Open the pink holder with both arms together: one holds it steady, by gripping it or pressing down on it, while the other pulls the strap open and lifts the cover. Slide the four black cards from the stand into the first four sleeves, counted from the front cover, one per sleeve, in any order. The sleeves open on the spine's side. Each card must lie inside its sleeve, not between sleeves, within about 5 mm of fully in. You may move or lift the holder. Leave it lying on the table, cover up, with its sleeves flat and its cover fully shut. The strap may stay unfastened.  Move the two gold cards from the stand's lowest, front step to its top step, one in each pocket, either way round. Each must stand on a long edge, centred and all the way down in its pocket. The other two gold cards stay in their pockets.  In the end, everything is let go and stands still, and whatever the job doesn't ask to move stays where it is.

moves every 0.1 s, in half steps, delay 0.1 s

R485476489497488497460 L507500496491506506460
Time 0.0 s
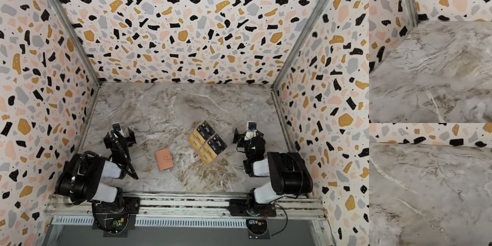C557 R576711376506526596600494495093 L415710375466525591594512532093

R470452479495476495460 L515500492481514513460
R463442476497472495465 L518498491479516514472
R456442474492464492484 L520500491473520517493
R454462473481462490492 L525510492468524520500
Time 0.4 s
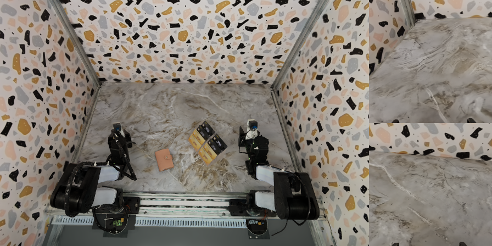C557 R573702373498522597600492504043 L416709373469528591595517527049

R458474472477464491500 L524514490468522519500
R448468468479462491500 L526514489466524519500
R443472463477458489500 L528514487464528520500
R448478466479462491500 L526510489470526518500
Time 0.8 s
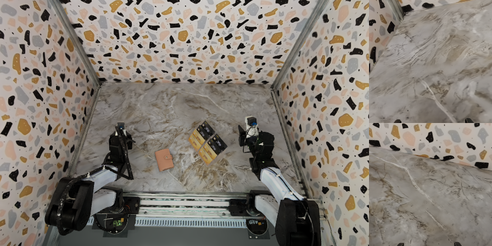C557 R567693369483527595597488520039 L419709372476538589595527514047

R437474464482460492500 L530508486470528518500
R427478463482456492500 L529510484468530519500
R434482467486462493500 L528504487473526515500
R427478465487458491500 L531500486470530514500
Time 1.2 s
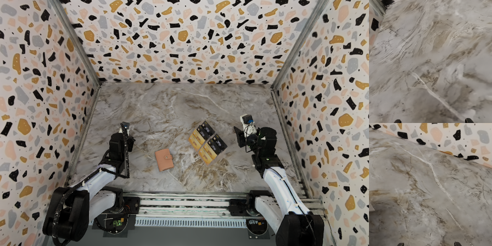C557 R560688365468535588591487538039 L423710370483549586593535498047

R420480462489456490500 L535502483467534515500
R408480462489450490500 L538500480465540515500
R402486465489450490500 L537500476467542515500
R427496473490462492500 L530504478472534511500
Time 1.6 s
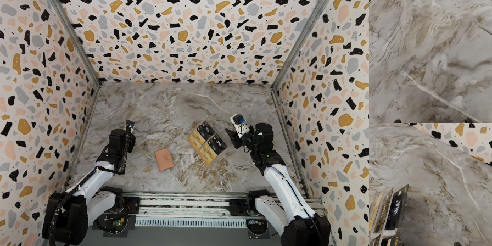C557 R549684361452541577580485558039 L427710368492560580589540479047

R427502473490464492500 L529504476473534509500
R425500474492464492500 L529502476473534507500
R426496477494464493500 L526496481479532505500
R422496477495462495500 L526498481478534503500
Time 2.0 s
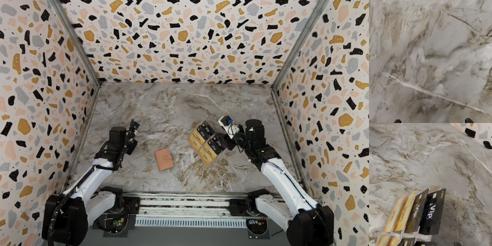C557 R537686357441548564567486573039 L431711365502570572583540460047

R419500475495462495500 L527502477474536503500
R426498477497466495500 L526502479476532502500
R424502478495462495500 L529500476477536500500
R422506478495460495500 L530502472477540498500
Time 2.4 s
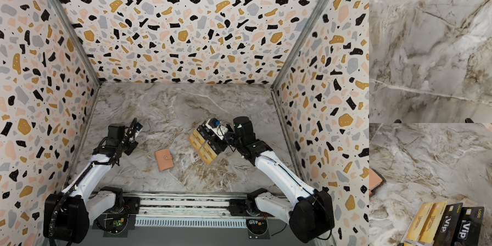C557 R526688355432553551553487584039 L434711363511577563575536444047

R433504480495466497500 L525502475481534497500
R432512476495462497500 L529500474480536495500
R430516475495460497500 L531500469480540493500
R435512479497464497500 L527498475483536492500
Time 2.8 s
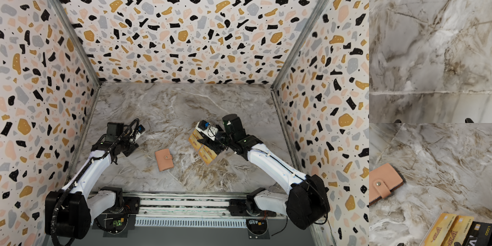C557 R517691353427558537537489592039 L437712359520583552565528430047

R434522477495462497500 L528498472483538490500
R434528477495460497500 L531500467482540486500
R439524480495464497500 L529498470484536487500
R439534478493462498500 L531496467485538483500
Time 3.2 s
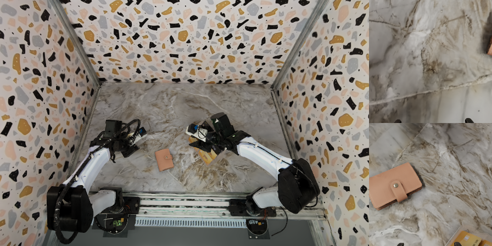C557 R507697351425562521520491598039 L440713356531586541554520418047

R441538478493458498500 L532496463486540479500
R446534481494462500500 L529496468488536478500
R447544476493460498500 L532498463490536476500
R446548473491458498500 L535496460491538473500
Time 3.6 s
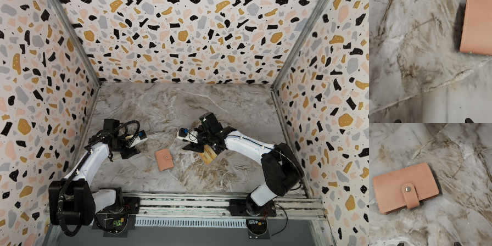C557 R499705350425566506504495600039 L443714352542586530542511410047

R448542476492460500500 L532494463491534473500
R448548474491460498500 L533496461492534469500
R454544473491462498500 L533496461494532468500
R454540473489462499500 L531494461496530468500
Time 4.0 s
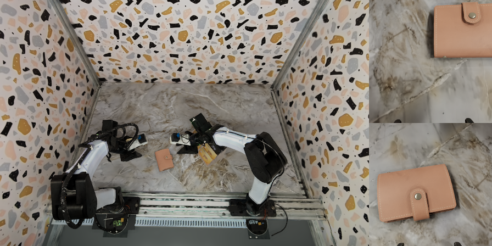C557 R492714349427568491486498599039 L445715348554582520529504404047

R469528475490470501500 L526494464495522472500
R484514477492480500500 L528500458494522468500
R495500479492488502500 L531502451493522465500
R496494483493492504500 L532504448493522463500
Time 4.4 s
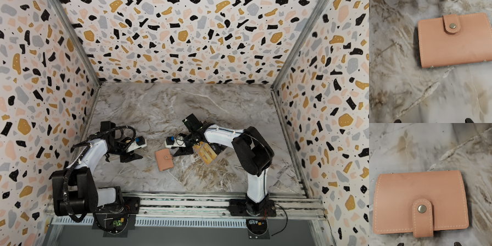C557 R488719348430569482475499597039 L447715345564576515519503402047

R496494484493494504500 L527498460495518470500
R496494484493494504500 L526492464497514472500
R496494484492494502500 L525490467497512472500
R497494486494494501500 L524494465495510470500
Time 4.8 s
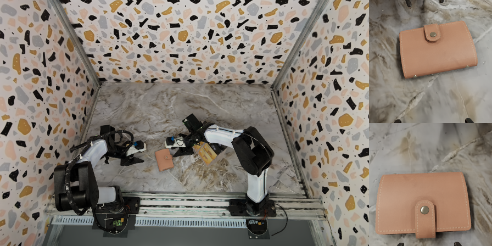C557 R488719348430568481474500596039 L450717342572569510511502401047

R498496490494496501500 L524496465495510470500
R499500494 L522494465495508470500
R501504496 L523492467495508472500
R500504500 L518488473494506477500
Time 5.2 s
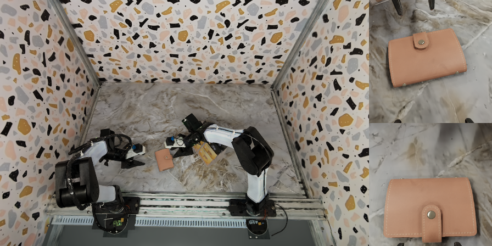C557 R487718346429567478471502596039 L451718339578562507507502400047

L517486477493504481500
L514486480492500484500
L512488481490500486500
L512490481491500488500
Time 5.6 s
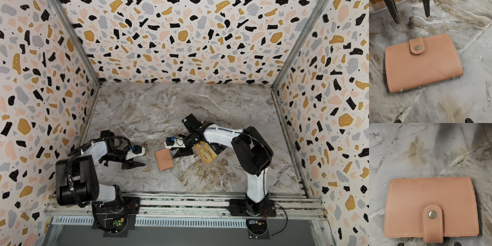C557 R487718346430567477471503596039 L452718338580559506505503400047

L510490483491500488500
L510492483491500490500
L507494488492498492500
L504496493495500495500
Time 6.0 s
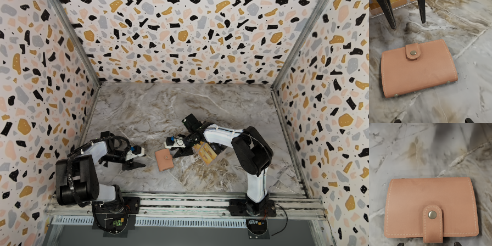C557 R487718346430567477471503596039 L453717336583556505505501400047

hold
hold
hold
L497500505
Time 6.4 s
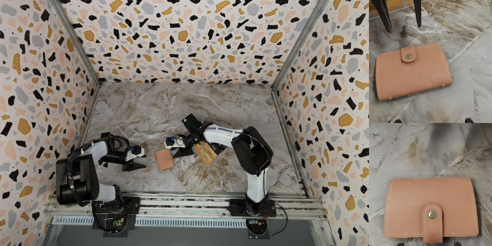C557 R487718346430567477471503596039 L454716335584554503505498400047

L499500504
L499500504
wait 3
L499498504
R481510497497500511500
R467518494495498520500
R460524489492498527500
R467528484489498523500
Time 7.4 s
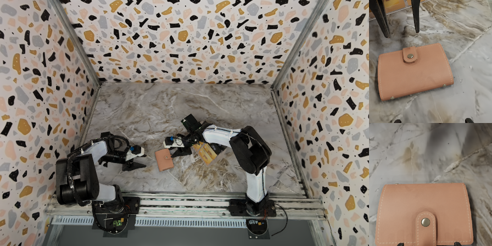C557 R484720347426564477471501596039 L453716336584554504505498400047

R473522484491498521500
R477514489494498518500
R485508489495498514500
R491510490496500509500
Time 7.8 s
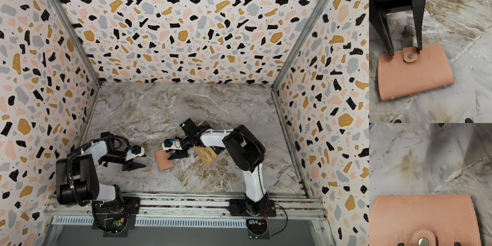C557 R480724346421556475471501596039 L453716336584554504505499400047

R495514487496500507500
R497520486495498505500
R498526486495498503500
R500528485494498501500
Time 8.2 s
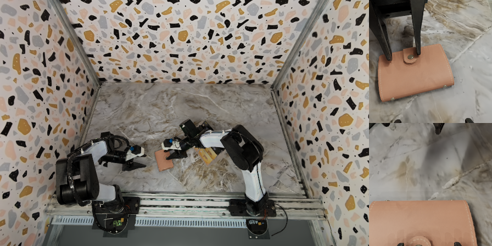C557 R479724347419552475471499596039 L453716336584554504505499400047

R505528486493500498500
R509528485495502495500
R511528485494502493495
R511528485494502493495
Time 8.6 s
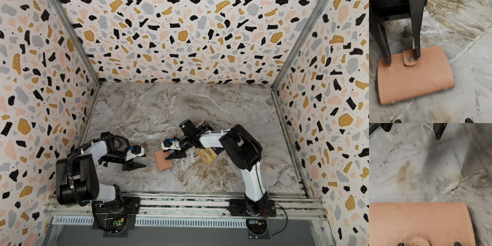C557 R478724347417550474470499595038 L453716336584554504505499400047

R511528487496502493490
R510528489496502491490
R508526492498502490490
R507526496498504490490
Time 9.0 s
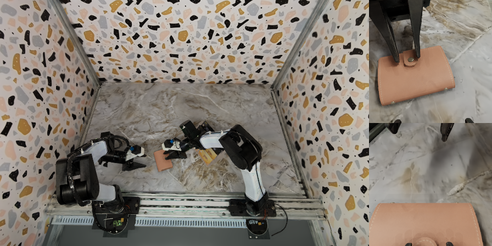C557 R478724345417548472469500595025 L453716336584554504505499400047

R508524498499504490490
R506524500502504491490
R507524502502504491491
R507524502501504489493
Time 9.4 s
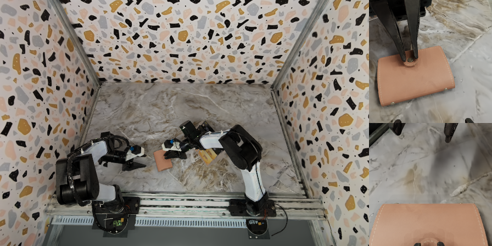C557 R478724344417547471468501595012 L453716336584554504505499400047

R509524504501506489495
R509524504501506489495
R509524504501506489495
R507524504501506489495
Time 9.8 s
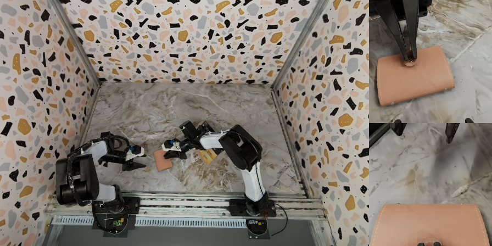C557 R478724344417547471468501595008 L453716336584555504505499400047

R509524504501506489505
R509524504501506489500
R507524504501506489500
R509524504501506489500
R509524504501506489500
R509524504501506489500
R507524504501506489500
R507524504501506489500
R509524504501506489500
R507524504501506489500
R509524504501506489500
R509524504501506489500
R507524504501506489500
R509524504501506489527
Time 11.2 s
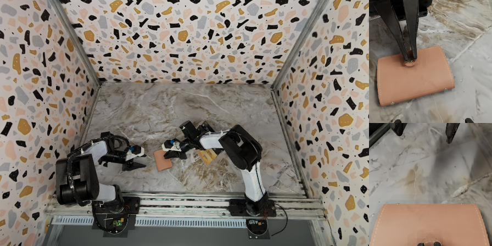C557 R478724344417547471468501595008 L453716336584555504505499400047

R509524504501506489527
R510524499499504490517
R514524484491500488500
R514524484489500488500
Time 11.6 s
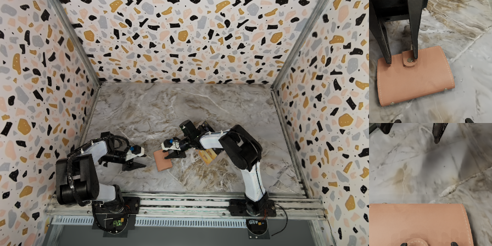C557 R477724347416548476470495595034 L453716336584555504505499400047

R514524484489500488500
R514524484489500488500
R514524484489500488500
R514524484489500488500
R514524484489500488500
R514524484489500488500
R514524484489500488500
R514524484489500488500
R514524484489500488500
R514524484489500488500
R514524484489500488500
R514524484489500488500
R514524484489500488500
R514524484489500488500
R514524484489500488500
R514524484489500488500
R512512482489500488500
R510500483489500488500
R510490481489500488500
R508480482489500490500
R508480482492498492500
R508480482490498494500
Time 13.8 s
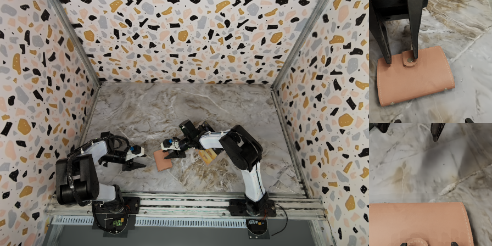C557 R477724347417551477472497596034 L453716336584555504505499400047

R508480483491496496500
R508480483491496498500
R508488483491496498500
R506494484492496500500
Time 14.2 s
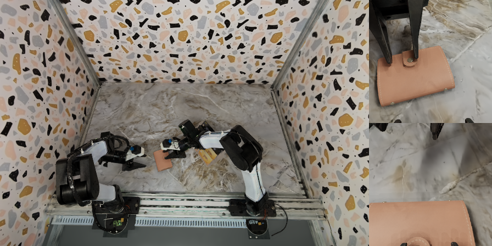C557 R477724347418552477472498596034 L453716336584555504505499400047

R505494486492496502500
R505498486492496502500
R505504486492496502500
R505506486492496502500
R505510486493496504500
R505516486493496504500
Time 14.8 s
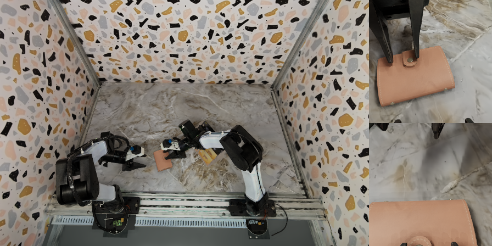C557 R478724346418552477472498596034 L453716336584555504505499400047

R505518486492496502500
R505518486492496502500
R505518486492496500500
R505518486492496500500
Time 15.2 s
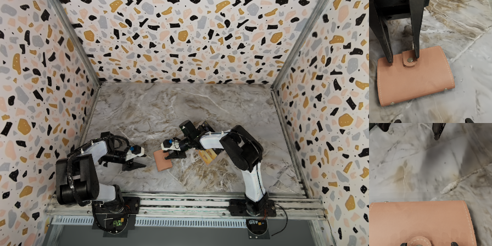C557 R478724346417551477472497596034 L453716336584555504505499400047

R505518486491496498500
R505518486491496498500
R505518486491496498500
R505518486491496498500
R505518486491496498500
R505518486491496498500
R505518486491496498500
R505518486491496498500
R505518486491496498500
R505518486491496498500
R505518486491496498500
R505518486491496498500
R507502486491496498510
R507488488491496496510
R509474487491496496505
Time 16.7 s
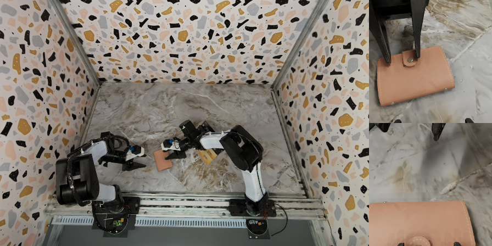C557 R478724347417551477472497596041 L453716336584555504505499400047

R511460487493496496500
R501450496
R498450499500496506500
R492450502502496510500
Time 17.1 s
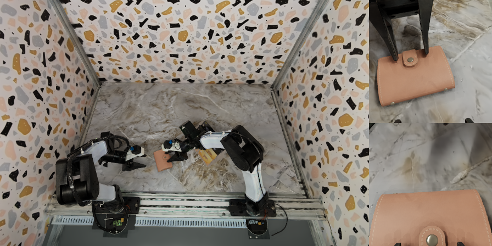C557 R480726344421555475472505596043 L453716336584555504505499400047

R489450505503496512500
R489448505505496513500
R489448505505496513500
R487452507505496513500
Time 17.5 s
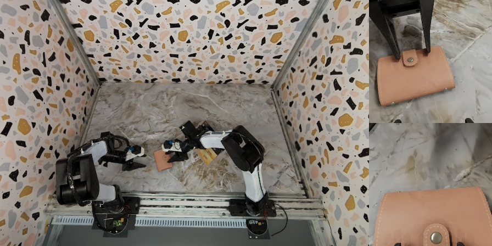C557 R481725344422556474472507596043 L453716336584555504505499400047

R486456510506496515500
R485464508505496513500
R491478504502496510500
R494488501502498508500
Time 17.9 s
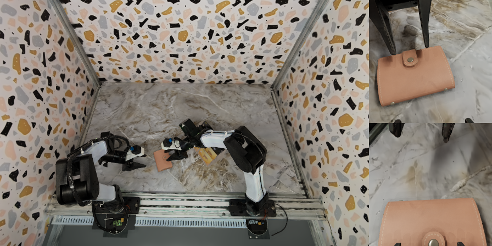C557 R480721344420554474471504596043 L453716336584555504505499400047

R497494503
hold
hold
hold
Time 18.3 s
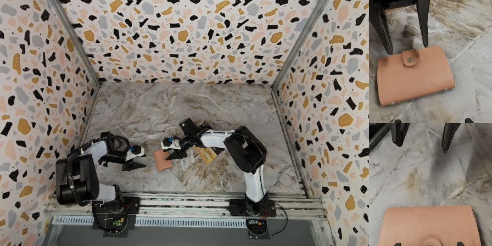C557 R479719344419552473470502595043 L453716336584555504505499400047

R503504497
R503506497
R503506497
R503506497
R503506497
R502504500
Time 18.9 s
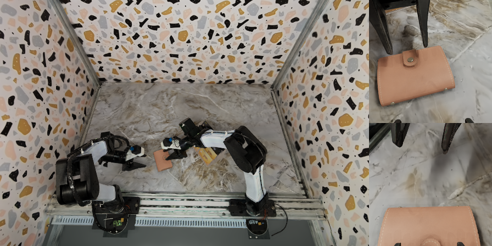C557 R479719344419551473470502595043 L453716336584555504505499400047

hold
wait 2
R498512500500500500495
R496522501500500500495
R494530501500500500495
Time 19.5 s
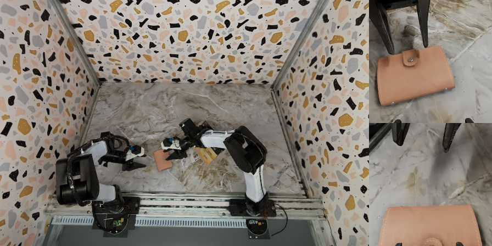C557 R479720344418551473470502595041 L453716336584555504505499400047

R496538501
R498544500496500499500
R500550500495502497500
R501550498493500498500
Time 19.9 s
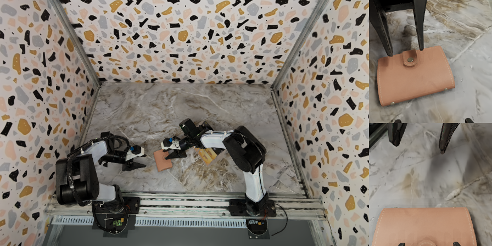C557 R478721345417550475470499595037 L453716336584555504505499400047

R501546498495500497500
R500544500
R501538498
R501534498495500497500
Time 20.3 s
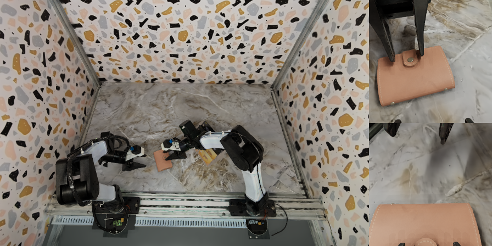C557 R478724345417550475470499595037 L453716336584555504505499400047

R503530495495500497500
R503530495493500496500
R503530495493500496500
R503530495493500496500
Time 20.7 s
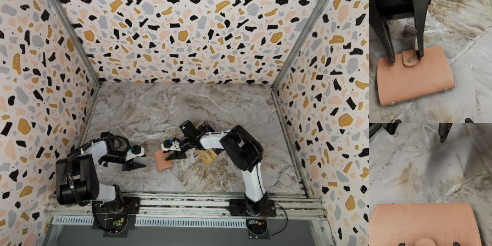C557 R478724345417550475470499596037 L453716336584555504505499400047

R503526495495500497500
R501516498
R504516499
R504516499
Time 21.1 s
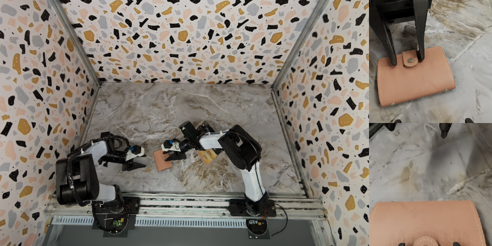C557 R478726345417549473470500595037 L453716336584555504505499400047

R504516499499502494500
R506516499499502494500
R506516499499502494500
R506516499499502494500
R504514499499502494500
R504514499499502494500
R504514499499502494500
R506514499499502494500
R506514499499502494500
R504514499499502494495
R504514499499502494495
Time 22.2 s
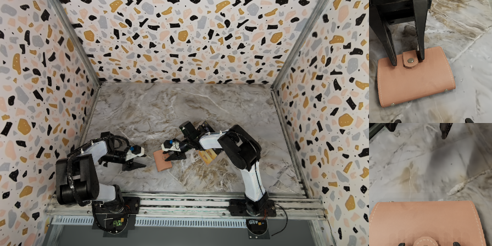C557 R478726345417548473469501595036 L453716336584555504505499400047

R504514499499502494490
R504512499500502494490
R504512501500502494490
R505512503500502494490
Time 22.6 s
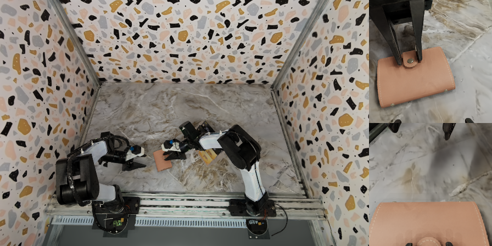C557 R478726345417547472469501595025 L453716336584555504505499400047

R503512503500504494490
R503510505500504494490
R503510505500504494495
R503510505500504494495
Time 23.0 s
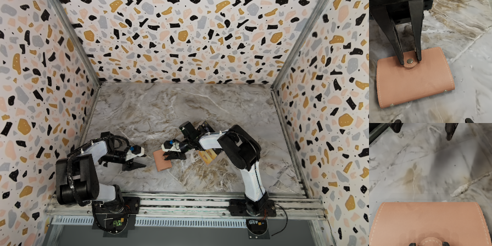C557 R478726344417547471468501595021 L453716336584555504505499400047

R503510505500504494495
R503510505500504494505
R503510505500504494500
R503510505500504494500
R503510505500504494500
R503510505500504494500
R503510505500504494500
R503510505500504494500
R503510505500504494500
R503510505500504494500
R503510505500504494500
R503510505500504494500
R503510505500504494500
R499502490501516496500 L518508499501500496507
R496492474500526498500 L537516501500498492507
R492492459500540498500 L554522503501498487500
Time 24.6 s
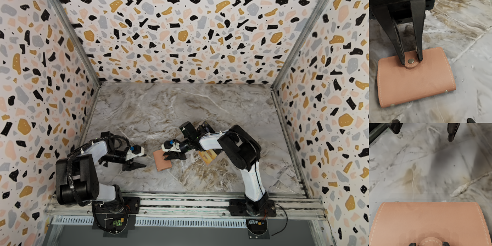C557 R478726344416547474471501596021 L454717336584555504505499400052

R486494446498544500500 L562520507502496485500
R484494454497530503500 L560516518504494483500
R488494468495516503500 L560512524505494480500
R493498481492506502500 L541502525506494484500
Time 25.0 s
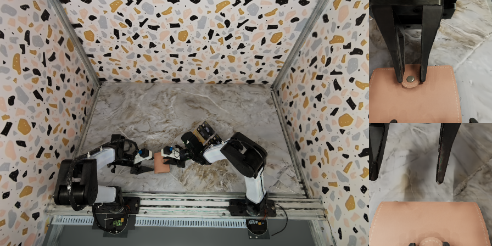C557 R477726339412548493491498600021 L463722334586552502504497400054

R496502483492500500500 L524496523505494486500
R498502482492498500500 L519502518504496491500
R498502484492496500500 L525514508502498491500
R499504482491496498500 L531526500500500494500
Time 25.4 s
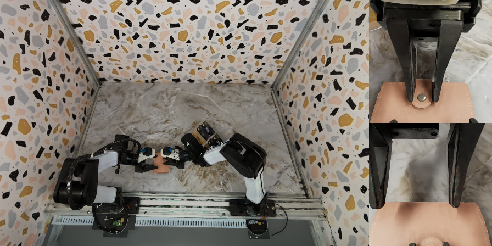C557 R476726338412547496494498600021 L467723337587548505507499400054

R499504482491496498500 L532528502
R499504482491496498500 L523526511505500495500
R499504482491496498500 L516526514507498496500
R499504482491496498500 L512526514508498498500
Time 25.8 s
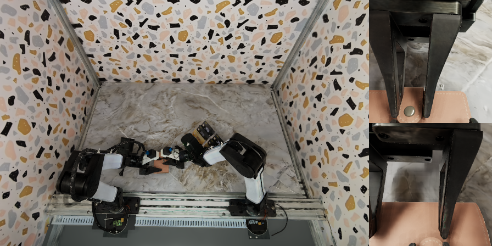C557 R476726338412547496494498600021 L471727336589546503505496400054

R499504482491496498500 L510532508
R501504481491496498500 L505532503
R501504481491496498500 L500530498498496507500
R501504481491496498500 L495528495496494509500
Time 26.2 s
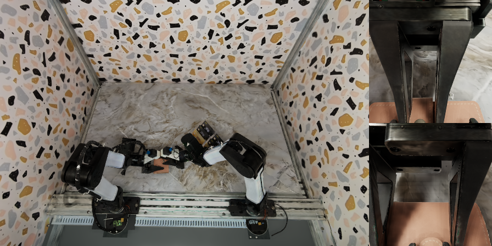C557 R476726338412547496494498600021 L473727338591541504504500400054

R499504482491496498500 L494530493497494511500
R501496481491496498500 L494530493497494511500
R502490483491496498500 L494530493497496511500
R500482484492496500500 L492528494495496512500
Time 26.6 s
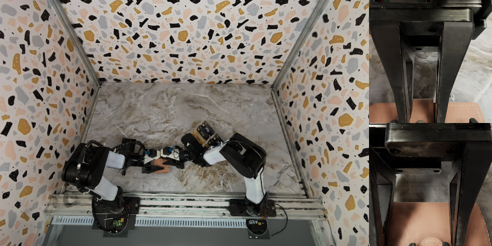C557 R476726338412547496494498600021 L473727338591541504505500400054

R500476484494496500500 L492528494495496512500
R500474484494496500500 L492528494495496512500
R500468484494496500500 L492528494495496512500
R500462485494496501500 L492528494495496512500
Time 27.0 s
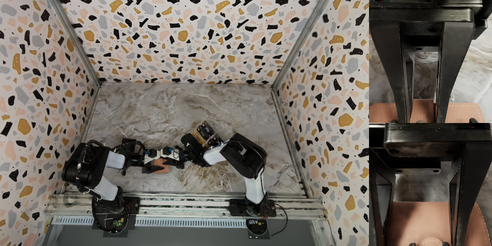C557 R476726338412548496495498600021 L474727338591540504504501400054

R500460485492494502500 L492528494495496512500
R500460485493494504500 L492528494495496512500
R498460486493492506500 L490528494495496512500
R498460486493492506500 L490528494495496514500
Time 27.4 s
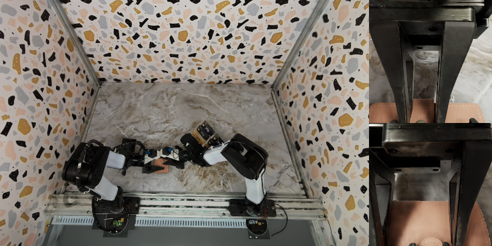C557 R476726338413550497496498600021 L474727338592540504504501400054

R498460486493492506500 L490528494495496514500
R498460486493492506500 L490528494495496514500
R497462486494492508500 L491528496495494514500
R493462489496492509500 L489528497495494514500
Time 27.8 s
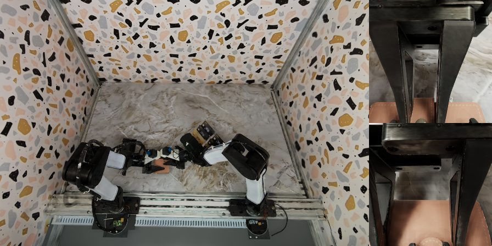C557 R477725338415552496496500600021 L474727337592540503503500400054

R491466490497492511500 L485528500497492513500
R490466492499492513500 L486530502497492513500
R488468493500492515500 L486530502498492515500
R486468493502492514500 L485530500498492515500
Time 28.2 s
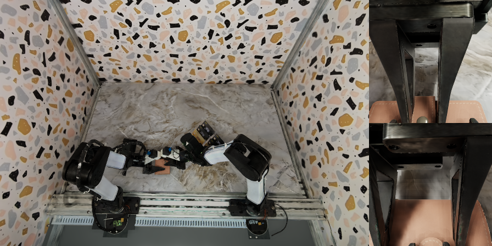C557 R478725337416553495496502600022 L475727337592539502502500400054

R486468493503492514500 L484530502498492515500
R486470495503494514500 L484530502498492515500
R487472499505494513500 L484532502498492515500
R487474499507494511500 L484532502498492517500
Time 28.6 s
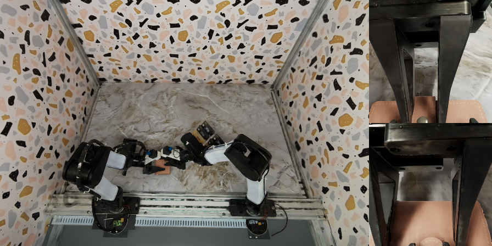C557 R478724336415552493495505600021 L475727336592538501501499400054

R487478499506496509500 L484532504498490517500
R488480501508498508500 L484532504498490517500
R488482501508498508500 L484534504498490517500
R488482501506498507500 L483534504496490517500
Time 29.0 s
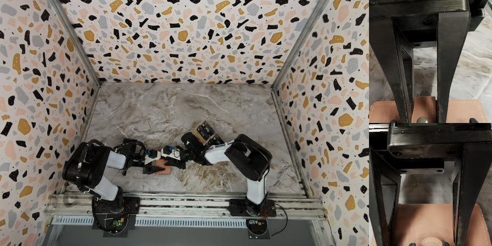C557 R478724336414551493494505600021 L475726336592538501501500400054

R490484501506498507500 L483534504496490517500
R490484501506498507500 L483534504496490517500
R490486502505498505500 L483534504496490517500
R492488502505498505500 L483534504497490519500
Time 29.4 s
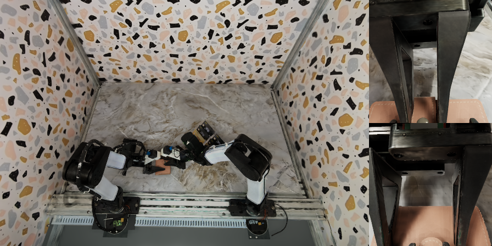C557 R478723336414550492494505600021 L475726336593538501501500400054

R492488502505498505500 L483536504497490519500
R492488502505498505500 L484536504497490519500
R492490502505498505500 L483536504497490519500
R492490502505498505500 L483536504497488519500
R492490502505498503500 L481536507497488519500
R494492501505500503500 L483536506497488519500
R494492501 L483538506497488519500
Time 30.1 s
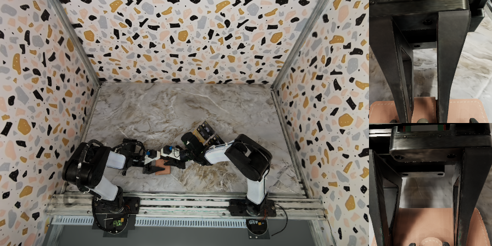C557 R477723336413550492494504600021 L475726336593537501501500400054

R495492503 L483538506497488519500
R495492503 L483538504495488520500
R495492503 L483538504495488520500
R495494503 L483538504495488520500
R495494503 L483538504495488520500
R495494503 L483538506495488520500
R497494503 L483538506497488519500
R497494503 L483538506497488519500
R497494503 L483538506497488519500
R497494503 L483538504495488520500
R497496503 L483538504495488520500
R497496503 L483538504495488520500
R500500500500500500500 L500500500500500500500
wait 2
R502508501 L498508500
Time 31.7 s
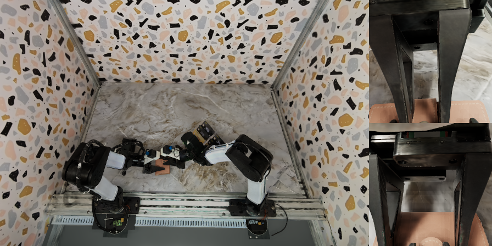C557 R477721336413548492493504600021 L475725337594535501500502400054

R504512501 L498510500497498505500
R505512503 L498510499497498505500
R505512503 L498512499497498505500
R505514503 L498512499497498505500
R505514503 L498512499497498505500
R504514501 L498512499497498505500
R504512501 L498512499498498507500
R509520504 L492516500495494514500
R514528507501502496500 L484520502492490518500
R520536505 L480522503492488525500
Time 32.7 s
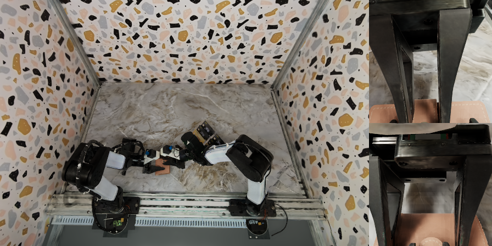C557 R477721336412548492493503600021 L475724337594535501500502400054

R524548506500502494500 L474528504489486530500
R527552508498504490500 L476532504488486528500
R527556508497504486500 L478534503487486524500
R529558507494506485500 L464526503489488523494
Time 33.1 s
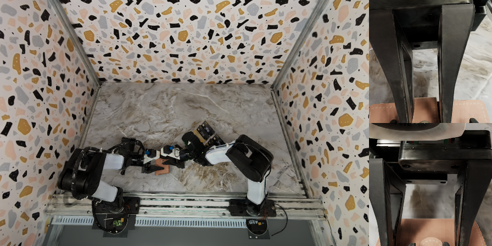C557 R476719336410544492491500600021 L474723336592539502501502400054

R529560507494506483500 L449516501489488523494
R529562509494508483536 L424516494488488528495
R534574510490510476536 L407520484487490530500
R538586511484516471521 L412510477489500523500
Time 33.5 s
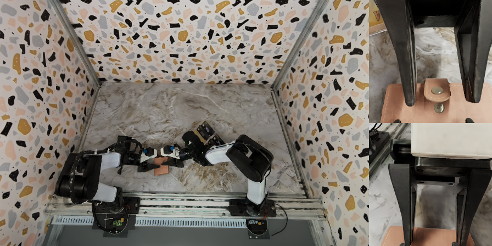C557 R475715335408537489486494599045 L467725338587548507508499400048

R540590511481518466500 L428492475496508516500
R537582509481518468500 L448488474498512509500
R532562512485518473500 L472488472499512502500
R526544512488514478500 L493488479500510498500
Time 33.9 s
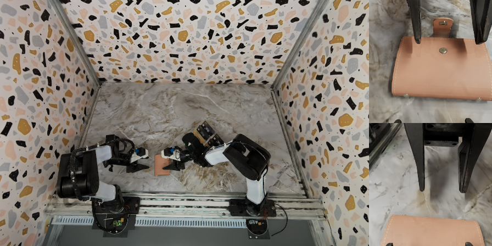C557 R476721335410542489487497599056 L454726337581558507510497401047

R531524507492510477500 L501486489503508495500
R533508502494506477500 L502484500503504495500
R531490500497502480500 L503484503504502493500
R525476500500500485500 L501484506504500493500
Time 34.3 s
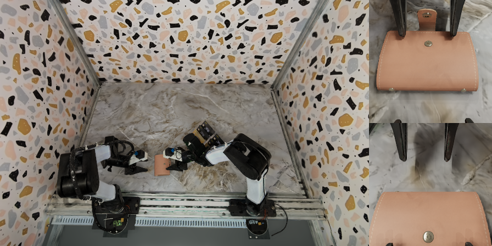C557 R481726336415552492492503600056 L454727334580560503506496400047

R519474501502500485500 L501484506502498493500
R515474502505498486500 L503486505502498493500
R514470505505498486500 L505488505502498493500
R514470505507498486500 L505492503
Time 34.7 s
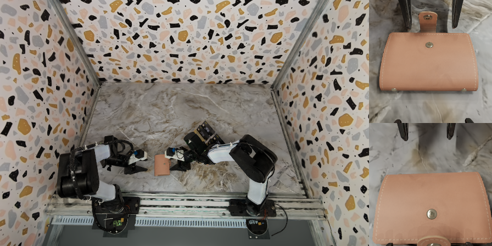C557 R485726336420560492493505600056 L453726335581559503506497400047

R514470505507498486500 L503494503
R509472504506498490500 L500496502
R505472503505496495500
R499472502
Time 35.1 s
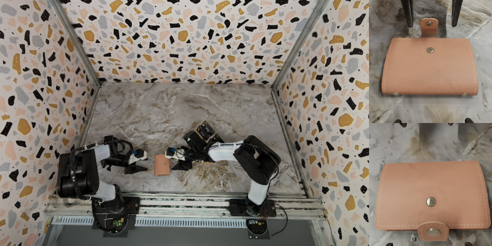C557 R487726336426566492494505600056 L454725335582557504507497400047

R495470505505496503500
R491466506505498505500
R491466506506498507500
R491468506506498507500
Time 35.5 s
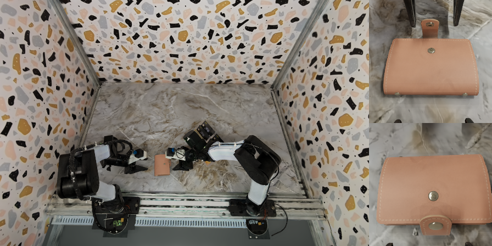C557 R488725336427568492493505600056 L454725335582557504507498400047

R493478504503498505500
R496490501
hold
R501502496
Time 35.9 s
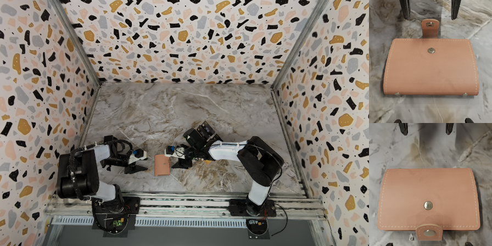C557 R487722337426566493493502600056 L454725335582557504507498400047

hold
hold
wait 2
R500516498499500502500 L507518502501504498494
R502530500499500504500 L514532505501506498494
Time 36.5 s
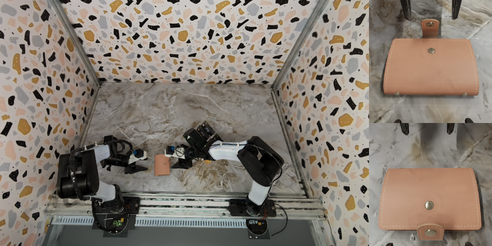C557 R487722336425566493492502600056 L454725335582557504507498400046

R502542500500502506500 L523540502501506496493
R503556497 L528534503501504496500
R501556496 L531524509
R496546499 L532516512
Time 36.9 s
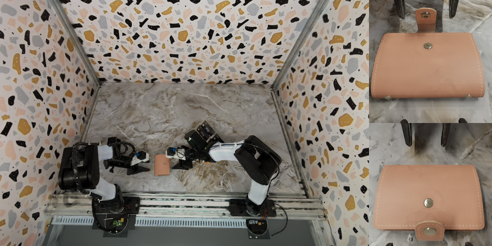C557 R487726337424564493492501600056 L456730335583556502504498400038

R496532499 L523512511
R499526496 L515506509
R500522494 L508502506
R504524491 L507502502
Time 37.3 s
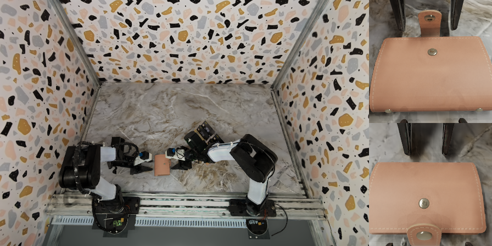C557 R486728337423563494492500600056 L459731336583556504505500400038

R504526491495502497500 L508504498
R506526490495502497500 L507504496
R504524491495500497500 L505502495
R502514493 L503502497
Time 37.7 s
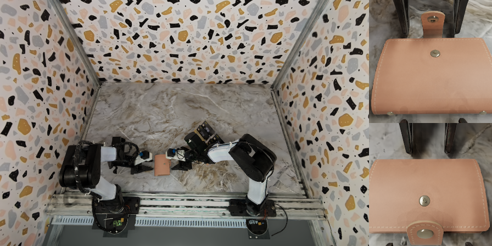C557 R486729337423563494493501600056 L459732337583556504505499400038

R500504498
R495502497
R489502497499500502500
R483502498
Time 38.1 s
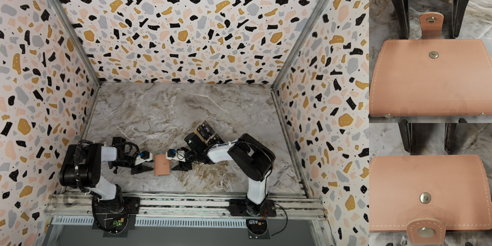C557 R486730337423563494493501600056 L460732336583555503505498400038

R481502499
R485502498
R483502498498500500500
R482502501499502502500
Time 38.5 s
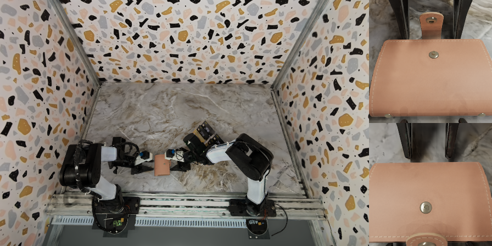C557 R484730337421561494493501600056 L460732336583555503505498400038

R484502502
R490504501
R494504501
R494504501
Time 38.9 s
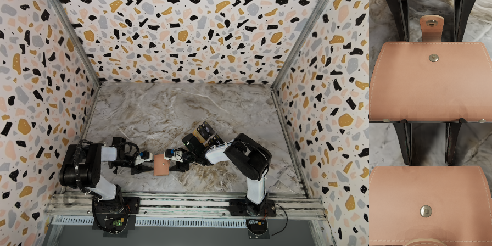C557 R483730336420560494493502600056 L460732336583555503505498400038

R496504501
R496504501
R499504502
R499504502
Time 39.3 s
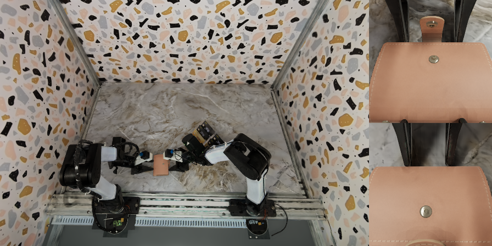C557 R482730336420560494493502600056 L460732336583555503505498400038

R500504502
R502504501
R502504501
R502504501
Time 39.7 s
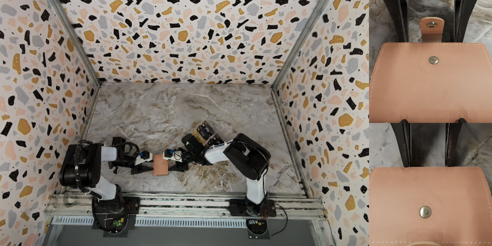C557 R482730337420560494493502600056 L460732336583555503505498400038

R502504501
R502504501
R500498500
R498494500
R496490501500500502500
R496486499
R493480498
R489476499
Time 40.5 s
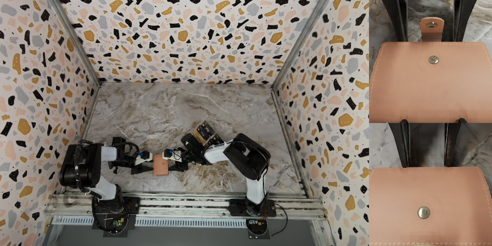C557 R482730337421561494494502600056 L460732336583555503505498400038

R487472499
R485466498
R481460497
R475452498502498508500
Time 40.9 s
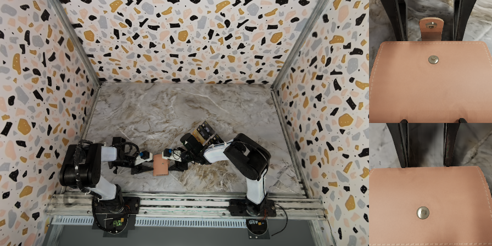C557 R481730337422562494494503600056 L460732336583555503505498400038

R466444496502498510500
R460438496503496512500
R451432496505496513500
R443426494506494517500
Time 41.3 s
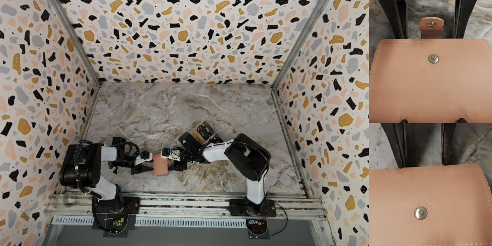C557 R481730337425566494497506600056 L460732336583555503505498400038

R433422494509492520500
R424418493510492524500
R414416493513490528500
R405412491514488531500
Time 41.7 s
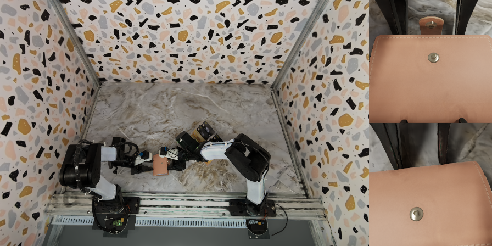C557 R480729337429571494501509600056 L460732336583555503505498400038

R407414491515484535500 L473490499502496501500
R409416492518482539500 L446480497502492501500
R421424491516482539500 L451480496500494502500
R460448498509490527500 L442470498503494503500
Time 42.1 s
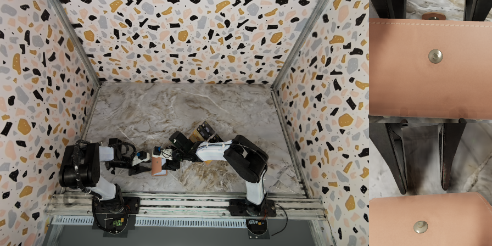C557 R471724335426567494497505600056 L455731336583555507510497401038

R481464505503494520500 L436466491503494505500
R485468506502496516500 L444472491503494505500
R483474504501496512500 L448460490500494515540
R481480505502498508500 L452446489495494522540
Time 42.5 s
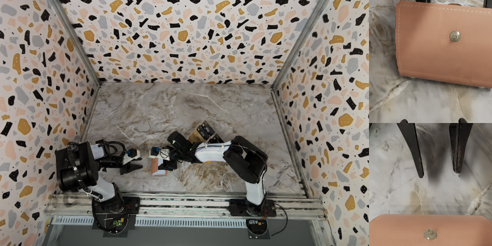C557 R468721334422562493493503600056 L446727337583555514517498402047

R483486504 L455448493496494524537
R480490503 L449442494490488525516
R479496499 L450444488484486527509
R479496497 L454450489483486523500
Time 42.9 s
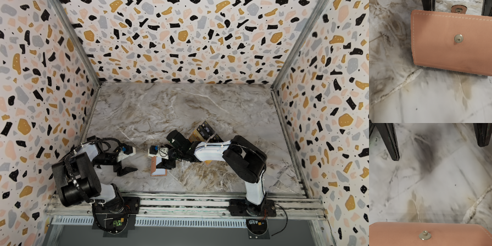C557 R466719336420560493493502600056 L439719339575563518522502402092

R479496497 L450444490484484525500
R476496496 L449442486480482526500
R480498495 L453448487483484523500
R475504498 L470464487486488516500
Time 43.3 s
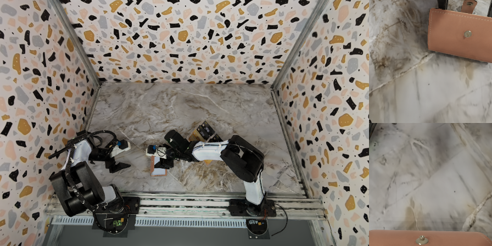C557 R464719336420560493493503600056 L432710340566572521529502404092

R470508497 L485486483486492510500
R463512499 L492494484489496505500
R463514499 L491494490493496506500
R463518499 L492492494497498505500
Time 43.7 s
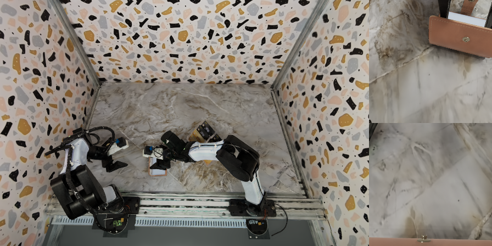C557 R460721335420560492492503600056 L430708339563575520531499405092

R463520501 L491492496497498505500
R466524503 L493492498
R468526502505504495500 L494494500
R474528503504504491500 L498496499
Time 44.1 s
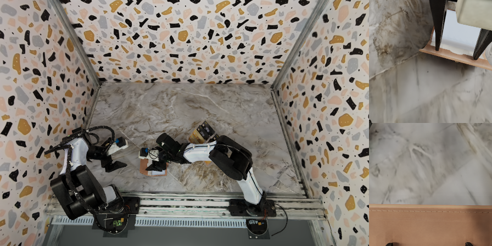C557 R455725335420560491492504600056 L430707338562577519532498405092

R478530502505504486500
R490524501503504487500
R498520500503504487500
R504514499501502489500
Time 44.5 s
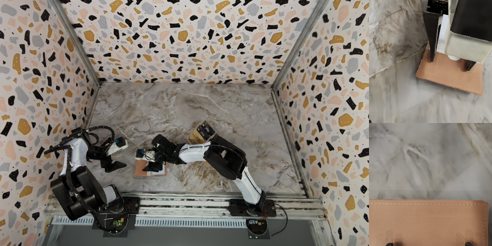C557 R451728335422562492492503600056 L429707338561577519532497405092

R504510499502502491500
R516486498504502491500
R529462501503502489500
R544438501504502491500
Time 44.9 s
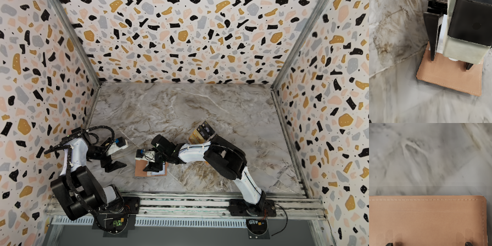C557 R452729335424565492493504600056 L429707338561577519532497405092

R552414503504500493500
R569418505505500497500
R582446508
R587476503
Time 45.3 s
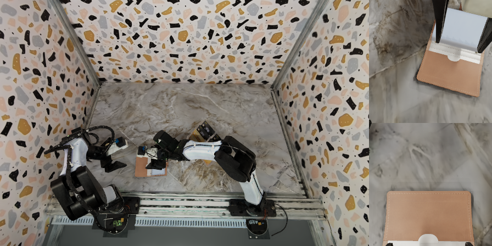C557 R458718335425566494494502600056 L429707338561577519532497405092

R561490497
R548486492
R539480492502494501500
R542476494503496503500
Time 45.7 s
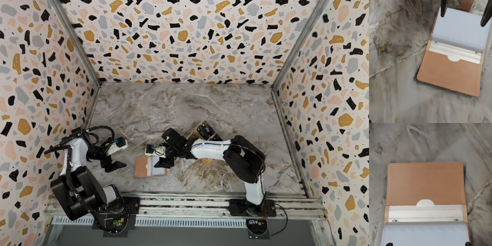C557 R467719336428569494495503600056 L429707338561577519532497405092

R538474496503496503500
R532474496
R530476495
R530480495
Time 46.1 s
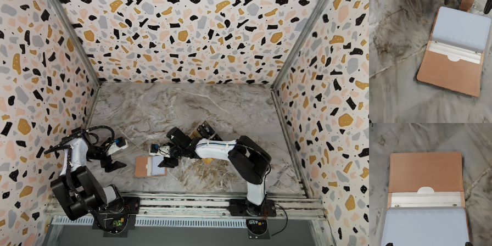C557 R471717336427569494495502600056 L429707338561577519532497405092

R532480494
R530480495
R523480492
R516482492
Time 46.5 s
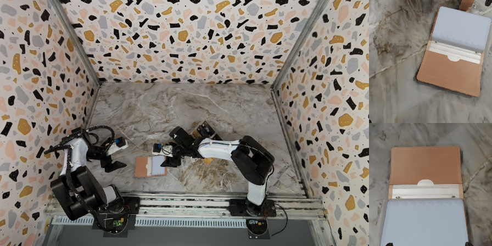C557 R474717337427569494495502600056 L429707338561577519532497405092

R512484491
R513484493
R513484493
R513484493
R509486494
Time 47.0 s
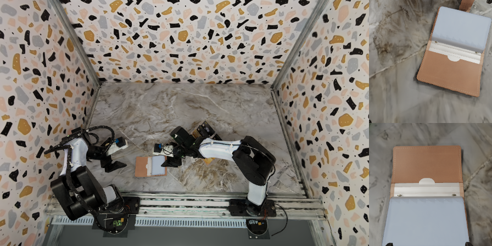C557 R475716336427568494494502600056 L429707338561577519532497405092

R505490497
R503498497
R504504499
hold
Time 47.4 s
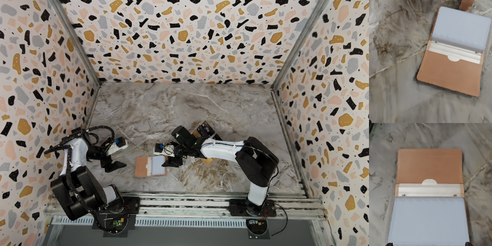C557 R476714336427568493493502600056 L429707338561577519532497405092

hold
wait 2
R525484508495510495494 L514506498504502493500
R549472514487520491494 L528512495506504484500
R560466518485524489488 L535516493507504478500
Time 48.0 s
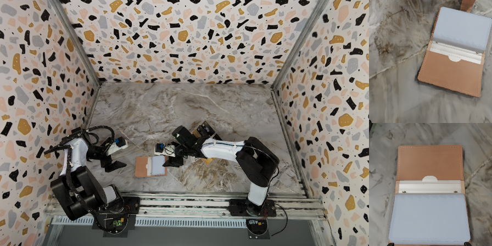C557 R477714336427569494494503600053 L430707338562576520532498405092

R571464519482530486488 L543520489508508473500
R576474516477532481488 L547520490509508471500
R573484512476530479488 L545518491510508473500
R576482516476532477488 L547520490509510471500
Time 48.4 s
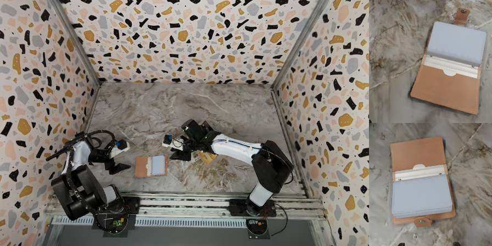C557 R487706340429571498508510599035 L434710337570568521531498405092

R577476518476532479490 L548518492509510471500
R569470520481530480495 L546518493509510471500
R571464521481532482500 L549518492509510471500
R575466520481534480500 L549518492511510468500
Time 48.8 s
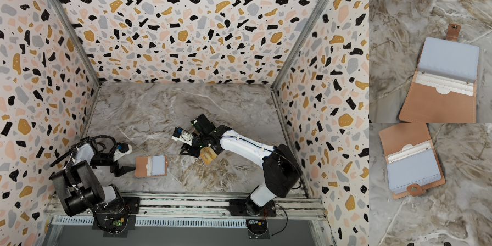C557 R498702342435576500523519595024 L440713336578558521527498404092

R570474517481530480500 L547516490510510473500
R575476518481532480500 L532510494507506480500
R579478519480532478500 L520502497507504488500
R566484514483526482500 L513500495504502491500
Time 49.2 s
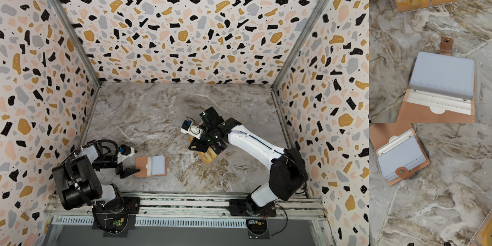C557 R508697346441581502538526589024 L445715336585549521524499403092

R570482515483526482500 L512502491500502492500
R576482514481526480500 L514504488497502495500
R563484513485522483500 L511506487497502495500
R567486514483524482500 L510506489497502495500
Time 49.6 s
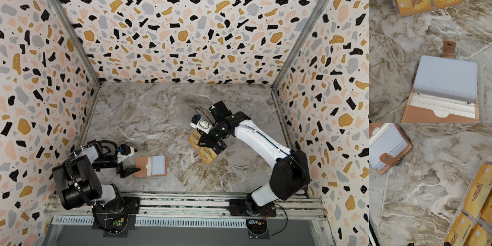C557 R519693349447584503552530580024 L445714336586547522524501403092

R575492512481526480500 L504502493
R565494512483522484500 L503500497
R566498514483522482500
R560502509481520482500
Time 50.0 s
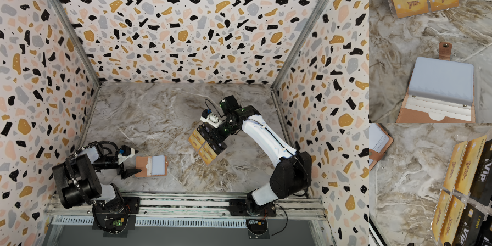C557 R528690352451587504563532571024 L446715335587546521523500403092

R561502513481522482500
R546506509483516484500
R538508505484512486500
R534508506484510487500
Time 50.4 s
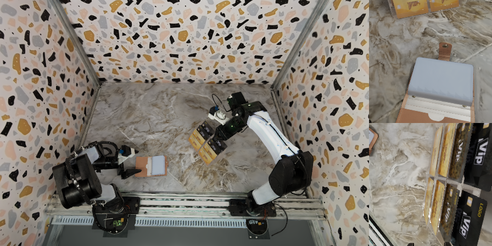C557 R536689354456590503570532563024 L446715335587546521523500403092

R535508510486512487500
R531508509488510486500
R526508506489508488500
R524506506489508488500
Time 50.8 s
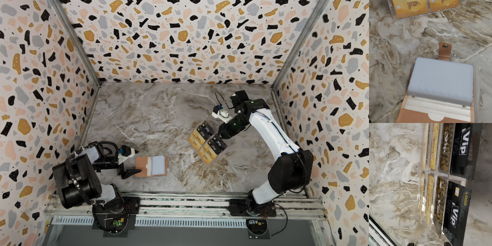C557 R539688355458591503574533559024 L446715335587546521523500403092

R527506508489508490500
R525508508489508490500
R522508507489508490500
R516510504491504490500
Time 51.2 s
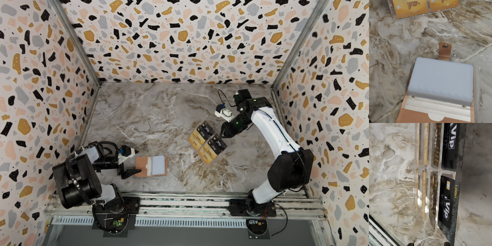C557 R542688356460591502577533555024 L446715335587546521523500403092

R509508504494502491500
R507508504494502491500
R507508504494502493500
R507508504494502493500
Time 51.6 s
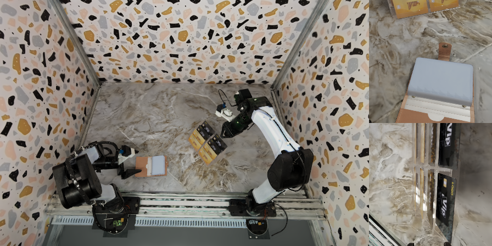C557 R543688356461592501577532554024 L446715335587545521523500403092

R505510503495502495500
R504506501497502495500
hold
hold
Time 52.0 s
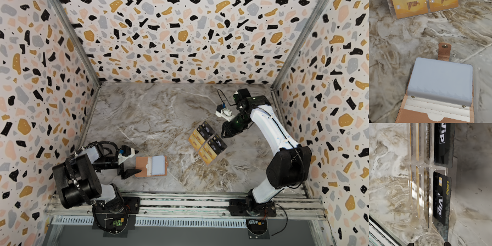C557 R544689357463593500579531553024 L446715335587545520523499403092

hold
hold
hold
R502518508491500515500
R506536517484502525500
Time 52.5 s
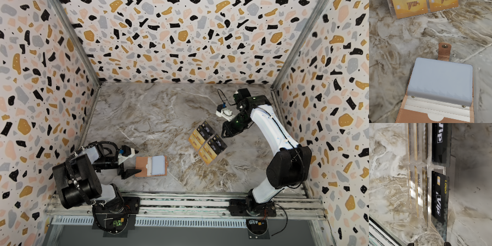C557 R544689357464593500579531553024 L446715335587545520523499403092

R506534515486502524500
R499534511488500526500
R488530503490498527500
R488524501493496522500
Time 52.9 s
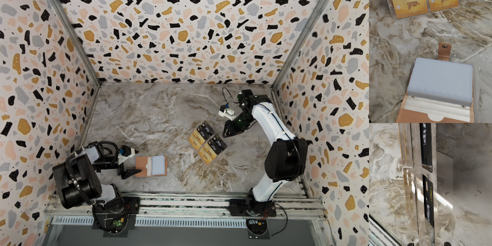C557 R547694360456590494578541547024 L446715335587545520523499403093

R485528498496498516500
R482526492499496513500
R481522490501496510500
R482518492502498508500
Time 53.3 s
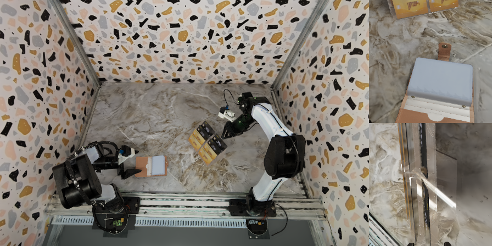C557 R546698360452587491576547545024 L446715335587545520523499403093

R482516492502498508500
R482514492502498508500
R481512490502498508500
R481510490502498508500
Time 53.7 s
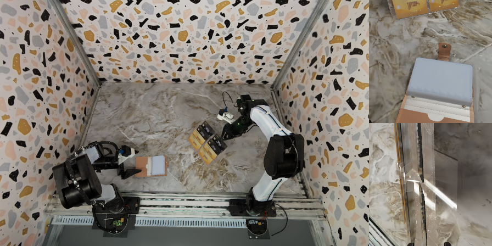C557 R546701360452587491576547546024 L446715335587545520523499403093

R483510490502500508500
R485504491502500508500
R486498493502500508500
R488494495502498508500
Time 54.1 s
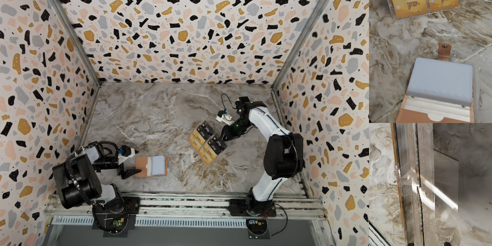C557 R545704360452587491576547545024 L446715335587545520523499403093

R488492493502498508500
R488492493502498508495
R488494493502498508495
R490494492501498506490
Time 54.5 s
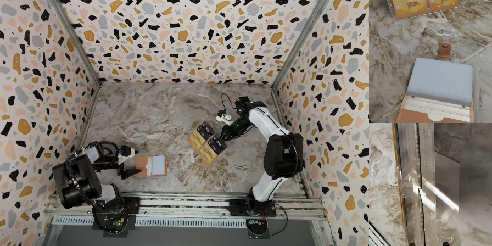C557 R544704360451586491575548545021 L446715335587545520523499403093

R494494493503498503490
R497494497502500501492
R500496498502500501494
R500500500500500500495
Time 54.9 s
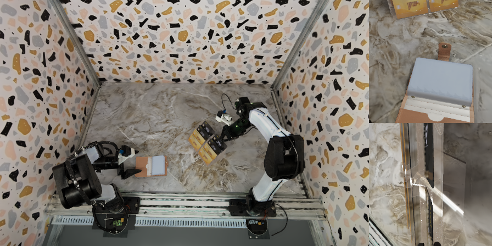C557 R543703359449585491574549546006 L446715335587545520523499403093

hold
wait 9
R507494502
R510486506
R515478509
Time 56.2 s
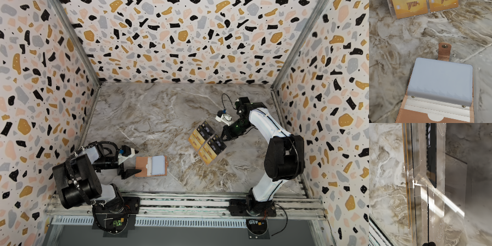C557 R543702359448585491574549546000 L446715335587545520523499403093

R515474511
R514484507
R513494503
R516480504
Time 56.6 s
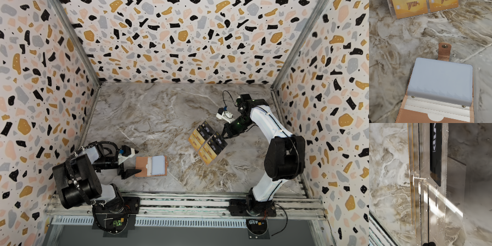C557 R544699360448585492573549547000 L446715335587545520523499403093

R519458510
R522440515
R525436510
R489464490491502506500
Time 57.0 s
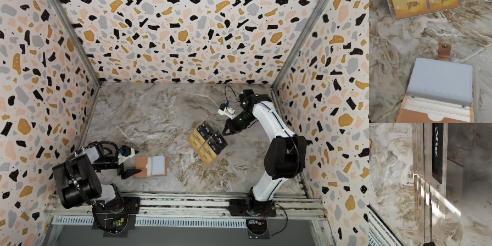C557 R545692362448585494573548548000 L446715335587545520523499403093

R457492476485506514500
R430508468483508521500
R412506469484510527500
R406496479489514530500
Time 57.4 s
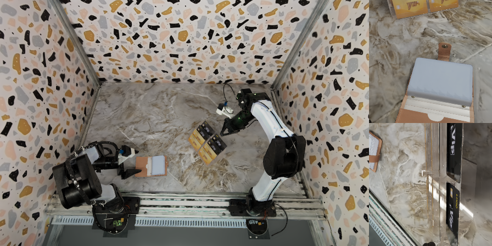C557 R540691359445583488572554543000 L446715335587545520523499403093

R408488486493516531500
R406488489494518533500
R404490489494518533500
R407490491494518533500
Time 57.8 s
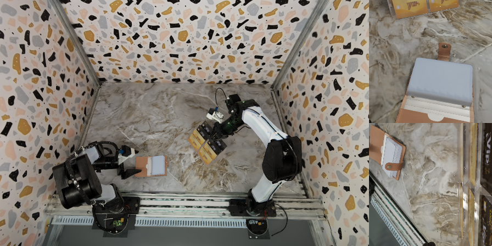C557 R527694355436576486568564536000 L446715335587545520523499403093

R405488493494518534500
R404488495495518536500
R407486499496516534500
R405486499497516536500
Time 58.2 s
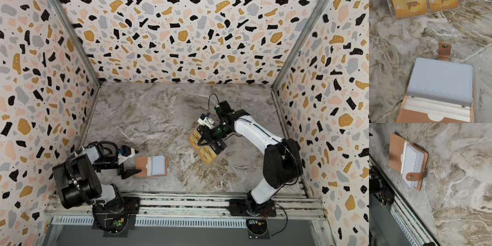C557 R514697350428567485562573527000 L446715335587545520523499403093

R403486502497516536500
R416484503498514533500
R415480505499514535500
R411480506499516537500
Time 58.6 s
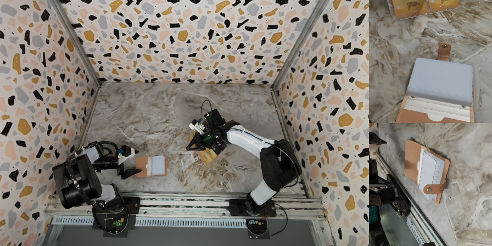C557 R502701347420558486556581519000 L446715335587545520523499403093

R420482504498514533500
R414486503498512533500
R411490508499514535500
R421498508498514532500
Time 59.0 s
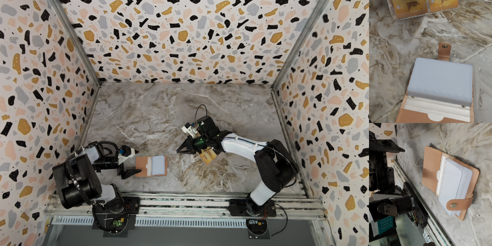C557 R491702344413548488546588513000 L446715335587545520523499403093

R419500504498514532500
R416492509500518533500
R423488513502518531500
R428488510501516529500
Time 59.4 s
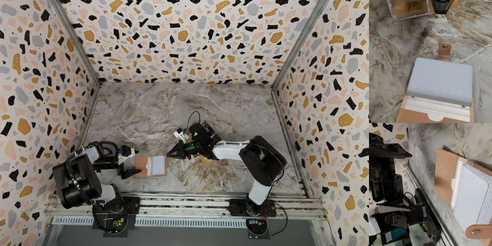C557 R480707341408538489538592506000 L446715335587545520523499403093

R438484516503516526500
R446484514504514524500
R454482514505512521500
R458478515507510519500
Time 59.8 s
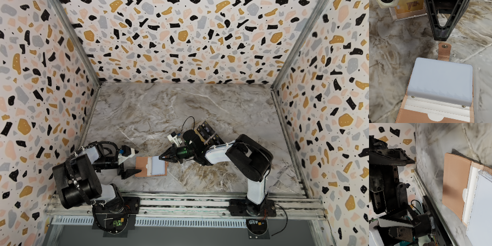C557 R471710339406532492532595501000 L446715335587545520523499403093

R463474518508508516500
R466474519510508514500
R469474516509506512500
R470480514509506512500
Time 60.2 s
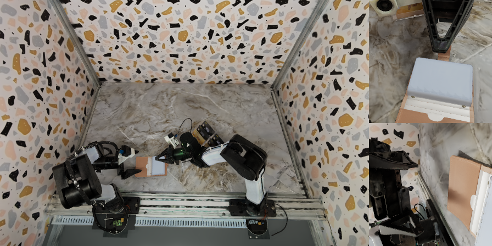C557 R467710339405529493529596501000 L446715335587545520523499403093

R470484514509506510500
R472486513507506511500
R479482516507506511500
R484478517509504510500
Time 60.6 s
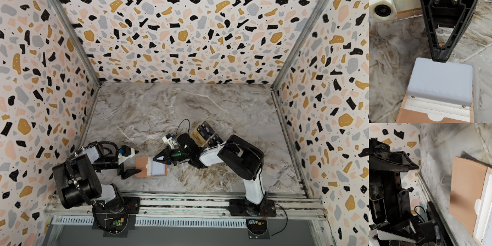C557 R465711338405529494529596501000 L446715335587545520523499403093

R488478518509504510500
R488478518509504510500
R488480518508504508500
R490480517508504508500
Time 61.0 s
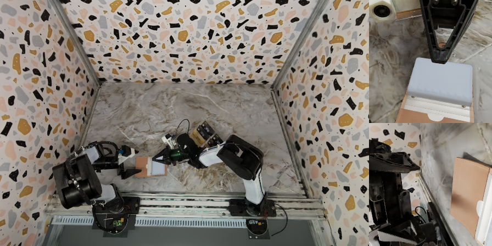C557 R464711338404529494529596501000 L446715335587545520523499403093

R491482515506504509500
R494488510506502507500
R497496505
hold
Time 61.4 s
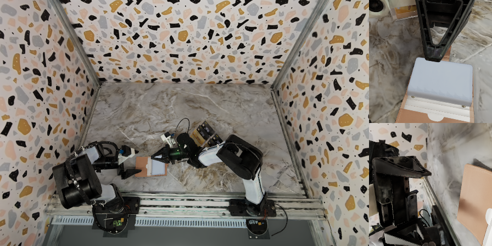C557 R463709339403525496525597504000 L446715335587545520523499403093

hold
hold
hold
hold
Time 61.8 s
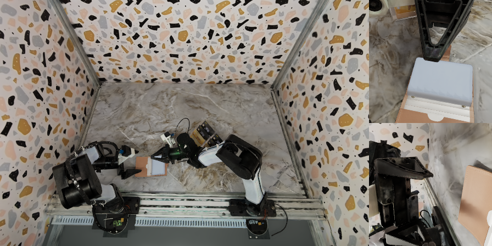C557 R463708340403525496524597504000 L446715335587545520523499403093

R528492505503498489525
R556486510509494479525
R573478512512494472515
R590466512513490472500
R596476505512486466500
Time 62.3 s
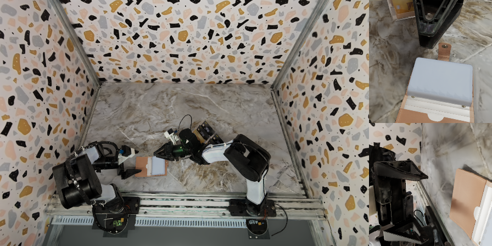C557 R469706343405532498532594509024 L446715335587545520523499403093

R592492495510484465500
R594494495509484461500
R598492489509482461500
R594490489507484463500
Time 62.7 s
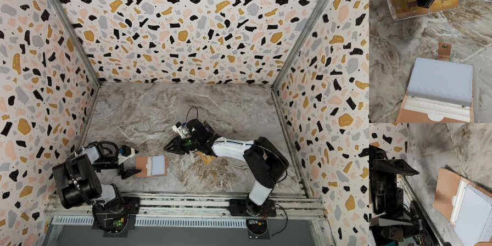C557 R480701346412547498546587517024 L446715335587545520523499403093

R600488487507482463500
R604490486505482464500
R600490487505484464500
R604490486507486463500
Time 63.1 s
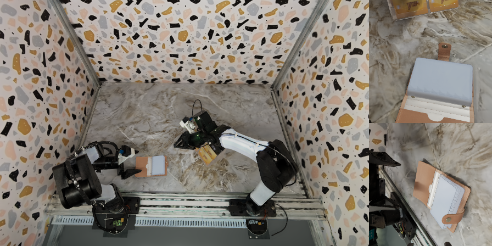C557 R492698349420560497558578525024 L446715335587545520523499403093

R605488484507484461500
R588490482504486468500
R593490485506488467500
R599490483506488467500
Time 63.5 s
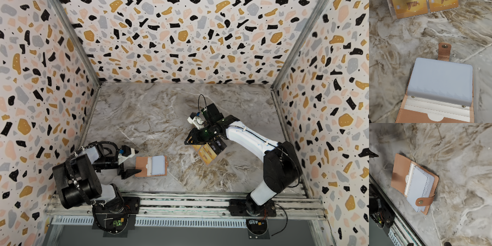C557 R504696352431572497567566533024 L446715335587545520523499403093

R580490482504490474500
R583484485506490474500
R589484484507488469500
R574486483504490476500
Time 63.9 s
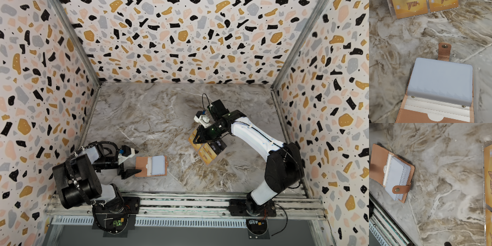C557 R514695353440580499574555538024 L446715335587545520523499403093

R581484486506490474500
R589484484505488470500
R574484483504490476500
R575484485504490476500
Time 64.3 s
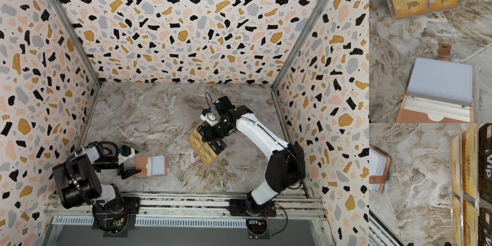C557 R524694355451587502579544544024 L446715335587545520523499403093

R571488478502490477500
R572486482502492477500
R557484479501494481500
R550484477500494484500
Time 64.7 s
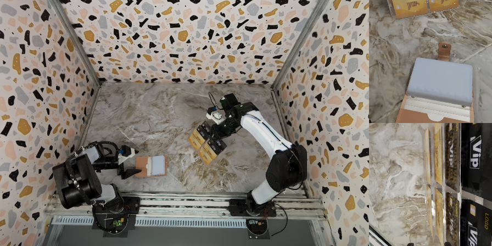C557 R532694357460592504581533548024 L446715335587545520523499403093

R544484477498494486500
R544484479499496488500
R540484478499496490500
R535486477498498490500
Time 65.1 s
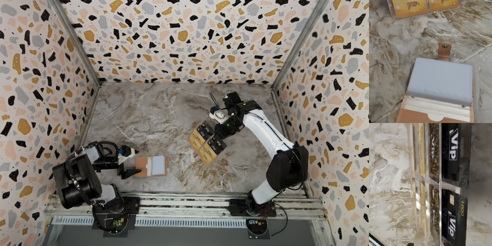C557 R537693358466594505582527551024 L446715335587545520523499403093

R533484477498498492500
R531484478498498492500
R531484478498498492500
R527484477499498494500
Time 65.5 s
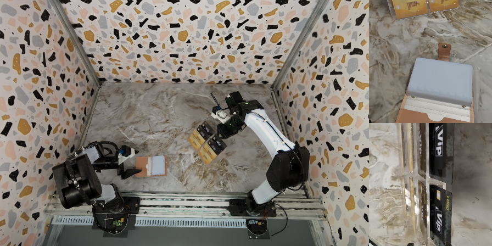C557 R540693358469595507582523552024 L446715335587545520523499403093

R520484474
R516484473
R512486472
R512486472494500500500
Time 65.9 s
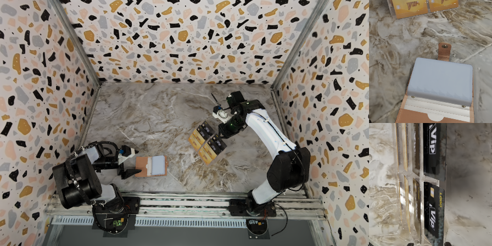C557 R541693359471595508582520553024 L446715335587545520523499403093

R512486472494500500500
R511488477
R506492484
R502498491
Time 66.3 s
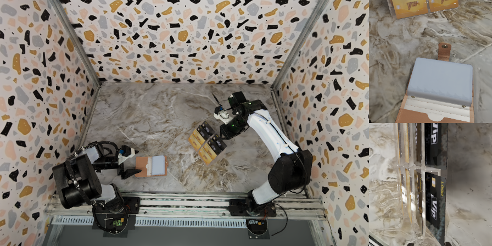C557 R543691356472596507582521553024 L446715335587545520523499403093

hold
hold
hold
hold
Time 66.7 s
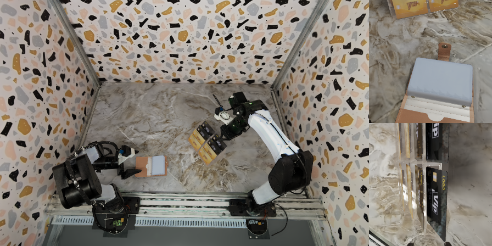C557 R543691355472596505582521553024 L446715335587545520523499403093

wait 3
R501508510493500512500
R504516517485500522500
R506526523477500533500
R501534520472498536500
R490534511475494533500
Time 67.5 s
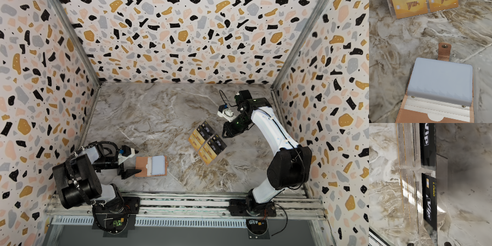C557 R546693359462593501581532549024 L446715335587545520523499403093

R484530504481494530500
R478528493489494521500
R476532487491494513500
R480538485494496508500
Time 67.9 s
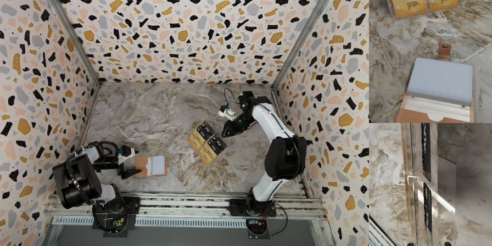C557 R546696361451587494576546547024 L446715335587545520523499403093

R480540485493496504500
R482538486495498503500
R480534486
R482528486494500501500
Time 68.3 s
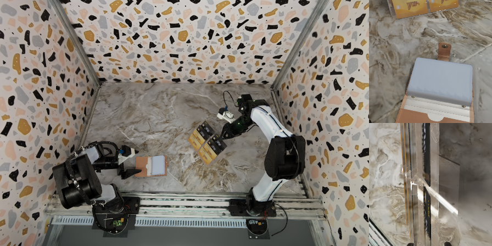C557 R545700360449586493574547547024 L446715335587545520523499403093

R487520489
R489512490
R491512488
R492512485494500501492
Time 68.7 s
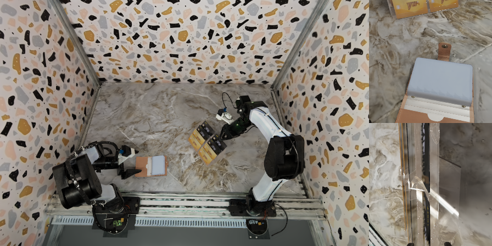C557 R544702361449586494574547547024 L446715335587545520523499403093

R492512485494500501492
R493508487494500501486
R494504493496500501488
R497500497498500500491
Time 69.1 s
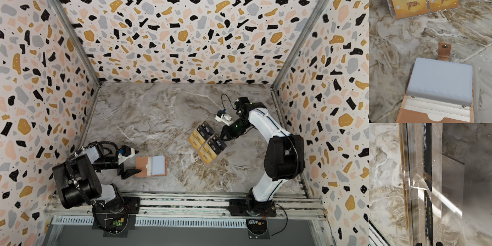C557 R543703359449586492574549546008 L446715335587545520523499403093

hold
hold
hold
hold
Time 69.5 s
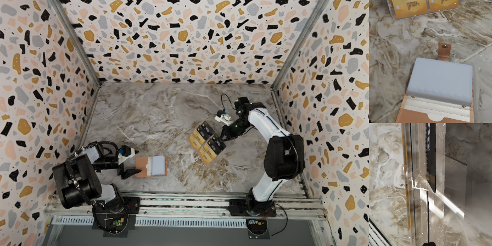C557 R543703359448585492574549546000 L446715335587545520523499403093

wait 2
R507494502
R512486505
R515478509
R515472511
R515478511
R515490509
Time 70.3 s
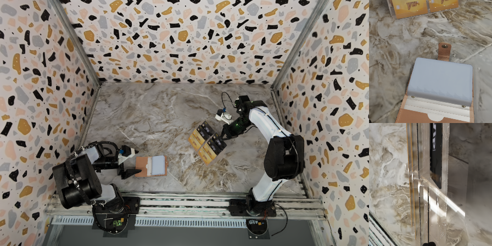C557 R543700359448585491574549546000 L446715335587545520523499403093

R512498505
R508498508
R509498510
R509498510
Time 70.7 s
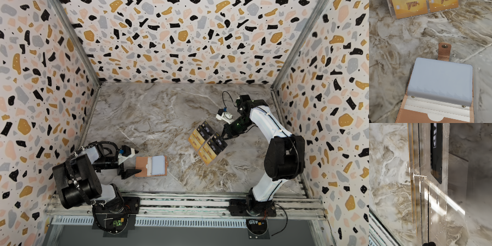C557 R543699359448585491574550546000 L446715335587545520523499403093

R506500509
R505502505
R503502503
hold
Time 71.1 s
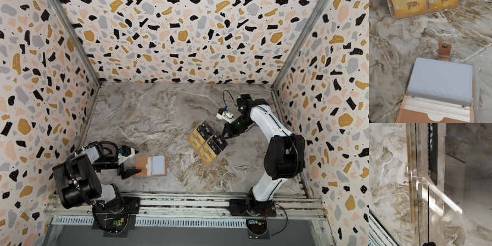C557 R544699360448585491573550546000 L446715335587545520523499403093

hold
hold
hold
R505478503
R510458506
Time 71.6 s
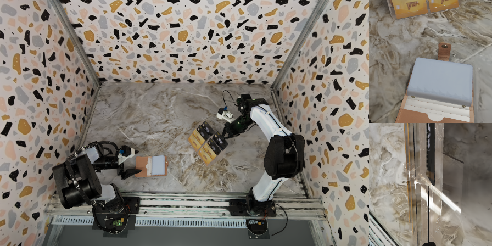C557 R544699360449585491574549547000 L446715335587545520523499403093

R515440509
R516436504
R480464486492502508500
R445490471486504516500
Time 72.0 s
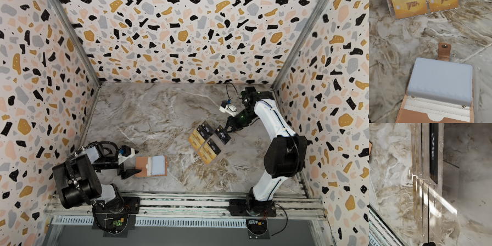C557 R546690364448586494574548548000 L446715335587545520523499403093

R422508462483506521500
R404508463484508527500
R398498470489512532500
R399490476494514533500
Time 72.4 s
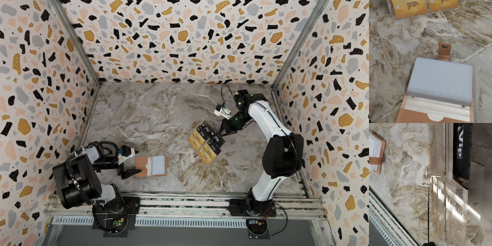C557 R538693359444582487572556541000 L446715335587545520523499403093

R398486479494516534500
R396486481494516534500
R399488482494516534500
R397490485492516535500
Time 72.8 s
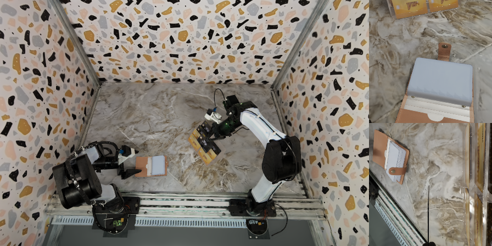C557 R524695355434574486567566534000 L446715335587545520523499403093

R397488485493516537500
R400486486495514536500
R400486486495514538500
R398484487495514538500
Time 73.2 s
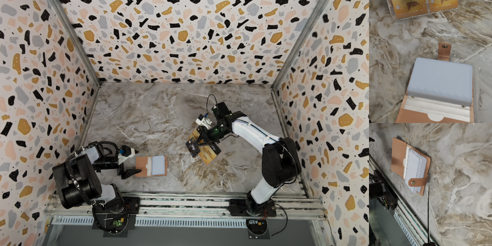C557 R512698351426566486561575524000 L446715335587545520523499403093

R413480491499512535500
R409478492499512535500
R407478493499514537500
R416478493501512535500
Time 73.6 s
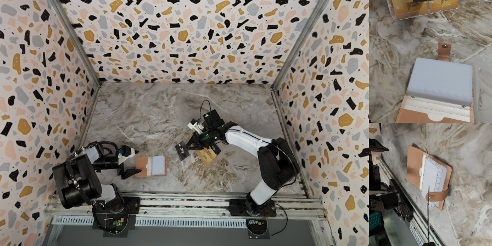C557 R500702348418557488555582517000 L446715335587545520523499403093

R413482489499510535500
R407486493497512538500
R418494494498510533500
R417498490496512532500
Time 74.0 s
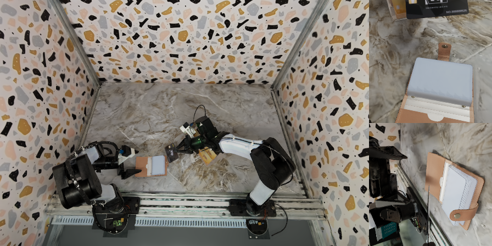C557 R488704345412546490545589511000 L446715335587545520523499403093

R414492493498514533500
R420486495500514533500
R428486492502512531500
R437480497503512528500
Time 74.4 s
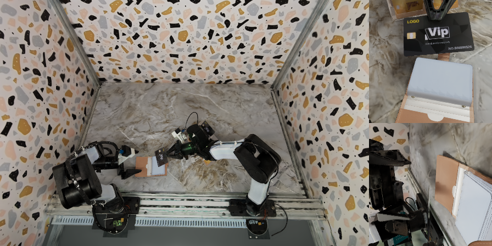C557 R477709342408537491537593504000 L446715335587545520523499403093

R444478498504510526500
R454478497503508522500
R460476496505506519500
R463470499506506517500
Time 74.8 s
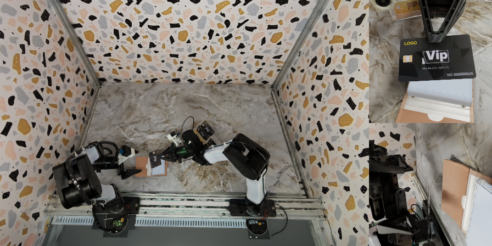C557 R470711341405532494532595501000 L446715335587545520523499403093

R465470501508504516500
R467472500510502514500
R470476497507502513500
R470478495507502511500
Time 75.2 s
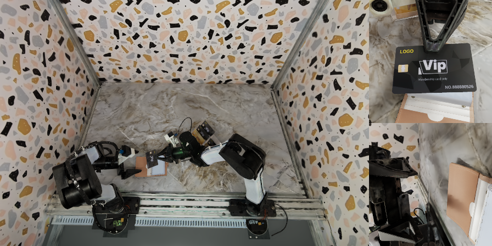C557 R467711341405530495530596501000 L446715335587545520523499403093

R472478495507502511500
R479478497507502511500
R484478500507502511500
R487478499507502511500
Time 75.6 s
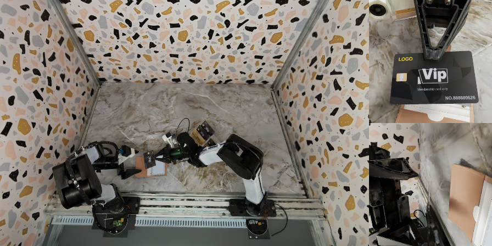C557 R465711340405530496530595501000 L446715335587545520523499403093

R487476499507500513500
R487476499507500513500
R487476497507500511500
R489478497505500511500
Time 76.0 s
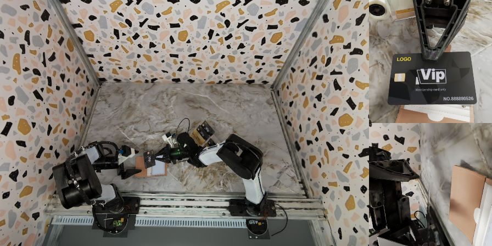C557 R464711340404529496529596502000 L446715335587545520523499403093

R493482498504500509500
R496486501503500505500
R500496502
hold
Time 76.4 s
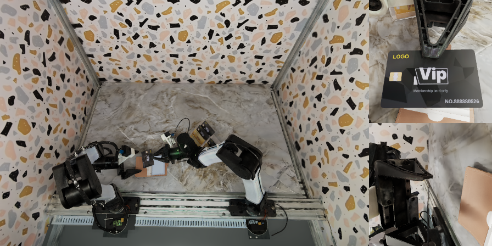C557 R463708340403525497525597504000 L446715335587545520523499403093

hold
L507500502500502498500
L514498505499504496500
L514498507499504494500
L513496511
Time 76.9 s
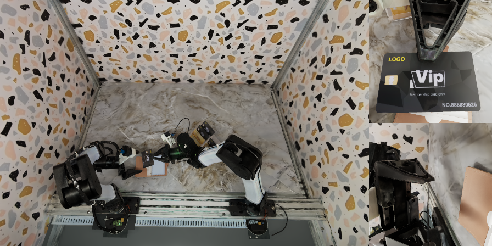C557 R463708340403525497525597504000 L448715335587546518521499402093

L514494513
L516490514
L518490514
L515490511503498495500
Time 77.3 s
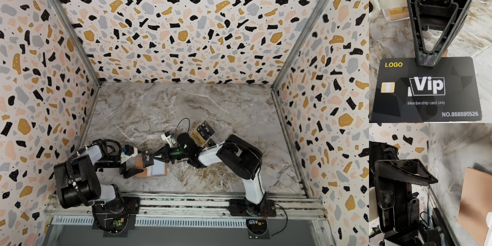C557 R463708340403525497525597504000 L449715336587546517520497402093

L512490507503498495500
R499500494 L511490503502500493500
R499500494 L509490502504500493500
R499500494 L509490502504502493500
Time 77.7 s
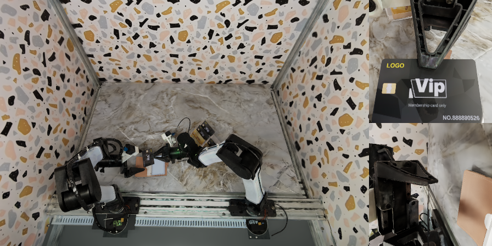C557 R463708341403525498525597504000 L450715336586547518522496403093

R499500494 L509490502506502492500
R499500494 L509490502504502493495
R499500494 L509490502504502493495
R499498494 L508488500504502493492
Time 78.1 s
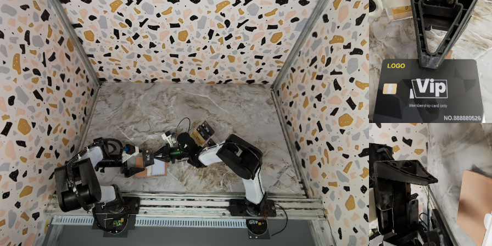C557 R463709341403525498525597504000 L450715337586547518522497402090

R499500494 L508488498502502493492
R499500496 L508488498502502493492
L509488496500502492492
R499498496 L509488496500502492495
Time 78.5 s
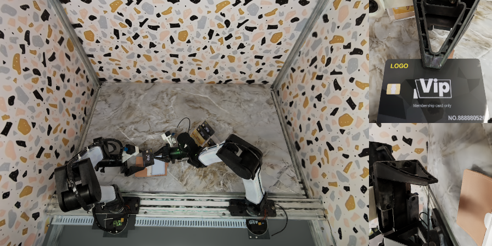C557 R463709341403525497525597504000 L450715337586547519522498402085

L509488496500500492495
R499500496 L509488496500500492506
L509488496500502492500
L508488498500502492500
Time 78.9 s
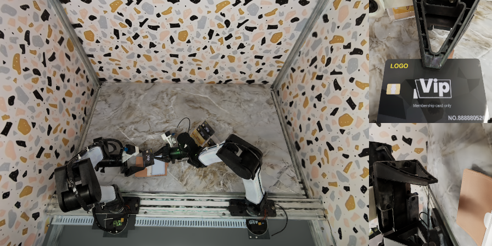C557 R463709341403525497525597504000 L450715337586547519522498402085

R497498497 L507488496500502492500
L507488496500502492500
L509488496500502492500
L508488498500502492500
L507488496500502492500
L507488496500502492500
L509488496500502492500
L509488496500502492500
L507488496500502492500
L507488496500502492500
L509488496500502492514
L509488496500502492509
L508488498500502492506
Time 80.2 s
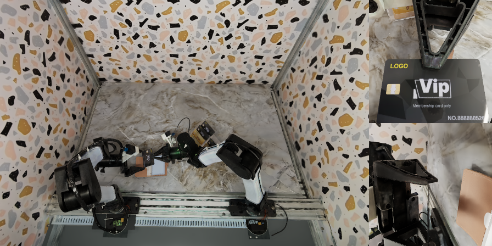C557 R463709340403526497525597504000 L451714337587545518521499402089

R501494506 L496502499
R503494512 L490510502498496507500
R502494510 L490512502498496509500
R502494508 L490512502498498509500
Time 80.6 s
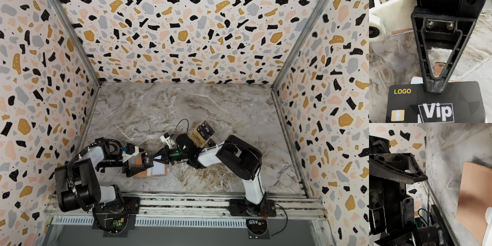C557 R462709338404526495526596504000 L453712336590540517519498402092

R502494508 L490512502498498509500
R502494508 L492512502498498509500
R502494508 L494508501500498506500
R502494508 L496506501
R501494506 L496504501
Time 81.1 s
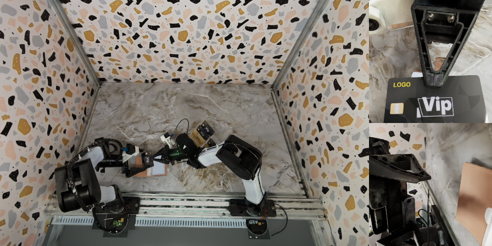C557 R463709339404526496526596503000 L452713336589543517520498402092

R499496502 L498502500
R498496500
hold
hold
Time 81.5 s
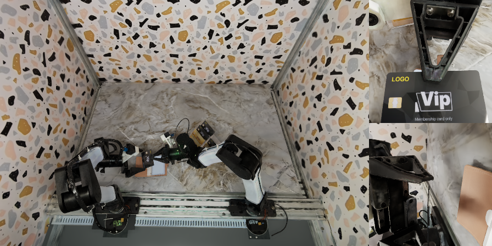C557 R463709339403525496525597504000 L451714336588544518521498402092

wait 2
L502498500500500500495
L502498500500500500495
L502498500500500500492
L502498500500502500492
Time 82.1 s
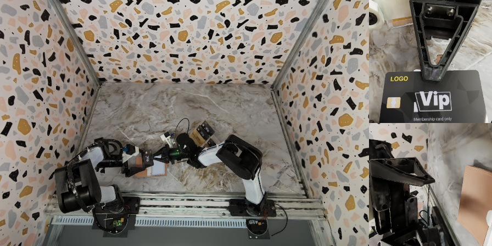C557 R463709339403525496525597504000 L451714336588544518521498402087

L500500500500500500492
L500500502500500500492
L500500502500500500495
L500500500500500500495
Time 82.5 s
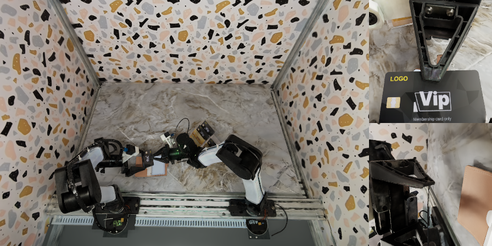C557 R463709340403525496525597504000 L451714336588544518521498402085

L499500502500500500506
hold
hold
hold
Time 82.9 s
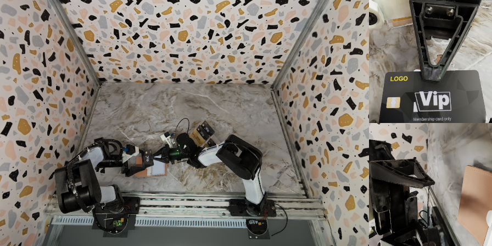C557 R463709340403525496525597504000 L451714336588544518521498402085

R500500498500500500518
R500500498500500500518
R500500498500500500512
hold
hold
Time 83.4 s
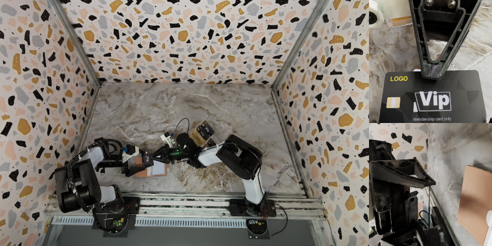C557 R463709340403525496525597504017 L451714336588544518521498402085

hold
R513496503
R527494508
R539490509
R550490510
R538496505
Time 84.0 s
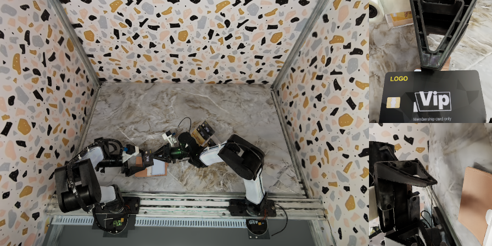C557 R465707341403524497524597504017 L451714337588544518521498402085

R524504498
R516514490513490495500
R517520487527484491500
R518522489539480490500
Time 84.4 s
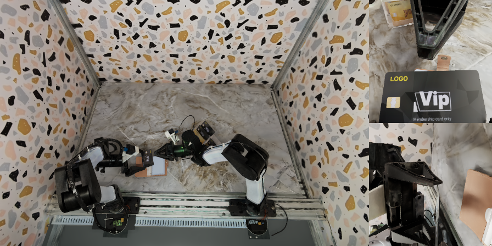C557 R468705342403524497523597508017 L451714337588544518521498402085

R518520489547476488500
R516516492551476489500 L489508499499506513500
R515510492553474491500 L479516497496512526500
R515508494553474491500 L469524493495516536500
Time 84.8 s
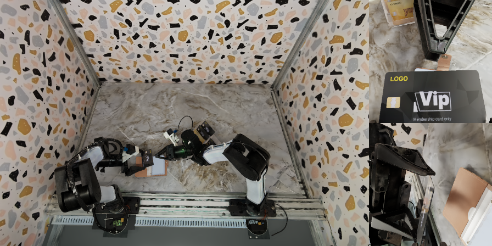C557 R469708340405529493526592530017 L450714337587546517520499402085

R515510494553474491500 L467530486490518542500
R515512494553474491500 L466534480489518544500
R515514494551474491500 L464536478487518545500
R515514494551474491500 L467536477486518543500
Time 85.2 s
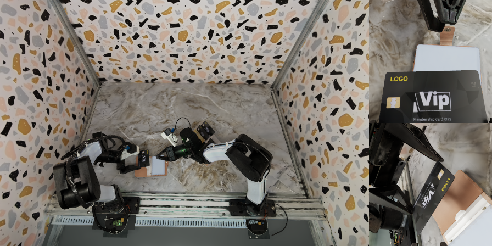C557 R470709339407535491524580556017 L445717338577563511513502401085

R515512494551474491500 L472538478486518541500
R517510494553474491539 L481536480489514530500
R515510494553474491539 L487534483492508518500
R516512496553476489521 L493530487494502510500
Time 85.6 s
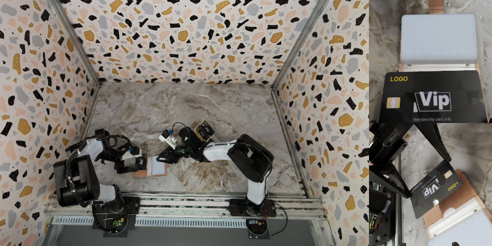C557 R471710338409540489518562576046 L442722337566575503505499400085

R514514497553476489500 L499532490495502505500
R515516494553476489500 L505534488
R515514492553476489500 L508534490
R515514492553476489500 L506524490
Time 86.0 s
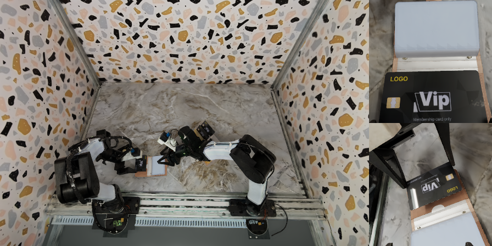C557 R472711338412546490510540591056 L442725336564577501503499400085

R513512493553476489500 L502518493
R511512493553476489500 L502512491
R511512493553476489500 L503512489
R509526494537482491500 L503510487
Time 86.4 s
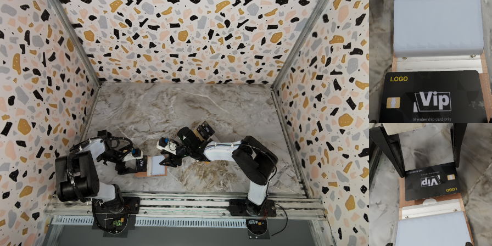C557 R474713337414551493501515599056 L442726337564577502503500400085

R507540494523488492500 L503510487
R507552494511494493500 L503508489
R509562494502498493500 L502504493
R512570489498498490500 L501502498
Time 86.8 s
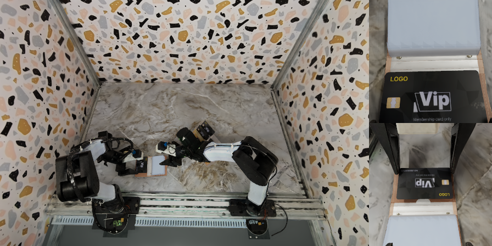C557 R473714337415552496495500600056 L442728336563577500503498400085

R512560489496498491500
R510544489496498493500
R509542487496498493500
R511550487494498491500
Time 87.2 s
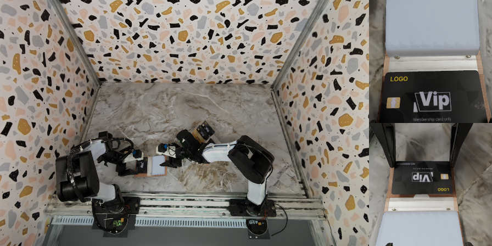C557 R473718338415552496495499600056 L442728335563577500504497400085

R513558484494498491500
R513562484493498489500
R513556484493498489500
R511552487494498491500
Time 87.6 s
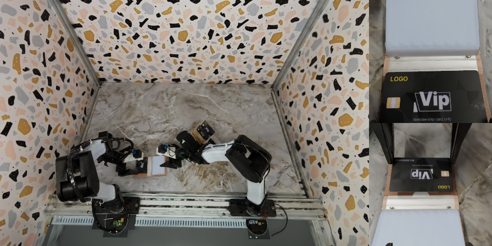C557 R473720338415552496495499600056 L442728335563577500503497400085

R511552487494498491500
R513552486494498491500
R514548484494498491500
R514542484494498491500
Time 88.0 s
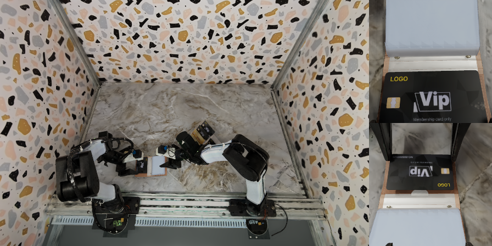C557 R473722338415552496495499600056 L442728335563577500503497400085

R514540484494498491500
R514540484494498491500
R515540486493500489500
R513536486494500491500
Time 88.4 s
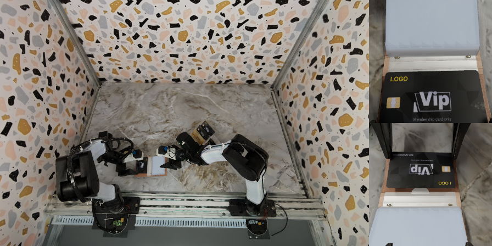C557 R473724337415552496495499600056 L442728335563577500503497400085

R508522492494500493500
R505512495
R503506497
R504504499
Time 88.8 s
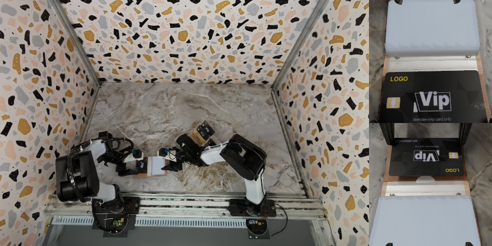C557 R474727336416554495495501600056 L442728335563577500503497400085

R502504500
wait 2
L504502499
L508502498502500500500
L510504499504500499500
L512504499
L513502501506500499500
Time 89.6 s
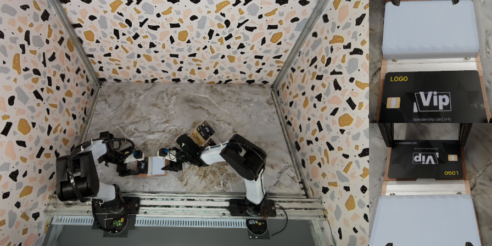C557 R474727336416555495495501600056 L443728335563578499502497400085

L513500503506500499500
L509498502
L507496502
L505496503
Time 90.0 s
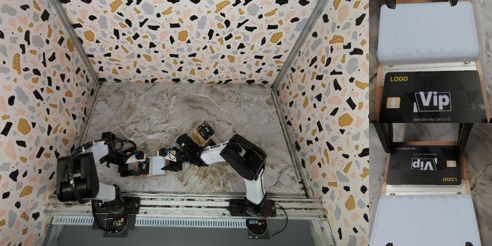C557 R474727336417555495495502600056 L445729335563578499501498400085

L504496501
L504496501
L504496501
L504496501
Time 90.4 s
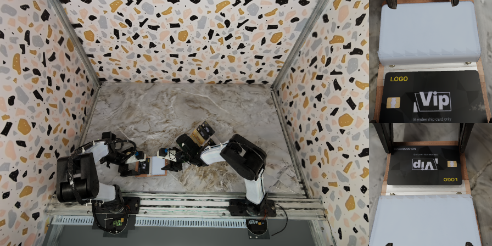C557 R474727336417555495495502600056 L445729335563578500502499400085

L502496501
L502498501
L504498501
L504498501
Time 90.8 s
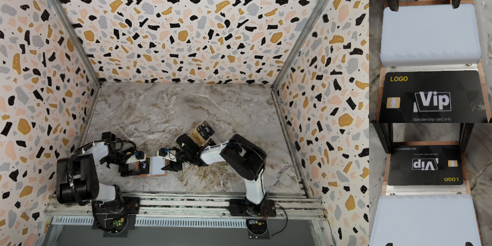C557 R474727336417555495495502600056 L445729335563578501502500400085

L506498500
L506498500
L506498500
L506498500
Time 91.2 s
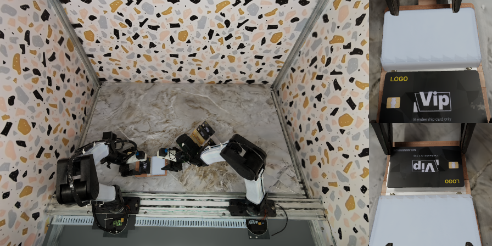C557 R474727336417555495495502600056 L446728335563577501502500400085

L504500501
hold
hold
hold
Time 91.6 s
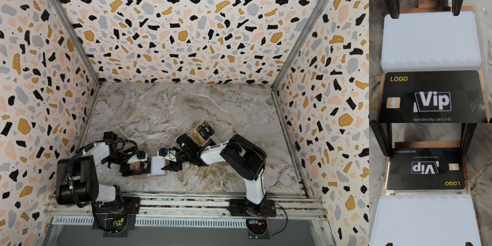C557 R474727336417555495495502600056 L447728335564577501502500400085

L502502501
L506504500500498500500
L506502500
L502502501
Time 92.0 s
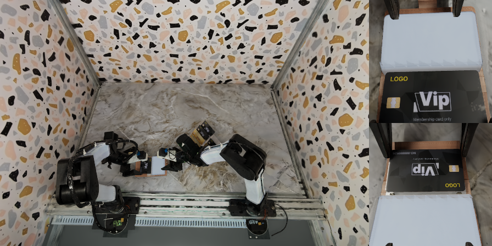C557 R474727336417555495495502600056 L447729335563577501502499400085

hold
hold
hold
hold
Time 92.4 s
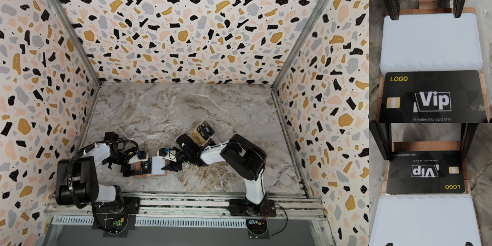C557 R474727336417555495495502600056 L447729335563577502503500400085

hold
L502500500
L504500501
L506498500
L506498500498500500500
L504498501
hold
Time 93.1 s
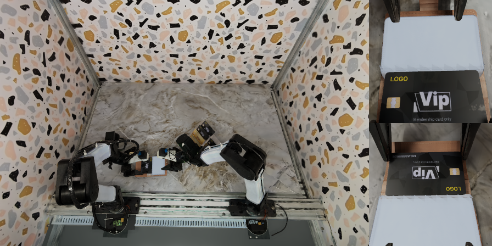C557 R474727336417555495495502600056 L448729335563577501503499400085

hold
hold
L502500501
L505500503
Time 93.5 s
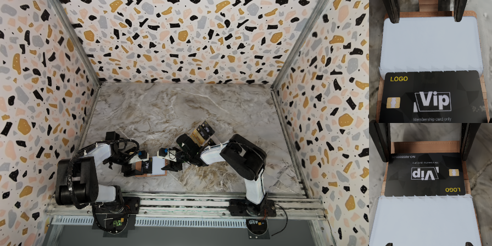C557 R474727336417555495495502600056 L448729335563577501503498400085

L507500502
L507500502
L505500503
L505500503
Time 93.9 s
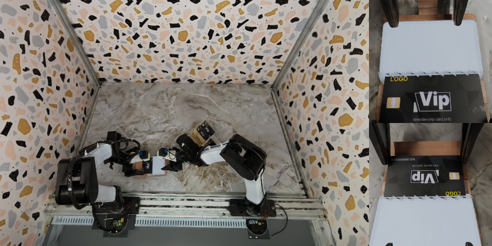C557 R474727336417555495495502600056 L450729335563577501503498400085

hold
hold
hold
hold
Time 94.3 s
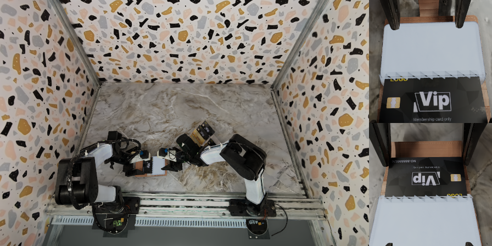C557 R474727336417555495495502600056 L450729336563577501503498400085

R502504500 L506500499501500498500
R504506499 L512502499500500494500
R504506499 L518502499501500489500
R502506500 L522504498501500487500
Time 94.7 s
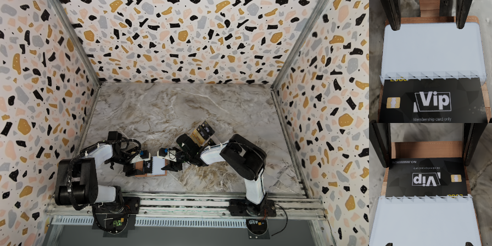C557 R474727336417555494495502600056 L450729336564577501504499400085

R501506498 L529504499500502485500
R503506497 L533504500500502484500
R503506497 L535504501499502482500
R503506497 L535502501499502480500
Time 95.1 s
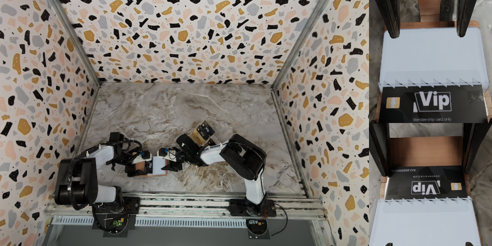C557 R474727336416554494495502600056 L453730336566575502504499400085

R503506497 L529500501499502482500
R504506499 L527498501500502485500
R506506499 L525498502501500487500
R504506499 L527498501501500487500
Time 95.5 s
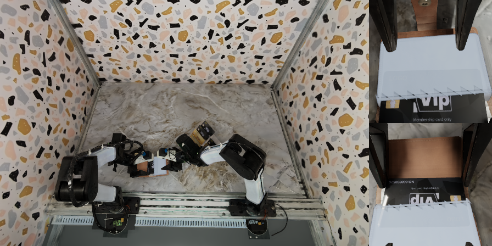C557 R474727336416554494495502600056 L456731336569572502504499400085

R504506499 L529498501498500486500
R504504499 L525498500499502488500
R503504497 L521498501499502490500
R501504498 L516498500499502490500
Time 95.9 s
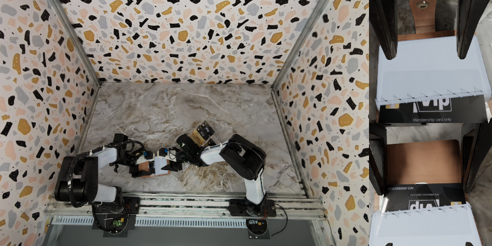C557 R474727336416554495495501600056 L457731336570571503505499400085

R501504498 L516498498499502490500
R502504500 L516498498499502490500
R502502500 L516498498499504490500
L514498498499504490500
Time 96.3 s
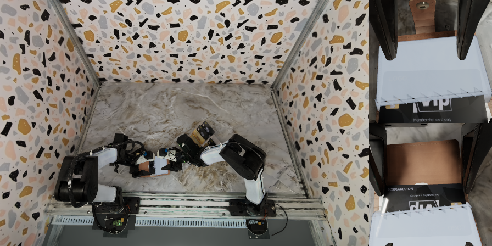C557 R474727336416554495495501600056 L458731336571571503505499400085

R501502498 L514498498499504490500
L514498498499504490500
L514498498499504490500
L514498498499504490500
L514498498500504492500
L514498498500504492500
L510496499500504492500
L508494498500504492500
R507494496500488500500 L504492499499504490500
R511486495500478500500 L500492498499502490500
R521488495500478500500 L502492500500504492500
R525488494500484500500 L503492497500504492500
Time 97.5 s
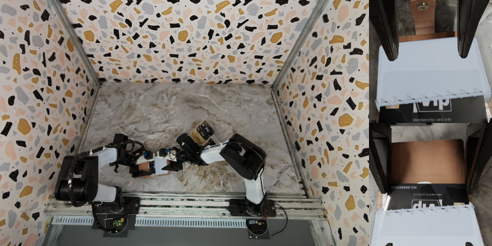C557 R475727336417555491490501599056 L458731336571570503504499400085

R524488498499490502500 L504492499500504492500
R518494499 L504492499500504492500
R513498501 L504492499500504494500
R509504502 L504492499500504494500
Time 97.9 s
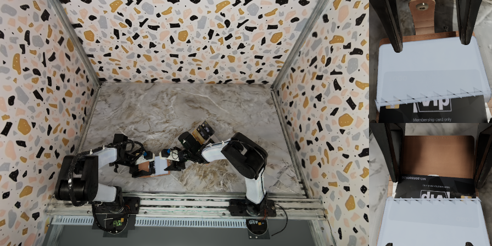C557 R477727335417554486483501599056 L458731336572570502504499400085

R507508504 L504492499499502494500
R507508504 L504492499499498494500
R506506507 L504492499499494496500
R506506507 L503492497499492496500
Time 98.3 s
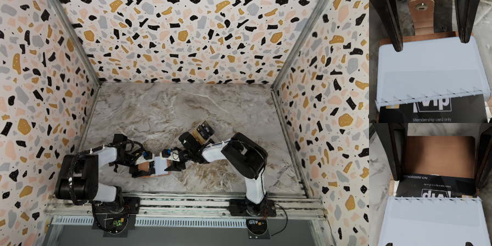C557 R477727335417554485483501599056 L458731335572569502503499400085

R506506507 L503494497501488496500
R506508507 L503494497501486496500
R506508507 L503496497501486496500
R506506509 L502496501501488498500
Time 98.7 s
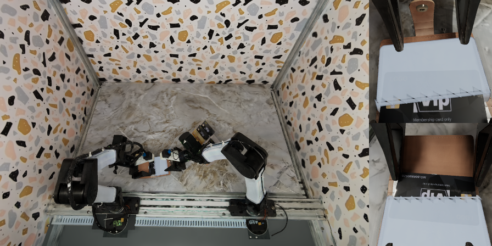C557 R478727335417553484482501598056 L458730335573569504507499400085

R504506507 L503498503501492498500
R504506507 L503498505501494498500
R503506505 L503500503
R503506505 L503500503
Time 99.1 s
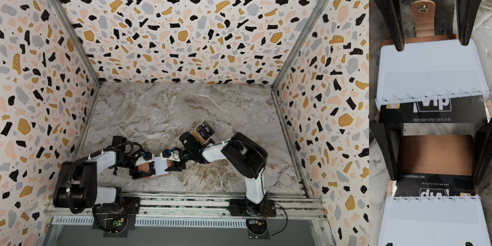C557 R478727335417553484482501598056 L458730334573568505509498400085

R503506505 L503500503
R503506505 L501498506
R503506505 L500498506
R503506505501504496500 L500498506
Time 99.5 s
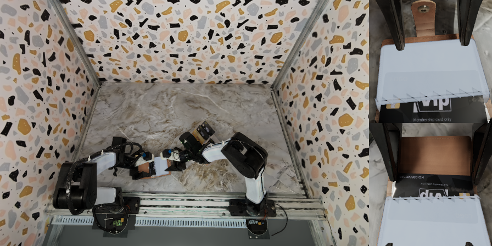C557 R478727335416552484482501598056 L458730334573568506510498401085

R501506506 L500498506
R503506505 L501498506
R501506506 L501498506
R501506506 L500498506
R503506505 L500498506
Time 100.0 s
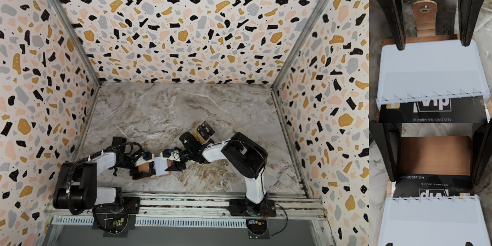C557 R478727335416552484482502598056 L458730334573568507511498401085

R503506505 L499498504
R503508505 L500496502502498501500
R503510505 L500494500502496501500
R501510506 L504496501502494501500
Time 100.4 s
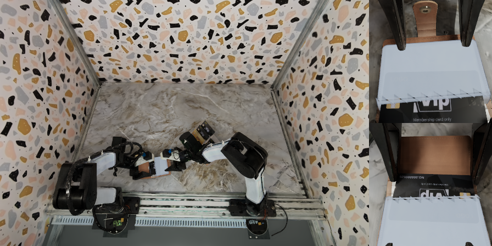C557 R478727335416552483482502598056 L458730334573568507512498401085

R501510506501504496500 L509498502502492501500
R501510506501504496500 L514500505
R501510506501504496500 L516502506
R501510506501504496500 L518502508
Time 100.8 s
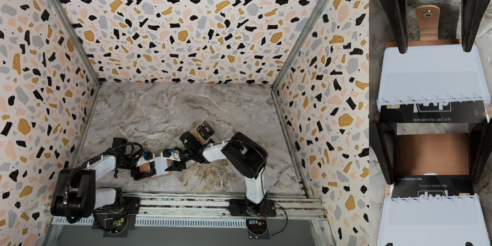C557 R478727335416552483482502598056 L459729334573568510516498401085

R501510504503504495500 L518502508
R501510504503504495500 L514502507
R501510504503504495500 L512502507
R501510504503504495500 L515502509
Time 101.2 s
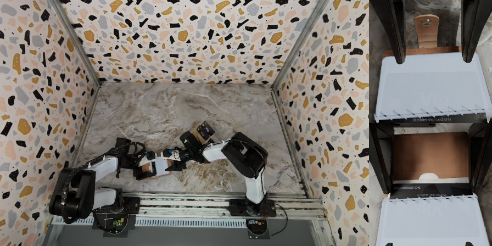C557 R478727335416552483482502598056 L462729334573567510516498401085

R501510504503504495500 L512502507
R500510502503504495500 L506502509
R500510502503504495500 L504502507
R500510502503504495500 L503502505
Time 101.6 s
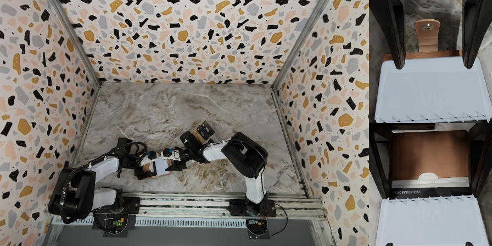C557 R478727335416552484482502598056 L463729335573568510516497401085

R500510502503504495500 L503502505
R500510502503504495500 L503502505
R500510502503504495500 L503502505
R500510502503504495500 L503502505
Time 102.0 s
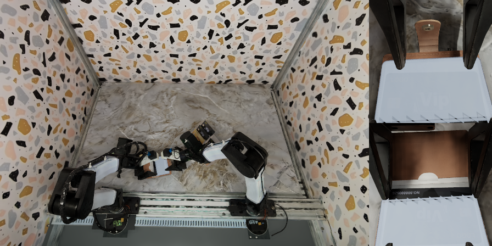C557 R478727335416552484482502598056 L463729335573568510517497401085

R500510502503502495500 L501502506
R499510502503502495500 L501502504
R499510502503502495500 L503502503
R500510500503502495500 L501502504
R498510500503502495500 L501502504
R498510500503502495500 L501502504
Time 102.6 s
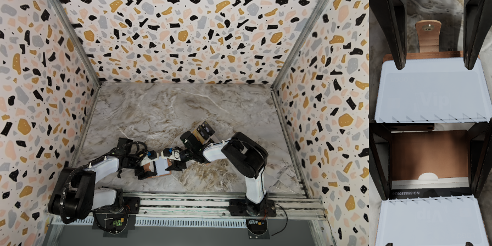C557 R478727335416552484483503598056 L463729335573568511517497402085

R498510500503502495500 L501502504
R498510500503502495500 L501502504
R498510500503502495500
R498510500503502495500
R501500504503500495500
R503492505503498495500
R512486507503496495500 L499504502
R519480510503496495500 L496506501
R530480511 L496506501
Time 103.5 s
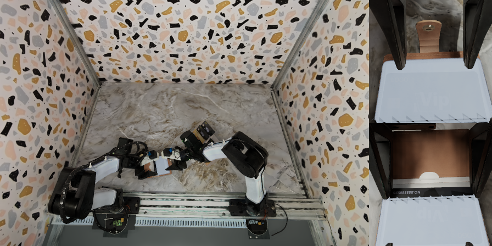C557 R479727336417553483481502598056 L464729335573567511517498401085

R536478512 L496506499
R515466509508496508500 L493508496500500492500
R500460508511496510500 L488514493500500484500
R488454509514496513500 L488518486500500475500
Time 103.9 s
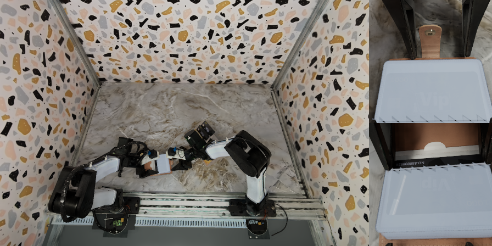C557 R486730337420558481483508598057 L465728337577563513515501401085

R486454510514496513500 L488516485501500471500
R486454510511496512500 L494510485504502468500
R486454510511496512500 L495504489506502466500
R484456510512496514500 L498502490504502476500
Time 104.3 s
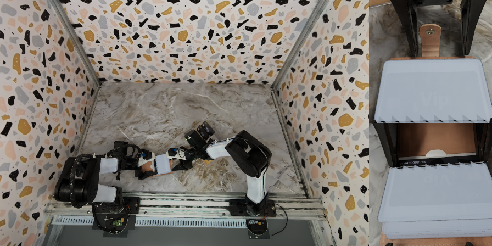C557 R486730336421558481482508598057 L464730336586550514517499401085

R480462511512498514500 L498500490503502487500
R476464512512498515500 L498500490
R476468512512498515500 L493508487
R469472510512496514500 L492514485493498504500
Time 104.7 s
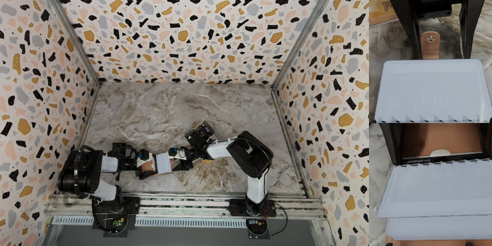C557 R487729336421559481483508598057 L465728337590540515515503401085

R461472508512496514500 L490516484491498504500
R454474505512496514500 L492516484489498505500
R451474508510498514500 L494514485489498505500
R451474510510498514500 L497512488490498502500
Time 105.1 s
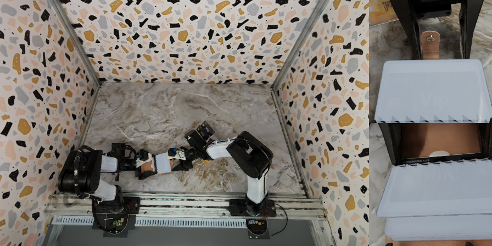C557 R486729336421559482483508598057 L464728336590541515515503401085

R456476513510498514500 L498510492495498503500
R464480513509498512500 L498508499
R468488512507498513500 L499504502
R470492512507498513500 L499504502
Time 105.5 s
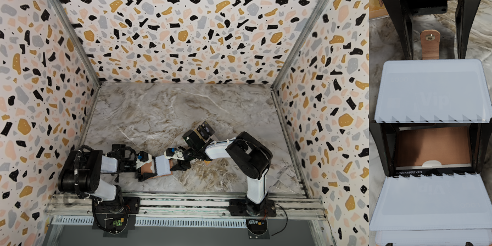C557 R484728336421559482483506598057 L464729335590541514515500401085

R470498512507498513500 L499502502
R469500510507496511500
R471496509507496511500
R473492507507496511500
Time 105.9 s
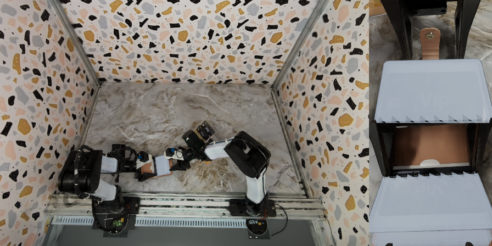C557 R483729336420558483483506598057 L464730335589542514516500401085

R473492507507496511500
R475492506507496511500
R475492506506496509500
R475494506506496509500
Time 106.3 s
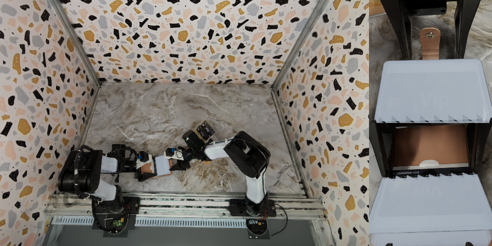C557 R483729336420558483483505598057 L463730335589543514516500401085

R477492506506498509500
R482492502504498507500
R486492502503498505500 L502496500
R492492502 L502496500
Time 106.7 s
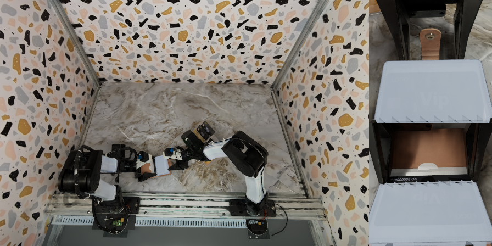C557 R481729337419556483482503598057 L463730335589543515516500401085

R494494501 L502496500
R496494501 L502496500
R496494501 L502496500
R496496501 L502496500
R496496501 L502496500
R498496500 L502496500
R498496500 L502496500
L502496500
L502496500
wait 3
R506496500
R515494502
R524490504
R528488505
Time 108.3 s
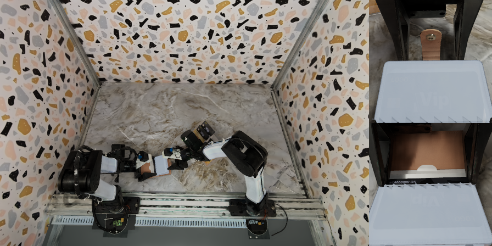C557 R480729337418555484482502598057 L463730335589543515517500401085

R529488501
R533486500
R537486499 L496506501
R541488498 L497508503
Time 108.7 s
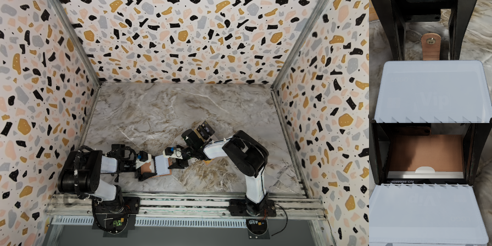C557 R481727338417554483480500598057 L464729335590540514516500401085

R544492495495502495500 L497508503
R542498494494502493500 L497508503
R537502491492502494500 L497508503
R532504490492502494500 L497508503
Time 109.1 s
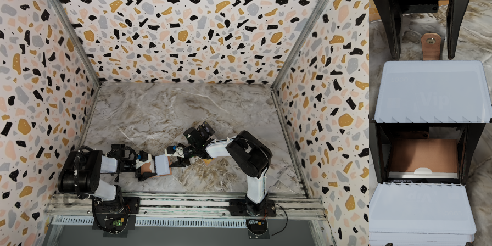C557 R483725339417553484480499598057 L464729335590540514516500401085

R532506490492502494500 L497508503
R531506490492502494500 L498506500
R531506492492502494500
R525504494494502493500
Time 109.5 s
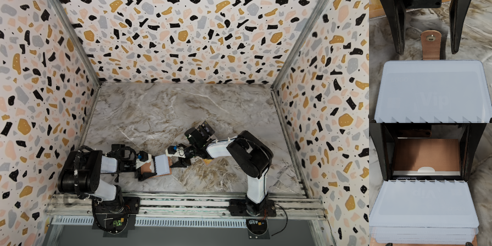C557 R484725339417554483480500598057 L463730335590542515516500401085

R515502494
R507502494
R503504497
hold
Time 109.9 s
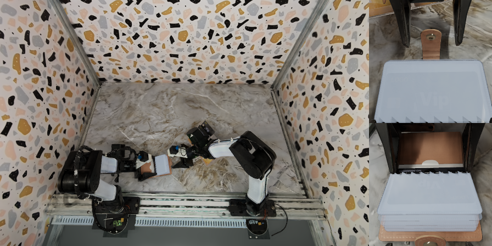C557 R487725338418555483481502598057 L463730335589542515516500401085

hold
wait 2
R485496500499500513500
R470490497497500521500
R464490497496500524500
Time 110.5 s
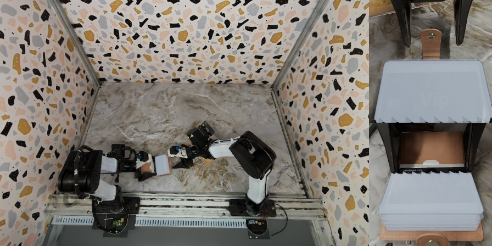C557 R487725338417554483481502598057 L463730335589542515516500401085

R460494498495500520500
R470502497495500514500
R480506495496500507500
R486514493
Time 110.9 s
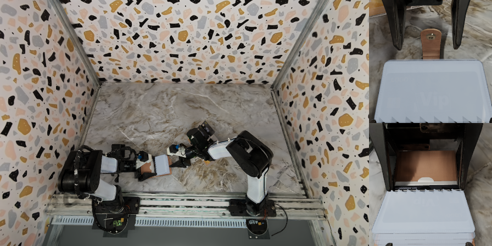C557 R483723338413546483482501598057 L463730335589542515516500401085

R490522494
R492530494
R494534491
R494528493
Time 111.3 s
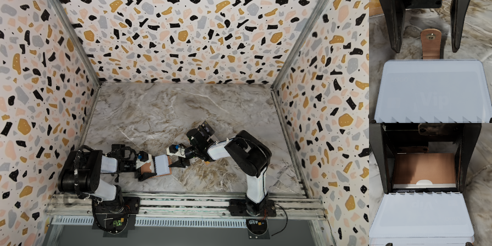C557 R482724339412544484482500598057 L463730335589542515516500401085

R494522493
R490512492
R488508493
R490508492
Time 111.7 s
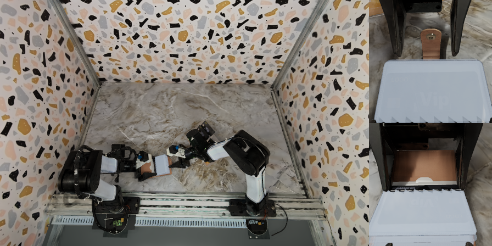C557 R482725338412544484482501598057 L463730335589542515516500401085

R490508494
R488510495
R486512495
R486514495
R485514498
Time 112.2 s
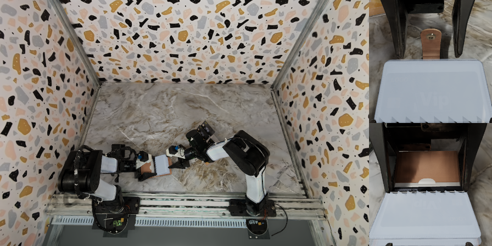C557 R482725338412544483481501598057 L463730335589542515516500401085

R485520498
R485524500
R488522501
R488518501
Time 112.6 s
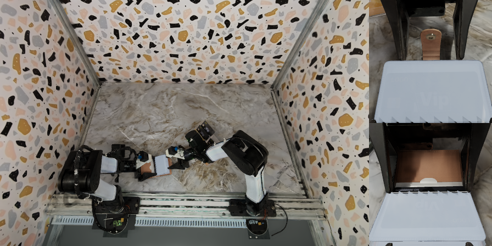C557 R482726337412544482481502598057 L463730335589542515516500401085

R488512503
R488512501
R490512501
R490514501
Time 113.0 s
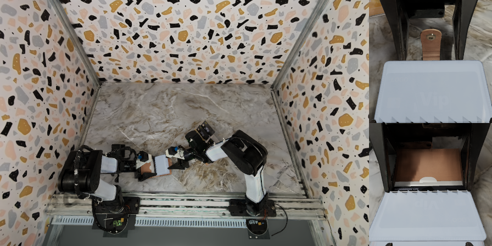C557 R481727337412544482481502598057 L463730335589543515516500401085

R490512502
R493504504
R493498506
R495498505
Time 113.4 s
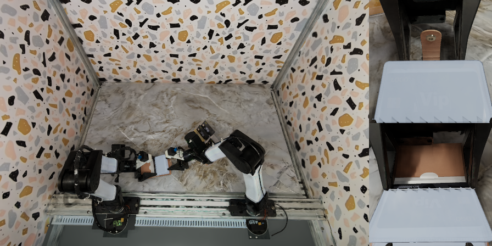C557 R481729337412544482481503598057 L463730335589543515517500401085

R495498505
R495498503
R496498501
hold
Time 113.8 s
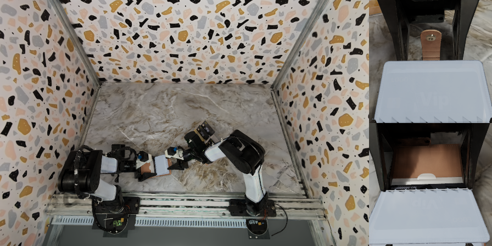C557 R480728337412545483482503598057 L463730335589543515517500401085

hold
hold
L500498502500500498514
L500498500500500498509
L500498500500500498506
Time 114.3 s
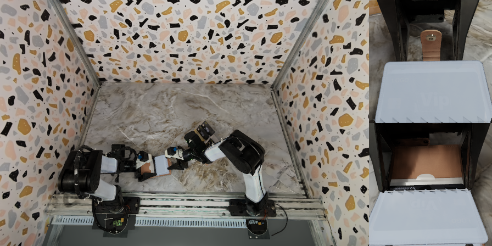C557 R480728337412545483482502598057 L463730335589543515517500401089

hold
R506502499
R509506502
R509506502
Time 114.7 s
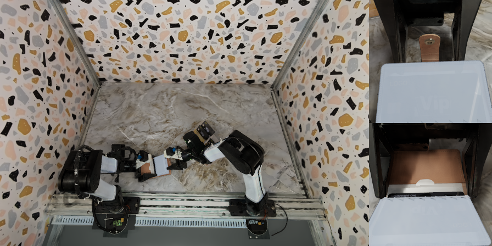C557 R479728337412544483481501598057 L463730335590542515516500401092

R508506500
R508506498 L496502501
R508506498 L494502501
R508506498 L494502500
R506506499 L492500500
R506504499 L494500500
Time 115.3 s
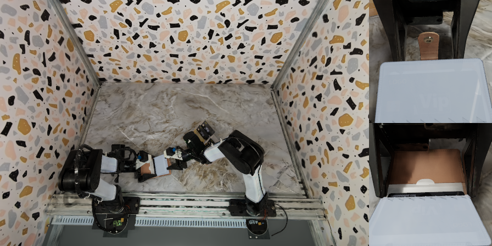C557 R479728337412544482481501598057 L463730335590542514516500401092

R506504499
R505504497
R503504497
R503504497 L499498504
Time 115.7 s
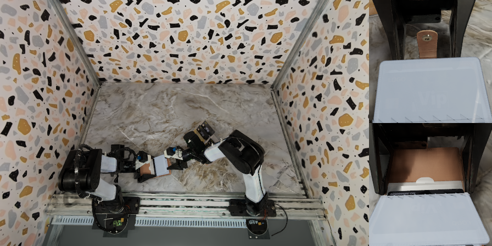C557 R479728337412544482481502598057 L463730334590542514516500401092

R501502498 L499498504
R501502498 L499498504
hold
hold
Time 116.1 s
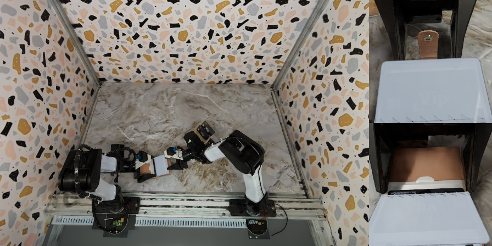C557 R480728337412544482481502598057 L463730335590542514516499401092

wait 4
L498502500
L498502499500496500500
hold
hold
L499502496500498502495
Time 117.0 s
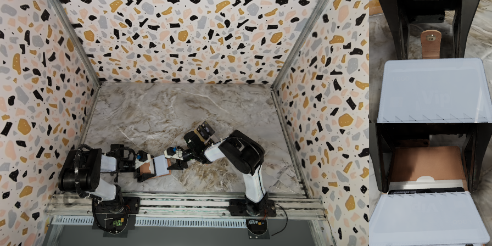C557 R480728337412544482481502598057 L462730335590542515517499401092

L499502496502498501495
L500502498502498501494
L500502500500498502494
L499502502500498502494
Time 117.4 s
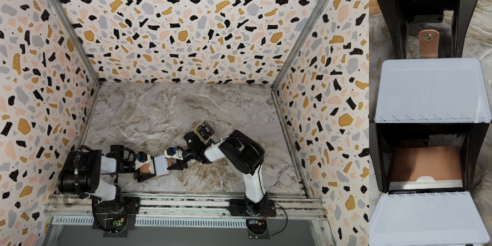C557 R480728337412544482481502598057 L462730335590542516517499402086

L499502502500500502495
hold
hold
L499502502500500502507
hold
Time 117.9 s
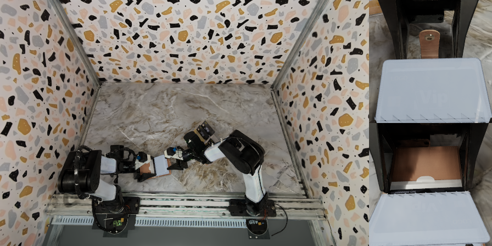C557 R480728337412544482481502598057 L462730335590542516518499402085

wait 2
L502500501
L507500502
L509498504
L512498505
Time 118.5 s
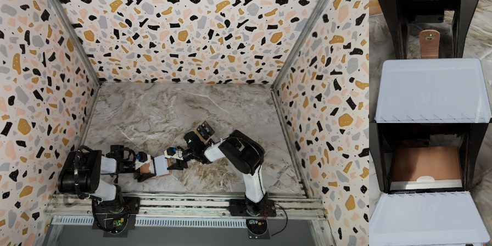C557 R480728337412544482481502598057 L463730335589542516518499402085

L510498506
L505498505
L503500503
L503500503
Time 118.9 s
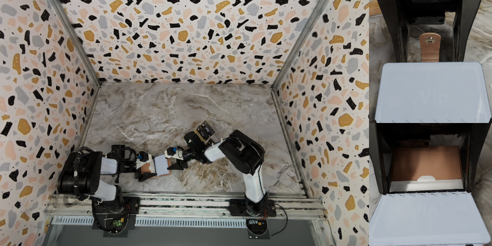C557 R480728337412544482481502598057 L463730335589542516518499402085

L503500503
L503500503
hold
hold
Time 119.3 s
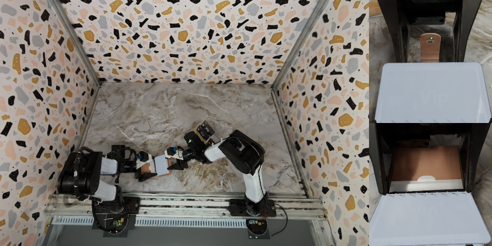C557 R480728337412544482481502598057 L464730335589542516518499402085

L500500502502500500514
L500500502502500500506
hold
hold
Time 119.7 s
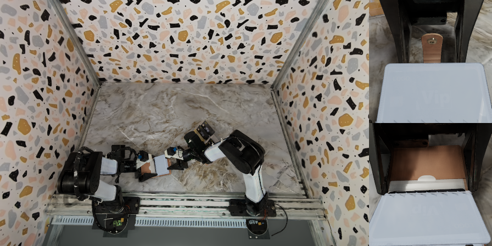C557 R480728337412544482481503598057 L464730335589542517519499402091

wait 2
L500502498
L498502499500504500500
L495502497
L493504498
L495504495
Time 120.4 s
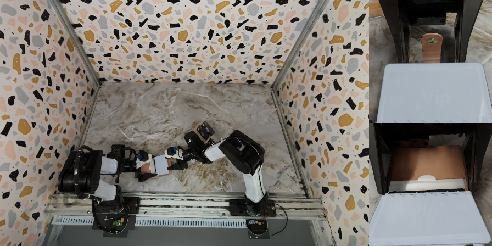C557 R480728337412544482481503598057 L463730336589542516518500402091

L497502495
L497502495
L497502495
L497502495494502500495
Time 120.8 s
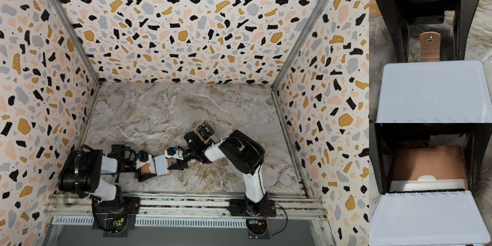C557 R480728337412544482481503598057 L463730335589542516516502401091

L497500497496502499495
L499500496498502499495
L501498498500500500495
L501498498500500500495
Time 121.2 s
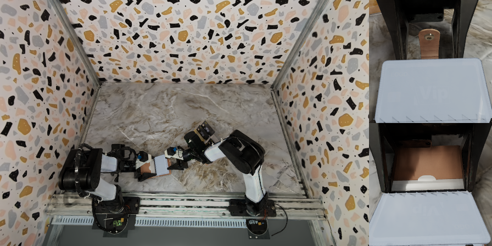C557 R480728337412544482481503598057 L463730335589543514516500401085

hold
hold
hold
hold
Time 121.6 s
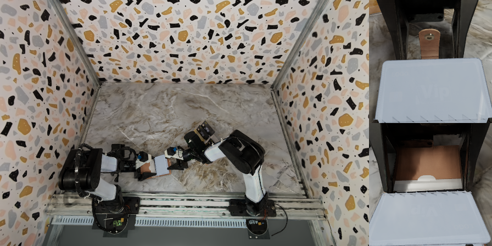C557 R480728337412544482481503598057 L463730335589543514516500401081

hold
hold
hold
hold
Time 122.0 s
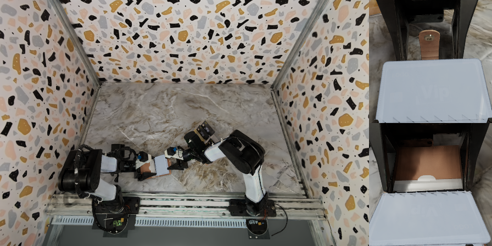C557 R480728337412544482481503598057 L463730335589543515516500401081

hold
L502500500
L504500501
L507498502
L509498504
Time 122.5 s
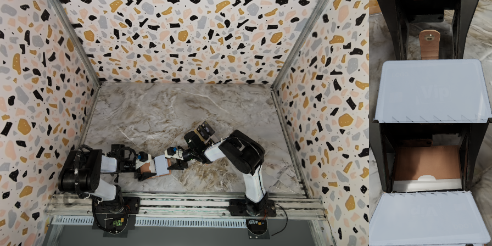C557 R480728337412544482481503598057 L463730335589542515517499401081

L507498504
L505498503
L505498503
L505498503
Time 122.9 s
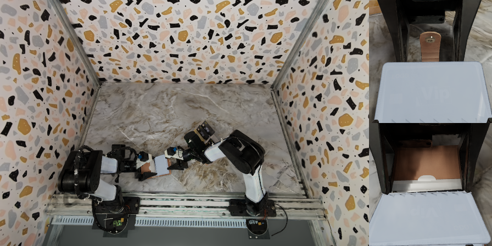C557 R480728337412544482481503598057 L463730335589542515517498402081

L505498503
L503500503
L503498503
L502498501
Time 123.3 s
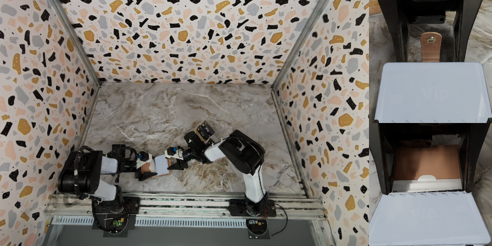C557 R480728337412544482481503598057 L464730335589543515518498402081

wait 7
L500500502
L496500501
L494500500
L492500500
L494500500500502498495
L494500500500502498495
L497498497497502497492
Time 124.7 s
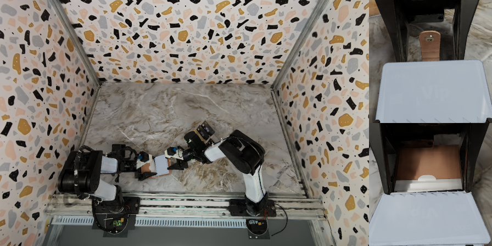C557 R480728337412544482481503598057 L463730336589543515516502401078

L497498497495502497492
L499498494495502495493
L499498494495504495500
L502498493495504495500
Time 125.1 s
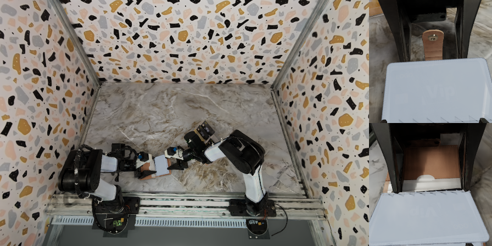C557 R480728337412544482482503598057 L463730336589544515516503401068

L506498492495504497500
L509496494
L509496496
L509496496
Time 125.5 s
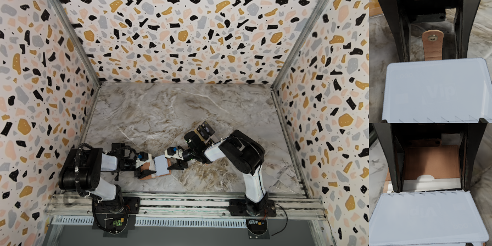C557 R480728337412544482482503598057 L463730336589543514515502401068

L507496494
L507496494
L507496494
L507496494
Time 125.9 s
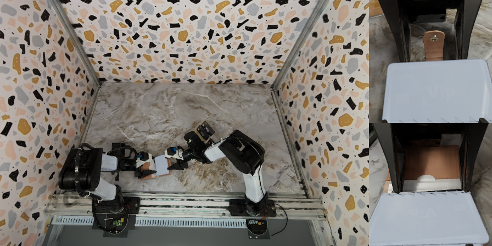C557 R480728337412544482482503598057 L463730337589543514515501401068

L507498494
L505498495
L504498493
L504498493
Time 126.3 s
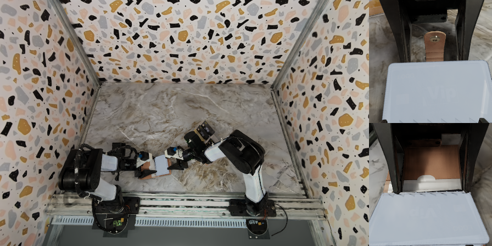C557 R480728337412544482482503598057 L463730337589544514516501401068

L504498493
L504498493
L504498493
L505498495
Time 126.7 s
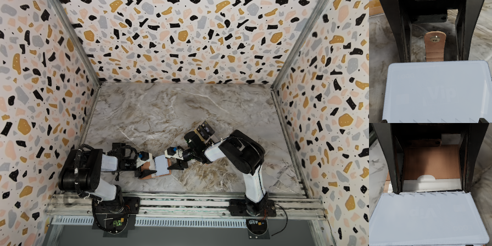C557 R480728337412544482482503598057 L463730337589544514516501401068

L504498493
L504498493
L504498493
L504498493
L505498495499502496512
L505498495499502496512
L503498495500502498508
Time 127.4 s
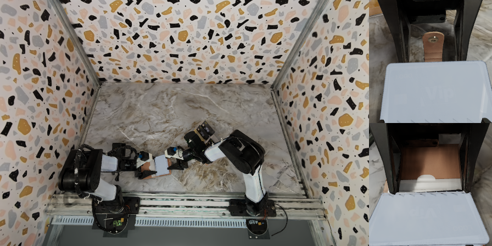C557 R480728337412544482482503598057 L464730336589543514515500401076

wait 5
L496500501
L492500500
L488500501
L484502500
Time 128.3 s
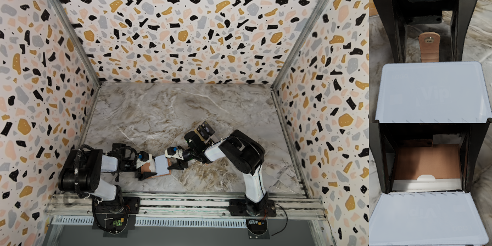C557 R480728337412544482482503598057 L464730335589543513515500401080

L486502502
L490502501
L492502502500498498495
L491502504500498498495
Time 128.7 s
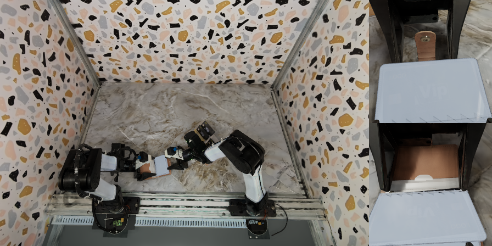C557 R480728337412544483482502598057 L463730335590543512513501401080

L493502506498498499492
L493502506498496500492
L495502503498498500492
L494502501499498502495
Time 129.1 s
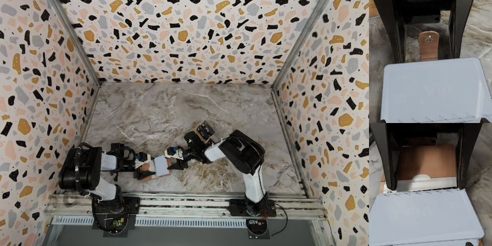C557 R480728337412544483482502598057 L462730335590542513514500401069

hold
hold
hold
hold
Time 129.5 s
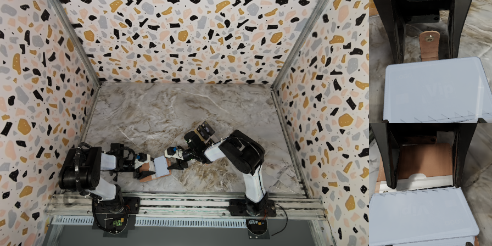C557 R480728338412545483482502598057 L462730335590542512514500401066

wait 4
L503500503
L505500505
L508500506
L510500506
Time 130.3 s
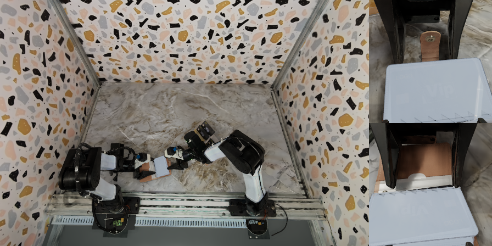C557 R480728338412545483482502598057 L462730335590542512514498401066

L512500505
L511502503
L509502502
L507502502
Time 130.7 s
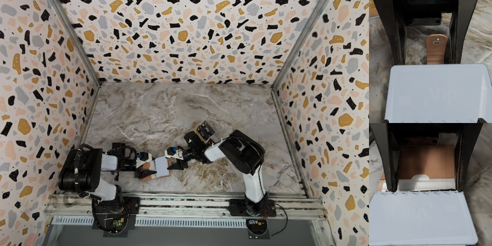C557 R480728337412545483482502598057 L464729335590542512514498401066

L505502503
L504502501
L504502501
L504502501
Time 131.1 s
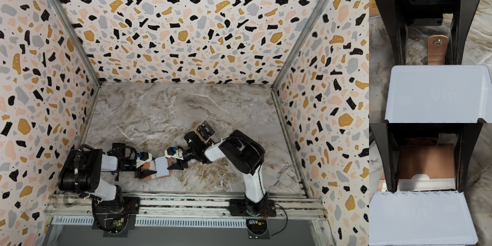C557 R480728337412545483482502598057 L464729335590542513515497401066

L504502501
L504502501
L504502501
hold
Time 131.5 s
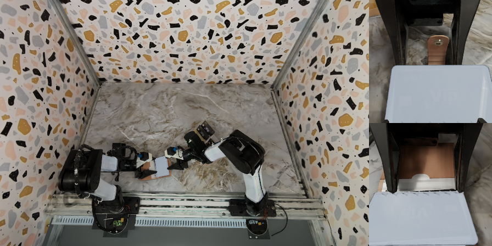C557 R480728338412545483482502598057 L464729335590542513515497401066

hold
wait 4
L502502501504502501528
L502502501504502501528
L501502506507502502516
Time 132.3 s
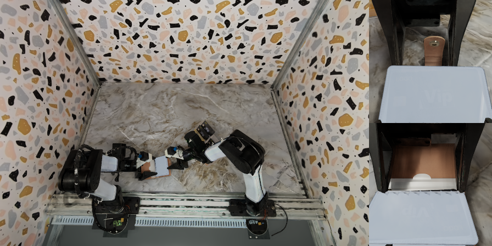C557 R480728338412544483482502598057 L464729335590541512515496401084

R497500495 L500504508507500504500
R497500495 L500504508507500504500
R497500495 L500502508507500502500
R497500495 L500502508507500502500
R497500495 L500502508507500502500
R497500495 L489500505506500509500
R497500495 L476498502505498513500
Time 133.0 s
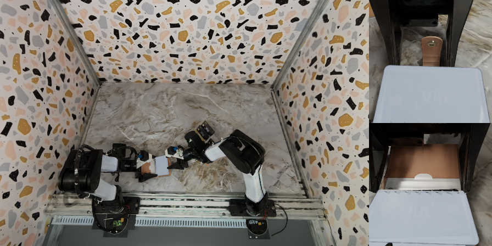C557 R481728338412544483483502598057 L464729335590541512515496401092

R494492493500498498500 L462490495502498522500
R492484494501498496500 L450484484497496528500
R490476502502502491500 L445474477493496531500
R487470507503504487500 L444474465487496530500
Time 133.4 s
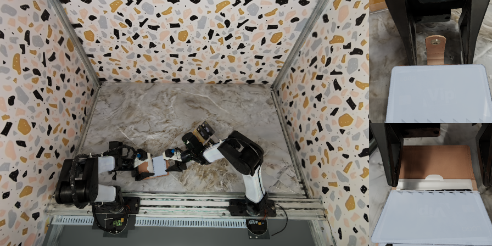C557 R478728335413545480479503598057 L459727336585550516517503401092

R485464508505506486500 L436468460480494528500
R486460510507508486500 L430460460480490526500
R498466515507510488500 L444464465482492519500
R497472519505510488500 L447460464482494517500
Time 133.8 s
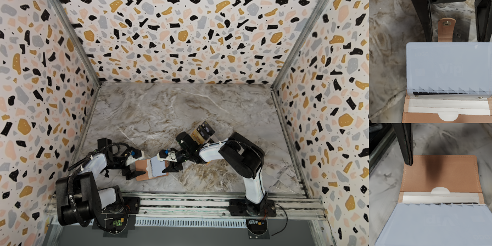C557 R473724332416550478476504597057 L449721335575563521523504403092

R495472520505510488500 L446456464480492518500
R493474522506510492500 L451456471483492515500
R488474519507510494500 L448450474487492516500
R484476518505510495500 L447450470486492516500
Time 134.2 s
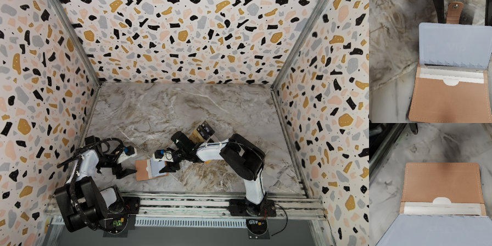C557 R470722331419554478476504597057 L439715334567571522529502404092

R485474522505512495500 L452456473487492514500
R475478523503512497500 L475470475489496507500
R472488521503512495500 L497486474490500501500
R466498519501512496500 L505492478491502498500
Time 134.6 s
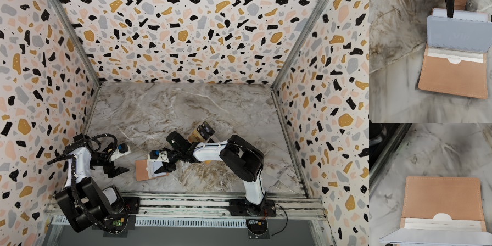C557 R465719329419554478476502597057 L432710333560577522533501406092

R461512518500512494500 L502490485
R498506525499514488500 L503490489
R532488535500514485500 L502488491
R558470543502514485500 L502490493
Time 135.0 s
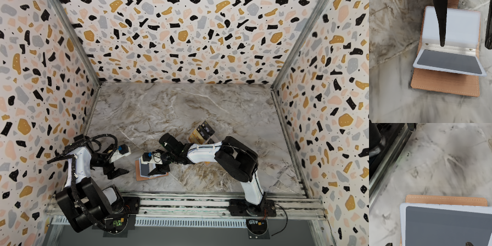C557 R459720327420556478475503597057 L432710332560577519532499405092

R568450549507512486500 L501492496
R577436561504522484492 L501496498
R585440567498532482492
R575458561496532483484
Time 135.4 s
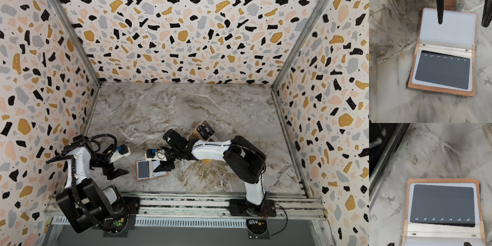C557 R466715330424561480479505598052 L433709331561577519532498405093

R580464564491536480484
R585466565488540476484
R575466559489536480488
R578456563489540480493
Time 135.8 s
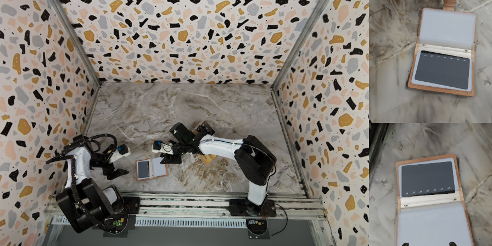C557 R475711336427567486492512599029 L433709331561577519532498405093

R584452563489542480500
R576458555491538482500
R583458557489540480500
R589458558488542478500
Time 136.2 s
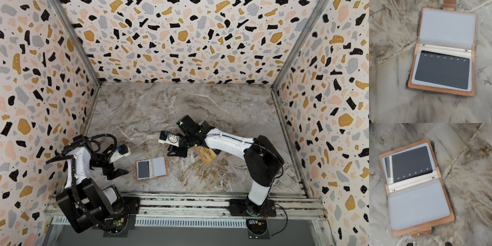C557 R483706342432573493508517598025 L433709331561577519532498405093

R581464552489538480500
R588464554489540480500
R594464553488542478500
R582468547491536480500
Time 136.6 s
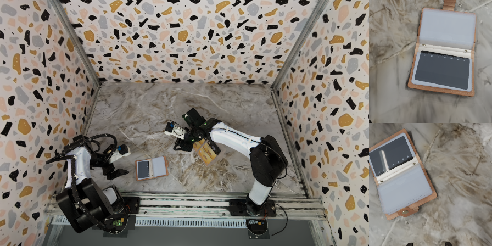C557 R490702349437578497524523594025 L433709331561577519532498405093

R589464550491538480500
R595464550488540478500
R583472541491534482500
R589476543489536480500
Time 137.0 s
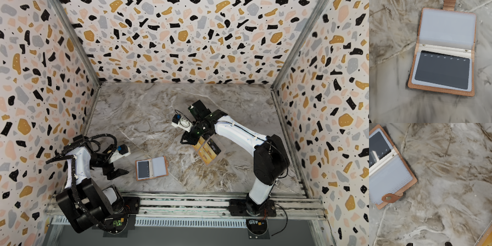C557 R499698356444583502540525588025 L433709331561577519532498405093

R595484542486538477500
R584486537489532480500
R591492543486536477500
R597500541481538474500
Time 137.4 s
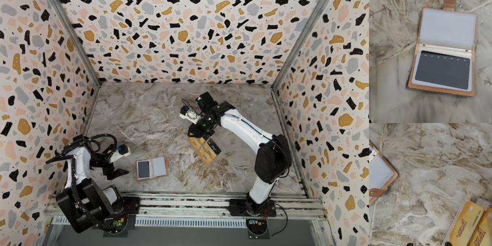C557 R507694361449586506553525581025 L433709331561577519532498405093

R585504534484534477500
R589502533484534477500
R585500528484532477500
R585498532484532479500
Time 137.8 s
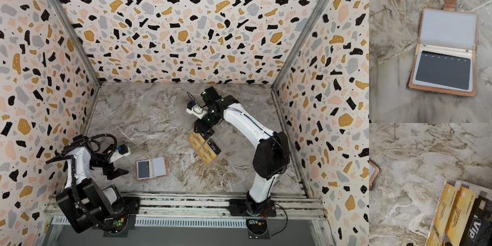C557 R514693367457590506564526572025 L433709331561577519532498405093

R574500524487526483500
R568502516487524483500
R563500513490522484500
R562500515490522484500
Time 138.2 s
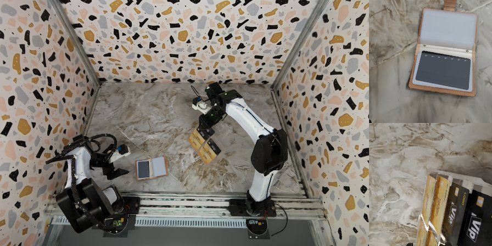C557 R520692371462592506572525565025 L433709331561577519532498405093

R562500515490520486500
R557500514492520485500
R554502511493518487500
R554500511493518487500
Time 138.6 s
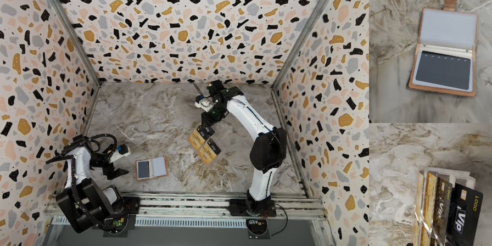C557 R523692373466594506576524560025 L433709331561577519532498405093

R555500513493518487500
R550500512493516487500
R545502507493514489500
R542502502494512491500
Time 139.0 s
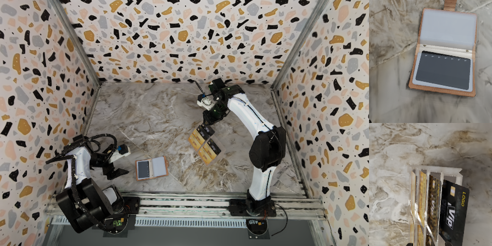C557 R525692375468595505579523557025 L433709331561577519532498405093

R539502500496510491500
R540500502496510493500
R538500503496510493500
R532500502499508494500
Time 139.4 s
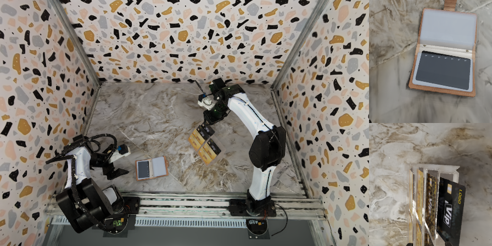C557 R526692375469595505580523556025 L433709331561577519532498405093

R519498501499506496500
R508498498
R501496498
hold
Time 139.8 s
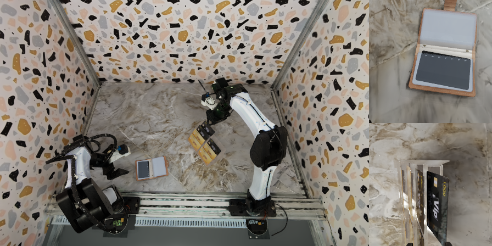C557 R529692376472596505582521553025 L433709331561577519532498405093

hold
R500496500
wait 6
R503504505493500512500
R507512513485500522500
R508520516480500534500
R501530518475496539500
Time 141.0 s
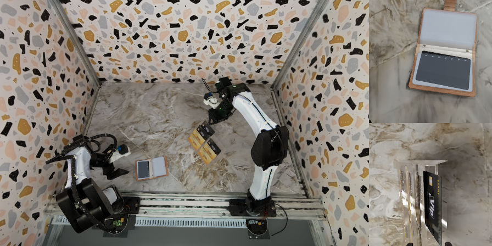C557 R532692377467594504583527550025 L433709331561577519532498405093

R487540514474492536500
R477540508477490533500
R471538499486492524500
R469534491492492517500
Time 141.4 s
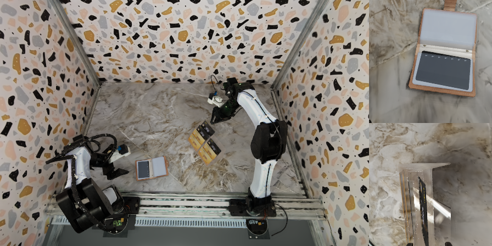C557 R534696380454589495578543545025 L433709331561577519532498405093

R471538491495494512500
R473538490496494507500
R471532493498496507500
R472530495500496506500
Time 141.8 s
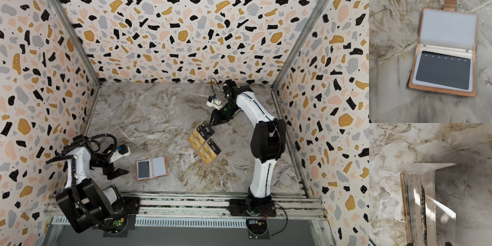C557 R533700379451587493576547545025 L433709331561577519532498405093

R474522494500496506500
R478512495500496506500
R481504499500498506500
R483502496498498507500
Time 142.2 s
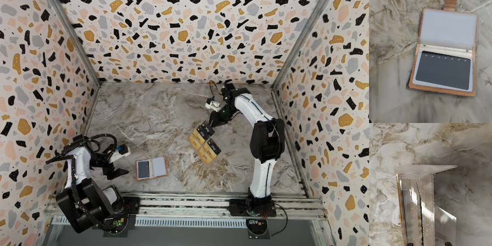C557 R532703379451587493576547545025 L433709331561577519532498405093

R482504494497498505492
R484504494497496505492
R486504493497496505486
R490504494497498503488
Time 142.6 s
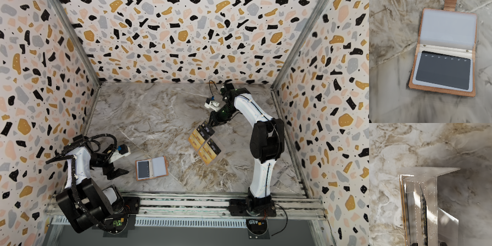C557 R531703379450586493575548546015 L433709331561577519532498405093

R495506497498498500491
R498506499498500500495
R500506498
R500508498
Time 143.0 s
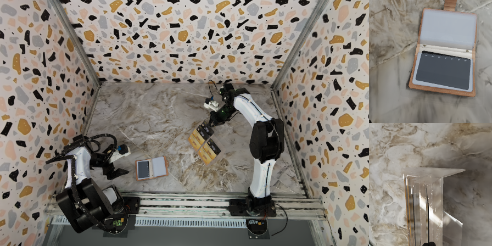C557 R530703379448585492574549546000 L433709331561577519532498405093

R502508500
R504506499
R504506499
R504506499
R509498502
R512490505
R516482506
R519474510
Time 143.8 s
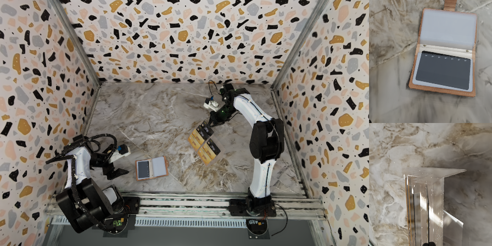C557 R530703379448585492574550546000 L433709331561577519532498405093

R515476509
R513482509
R512490507
R510490508
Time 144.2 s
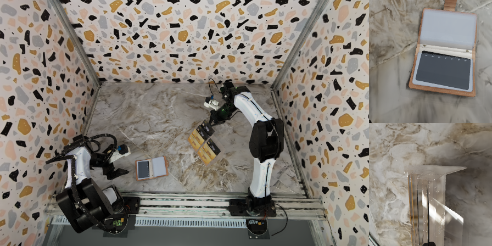C557 R530701379448585490574550546000 L433709331561577519532498405093

R510490508
R511492510
R510492508
R508496506
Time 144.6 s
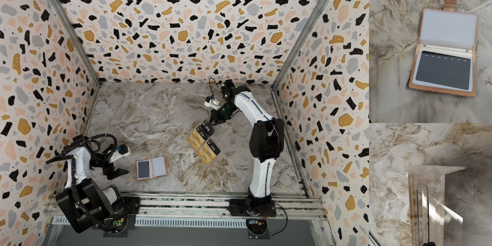C557 R531700379448585491574550546000 L433709331561577519532498405093

R503498503
hold
hold
hold
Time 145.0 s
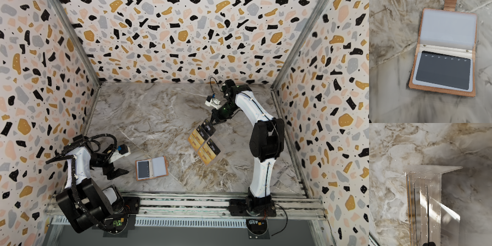C557 R532699380449585491574549546000 L433709331561577519532498405093

hold
R503480505
R508458508
R515440509
R519434503
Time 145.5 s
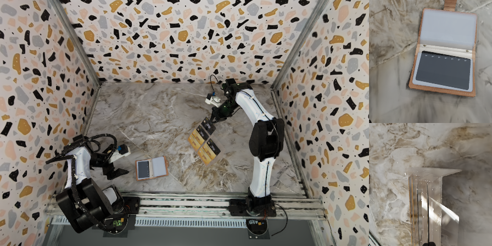C557 R532696382449585493574549547000 L433709331561577519532498405093

R490462476491502506500
R457492453485504514500
R430510435479508522500
R436494452489508521500
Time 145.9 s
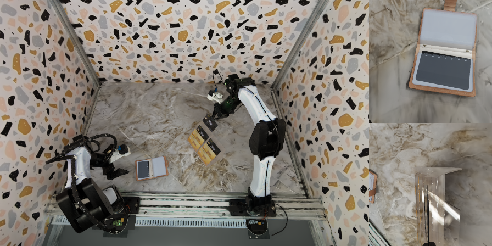C557 R532693380447584490574551543000 L433709331561577519532498405093

R427472463499510527500
R421466466502512532500
R413474456497514536500
R430474468499510529500
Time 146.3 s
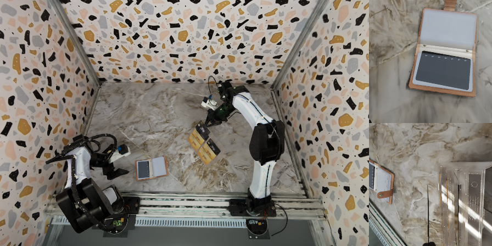C557 R523695373440579487571560537000 L433709331561577519532498405093

R424476470499510529500 L511506503504502491500
R420478469498512532500 L525512508505504480500
R411482459495514536500 L535518510509506471500
R429474471498510532500 L533516506507506478500
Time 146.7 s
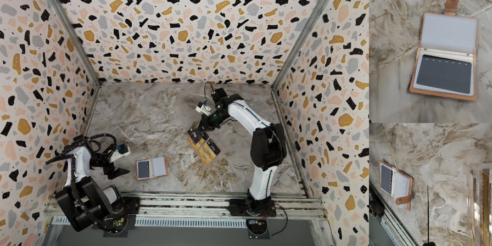C557 R514697367433573486567568530000 L434709332565574520532497405093

R427472473500510533500 L535512510513508476500
R423472474501512535500 L538512513514508474500
R420478462497512536500 L544518510512510468500
R409478459497512538500 L548518511514510466500
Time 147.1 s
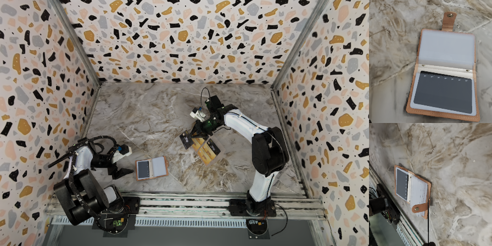C557 R505700361425565487561576523000 L438712333574565520530496405093

R406476464498512540500 L549516514518512465500
R416472472499512537500 L547514515518510466500
R415470474500512539500 L532506512517506477500
R415468472500514541500 L518500508513502486500
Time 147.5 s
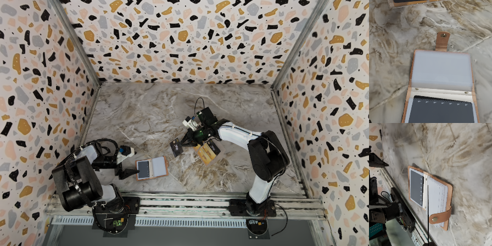C557 R494705354418556488554583515000 L445715334584551518524495403093

R421468473500512541500 L509496504511502493500
R418468471500512541500 L510500498505502495500
R416470476503514543500 L509502494
R423480480501514537500 L509502494
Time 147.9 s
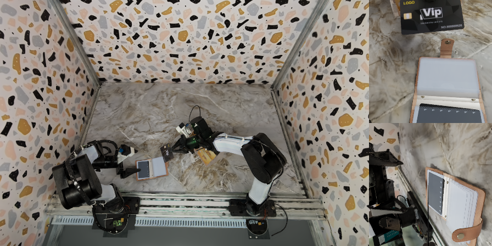C557 R483706347411544490543590509000 L445714336586547521524499403093

R429488479498514533500 L508502492
R437482487500514531500 L505502495
R444476490503514528500 L503502497
R452476489503512526500
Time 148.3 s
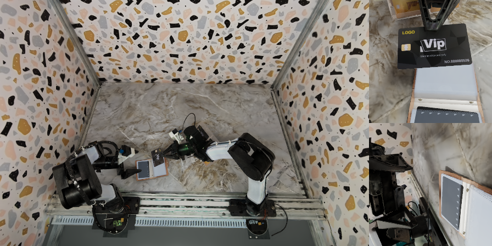C557 R473710343406534492534594503000 L446715335586546520523499403093

R461476491503508520500
R470480495504506516500
R474482496505506513500
R474478496507504513500
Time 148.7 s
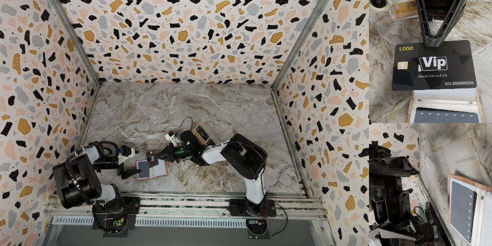C557 R468710341405530495530595501000 L446715335587546520523499403093

R472476497507502513500
R473474499507502513500
R473474499507502513500
R479476499507502511500
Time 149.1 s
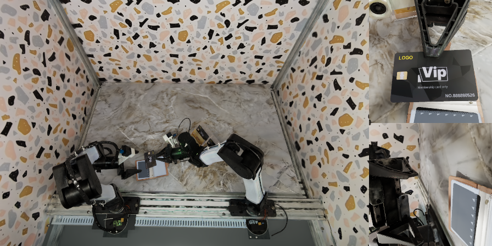C557 R465711340405529495529596501000 L447715335587546520523499403093

R483476498507502511500
R488474501507502511500
R490474501505502511500
R490474501505502511500
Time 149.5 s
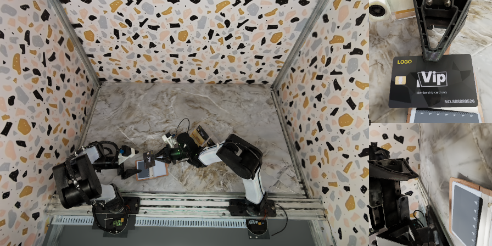C557 R464711340404529496529596502000 L447715335587546520523499403093

R489474499505500511500
R491478498506500509500
R494484500504500507500
R496488501
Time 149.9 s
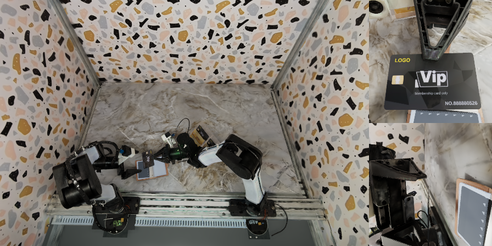C557 R463709340404526496526596503000 L447715335587546520523499403093

R498492500
hold
hold
hold
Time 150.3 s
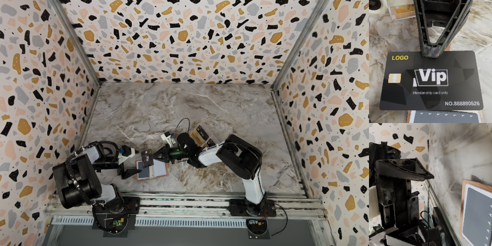C557 R463708340403524496524597504000 L447715335587546520523499403093

hold
L507496502
L512494505500502498500
L516490506
L515490509501500496500
L511490510
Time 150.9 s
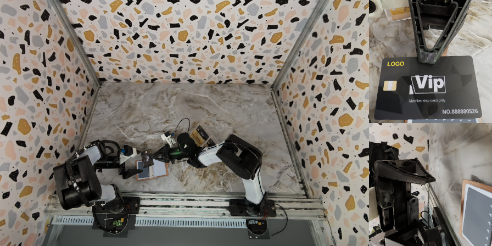C557 R463708340403524496524597504000 L449714335587546518521498402093

L511492510
L513492509
L513492509
L506492509
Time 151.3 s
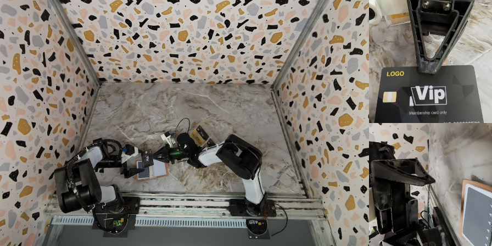C557 R463708340403524496524597504000 L451714336587545518521498402093

L502494508
L500496506
L500496506
L501496504
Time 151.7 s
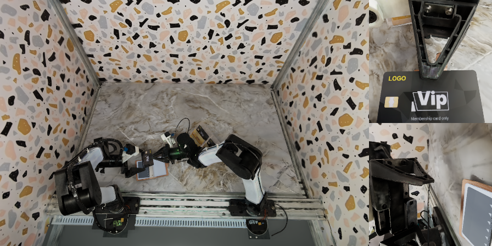C557 R463708340403525496525597503000 L451713336587545518522497402093

L501496504
hold
hold
hold
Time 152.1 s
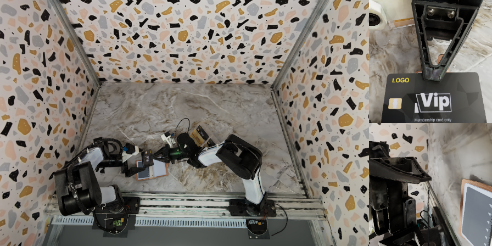C557 R463709340403525496525597503000 L451713337588544519522498403093

hold
L500500500500500500495
L500500500500500500495
L500500500500500500492
L500500500500500500492
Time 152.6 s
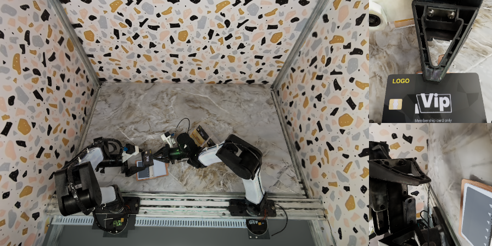C557 R463709340403525496525597503000 L451713337588544519522498403087

L500500500500500500492
L500500500500500500492
L500500500500500500495
L500500500500500500495
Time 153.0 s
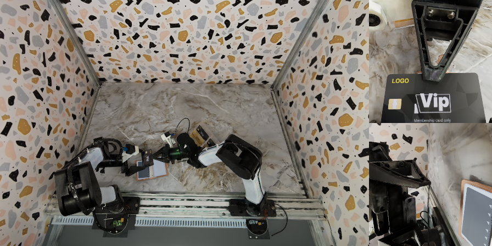C557 R463709340403525496525597503000 L451713337588544519522498403084

L500500500500500500506
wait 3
R500500500502500500518
R500500500500500500518
R500500500500500500514
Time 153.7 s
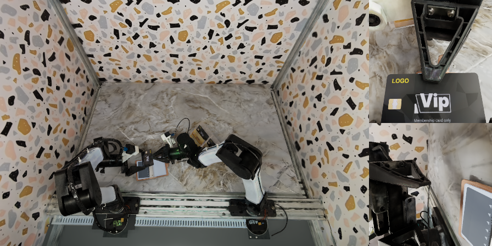C557 R463709340403525496525597503010 L451713337588544519522498403085

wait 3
R514496505
R527494508
R539490507
R550488508
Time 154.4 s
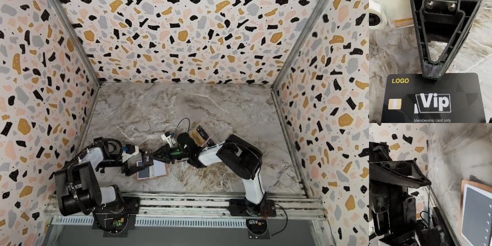C557 R464708340403525497525597503018 L451713337588544519522498403085

R540492502
R524500496
R515508488512488497500
R517514485526482496500
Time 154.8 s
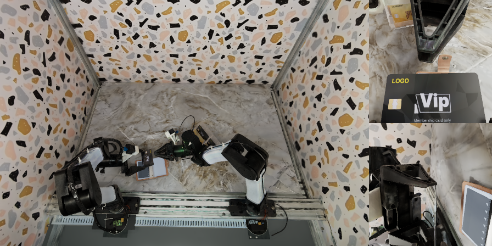C557 R468706342403524498524597505018 L451713337588544519522498403085

R517514487538478495500
R516512490544474495500
R514508490547474496500 L490510492497502513500
R512502491549472498500 L482518486495504528500
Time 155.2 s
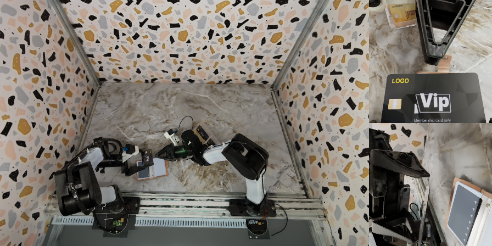C557 R469708341404528493526594522018 L451713337588544519522498403085

R512500491549472498500 L474528480491504539500
R513500493549472498500 L467532477489506548500
R513500493549472498500 L465536476487506553500
R513500493549470498500 L461538477485504555500
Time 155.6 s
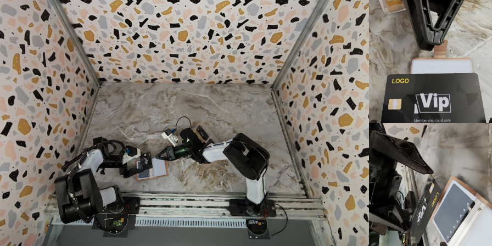C557 R470709339406532488523585547018 L449716334580557517520501402085

R514502490549470498500 L464538480486502549500
R514502490549470498500 L465538484486500543500
R516502490549470498500 L473536490489498530500
R514502490547472498500 L480534495491498521500
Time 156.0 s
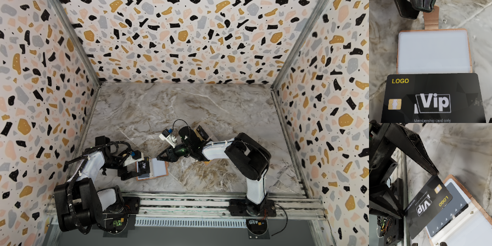C557 R470710338408537485517571568018 L446720331568572512517500401085

R515502492547472498539 L487534499496498516500
R515504492547472498539 L492534500497498511500
R515504492547472498521 L493534504498498509500
R515502492547472498500 L491532506498498509500
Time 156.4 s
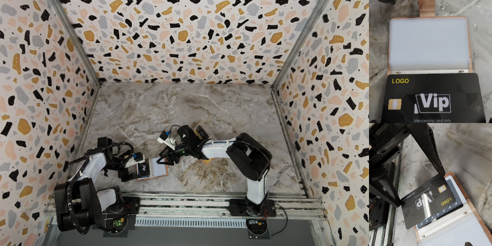C557 R471712337411542482508552585056 L446724330565575510517499402085

R515502492547472496500 L491526506500500508500
R513502495548474496500 L489518507500500508500
R513504493548474496500 L489512507500498508500
R512506491548474496500 L489510505500498508500
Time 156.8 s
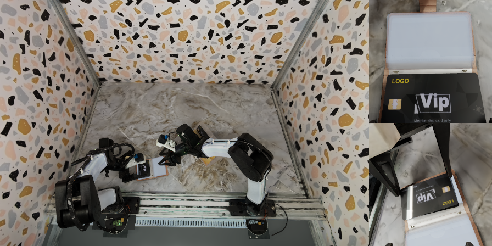C557 R473713337414547481496531595057 L446726331565575511517499402085

R512508491548474494500 L490510502498500509500
R513506493548474496500 L490510501498500509500
R508520492534480496500 L492508500498500507500
R506532492520488497500 L494506501
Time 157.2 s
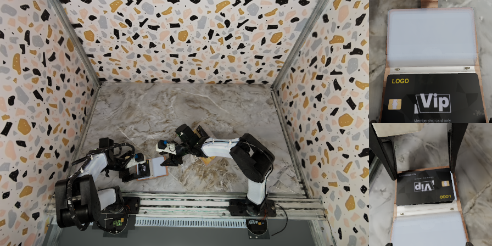C557 R474714337417553483485508599057 L446727331563577511518499402085

R504546493508494498500 L496504501
R504558491
R507560488497496495500
R509552487494498493500
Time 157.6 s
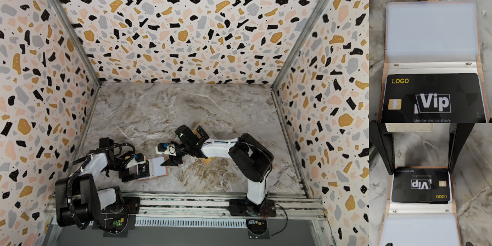C557 R474717337417553485482499598057 L445728331562578510518499402085

R509536487495498495500
R507534488495498497500
R509544485493498496500
R511552485492498494500
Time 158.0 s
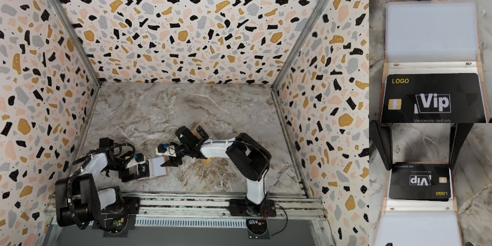C557 R473718337417553485481498598057 L445728331562578510518499402085

R510556483490498492500
R510554483490498494500
R510552483492498494500
R510546483492498494500
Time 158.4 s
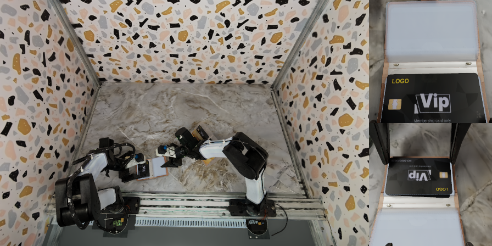C557 R473722337417554485481498598057 L445728331562578510518499402085

R510546483492498494500
R511546485492500494500
R513546484492500494500
R513542484492500494500
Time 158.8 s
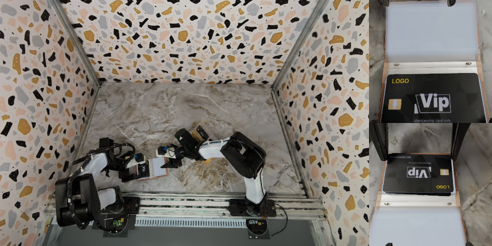C557 R473724337417553485481498598057 L445728331562578510518498402085

R512536482490498494500
R513534484490498494500
R512534482490498494500
R512534482490498494500
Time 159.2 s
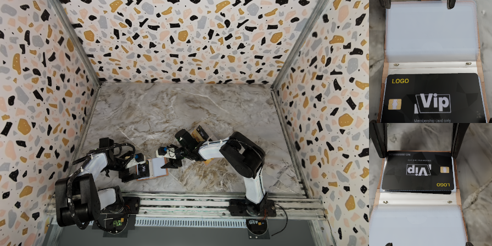C557 R473725337417553485481498598057 L445728331562578510518498402085

R511528485490498494500
R507516488493498496500
R506512490495500497500
R506510490
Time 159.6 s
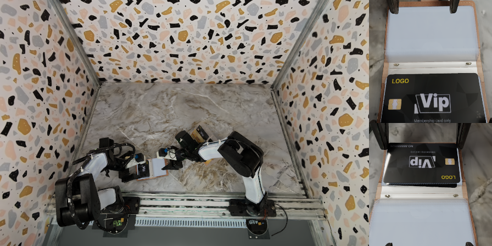C557 R474727337417554484481500598057 L445728331562578510518498402085

R506510492
R504510493495500495500
R505510495497500495500
R505510495
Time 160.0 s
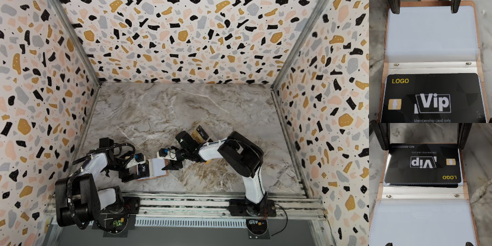C557 R474727336417554484481500598057 L445728331562578510518499402085

R505510495
R505510495
R505510495
R503508497
R503506497
R503506497
R503506497
R503506497
R503506497
R501506498
R503506497
R503506497
R502506500
R502506500
R502506500
R502506500 L506500500
R502506500 L511502501501500498500
R502506500 L515504502
R502506500 L517506504
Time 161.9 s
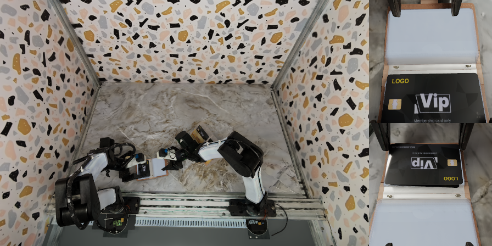C557 R474727336417554484481501598057 L446727331562577510517499402085

R502506500 L519508501503498497500
R502506500 L518512498
R502506500 L511510495
R502506500 L507508496
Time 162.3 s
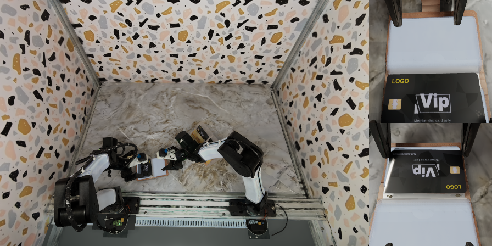C557 R474727336417554484481501598057 L448728332563577511517500401085

R502506500 L503506497
R502504500 L503508495
R502504500 L502508493
R502506500 L504508493
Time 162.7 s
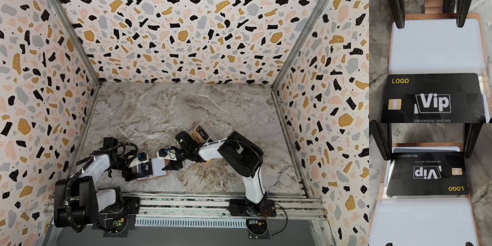C557 R474727336417554484481501598057 L449728332563576512518500402085

R502506500 L502506493
R502504500
R502506500
R502506500
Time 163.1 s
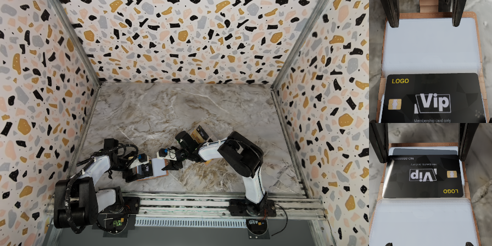C557 R474727336417554484481501598057 L449729331564576511518500402085

R502504500
R502506500
R502506500
R502506500 L502498501
R504506499 L505498503498502499500
R502504500 L505498503
R502506500 L503498503
R502504500 L501496504
R502506500 L501496506
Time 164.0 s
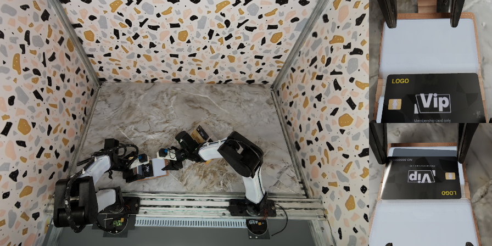C557 R474727336417554484481501598057 L450729331564576510518499402085

R502506500 L501496506
R502504500 L500496506
R502506500 L500496506
R502504500 L499496504
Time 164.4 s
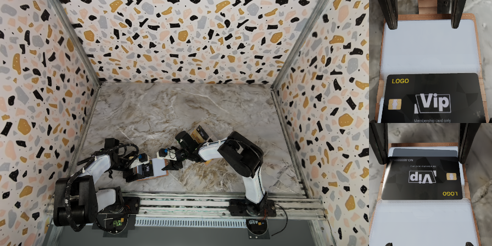C557 R474727336417554484481501598057 L450729331564576510517499402085

R502504500
R502506500
R502506500
R502506500
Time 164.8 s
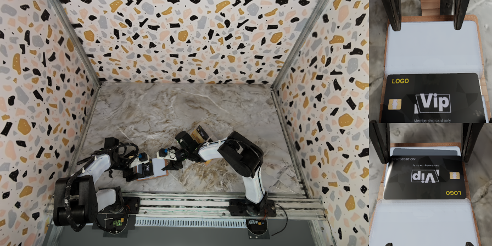C557 R474727336417554484481501598057 L450728332564576511517499402085

R502506500
R502504500 L500502498
R502504500 L501502496
R502506500 L501502496
R502506500 L501502496
R502506500 L501502496
R502504500 L501502496
R502506500 L501502496
R502504500
R502506500
R502506500 L501502496
R502506500 L501504496
R502504500 L501504496
R502504500
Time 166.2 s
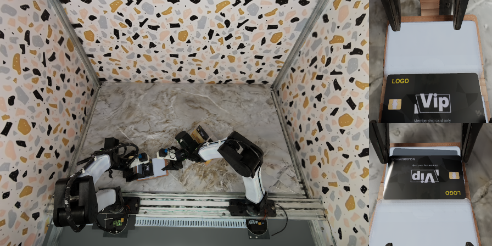C557 R474727336417554484481501598057 L450728332564576511517499402085

R502506500
R502506500
R502504500
R502504500 L502500501
R502506500 L503500503
R502506500 L505500503
R502506500 L505500505
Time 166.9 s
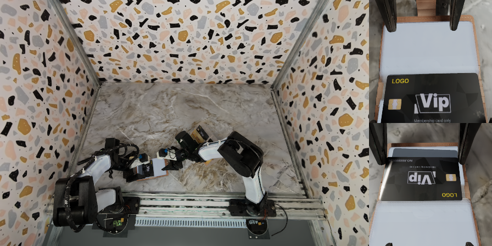C557 R474727336417554483481501598057 L450729331564576510517499401085

R502504500 L505500505
R502506500 L507500504
R502506500 L505500505
R502506500 L505498505
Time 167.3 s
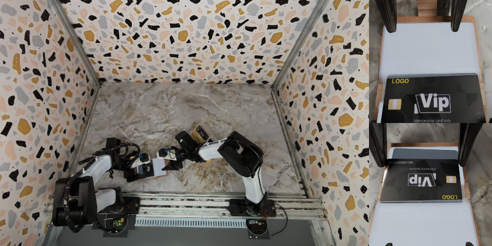C557 R474727336417554483481501598057 L451729331564577510517498401085

R502504500 L503498503
R502506500 L503498503
R504506499 L503496503
R502504500 L503496503
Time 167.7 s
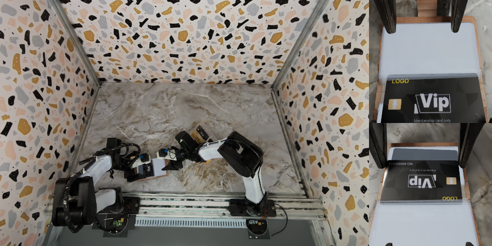C557 R474727336417554483481501598057 L451729331563577510517498402085

R502506500 L503496503
R502506500 L503496503
R502504500 L503496503
R502504500 L503496503
R502506500 L503496503
R502506500 L503496503
R502504500 L503496503
R502504500 L499496502
R502506500 L494496501
R502506500 L490498501
R502506500 L487498499
R502504500 L487496497
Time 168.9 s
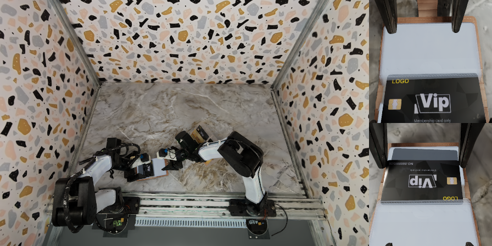C557 R474727336417554483481501598057 L451729332564577510517499402085

R502504500 L487496497
R502504500 L486498493
R502504500 L484498494
R502506500 L484500494
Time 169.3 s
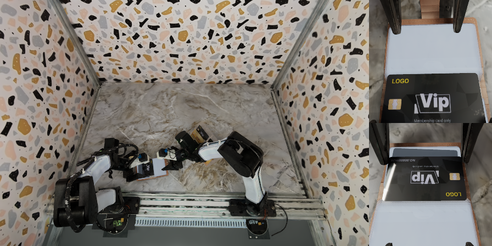C557 R474727336417554483481501598057 L450728332565575512517500401085

R502506500 L486502493495500505500
R502504500 L490504494495500505500
R502504500 L495504495495500505500
R502506500 L497504495495500505500
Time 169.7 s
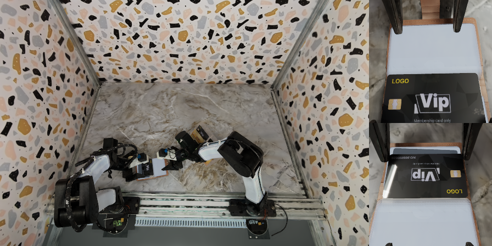C557 R474727336417554483481501598057 L450728332566574512517501401085

R502506500 L495504497495500505500
R502506500 L498504499495498505500
R502504500 L498504499495498505500
R502504500 L496504501497498505500
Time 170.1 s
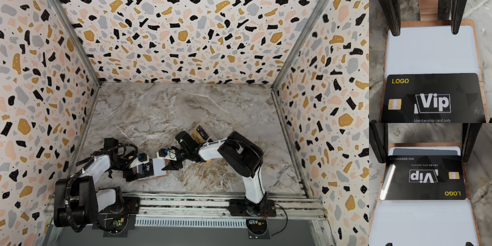C557 R474727336417554483481501598057 L450728332566574511517500401085

R502504500 L492506500498498507500
R504506499 L492506500498498507500
R502506500 L491506498498498507500
R502504500 L489506499498498507500
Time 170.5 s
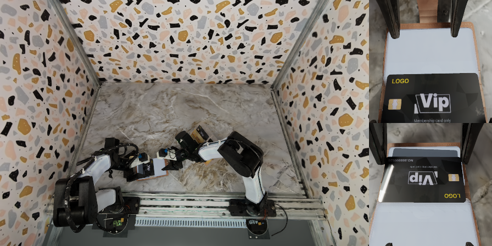C557 R474727336417554483481501598057 L451727332566574511517499401085

R502504500 L489506499498498507500
R502506500 L490506501498498507500
R502506500 L492506500
R502506500 L494504500
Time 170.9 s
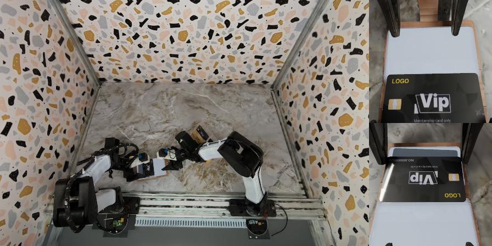C557 R474727336417554483481501598057 L451728332565575511517499401085

R502506500 L496502499
R502504500
R502504500
R502506500
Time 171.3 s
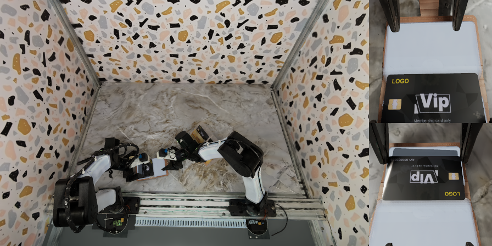C557 R474727336417554483481501598057 L450728332564576511517499401085

R502506500
R502504500 L504500501
R502504500 L506502500
R502506500 L505502503
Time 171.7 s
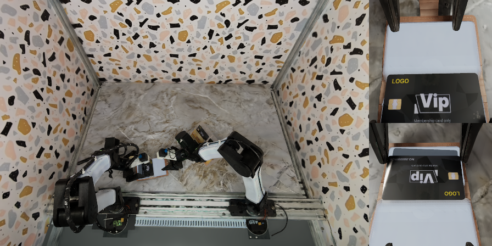C557 R474727336417554483481501598057 L450728332564576510518499402085

R502506500 L505502503
R502504500 L503500503
R502506500 L503500503
R502506500 L501502504
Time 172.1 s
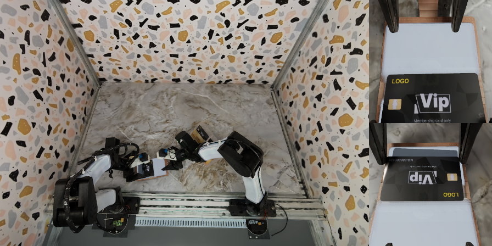C557 R474727336417554483481501598057 L450728331564576510518498402085

R502504500 L501500504
R502504500
R502504500
R502506500
R502506500
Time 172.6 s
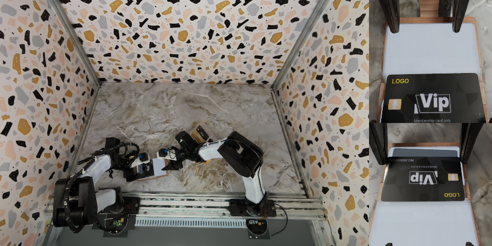C557 R474727336417554483481501598057 L450728332564576510518498402085

R502506500
R502506500
R502506500
R502506500 L502502500
R504506499
R502504500
R502506500
R502506500
R502506500
R502504500
R502504500
R502506500
R502506500
R502504500
R502506500
R502504500
R502504500
R502506500
R502504500 L500502498
R502504500
R502504500
R502504500
R502506500
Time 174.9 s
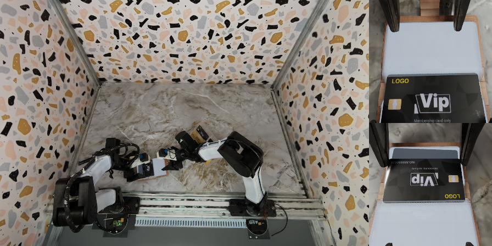C557 R474727336417554483481501598057 L450729332564576511518499402085

R502504500
R502504500
R502506500
R502504500
R504506499
R502506500
R502504500
R502504500
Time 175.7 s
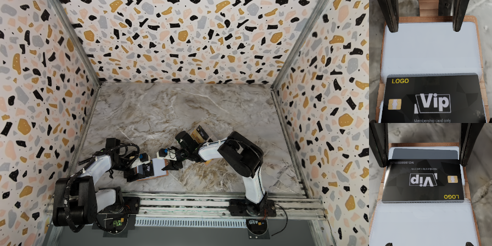C557 R474727336417554483481501598057 L451729331564576510518498402085

R502504500
R502506500 L501498504
R502506500 L501498504
R502506500 L499496504
R502504500 L499496504
R502504500 L499498502
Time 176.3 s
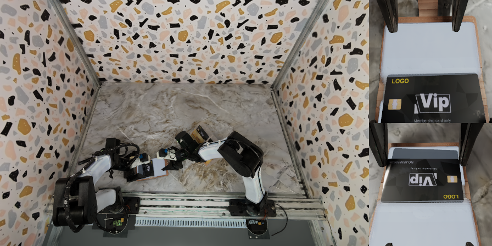C557 R474727336417554483481501598057 L451729332564576510517498402085

R504506499
R502504500
R502506500
R502506500
R502504500
R502504500
R502506500
R502506500
R502504500
R502506500
R502506500
R502504500
R502506500 L502498501
R502506500 L504498501
R502506500 L507498502
R502504500 L509498504
R502506500 L507500504
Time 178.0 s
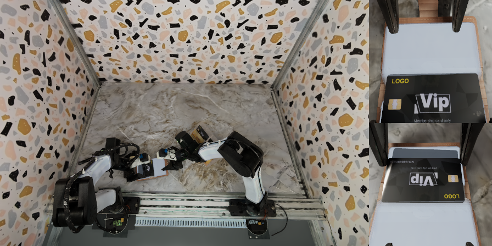C557 R474727336417554483481501598057 L451729332564576510517499401085

R502506500 L505498505
R502506500 L503498505
R502506500 L503500505
R502504500 L503500505
R502504500 L503500503
R502506500 L503500503
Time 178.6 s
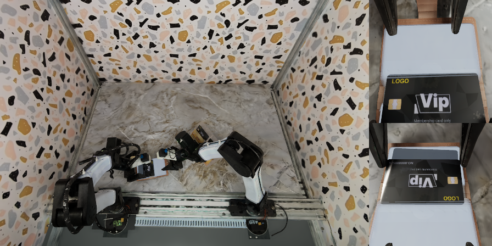C557 R474727336417554483481501598057 L451729332563577510517499401085

R502506500
R502504500
R504506499
R502506500
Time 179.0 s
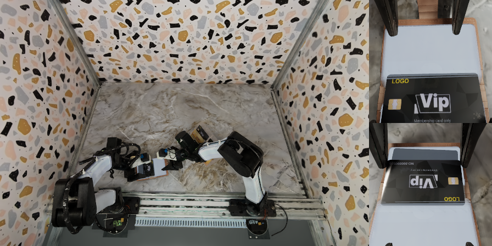C557 R474727336417554483481501598057 L451729332563577510517499401085

R502506500
R504506499
R504506499 L509500502500500494500
R504506499 L515502502502500491500
R504506499 L521504503501500487500
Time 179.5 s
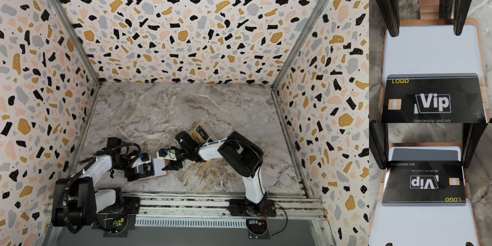C557 R474727336417554483481501598057 L452729332564576510517499402085

R504506499 L527504501502500485500
R502506500 L536504503504500483500
R502506501 L538502503504500483500
R502506501 L530498503502500485500
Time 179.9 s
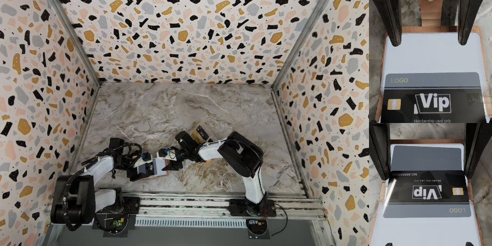C557 R474727336417554483480501598057 L454730333566574511518499402085

R502506501 L528496503503502487500
R502504501 L525496502503502489500
R502504501 L523496502503502489500
R502504501 L523496502504502491500
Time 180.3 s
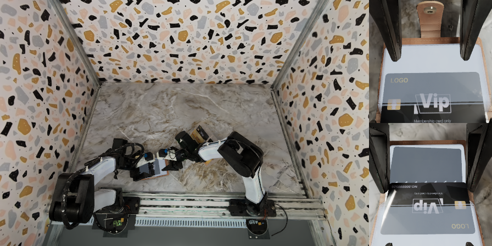C557 R474727335418554482480501598057 L458730334569572512519498402085

R503504503 L523496502504502491500
R502504501 L521496501504502491500
R503504503 L513496501504502493500
R503504503 L508496498503502495500
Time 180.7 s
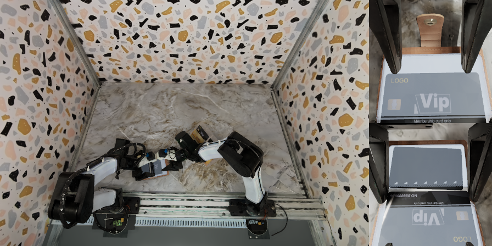C557 R474727335418554482480501598057 L460730334570571512519498402085

R503506503 L506496499503502495500
R503504503 L506496499503502495500
R503504503 L506496499503504495500
R503504503 L506496499503504495500
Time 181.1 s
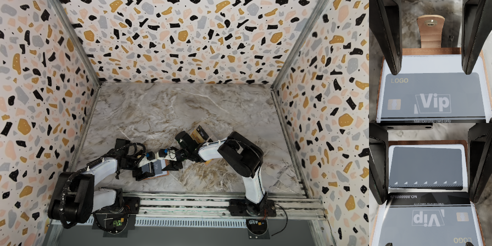C557 R474727335418554482480501598057 L460730334570570512519498402085

R503504503 L506496499503504495500
R503504503 L506496499
R503504503 L504496499
R503504503 L504496499
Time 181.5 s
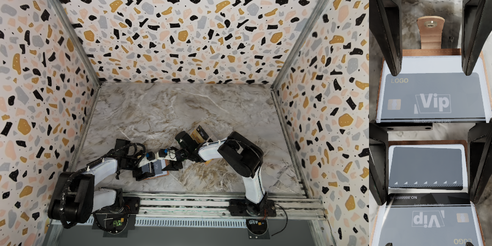C557 R474727335418554482480501598057 L460730334571570513519498402085

R503504503 L503496497
R502504501 L503496497
R503504503 L501498498
R503504503
R503504503
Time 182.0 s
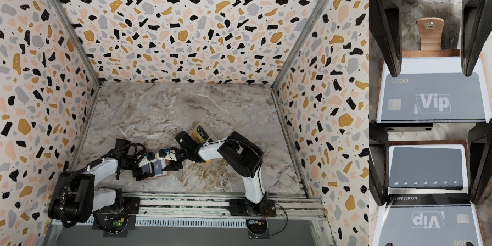C557 R474727335418554482480501598057 L461730334571569512519498402085

R502504501
R502504501
R505496503
R509486502
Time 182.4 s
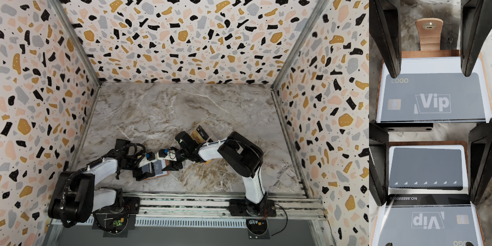C557 R474727335417554482480501598057 L461730334571569512518499402085

R521484503
R531484507
R531484509
R530484511 L495502505502496501500
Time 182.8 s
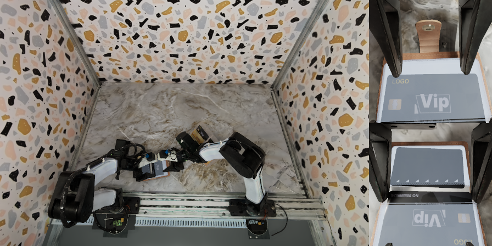C557 R476727334418555482479502598057 L462730333574567510516498401085

R529482515 L493504506502496500500
R527482516 L493504506503496497500
R525480518 L493504506502496493500
R515470519504502509500 L493508506503496495500
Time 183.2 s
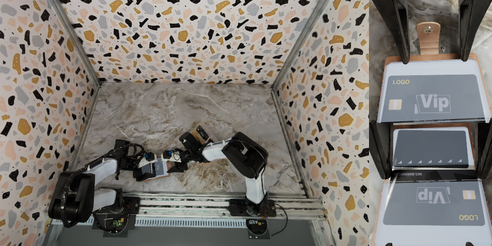C557 R480729334421558481480504598057 L462728333576564511516498401085

R507464521504502509500 L490512502504496493500
R503464520505504511500 L486518502504496491500
R499462521505504511500 L484520502503494487500
R497462521505504511500 L484520502503496487500
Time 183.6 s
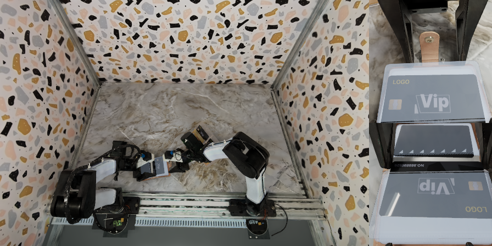C557 R482729334421558481479504598057 L463727333583554512515498401085

R497462521505502511500 L486520502505496486500
R495462520505502511500 L487518499507496486500
R493462520505502511500 L490518501505498495500
R488462518507500513500 L491516498
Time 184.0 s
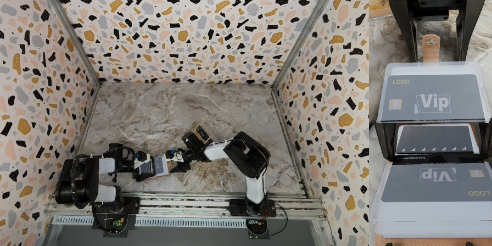C557 R484730334421559481481506598057 L462727334590542514517498401085

R485464514507500513500 L493518498502498508500
R482464511510498514500 L491520498498496509500
R482468509509498512500 L489522499497496511500
R484476508507498511500 L489524497493496512500
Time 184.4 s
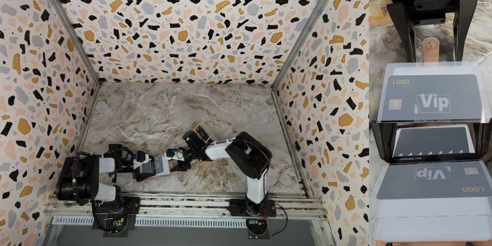C557 R484728335420558482482506598057 L462726334591538515515501401085

R486484503504498507500 L491524496493496512500
R490490501501498506500 L493522496493496512500
R492492500 L493520496494496510500
R494494500 L495516497496498507500
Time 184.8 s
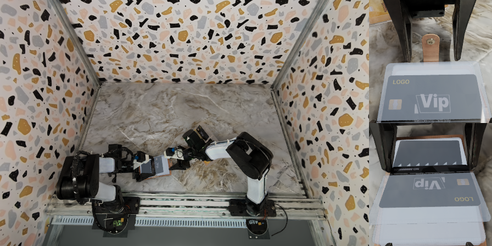C557 R483726336419556484482503598057 L461727334590540515516501401085

R496496499 L497510497495498505500
L498504499
hold
hold
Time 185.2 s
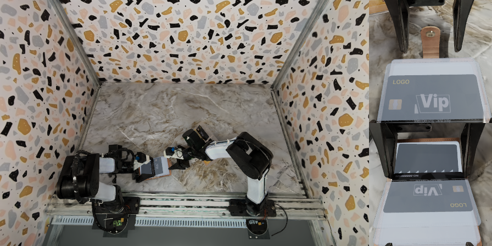C557 R482725336418555483481502598057 L461729333589544515517500401085

R501504498
R501504498
hold
hold
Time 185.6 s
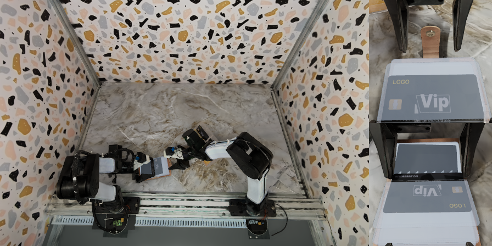C557 R482725336418555483481502598057 L461729333589544515517499401085

hold
L501498504
hold
R493502496500500506500
R486500493498500515500
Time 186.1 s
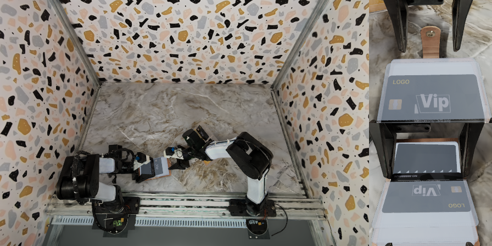C557 R482725336418554483481502598057 L461729333589544515517499402085

R485506491498500515500
R491518488495500512500
R493528489495498505500
R496530491
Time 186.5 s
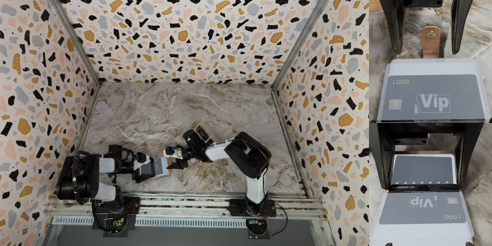C557 R480724336414548484482501598057 L461729333589544515517498402085

R498530492
R499530490
R502526491
R504524491
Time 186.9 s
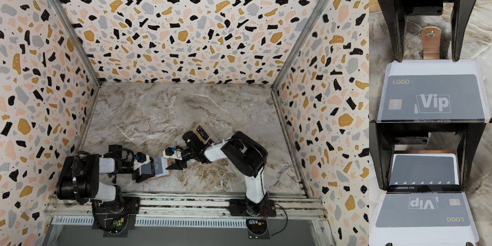C557 R479726336413547483481500598057 L461729333589544515518499402085

R506522490 L504500501
R506522490 L508500500
R506524490 L511502501
R508524490495500495500 L514506498
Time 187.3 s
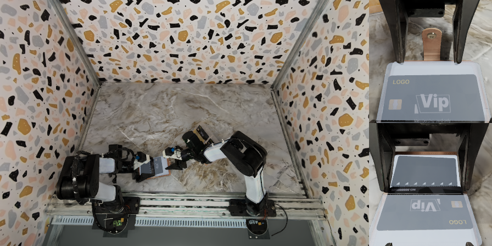C557 R479726336413546484481500598057 L461729334589544516518499402085

R506522490495500495500 L510506498
R504518491 L508502498
R502516491 L503502497
R502516491 L503502497
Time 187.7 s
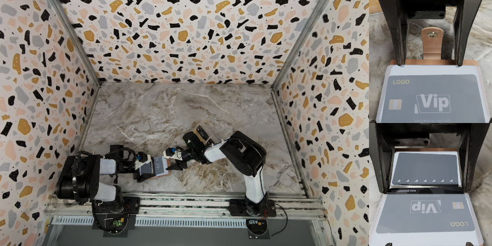C557 R479727336413546484482500598057 L462729334588544516518499402085

R502516491 L503502497
R502514491 L503502497
R502514491 L503502497
R502514491
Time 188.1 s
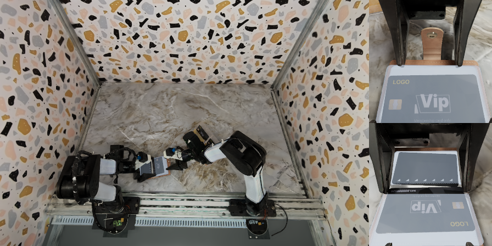C557 R479727336413546483482501598057 L462730334588544516518499402085

R500514492
R500514492
R500514492
R500512492
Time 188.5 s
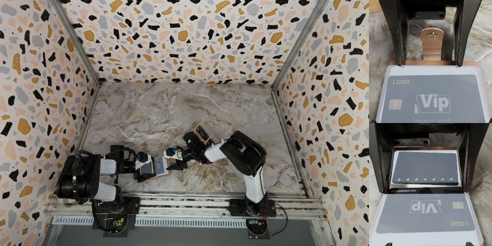C557 R480727337413546483482501598057 L462730334589544516518499402085

R500512492
R500510492 L497500497501500496500
R502508493 L493498496502500493500
R500506494 L493498496501500489500
R500508494 L494498493501502489500
R500508494 L497498495501502487500
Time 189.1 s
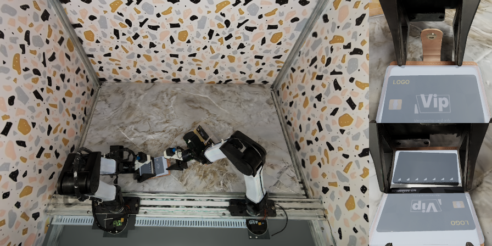C557 R480727336413546483482501598057 L462730334590541516518500402085

R501508496 L497498495501500489500
L497500497500500494500
R503500505 L497502497
R501500504 L497504495
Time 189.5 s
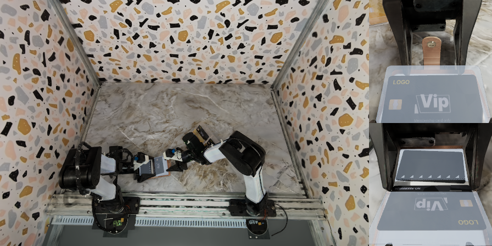C557 R479728335413546482480502598057 L462729334592535516517500401085

R497500503 L497504495
R494502501 L495504495
R492500502 L497504495
R492504502 L497504497
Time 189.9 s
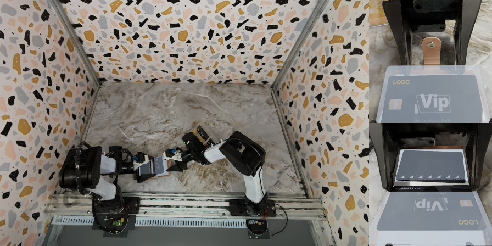C557 R479728335413546481480502598057 L462729334593534516517500401085

R492508502 L498504499
R494508501 L501506498
R494508501 L506506499
R497510503 L504506499
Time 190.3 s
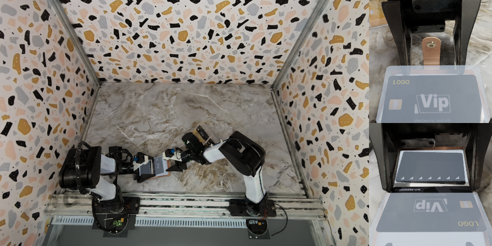C557 R479728335413546481480502598057 L462729334593534516517501401085

R497510503 L502506501
R496510501 L502506500
R497508503 L502506500
R499508502 L502506500
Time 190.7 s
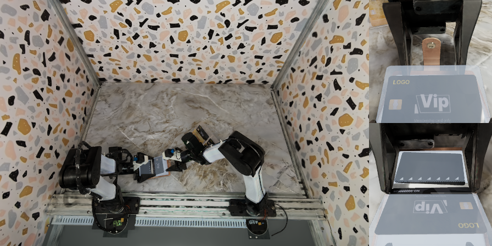C557 R478728335413546482480502598057 L462728334593534517518500402085

R499508502 L502506500
R500508500 L502506500
R501508498 L502506500
R501506498 L502506500
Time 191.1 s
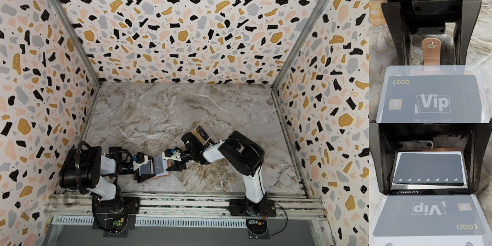C557 R478728335413546482480502598057 L462728334593533517518500402085

R501506498 L502506500
R501506498 L502506500
R501506498 L502506500
R501506498 L502506500
R503506497 L502506500
R503506497 L502506500
R503506497 L502506500498500507514
R503506497 L502506500496500509509
R503506497 L502508500495500512506
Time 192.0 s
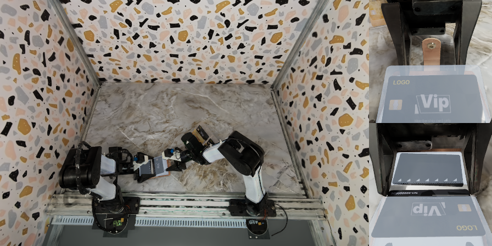C557 R478728335413546482481501598057 L462729334593534517518501402089

R504506499 L499506502495498514500
R506506499 L497506503495498512500
R504504499 L494504501495498512500
R504504499 L493502504494498510500
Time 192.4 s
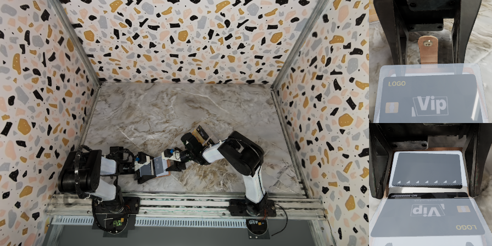C557 R477728335413547483481501598057 L463729333591538516517501401092

R504504501 L492500502494498510500
R504502499 L493498504496498507500
R504502499 L495498503
R504502499 L497496505
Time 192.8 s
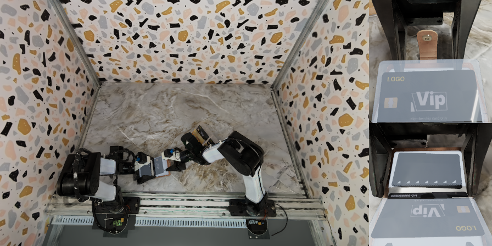C557 R477728335413546483481501598057 L462730333589542516517500401092

R504504499 L498496507
R502504500 L498496507
R501502498 L498496509
R501502498 L498496509
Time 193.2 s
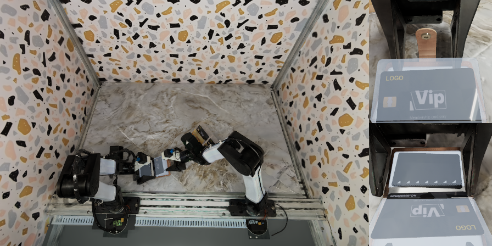C557 R477728335413546483481501598057 L462730333589543515517499401092

R501502498 L498496507
L500496506
L499496504
L501496504
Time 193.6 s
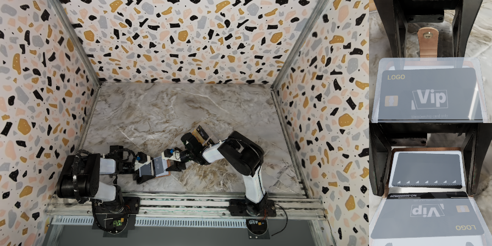C557 R477728335413546483481501598057 L462730333589544515518498402092

L501496504
L501498504
hold
hold
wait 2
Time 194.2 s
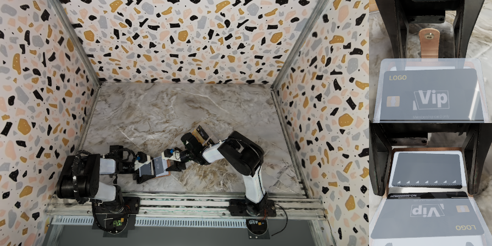C557 R477728335413546483481501598057 L462730333589544516518499402092

hold
hold
hold
hold
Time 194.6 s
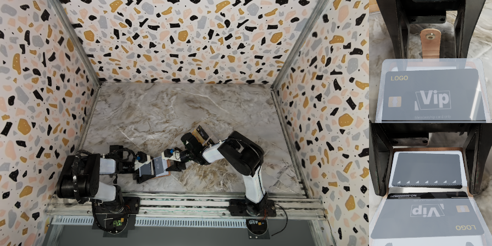C557 R477728335413546483481501598057 L462730334589544516518499402092

hold
hold
L500500498
L498500500
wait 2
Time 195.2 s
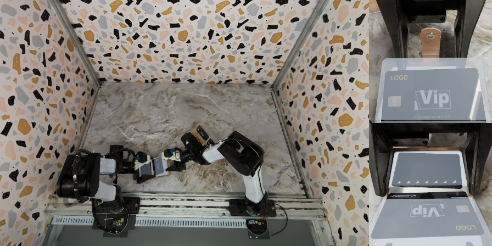C557 R477728335413546483481501598057 L462730334589544516518499402092

hold
L499500496
hold
hold
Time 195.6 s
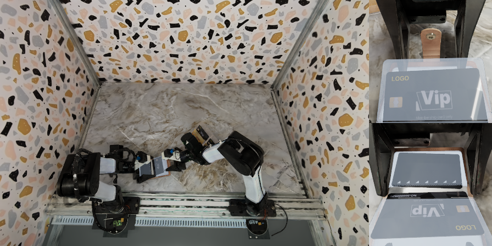C557 R477728335413546483481501598057 L462730334589544516517500401092

hold
hold
hold
hold
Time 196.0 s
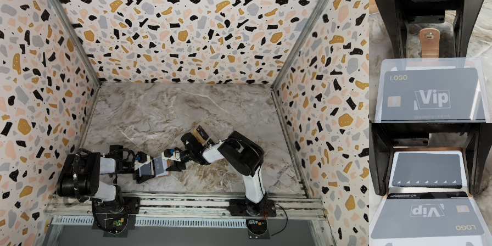C557 R477728335413546483481501598057 L461730334589543515517500401092

L500500500500500500495
L500500500500500500495
L500500500500500500494
L500500500500500500494
L500500500500500500494
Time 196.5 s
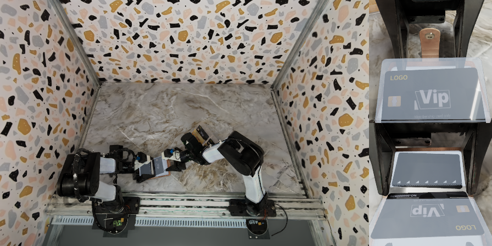C557 R477728335413546483481501598057 L461730334589543515517499401086

L500500500500500500495
hold
hold
hold
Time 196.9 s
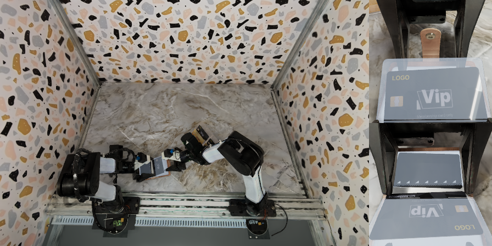C557 R477728335413546483481501598057 L461730334589543515517499402080

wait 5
L504502499
L506502499
L508502500
L510502499
L510502499
L511504501
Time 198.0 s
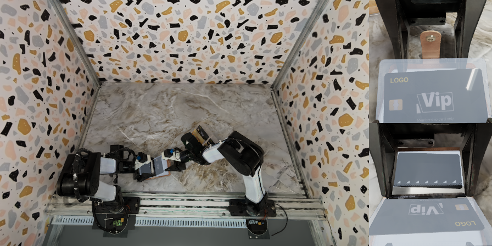C557 R477728335413546483481501598057 L462730334589543515517499401080

L508504500
L504504501
L504504499
L502504500
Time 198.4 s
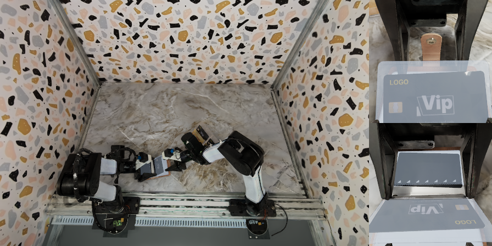C557 R478728335413546482481502598057 L463730334589542515518499402080

L502504500
L502504500
hold
hold
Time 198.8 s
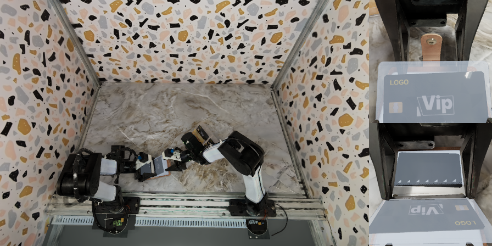C557 R478728335413546482481502598057 L463730334589542516518499402080

hold
hold
hold
hold
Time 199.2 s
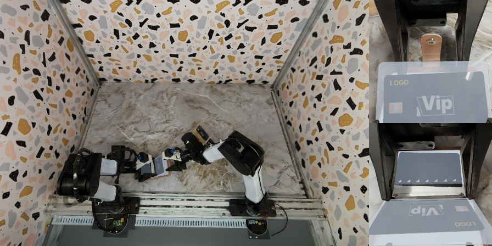C557 R478728335413546482481502598057 L463730334589543516518499402080

L498496499
L498492499
L495492497499500502513
L491492498499500502513
L490496501499498502507
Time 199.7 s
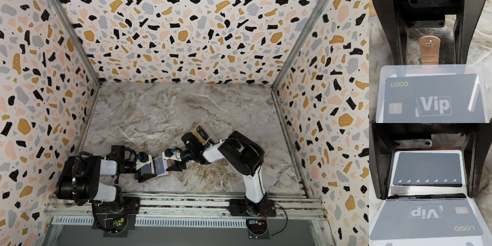C557 R478728335413546482481502598057 L463729333589543515517499402089

L486496503501498504500
L488496509
L486498510501498506500
L488502511
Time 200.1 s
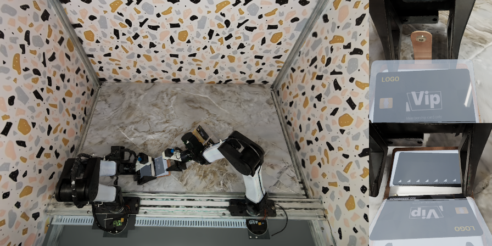C557 R478728335413546482481502598057 L463730332588545514517498401092

L489504513501498506500
L491502513
L491500513
L493498512
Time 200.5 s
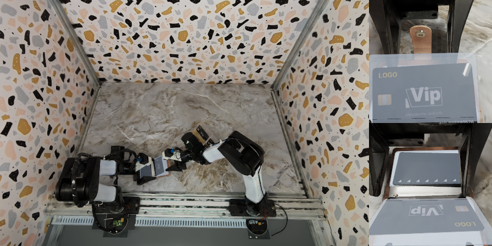C557 R478728335413546482481502598057 L462731332588546514516499401092

L493498512
L493498514
L493498512
L494498510
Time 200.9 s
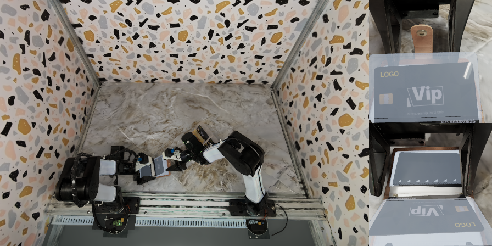C557 R478728335413546482481502598057 L462731332587547514516499401092

L497498505
hold
hold
hold
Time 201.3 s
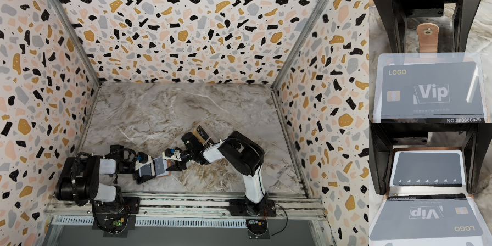C557 R478728335413546482481502598057 L462731333587547515517499402092

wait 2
L500500502
L503502503
L505502503500498502500
L505502505
L505502503
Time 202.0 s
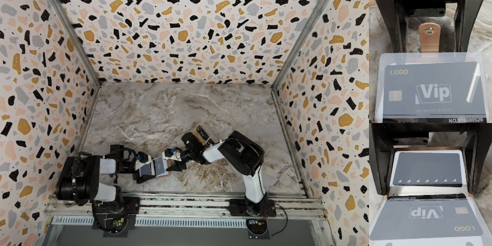C557 R478728335413546482481502598057 L461731334587547515518499402092

L504502499
L503502497
L503502495
L503502495
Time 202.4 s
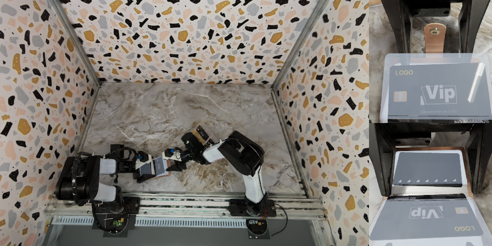C557 R478728335413546482481502598057 L462731335586548516519499402092

L502502493
L503502495
hold
hold
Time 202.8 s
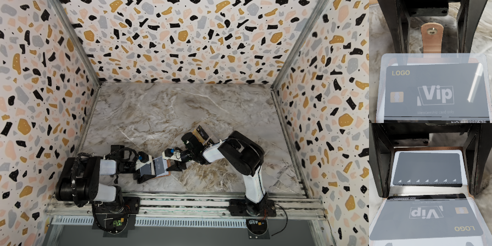C557 R478728335413546482481502598057 L462731334586548516519499402092

hold
hold
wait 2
L500500498500500500495
L500500498500500500495
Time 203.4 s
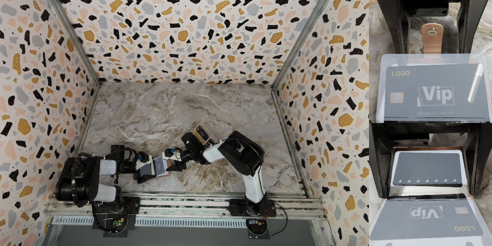C557 R478728335413546482481502598057 L462731334586548516519499402092

L500500498500500500494
L500500498500500500494
L500500498500500500494
hold
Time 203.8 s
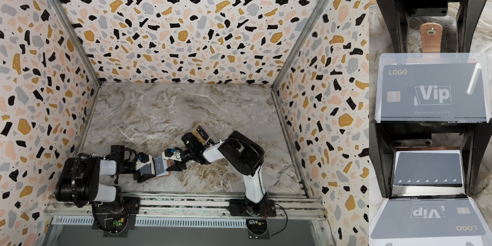C557 R478728335413546482481502598057 L462731334586548516519499402083

hold
hold
hold
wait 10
L500498500500500500512
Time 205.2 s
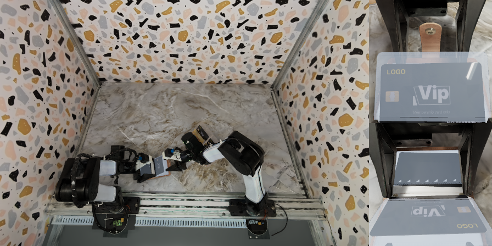C557 R478728335413546482481502598057 L462731333586548516519499402081

L500496500500500502512
L498494500500498502507
L498494500
L489492499497498505500
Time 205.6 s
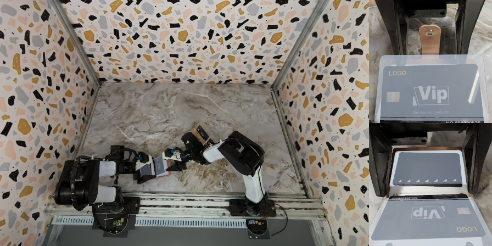C557 R478728335413546482481502598057 L462730333586548517519500402092

L480492495496498507500
R494494501 L465482490495496512500
R492484500504498499500 L452474491496496517500
R489474497503498497500 L442470484495496520495
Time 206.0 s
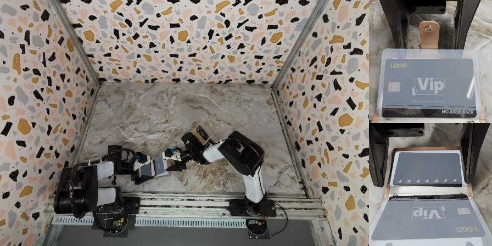C557 R478728335413546482481502598057 L459728333584551518522499402092

R484464494504500493500 L439472470491498521495
R475456492506500492500 L437478462487498522494
R467448494510500491500 L438478458485500522494
R454442499513500495500 L438478460485500522494
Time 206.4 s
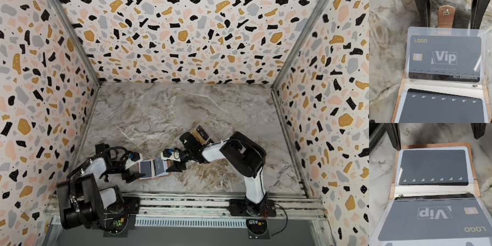C557 R478727333417552480481507598057 L448724332576560524529502404086

R446436506515500500500 L437478462487500522494
R438434507518500506500 L461484467489504515494
R430432509519500510500 L483490473492508508494
R423434513520500514500 L499494480493508504494
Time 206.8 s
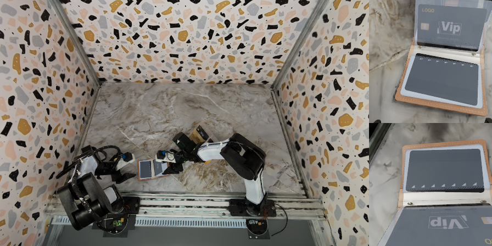C557 R474727330424560477480512597057 L438721329569568524533500406077

R414434520519502520500 L499494490496506501494
R409438523520502524500 L499492496498504500494
R409442525521502526500 L498492499498502500494
R422442526521502526500 L498492500498502500494
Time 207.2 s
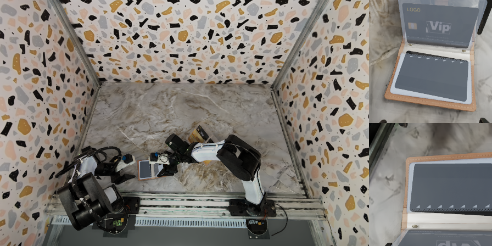C557 R468726328426563476480513597057 L439721328569569521530499405068

R448444530521502526492 L500496500498500499494
R470444535520504524492 L500498500498500499494
R478444536520502524492 L500500500500500498494
R477444531520500524500 L500500500500500500494
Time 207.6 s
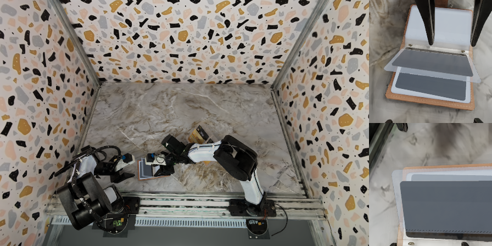C557 R465727327426564477480512597049 L438720327569569520529498404059

R483444531520500522500 L500500500500500500494
R487444530520502522500 L500500502500500500494
R491444531518502520500 L500500502500498500494
R496444534517502518500 L500500502500498500495
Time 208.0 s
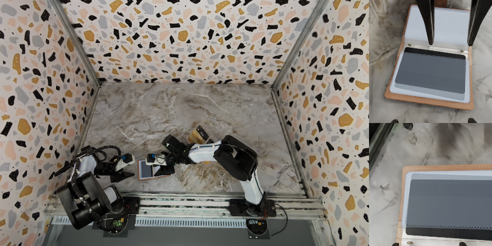C557 R465727327426563477479510597047 L438720327569569520529498404051

R496446534517502516500
R492446535517502516500
R488446534517504518500
R486446533517504518500
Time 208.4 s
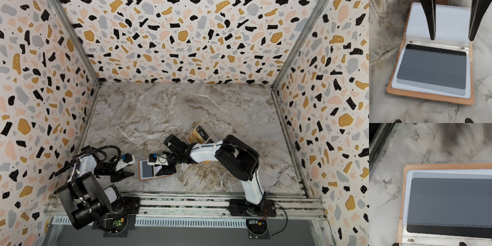C557 R467727328426563477478510597047 L438720327569569520530498404047

R484446533517504518500
R484446533517504518500
R484446533517504518500
R482448534517504518500
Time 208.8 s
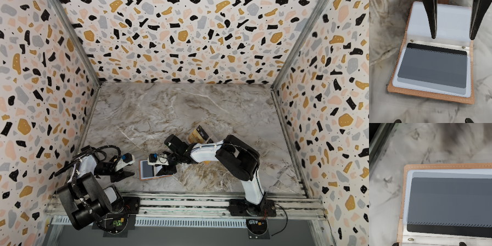C557 R468727328426563477479510597047 L438720327569569520530498405047

R478452528517502516500
R474454519515498517500
R471454509513496517500
R473460509510496516500
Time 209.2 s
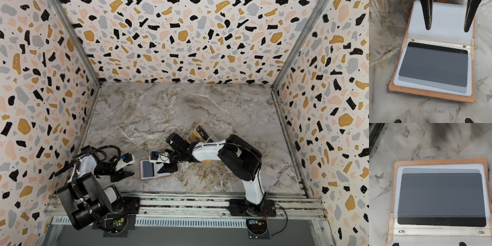C557 R469726331425564481482508598047 L438720328569570521530498405047

R475468506508496515500
R480478503505496511500
R489488499501498506500
R495496495
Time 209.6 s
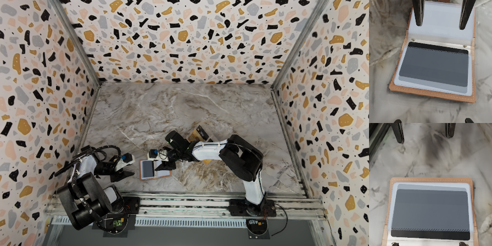C557 R466722332422560483481502598047 L438720328569570521530498405047

R499500494
R501500496
hold
hold
hold
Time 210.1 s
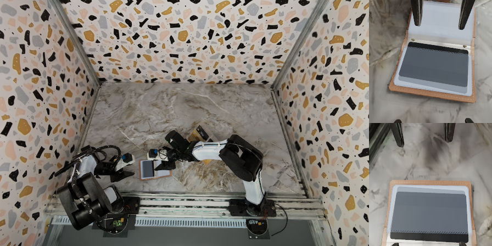C557 R466721332421559483480502598047 L438720328569570521530498405047

hold
hold
R513488501499502496500
R526472504501506496500
R536460505500508494500
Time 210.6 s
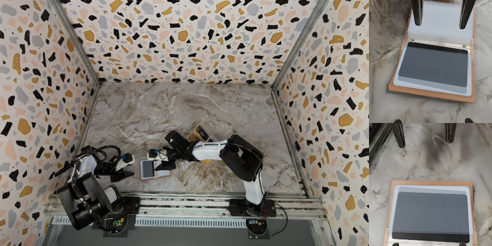C557 R466720332421559483480502598047 L438721328569570520530498405047

R543458508502510491500
R568480516493522481492 L504500501495488503500
R590500522484532471492 L509500502487474507500
R582520521482530471484 L507500502487474507500
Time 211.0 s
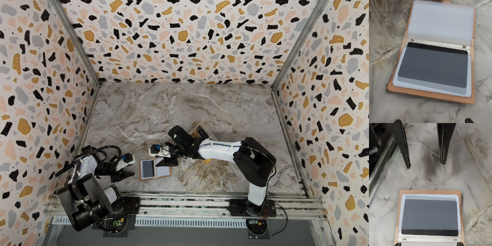C557 R470708333420558487484500599041 L439720327568570521531498405047

R585522520480534468485 L504502507482466509500
R591522518477538467491 L500508508474458511500
R582524512480534470500 L498510507476464510500
R587516517480536470500 L494508510476458512500
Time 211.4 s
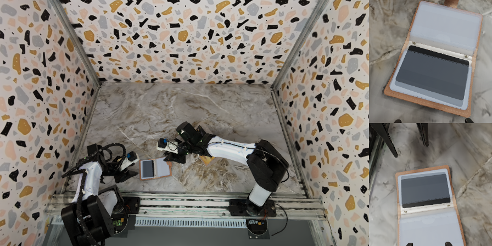C557 R480705336424564493499508600025 L442720327563574525542495409047

R593516518477540467500 L493510512474452513500
R582522514480534470500 L492510510478460512500
R588518515478536469500 L491510515481454513500
R593514516478538469500 L490508519480450518500
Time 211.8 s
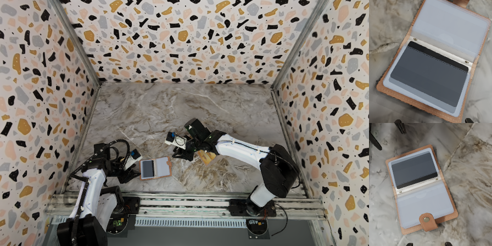C557 R489702338429571500515515598025 L444720327556579525555487418047

R578516515480532472500 L490508519483458515500
R583508518482536471500 L487506522484452517500
R585502520480538470500 L485502529486446518500
R574504516483532473500 L488498528492456517500
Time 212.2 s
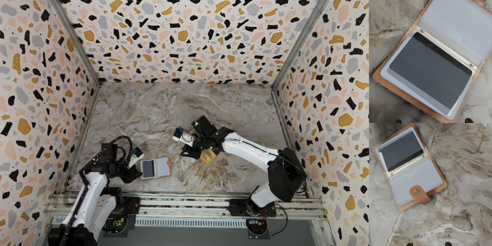C557 R499701340437577503531521593025 L445722326547585523568482429047

R583502518483534473500 L488494534494452516500
R590506514480536472500 L489490538494446518500
R580508513483530473500 L491486539498456515500
R584504514483534473500 L494486543498452515524
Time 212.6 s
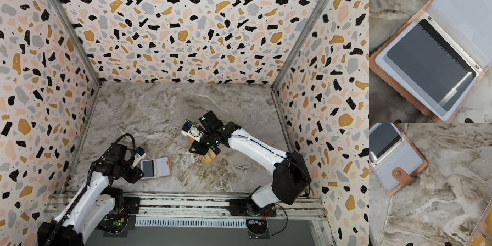C557 R509698344445583507547525584025 L447724325538590520579480442047

R590504512480536472500 L495486545496448516524
R579508511481530474500 L497486544502456514513
R585506511480532472500 L501488545500454515500
R589506508478534470500 L505490544500452515500
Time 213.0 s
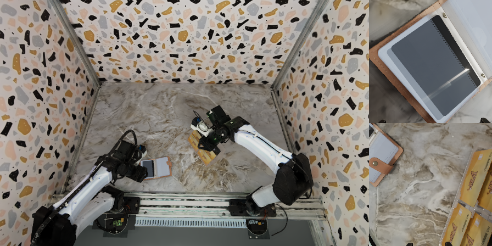C557 R518696347453588509562526574025 L447725325528595516589481458070

R580510507481530474500 L507488544503458514500
R580512505481528474500 L507490546505458511500
R572516500479526474500 L505492542505460511500
R571514503480524476500 L506488542507464511500
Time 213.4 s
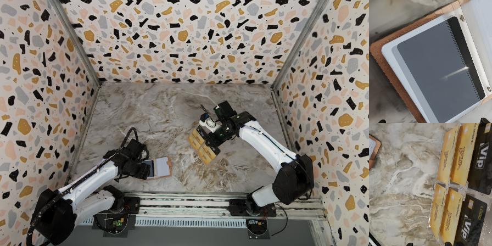C557 R527694350461591510573525563025 L449727326519597512595485474070

R563516503481522476500 L506488542506468509500
R549524498482516480500 L504488538510476508500
R535526493483510482500 L505492538506470509500
R525524494486506485500 L509494537503468512500
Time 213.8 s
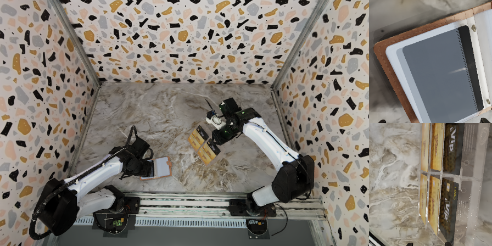C557 R533693351466594509580523556025 L450727327513599510598488486070

R521522495488504486500 L512496538501466512500
R520522497491504488500 L511496536501466512500
R518522498491504488500 L508498533501464512500
R516518498492504492500 L510498532502464514500
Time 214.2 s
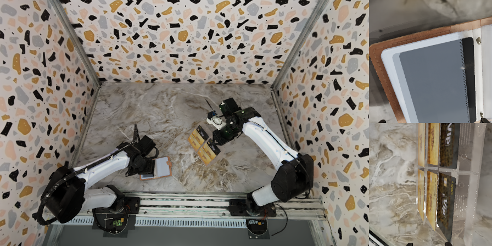C557 R534694351469595507581523554025 L452729328508600505600492500070

R512512497494502493500 L506498532503470514500
R506504499 L501494529507478511500
L494492524508486508500
L491492523510492508500
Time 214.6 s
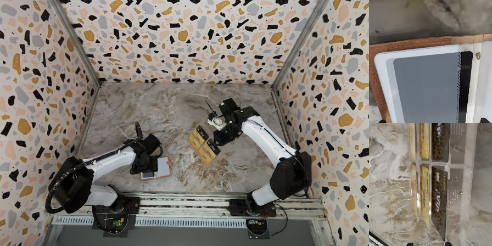C557 R536695351472596505583521552025 L454729329505600502599495512070

L493492522510494508500
L493492522510496508500
L495492520508496506500
L495496514505498505500
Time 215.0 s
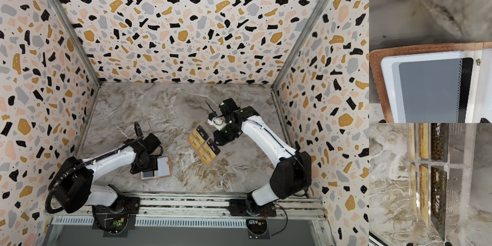C557 R536695351472596505583521552025 L454729331503600505599496514070

L495500505
L496502501
hold
hold
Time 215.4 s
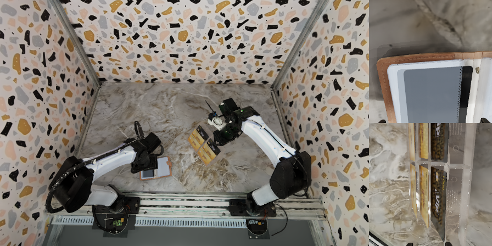C557 R536695351472596505583521552025 L453728332501600507599498515070

hold
L500508498
L500516498
L500518498
L500524498
L500524498
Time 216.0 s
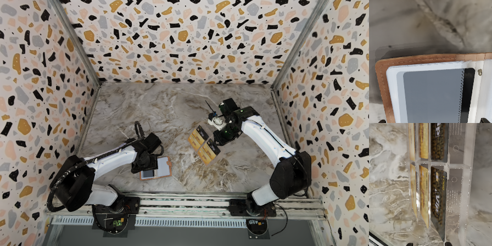C557 R536695351472596505583521552025 L453729332501600507599498515070

L502520500
L502518501
L502520500
L502518500
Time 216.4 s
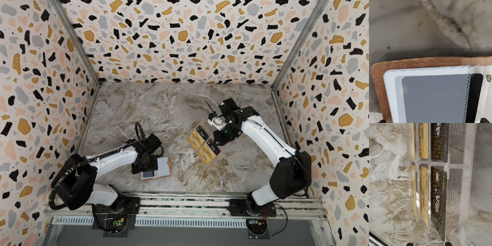C557 R536695351472596505583521552025 L453731332500600506599499515070

L502514500
L502514500
L502514500
L502514500
L502514500
L502514500
L502514500
L504514499
L504512499
L502512500
L502514500
L502512500
L502508500
L502502500
L502502500500502498495
L502502500501502498495
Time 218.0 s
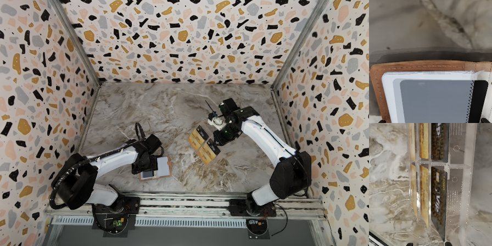C557 R536695351472596505583521552025 L453732332500600506599499515070

L502502500501502498494
L501502498500500498494
L500502498500500498494
L500502498500500498494
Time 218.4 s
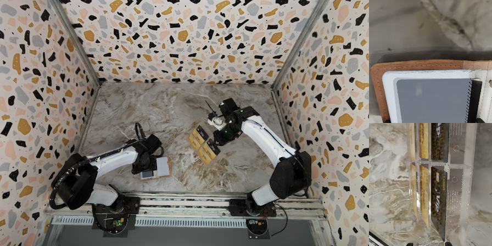C557 R536695351472596505583521552025 L452732332499600506599500515062

L501502498499502496495
L503502497
L503502497
L503502497
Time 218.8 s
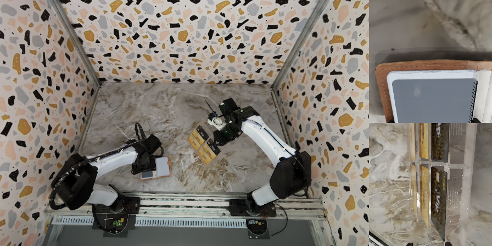C557 R536695351472596505583521552025 L452732332499600507599500515057

L503502497
L503502497
L504502499
L503502497
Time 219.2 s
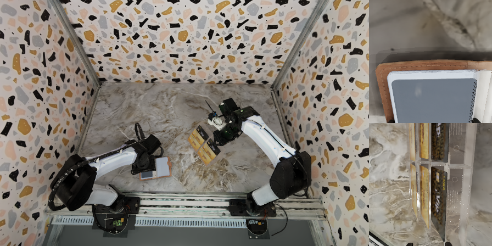C557 R536695351472596505583521552025 L452732332499600507599500514057

L503502497
L504502499
L504502499
L503502497
L504502499
L504502499
L504502499
L503502497
hold
R503514514493500512495 L497502497
R506526525486500524495 L489500497500496498500
R505538528484500527500 L484500496
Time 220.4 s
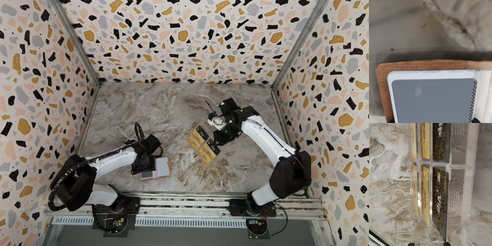C557 R536696351470595503582524551022 L452732332500600507599499514057

R498538525488498526500 L478500493498494500500
R485534508497494519500 L471500493499496504500
R485536498499494513500 L467500492498494507500
R487534491500494506500 L469500491498496509500
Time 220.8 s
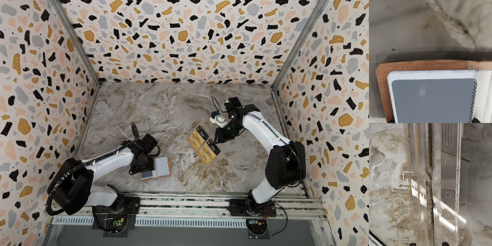C557 R537701356460592498580536548021 L452731332506600507598493516057

R490528494 L469500493497498513500
R491526496 L471500493498498515513
R492526494 L471500493498498515513
R491528490 L469500491498498515508
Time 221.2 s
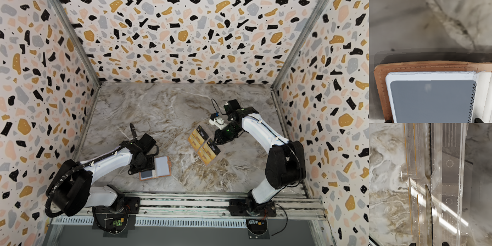C557 R537704356459591498580537548021 L452731332508599507598491516065

R491528490 L467500492498498517500
R494524491 L469492491507510511500
R496518493 L469484493516522506500
R496514493 L481476497524532496500
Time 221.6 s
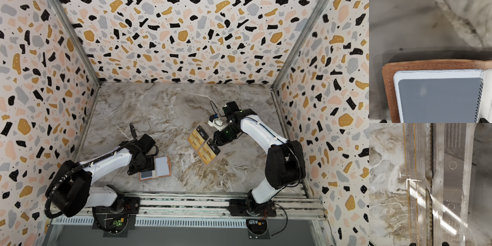C557 R536706355459591498579537549021 L449732331506600508599493515069

R498514490 L501466510530538486500
R498514490 L508464516532542481500
R498514490 L513464517532544481500
R498510492 L515464517532546480500
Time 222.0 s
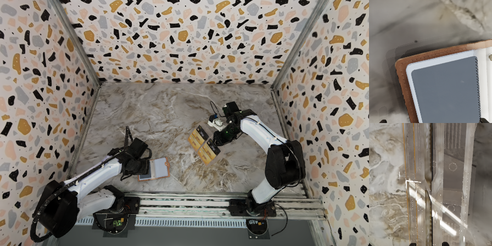C557 R536707355459591498579537549021 L446728330511598518599490498069

R499506496 L519464520531548478500
L520464522533550475500
L522462523535552475500
L525458525536554472524
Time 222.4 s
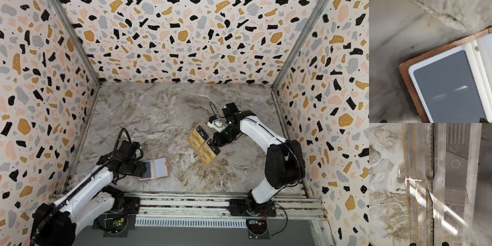C557 R535708354458591497579538549021 L444725330521594527596484479069

L527456526538556472524
L531460525540556471513
L533462523543558473500
L535462522545560472500
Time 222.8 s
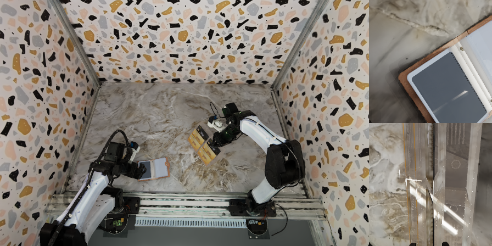C557 R535708354458591497579538549021 L443723331536588532589478460092

L533458525546560472500
L533456525548560471500
L531456523550560471500
L530456521551560473500
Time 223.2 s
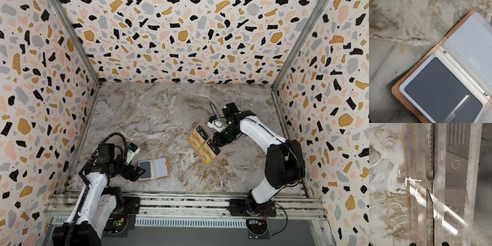C557 R535708354458591497579538549021 L443722332551579533576476440092

L528456522553560472500
L528456520553560472500
L523454519553558472500
L520450522557556471500
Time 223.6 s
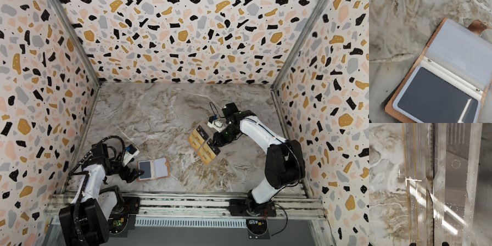C557 R535708354458591497579538549021 L445722332567569529558477422092

L515444525559552473500
L513446526559550473500
L512446524559548473500
L512452522548534478500
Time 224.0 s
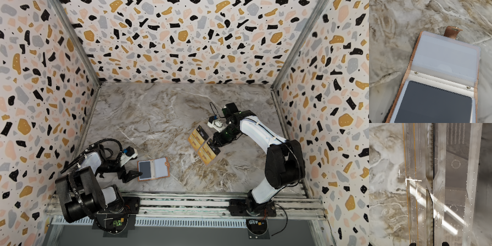C557 R535708354458591497579538549021 L445720332580556520534484407092

L511458518537520482500
L508462516528508487500
L507466519520502489500
L505468519514500490500
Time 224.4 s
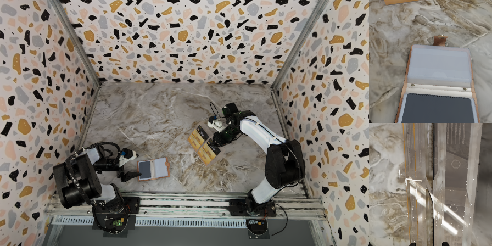C557 R535708354458591497579538549021 L446718332585550516522495402092

L503470520512498489500
L504474517510498489500
L505482511506498492500
L503490505
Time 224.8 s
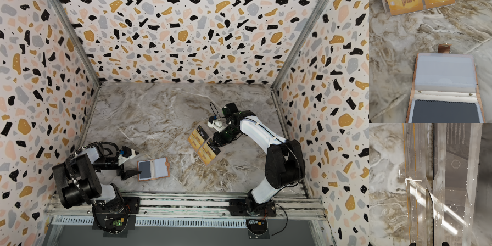C557 R535708354458591497579538549021 L446715334586547519521499402092

L501496504
hold
hold
hold
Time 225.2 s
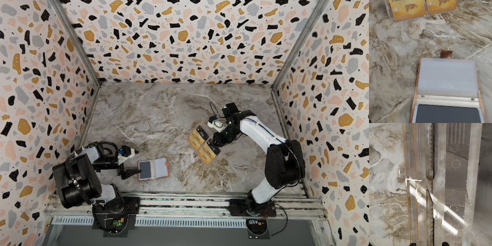C557 R535708354458591497579538549021 L447714335587545520522500402092

hold
R500500500500500500492
R500500500500500500492
R500500500500500500488
R500500500500502500490
R500500500500500500493
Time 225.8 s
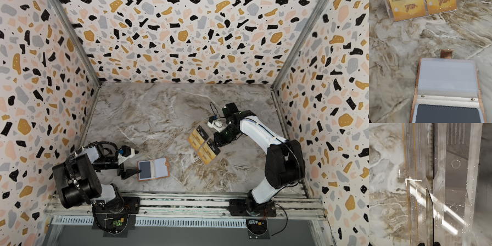C557 R535708354458591497579538549004 L447714335587545520522500403092

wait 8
R505492503
R507484504
R510474508
R511466510
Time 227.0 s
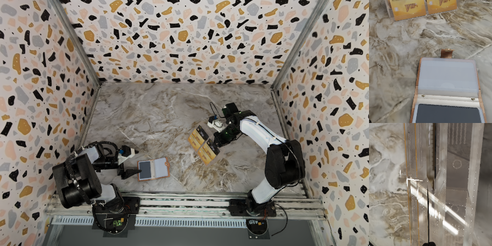C557 R535708354458591496578538549000 L447714335587545520522500403092

R509470512
R506478509
R510466508
R513444511
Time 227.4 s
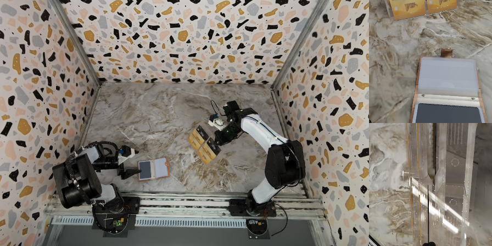C557 R536705354458591496579538549000 L447714335587545520522500403092

R515426517
R516420514
R484448496494502510500
R452476481488506519500
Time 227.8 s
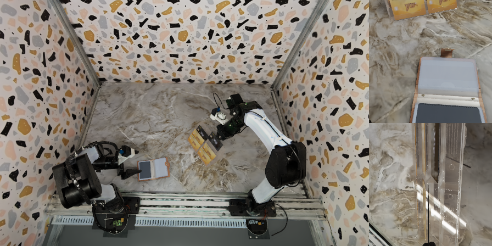C557 R537695358458591499578538549000 L447714335587545520522500403092

R432496474484508525500
R415500474483508531500
R404496481487512536500
R408494488490512535500
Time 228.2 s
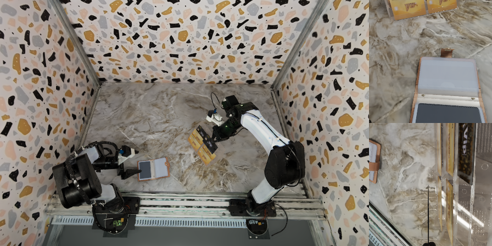C557 R529696353450586492576548543000 L447714335587545520522500403092

R405492491491514537500
R402486494492514541500
R406482495494514541500
R402480496494514541500
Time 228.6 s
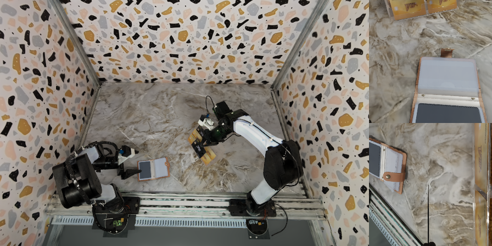C557 R517700350438578488571561534000 L447714335587545520522500403092

R398476497494514543500
R405472499496514542500
R403472500497514544500
R400472503497514546500
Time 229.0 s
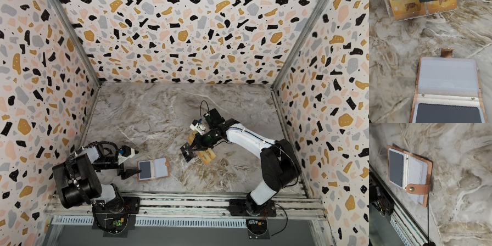C557 R505703347428568487564573524000 L447714335587545520522500403092

R408468505498512542500
R404468506499512544500
R401474507497514544500
R410482504496512540500
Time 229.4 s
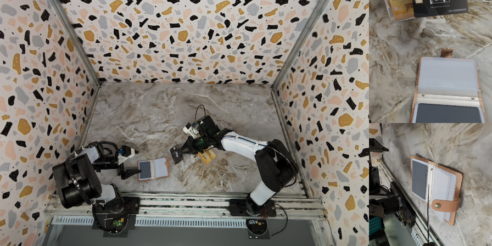C557 R493705344417555490554583516000 L447714335587545520522500403092

R408480503496512542500
R403472506499514546500
R411468508501514543500
R415468507502514539500
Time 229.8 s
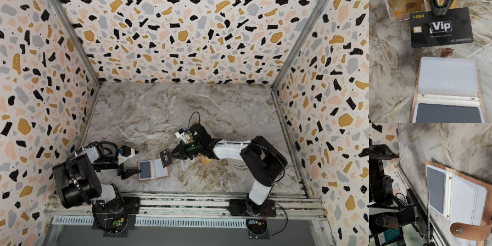C557 R481710341410543490543590506000 L447714335587545520522500403092

R427462514505514536500
R434460515506514533500
R444464514507512529500
R452464514510510522500
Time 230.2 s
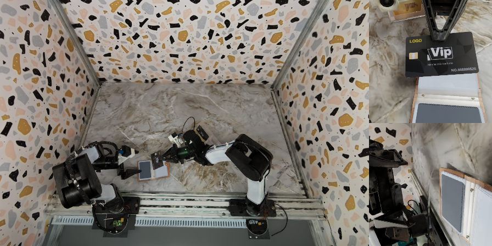C557 R472712339406533492533594501000 L447714335587545520522500403092

R459462517511508518500
R463462518512506515500
R463462518512504515500
R465466515512504514500
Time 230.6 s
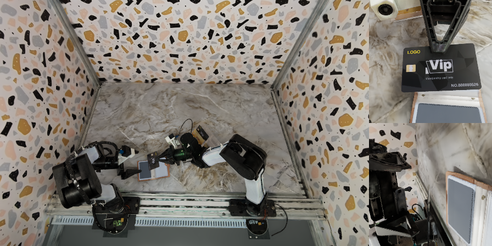C557 R468712339405530494530595499000 L447714335587545520522500403092

R466470511512504514500
R468470510511504512500
R472468513511504512500
R477466516511504512500
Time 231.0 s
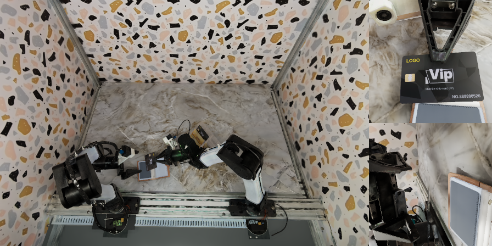C557 R466712338405530494530595500000 L447714335587545520522500403092

R482466517511504512500
R484468517511504512500
R484468517511504512500
R485472514509502510500
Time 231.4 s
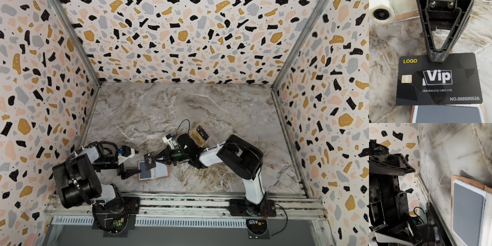C557 R465711339404529495529596501000 L447714335587545520522500403092

R490480509506502509500
R495492503
hold
hold
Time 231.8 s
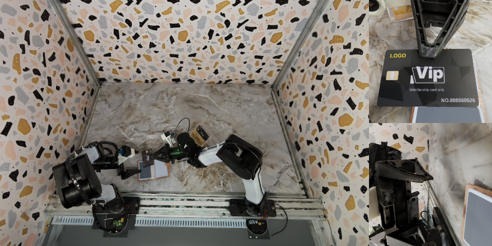C557 R463708340403524497524597504000 L447714335587545520522500403092

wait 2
R501504498
R501504498
R502504500
R501504498
hold
R502504500
R502504500 L507494504500502498500
L512490507499504496500
L515488511499504496500
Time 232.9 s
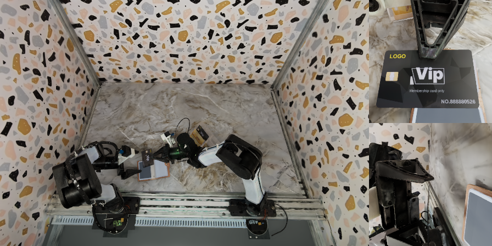C557 R463708340403524497524597504000 L447714335587545519522499402093

L516488513
L518488512500502494500
L516486513500500494500
L516484513502498493500
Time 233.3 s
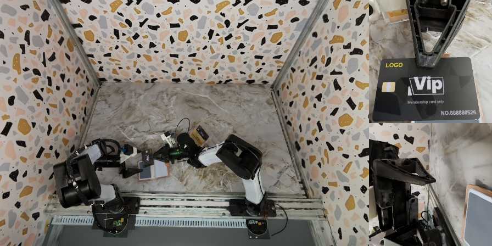C557 R463708340403524497524597504000 L449714335588546516519497402093

L516484513505498495500
L515484511505498495500
L510488508503498495500
L507492504500498494500
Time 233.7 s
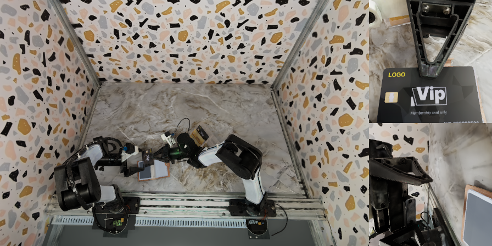C557 R463708340403524497524597504000 L451713336587546516519498402093

L505494503502498493500
L505492503502498493500
L505494503503500495500
L504494501
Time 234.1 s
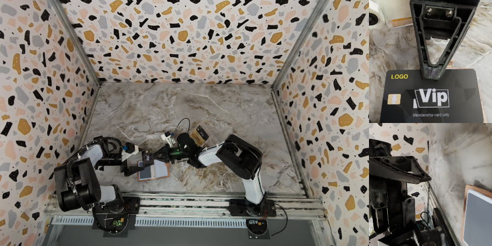C557 R463708340403524497524597504000 L451712337588545517520498402093

L504498499
hold
hold
hold
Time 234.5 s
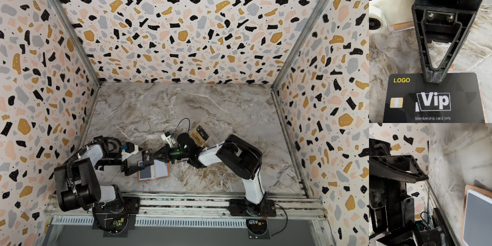C557 R463708340403524497524597504000 L451712337588544517520499402093

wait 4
L502502500
L502506500
L502506500
hold
hold
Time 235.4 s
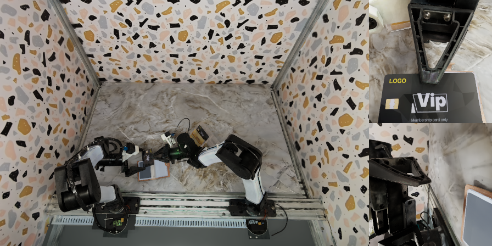C557 R463708340403525497524597504000 L452712337589543517519498402093

hold
hold
hold
L500500500500500500495
L500500500500500500495
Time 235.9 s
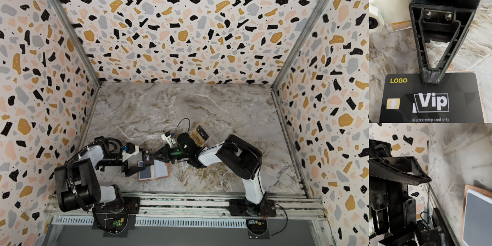C557 R463708340403525497524597504000 L452713337588544517519499402092

L500500500500500500492
L500500502500500500492
L500500500498500499492
L500500500498500499492
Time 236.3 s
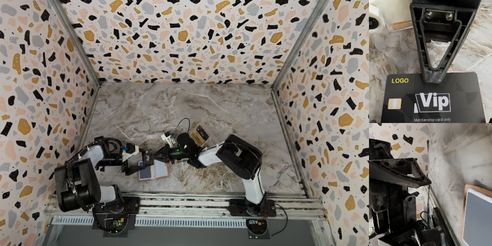C557 R463708340403525497524597504000 L452713337588544517519499402085

L500500500498500499495
L500500500498500499495
L500500500500500498506
hold
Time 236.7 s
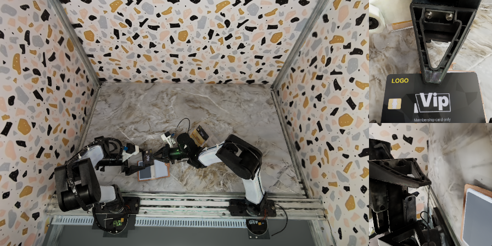C557 R463709340403525497525597503000 L452713337588543517519499402085

hold
hold
hold
R500498500502500500519
R500496500502500500519
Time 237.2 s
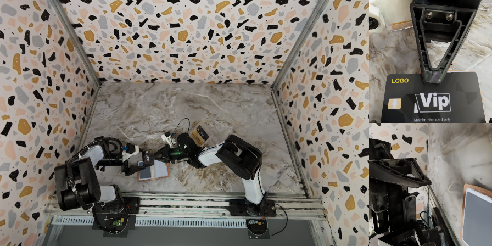C557 R463709340403525497525597503003 L452713337589543517519498402085

R500498500502500500513
hold
hold
hold
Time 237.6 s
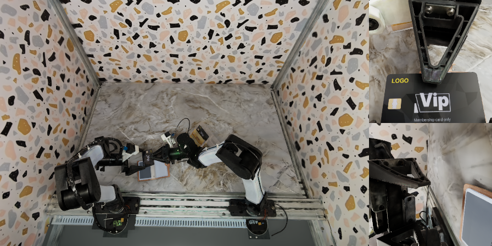C557 R463709340403525497525597504018 L452713337589543517519498402085

R514492505
R527488508
R537484507
R542472512
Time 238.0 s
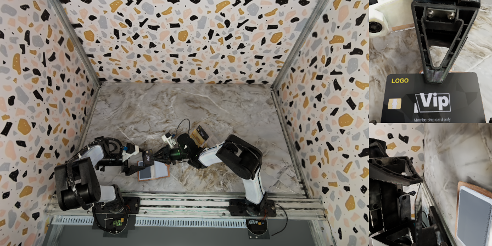C557 R465710340404527497527596503018 L452713337589543517519498402085

R532474511
R517478504
R509482494516488504500
R510484491528482503500
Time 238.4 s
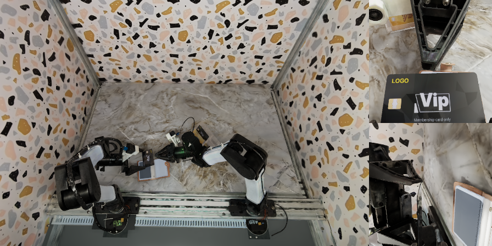C557 R469709341404527498527596503018 L452713337589543516519498402085

R512486491540478502500
R513486495546476501500
R513484493550474502500 L492510492498502515500
R511480493550474504500 L485518483495504530500
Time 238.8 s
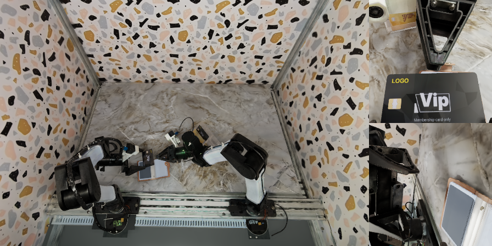C557 R470711340405530493528594521018 L452713337589543516519498402085

R509476496553474505500 L480528476492506543500
R509474496553472505500 L475534473490506552500
R508474498553472505500 L472540472487506555500
R506472499553472505500 L470542472485506555500
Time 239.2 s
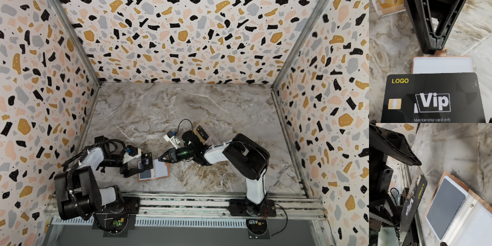C557 R472713338407534489526586545018 L450715334581557513516500401085

R506472499553472505500 L472540478487502547500
R506474499553472505500 L476538486489500540500
R508476498553472505500 L480536495492498527500
R508476498552472503500 L487536497496496517500
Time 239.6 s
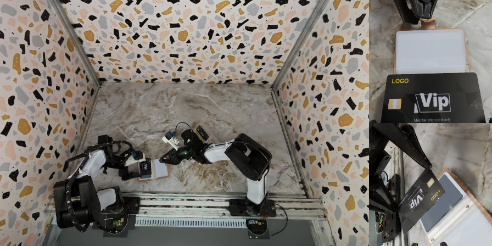C557 R473714337409538486519572566018 L448720330569572507512498401085

R508476498552472503539 L490536502499496513500
R508474498552474503539 L495538503501498510500
R508476498553474505521 L496534507502498510500
R508478500550474504500 L496534509502498508500
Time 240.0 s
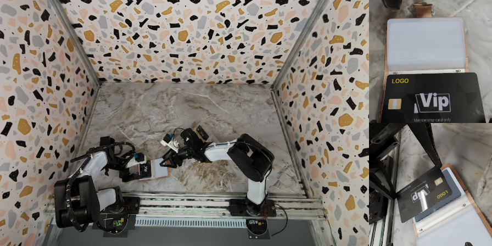C557 R475714335411543483510554584056 L448724329567574506512497401085

R506480500552476503500 L494526510502496508500
R505480503552476503500 L492520510502498508500
R505480503552476503500 L492514508502498508500
R504480501552476503500 L493512506502498508500
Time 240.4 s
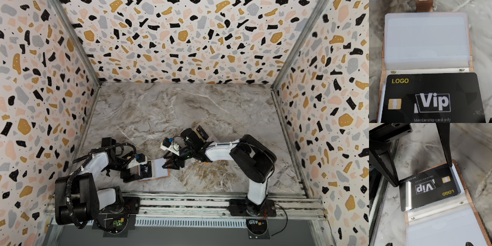C557 R477716334414547483499533594057 L449726329566575506513497401085

R504480499552476501500 L493510506501498506500
R504478499552476501500 L493510504501498506500
R500494502538482503500 L495508503
R496508501524488504500 L496508501
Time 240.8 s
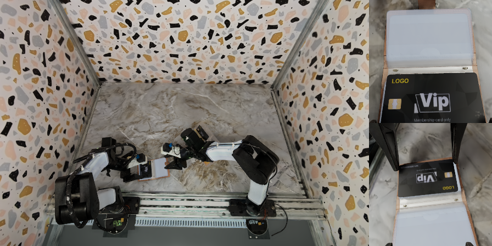C557 R479717334416552485489510599057 L448727330565576507513498401085

R494524501511494503500 L498504500
R494538500505496503500
R497538497
R497522495
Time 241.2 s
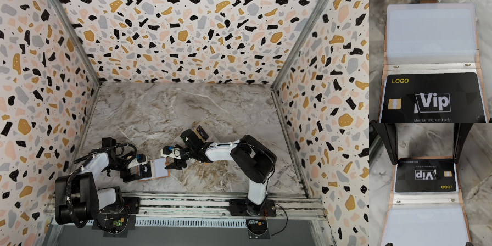C557 R479720335416553486485502599057 L448728330564576507514498401085

R495502497
R495504497
R497514497
R497524495
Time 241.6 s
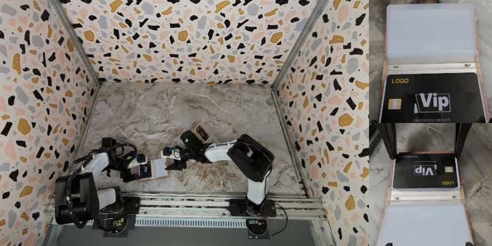C557 R479722335416552486485501599057 L448728330564577507514498401085

R499530494
R499528494
R497524495
R497518495
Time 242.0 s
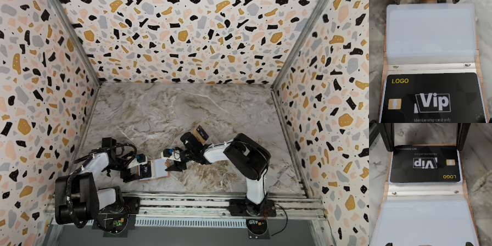C557 R479726335416553486485502599057 L448728330564577507514498401085

R497518495
R499520494
R499520494
R499516494
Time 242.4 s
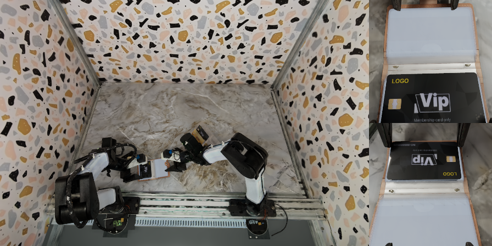C557 R478728335416552486484501599057 L448728330564577507514498401085

R499512494
R500512494
R502512493
R502512493
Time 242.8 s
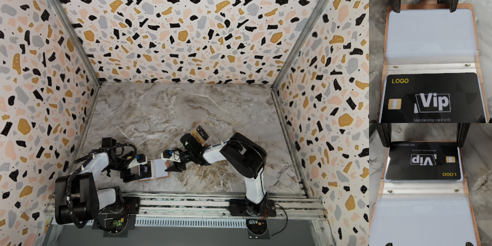C557 R478728335415551487484500599057 L448728330564577507514498401085

R502512493
R502512493
R504512493
R504512493495500495500
R504512493497500495500
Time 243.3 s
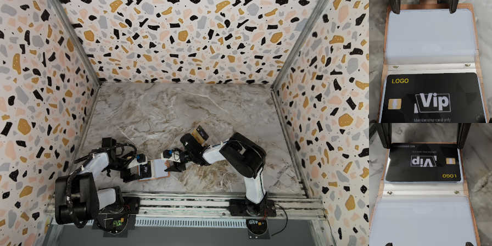C557 R478728335415550486484500599057 L448728330564577507514498401085

R504512493497500495500
R505512495497500495500
R505512495
R505510495 L504500501
R505510495 L509500502
R505510495 L513498503
R503508495 L514498507
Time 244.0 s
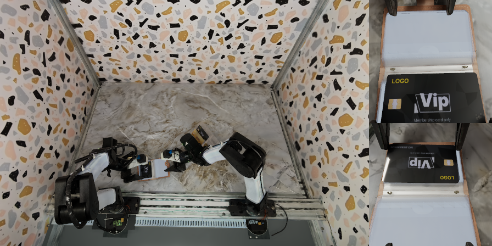C557 R478728335415550486484500599057 L449728329564577506513497401085

R503508495 L513498511
R503508495 L512498514
R503508495 L507498513
R503508497 L503500512
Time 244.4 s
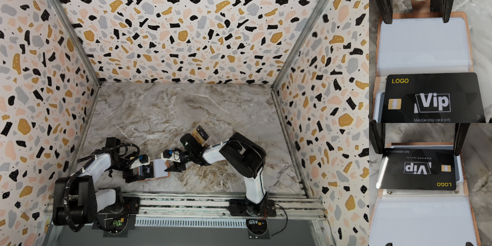C557 R478728335415550486484500599057 L451728329564576505512496401085

R503506497 L499500513
R503506497 L499500511
R503506497 L499500511
R503506497 L499500511
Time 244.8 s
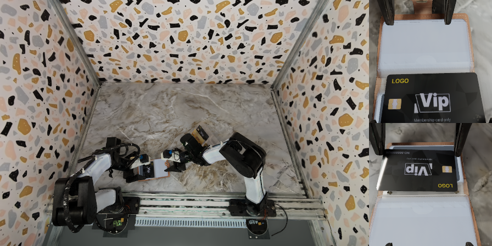C557 R478728335415550486484500599057 L451728329564576505513496401085

R503506497 L500500508
R503506497 L500500506
R503506497
R503506497
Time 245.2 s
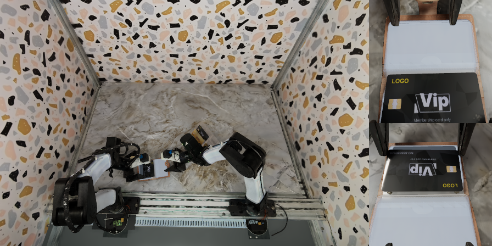C557 R478728335415550486484500599057 L451727331564576507514498401085

R503506497
R503506497
R503506497
R503506497 L502502500
R503506497 L502504500
R503506497 L504504499
R503506497 L504506499
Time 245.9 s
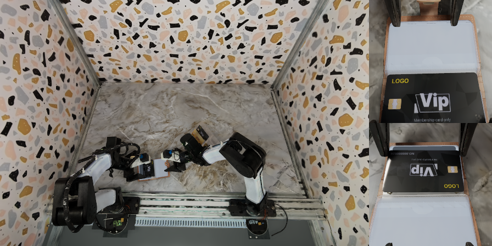C557 R478728335415550486484500599057 L451728331564576507514498401085

R503506497 L504504499
R503506497
R503506497
R503506497
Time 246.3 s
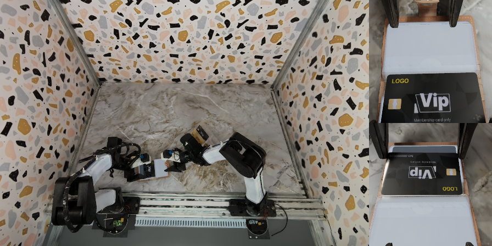C557 R478728335415550486484500599057 L452728331564576507514497401085

R503506497
R503506497
R503506497
R503506497
R503506497
R503506497
R503506495
R503506497
R503506497
R503506497 L499502502
R503506497 L499502502502500501500
R503506497
R503506497
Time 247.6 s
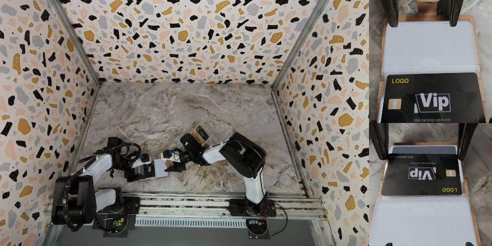C557 R478728335415550486484500599057 L452728330564576507514497401085

R503506497
R503506497
R503506497
R503506497
R503506497
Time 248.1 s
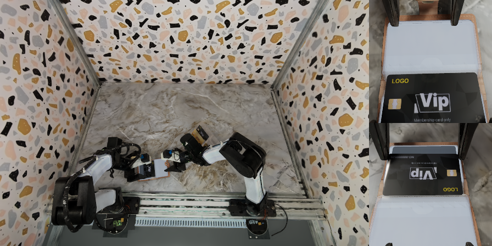C557 R478728335415550486484500599057 L452728331564577507514498401085

R503506497
R503506497
R503506497
R503506497
R503506495
R503506497
R503506497 L502500500
R503506497 L504500501
R503506495
R503506497
R503506497
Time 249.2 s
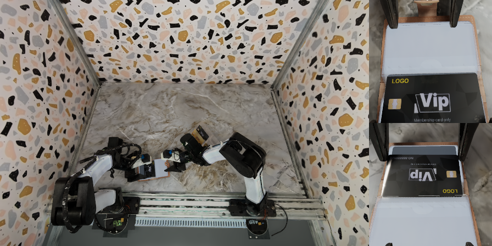C557 R478728335415550486484500599057 L452728331564577507513498401085

R503506497
R503506497
R503506497
R503506497
R503506497
R503506497
R503506497
R503506497
R503506497
R503506497
R503506497 L502500500
R503506497 L504500499
R503506497 L506500500
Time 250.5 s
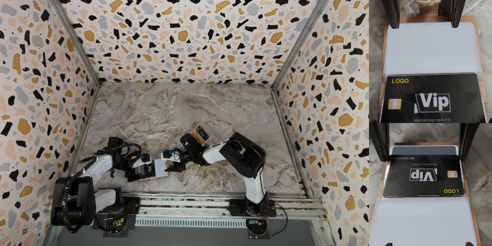C557 R478728335415550486484500599057 L452728331564577507514498401085

R503506497 L506498500
R503506497 L507498502
R503506497 L507498502
R503506497 L505496503
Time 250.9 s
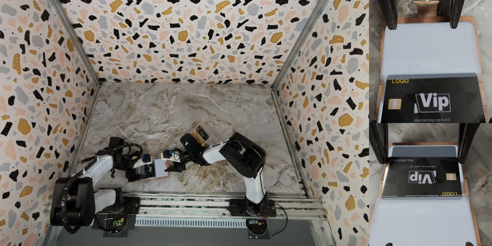C557 R478728335415550486484500599057 L453729331563577507513498401085

R503506497 L503496503
R503506497 L503496503
R503506497 L503496503
R503506497 L502496501
R503506497 L502496501
R503506497 L502496501
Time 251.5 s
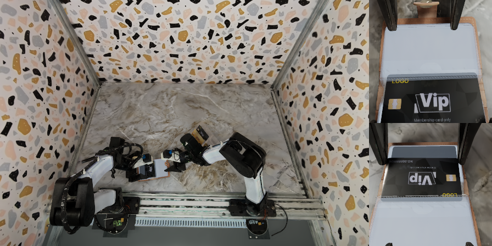C557 R478728335415550486484500599057 L453729331563577507514498401085

R503506497 L502498501
R503506497 L502498501
R503506497
R503506497
R503506497
R503506497
R503506497 L498498500
R503506497 L492498500
R503506497 L487496499
R503506497 L486496495
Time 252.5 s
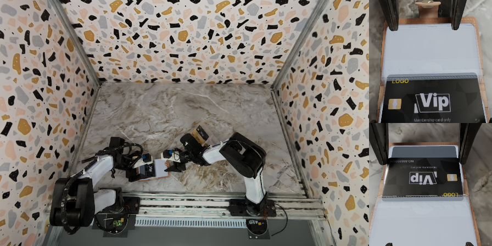C557 R478728335415550486484500599057 L453729331563577508514499401085

R503506497 L484496496
R503506497 L484496496
R503506497 L491496496
R503506497 L499496496
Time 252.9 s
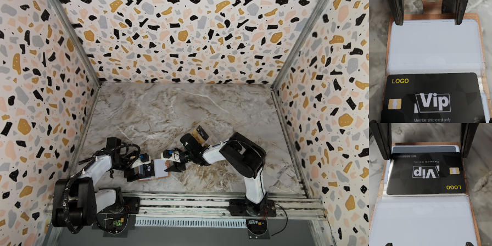C557 R478728335415551486484500599057 L451728331564576509515500401085

R503506497 L503496497
R503506497 L506496499
R503506497 L506496500
R503506497 L507496502
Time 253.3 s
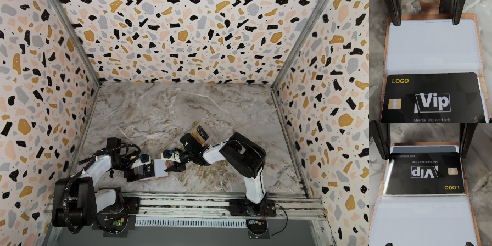C557 R478728335415551486484500599057 L452728331564576509514499401085

R503506497 L503496503
R503506497 L501498504
R503506497 L499498504
R503506497 L499498504
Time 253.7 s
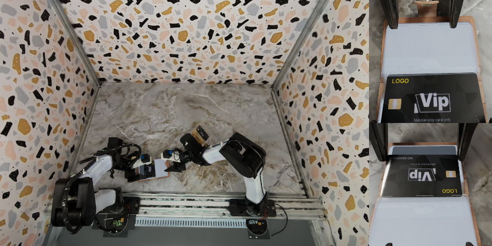C557 R478728335415551486484500599057 L452728330564576508514498401085

R503506497 L499498502
R503506497 L499498502
R503506497 L499498502
R503506497 L499498502
R503506497 L499498502
R503506497 L499498502
R503506497
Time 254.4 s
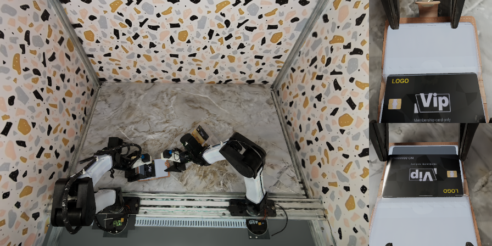C557 R478728335415551486484500599057 L452728331564577508514499401085

R503506497
R503506497
R503506497
R503506497
R503506497 L502500500
R503506497 L504500499
R503506497 L506500500
R503506497 L508500500
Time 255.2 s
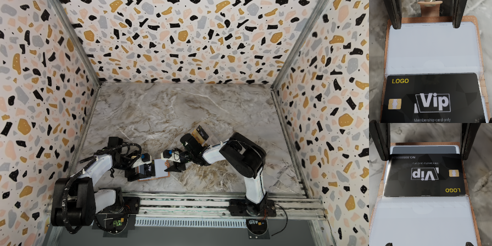C557 R478728335415551486484500599057 L452728331563577508514499401085

R503506497 L506500500
R503506497 L504500501
R503506497
R503506497
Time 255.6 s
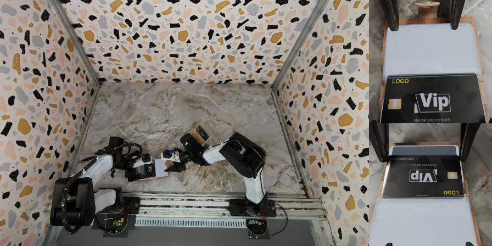C557 R478728335415551486484500599057 L453728331563577507513499401085

R503506497
R503506497
R503506497
R503506497
R503506497
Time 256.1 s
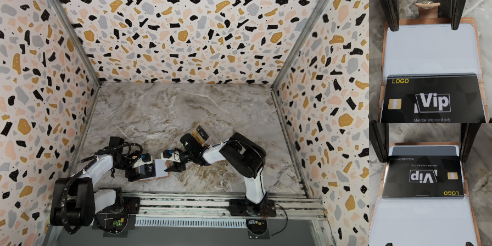C557 R478728335415551486484500599057 L453728331563577507513498401085

R503506497
R503506497
R503506497
R503506497
R503506497 L508500500
R503506497 L515502502501500496500
R503506497 L519504503500500494500
R503506497 L521504501500500492500
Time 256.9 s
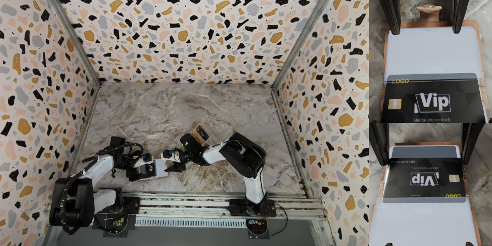C557 R478728335415551486484501599057 L454728331563577508513499401085

R503506497 L523506500499500490500
R503506497 L525506502499500490500
R503506497 L530506503501500487500
R501506496 L532506502500500485500
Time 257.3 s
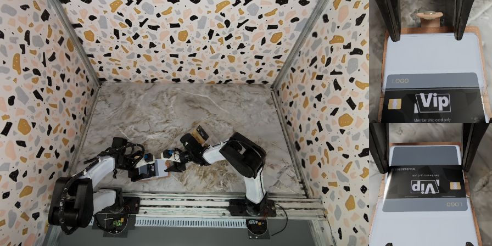C557 R478728335415550486484501599057 L456729332565576509514500401085

R501506496 L532504504500502484500
R501506498 L528500505500502485500
R503506497 L526500504500502485500
R504506499 L524500504501500487500
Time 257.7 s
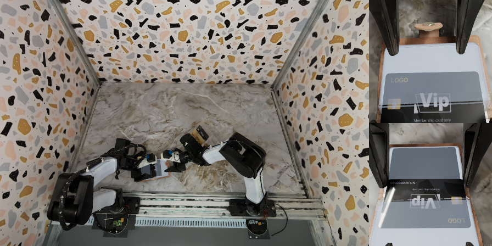C557 R477728334415550486484501599057 L460730332568573509514499401085

R504506499 L523500502501500487500
R504506499 L523500502501500487500
R504506499 L517500502501502489500
R504506499 L511500501500502492500
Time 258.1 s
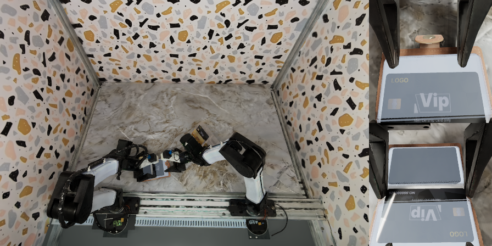C557 R477728334415550485483501599057 L463731333571569510515499401085

R504506499 L506500500
R504506499 L506498500
R504506499 L506498500
R504506499 L506500500
R504506499 L506500500
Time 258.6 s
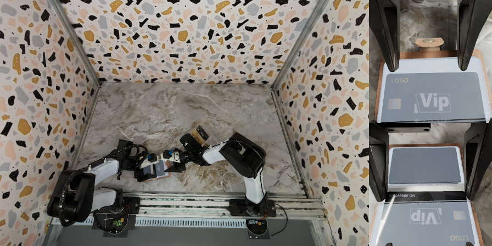C557 R477728334415550485483501599057 L463731333572569510514499401085

R504506499 L504500501
R504506499 L504498501
R504506499
R504506499
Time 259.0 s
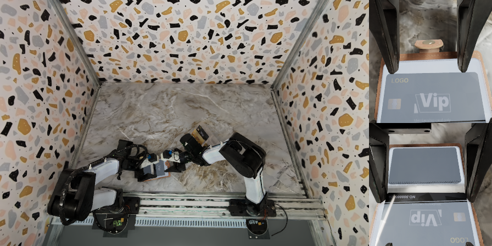C557 R477728334415550485483501599057 L463731333573568510514499401085

R504506499
R504506499
R504506499 L504498499
R504506499 L506498499500498500500
R504506499 L506498499
R504506499 L508498498500496502500
R504506499 L506498499
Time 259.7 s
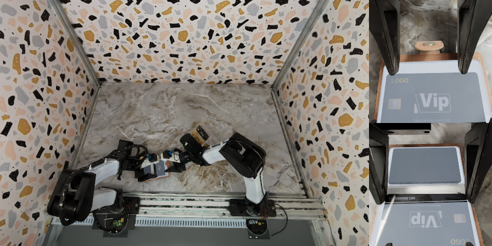C557 R477728334415550485483501599057 L464731333573568510515499401085

R504506501 L506498499
R508498500 L504498499
R515490500 L504498499
R523486500
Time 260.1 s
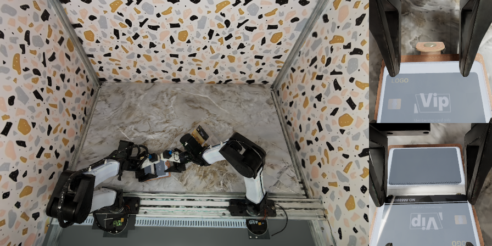C557 R477728334415550485483501599057 L464731333573568511516499401085

R530484503499502496500
R531484507
R529482509501502498500 L496498501502500500500
R530480511501502498500 L496500501503500495500
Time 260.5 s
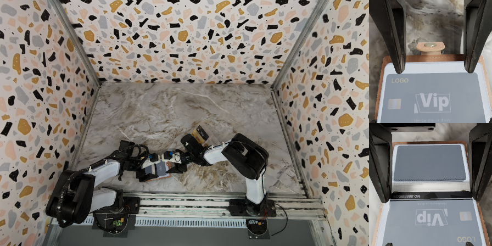C557 R479728332417553484483502598057 L465731332573568510516498401085

R531480515 L496500501504500493500
R529476517504504499500 L498500499504502491500
R516466523505504505500 L496500501504502493500
R512466524506506507500 L496502501504502491500
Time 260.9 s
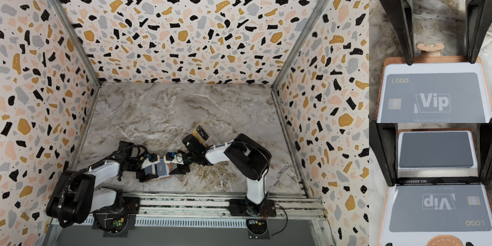C557 R483729331419557483482504598057 L466730332576564511516497401085

R506466523504506509500 L494506500505502486500
R504466524504506509500 L492508500506500484500
R504466524504506509500 L494508500506502484500
R504466524504506509500 L494508500508502483500
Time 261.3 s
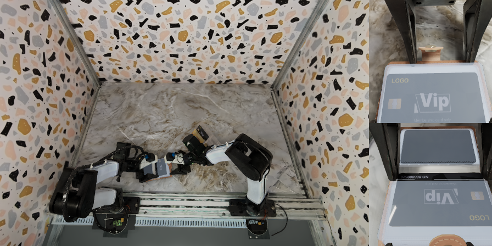C557 R484729331420557483482504598057 L466729332582556511516497401085

R500466525506504509500 L494506500508502483500
R493468520507502511500 L494506500508500482500
R484464517510500514500 L496504499510502481500
R481466513510498514500 L496504499509502487500
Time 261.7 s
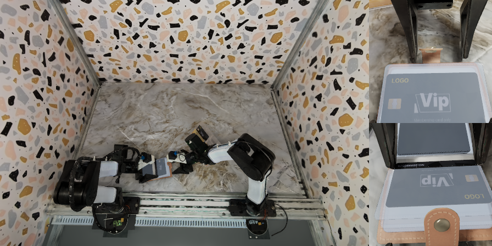C557 R487729332421559483485507599057 L465729332588547512516496401085

R483470513509498512500 L496502501509502494500
R486478510507498511500 L496504501506502500500
R489484507504498507500 L496506499
R491488504503498505500 L493510498
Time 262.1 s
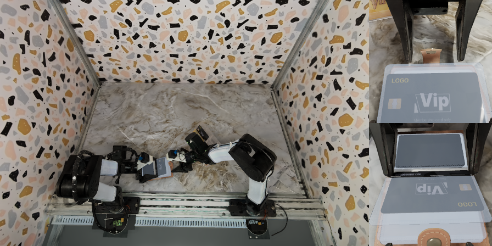C557 R486727333419556485485503599057 L465729332590541512514498401085

R494492501 L493510498
R496494499 L493510498
L495510497
L497510497
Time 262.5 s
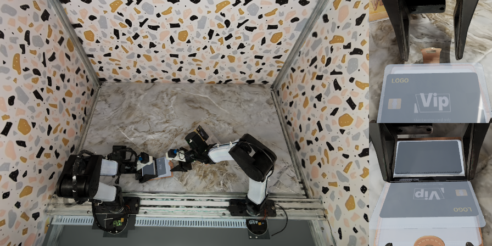C557 R485726334418555486484502599057 L465729333590541513514500401085

L497508497
L498506499
L498506500
L498504500
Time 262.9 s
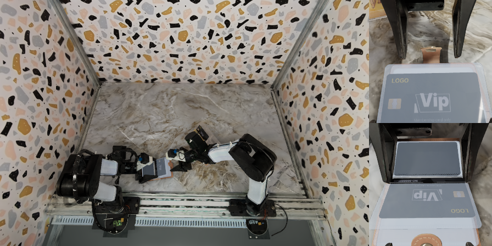C557 R485725334418555486484502599057 L465729332590541512514499401085

L498504500
L498504500
L498504500
L499504502
L499504502
L498504500
L498504500
L498504500
hold
R495502495498500509500
R488500493497500519500
R485506491496500517500
R489520490495500512500
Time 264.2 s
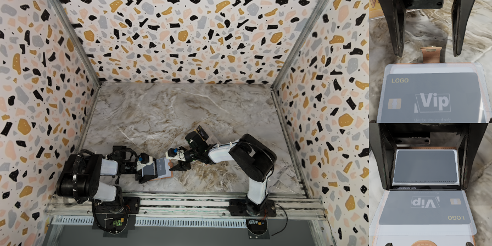C557 R483724334415550486484500599057 L465729332590541512514499401085

R492530492495500503500
R495538489494500500500
R495538487493500498500
R493538489493502498500
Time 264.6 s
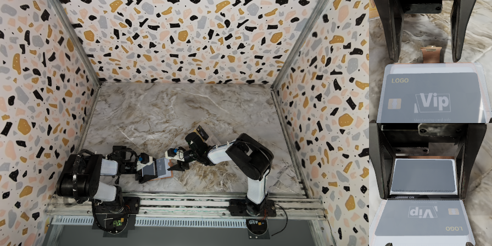C557 R481724334413546486484499599057 L465729332590542512514499401085

R496534491495502495500
R498532490495502495500
R498532492497502495500
R498532492497502495500
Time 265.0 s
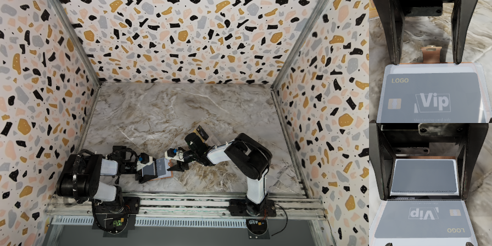C557 R481724334412546486484500599057 L465729332590542512514499401085

R498532490
R498532490
R498532492497502495500
R498532492497502495500
R498532492
R498530492
R498530492
R498530492
R498530492
R498530492
R498530492
R498530492
R498530492
R498530492
R498530492
R502530491499502494500
R508530490498502492500
R512530491498502492500
R516532490498502490500
R514532490498502490500
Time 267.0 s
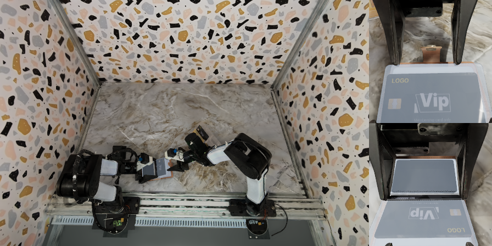C557 R481724334412546486484501599057 L465729332590542512514499401085

R514532490496502491500
R514536488496502491500
R514542490496502491500
R514548488495502489500
R514552488495502489500
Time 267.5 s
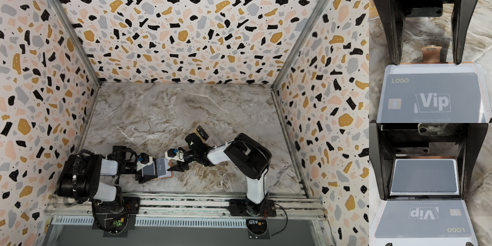C557 R481724334412545486484500599057 L465729332590542512514499401085

R512556489495502489500
R512560489495502489500
R512560489495502487500
R511556487495502487500
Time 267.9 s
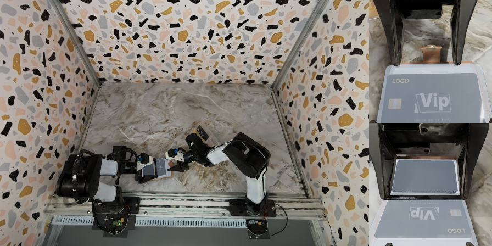C557 R481725334411544485483500599057 L465729332590542512514500401085

R511554487496504484500
R511552487496504484500
R511552487497504486500
R511552487497504486500
R511552487496502484500
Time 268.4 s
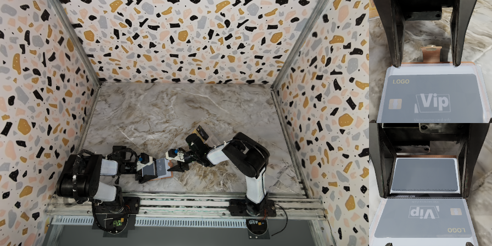C557 R481726334411543485483500599057 L465729332590542512514500401085

R511550487496502484500
R511550487496502484500
R511550487494502485500
R511550487496502484500
R511550487496504484500
R511550487496504484500
R511550487494502485500
R500500500500500500500
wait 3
R506498499500502494500
R510494498499504488500
R516494498499504488500
R519494501500504492500
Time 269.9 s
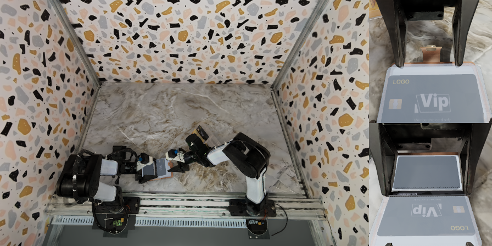C557 R482726333412546485484502599057 L465729332590542512514500401085

R520496507501502496500
R516502506
R514502505
R512500507
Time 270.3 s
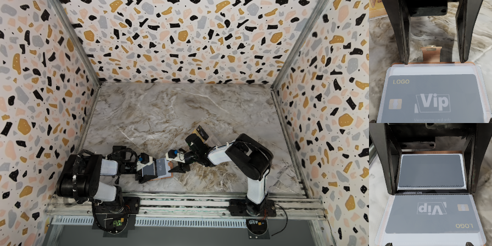C557 R483725333413547484483503599057 L465729332590542512514500401085

R510498508
R510498508
R510496506
R507496502
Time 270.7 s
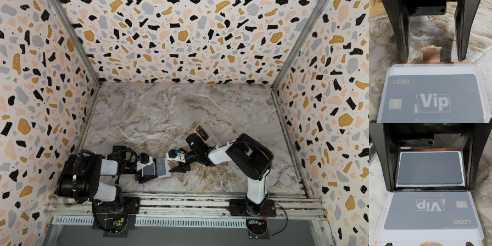C557 R483725333414548485484502599057 L465729332590542512514500401085

R504500499
R503504497
R503506497
R503504497
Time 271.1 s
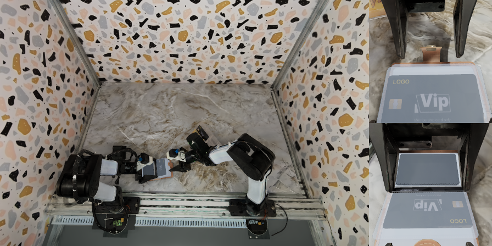C557 R484724334413548485484501599057 L465729332590542512514500401085

R501504498
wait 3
R496502499500500502500
R494502500500500506500
R492506500500500506500
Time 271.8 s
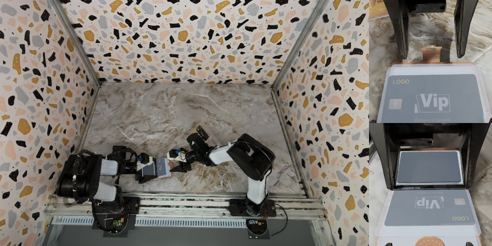C557 R484725333413548485484502599057 L465729332590542512514500401085

R491510498500500506500
R493512498
R497514497
R497512497
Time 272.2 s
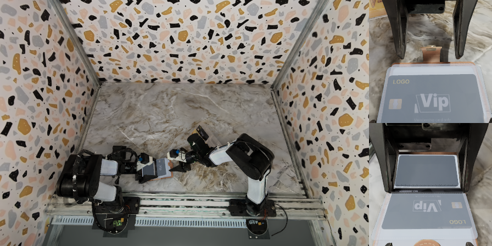C557 R484725334412546486485499599057 L465729332590542512514500401085

R497512497
R497514495
R497512497
R497506497
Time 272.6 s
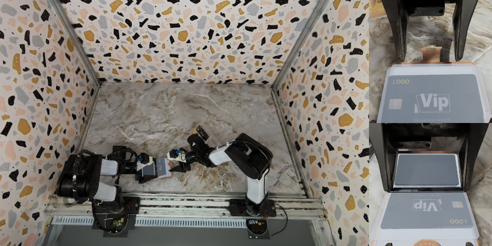C557 R483726334412545486485500599057 L465729332590542512514500401085

R497500497
hold
hold
hold
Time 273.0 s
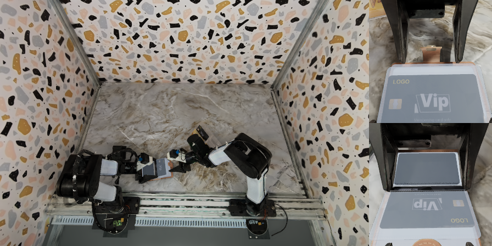C557 R483726334412545486485501599057 L465729332590542512514500401085

R500504500
R500508500
R500512500
R500514500
R500512500
R502512500
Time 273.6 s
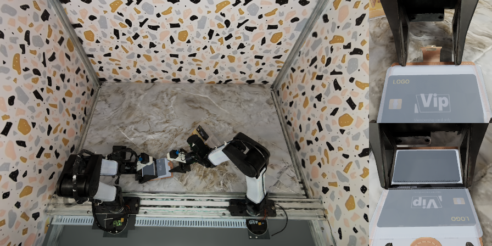C557 R483728334412545486485501599057 L465729332590542512514499401085

R502508500
R502506500
hold
hold
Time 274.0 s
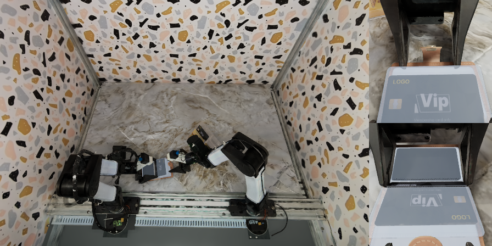C557 R483728334412545486485501599057 L465729332590542512514499401085

R501504498
R501504498
R501504498
R501504498
hold
R498502499
R494502500
R489502499
R487502499
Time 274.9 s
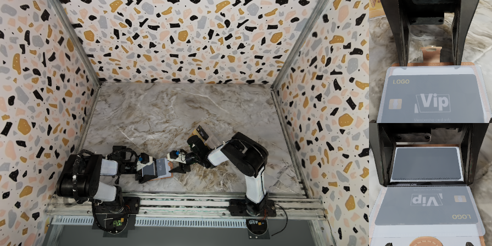C557 R483729334412545486485501599057 L465729332590542512514499401085

R487502499
R490502501
R492502502
R493502504
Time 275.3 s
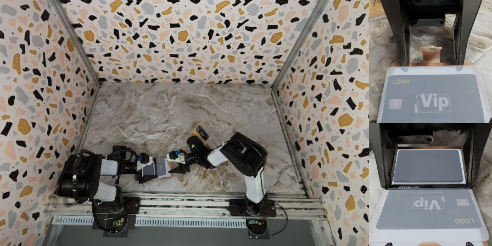C557 R482729333411544485484501599057 L465729332590542512514499401085

R493502504
R495502505
R497502505
R499502504
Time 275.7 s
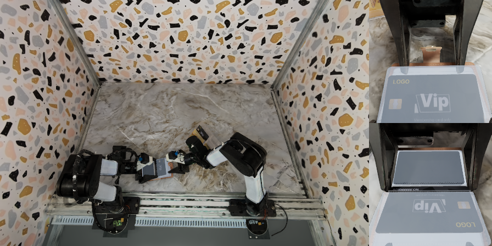C557 R482729333412544485484501599057 L465729332590542512514499401085

R499502504
R499502504
R499502504
hold
hold
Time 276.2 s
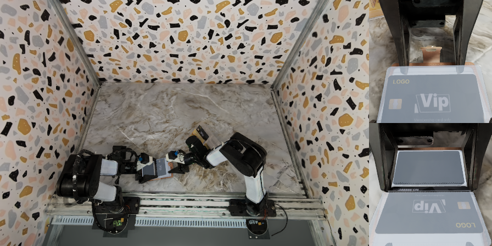C557 R482729333412544485484502599057 L465729332590542512514499401085

L500498500500498502514
L498496500499498502509
L498494499499498504506
R504504499 L501488496
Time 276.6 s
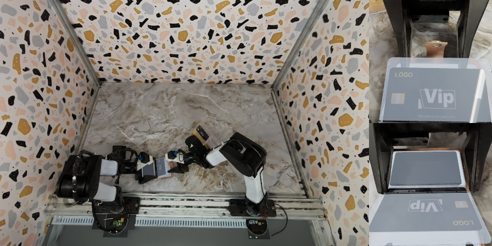C557 R481729334412545486485501599057 L464730333588545514517498401092

R504502499 L492482494503504503500
R503502497 L486476493501504504500
R501494498499500496500 L468468489501502512500
R499486496500500492500 L457460484500504516500
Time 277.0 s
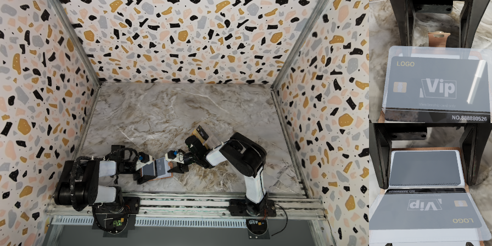C557 R481729334412545486485501599057 L461730333585551515520497402092

R493476498499500490500 L448456476500504516495
R486464495501500487500 L446456466498506515495
R480458495503500489500 L446462458495506512492
R476450494503498489500 L448460459496506509492
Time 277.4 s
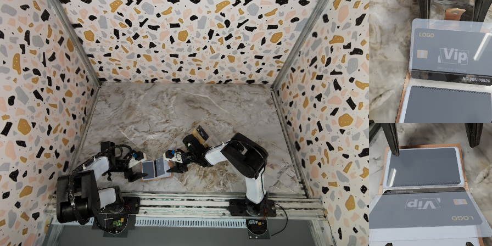C557 R480728334415551487486503599057 L450727333575563519526499403087

R467446494506496492500 L450460465500506506492
R464444495507496496500 L451458469501506506492
R457448494506498499500 L473464476504510501492
R457452492 L498470484507512494492
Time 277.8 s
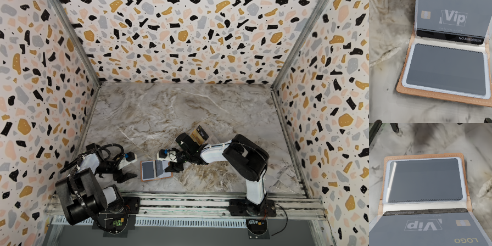C557 R475725333419558486486504599057 L438724330568571519530496405075

R451456494505498503500 L514474490508512490492
R447464495 L516476498510508489492
R445478493 L516474504512504489492
R449492492 L515474509512504489492
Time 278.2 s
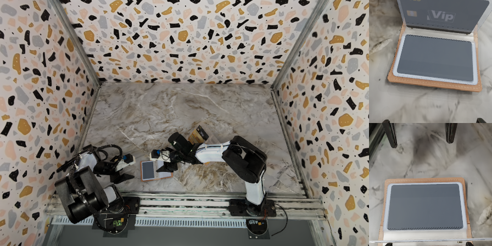C557 R467721332420559487485501599057 L437724327568572515526495404063

R466494494 L513476511512502489492
R490488501499500504492 L511478512510500489492
R506480507501500504492 L511484510508498492492
R512478505501498504492 L508488506504498493494
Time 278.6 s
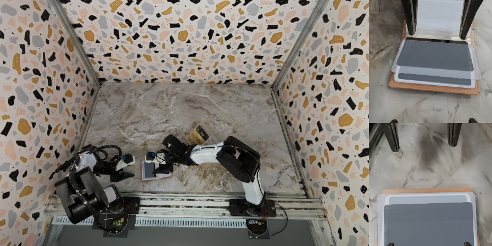C557 R463724330421560487485502599052 L438722327570570516524497403051

R511478503 L505494505
R514476505501498506500
R518474506503498505500
R520472505504498507500
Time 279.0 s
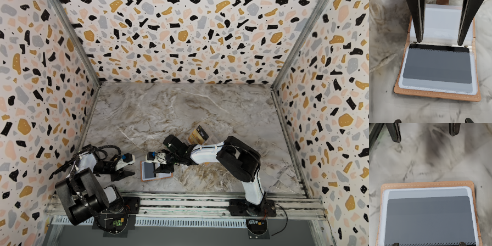C557 R465725330423562487486504599047 L439720328571568518525499403047

R520468505504496507500
R516462506504496509500
R508456506505496511500
R504456501505496511500
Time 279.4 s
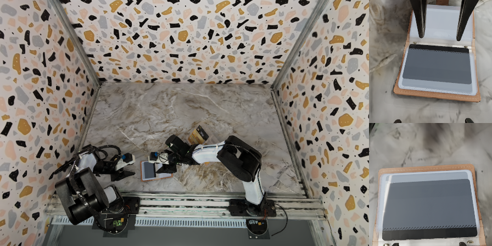C557 R468727331424564487487504599047 L439720328572568517525498403047

R502458500505496511500
R500458500505496511500
R500458500505496511500
R498458500505496511500
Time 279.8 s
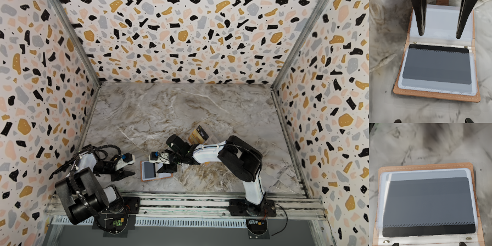C557 R468726331424564487487504599047 L439720328572567517525498403047

R498462500503496512500
R498476500502496508500
R500492498499496504500
hold
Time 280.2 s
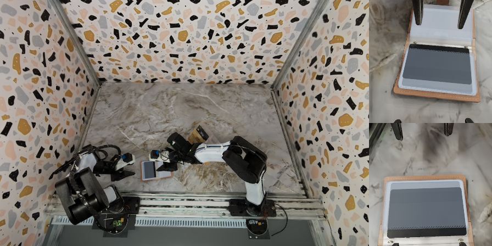C557 R468721332422561488486501599047 L439720328572568517525498403047

hold
hold
hold
hold
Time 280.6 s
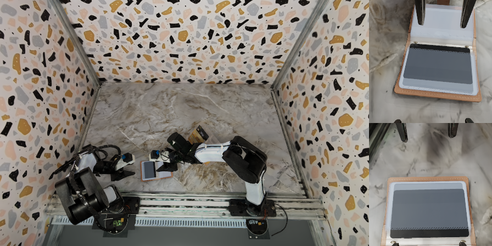C557 R468721331421560486484502599047 L439720328572568518525498403047

hold
hold
R523486502501502496500
R549468504500502492500
R546464503500502492500
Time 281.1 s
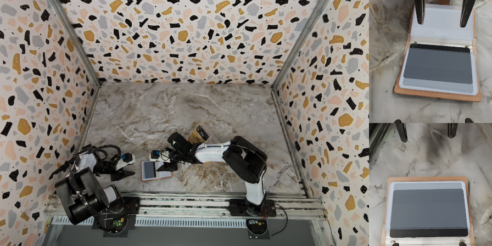C557 R470721331422561487485502599047 L439720328571568518525498403047

R552458518495514487492
R556466525487524481492
R571474538479536472484 L506498500496488509523
R576468549478544470485 L513496501492474517523
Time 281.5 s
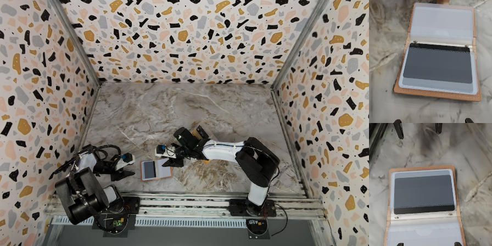C557 R477714334424564490491504600037 L439720328571568517526498403052

R573462554478546470491 L517494502489462521512
R573460552478548470500 L518498498483452521500
R576464549476548469500 L515504500476446519500
R580468546473548468500 L511508503474440519500
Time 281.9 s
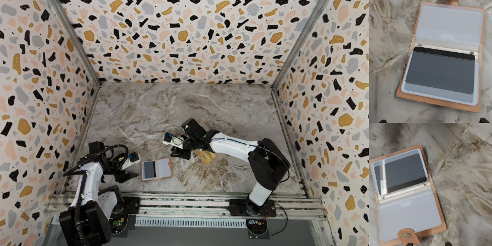C557 R487708343430571500513513598025 L443718328560576524535502406069

R582472545473548466500 L506512509474436521500
R584472545475548465500 L503514514477434522500
R587476544475548465500 L497514519479430522500
R589482543473548466500 L494510526484428518500
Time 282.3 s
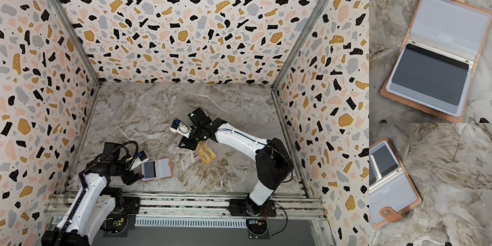C557 R496701352440580506537521591025 L448719325546586523551496414069

R568494526479536472500 L488502532493440512500
R568502524477536473500 L493496537496442509500
R573510527474538470500 L499492537498442507500
R583504543473544466500 L507492535496442507500
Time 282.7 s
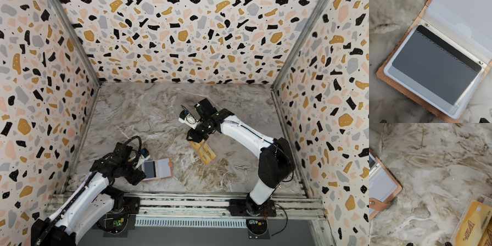C557 R505697358449586510555524580025 L448722325532592523571493430069

R587500548473548466500 L509494535495440505500
R566506525477534473500 L504492534500452502500
R562510515477530473500 L506492532502454501500
R559510512477528473500 L505492530502458501500
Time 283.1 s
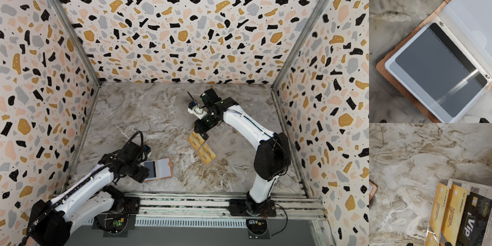C557 R515695367460591511572524566025 L449723326522596519585492447069

R557504521479528474500 L509490529502462501500
R549506514484524477500 L507490529504470501500
R535510499487516483500 L511496526502466501500
R520510491488508486500 L513498526499458502500
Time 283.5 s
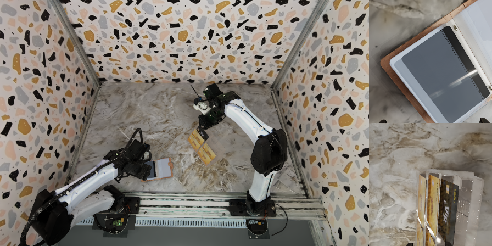C557 R520694371467594509580522556025 L450724327516597517592492461069

R515510492491506490500 L517500527495452503500
R511508495493504489500 L517500527493446506500
R512508497494504491500 L512498524499460502500
R508508500496504493500 L509500520499460502500
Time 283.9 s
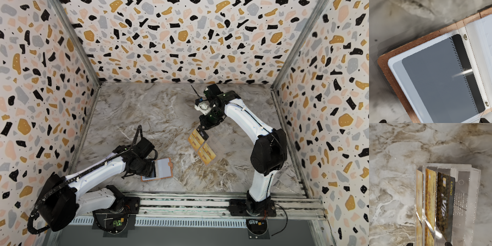C557 R521695371470595507582522553025 L452725328509599512598494480069

R506506499497502495500 L507502519497458505500
R504502499 L506502517497464505500
L508502516497464505500
L508502515495462505500
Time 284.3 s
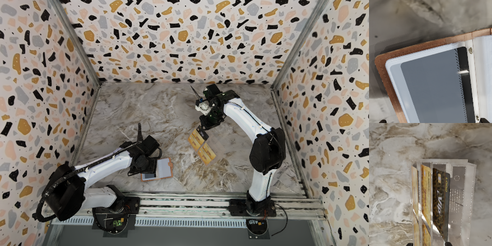C557 R522696371473596506583520552025 L454727329505600508600495498069

L505502513495466505500
L501500510499476504500
L497498505501486504500
L495496505503492503500
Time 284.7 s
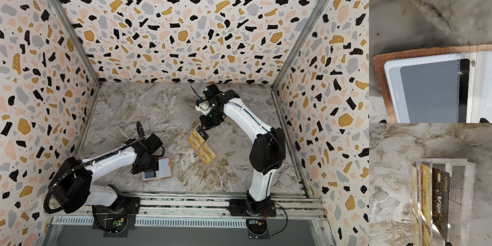C557 R522696371473596506583520552025 L455727330503600505599497512069

L495496505503496503500
L495498505
L495498505
L497498505
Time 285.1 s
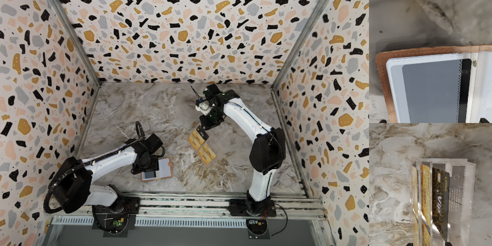C557 R522696371473596506583520552025 L455727330502600506599497514069

L497498505
hold
hold
hold
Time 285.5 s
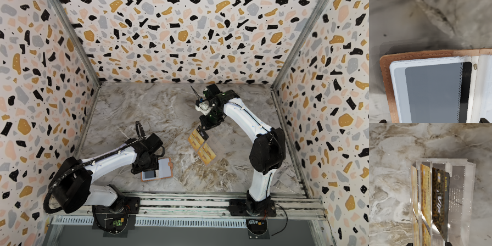C557 R522696371473596506583520552025 L455727331501600507599498514069

hold
R503512514493500512495 L500510500
R511526526486502524495 L500520500
R512536530484500527500 L500526500
R506540523486498526500 L500528500
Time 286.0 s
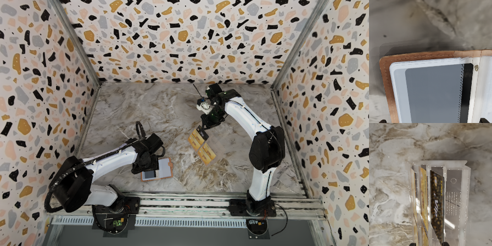C557 R524698373469595502583526549021 L455728331501600506599498514069

R487534505493494520500 L500528498
R480530493495494514500 L500524498
R484526486496494509500 L500520498
R486524487497496505500 L500514498
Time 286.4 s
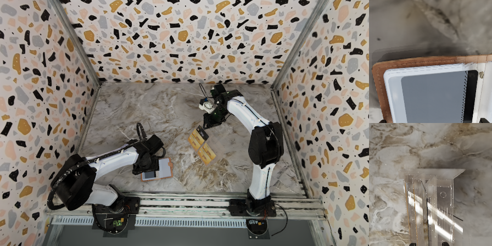C557 R525702376461592500581534547021 L455730331501600506599498514069

R488524486497496505500 L500512498
R488524486497496503500 L497512497
R490524486 L497512497
R488524485 L495512495
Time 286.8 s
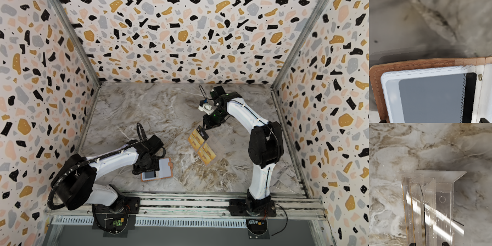C557 R525705376460592500581535548021 L455731331501600507599498514069

R487526483 L495508495
R490522484495498503500 L495506497500500500495
R492516485 L497502497500500500495
R495512487 L497502497498500500494
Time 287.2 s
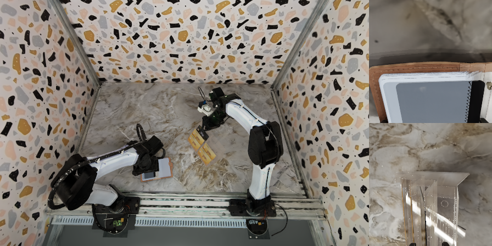C557 R524707376460592500580535548021 L455732331501600507599498514067

R495512487 L497502497498500499495
R496510484 L497502497498500499494
R496510484 L499502496498500499494
R497508486 L500502494497500497495
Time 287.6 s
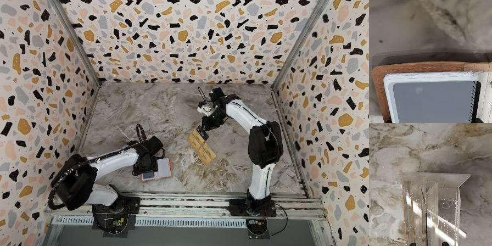C557 R523707376459591499580536548021 L454732331499600507599500514060

R498504492 L501502496
R499502496 L501502496
L501502496
L501502496
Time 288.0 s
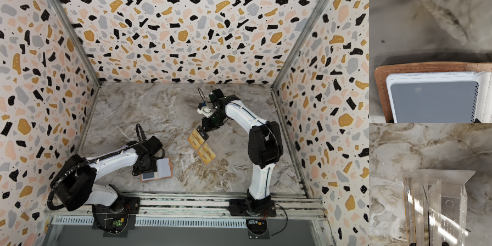C557 R523708375459591498580537548021 L454732331500600507599499514058

L501502496
L501502498
L501502496
L501502496
L501502496
L501502496
L501502496
L501502496
L501502496
L501502496
L501502496
L501502496
L501502496
L501502496
R500498500500500500492 L501502496498500500513
R500498500500500500492 L503500495498500500513
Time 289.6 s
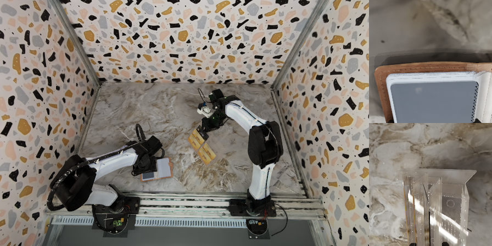C557 R523708374459591497580537548019 L454732331501600507599498514060

R500498500500500500488 L501500498498500500508
R500498500500500500490 L495500497
R500498500500500500493 L493490498
L493482498
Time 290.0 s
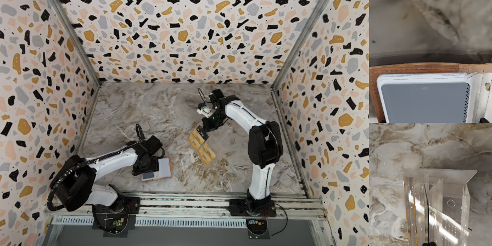C557 R523708374458591497579538548001 L455732331503600507599496514069

L493476498
L495476497
L496470501
L498464507
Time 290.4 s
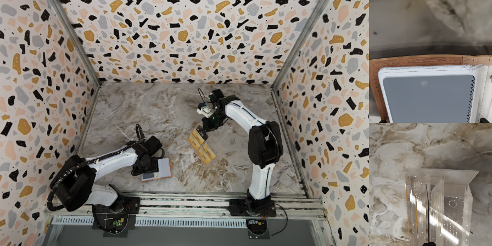C557 R523708374458591497579538548000 L454731329502600504599497514069

L501460510507500502500
L501458512507500502500
L502464514507500502500
L502470514507498502500
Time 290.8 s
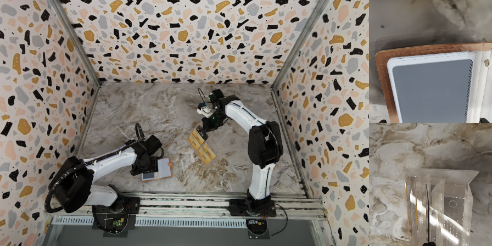C557 R523708374458591497579538548000 L454729329502600503599498514069

L502474514509500502500
L502476514509500502500
L502476516508500500500
L500476516508498500500
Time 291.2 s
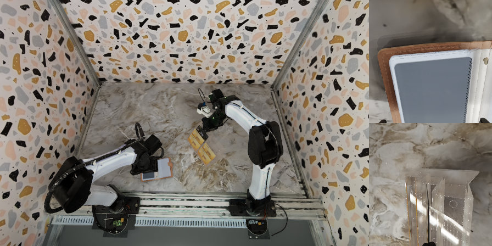C557 R523708374458591497579538548000 L454728329502600503599498514069

L500480515509498502500
L498488509505500503500
L495496505
L497500503
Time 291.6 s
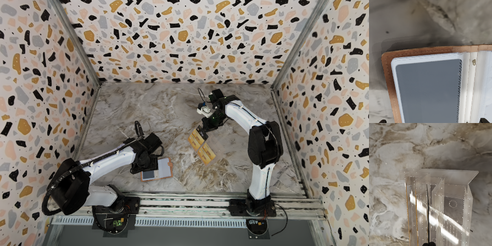C557 R523708374458591497579538548000 L454726330502600506599497514069

hold
hold
hold
hold
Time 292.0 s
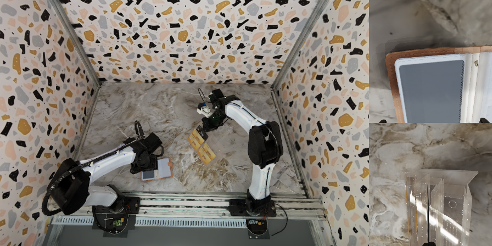C557 R523708374458591497579538548000 L454726331501600506599498514069

R502492501 L496494501506514499523
R505484505 L492488500514530497523
R508476506 L487482497519542495513
R507470504 L484482494519550495500
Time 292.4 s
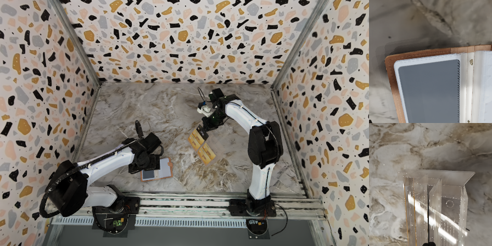C557 R523707375459591499580536548000 L454724331503599510600496507092

R506480500 L482488492518552498500
R505490497 L482490494518554498500
R508476498 L480492493518554499500
R511456501 L482492492518556499500
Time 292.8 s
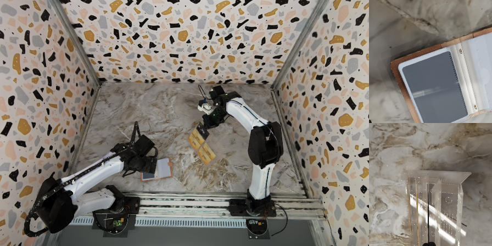C557 R524704376460592499580535548000 L452720330510597520598493483092

R512436505 L486494493518558498500
R515436502 L488496493518558498500
R486466479489500513500 L494498493516556496500
R456498456481504521500 L498500492514556497500
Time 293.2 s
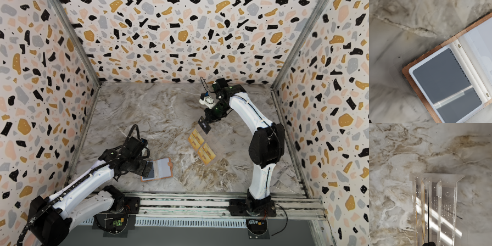C557 R525693378459591503580535549000 L448717331516595528592496460092

R443516446478504526500 L502502493509548496500
R426508443480508534500 L504504493510544491500
R411488448486510543500 L509504494513544486500
R415480458490510544500 L511504495513540484500
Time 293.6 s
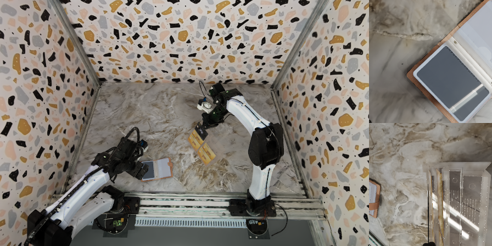C557 R520698371454588494579545542000 L446715331522593530583499444092

R412480461491510546500 L514500498515540478500
R408484462489512548500 L517498502518542473500
R414486464489510544500 L519500503518538473500
R410484463489510546500 L526498504519542470500
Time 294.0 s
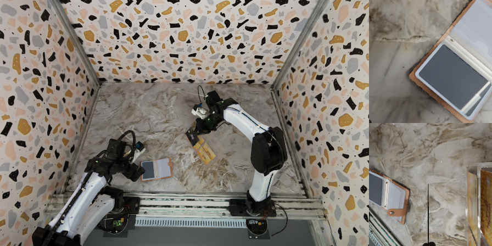C557 R510699364441580492574558534000 L444715330532589533576496435092

R409480465489512548500 L529494507523544467500
R417480465491510546500 L527492510523540467500
R413478464491510548500 L529492509525544467500
R409478467492510550500 L531492509528546464500
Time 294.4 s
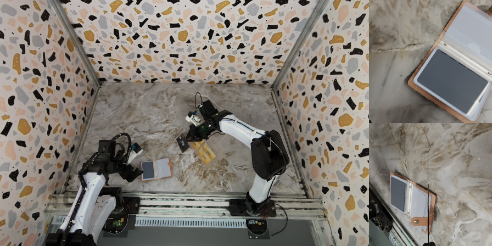C557 R500703358429570491567570525000 L443715331545583533567493426092

R418476471493508545500 L527492510527540466500
R416476470493508547500 L527490510528542466500
R414472470494508549500 L528488512532542465500
R424474470493508547500 L525488510531538467500
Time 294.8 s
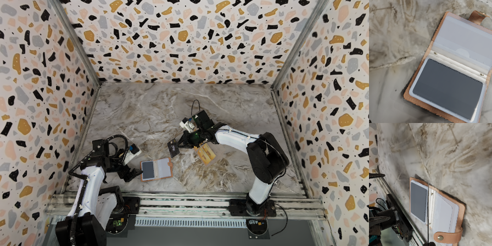C557 R489706352419559493557581516000 L444716332559575529554490417092

R417472467494506549500 L525486510532538465500
R416476470494508549500 L523484509534538464500
R425484472493506545500 L519482510532532465500
R432492474493506537500 L518478512535530466500
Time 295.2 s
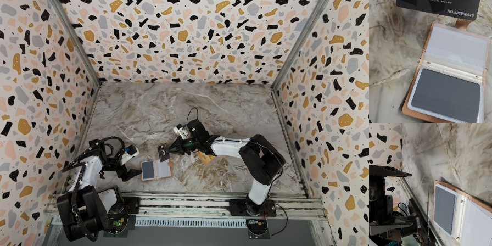C557 R479707346410543494543590509000 L445717333572565524540489409092

R442488484496508532500 L518472512533528469500
R448482489499508529500 L516470513531524469500
R460486489500506525500 L515472509528518470500
R467492492502502518500 L516474504521512476500
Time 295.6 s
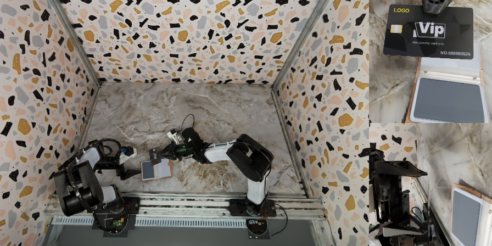C557 R470708342405532496532595504000 L445717334582555518526494404092

R476498494503502514500 L515476500516506482500
R478500493502500510500 L513476501513502484500
R478498493504498509500 L513478501508498483500
R478496493504498507500 L513478501504496484500
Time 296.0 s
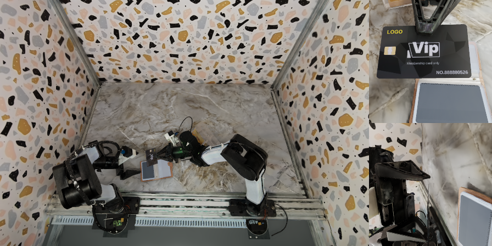C557 R467709341404529498529596502000 L445717334584551517521499402092

R476492496506498509500 L511482501502496485500
R476490496506498509500 L508488500501498489500
R481492499504498509500 L506494499500498494500
R487492499504498507500 L503498497
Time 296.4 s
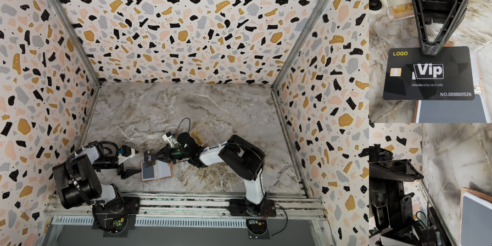C557 R464710340404529498529596502000 L446714335587546519522501402092

R492492500504498507500
R492490500506496507500 L501504496
R491490498506496507500 L501504496
R491490498506496507500
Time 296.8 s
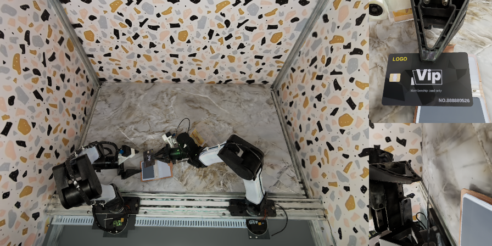C557 R464710340404529498529596502000 L447714335587545520522500402092

R493492498504496507500
R495496497503498505500
R497496497
R499496496
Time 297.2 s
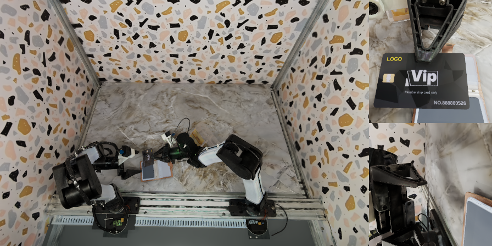C557 R463709341404526498526596504000 L447714334587545520522500402092

hold
hold
hold
hold
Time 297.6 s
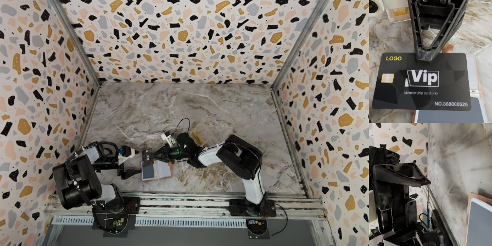C557 R463708341403525498525597504000 L447714334587545520522500403092

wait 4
L506500507500504498500
L512498514501506496500
L513496517501506496500
L514494521503506495500
L513488526505502495500
L511486526504502493500
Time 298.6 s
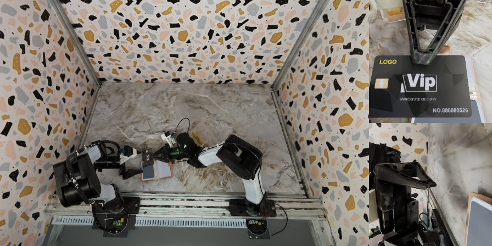C557 R463708340403525498525597504000 L449715334588545516519497402092

L513484526504500493500
L514482523507500494500
L514484521507500494500
R498496500 L509482518509500494500
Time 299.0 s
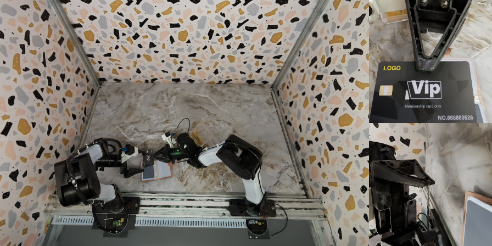C557 R463709340404526498526596504000 L450715336588545515519496402092

R498494499 L508484516508500492500
R498494499 L506486515508500492500
R498494499 L505486513509500494500
R498494500 L505486513507500494500
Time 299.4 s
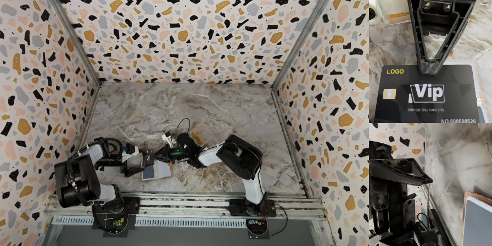C557 R463709340404527498526596504000 L451714337588545516519497402092

R498496500 L504490509505500495500
R499496502 L502492508
R499496502 L500494506
L499498504
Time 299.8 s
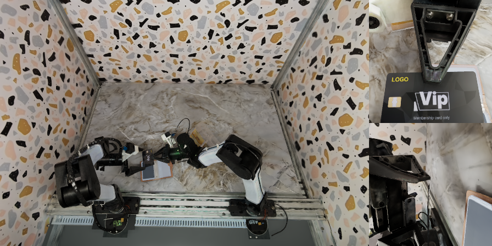C557 R463709340403526497526597504000 L451713337589542516519498402092

hold
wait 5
L501504498
L503506497
L503506497
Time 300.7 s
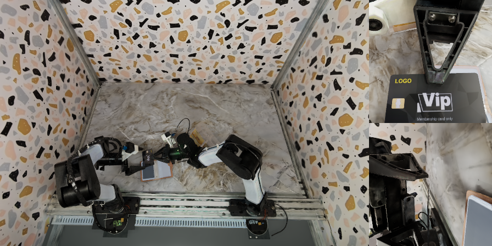C557 R463709340403526497526597504000 L451713338589542517519499402092

L503506495
L503504495
L502504493
L502504493
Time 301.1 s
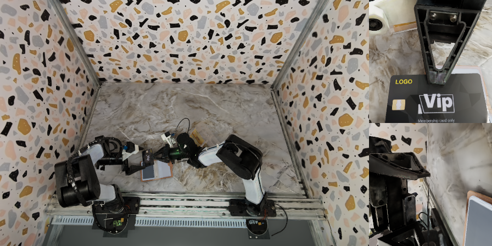C557 R463709340403526498526597504000 L452713339589542517519499402092

L502504493
L502504493
L500504494
L501502496
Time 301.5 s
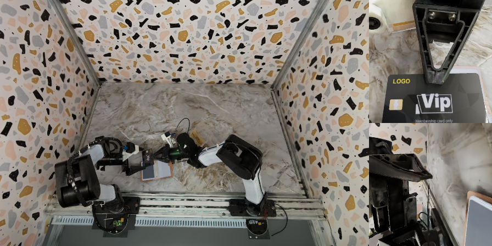C557 R463709340403526498526597504000 L452713338589542517519499402092

hold
hold
hold
hold
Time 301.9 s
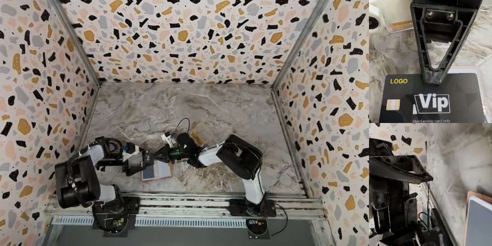C557 R463709340403526498526597504000 L452713338589542517519499402092

hold
L498498500
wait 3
L498496500500500500495
L498496500500500500495
L500498500500500500492
L500498500500500500492
L500498500500500500492
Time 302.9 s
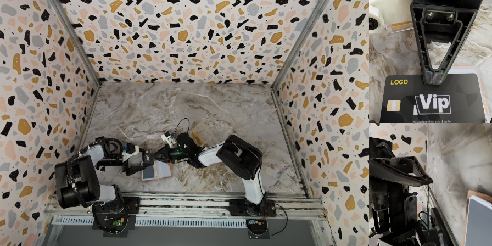C557 R463709340403526497526597504000 L452713337589542517519499402086

L498498500500500500492
L500498500500500500495
L500498500500500500495
L500498500500500500506
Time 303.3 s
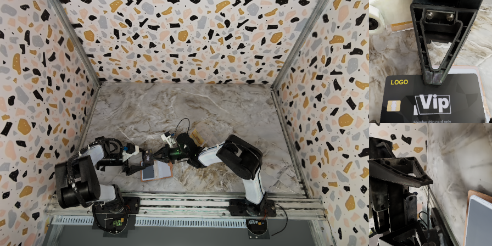C557 R463709340403526497526597504000 L452713337589542516519499402085

hold
hold
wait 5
R500502500500500500518
R500502500500500500518
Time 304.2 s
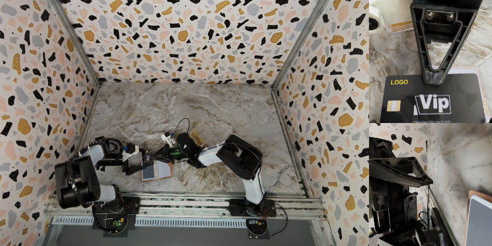C557 R463709340403526497525597504002 L452713337589542516519499402085

R500502500500500500513
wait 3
R513498503
R526496506
R537492507
R548490511
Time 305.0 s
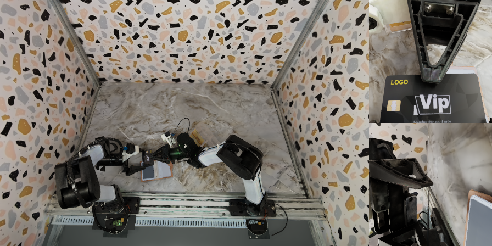C557 R464708340403525498525597504017 L452713337589542516519498402085

R538494505
R524500496
R517510487511488495500
R521514484525482494500
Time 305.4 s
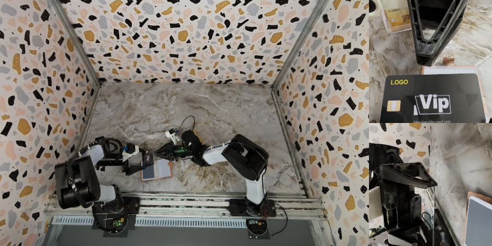C557 R468706342403525499524597506017 L452713337589542516519499402085

R523514484535478493500
R525512485542476495500
R525512485546474495500 L500508492496502516500
R525514485546474495500 L501516481494506533500
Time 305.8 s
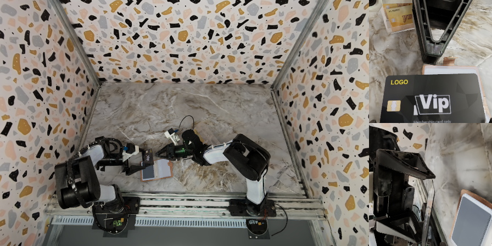C557 R469707341404527495525594524017 L452713337589542517519499402085

R525514485546472495500 L499524473491506546500
R525512485546472495500 L496532470487504553500
R525512485548472494500 L490540469481500556500
R523508486548472496500 L488544470477498557500
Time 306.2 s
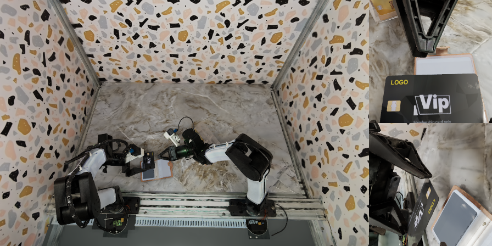C557 R472709339406532491524585547017 L454714334580558512513504401085

R521506486548472496500 L485546475480496552500
R520506489549472498500 L484544479483494548500
R520504489549472498500 L485540489488492534500
R520504491547472498500 L486538495491490523500
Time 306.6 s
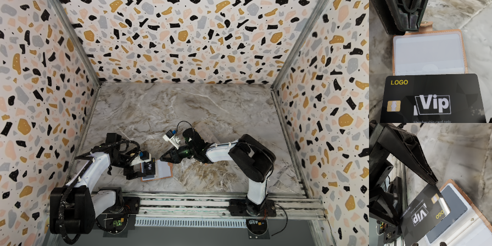C557 R474711337408537488519570568017 L454719330566575505508499400085

R520502491547472496540 L488538501493490514500
R520502491547472496540 L494540500494492510500
R520502489547472496521 L498540499496496507500
R520504489547474496500 L500540498498496507500
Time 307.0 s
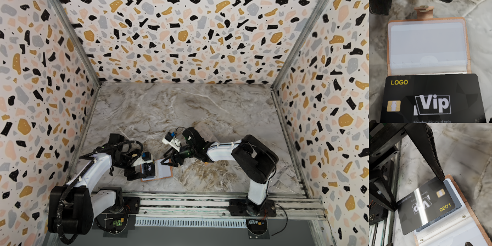C557 R477711336410542485510552585056 L454722330561579505511497401085

R520506491547474496500 L498532499500496506500
R521508493547476496500 L496524499500496506500
R521508495547476496500 L494518500500496506500
R521510495548476494500 L494516500497498505500
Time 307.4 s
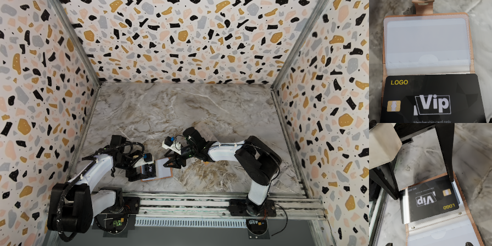C557 R479712334413546485499530595057 L454725330561579505512498401085

R523510492548476494500 L495516495497498505500
R523512492546476495500 L495516495497498505500
R516526492532482494500 L495512495
R514544490517488496500 L497508497
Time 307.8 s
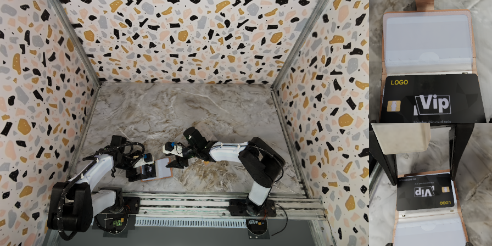C557 R481713334414550487489506599057 L454726330560580505512497401085

R512560489505494495500
R512572489499498494500
R510564489496498493500
R508546492495500495500
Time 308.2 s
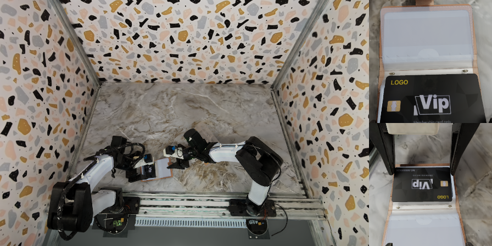C557 R482718334415552488486500599057 L453727329559581505513497401085

R506526492
R506532490
R510544489493498496500
R512552489492498494500
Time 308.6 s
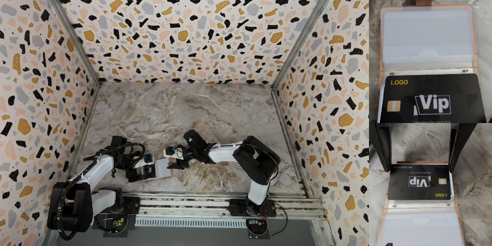C557 R481719335415551489486498599057 L453727329559581505513497401085

R511556487492500492500
R511552485492498494500
R509548487493498496500
R509546487493500496500
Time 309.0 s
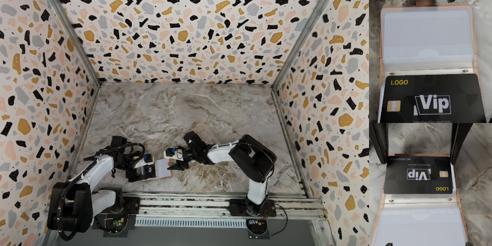C557 R481723335415551489486498599057 L453727329559581505513497401085

R511546485492498494500
R511544487492500494500
R511542487492500494500
R511538487492500494500
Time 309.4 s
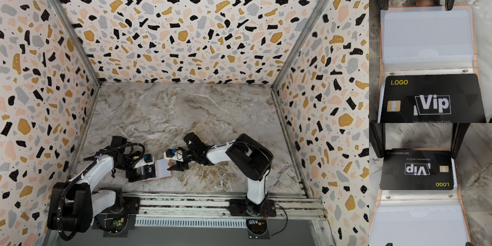C557 R481725335415551489486498599057 L453727329559581505513497401085

R511536485490498494500
R513532484490498494500
R513532484490498494500
R512530482490498494500
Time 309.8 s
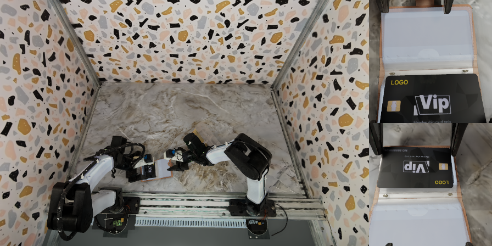C557 R481726335415551489486497599057 L453727329559581505513497401085

R512530482490498494500
R511526485490498494500
R507516488493498498500
R506512490495498497500
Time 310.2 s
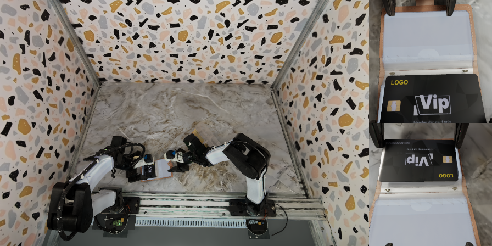C557 R482728335415552488486499599057 L453727329559581505513497401085

R506512492495500497500
R506512492495500495500
R507512494495500495500
R507510494497500495500
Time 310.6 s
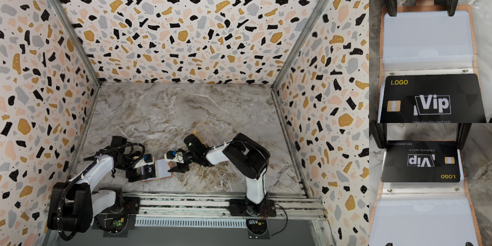C557 R482728334415551488485499599057 L453727329559581505513497401085

R507510494497500495500
R505510497
R505510497
R505508497
R503508497
R504508499
R504506499
R504506499
R504506499
R504506499
R504506499
R504506499
R504506499
R504506499
R502506500
R504508499 L502500501
R504510499 L505500503
R501510498 L505502505
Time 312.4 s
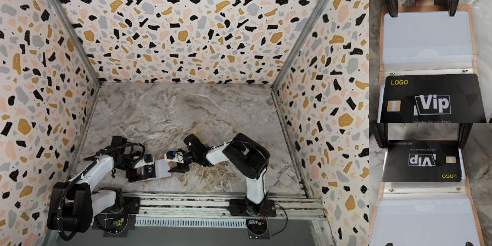C557 R482729334415551487485500599057 L454727329559581505513497401085

R500510498 L506502507500496500500
R498510499 L504502507
R495510497 L501502506
R496510499 L500502506
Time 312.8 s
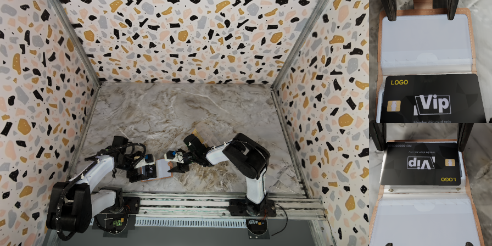C557 R482729334415551487485500599057 L455727329559580505513497401085

R496510499 L500502506
R496510499 L499502504
R496510499
R496510499
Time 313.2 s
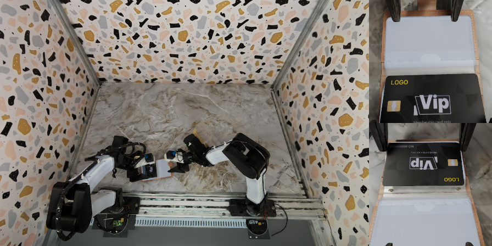C557 R482729334415552487485500599057 L455727330559580506514497401085

R496508499
R496510499
R496510499
R496510499
R495510497
R496508499
R496510499
R496508499
R495508497
R495506497
R493506498
R489504497
R491506496
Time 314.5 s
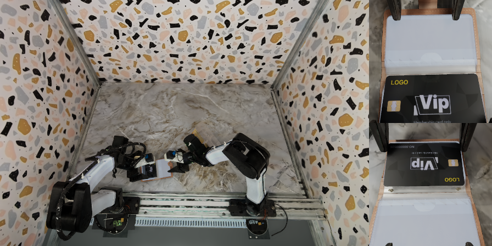C557 R482729334415552487485501599057 L455727330559581506514497401085

R491506496
R491504496
R491504496
R491506496
R493508496
R493508496
R493508496
R493508496
R493508496
R493508496
R493508496
R493508496
R493508496
R493508496
R493508496
R493508496
R493508496
R493508496
R493508496 L502502500
R493508496 L502506501499500502500
R493508496 L502510501
R493508496 L501510506501500504500
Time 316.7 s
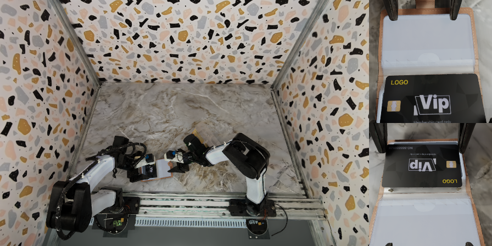C557 R482729334415552487485501599057 L455728329559581505513496401085

R493508496 L504506507
R493508496 L506502509
R493508496 L506500509
R493508496 L506500509
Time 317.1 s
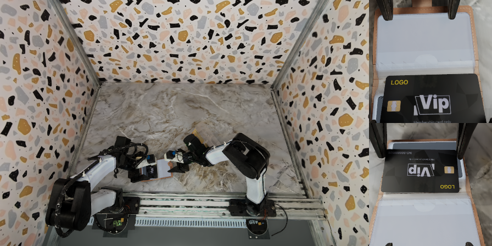C557 R482729334415552487485501599057 L456729329558582504512496401085

R493508496 L507500511
R493508496 L508500508
R493508496 L504500509
R493508496 L502498508
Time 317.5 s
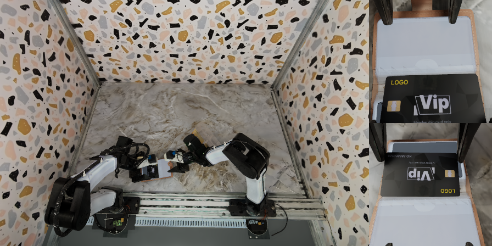C557 R482729334415552487485501599057 L457729329558582504512496401085

R493508496 L500498508
R493508496 L500498508
R493508496 L500498508
R493508496 L500498508
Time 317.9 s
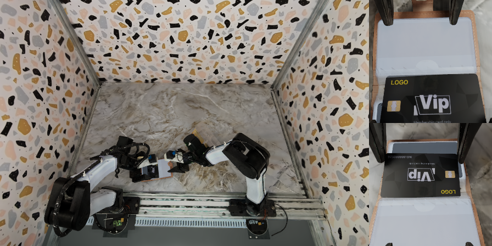C557 R482729334415552487485501599057 L457729330557582504513496401085

R493508496 L500498506
R493508496 L501498504
R493508496
R493508496
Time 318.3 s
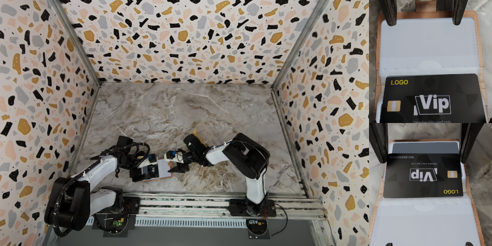C557 R482729334415552487485501599057 L457729330557582505513497401085

R493508496
R493508496
R493508496
R493508496 L500500502
R493508496 L502500501502498501500
R493508496
R493508496
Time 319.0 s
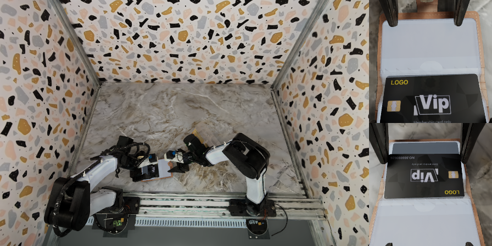C557 R482729334415552487485501599057 L457729331557582506514497401085

R493508496
R493508496
R493508496
R493508496
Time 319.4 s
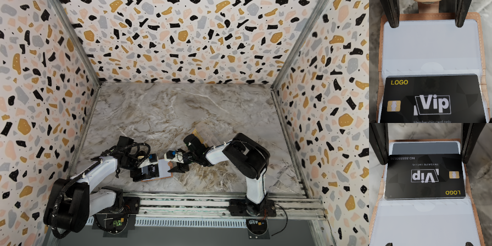C557 R482729334415552487485501599057 L457729331557582507514498401085

R493508496
R493508496
R493508496
R493508496
R493508496
R493508496
R493508496
R493508496 L500498500
R493508496
R493508496
R493508496
R493508496
R493508496
R493508496
R493508496
R493508496
R493508496
R493508496
R493508496
R493508496
R493508496
R493508496
R493508496 L496498501
R493508496 L492498502
R493508496 L490498501
R493508496 L488498501
R493508496 L494496501
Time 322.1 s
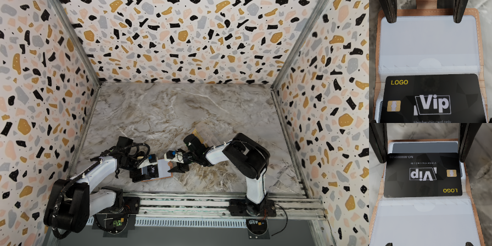C557 R482729334415552487485501599057 L457729330556582506515497401085

R493508496 L500496502
R493508496 L506496500
R493508496 L509496502
R493508496 L507496504
R493508496 L509498504
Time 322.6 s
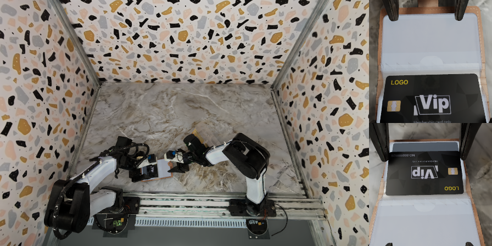C557 R482729334415552487485501599057 L456729330556582506514498401085

R493508496 L508498506
R493508496 L506496507
R493508496 L504496509
R493508496 L502498510
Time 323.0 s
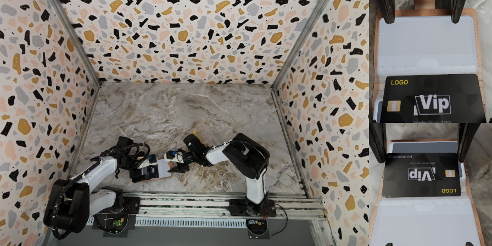C557 R482729334415552487485501599057 L457729330556582505514497401085

R493508496 L502496510
R493508496 L502496510
R493508496 L502498508
R493508496 L502498508
R493508496 L503498505
R493508496
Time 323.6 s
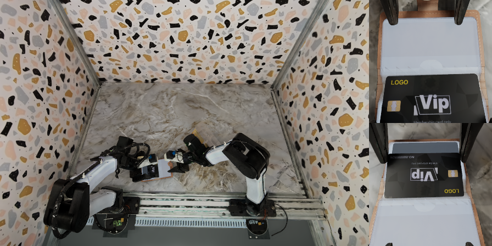C557 R482729334415552487485501599057 L457729330557582506515498401085

R493508496
R493508496
R493508496
R493508496
R493508496
R493508496 L502500500
R493508496
R493508496
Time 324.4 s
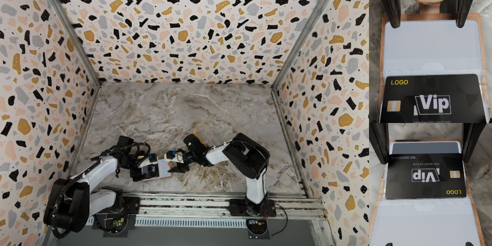C557 R482729334415552487485501599057 L458729331557582507514498401085

R493508496
R493508496
R493508496
R493508496
R493508496
R493508496
R493508496
R493508496
R493508496
R493508496
R493508496
R493508496 L504500499
R493508496 L506500500
R493508496 L506500500
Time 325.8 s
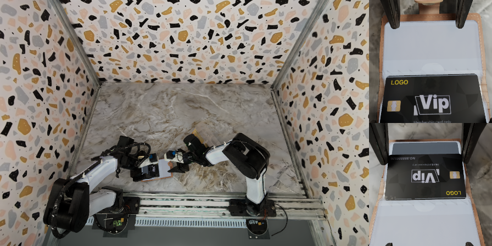C557 R482729334415552487485501599057 L458729331556582506514498401085

R493508496 L507500502
R493508496 L504500501
R493508496
R493508496
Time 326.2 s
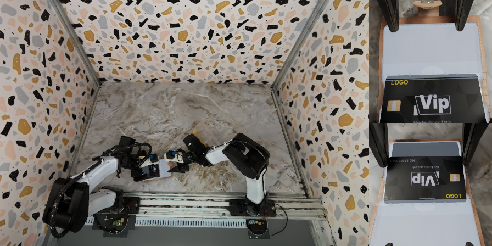C557 R482729334415552487485501599057 L459729331556583507514498401085

R493508496
R493508496
R493508496
R493508496
R493508496
R493508496
R493508496
R493508496
R493508496
R493508496
R493508496 L506500500499500494500
R493508496 L513502501500500492500
R493508496 L517502502501500487500
R493508496 L523504502502500483500
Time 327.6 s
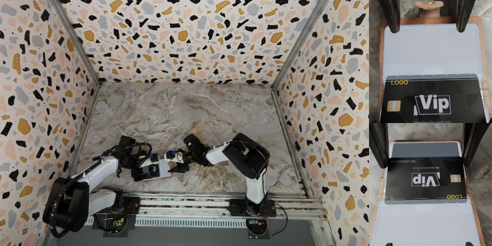C557 R482728334415552487485501599057 L459729331556582507514498401085

R493508496 L527504501503500479500
R493508496 L534504504504500474500
R493508496 L536500505504502474500
R493508498 L536500505504502474500
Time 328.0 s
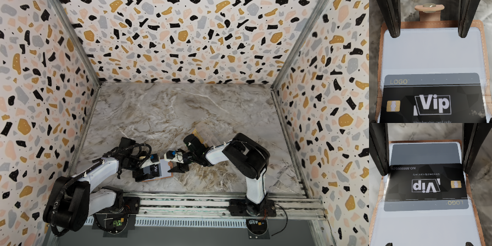C557 R482728334415552486485501599057 L460730331560580508516499401085

R495508497 L537498507504504474500
R495508497 L539498507504504476500
R495508497 L500500500500500500500
R498508499 L500500500
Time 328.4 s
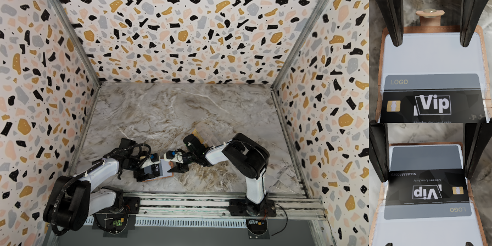C557 R481728334415551486484501599057 L462730332563577510517498401085

R498508499 L489496499
R498508499 L489498497
R498502499500500500500 L491500496
R500496500499500502500 L492500494
R504494501500498506500 L492498494499502504500
R507490504498498509500 L492496494498502507500
R515490509499496511500 L493494496497502511500
R519488510497496511500 L495494495497502513500
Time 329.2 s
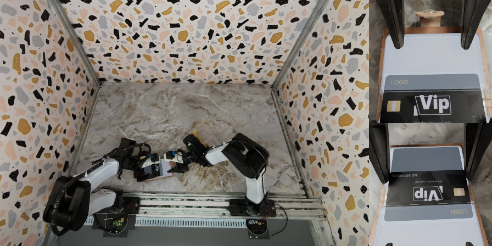C557 R481728333415550485484501599057 L462730332563577509517498401085

R517490510499496511500 L493496496497500511500
R513490509500498508500 L491498496499500511500
R507490511501500506500 L491498496499500513500
R505490511 L491498496499502513500
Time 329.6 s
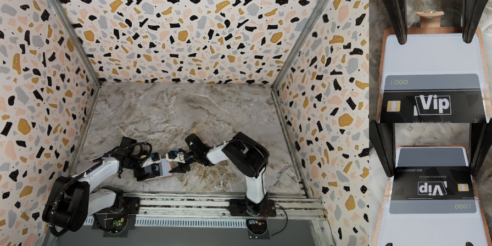C557 R483728333414548482481502598057 L462729332561579508517498401085

R505490511 L491500496499500511500
R505496511 L491502496498500509500
R505500511 L491502496500500506500
R502506510 L491504496500500506500
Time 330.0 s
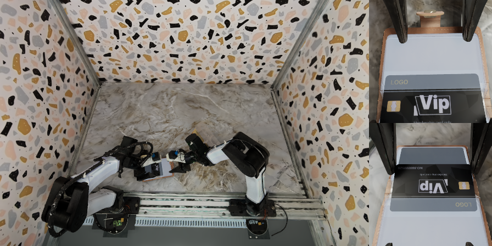C557 R483728333414547482480501598057 L462728332559580508517498401085

R501510510 L493504496500502506500
R500510508 L493504498500502506500
R500508508 L495504497
R502508508 L497504497
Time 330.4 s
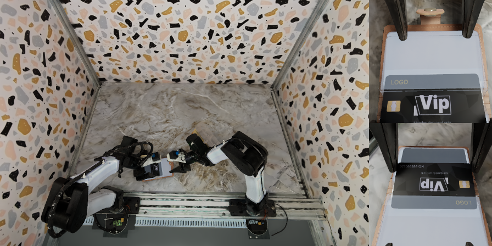C557 R483729333413545481479501598057 L461728332557581508517498401085

R502508508 L498504499
R502508508
R502508508
R502506508
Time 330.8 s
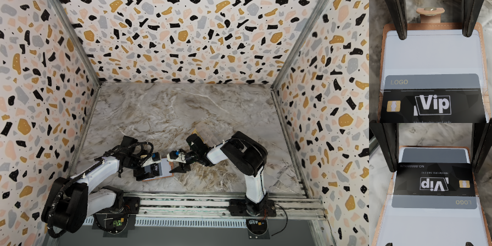C557 R483729333413545481479500598057 L461728332557582508517498401085

R502506508
R502506508
R502506508
R504506507
R504506507
R503506505
R501506506
R501506506
R503506505
R501504506
R501504506
R501504506 L506500500
R501504506 L510500499
R503504505 L513500501
R501504506 L517500502
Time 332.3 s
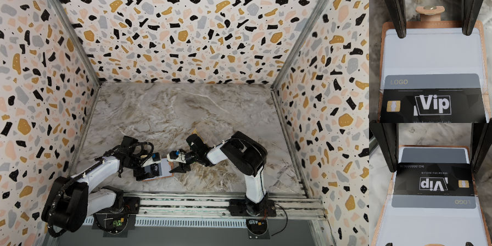C557 R483729334413545481479500598057 L461729332556583508516498401085

R501504506 L521500501
R501504506 L523500502
R501504506 L526500504500498492500
R501504504 L528500505501500489500
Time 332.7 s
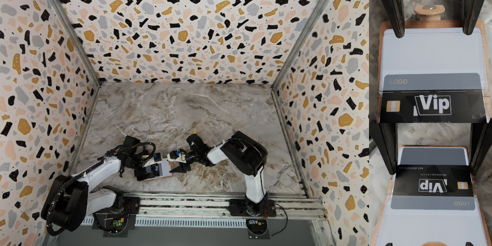C557 R483729334412545481479500598057 L461729332554584508516499401085

R499506504 L530498505501500487500
R499506504 L533498506502500485500
R499504504 L534498506503498479500
R499506504 L534496506502498477500
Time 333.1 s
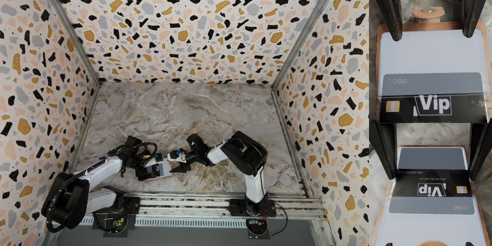C557 R484729334412544481479501598057 L463730332554584508516499401085

R499506504 L533496506504498474500
R499506504 L530496505504500474500
R499506504 L526496504503500479500
R499506502 L519494503502500483500
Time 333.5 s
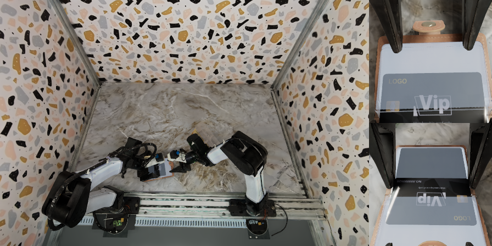C557 R484729334412544481479501598057 L465731332559580509516499401085

R499504502 L517492502500500485500
R499506502 L517492502501500487500
R499506502 L516492500501500487500
R499504502 L515492500501500487500
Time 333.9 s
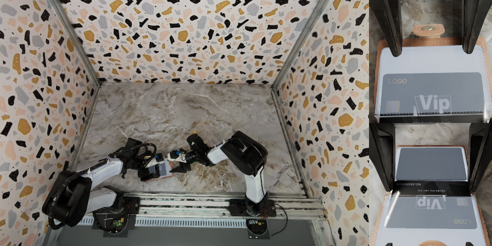C557 R484729334412544481480501598057 L466731333561579509516499401085

R499504502 L511492503499500490500
R499504502 L511492501500502492500
R499504502 L510490499500502494500
R499506502 L508492500500502494500
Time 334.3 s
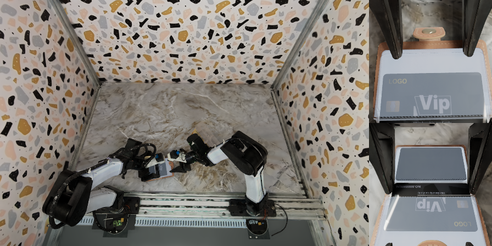C557 R484729334412544481480501598057 L466731333562578510517499401085

R499506502 L506492500
R499504502 L506492500
R499504502 L508492500
R499506502 L506492500
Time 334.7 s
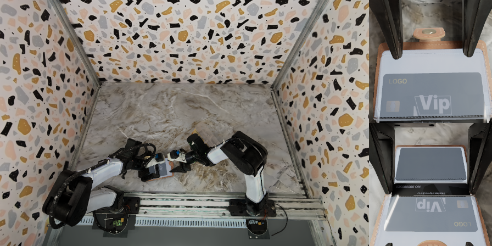C557 R484729334412544481480501598057 L466731333563577510517498401085

R499506502 L506492500
R499506502 L506492500
R499506502 L505492503
R499506502 L505492503
R499506502 L504494501
R499506502 L504494501
R499506502 L504494501
R499506502 L504494501
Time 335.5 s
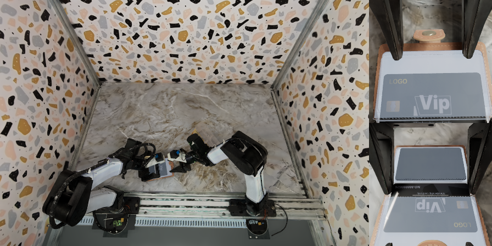C557 R484729334412544481480502598057 L467731333563577509517498402085

R499506502 L502496501
R499506502 L502496501
R499506502
R499506502
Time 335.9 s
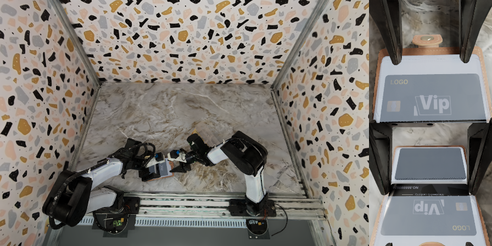C557 R484729334412544481480502598057 L467730332565575509517497401085

R499506502 L497502503
R499506502 L497502503
R499506502 L497502503
R499506502 L497502503
R499506502 L497502503
R499506502 L497502503
R499508502 L497502503
R499508502 L497502503
R499508502 L497502503501500504514
R499508502 L497502503501500504509
R499508502 L497504503501498504506
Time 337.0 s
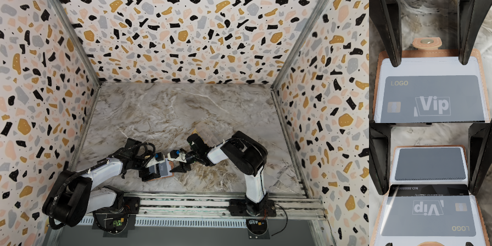C557 R484729334412544481480502598057 L468729333567574509516498401090

R498508500 L487516499498496509500
R499508502 L484522494497496511500
R499508502 L482522494497496511500
R499508502 L484522494497496511500
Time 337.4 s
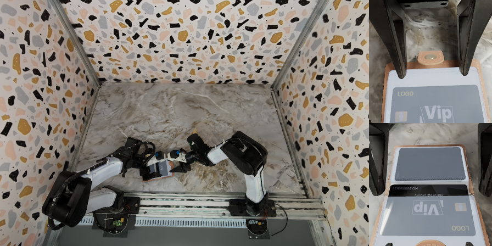C557 R484729334412544481480502598057 L469728334568573510515499401092

R499508502 L485520491494496510500
R499508502 L483516490495498503500
R499508502 L483510490496498499500
R499508502 L483504490498500492500
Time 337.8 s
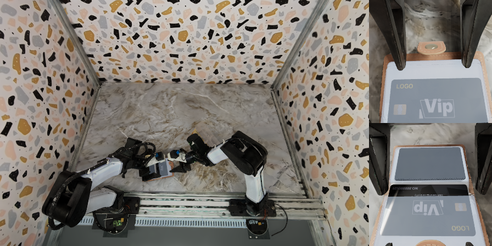C557 R484729334412544481480502598057 L468730333565575510516499401092

R499508502 L485498491499502490500
R499508502 L490492492502504485500
R499508502 L492488492504504483500
R499508502 L498488492502504485500
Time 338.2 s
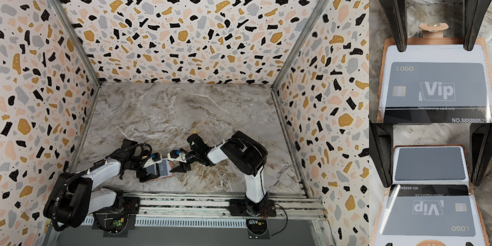C557 R484729334412544481480502598057 L464731333567574511518498402092

R499508502 L502490491501506489500
R499508502 L506492492500506494500
R499508502 L504492493500504494500
R499508502 L505492495499504494500
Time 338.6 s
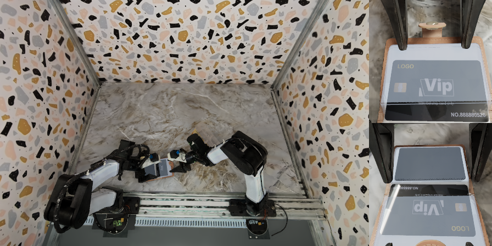C557 R484729334412544481480502598057 L464730333569572512517499402092

R499508502 L505492495499502494500
R499508502 L505494495499502494500
R499508502 L504494499
R499508502 L502496500
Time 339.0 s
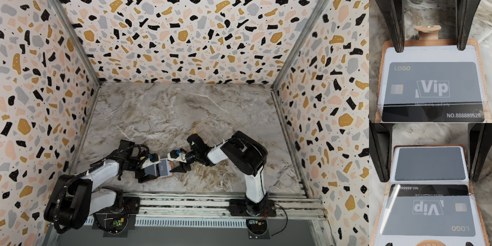C557 R484729334412544481480502598057 L464730332570571510516498401092

R498508500
R499508502
R499508502
R499508502
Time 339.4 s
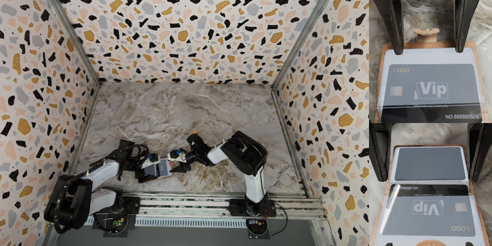C557 R484729334412544481480502598057 L464729332571570510516498401092

R498508500 L498500500500500500495
R499508502 L498500500500498500495
R499508502 L500500500500498500492
R499508502 L500500500500498500492
R499508502 L500502500498498500492
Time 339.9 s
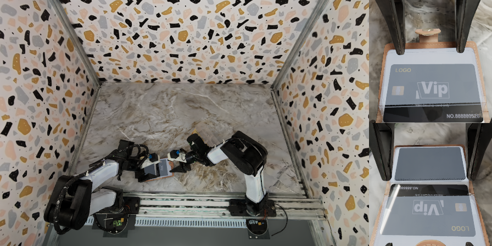C557 R484729334412544481480502598057 L464729332571570511516499401084

R498508500 L500502498498498500492
R499508502 L502504500498498500492
R499508502 L506506500498498500492
R499508502 L509504504500498498492
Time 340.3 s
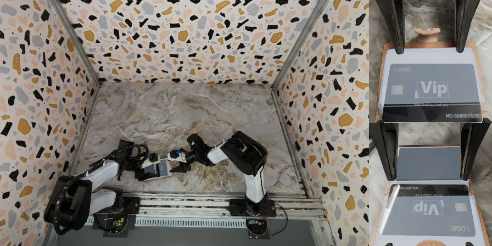C557 R484729334412544481480502598057 L464729332571570511517498401072

R499508502 L510504508503498497492
R499508502 L510504508503500495492
R499508502 L512502507504500493492
R499508502 L513500509504500491492
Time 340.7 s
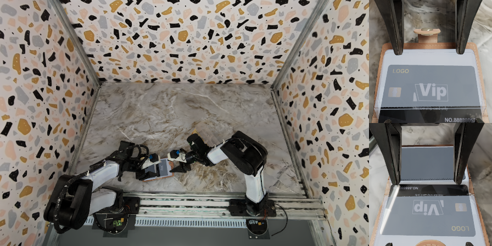C557 R484729334412544481480502598057 L465730332572569511518497402060

R498508500 L515498509505500488493
R499508502 L515496509505502488500
R499508502 L514496507503502489500
R499508502 L512496507504502493500
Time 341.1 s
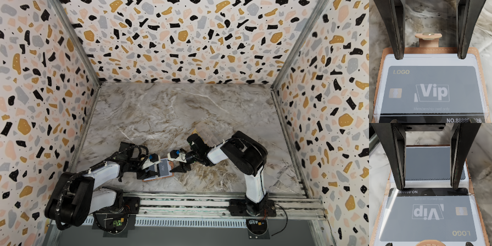C557 R484729334412544481480502598057 L466731332574566512518497402052

R498508500 L510496506503500495500
R499508502 L508496506
R499508502 L508496506
R499508502 L505496505
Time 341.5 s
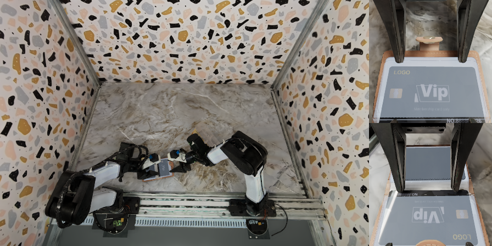C557 R484729334412544481480502598057 L467730332575564512518497402052

R499508502 L505496505
R499508502 L505498503
R498508500 L502498501
R499508502
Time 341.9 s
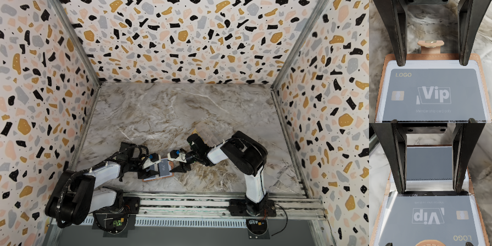C557 R484729334412544481480502598057 L467730333576564513518498402052

R499508502
R498508500
R499508502
R499508502
R499508502 L502502500
R498508500 L502502500
R499508502 L504502501
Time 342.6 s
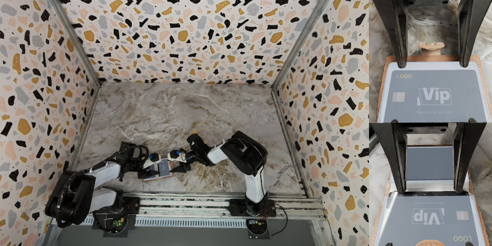C557 R484729334412544481480502598057 L468730333576563513518498402052

R499508502 L504502501
R499508502
R499508502
R499508502
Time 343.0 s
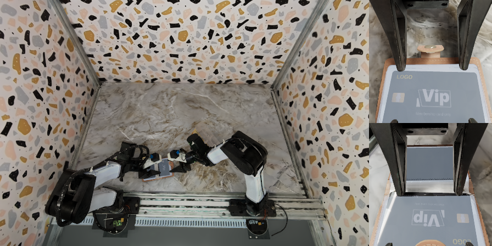C557 R484729334412544481480502598057 L468730333577563512517498402052

R499508502
R498508500
R498508500
R499508502
R499508502
R498508500
R499508502
R499508502
R499508502
R499508502
R499508502 L498496500
R498508500 L500490500
R499508502 L500484500
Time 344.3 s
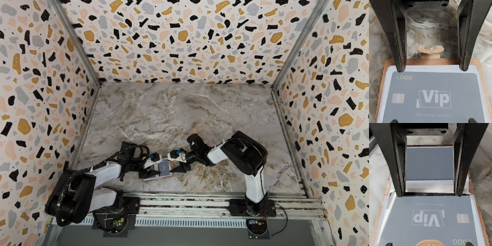C557 R484729334412544481480502598057 L468730333576563512518498402052

R499508502 L500478500
R499508502 L494476501489490497495
R499508502 L488474503477482491495
R499508502 L483474504466474490490
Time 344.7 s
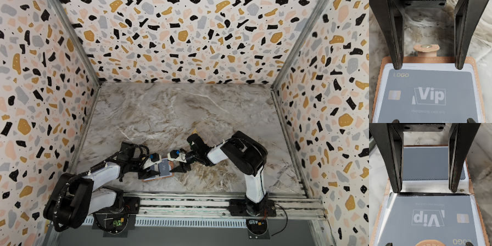C557 R484729334412544481480502598057 L468729332576564512520495402049

R499508502 L480472501462470487490
R499498502 L483470498459470484490
R500488502 L486468495458470482490
R502482501505502488495 L486468493456470482492
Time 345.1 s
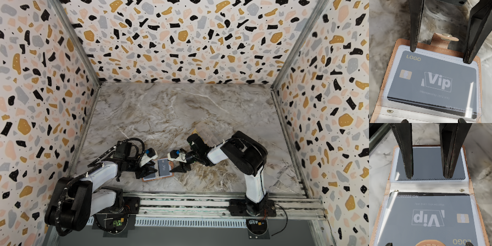C557 R484729334412544481480502598057 L464728332575565513535477409035

R505476503506502482495 L488466493456468482500
R504470501508500473490 L486466493458468482500
R504464499511496468490 L486466493458468482500
R505460497512494466490 L486468493456468480500
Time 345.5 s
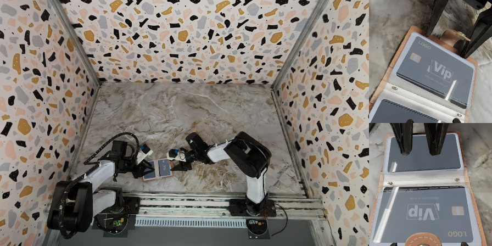C557 R485729336418555485485504599047 L460726331576564513549457424029

R507458496513492464490 L486466495458468480500
R503456495511490479491 L486468493458470480500
R493450496511488495495 L486468493456470480500
R486450495510488508490 L486468493456470480500
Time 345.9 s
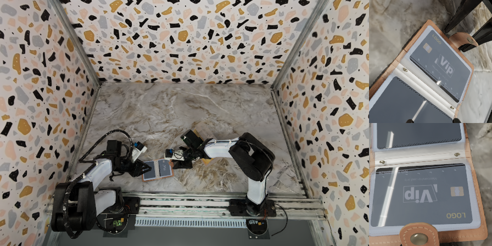C557 R488730336433573487487506599034 L456725331577562513558441444029

R481448497510490514490 L486468493456468480500
R476448496510490516490 L485468491456468482500
R474446496509488518490 L487470491456468480500
R473448499509490518490 L487470491456468480500
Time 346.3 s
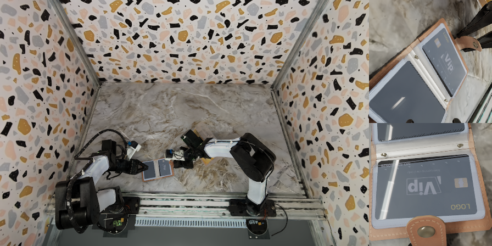C557 R489730335436575486487507599022 L453723331578561514562429468029

R471450501509490520490 L487470491456466480500
R470454504509492520495 L488472493456466480500
R473464507506494517495 L488474495456466480500
R477474508505496513495 L486490495467476477500
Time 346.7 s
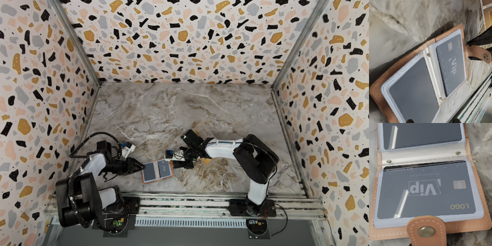C557 R488726334434574486484505599021 L449722330578560515562421495029

R484484508504498509505 L486498495480484478500
R491492506503500505500 L488502495493492479500
R495498505 L493500496501498481500
R499500504 L499500496506502482500
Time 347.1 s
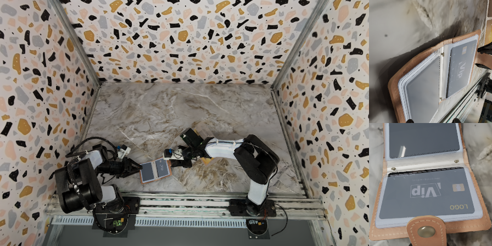C557 R486724335431570485482502598021 L446725330581557515556418511029

R501502504 L503500495506502484500
R503502503 L503500497507502486500
R503504503 L500500500509500485500
R503504503 L498502500507498486500
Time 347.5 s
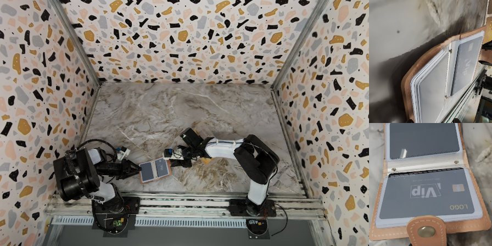C557 R486724335430570486482502598021 L445727329584553514552415511029

R502504501 L500498502507498488500
R502504501 L503492503508500490500
R502504501 L505486503508500492500
R502504501 L505486503506498492500
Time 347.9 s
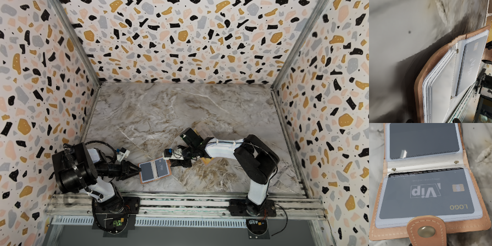C557 R486724335430570486482502598021 L444729328585551514550414510029

R502504501 L503484503504496493500
L503484503504496491500
L504486501502496493500
L506488499500498494500
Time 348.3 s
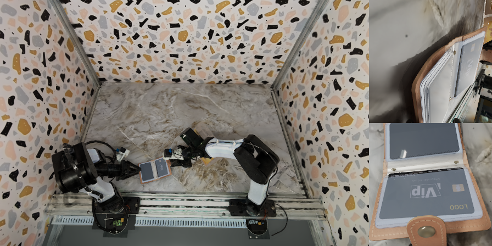C557 R486724335430570486482502598021 L444728329585550516549413508029

L505492497
L503494497
L503496497
L503496497
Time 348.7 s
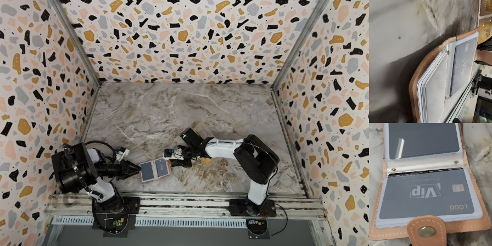C557 R486724335430570486482501598021 L445727329586548517548412508029

L501498498
hold
hold
hold
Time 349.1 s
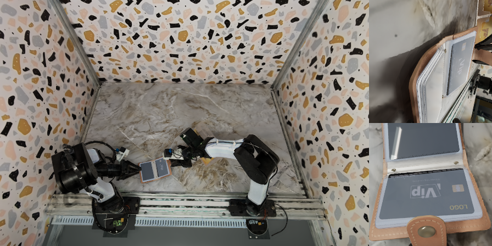C557 R486724335430571486482501598021 L445727329586547517547412508029

L498506499498494500500
L498510499498488500500
L496512499498482500500
L493514504502478501500
L494512508503484503500
L491510513505490505500
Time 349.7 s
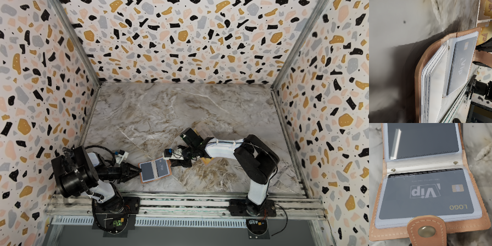C557 R486724335431571486482501598021 L446728327586547522544412515029

L498508517507496504500
L506508517507496504500
L513508517505498505500
L516506521505498505500
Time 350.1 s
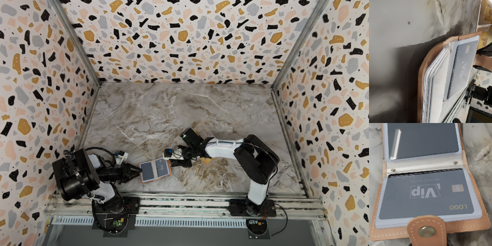C557 R486724335430571486482501598021 L446728327585547524544412516029

L506504523505496503500
L499504521505494503500
L499496519507494502500
L504488517507496502500
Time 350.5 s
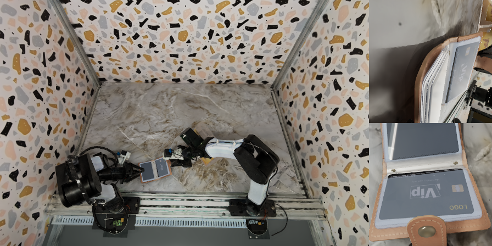C557 R486724335430571487482501598021 L448729328584548524545412517029

R502506500497496505500 L510480516509498502500
R502512500497490511500 L514476515506498500500
R503516497494486516500 L518474514
R507524496492484518500 L520474514
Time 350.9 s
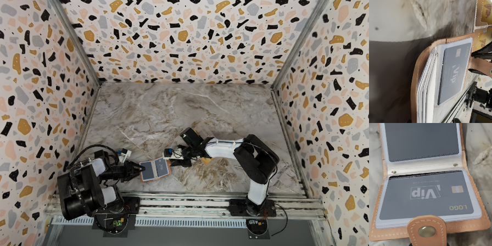C557 R486724336429569486481501598021 L450725329584549525547413514029

R507524494493482520500 L525474516
R506522492493480522500 L527476518
R501512489494482518500 L530476521
R497502488498484515500 L533478523500494498500
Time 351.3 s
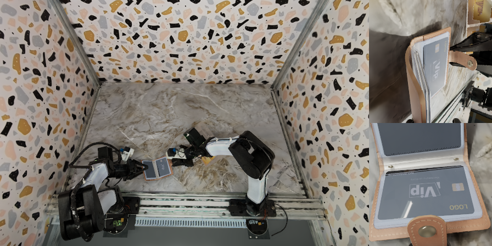C557 R488728337425563480477503597021 L454721329584549524547413513029

R493494487499488513522 L536482526500494498500
R493494489501490510522 L536488528498494499500
R495498489500492508513 L535492532499490502500
R501504487497492503500 L532490544503488503500
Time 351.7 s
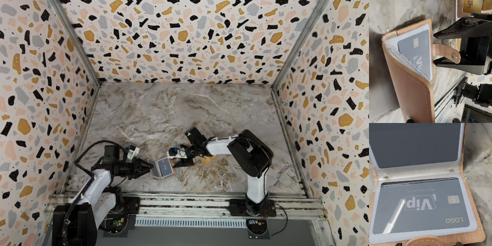C557 R487727338423560479474501597042 L461718328586547520545412515029

R503506487496494501500 L533492547507486504500
R503510489496496499500 L529492550510484506500
R504508493 L521496548512484505500
R505502495498500492500 L516504546512484505500
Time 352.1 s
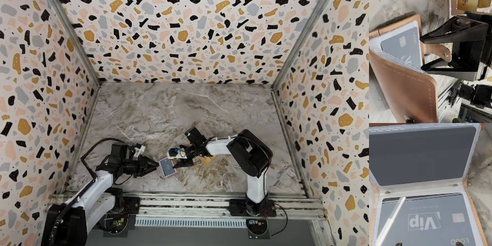C557 R487727337422558476471500596042 L468716330586547519545412515029

R508496498499502490500 L513508542510484506500
R506492500501502487500 L512512540510486506500
R503484505505502488500 L508516539510486508500
R501482510508502490500 L501516535508484508500
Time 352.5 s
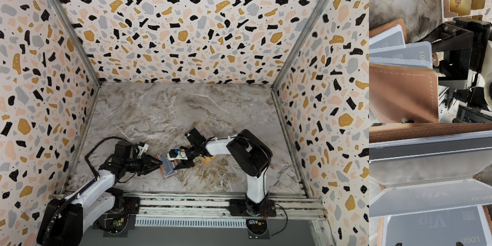C557 R488728335424560474470504595042 L472715332587545519543411514029

R501476512509504487500 L496516532509484510500
R502472514511504485500 L491518529509484510500
R503466514511504485500 L489518530509484510500
R503468514510504489500 L489516530509486510500
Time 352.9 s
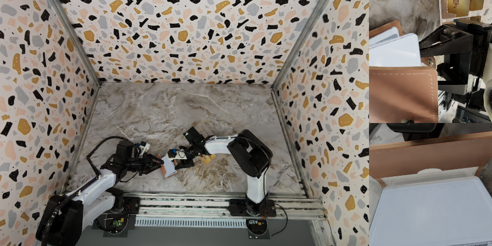C557 R488728335428564473470505595042 L473715332587545519542411514029

R503472514511504493500 L488516528509486510500
R501478512509504496500 L488516528509486510500
R499478513509504496500 L486514526507486511500
R497478513510504498500 L487514524505486511500
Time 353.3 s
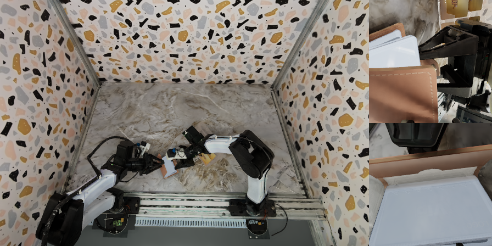C557 R489727335430566474470505595042 L473715333588544520542410513028

R497478513508504498500 L487514522505486511500
R497480513508502500500 L486514520503488512500
R497486511506502500500 L487514516502490510500
R498494509 L490512509500492508500
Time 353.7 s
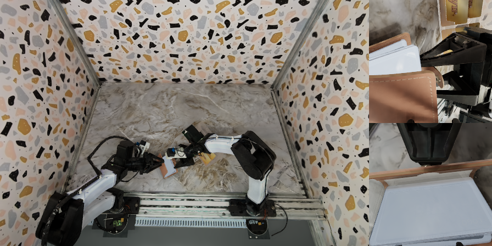C557 R488724336430568476471503596042 L473716334586545523543411512028

R499498504 L489510507500494506500
L491510506500494506500
L491510504500494506500
L491510504500494506500
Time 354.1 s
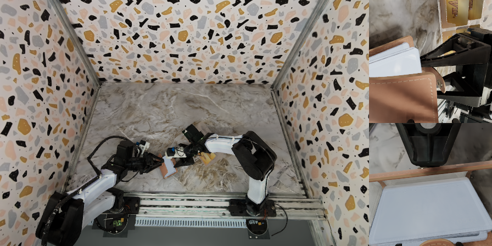C557 R488724337430568477471502596042 L473716335586545524543411512028

L491510504500494506500
L491512504498494507500
L491512504498496507500
L491510504498496507500
L493510504500496506500
L493510504500496506500
L493510504498496507500
R507494504 L493510504500496506500
R517488508 L493510504500496506500
R525486510 L493510504500496506500
R534488512 L493510504499496504500
R536494513 L497504503497496505500
R535500510 L500500500497496505500
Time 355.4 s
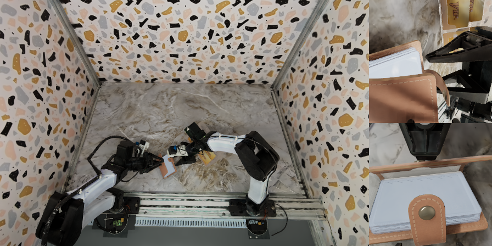C557 R491722339430568479472500596042 L473716335585546525544411512028

R525502500494496500500 L506494499
R515500494492496502500 L510490498
R507498488492496502500 L517494502495498505500
R505498488492498502500 L522496505493500506500
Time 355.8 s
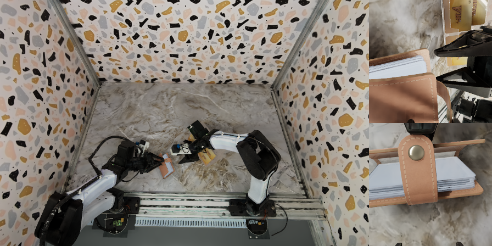C557 R494723341431569480472499596042 L473716336584548527546412513028

R504498491492498502500 L526498506495500505500
R504498491492498502500 L526496504495502503500
R504498493494498501500 L523496502
R503498495 L521496501494502501500
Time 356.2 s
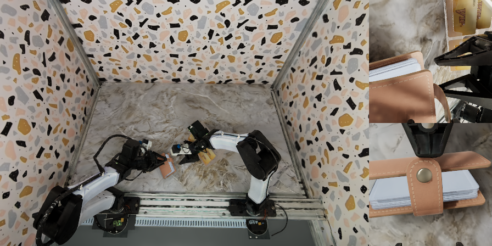C557 R495722340431569478471501596042 L476717337581552528550415514028

L520498499494504500500
L522498498494504500500
L517496496496504499500
L515494492495504497500
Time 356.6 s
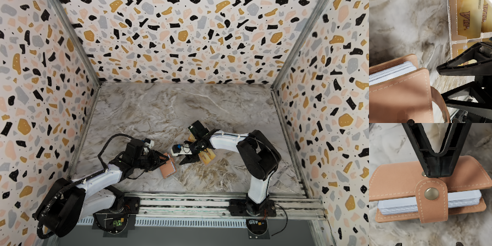C557 R495722339431568477470502595042 L477720339578556528554417517028

L520476489498510490500
L528468487500514484500
L529466484499516482500
L531464484499518482500
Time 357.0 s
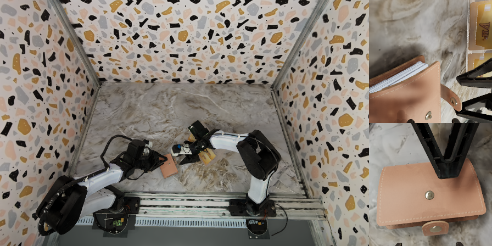C557 R495722339431568477470503595042 L475723340573561531557421521028

L531464484501518481500
L528464487502516483500
L525466492502514485500
L519470495503510487500
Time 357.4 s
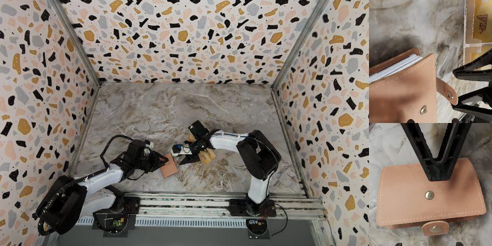C557 R495722339431568477470503595042 L477722338576559527556419520028

L514478498502508491500
L508488498500504494500
L503496497
hold
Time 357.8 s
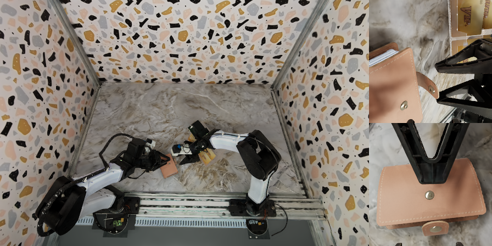C557 R495722339431568477470502595042 L479718338580555525552416517028

hold
L498504500
L498504500
L498504500
L498504500
L498504500
L498504500
L498504500
R505488503501500498500 L506514490
R509474504502500493500 L516522482499500504500
R514464505503500489500 L517532479500498506500
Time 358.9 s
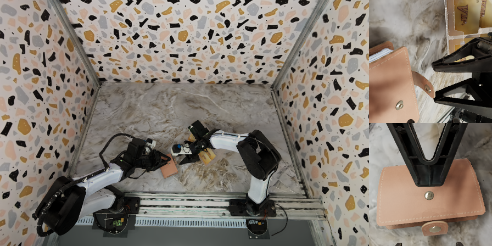C557 R495721340431568477470502595042 L481718337581554525551416516028

R517460502505500486500 L513538484498496507500
R531474498497516480495 L505536497498492507500
R542488495490530476495 L501532504499492504500
R548498496485542473490 L500528506501494504500
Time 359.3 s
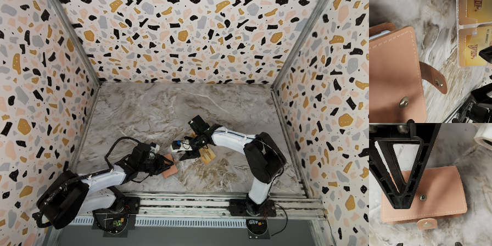C557 R496713341432571481472499596039 L484723334579556523554417516028

R553506497480548472490 L497528505
R555512496478552470490 L497522503
R555514498478554470495 L496514501
R555512498478556470500 L496510499
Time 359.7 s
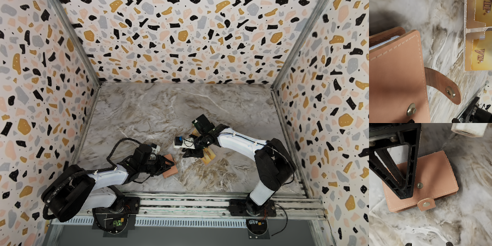C557 R501709342436576491493506600026 L484725334579557524554418517028

R557512498479556472500 L494510500
R557514498479556472500 L493512498
R557516498478556470500 L493512496
R557516498478556470500 L493512498
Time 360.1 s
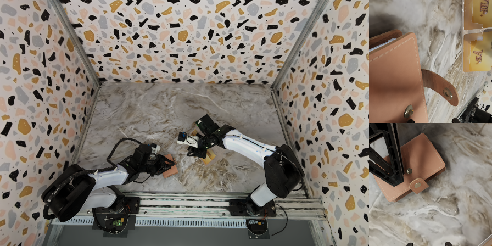C557 R506707342443582500518512598025 L484725335579556525554417516028

R559516497478556470500 L496508499
R558512500480556472500 L496494499
R556506502483556473500 L495482497
R557504506485556475500 L491472498498500500500
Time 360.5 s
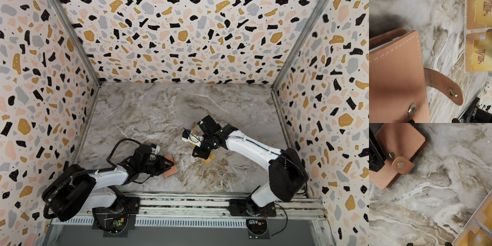C557 R512707342454588505543517589025 L484726334579557525554418517028

R556502509485556475500 L492464500
R556502509487556474500 L477454506500494494518
R555502507487556474500 L461448508503488487519
R553502505487552474500 L450448506504486484510
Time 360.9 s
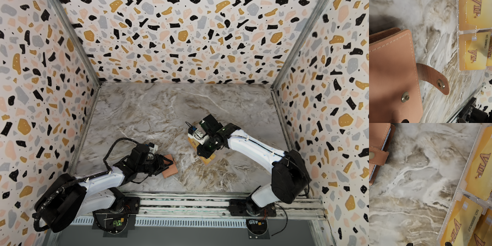C557 R518707343465593509565517574025 L481720335579555528552416517041

R549502504488548476500 L451464496501490487500
R542502504491542480500 L457484486494494491500
R533506502492530484500 L473498482491500496500
R525510500495520487500 L479498483493502496500
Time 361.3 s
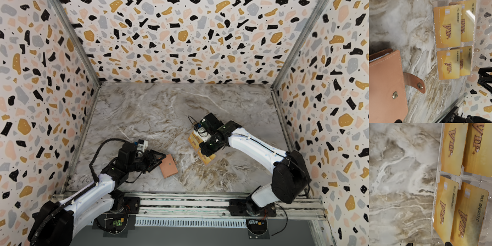C557 R522705344475596511580514558025 L474712338579546539543411517046

R517510502498512490500 L483498484495502495500
R513510501498508492500 L482492488
R511510501498506492500 L485490489499502494500
R511508501499504494500 L485492489499502496500
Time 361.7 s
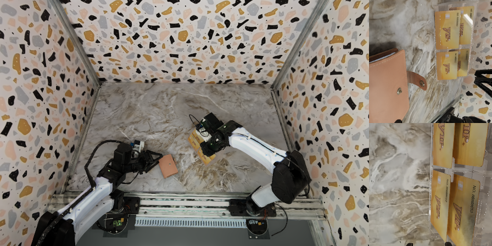C557 R523705344477597511583514554025 L470712338579545541541411519046

R509508502499504494500 L487490491499502496500
R505508503 L487490489501502496500
R502508501 L491492490
R500506500 L495494489
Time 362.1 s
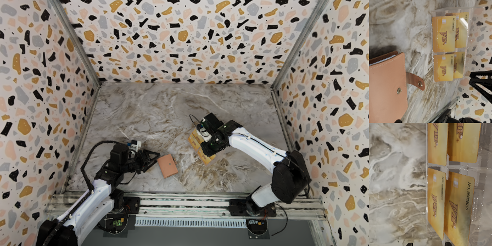C557 R524706344479597511584512552025 L468710338579543543538410520046

L501498487498506499500
L501498489
L502496491
L502496491
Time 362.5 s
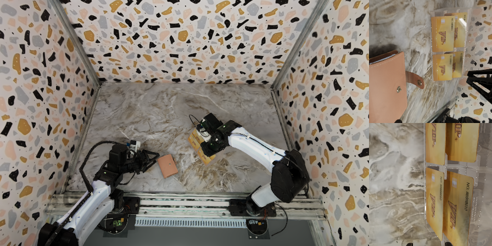C557 R525706344480597510585512552025 L467710338580543543538410519046

L500496494
L501496498
L500496500
L500496500
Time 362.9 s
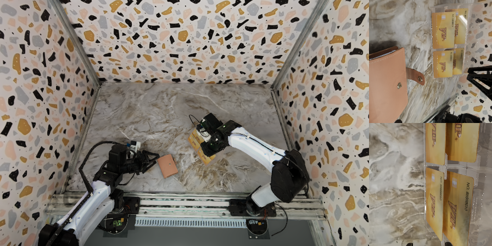C557 R525706344480597510585512552025 L467710337580542542538409519046

L500496502
L500496502
L501494504
L501494504
L501494504
L501494504
L500496502
L500496502
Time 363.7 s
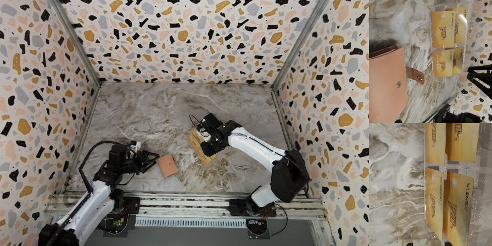C557 R525706344480597510585512552025 L467709337581542541538409519046

hold
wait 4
R493514506500500500519
R485528512500502500519
R486526512502502500510
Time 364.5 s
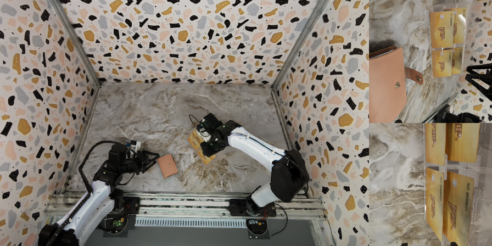C557 R524707344480598510585512552038 L467709337581542541538409519046

R486528512
R487528507
R493528504
R498534499
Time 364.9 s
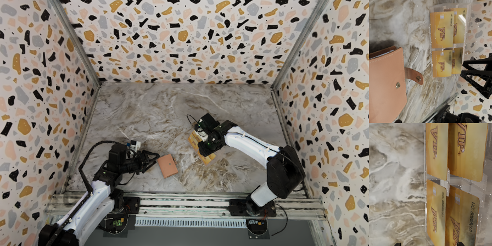C557 R522710347480597511585512551043 L467709337581542541538409519046

R499532496
R499528494
R500528494
R500528494
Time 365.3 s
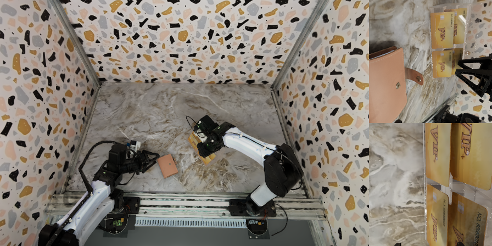C557 R521713347480597511585512551043 L467709337581542542538409519046

R500530494
R500530494
R500526494
R503518495
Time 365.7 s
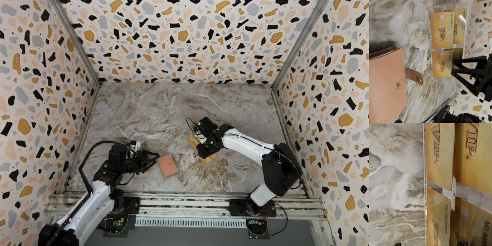C557 R521716347480597511585512551043 L467709337581542542538409519046

R503514495
R504514493
R504514493
R504514493
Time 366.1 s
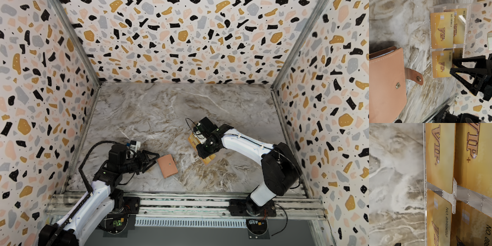C557 R521716347480597512585512551043 L467709337581542542538409519046

R504510493
R501506498
hold
hold
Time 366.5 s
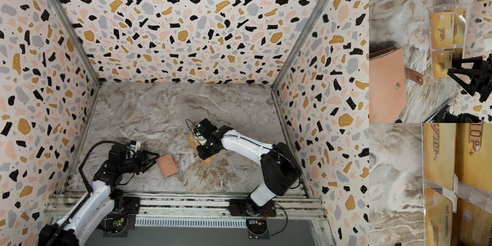C557 R521718346480597511585511551043 L467709337581542542538409519046

hold
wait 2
R501502498498502500492
R501502498498502500492
R500502498500502500484
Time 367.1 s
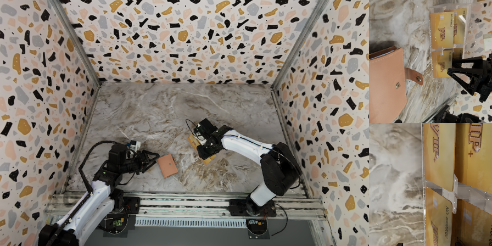C557 R521718346480597511585511551038 L467709337581542542538409519046

R500502500500500500484
R500502500500500500484
R500502500500500500489
R500504500500500500494
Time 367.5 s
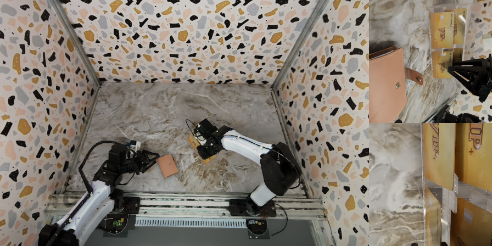C557 R521718346480597511586511550016 L467709337581542542538409519046

hold
R500502500500500500490
R498500500500500502494
R498500500500500502495
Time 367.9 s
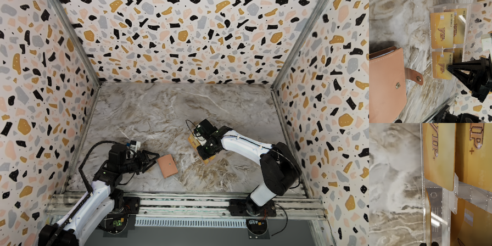C557 R521719346481597511586511550003 L467709337581542542538409519046

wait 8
R502484501
R505466503
R509446504
R510426506
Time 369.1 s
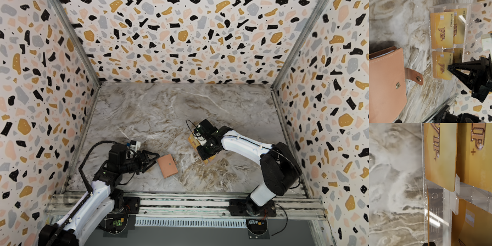C557 R521718346480598510586512550000 L467709337581542542538409519046

R518400516500498506500
R531386523499498511500
R550388525493498514500
R559396520488496518500
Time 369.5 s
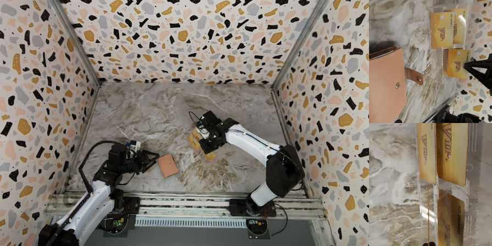C557 R524707350478597512586513548000 L467709337581542542538409519046

R561414513484492518500
R553430507484490518500
R539448500486486518500
R529468499486486516500
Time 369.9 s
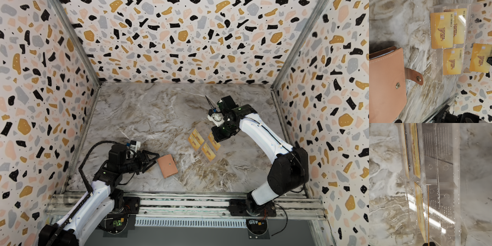C557 R535695356471595509586522545000 L467709337581542542538409519046

R522478498487488514500
R519482501491490513500
R515480502493492512500
R511478501495492512500
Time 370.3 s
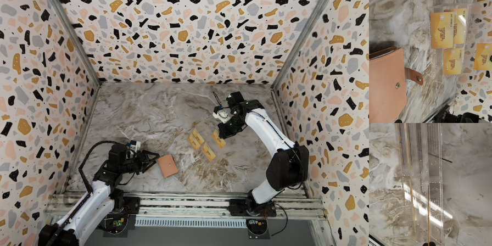C557 R541694358467594504584528546000 L467709337581542542538409519046

R504484501496492509500
R500492498496494509500
R498498499496494509500
R498500499496496509500
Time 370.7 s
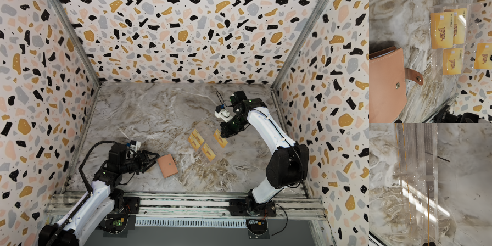C557 R542694359465594503583530547000 L467709337581542542538409519046

R497500497496496507500
R497498495496496507500
R497496495496498507500
R497496495495498505500
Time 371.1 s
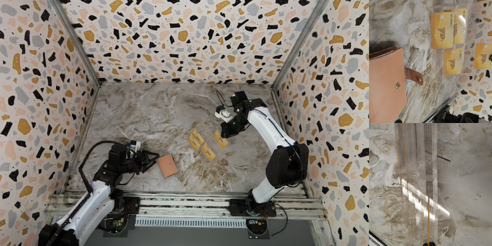C557 R543694359464593502582531548000 L467709337581542542538409519046

R497496495495498505500
R497494497
R498494499
R498492499
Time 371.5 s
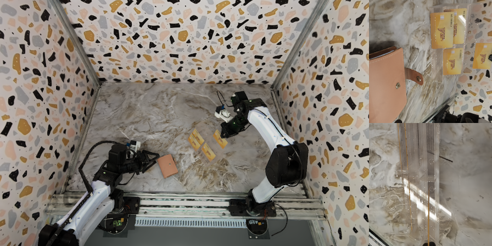C557 R542695359462593500581533548000 L467709337581542542538409519046

R498492500
R499492502
R500494502
hold
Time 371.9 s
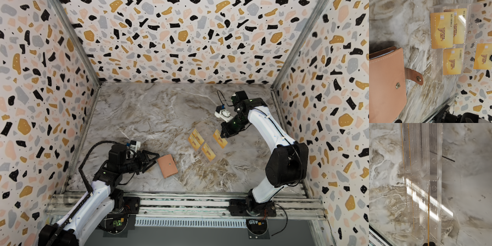C557 R542694359461592500581534548000 L467709337581542542538409519046

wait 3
R498510499
R495520497
R493530496
R492536492
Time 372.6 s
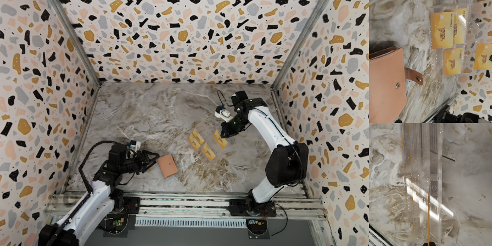C557 R542695359461592499581534548000 L467709337581542542538409519046

R490534494
R491530496
R489524497
R489520497
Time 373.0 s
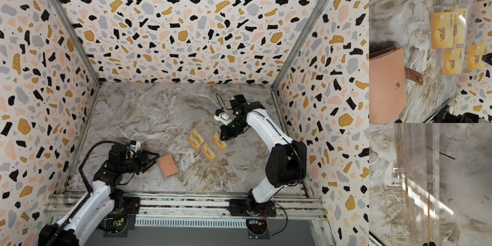C557 R542699358461592498581535547000 L467709337581542542538409519046

R491516496
R491516496
R493512496
R495508495
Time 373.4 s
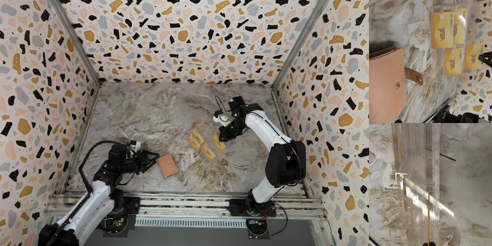C557 R541702358461592499581535547000 L467709337581542542538409519046

R495506495
R496506493
R496504493502500500537
R496504493502500500537
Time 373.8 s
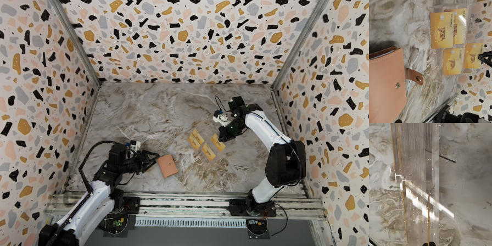C557 R541702358461592499581534547007 L467709337581542542538409519046

R497500495502500500523
R498496499
R500494500
hold
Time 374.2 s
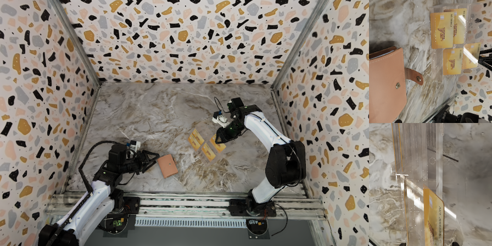C557 R540703357461592499581535547036 L467709337581542542538409519046

hold
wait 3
R505492503
R509480504
R512468507
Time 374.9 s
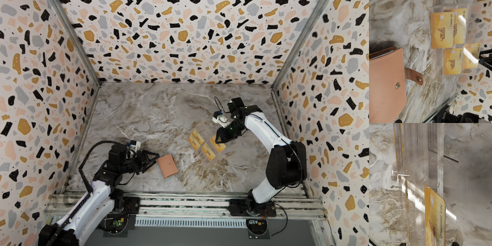C557 R540702357461592500581534548036 L467709337581542542538409519046

R511458512
R513456511
R517460508
R486472512500500494508
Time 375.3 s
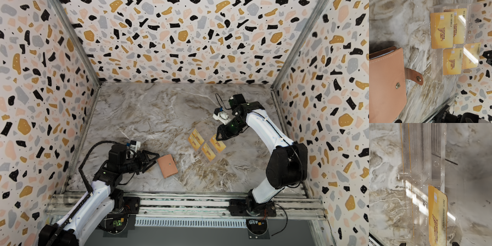C557 R541697358461592501581534548036 L467709337581542542538409519046

R454480514503500489508
R454492514501500489500
R442506517501502487500
R440516525502506485500
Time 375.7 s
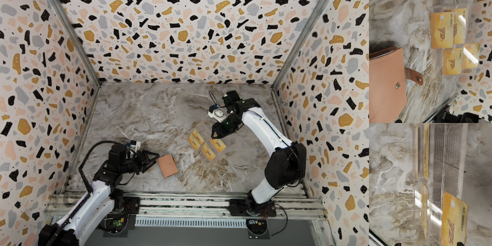C557 R534693359464593503580530552043 L467709337581542542538409519046

R455514526503508487500
R450522529505506488500
R450528531509508487500
R463524532508508490500
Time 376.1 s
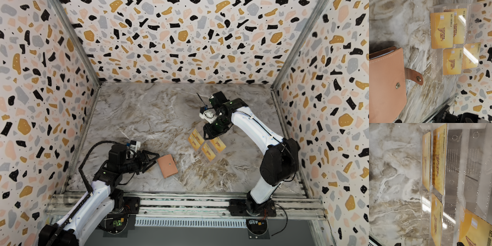C557 R526695359470595503582524552043 L467709337581542542538409519046

R460530531508506490500
R465528534508506492500
R465530534510506491500
R472524530509506494500
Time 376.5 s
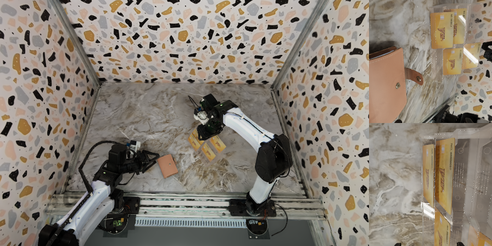C557 R520700361475597506584519551043 L467709337581542542538409519046

R476520527507504496500
R480518526505504497500
R479522524505504495500
R479522522505502495500
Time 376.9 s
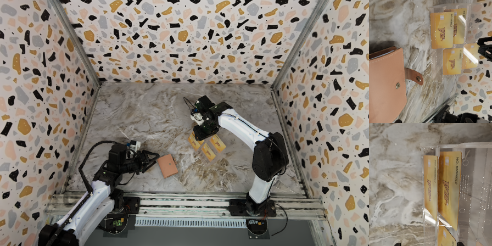C557 R517703362477597508585516551043 L467709337581542542538409519046

R479518522505502495500
R481516523505502497500
R481516523505504497500
R483514523505504497500
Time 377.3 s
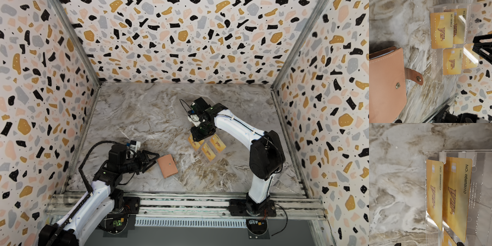C557 R514705362479597509585514551043 L467709337581542542538409519046

R486512520
R490508519
R493506520
R494506518
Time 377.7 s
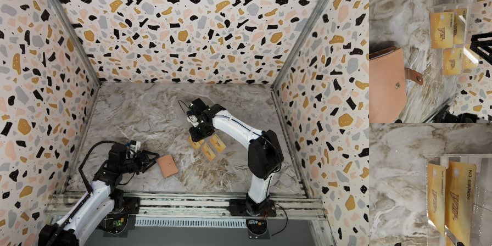C557 R513706363480597510585513551043 L467709337581542542538409519046

R494504518
R495504514
R498502509
R499500504
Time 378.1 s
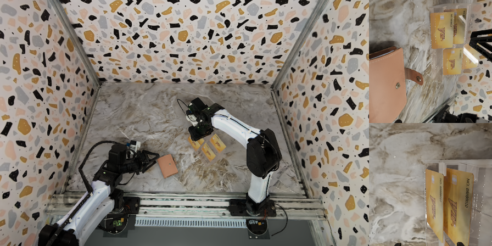C557 R512707364480597511586512550043 L467709337581542542538409519046

hold
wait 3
R495516503
R489530507
R489530507
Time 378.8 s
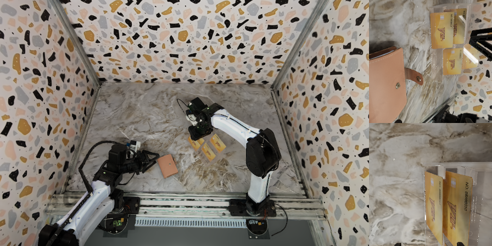C557 R512707365480597511586512550043 L467709337581542542538409519046

R491532504498498500500
R492532500
R495526497
R498530492
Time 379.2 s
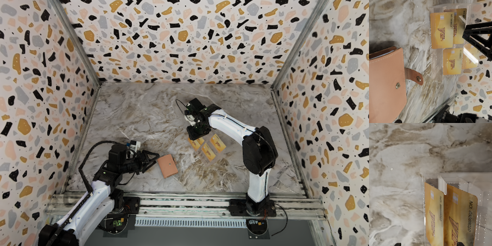C557 R510711367480597512586512550043 L467709337581542542538409519046

R501532487
R503532487
R503532487
R501530489
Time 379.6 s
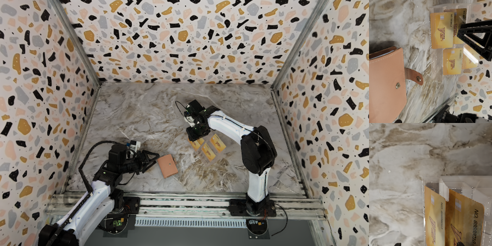C557 R509713367480597512586512550043 L467709337581542542538409519046

R501530487
R501530487
R501526487
R503520489
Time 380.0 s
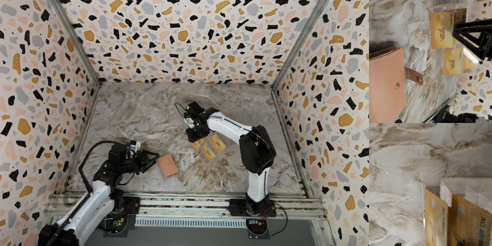C557 R509716367479597512585512551043 L467709337581542542538409519046

R503516489
R505514486
R505514486
R507516486
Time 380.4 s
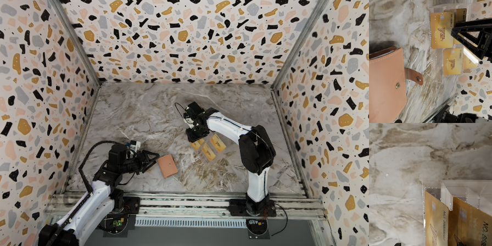C557 R509716367479597512585512551043 L467709337581542542538409519046

R505512488
R502506493
hold
hold
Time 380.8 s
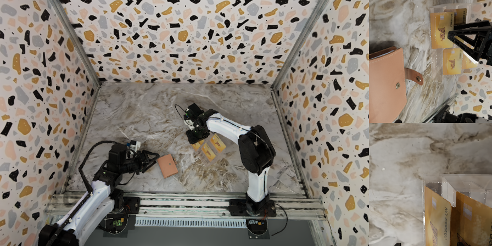C557 R509718366480597511585512551043 L467709337581542542538409519046

hold
R502502500500500500492
R502502500500500500492
R500502500500500500484
R498500500502500500484
R498502500502500500484
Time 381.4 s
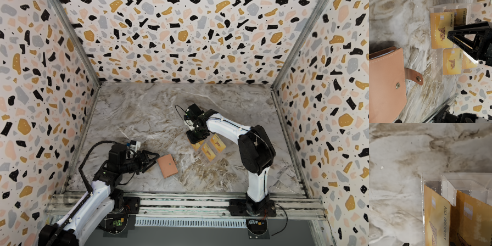C557 R510719366480598511585512551027 L467709337581542542538409519046

R498502500502500500489
R500502500500500500494
hold
R500502500500500500490
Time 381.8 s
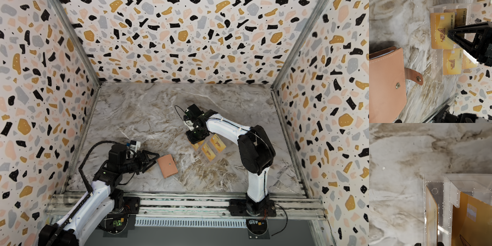C557 R509719366480597511585512551013 L467709337581542542538409519046

R500502502500500500494
R500502500500500500495
hold
hold
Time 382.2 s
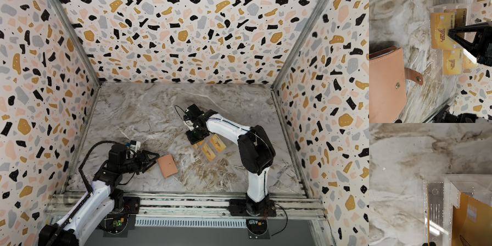C557 R509719366480597511585512551001 L467709337581542542538409519046

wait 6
R504484501
R507468502
R509448504
R508426508500500502500
R519402518500500506500
R531386525497500511500
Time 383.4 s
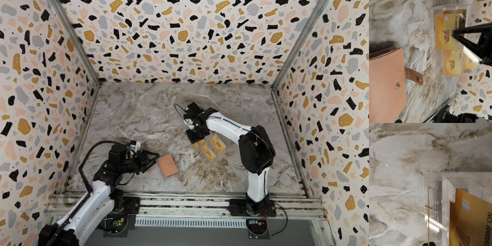C557 R509715366481598510586511551000 L467709337581542542538409519046

R550382533494500516500
R559386530491498521500
R562406524487494522500
R555426513487492522500
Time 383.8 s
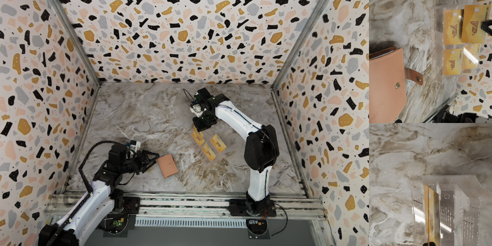C557 R517701374476597509587517547000 L467709337581542542538409519046

R541444506488490519500
R529468501487490516500
R523478502489490513500
R519482503491490513500
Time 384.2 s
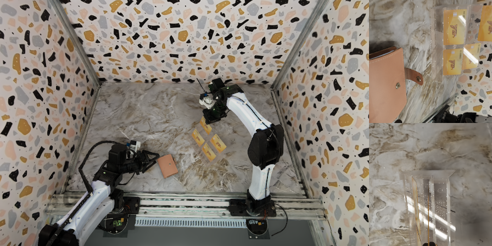C557 R526694378469595505585525546000 L467709337581542542538409519046

R518480506493492514500
R512478505497494513500
R505484503497494513500
R500490502499494511500
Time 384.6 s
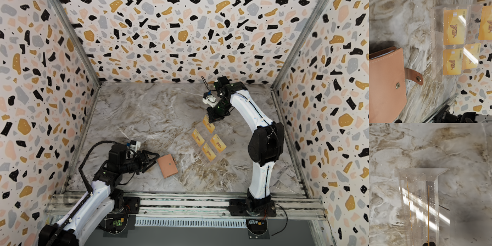C557 R530694380466594502584529546000 L467709337581542542538409519046

R499496502499496511500
R500498502499496511500
R500496500498498509500
R500496498498498509500
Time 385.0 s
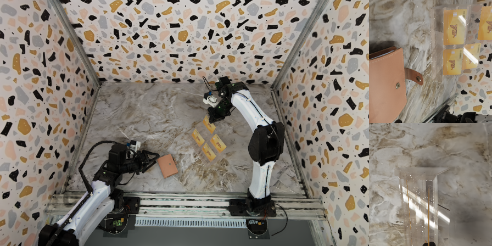C557 R530695380465594501583531547000 L467709337581542542538409519046

R496492499500498506500
R496492499500498506500
R496490499500498506500
R496490499500498506500
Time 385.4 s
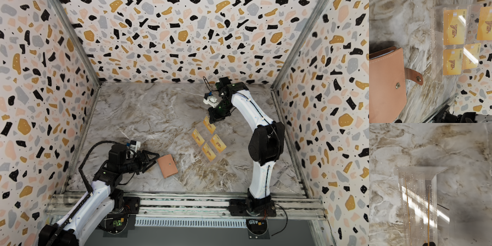C557 R530695380464593500583531547000 L467709337581542542538409519046

R498492500500498506500
R498492500
R500494502
R499494502
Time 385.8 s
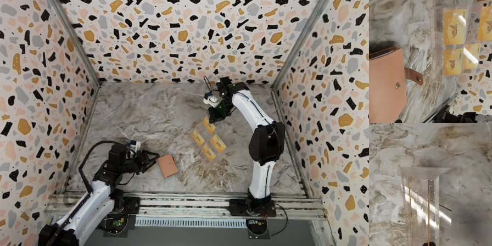C557 R530695380462593500582534547000 L467709337581542542538409519046

R499494502
R499496502
hold
hold
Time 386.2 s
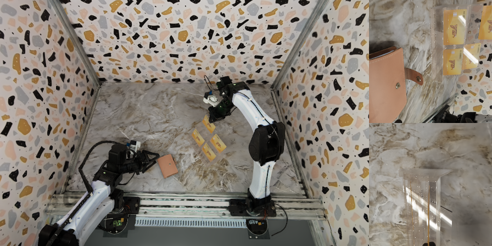C557 R530694380461592500581534548000 L467709337581542542538409519046

hold
R498510499
R495518495
R492528492
R491534488
R492522492
R493516496
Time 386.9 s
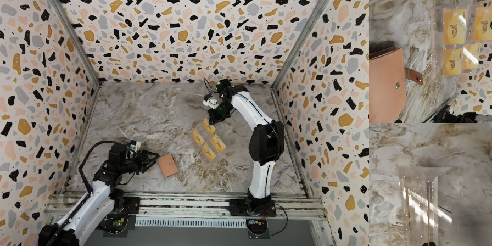C557 R530698379462592498581534547000 L467709337581542542538409519046

R490512494
R490512492
R489510490
R490506492
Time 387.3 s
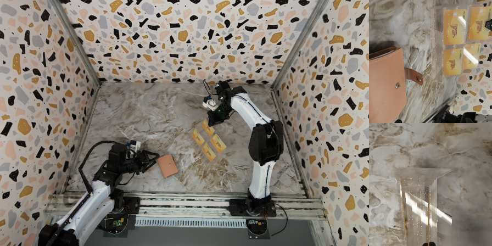C557 R530701379462592499581535547000 L467709337581542542538409519046

R491508490
R492506492
R493504489
R495502489
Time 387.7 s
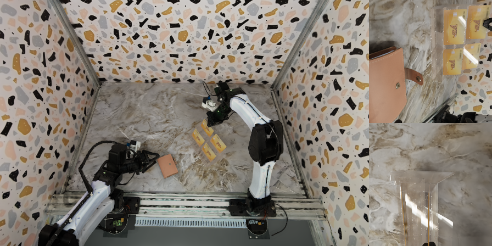C557 R529702380461592499581535547000 L467709337581542542538409519046

R497502488
R497502488
R497502486
R497502488
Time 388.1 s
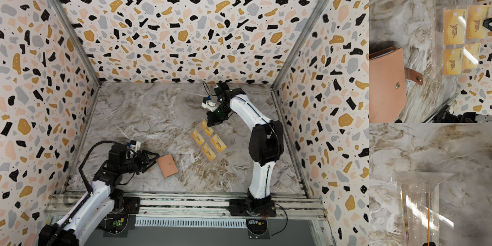C557 R528702379460592500581535547000 L467709337581542542538409519046

R500502492
R503502497
R506502499
R506502499
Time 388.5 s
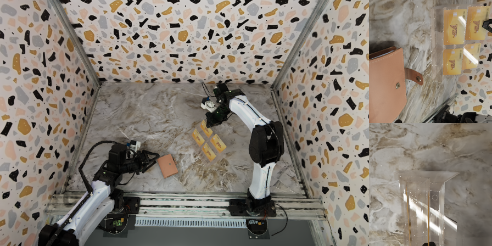C557 R528702378460592500581535547000 L467709337581542542538409519046

R506502499
R506502499
R504502499
R502502500500500498537
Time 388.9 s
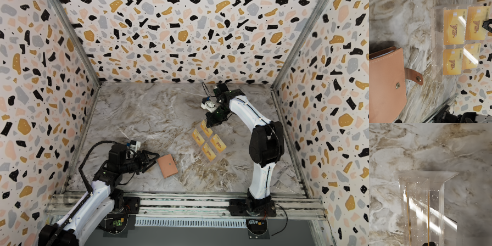C557 R528702378460592500581535547000 L467709337581542542538409519046

R502502501500500498537
R500498502500498502524
R497496503
R496496501
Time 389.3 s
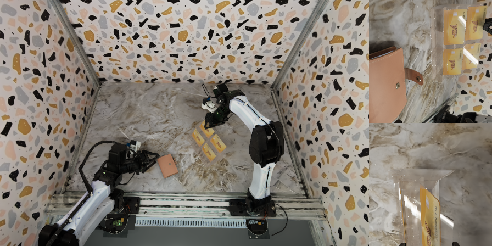C557 R529703378463593500582533547036 L467709337581542542538409519046

R494496501
R494496501
R494496501
R496496501
R496496501
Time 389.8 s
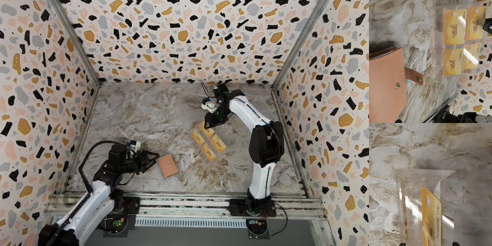C557 R528703378462593500581533548036 L467709337581542542538409519046

R497496503
R501486504
R506476507
R508466508
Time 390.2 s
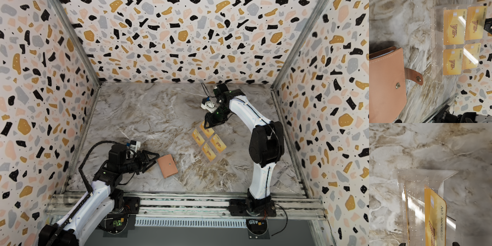C557 R528702378461592500581534548036 L467709337581542542538409519046

R512466507
R516470504
R519476503495502497500
R523474476496502493528
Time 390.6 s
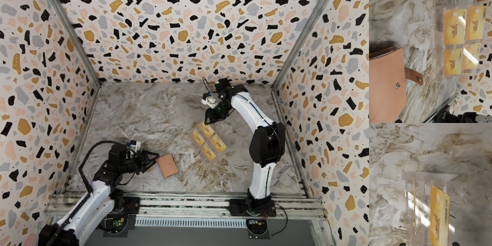C557 R528695380460592503580534550036 L467709337581542542538409519046

R524468448498502490528
R526458425500502485515
R527442413506504484500
R527434413508504483500
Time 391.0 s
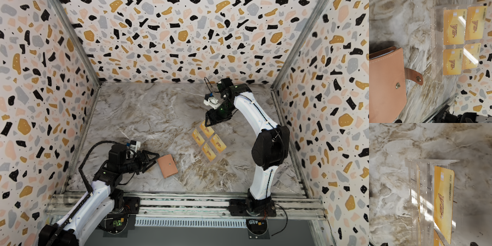C557 R531690373462593501581532550064 L467709337581542542538409519046

R528442415506504484500
R525470442502506485500
R523494467498508486500
R517510487497508488500
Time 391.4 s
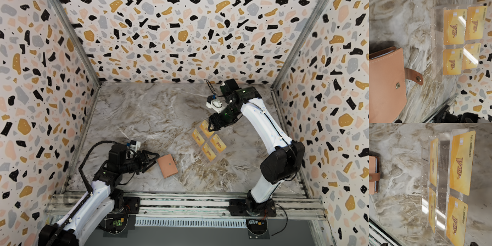C557 R532679361466594506581527552064 L467709337581542542538409519046

R515514494496506491500
R514512497498506492500
R512510497498504492500
R510508498499504494500
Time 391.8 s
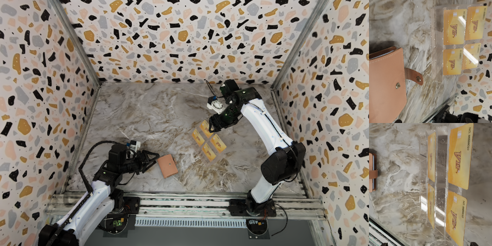C557 R533680361468595505583525550064 L467709337581542542538409519046

R506502499
hold
hold
hold
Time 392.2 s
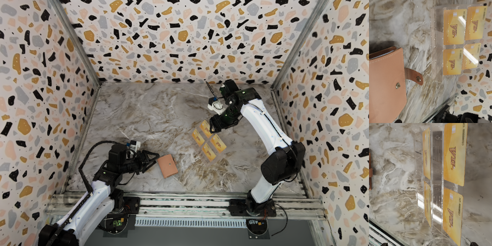C557 R534681361470595505584524549064 L467709337581542542538409519046

hold
hold
hold
hold
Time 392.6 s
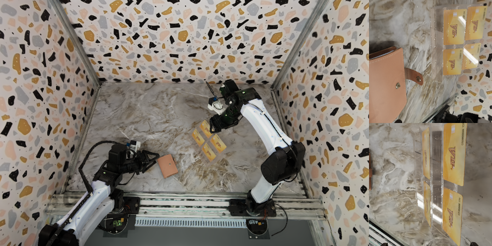C557 R534681361470595505584524549064 L467709337581542542538409519046

hold
hold
hold
hold
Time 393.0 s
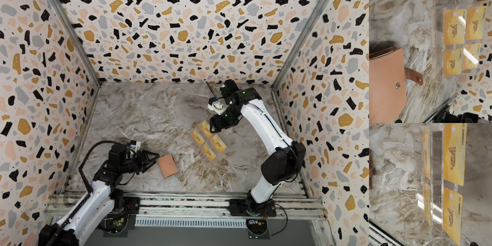C557 R534681360470595505584524549064 L467709337581542542538409519046

hold
hold
hold
hold
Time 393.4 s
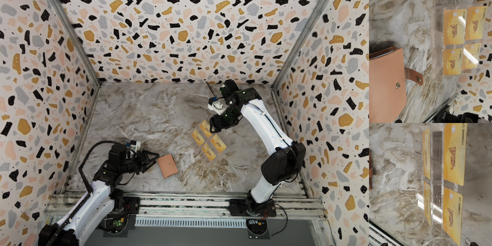C557 R534681360470595505584524549064 L467709337581542542538409519046

done
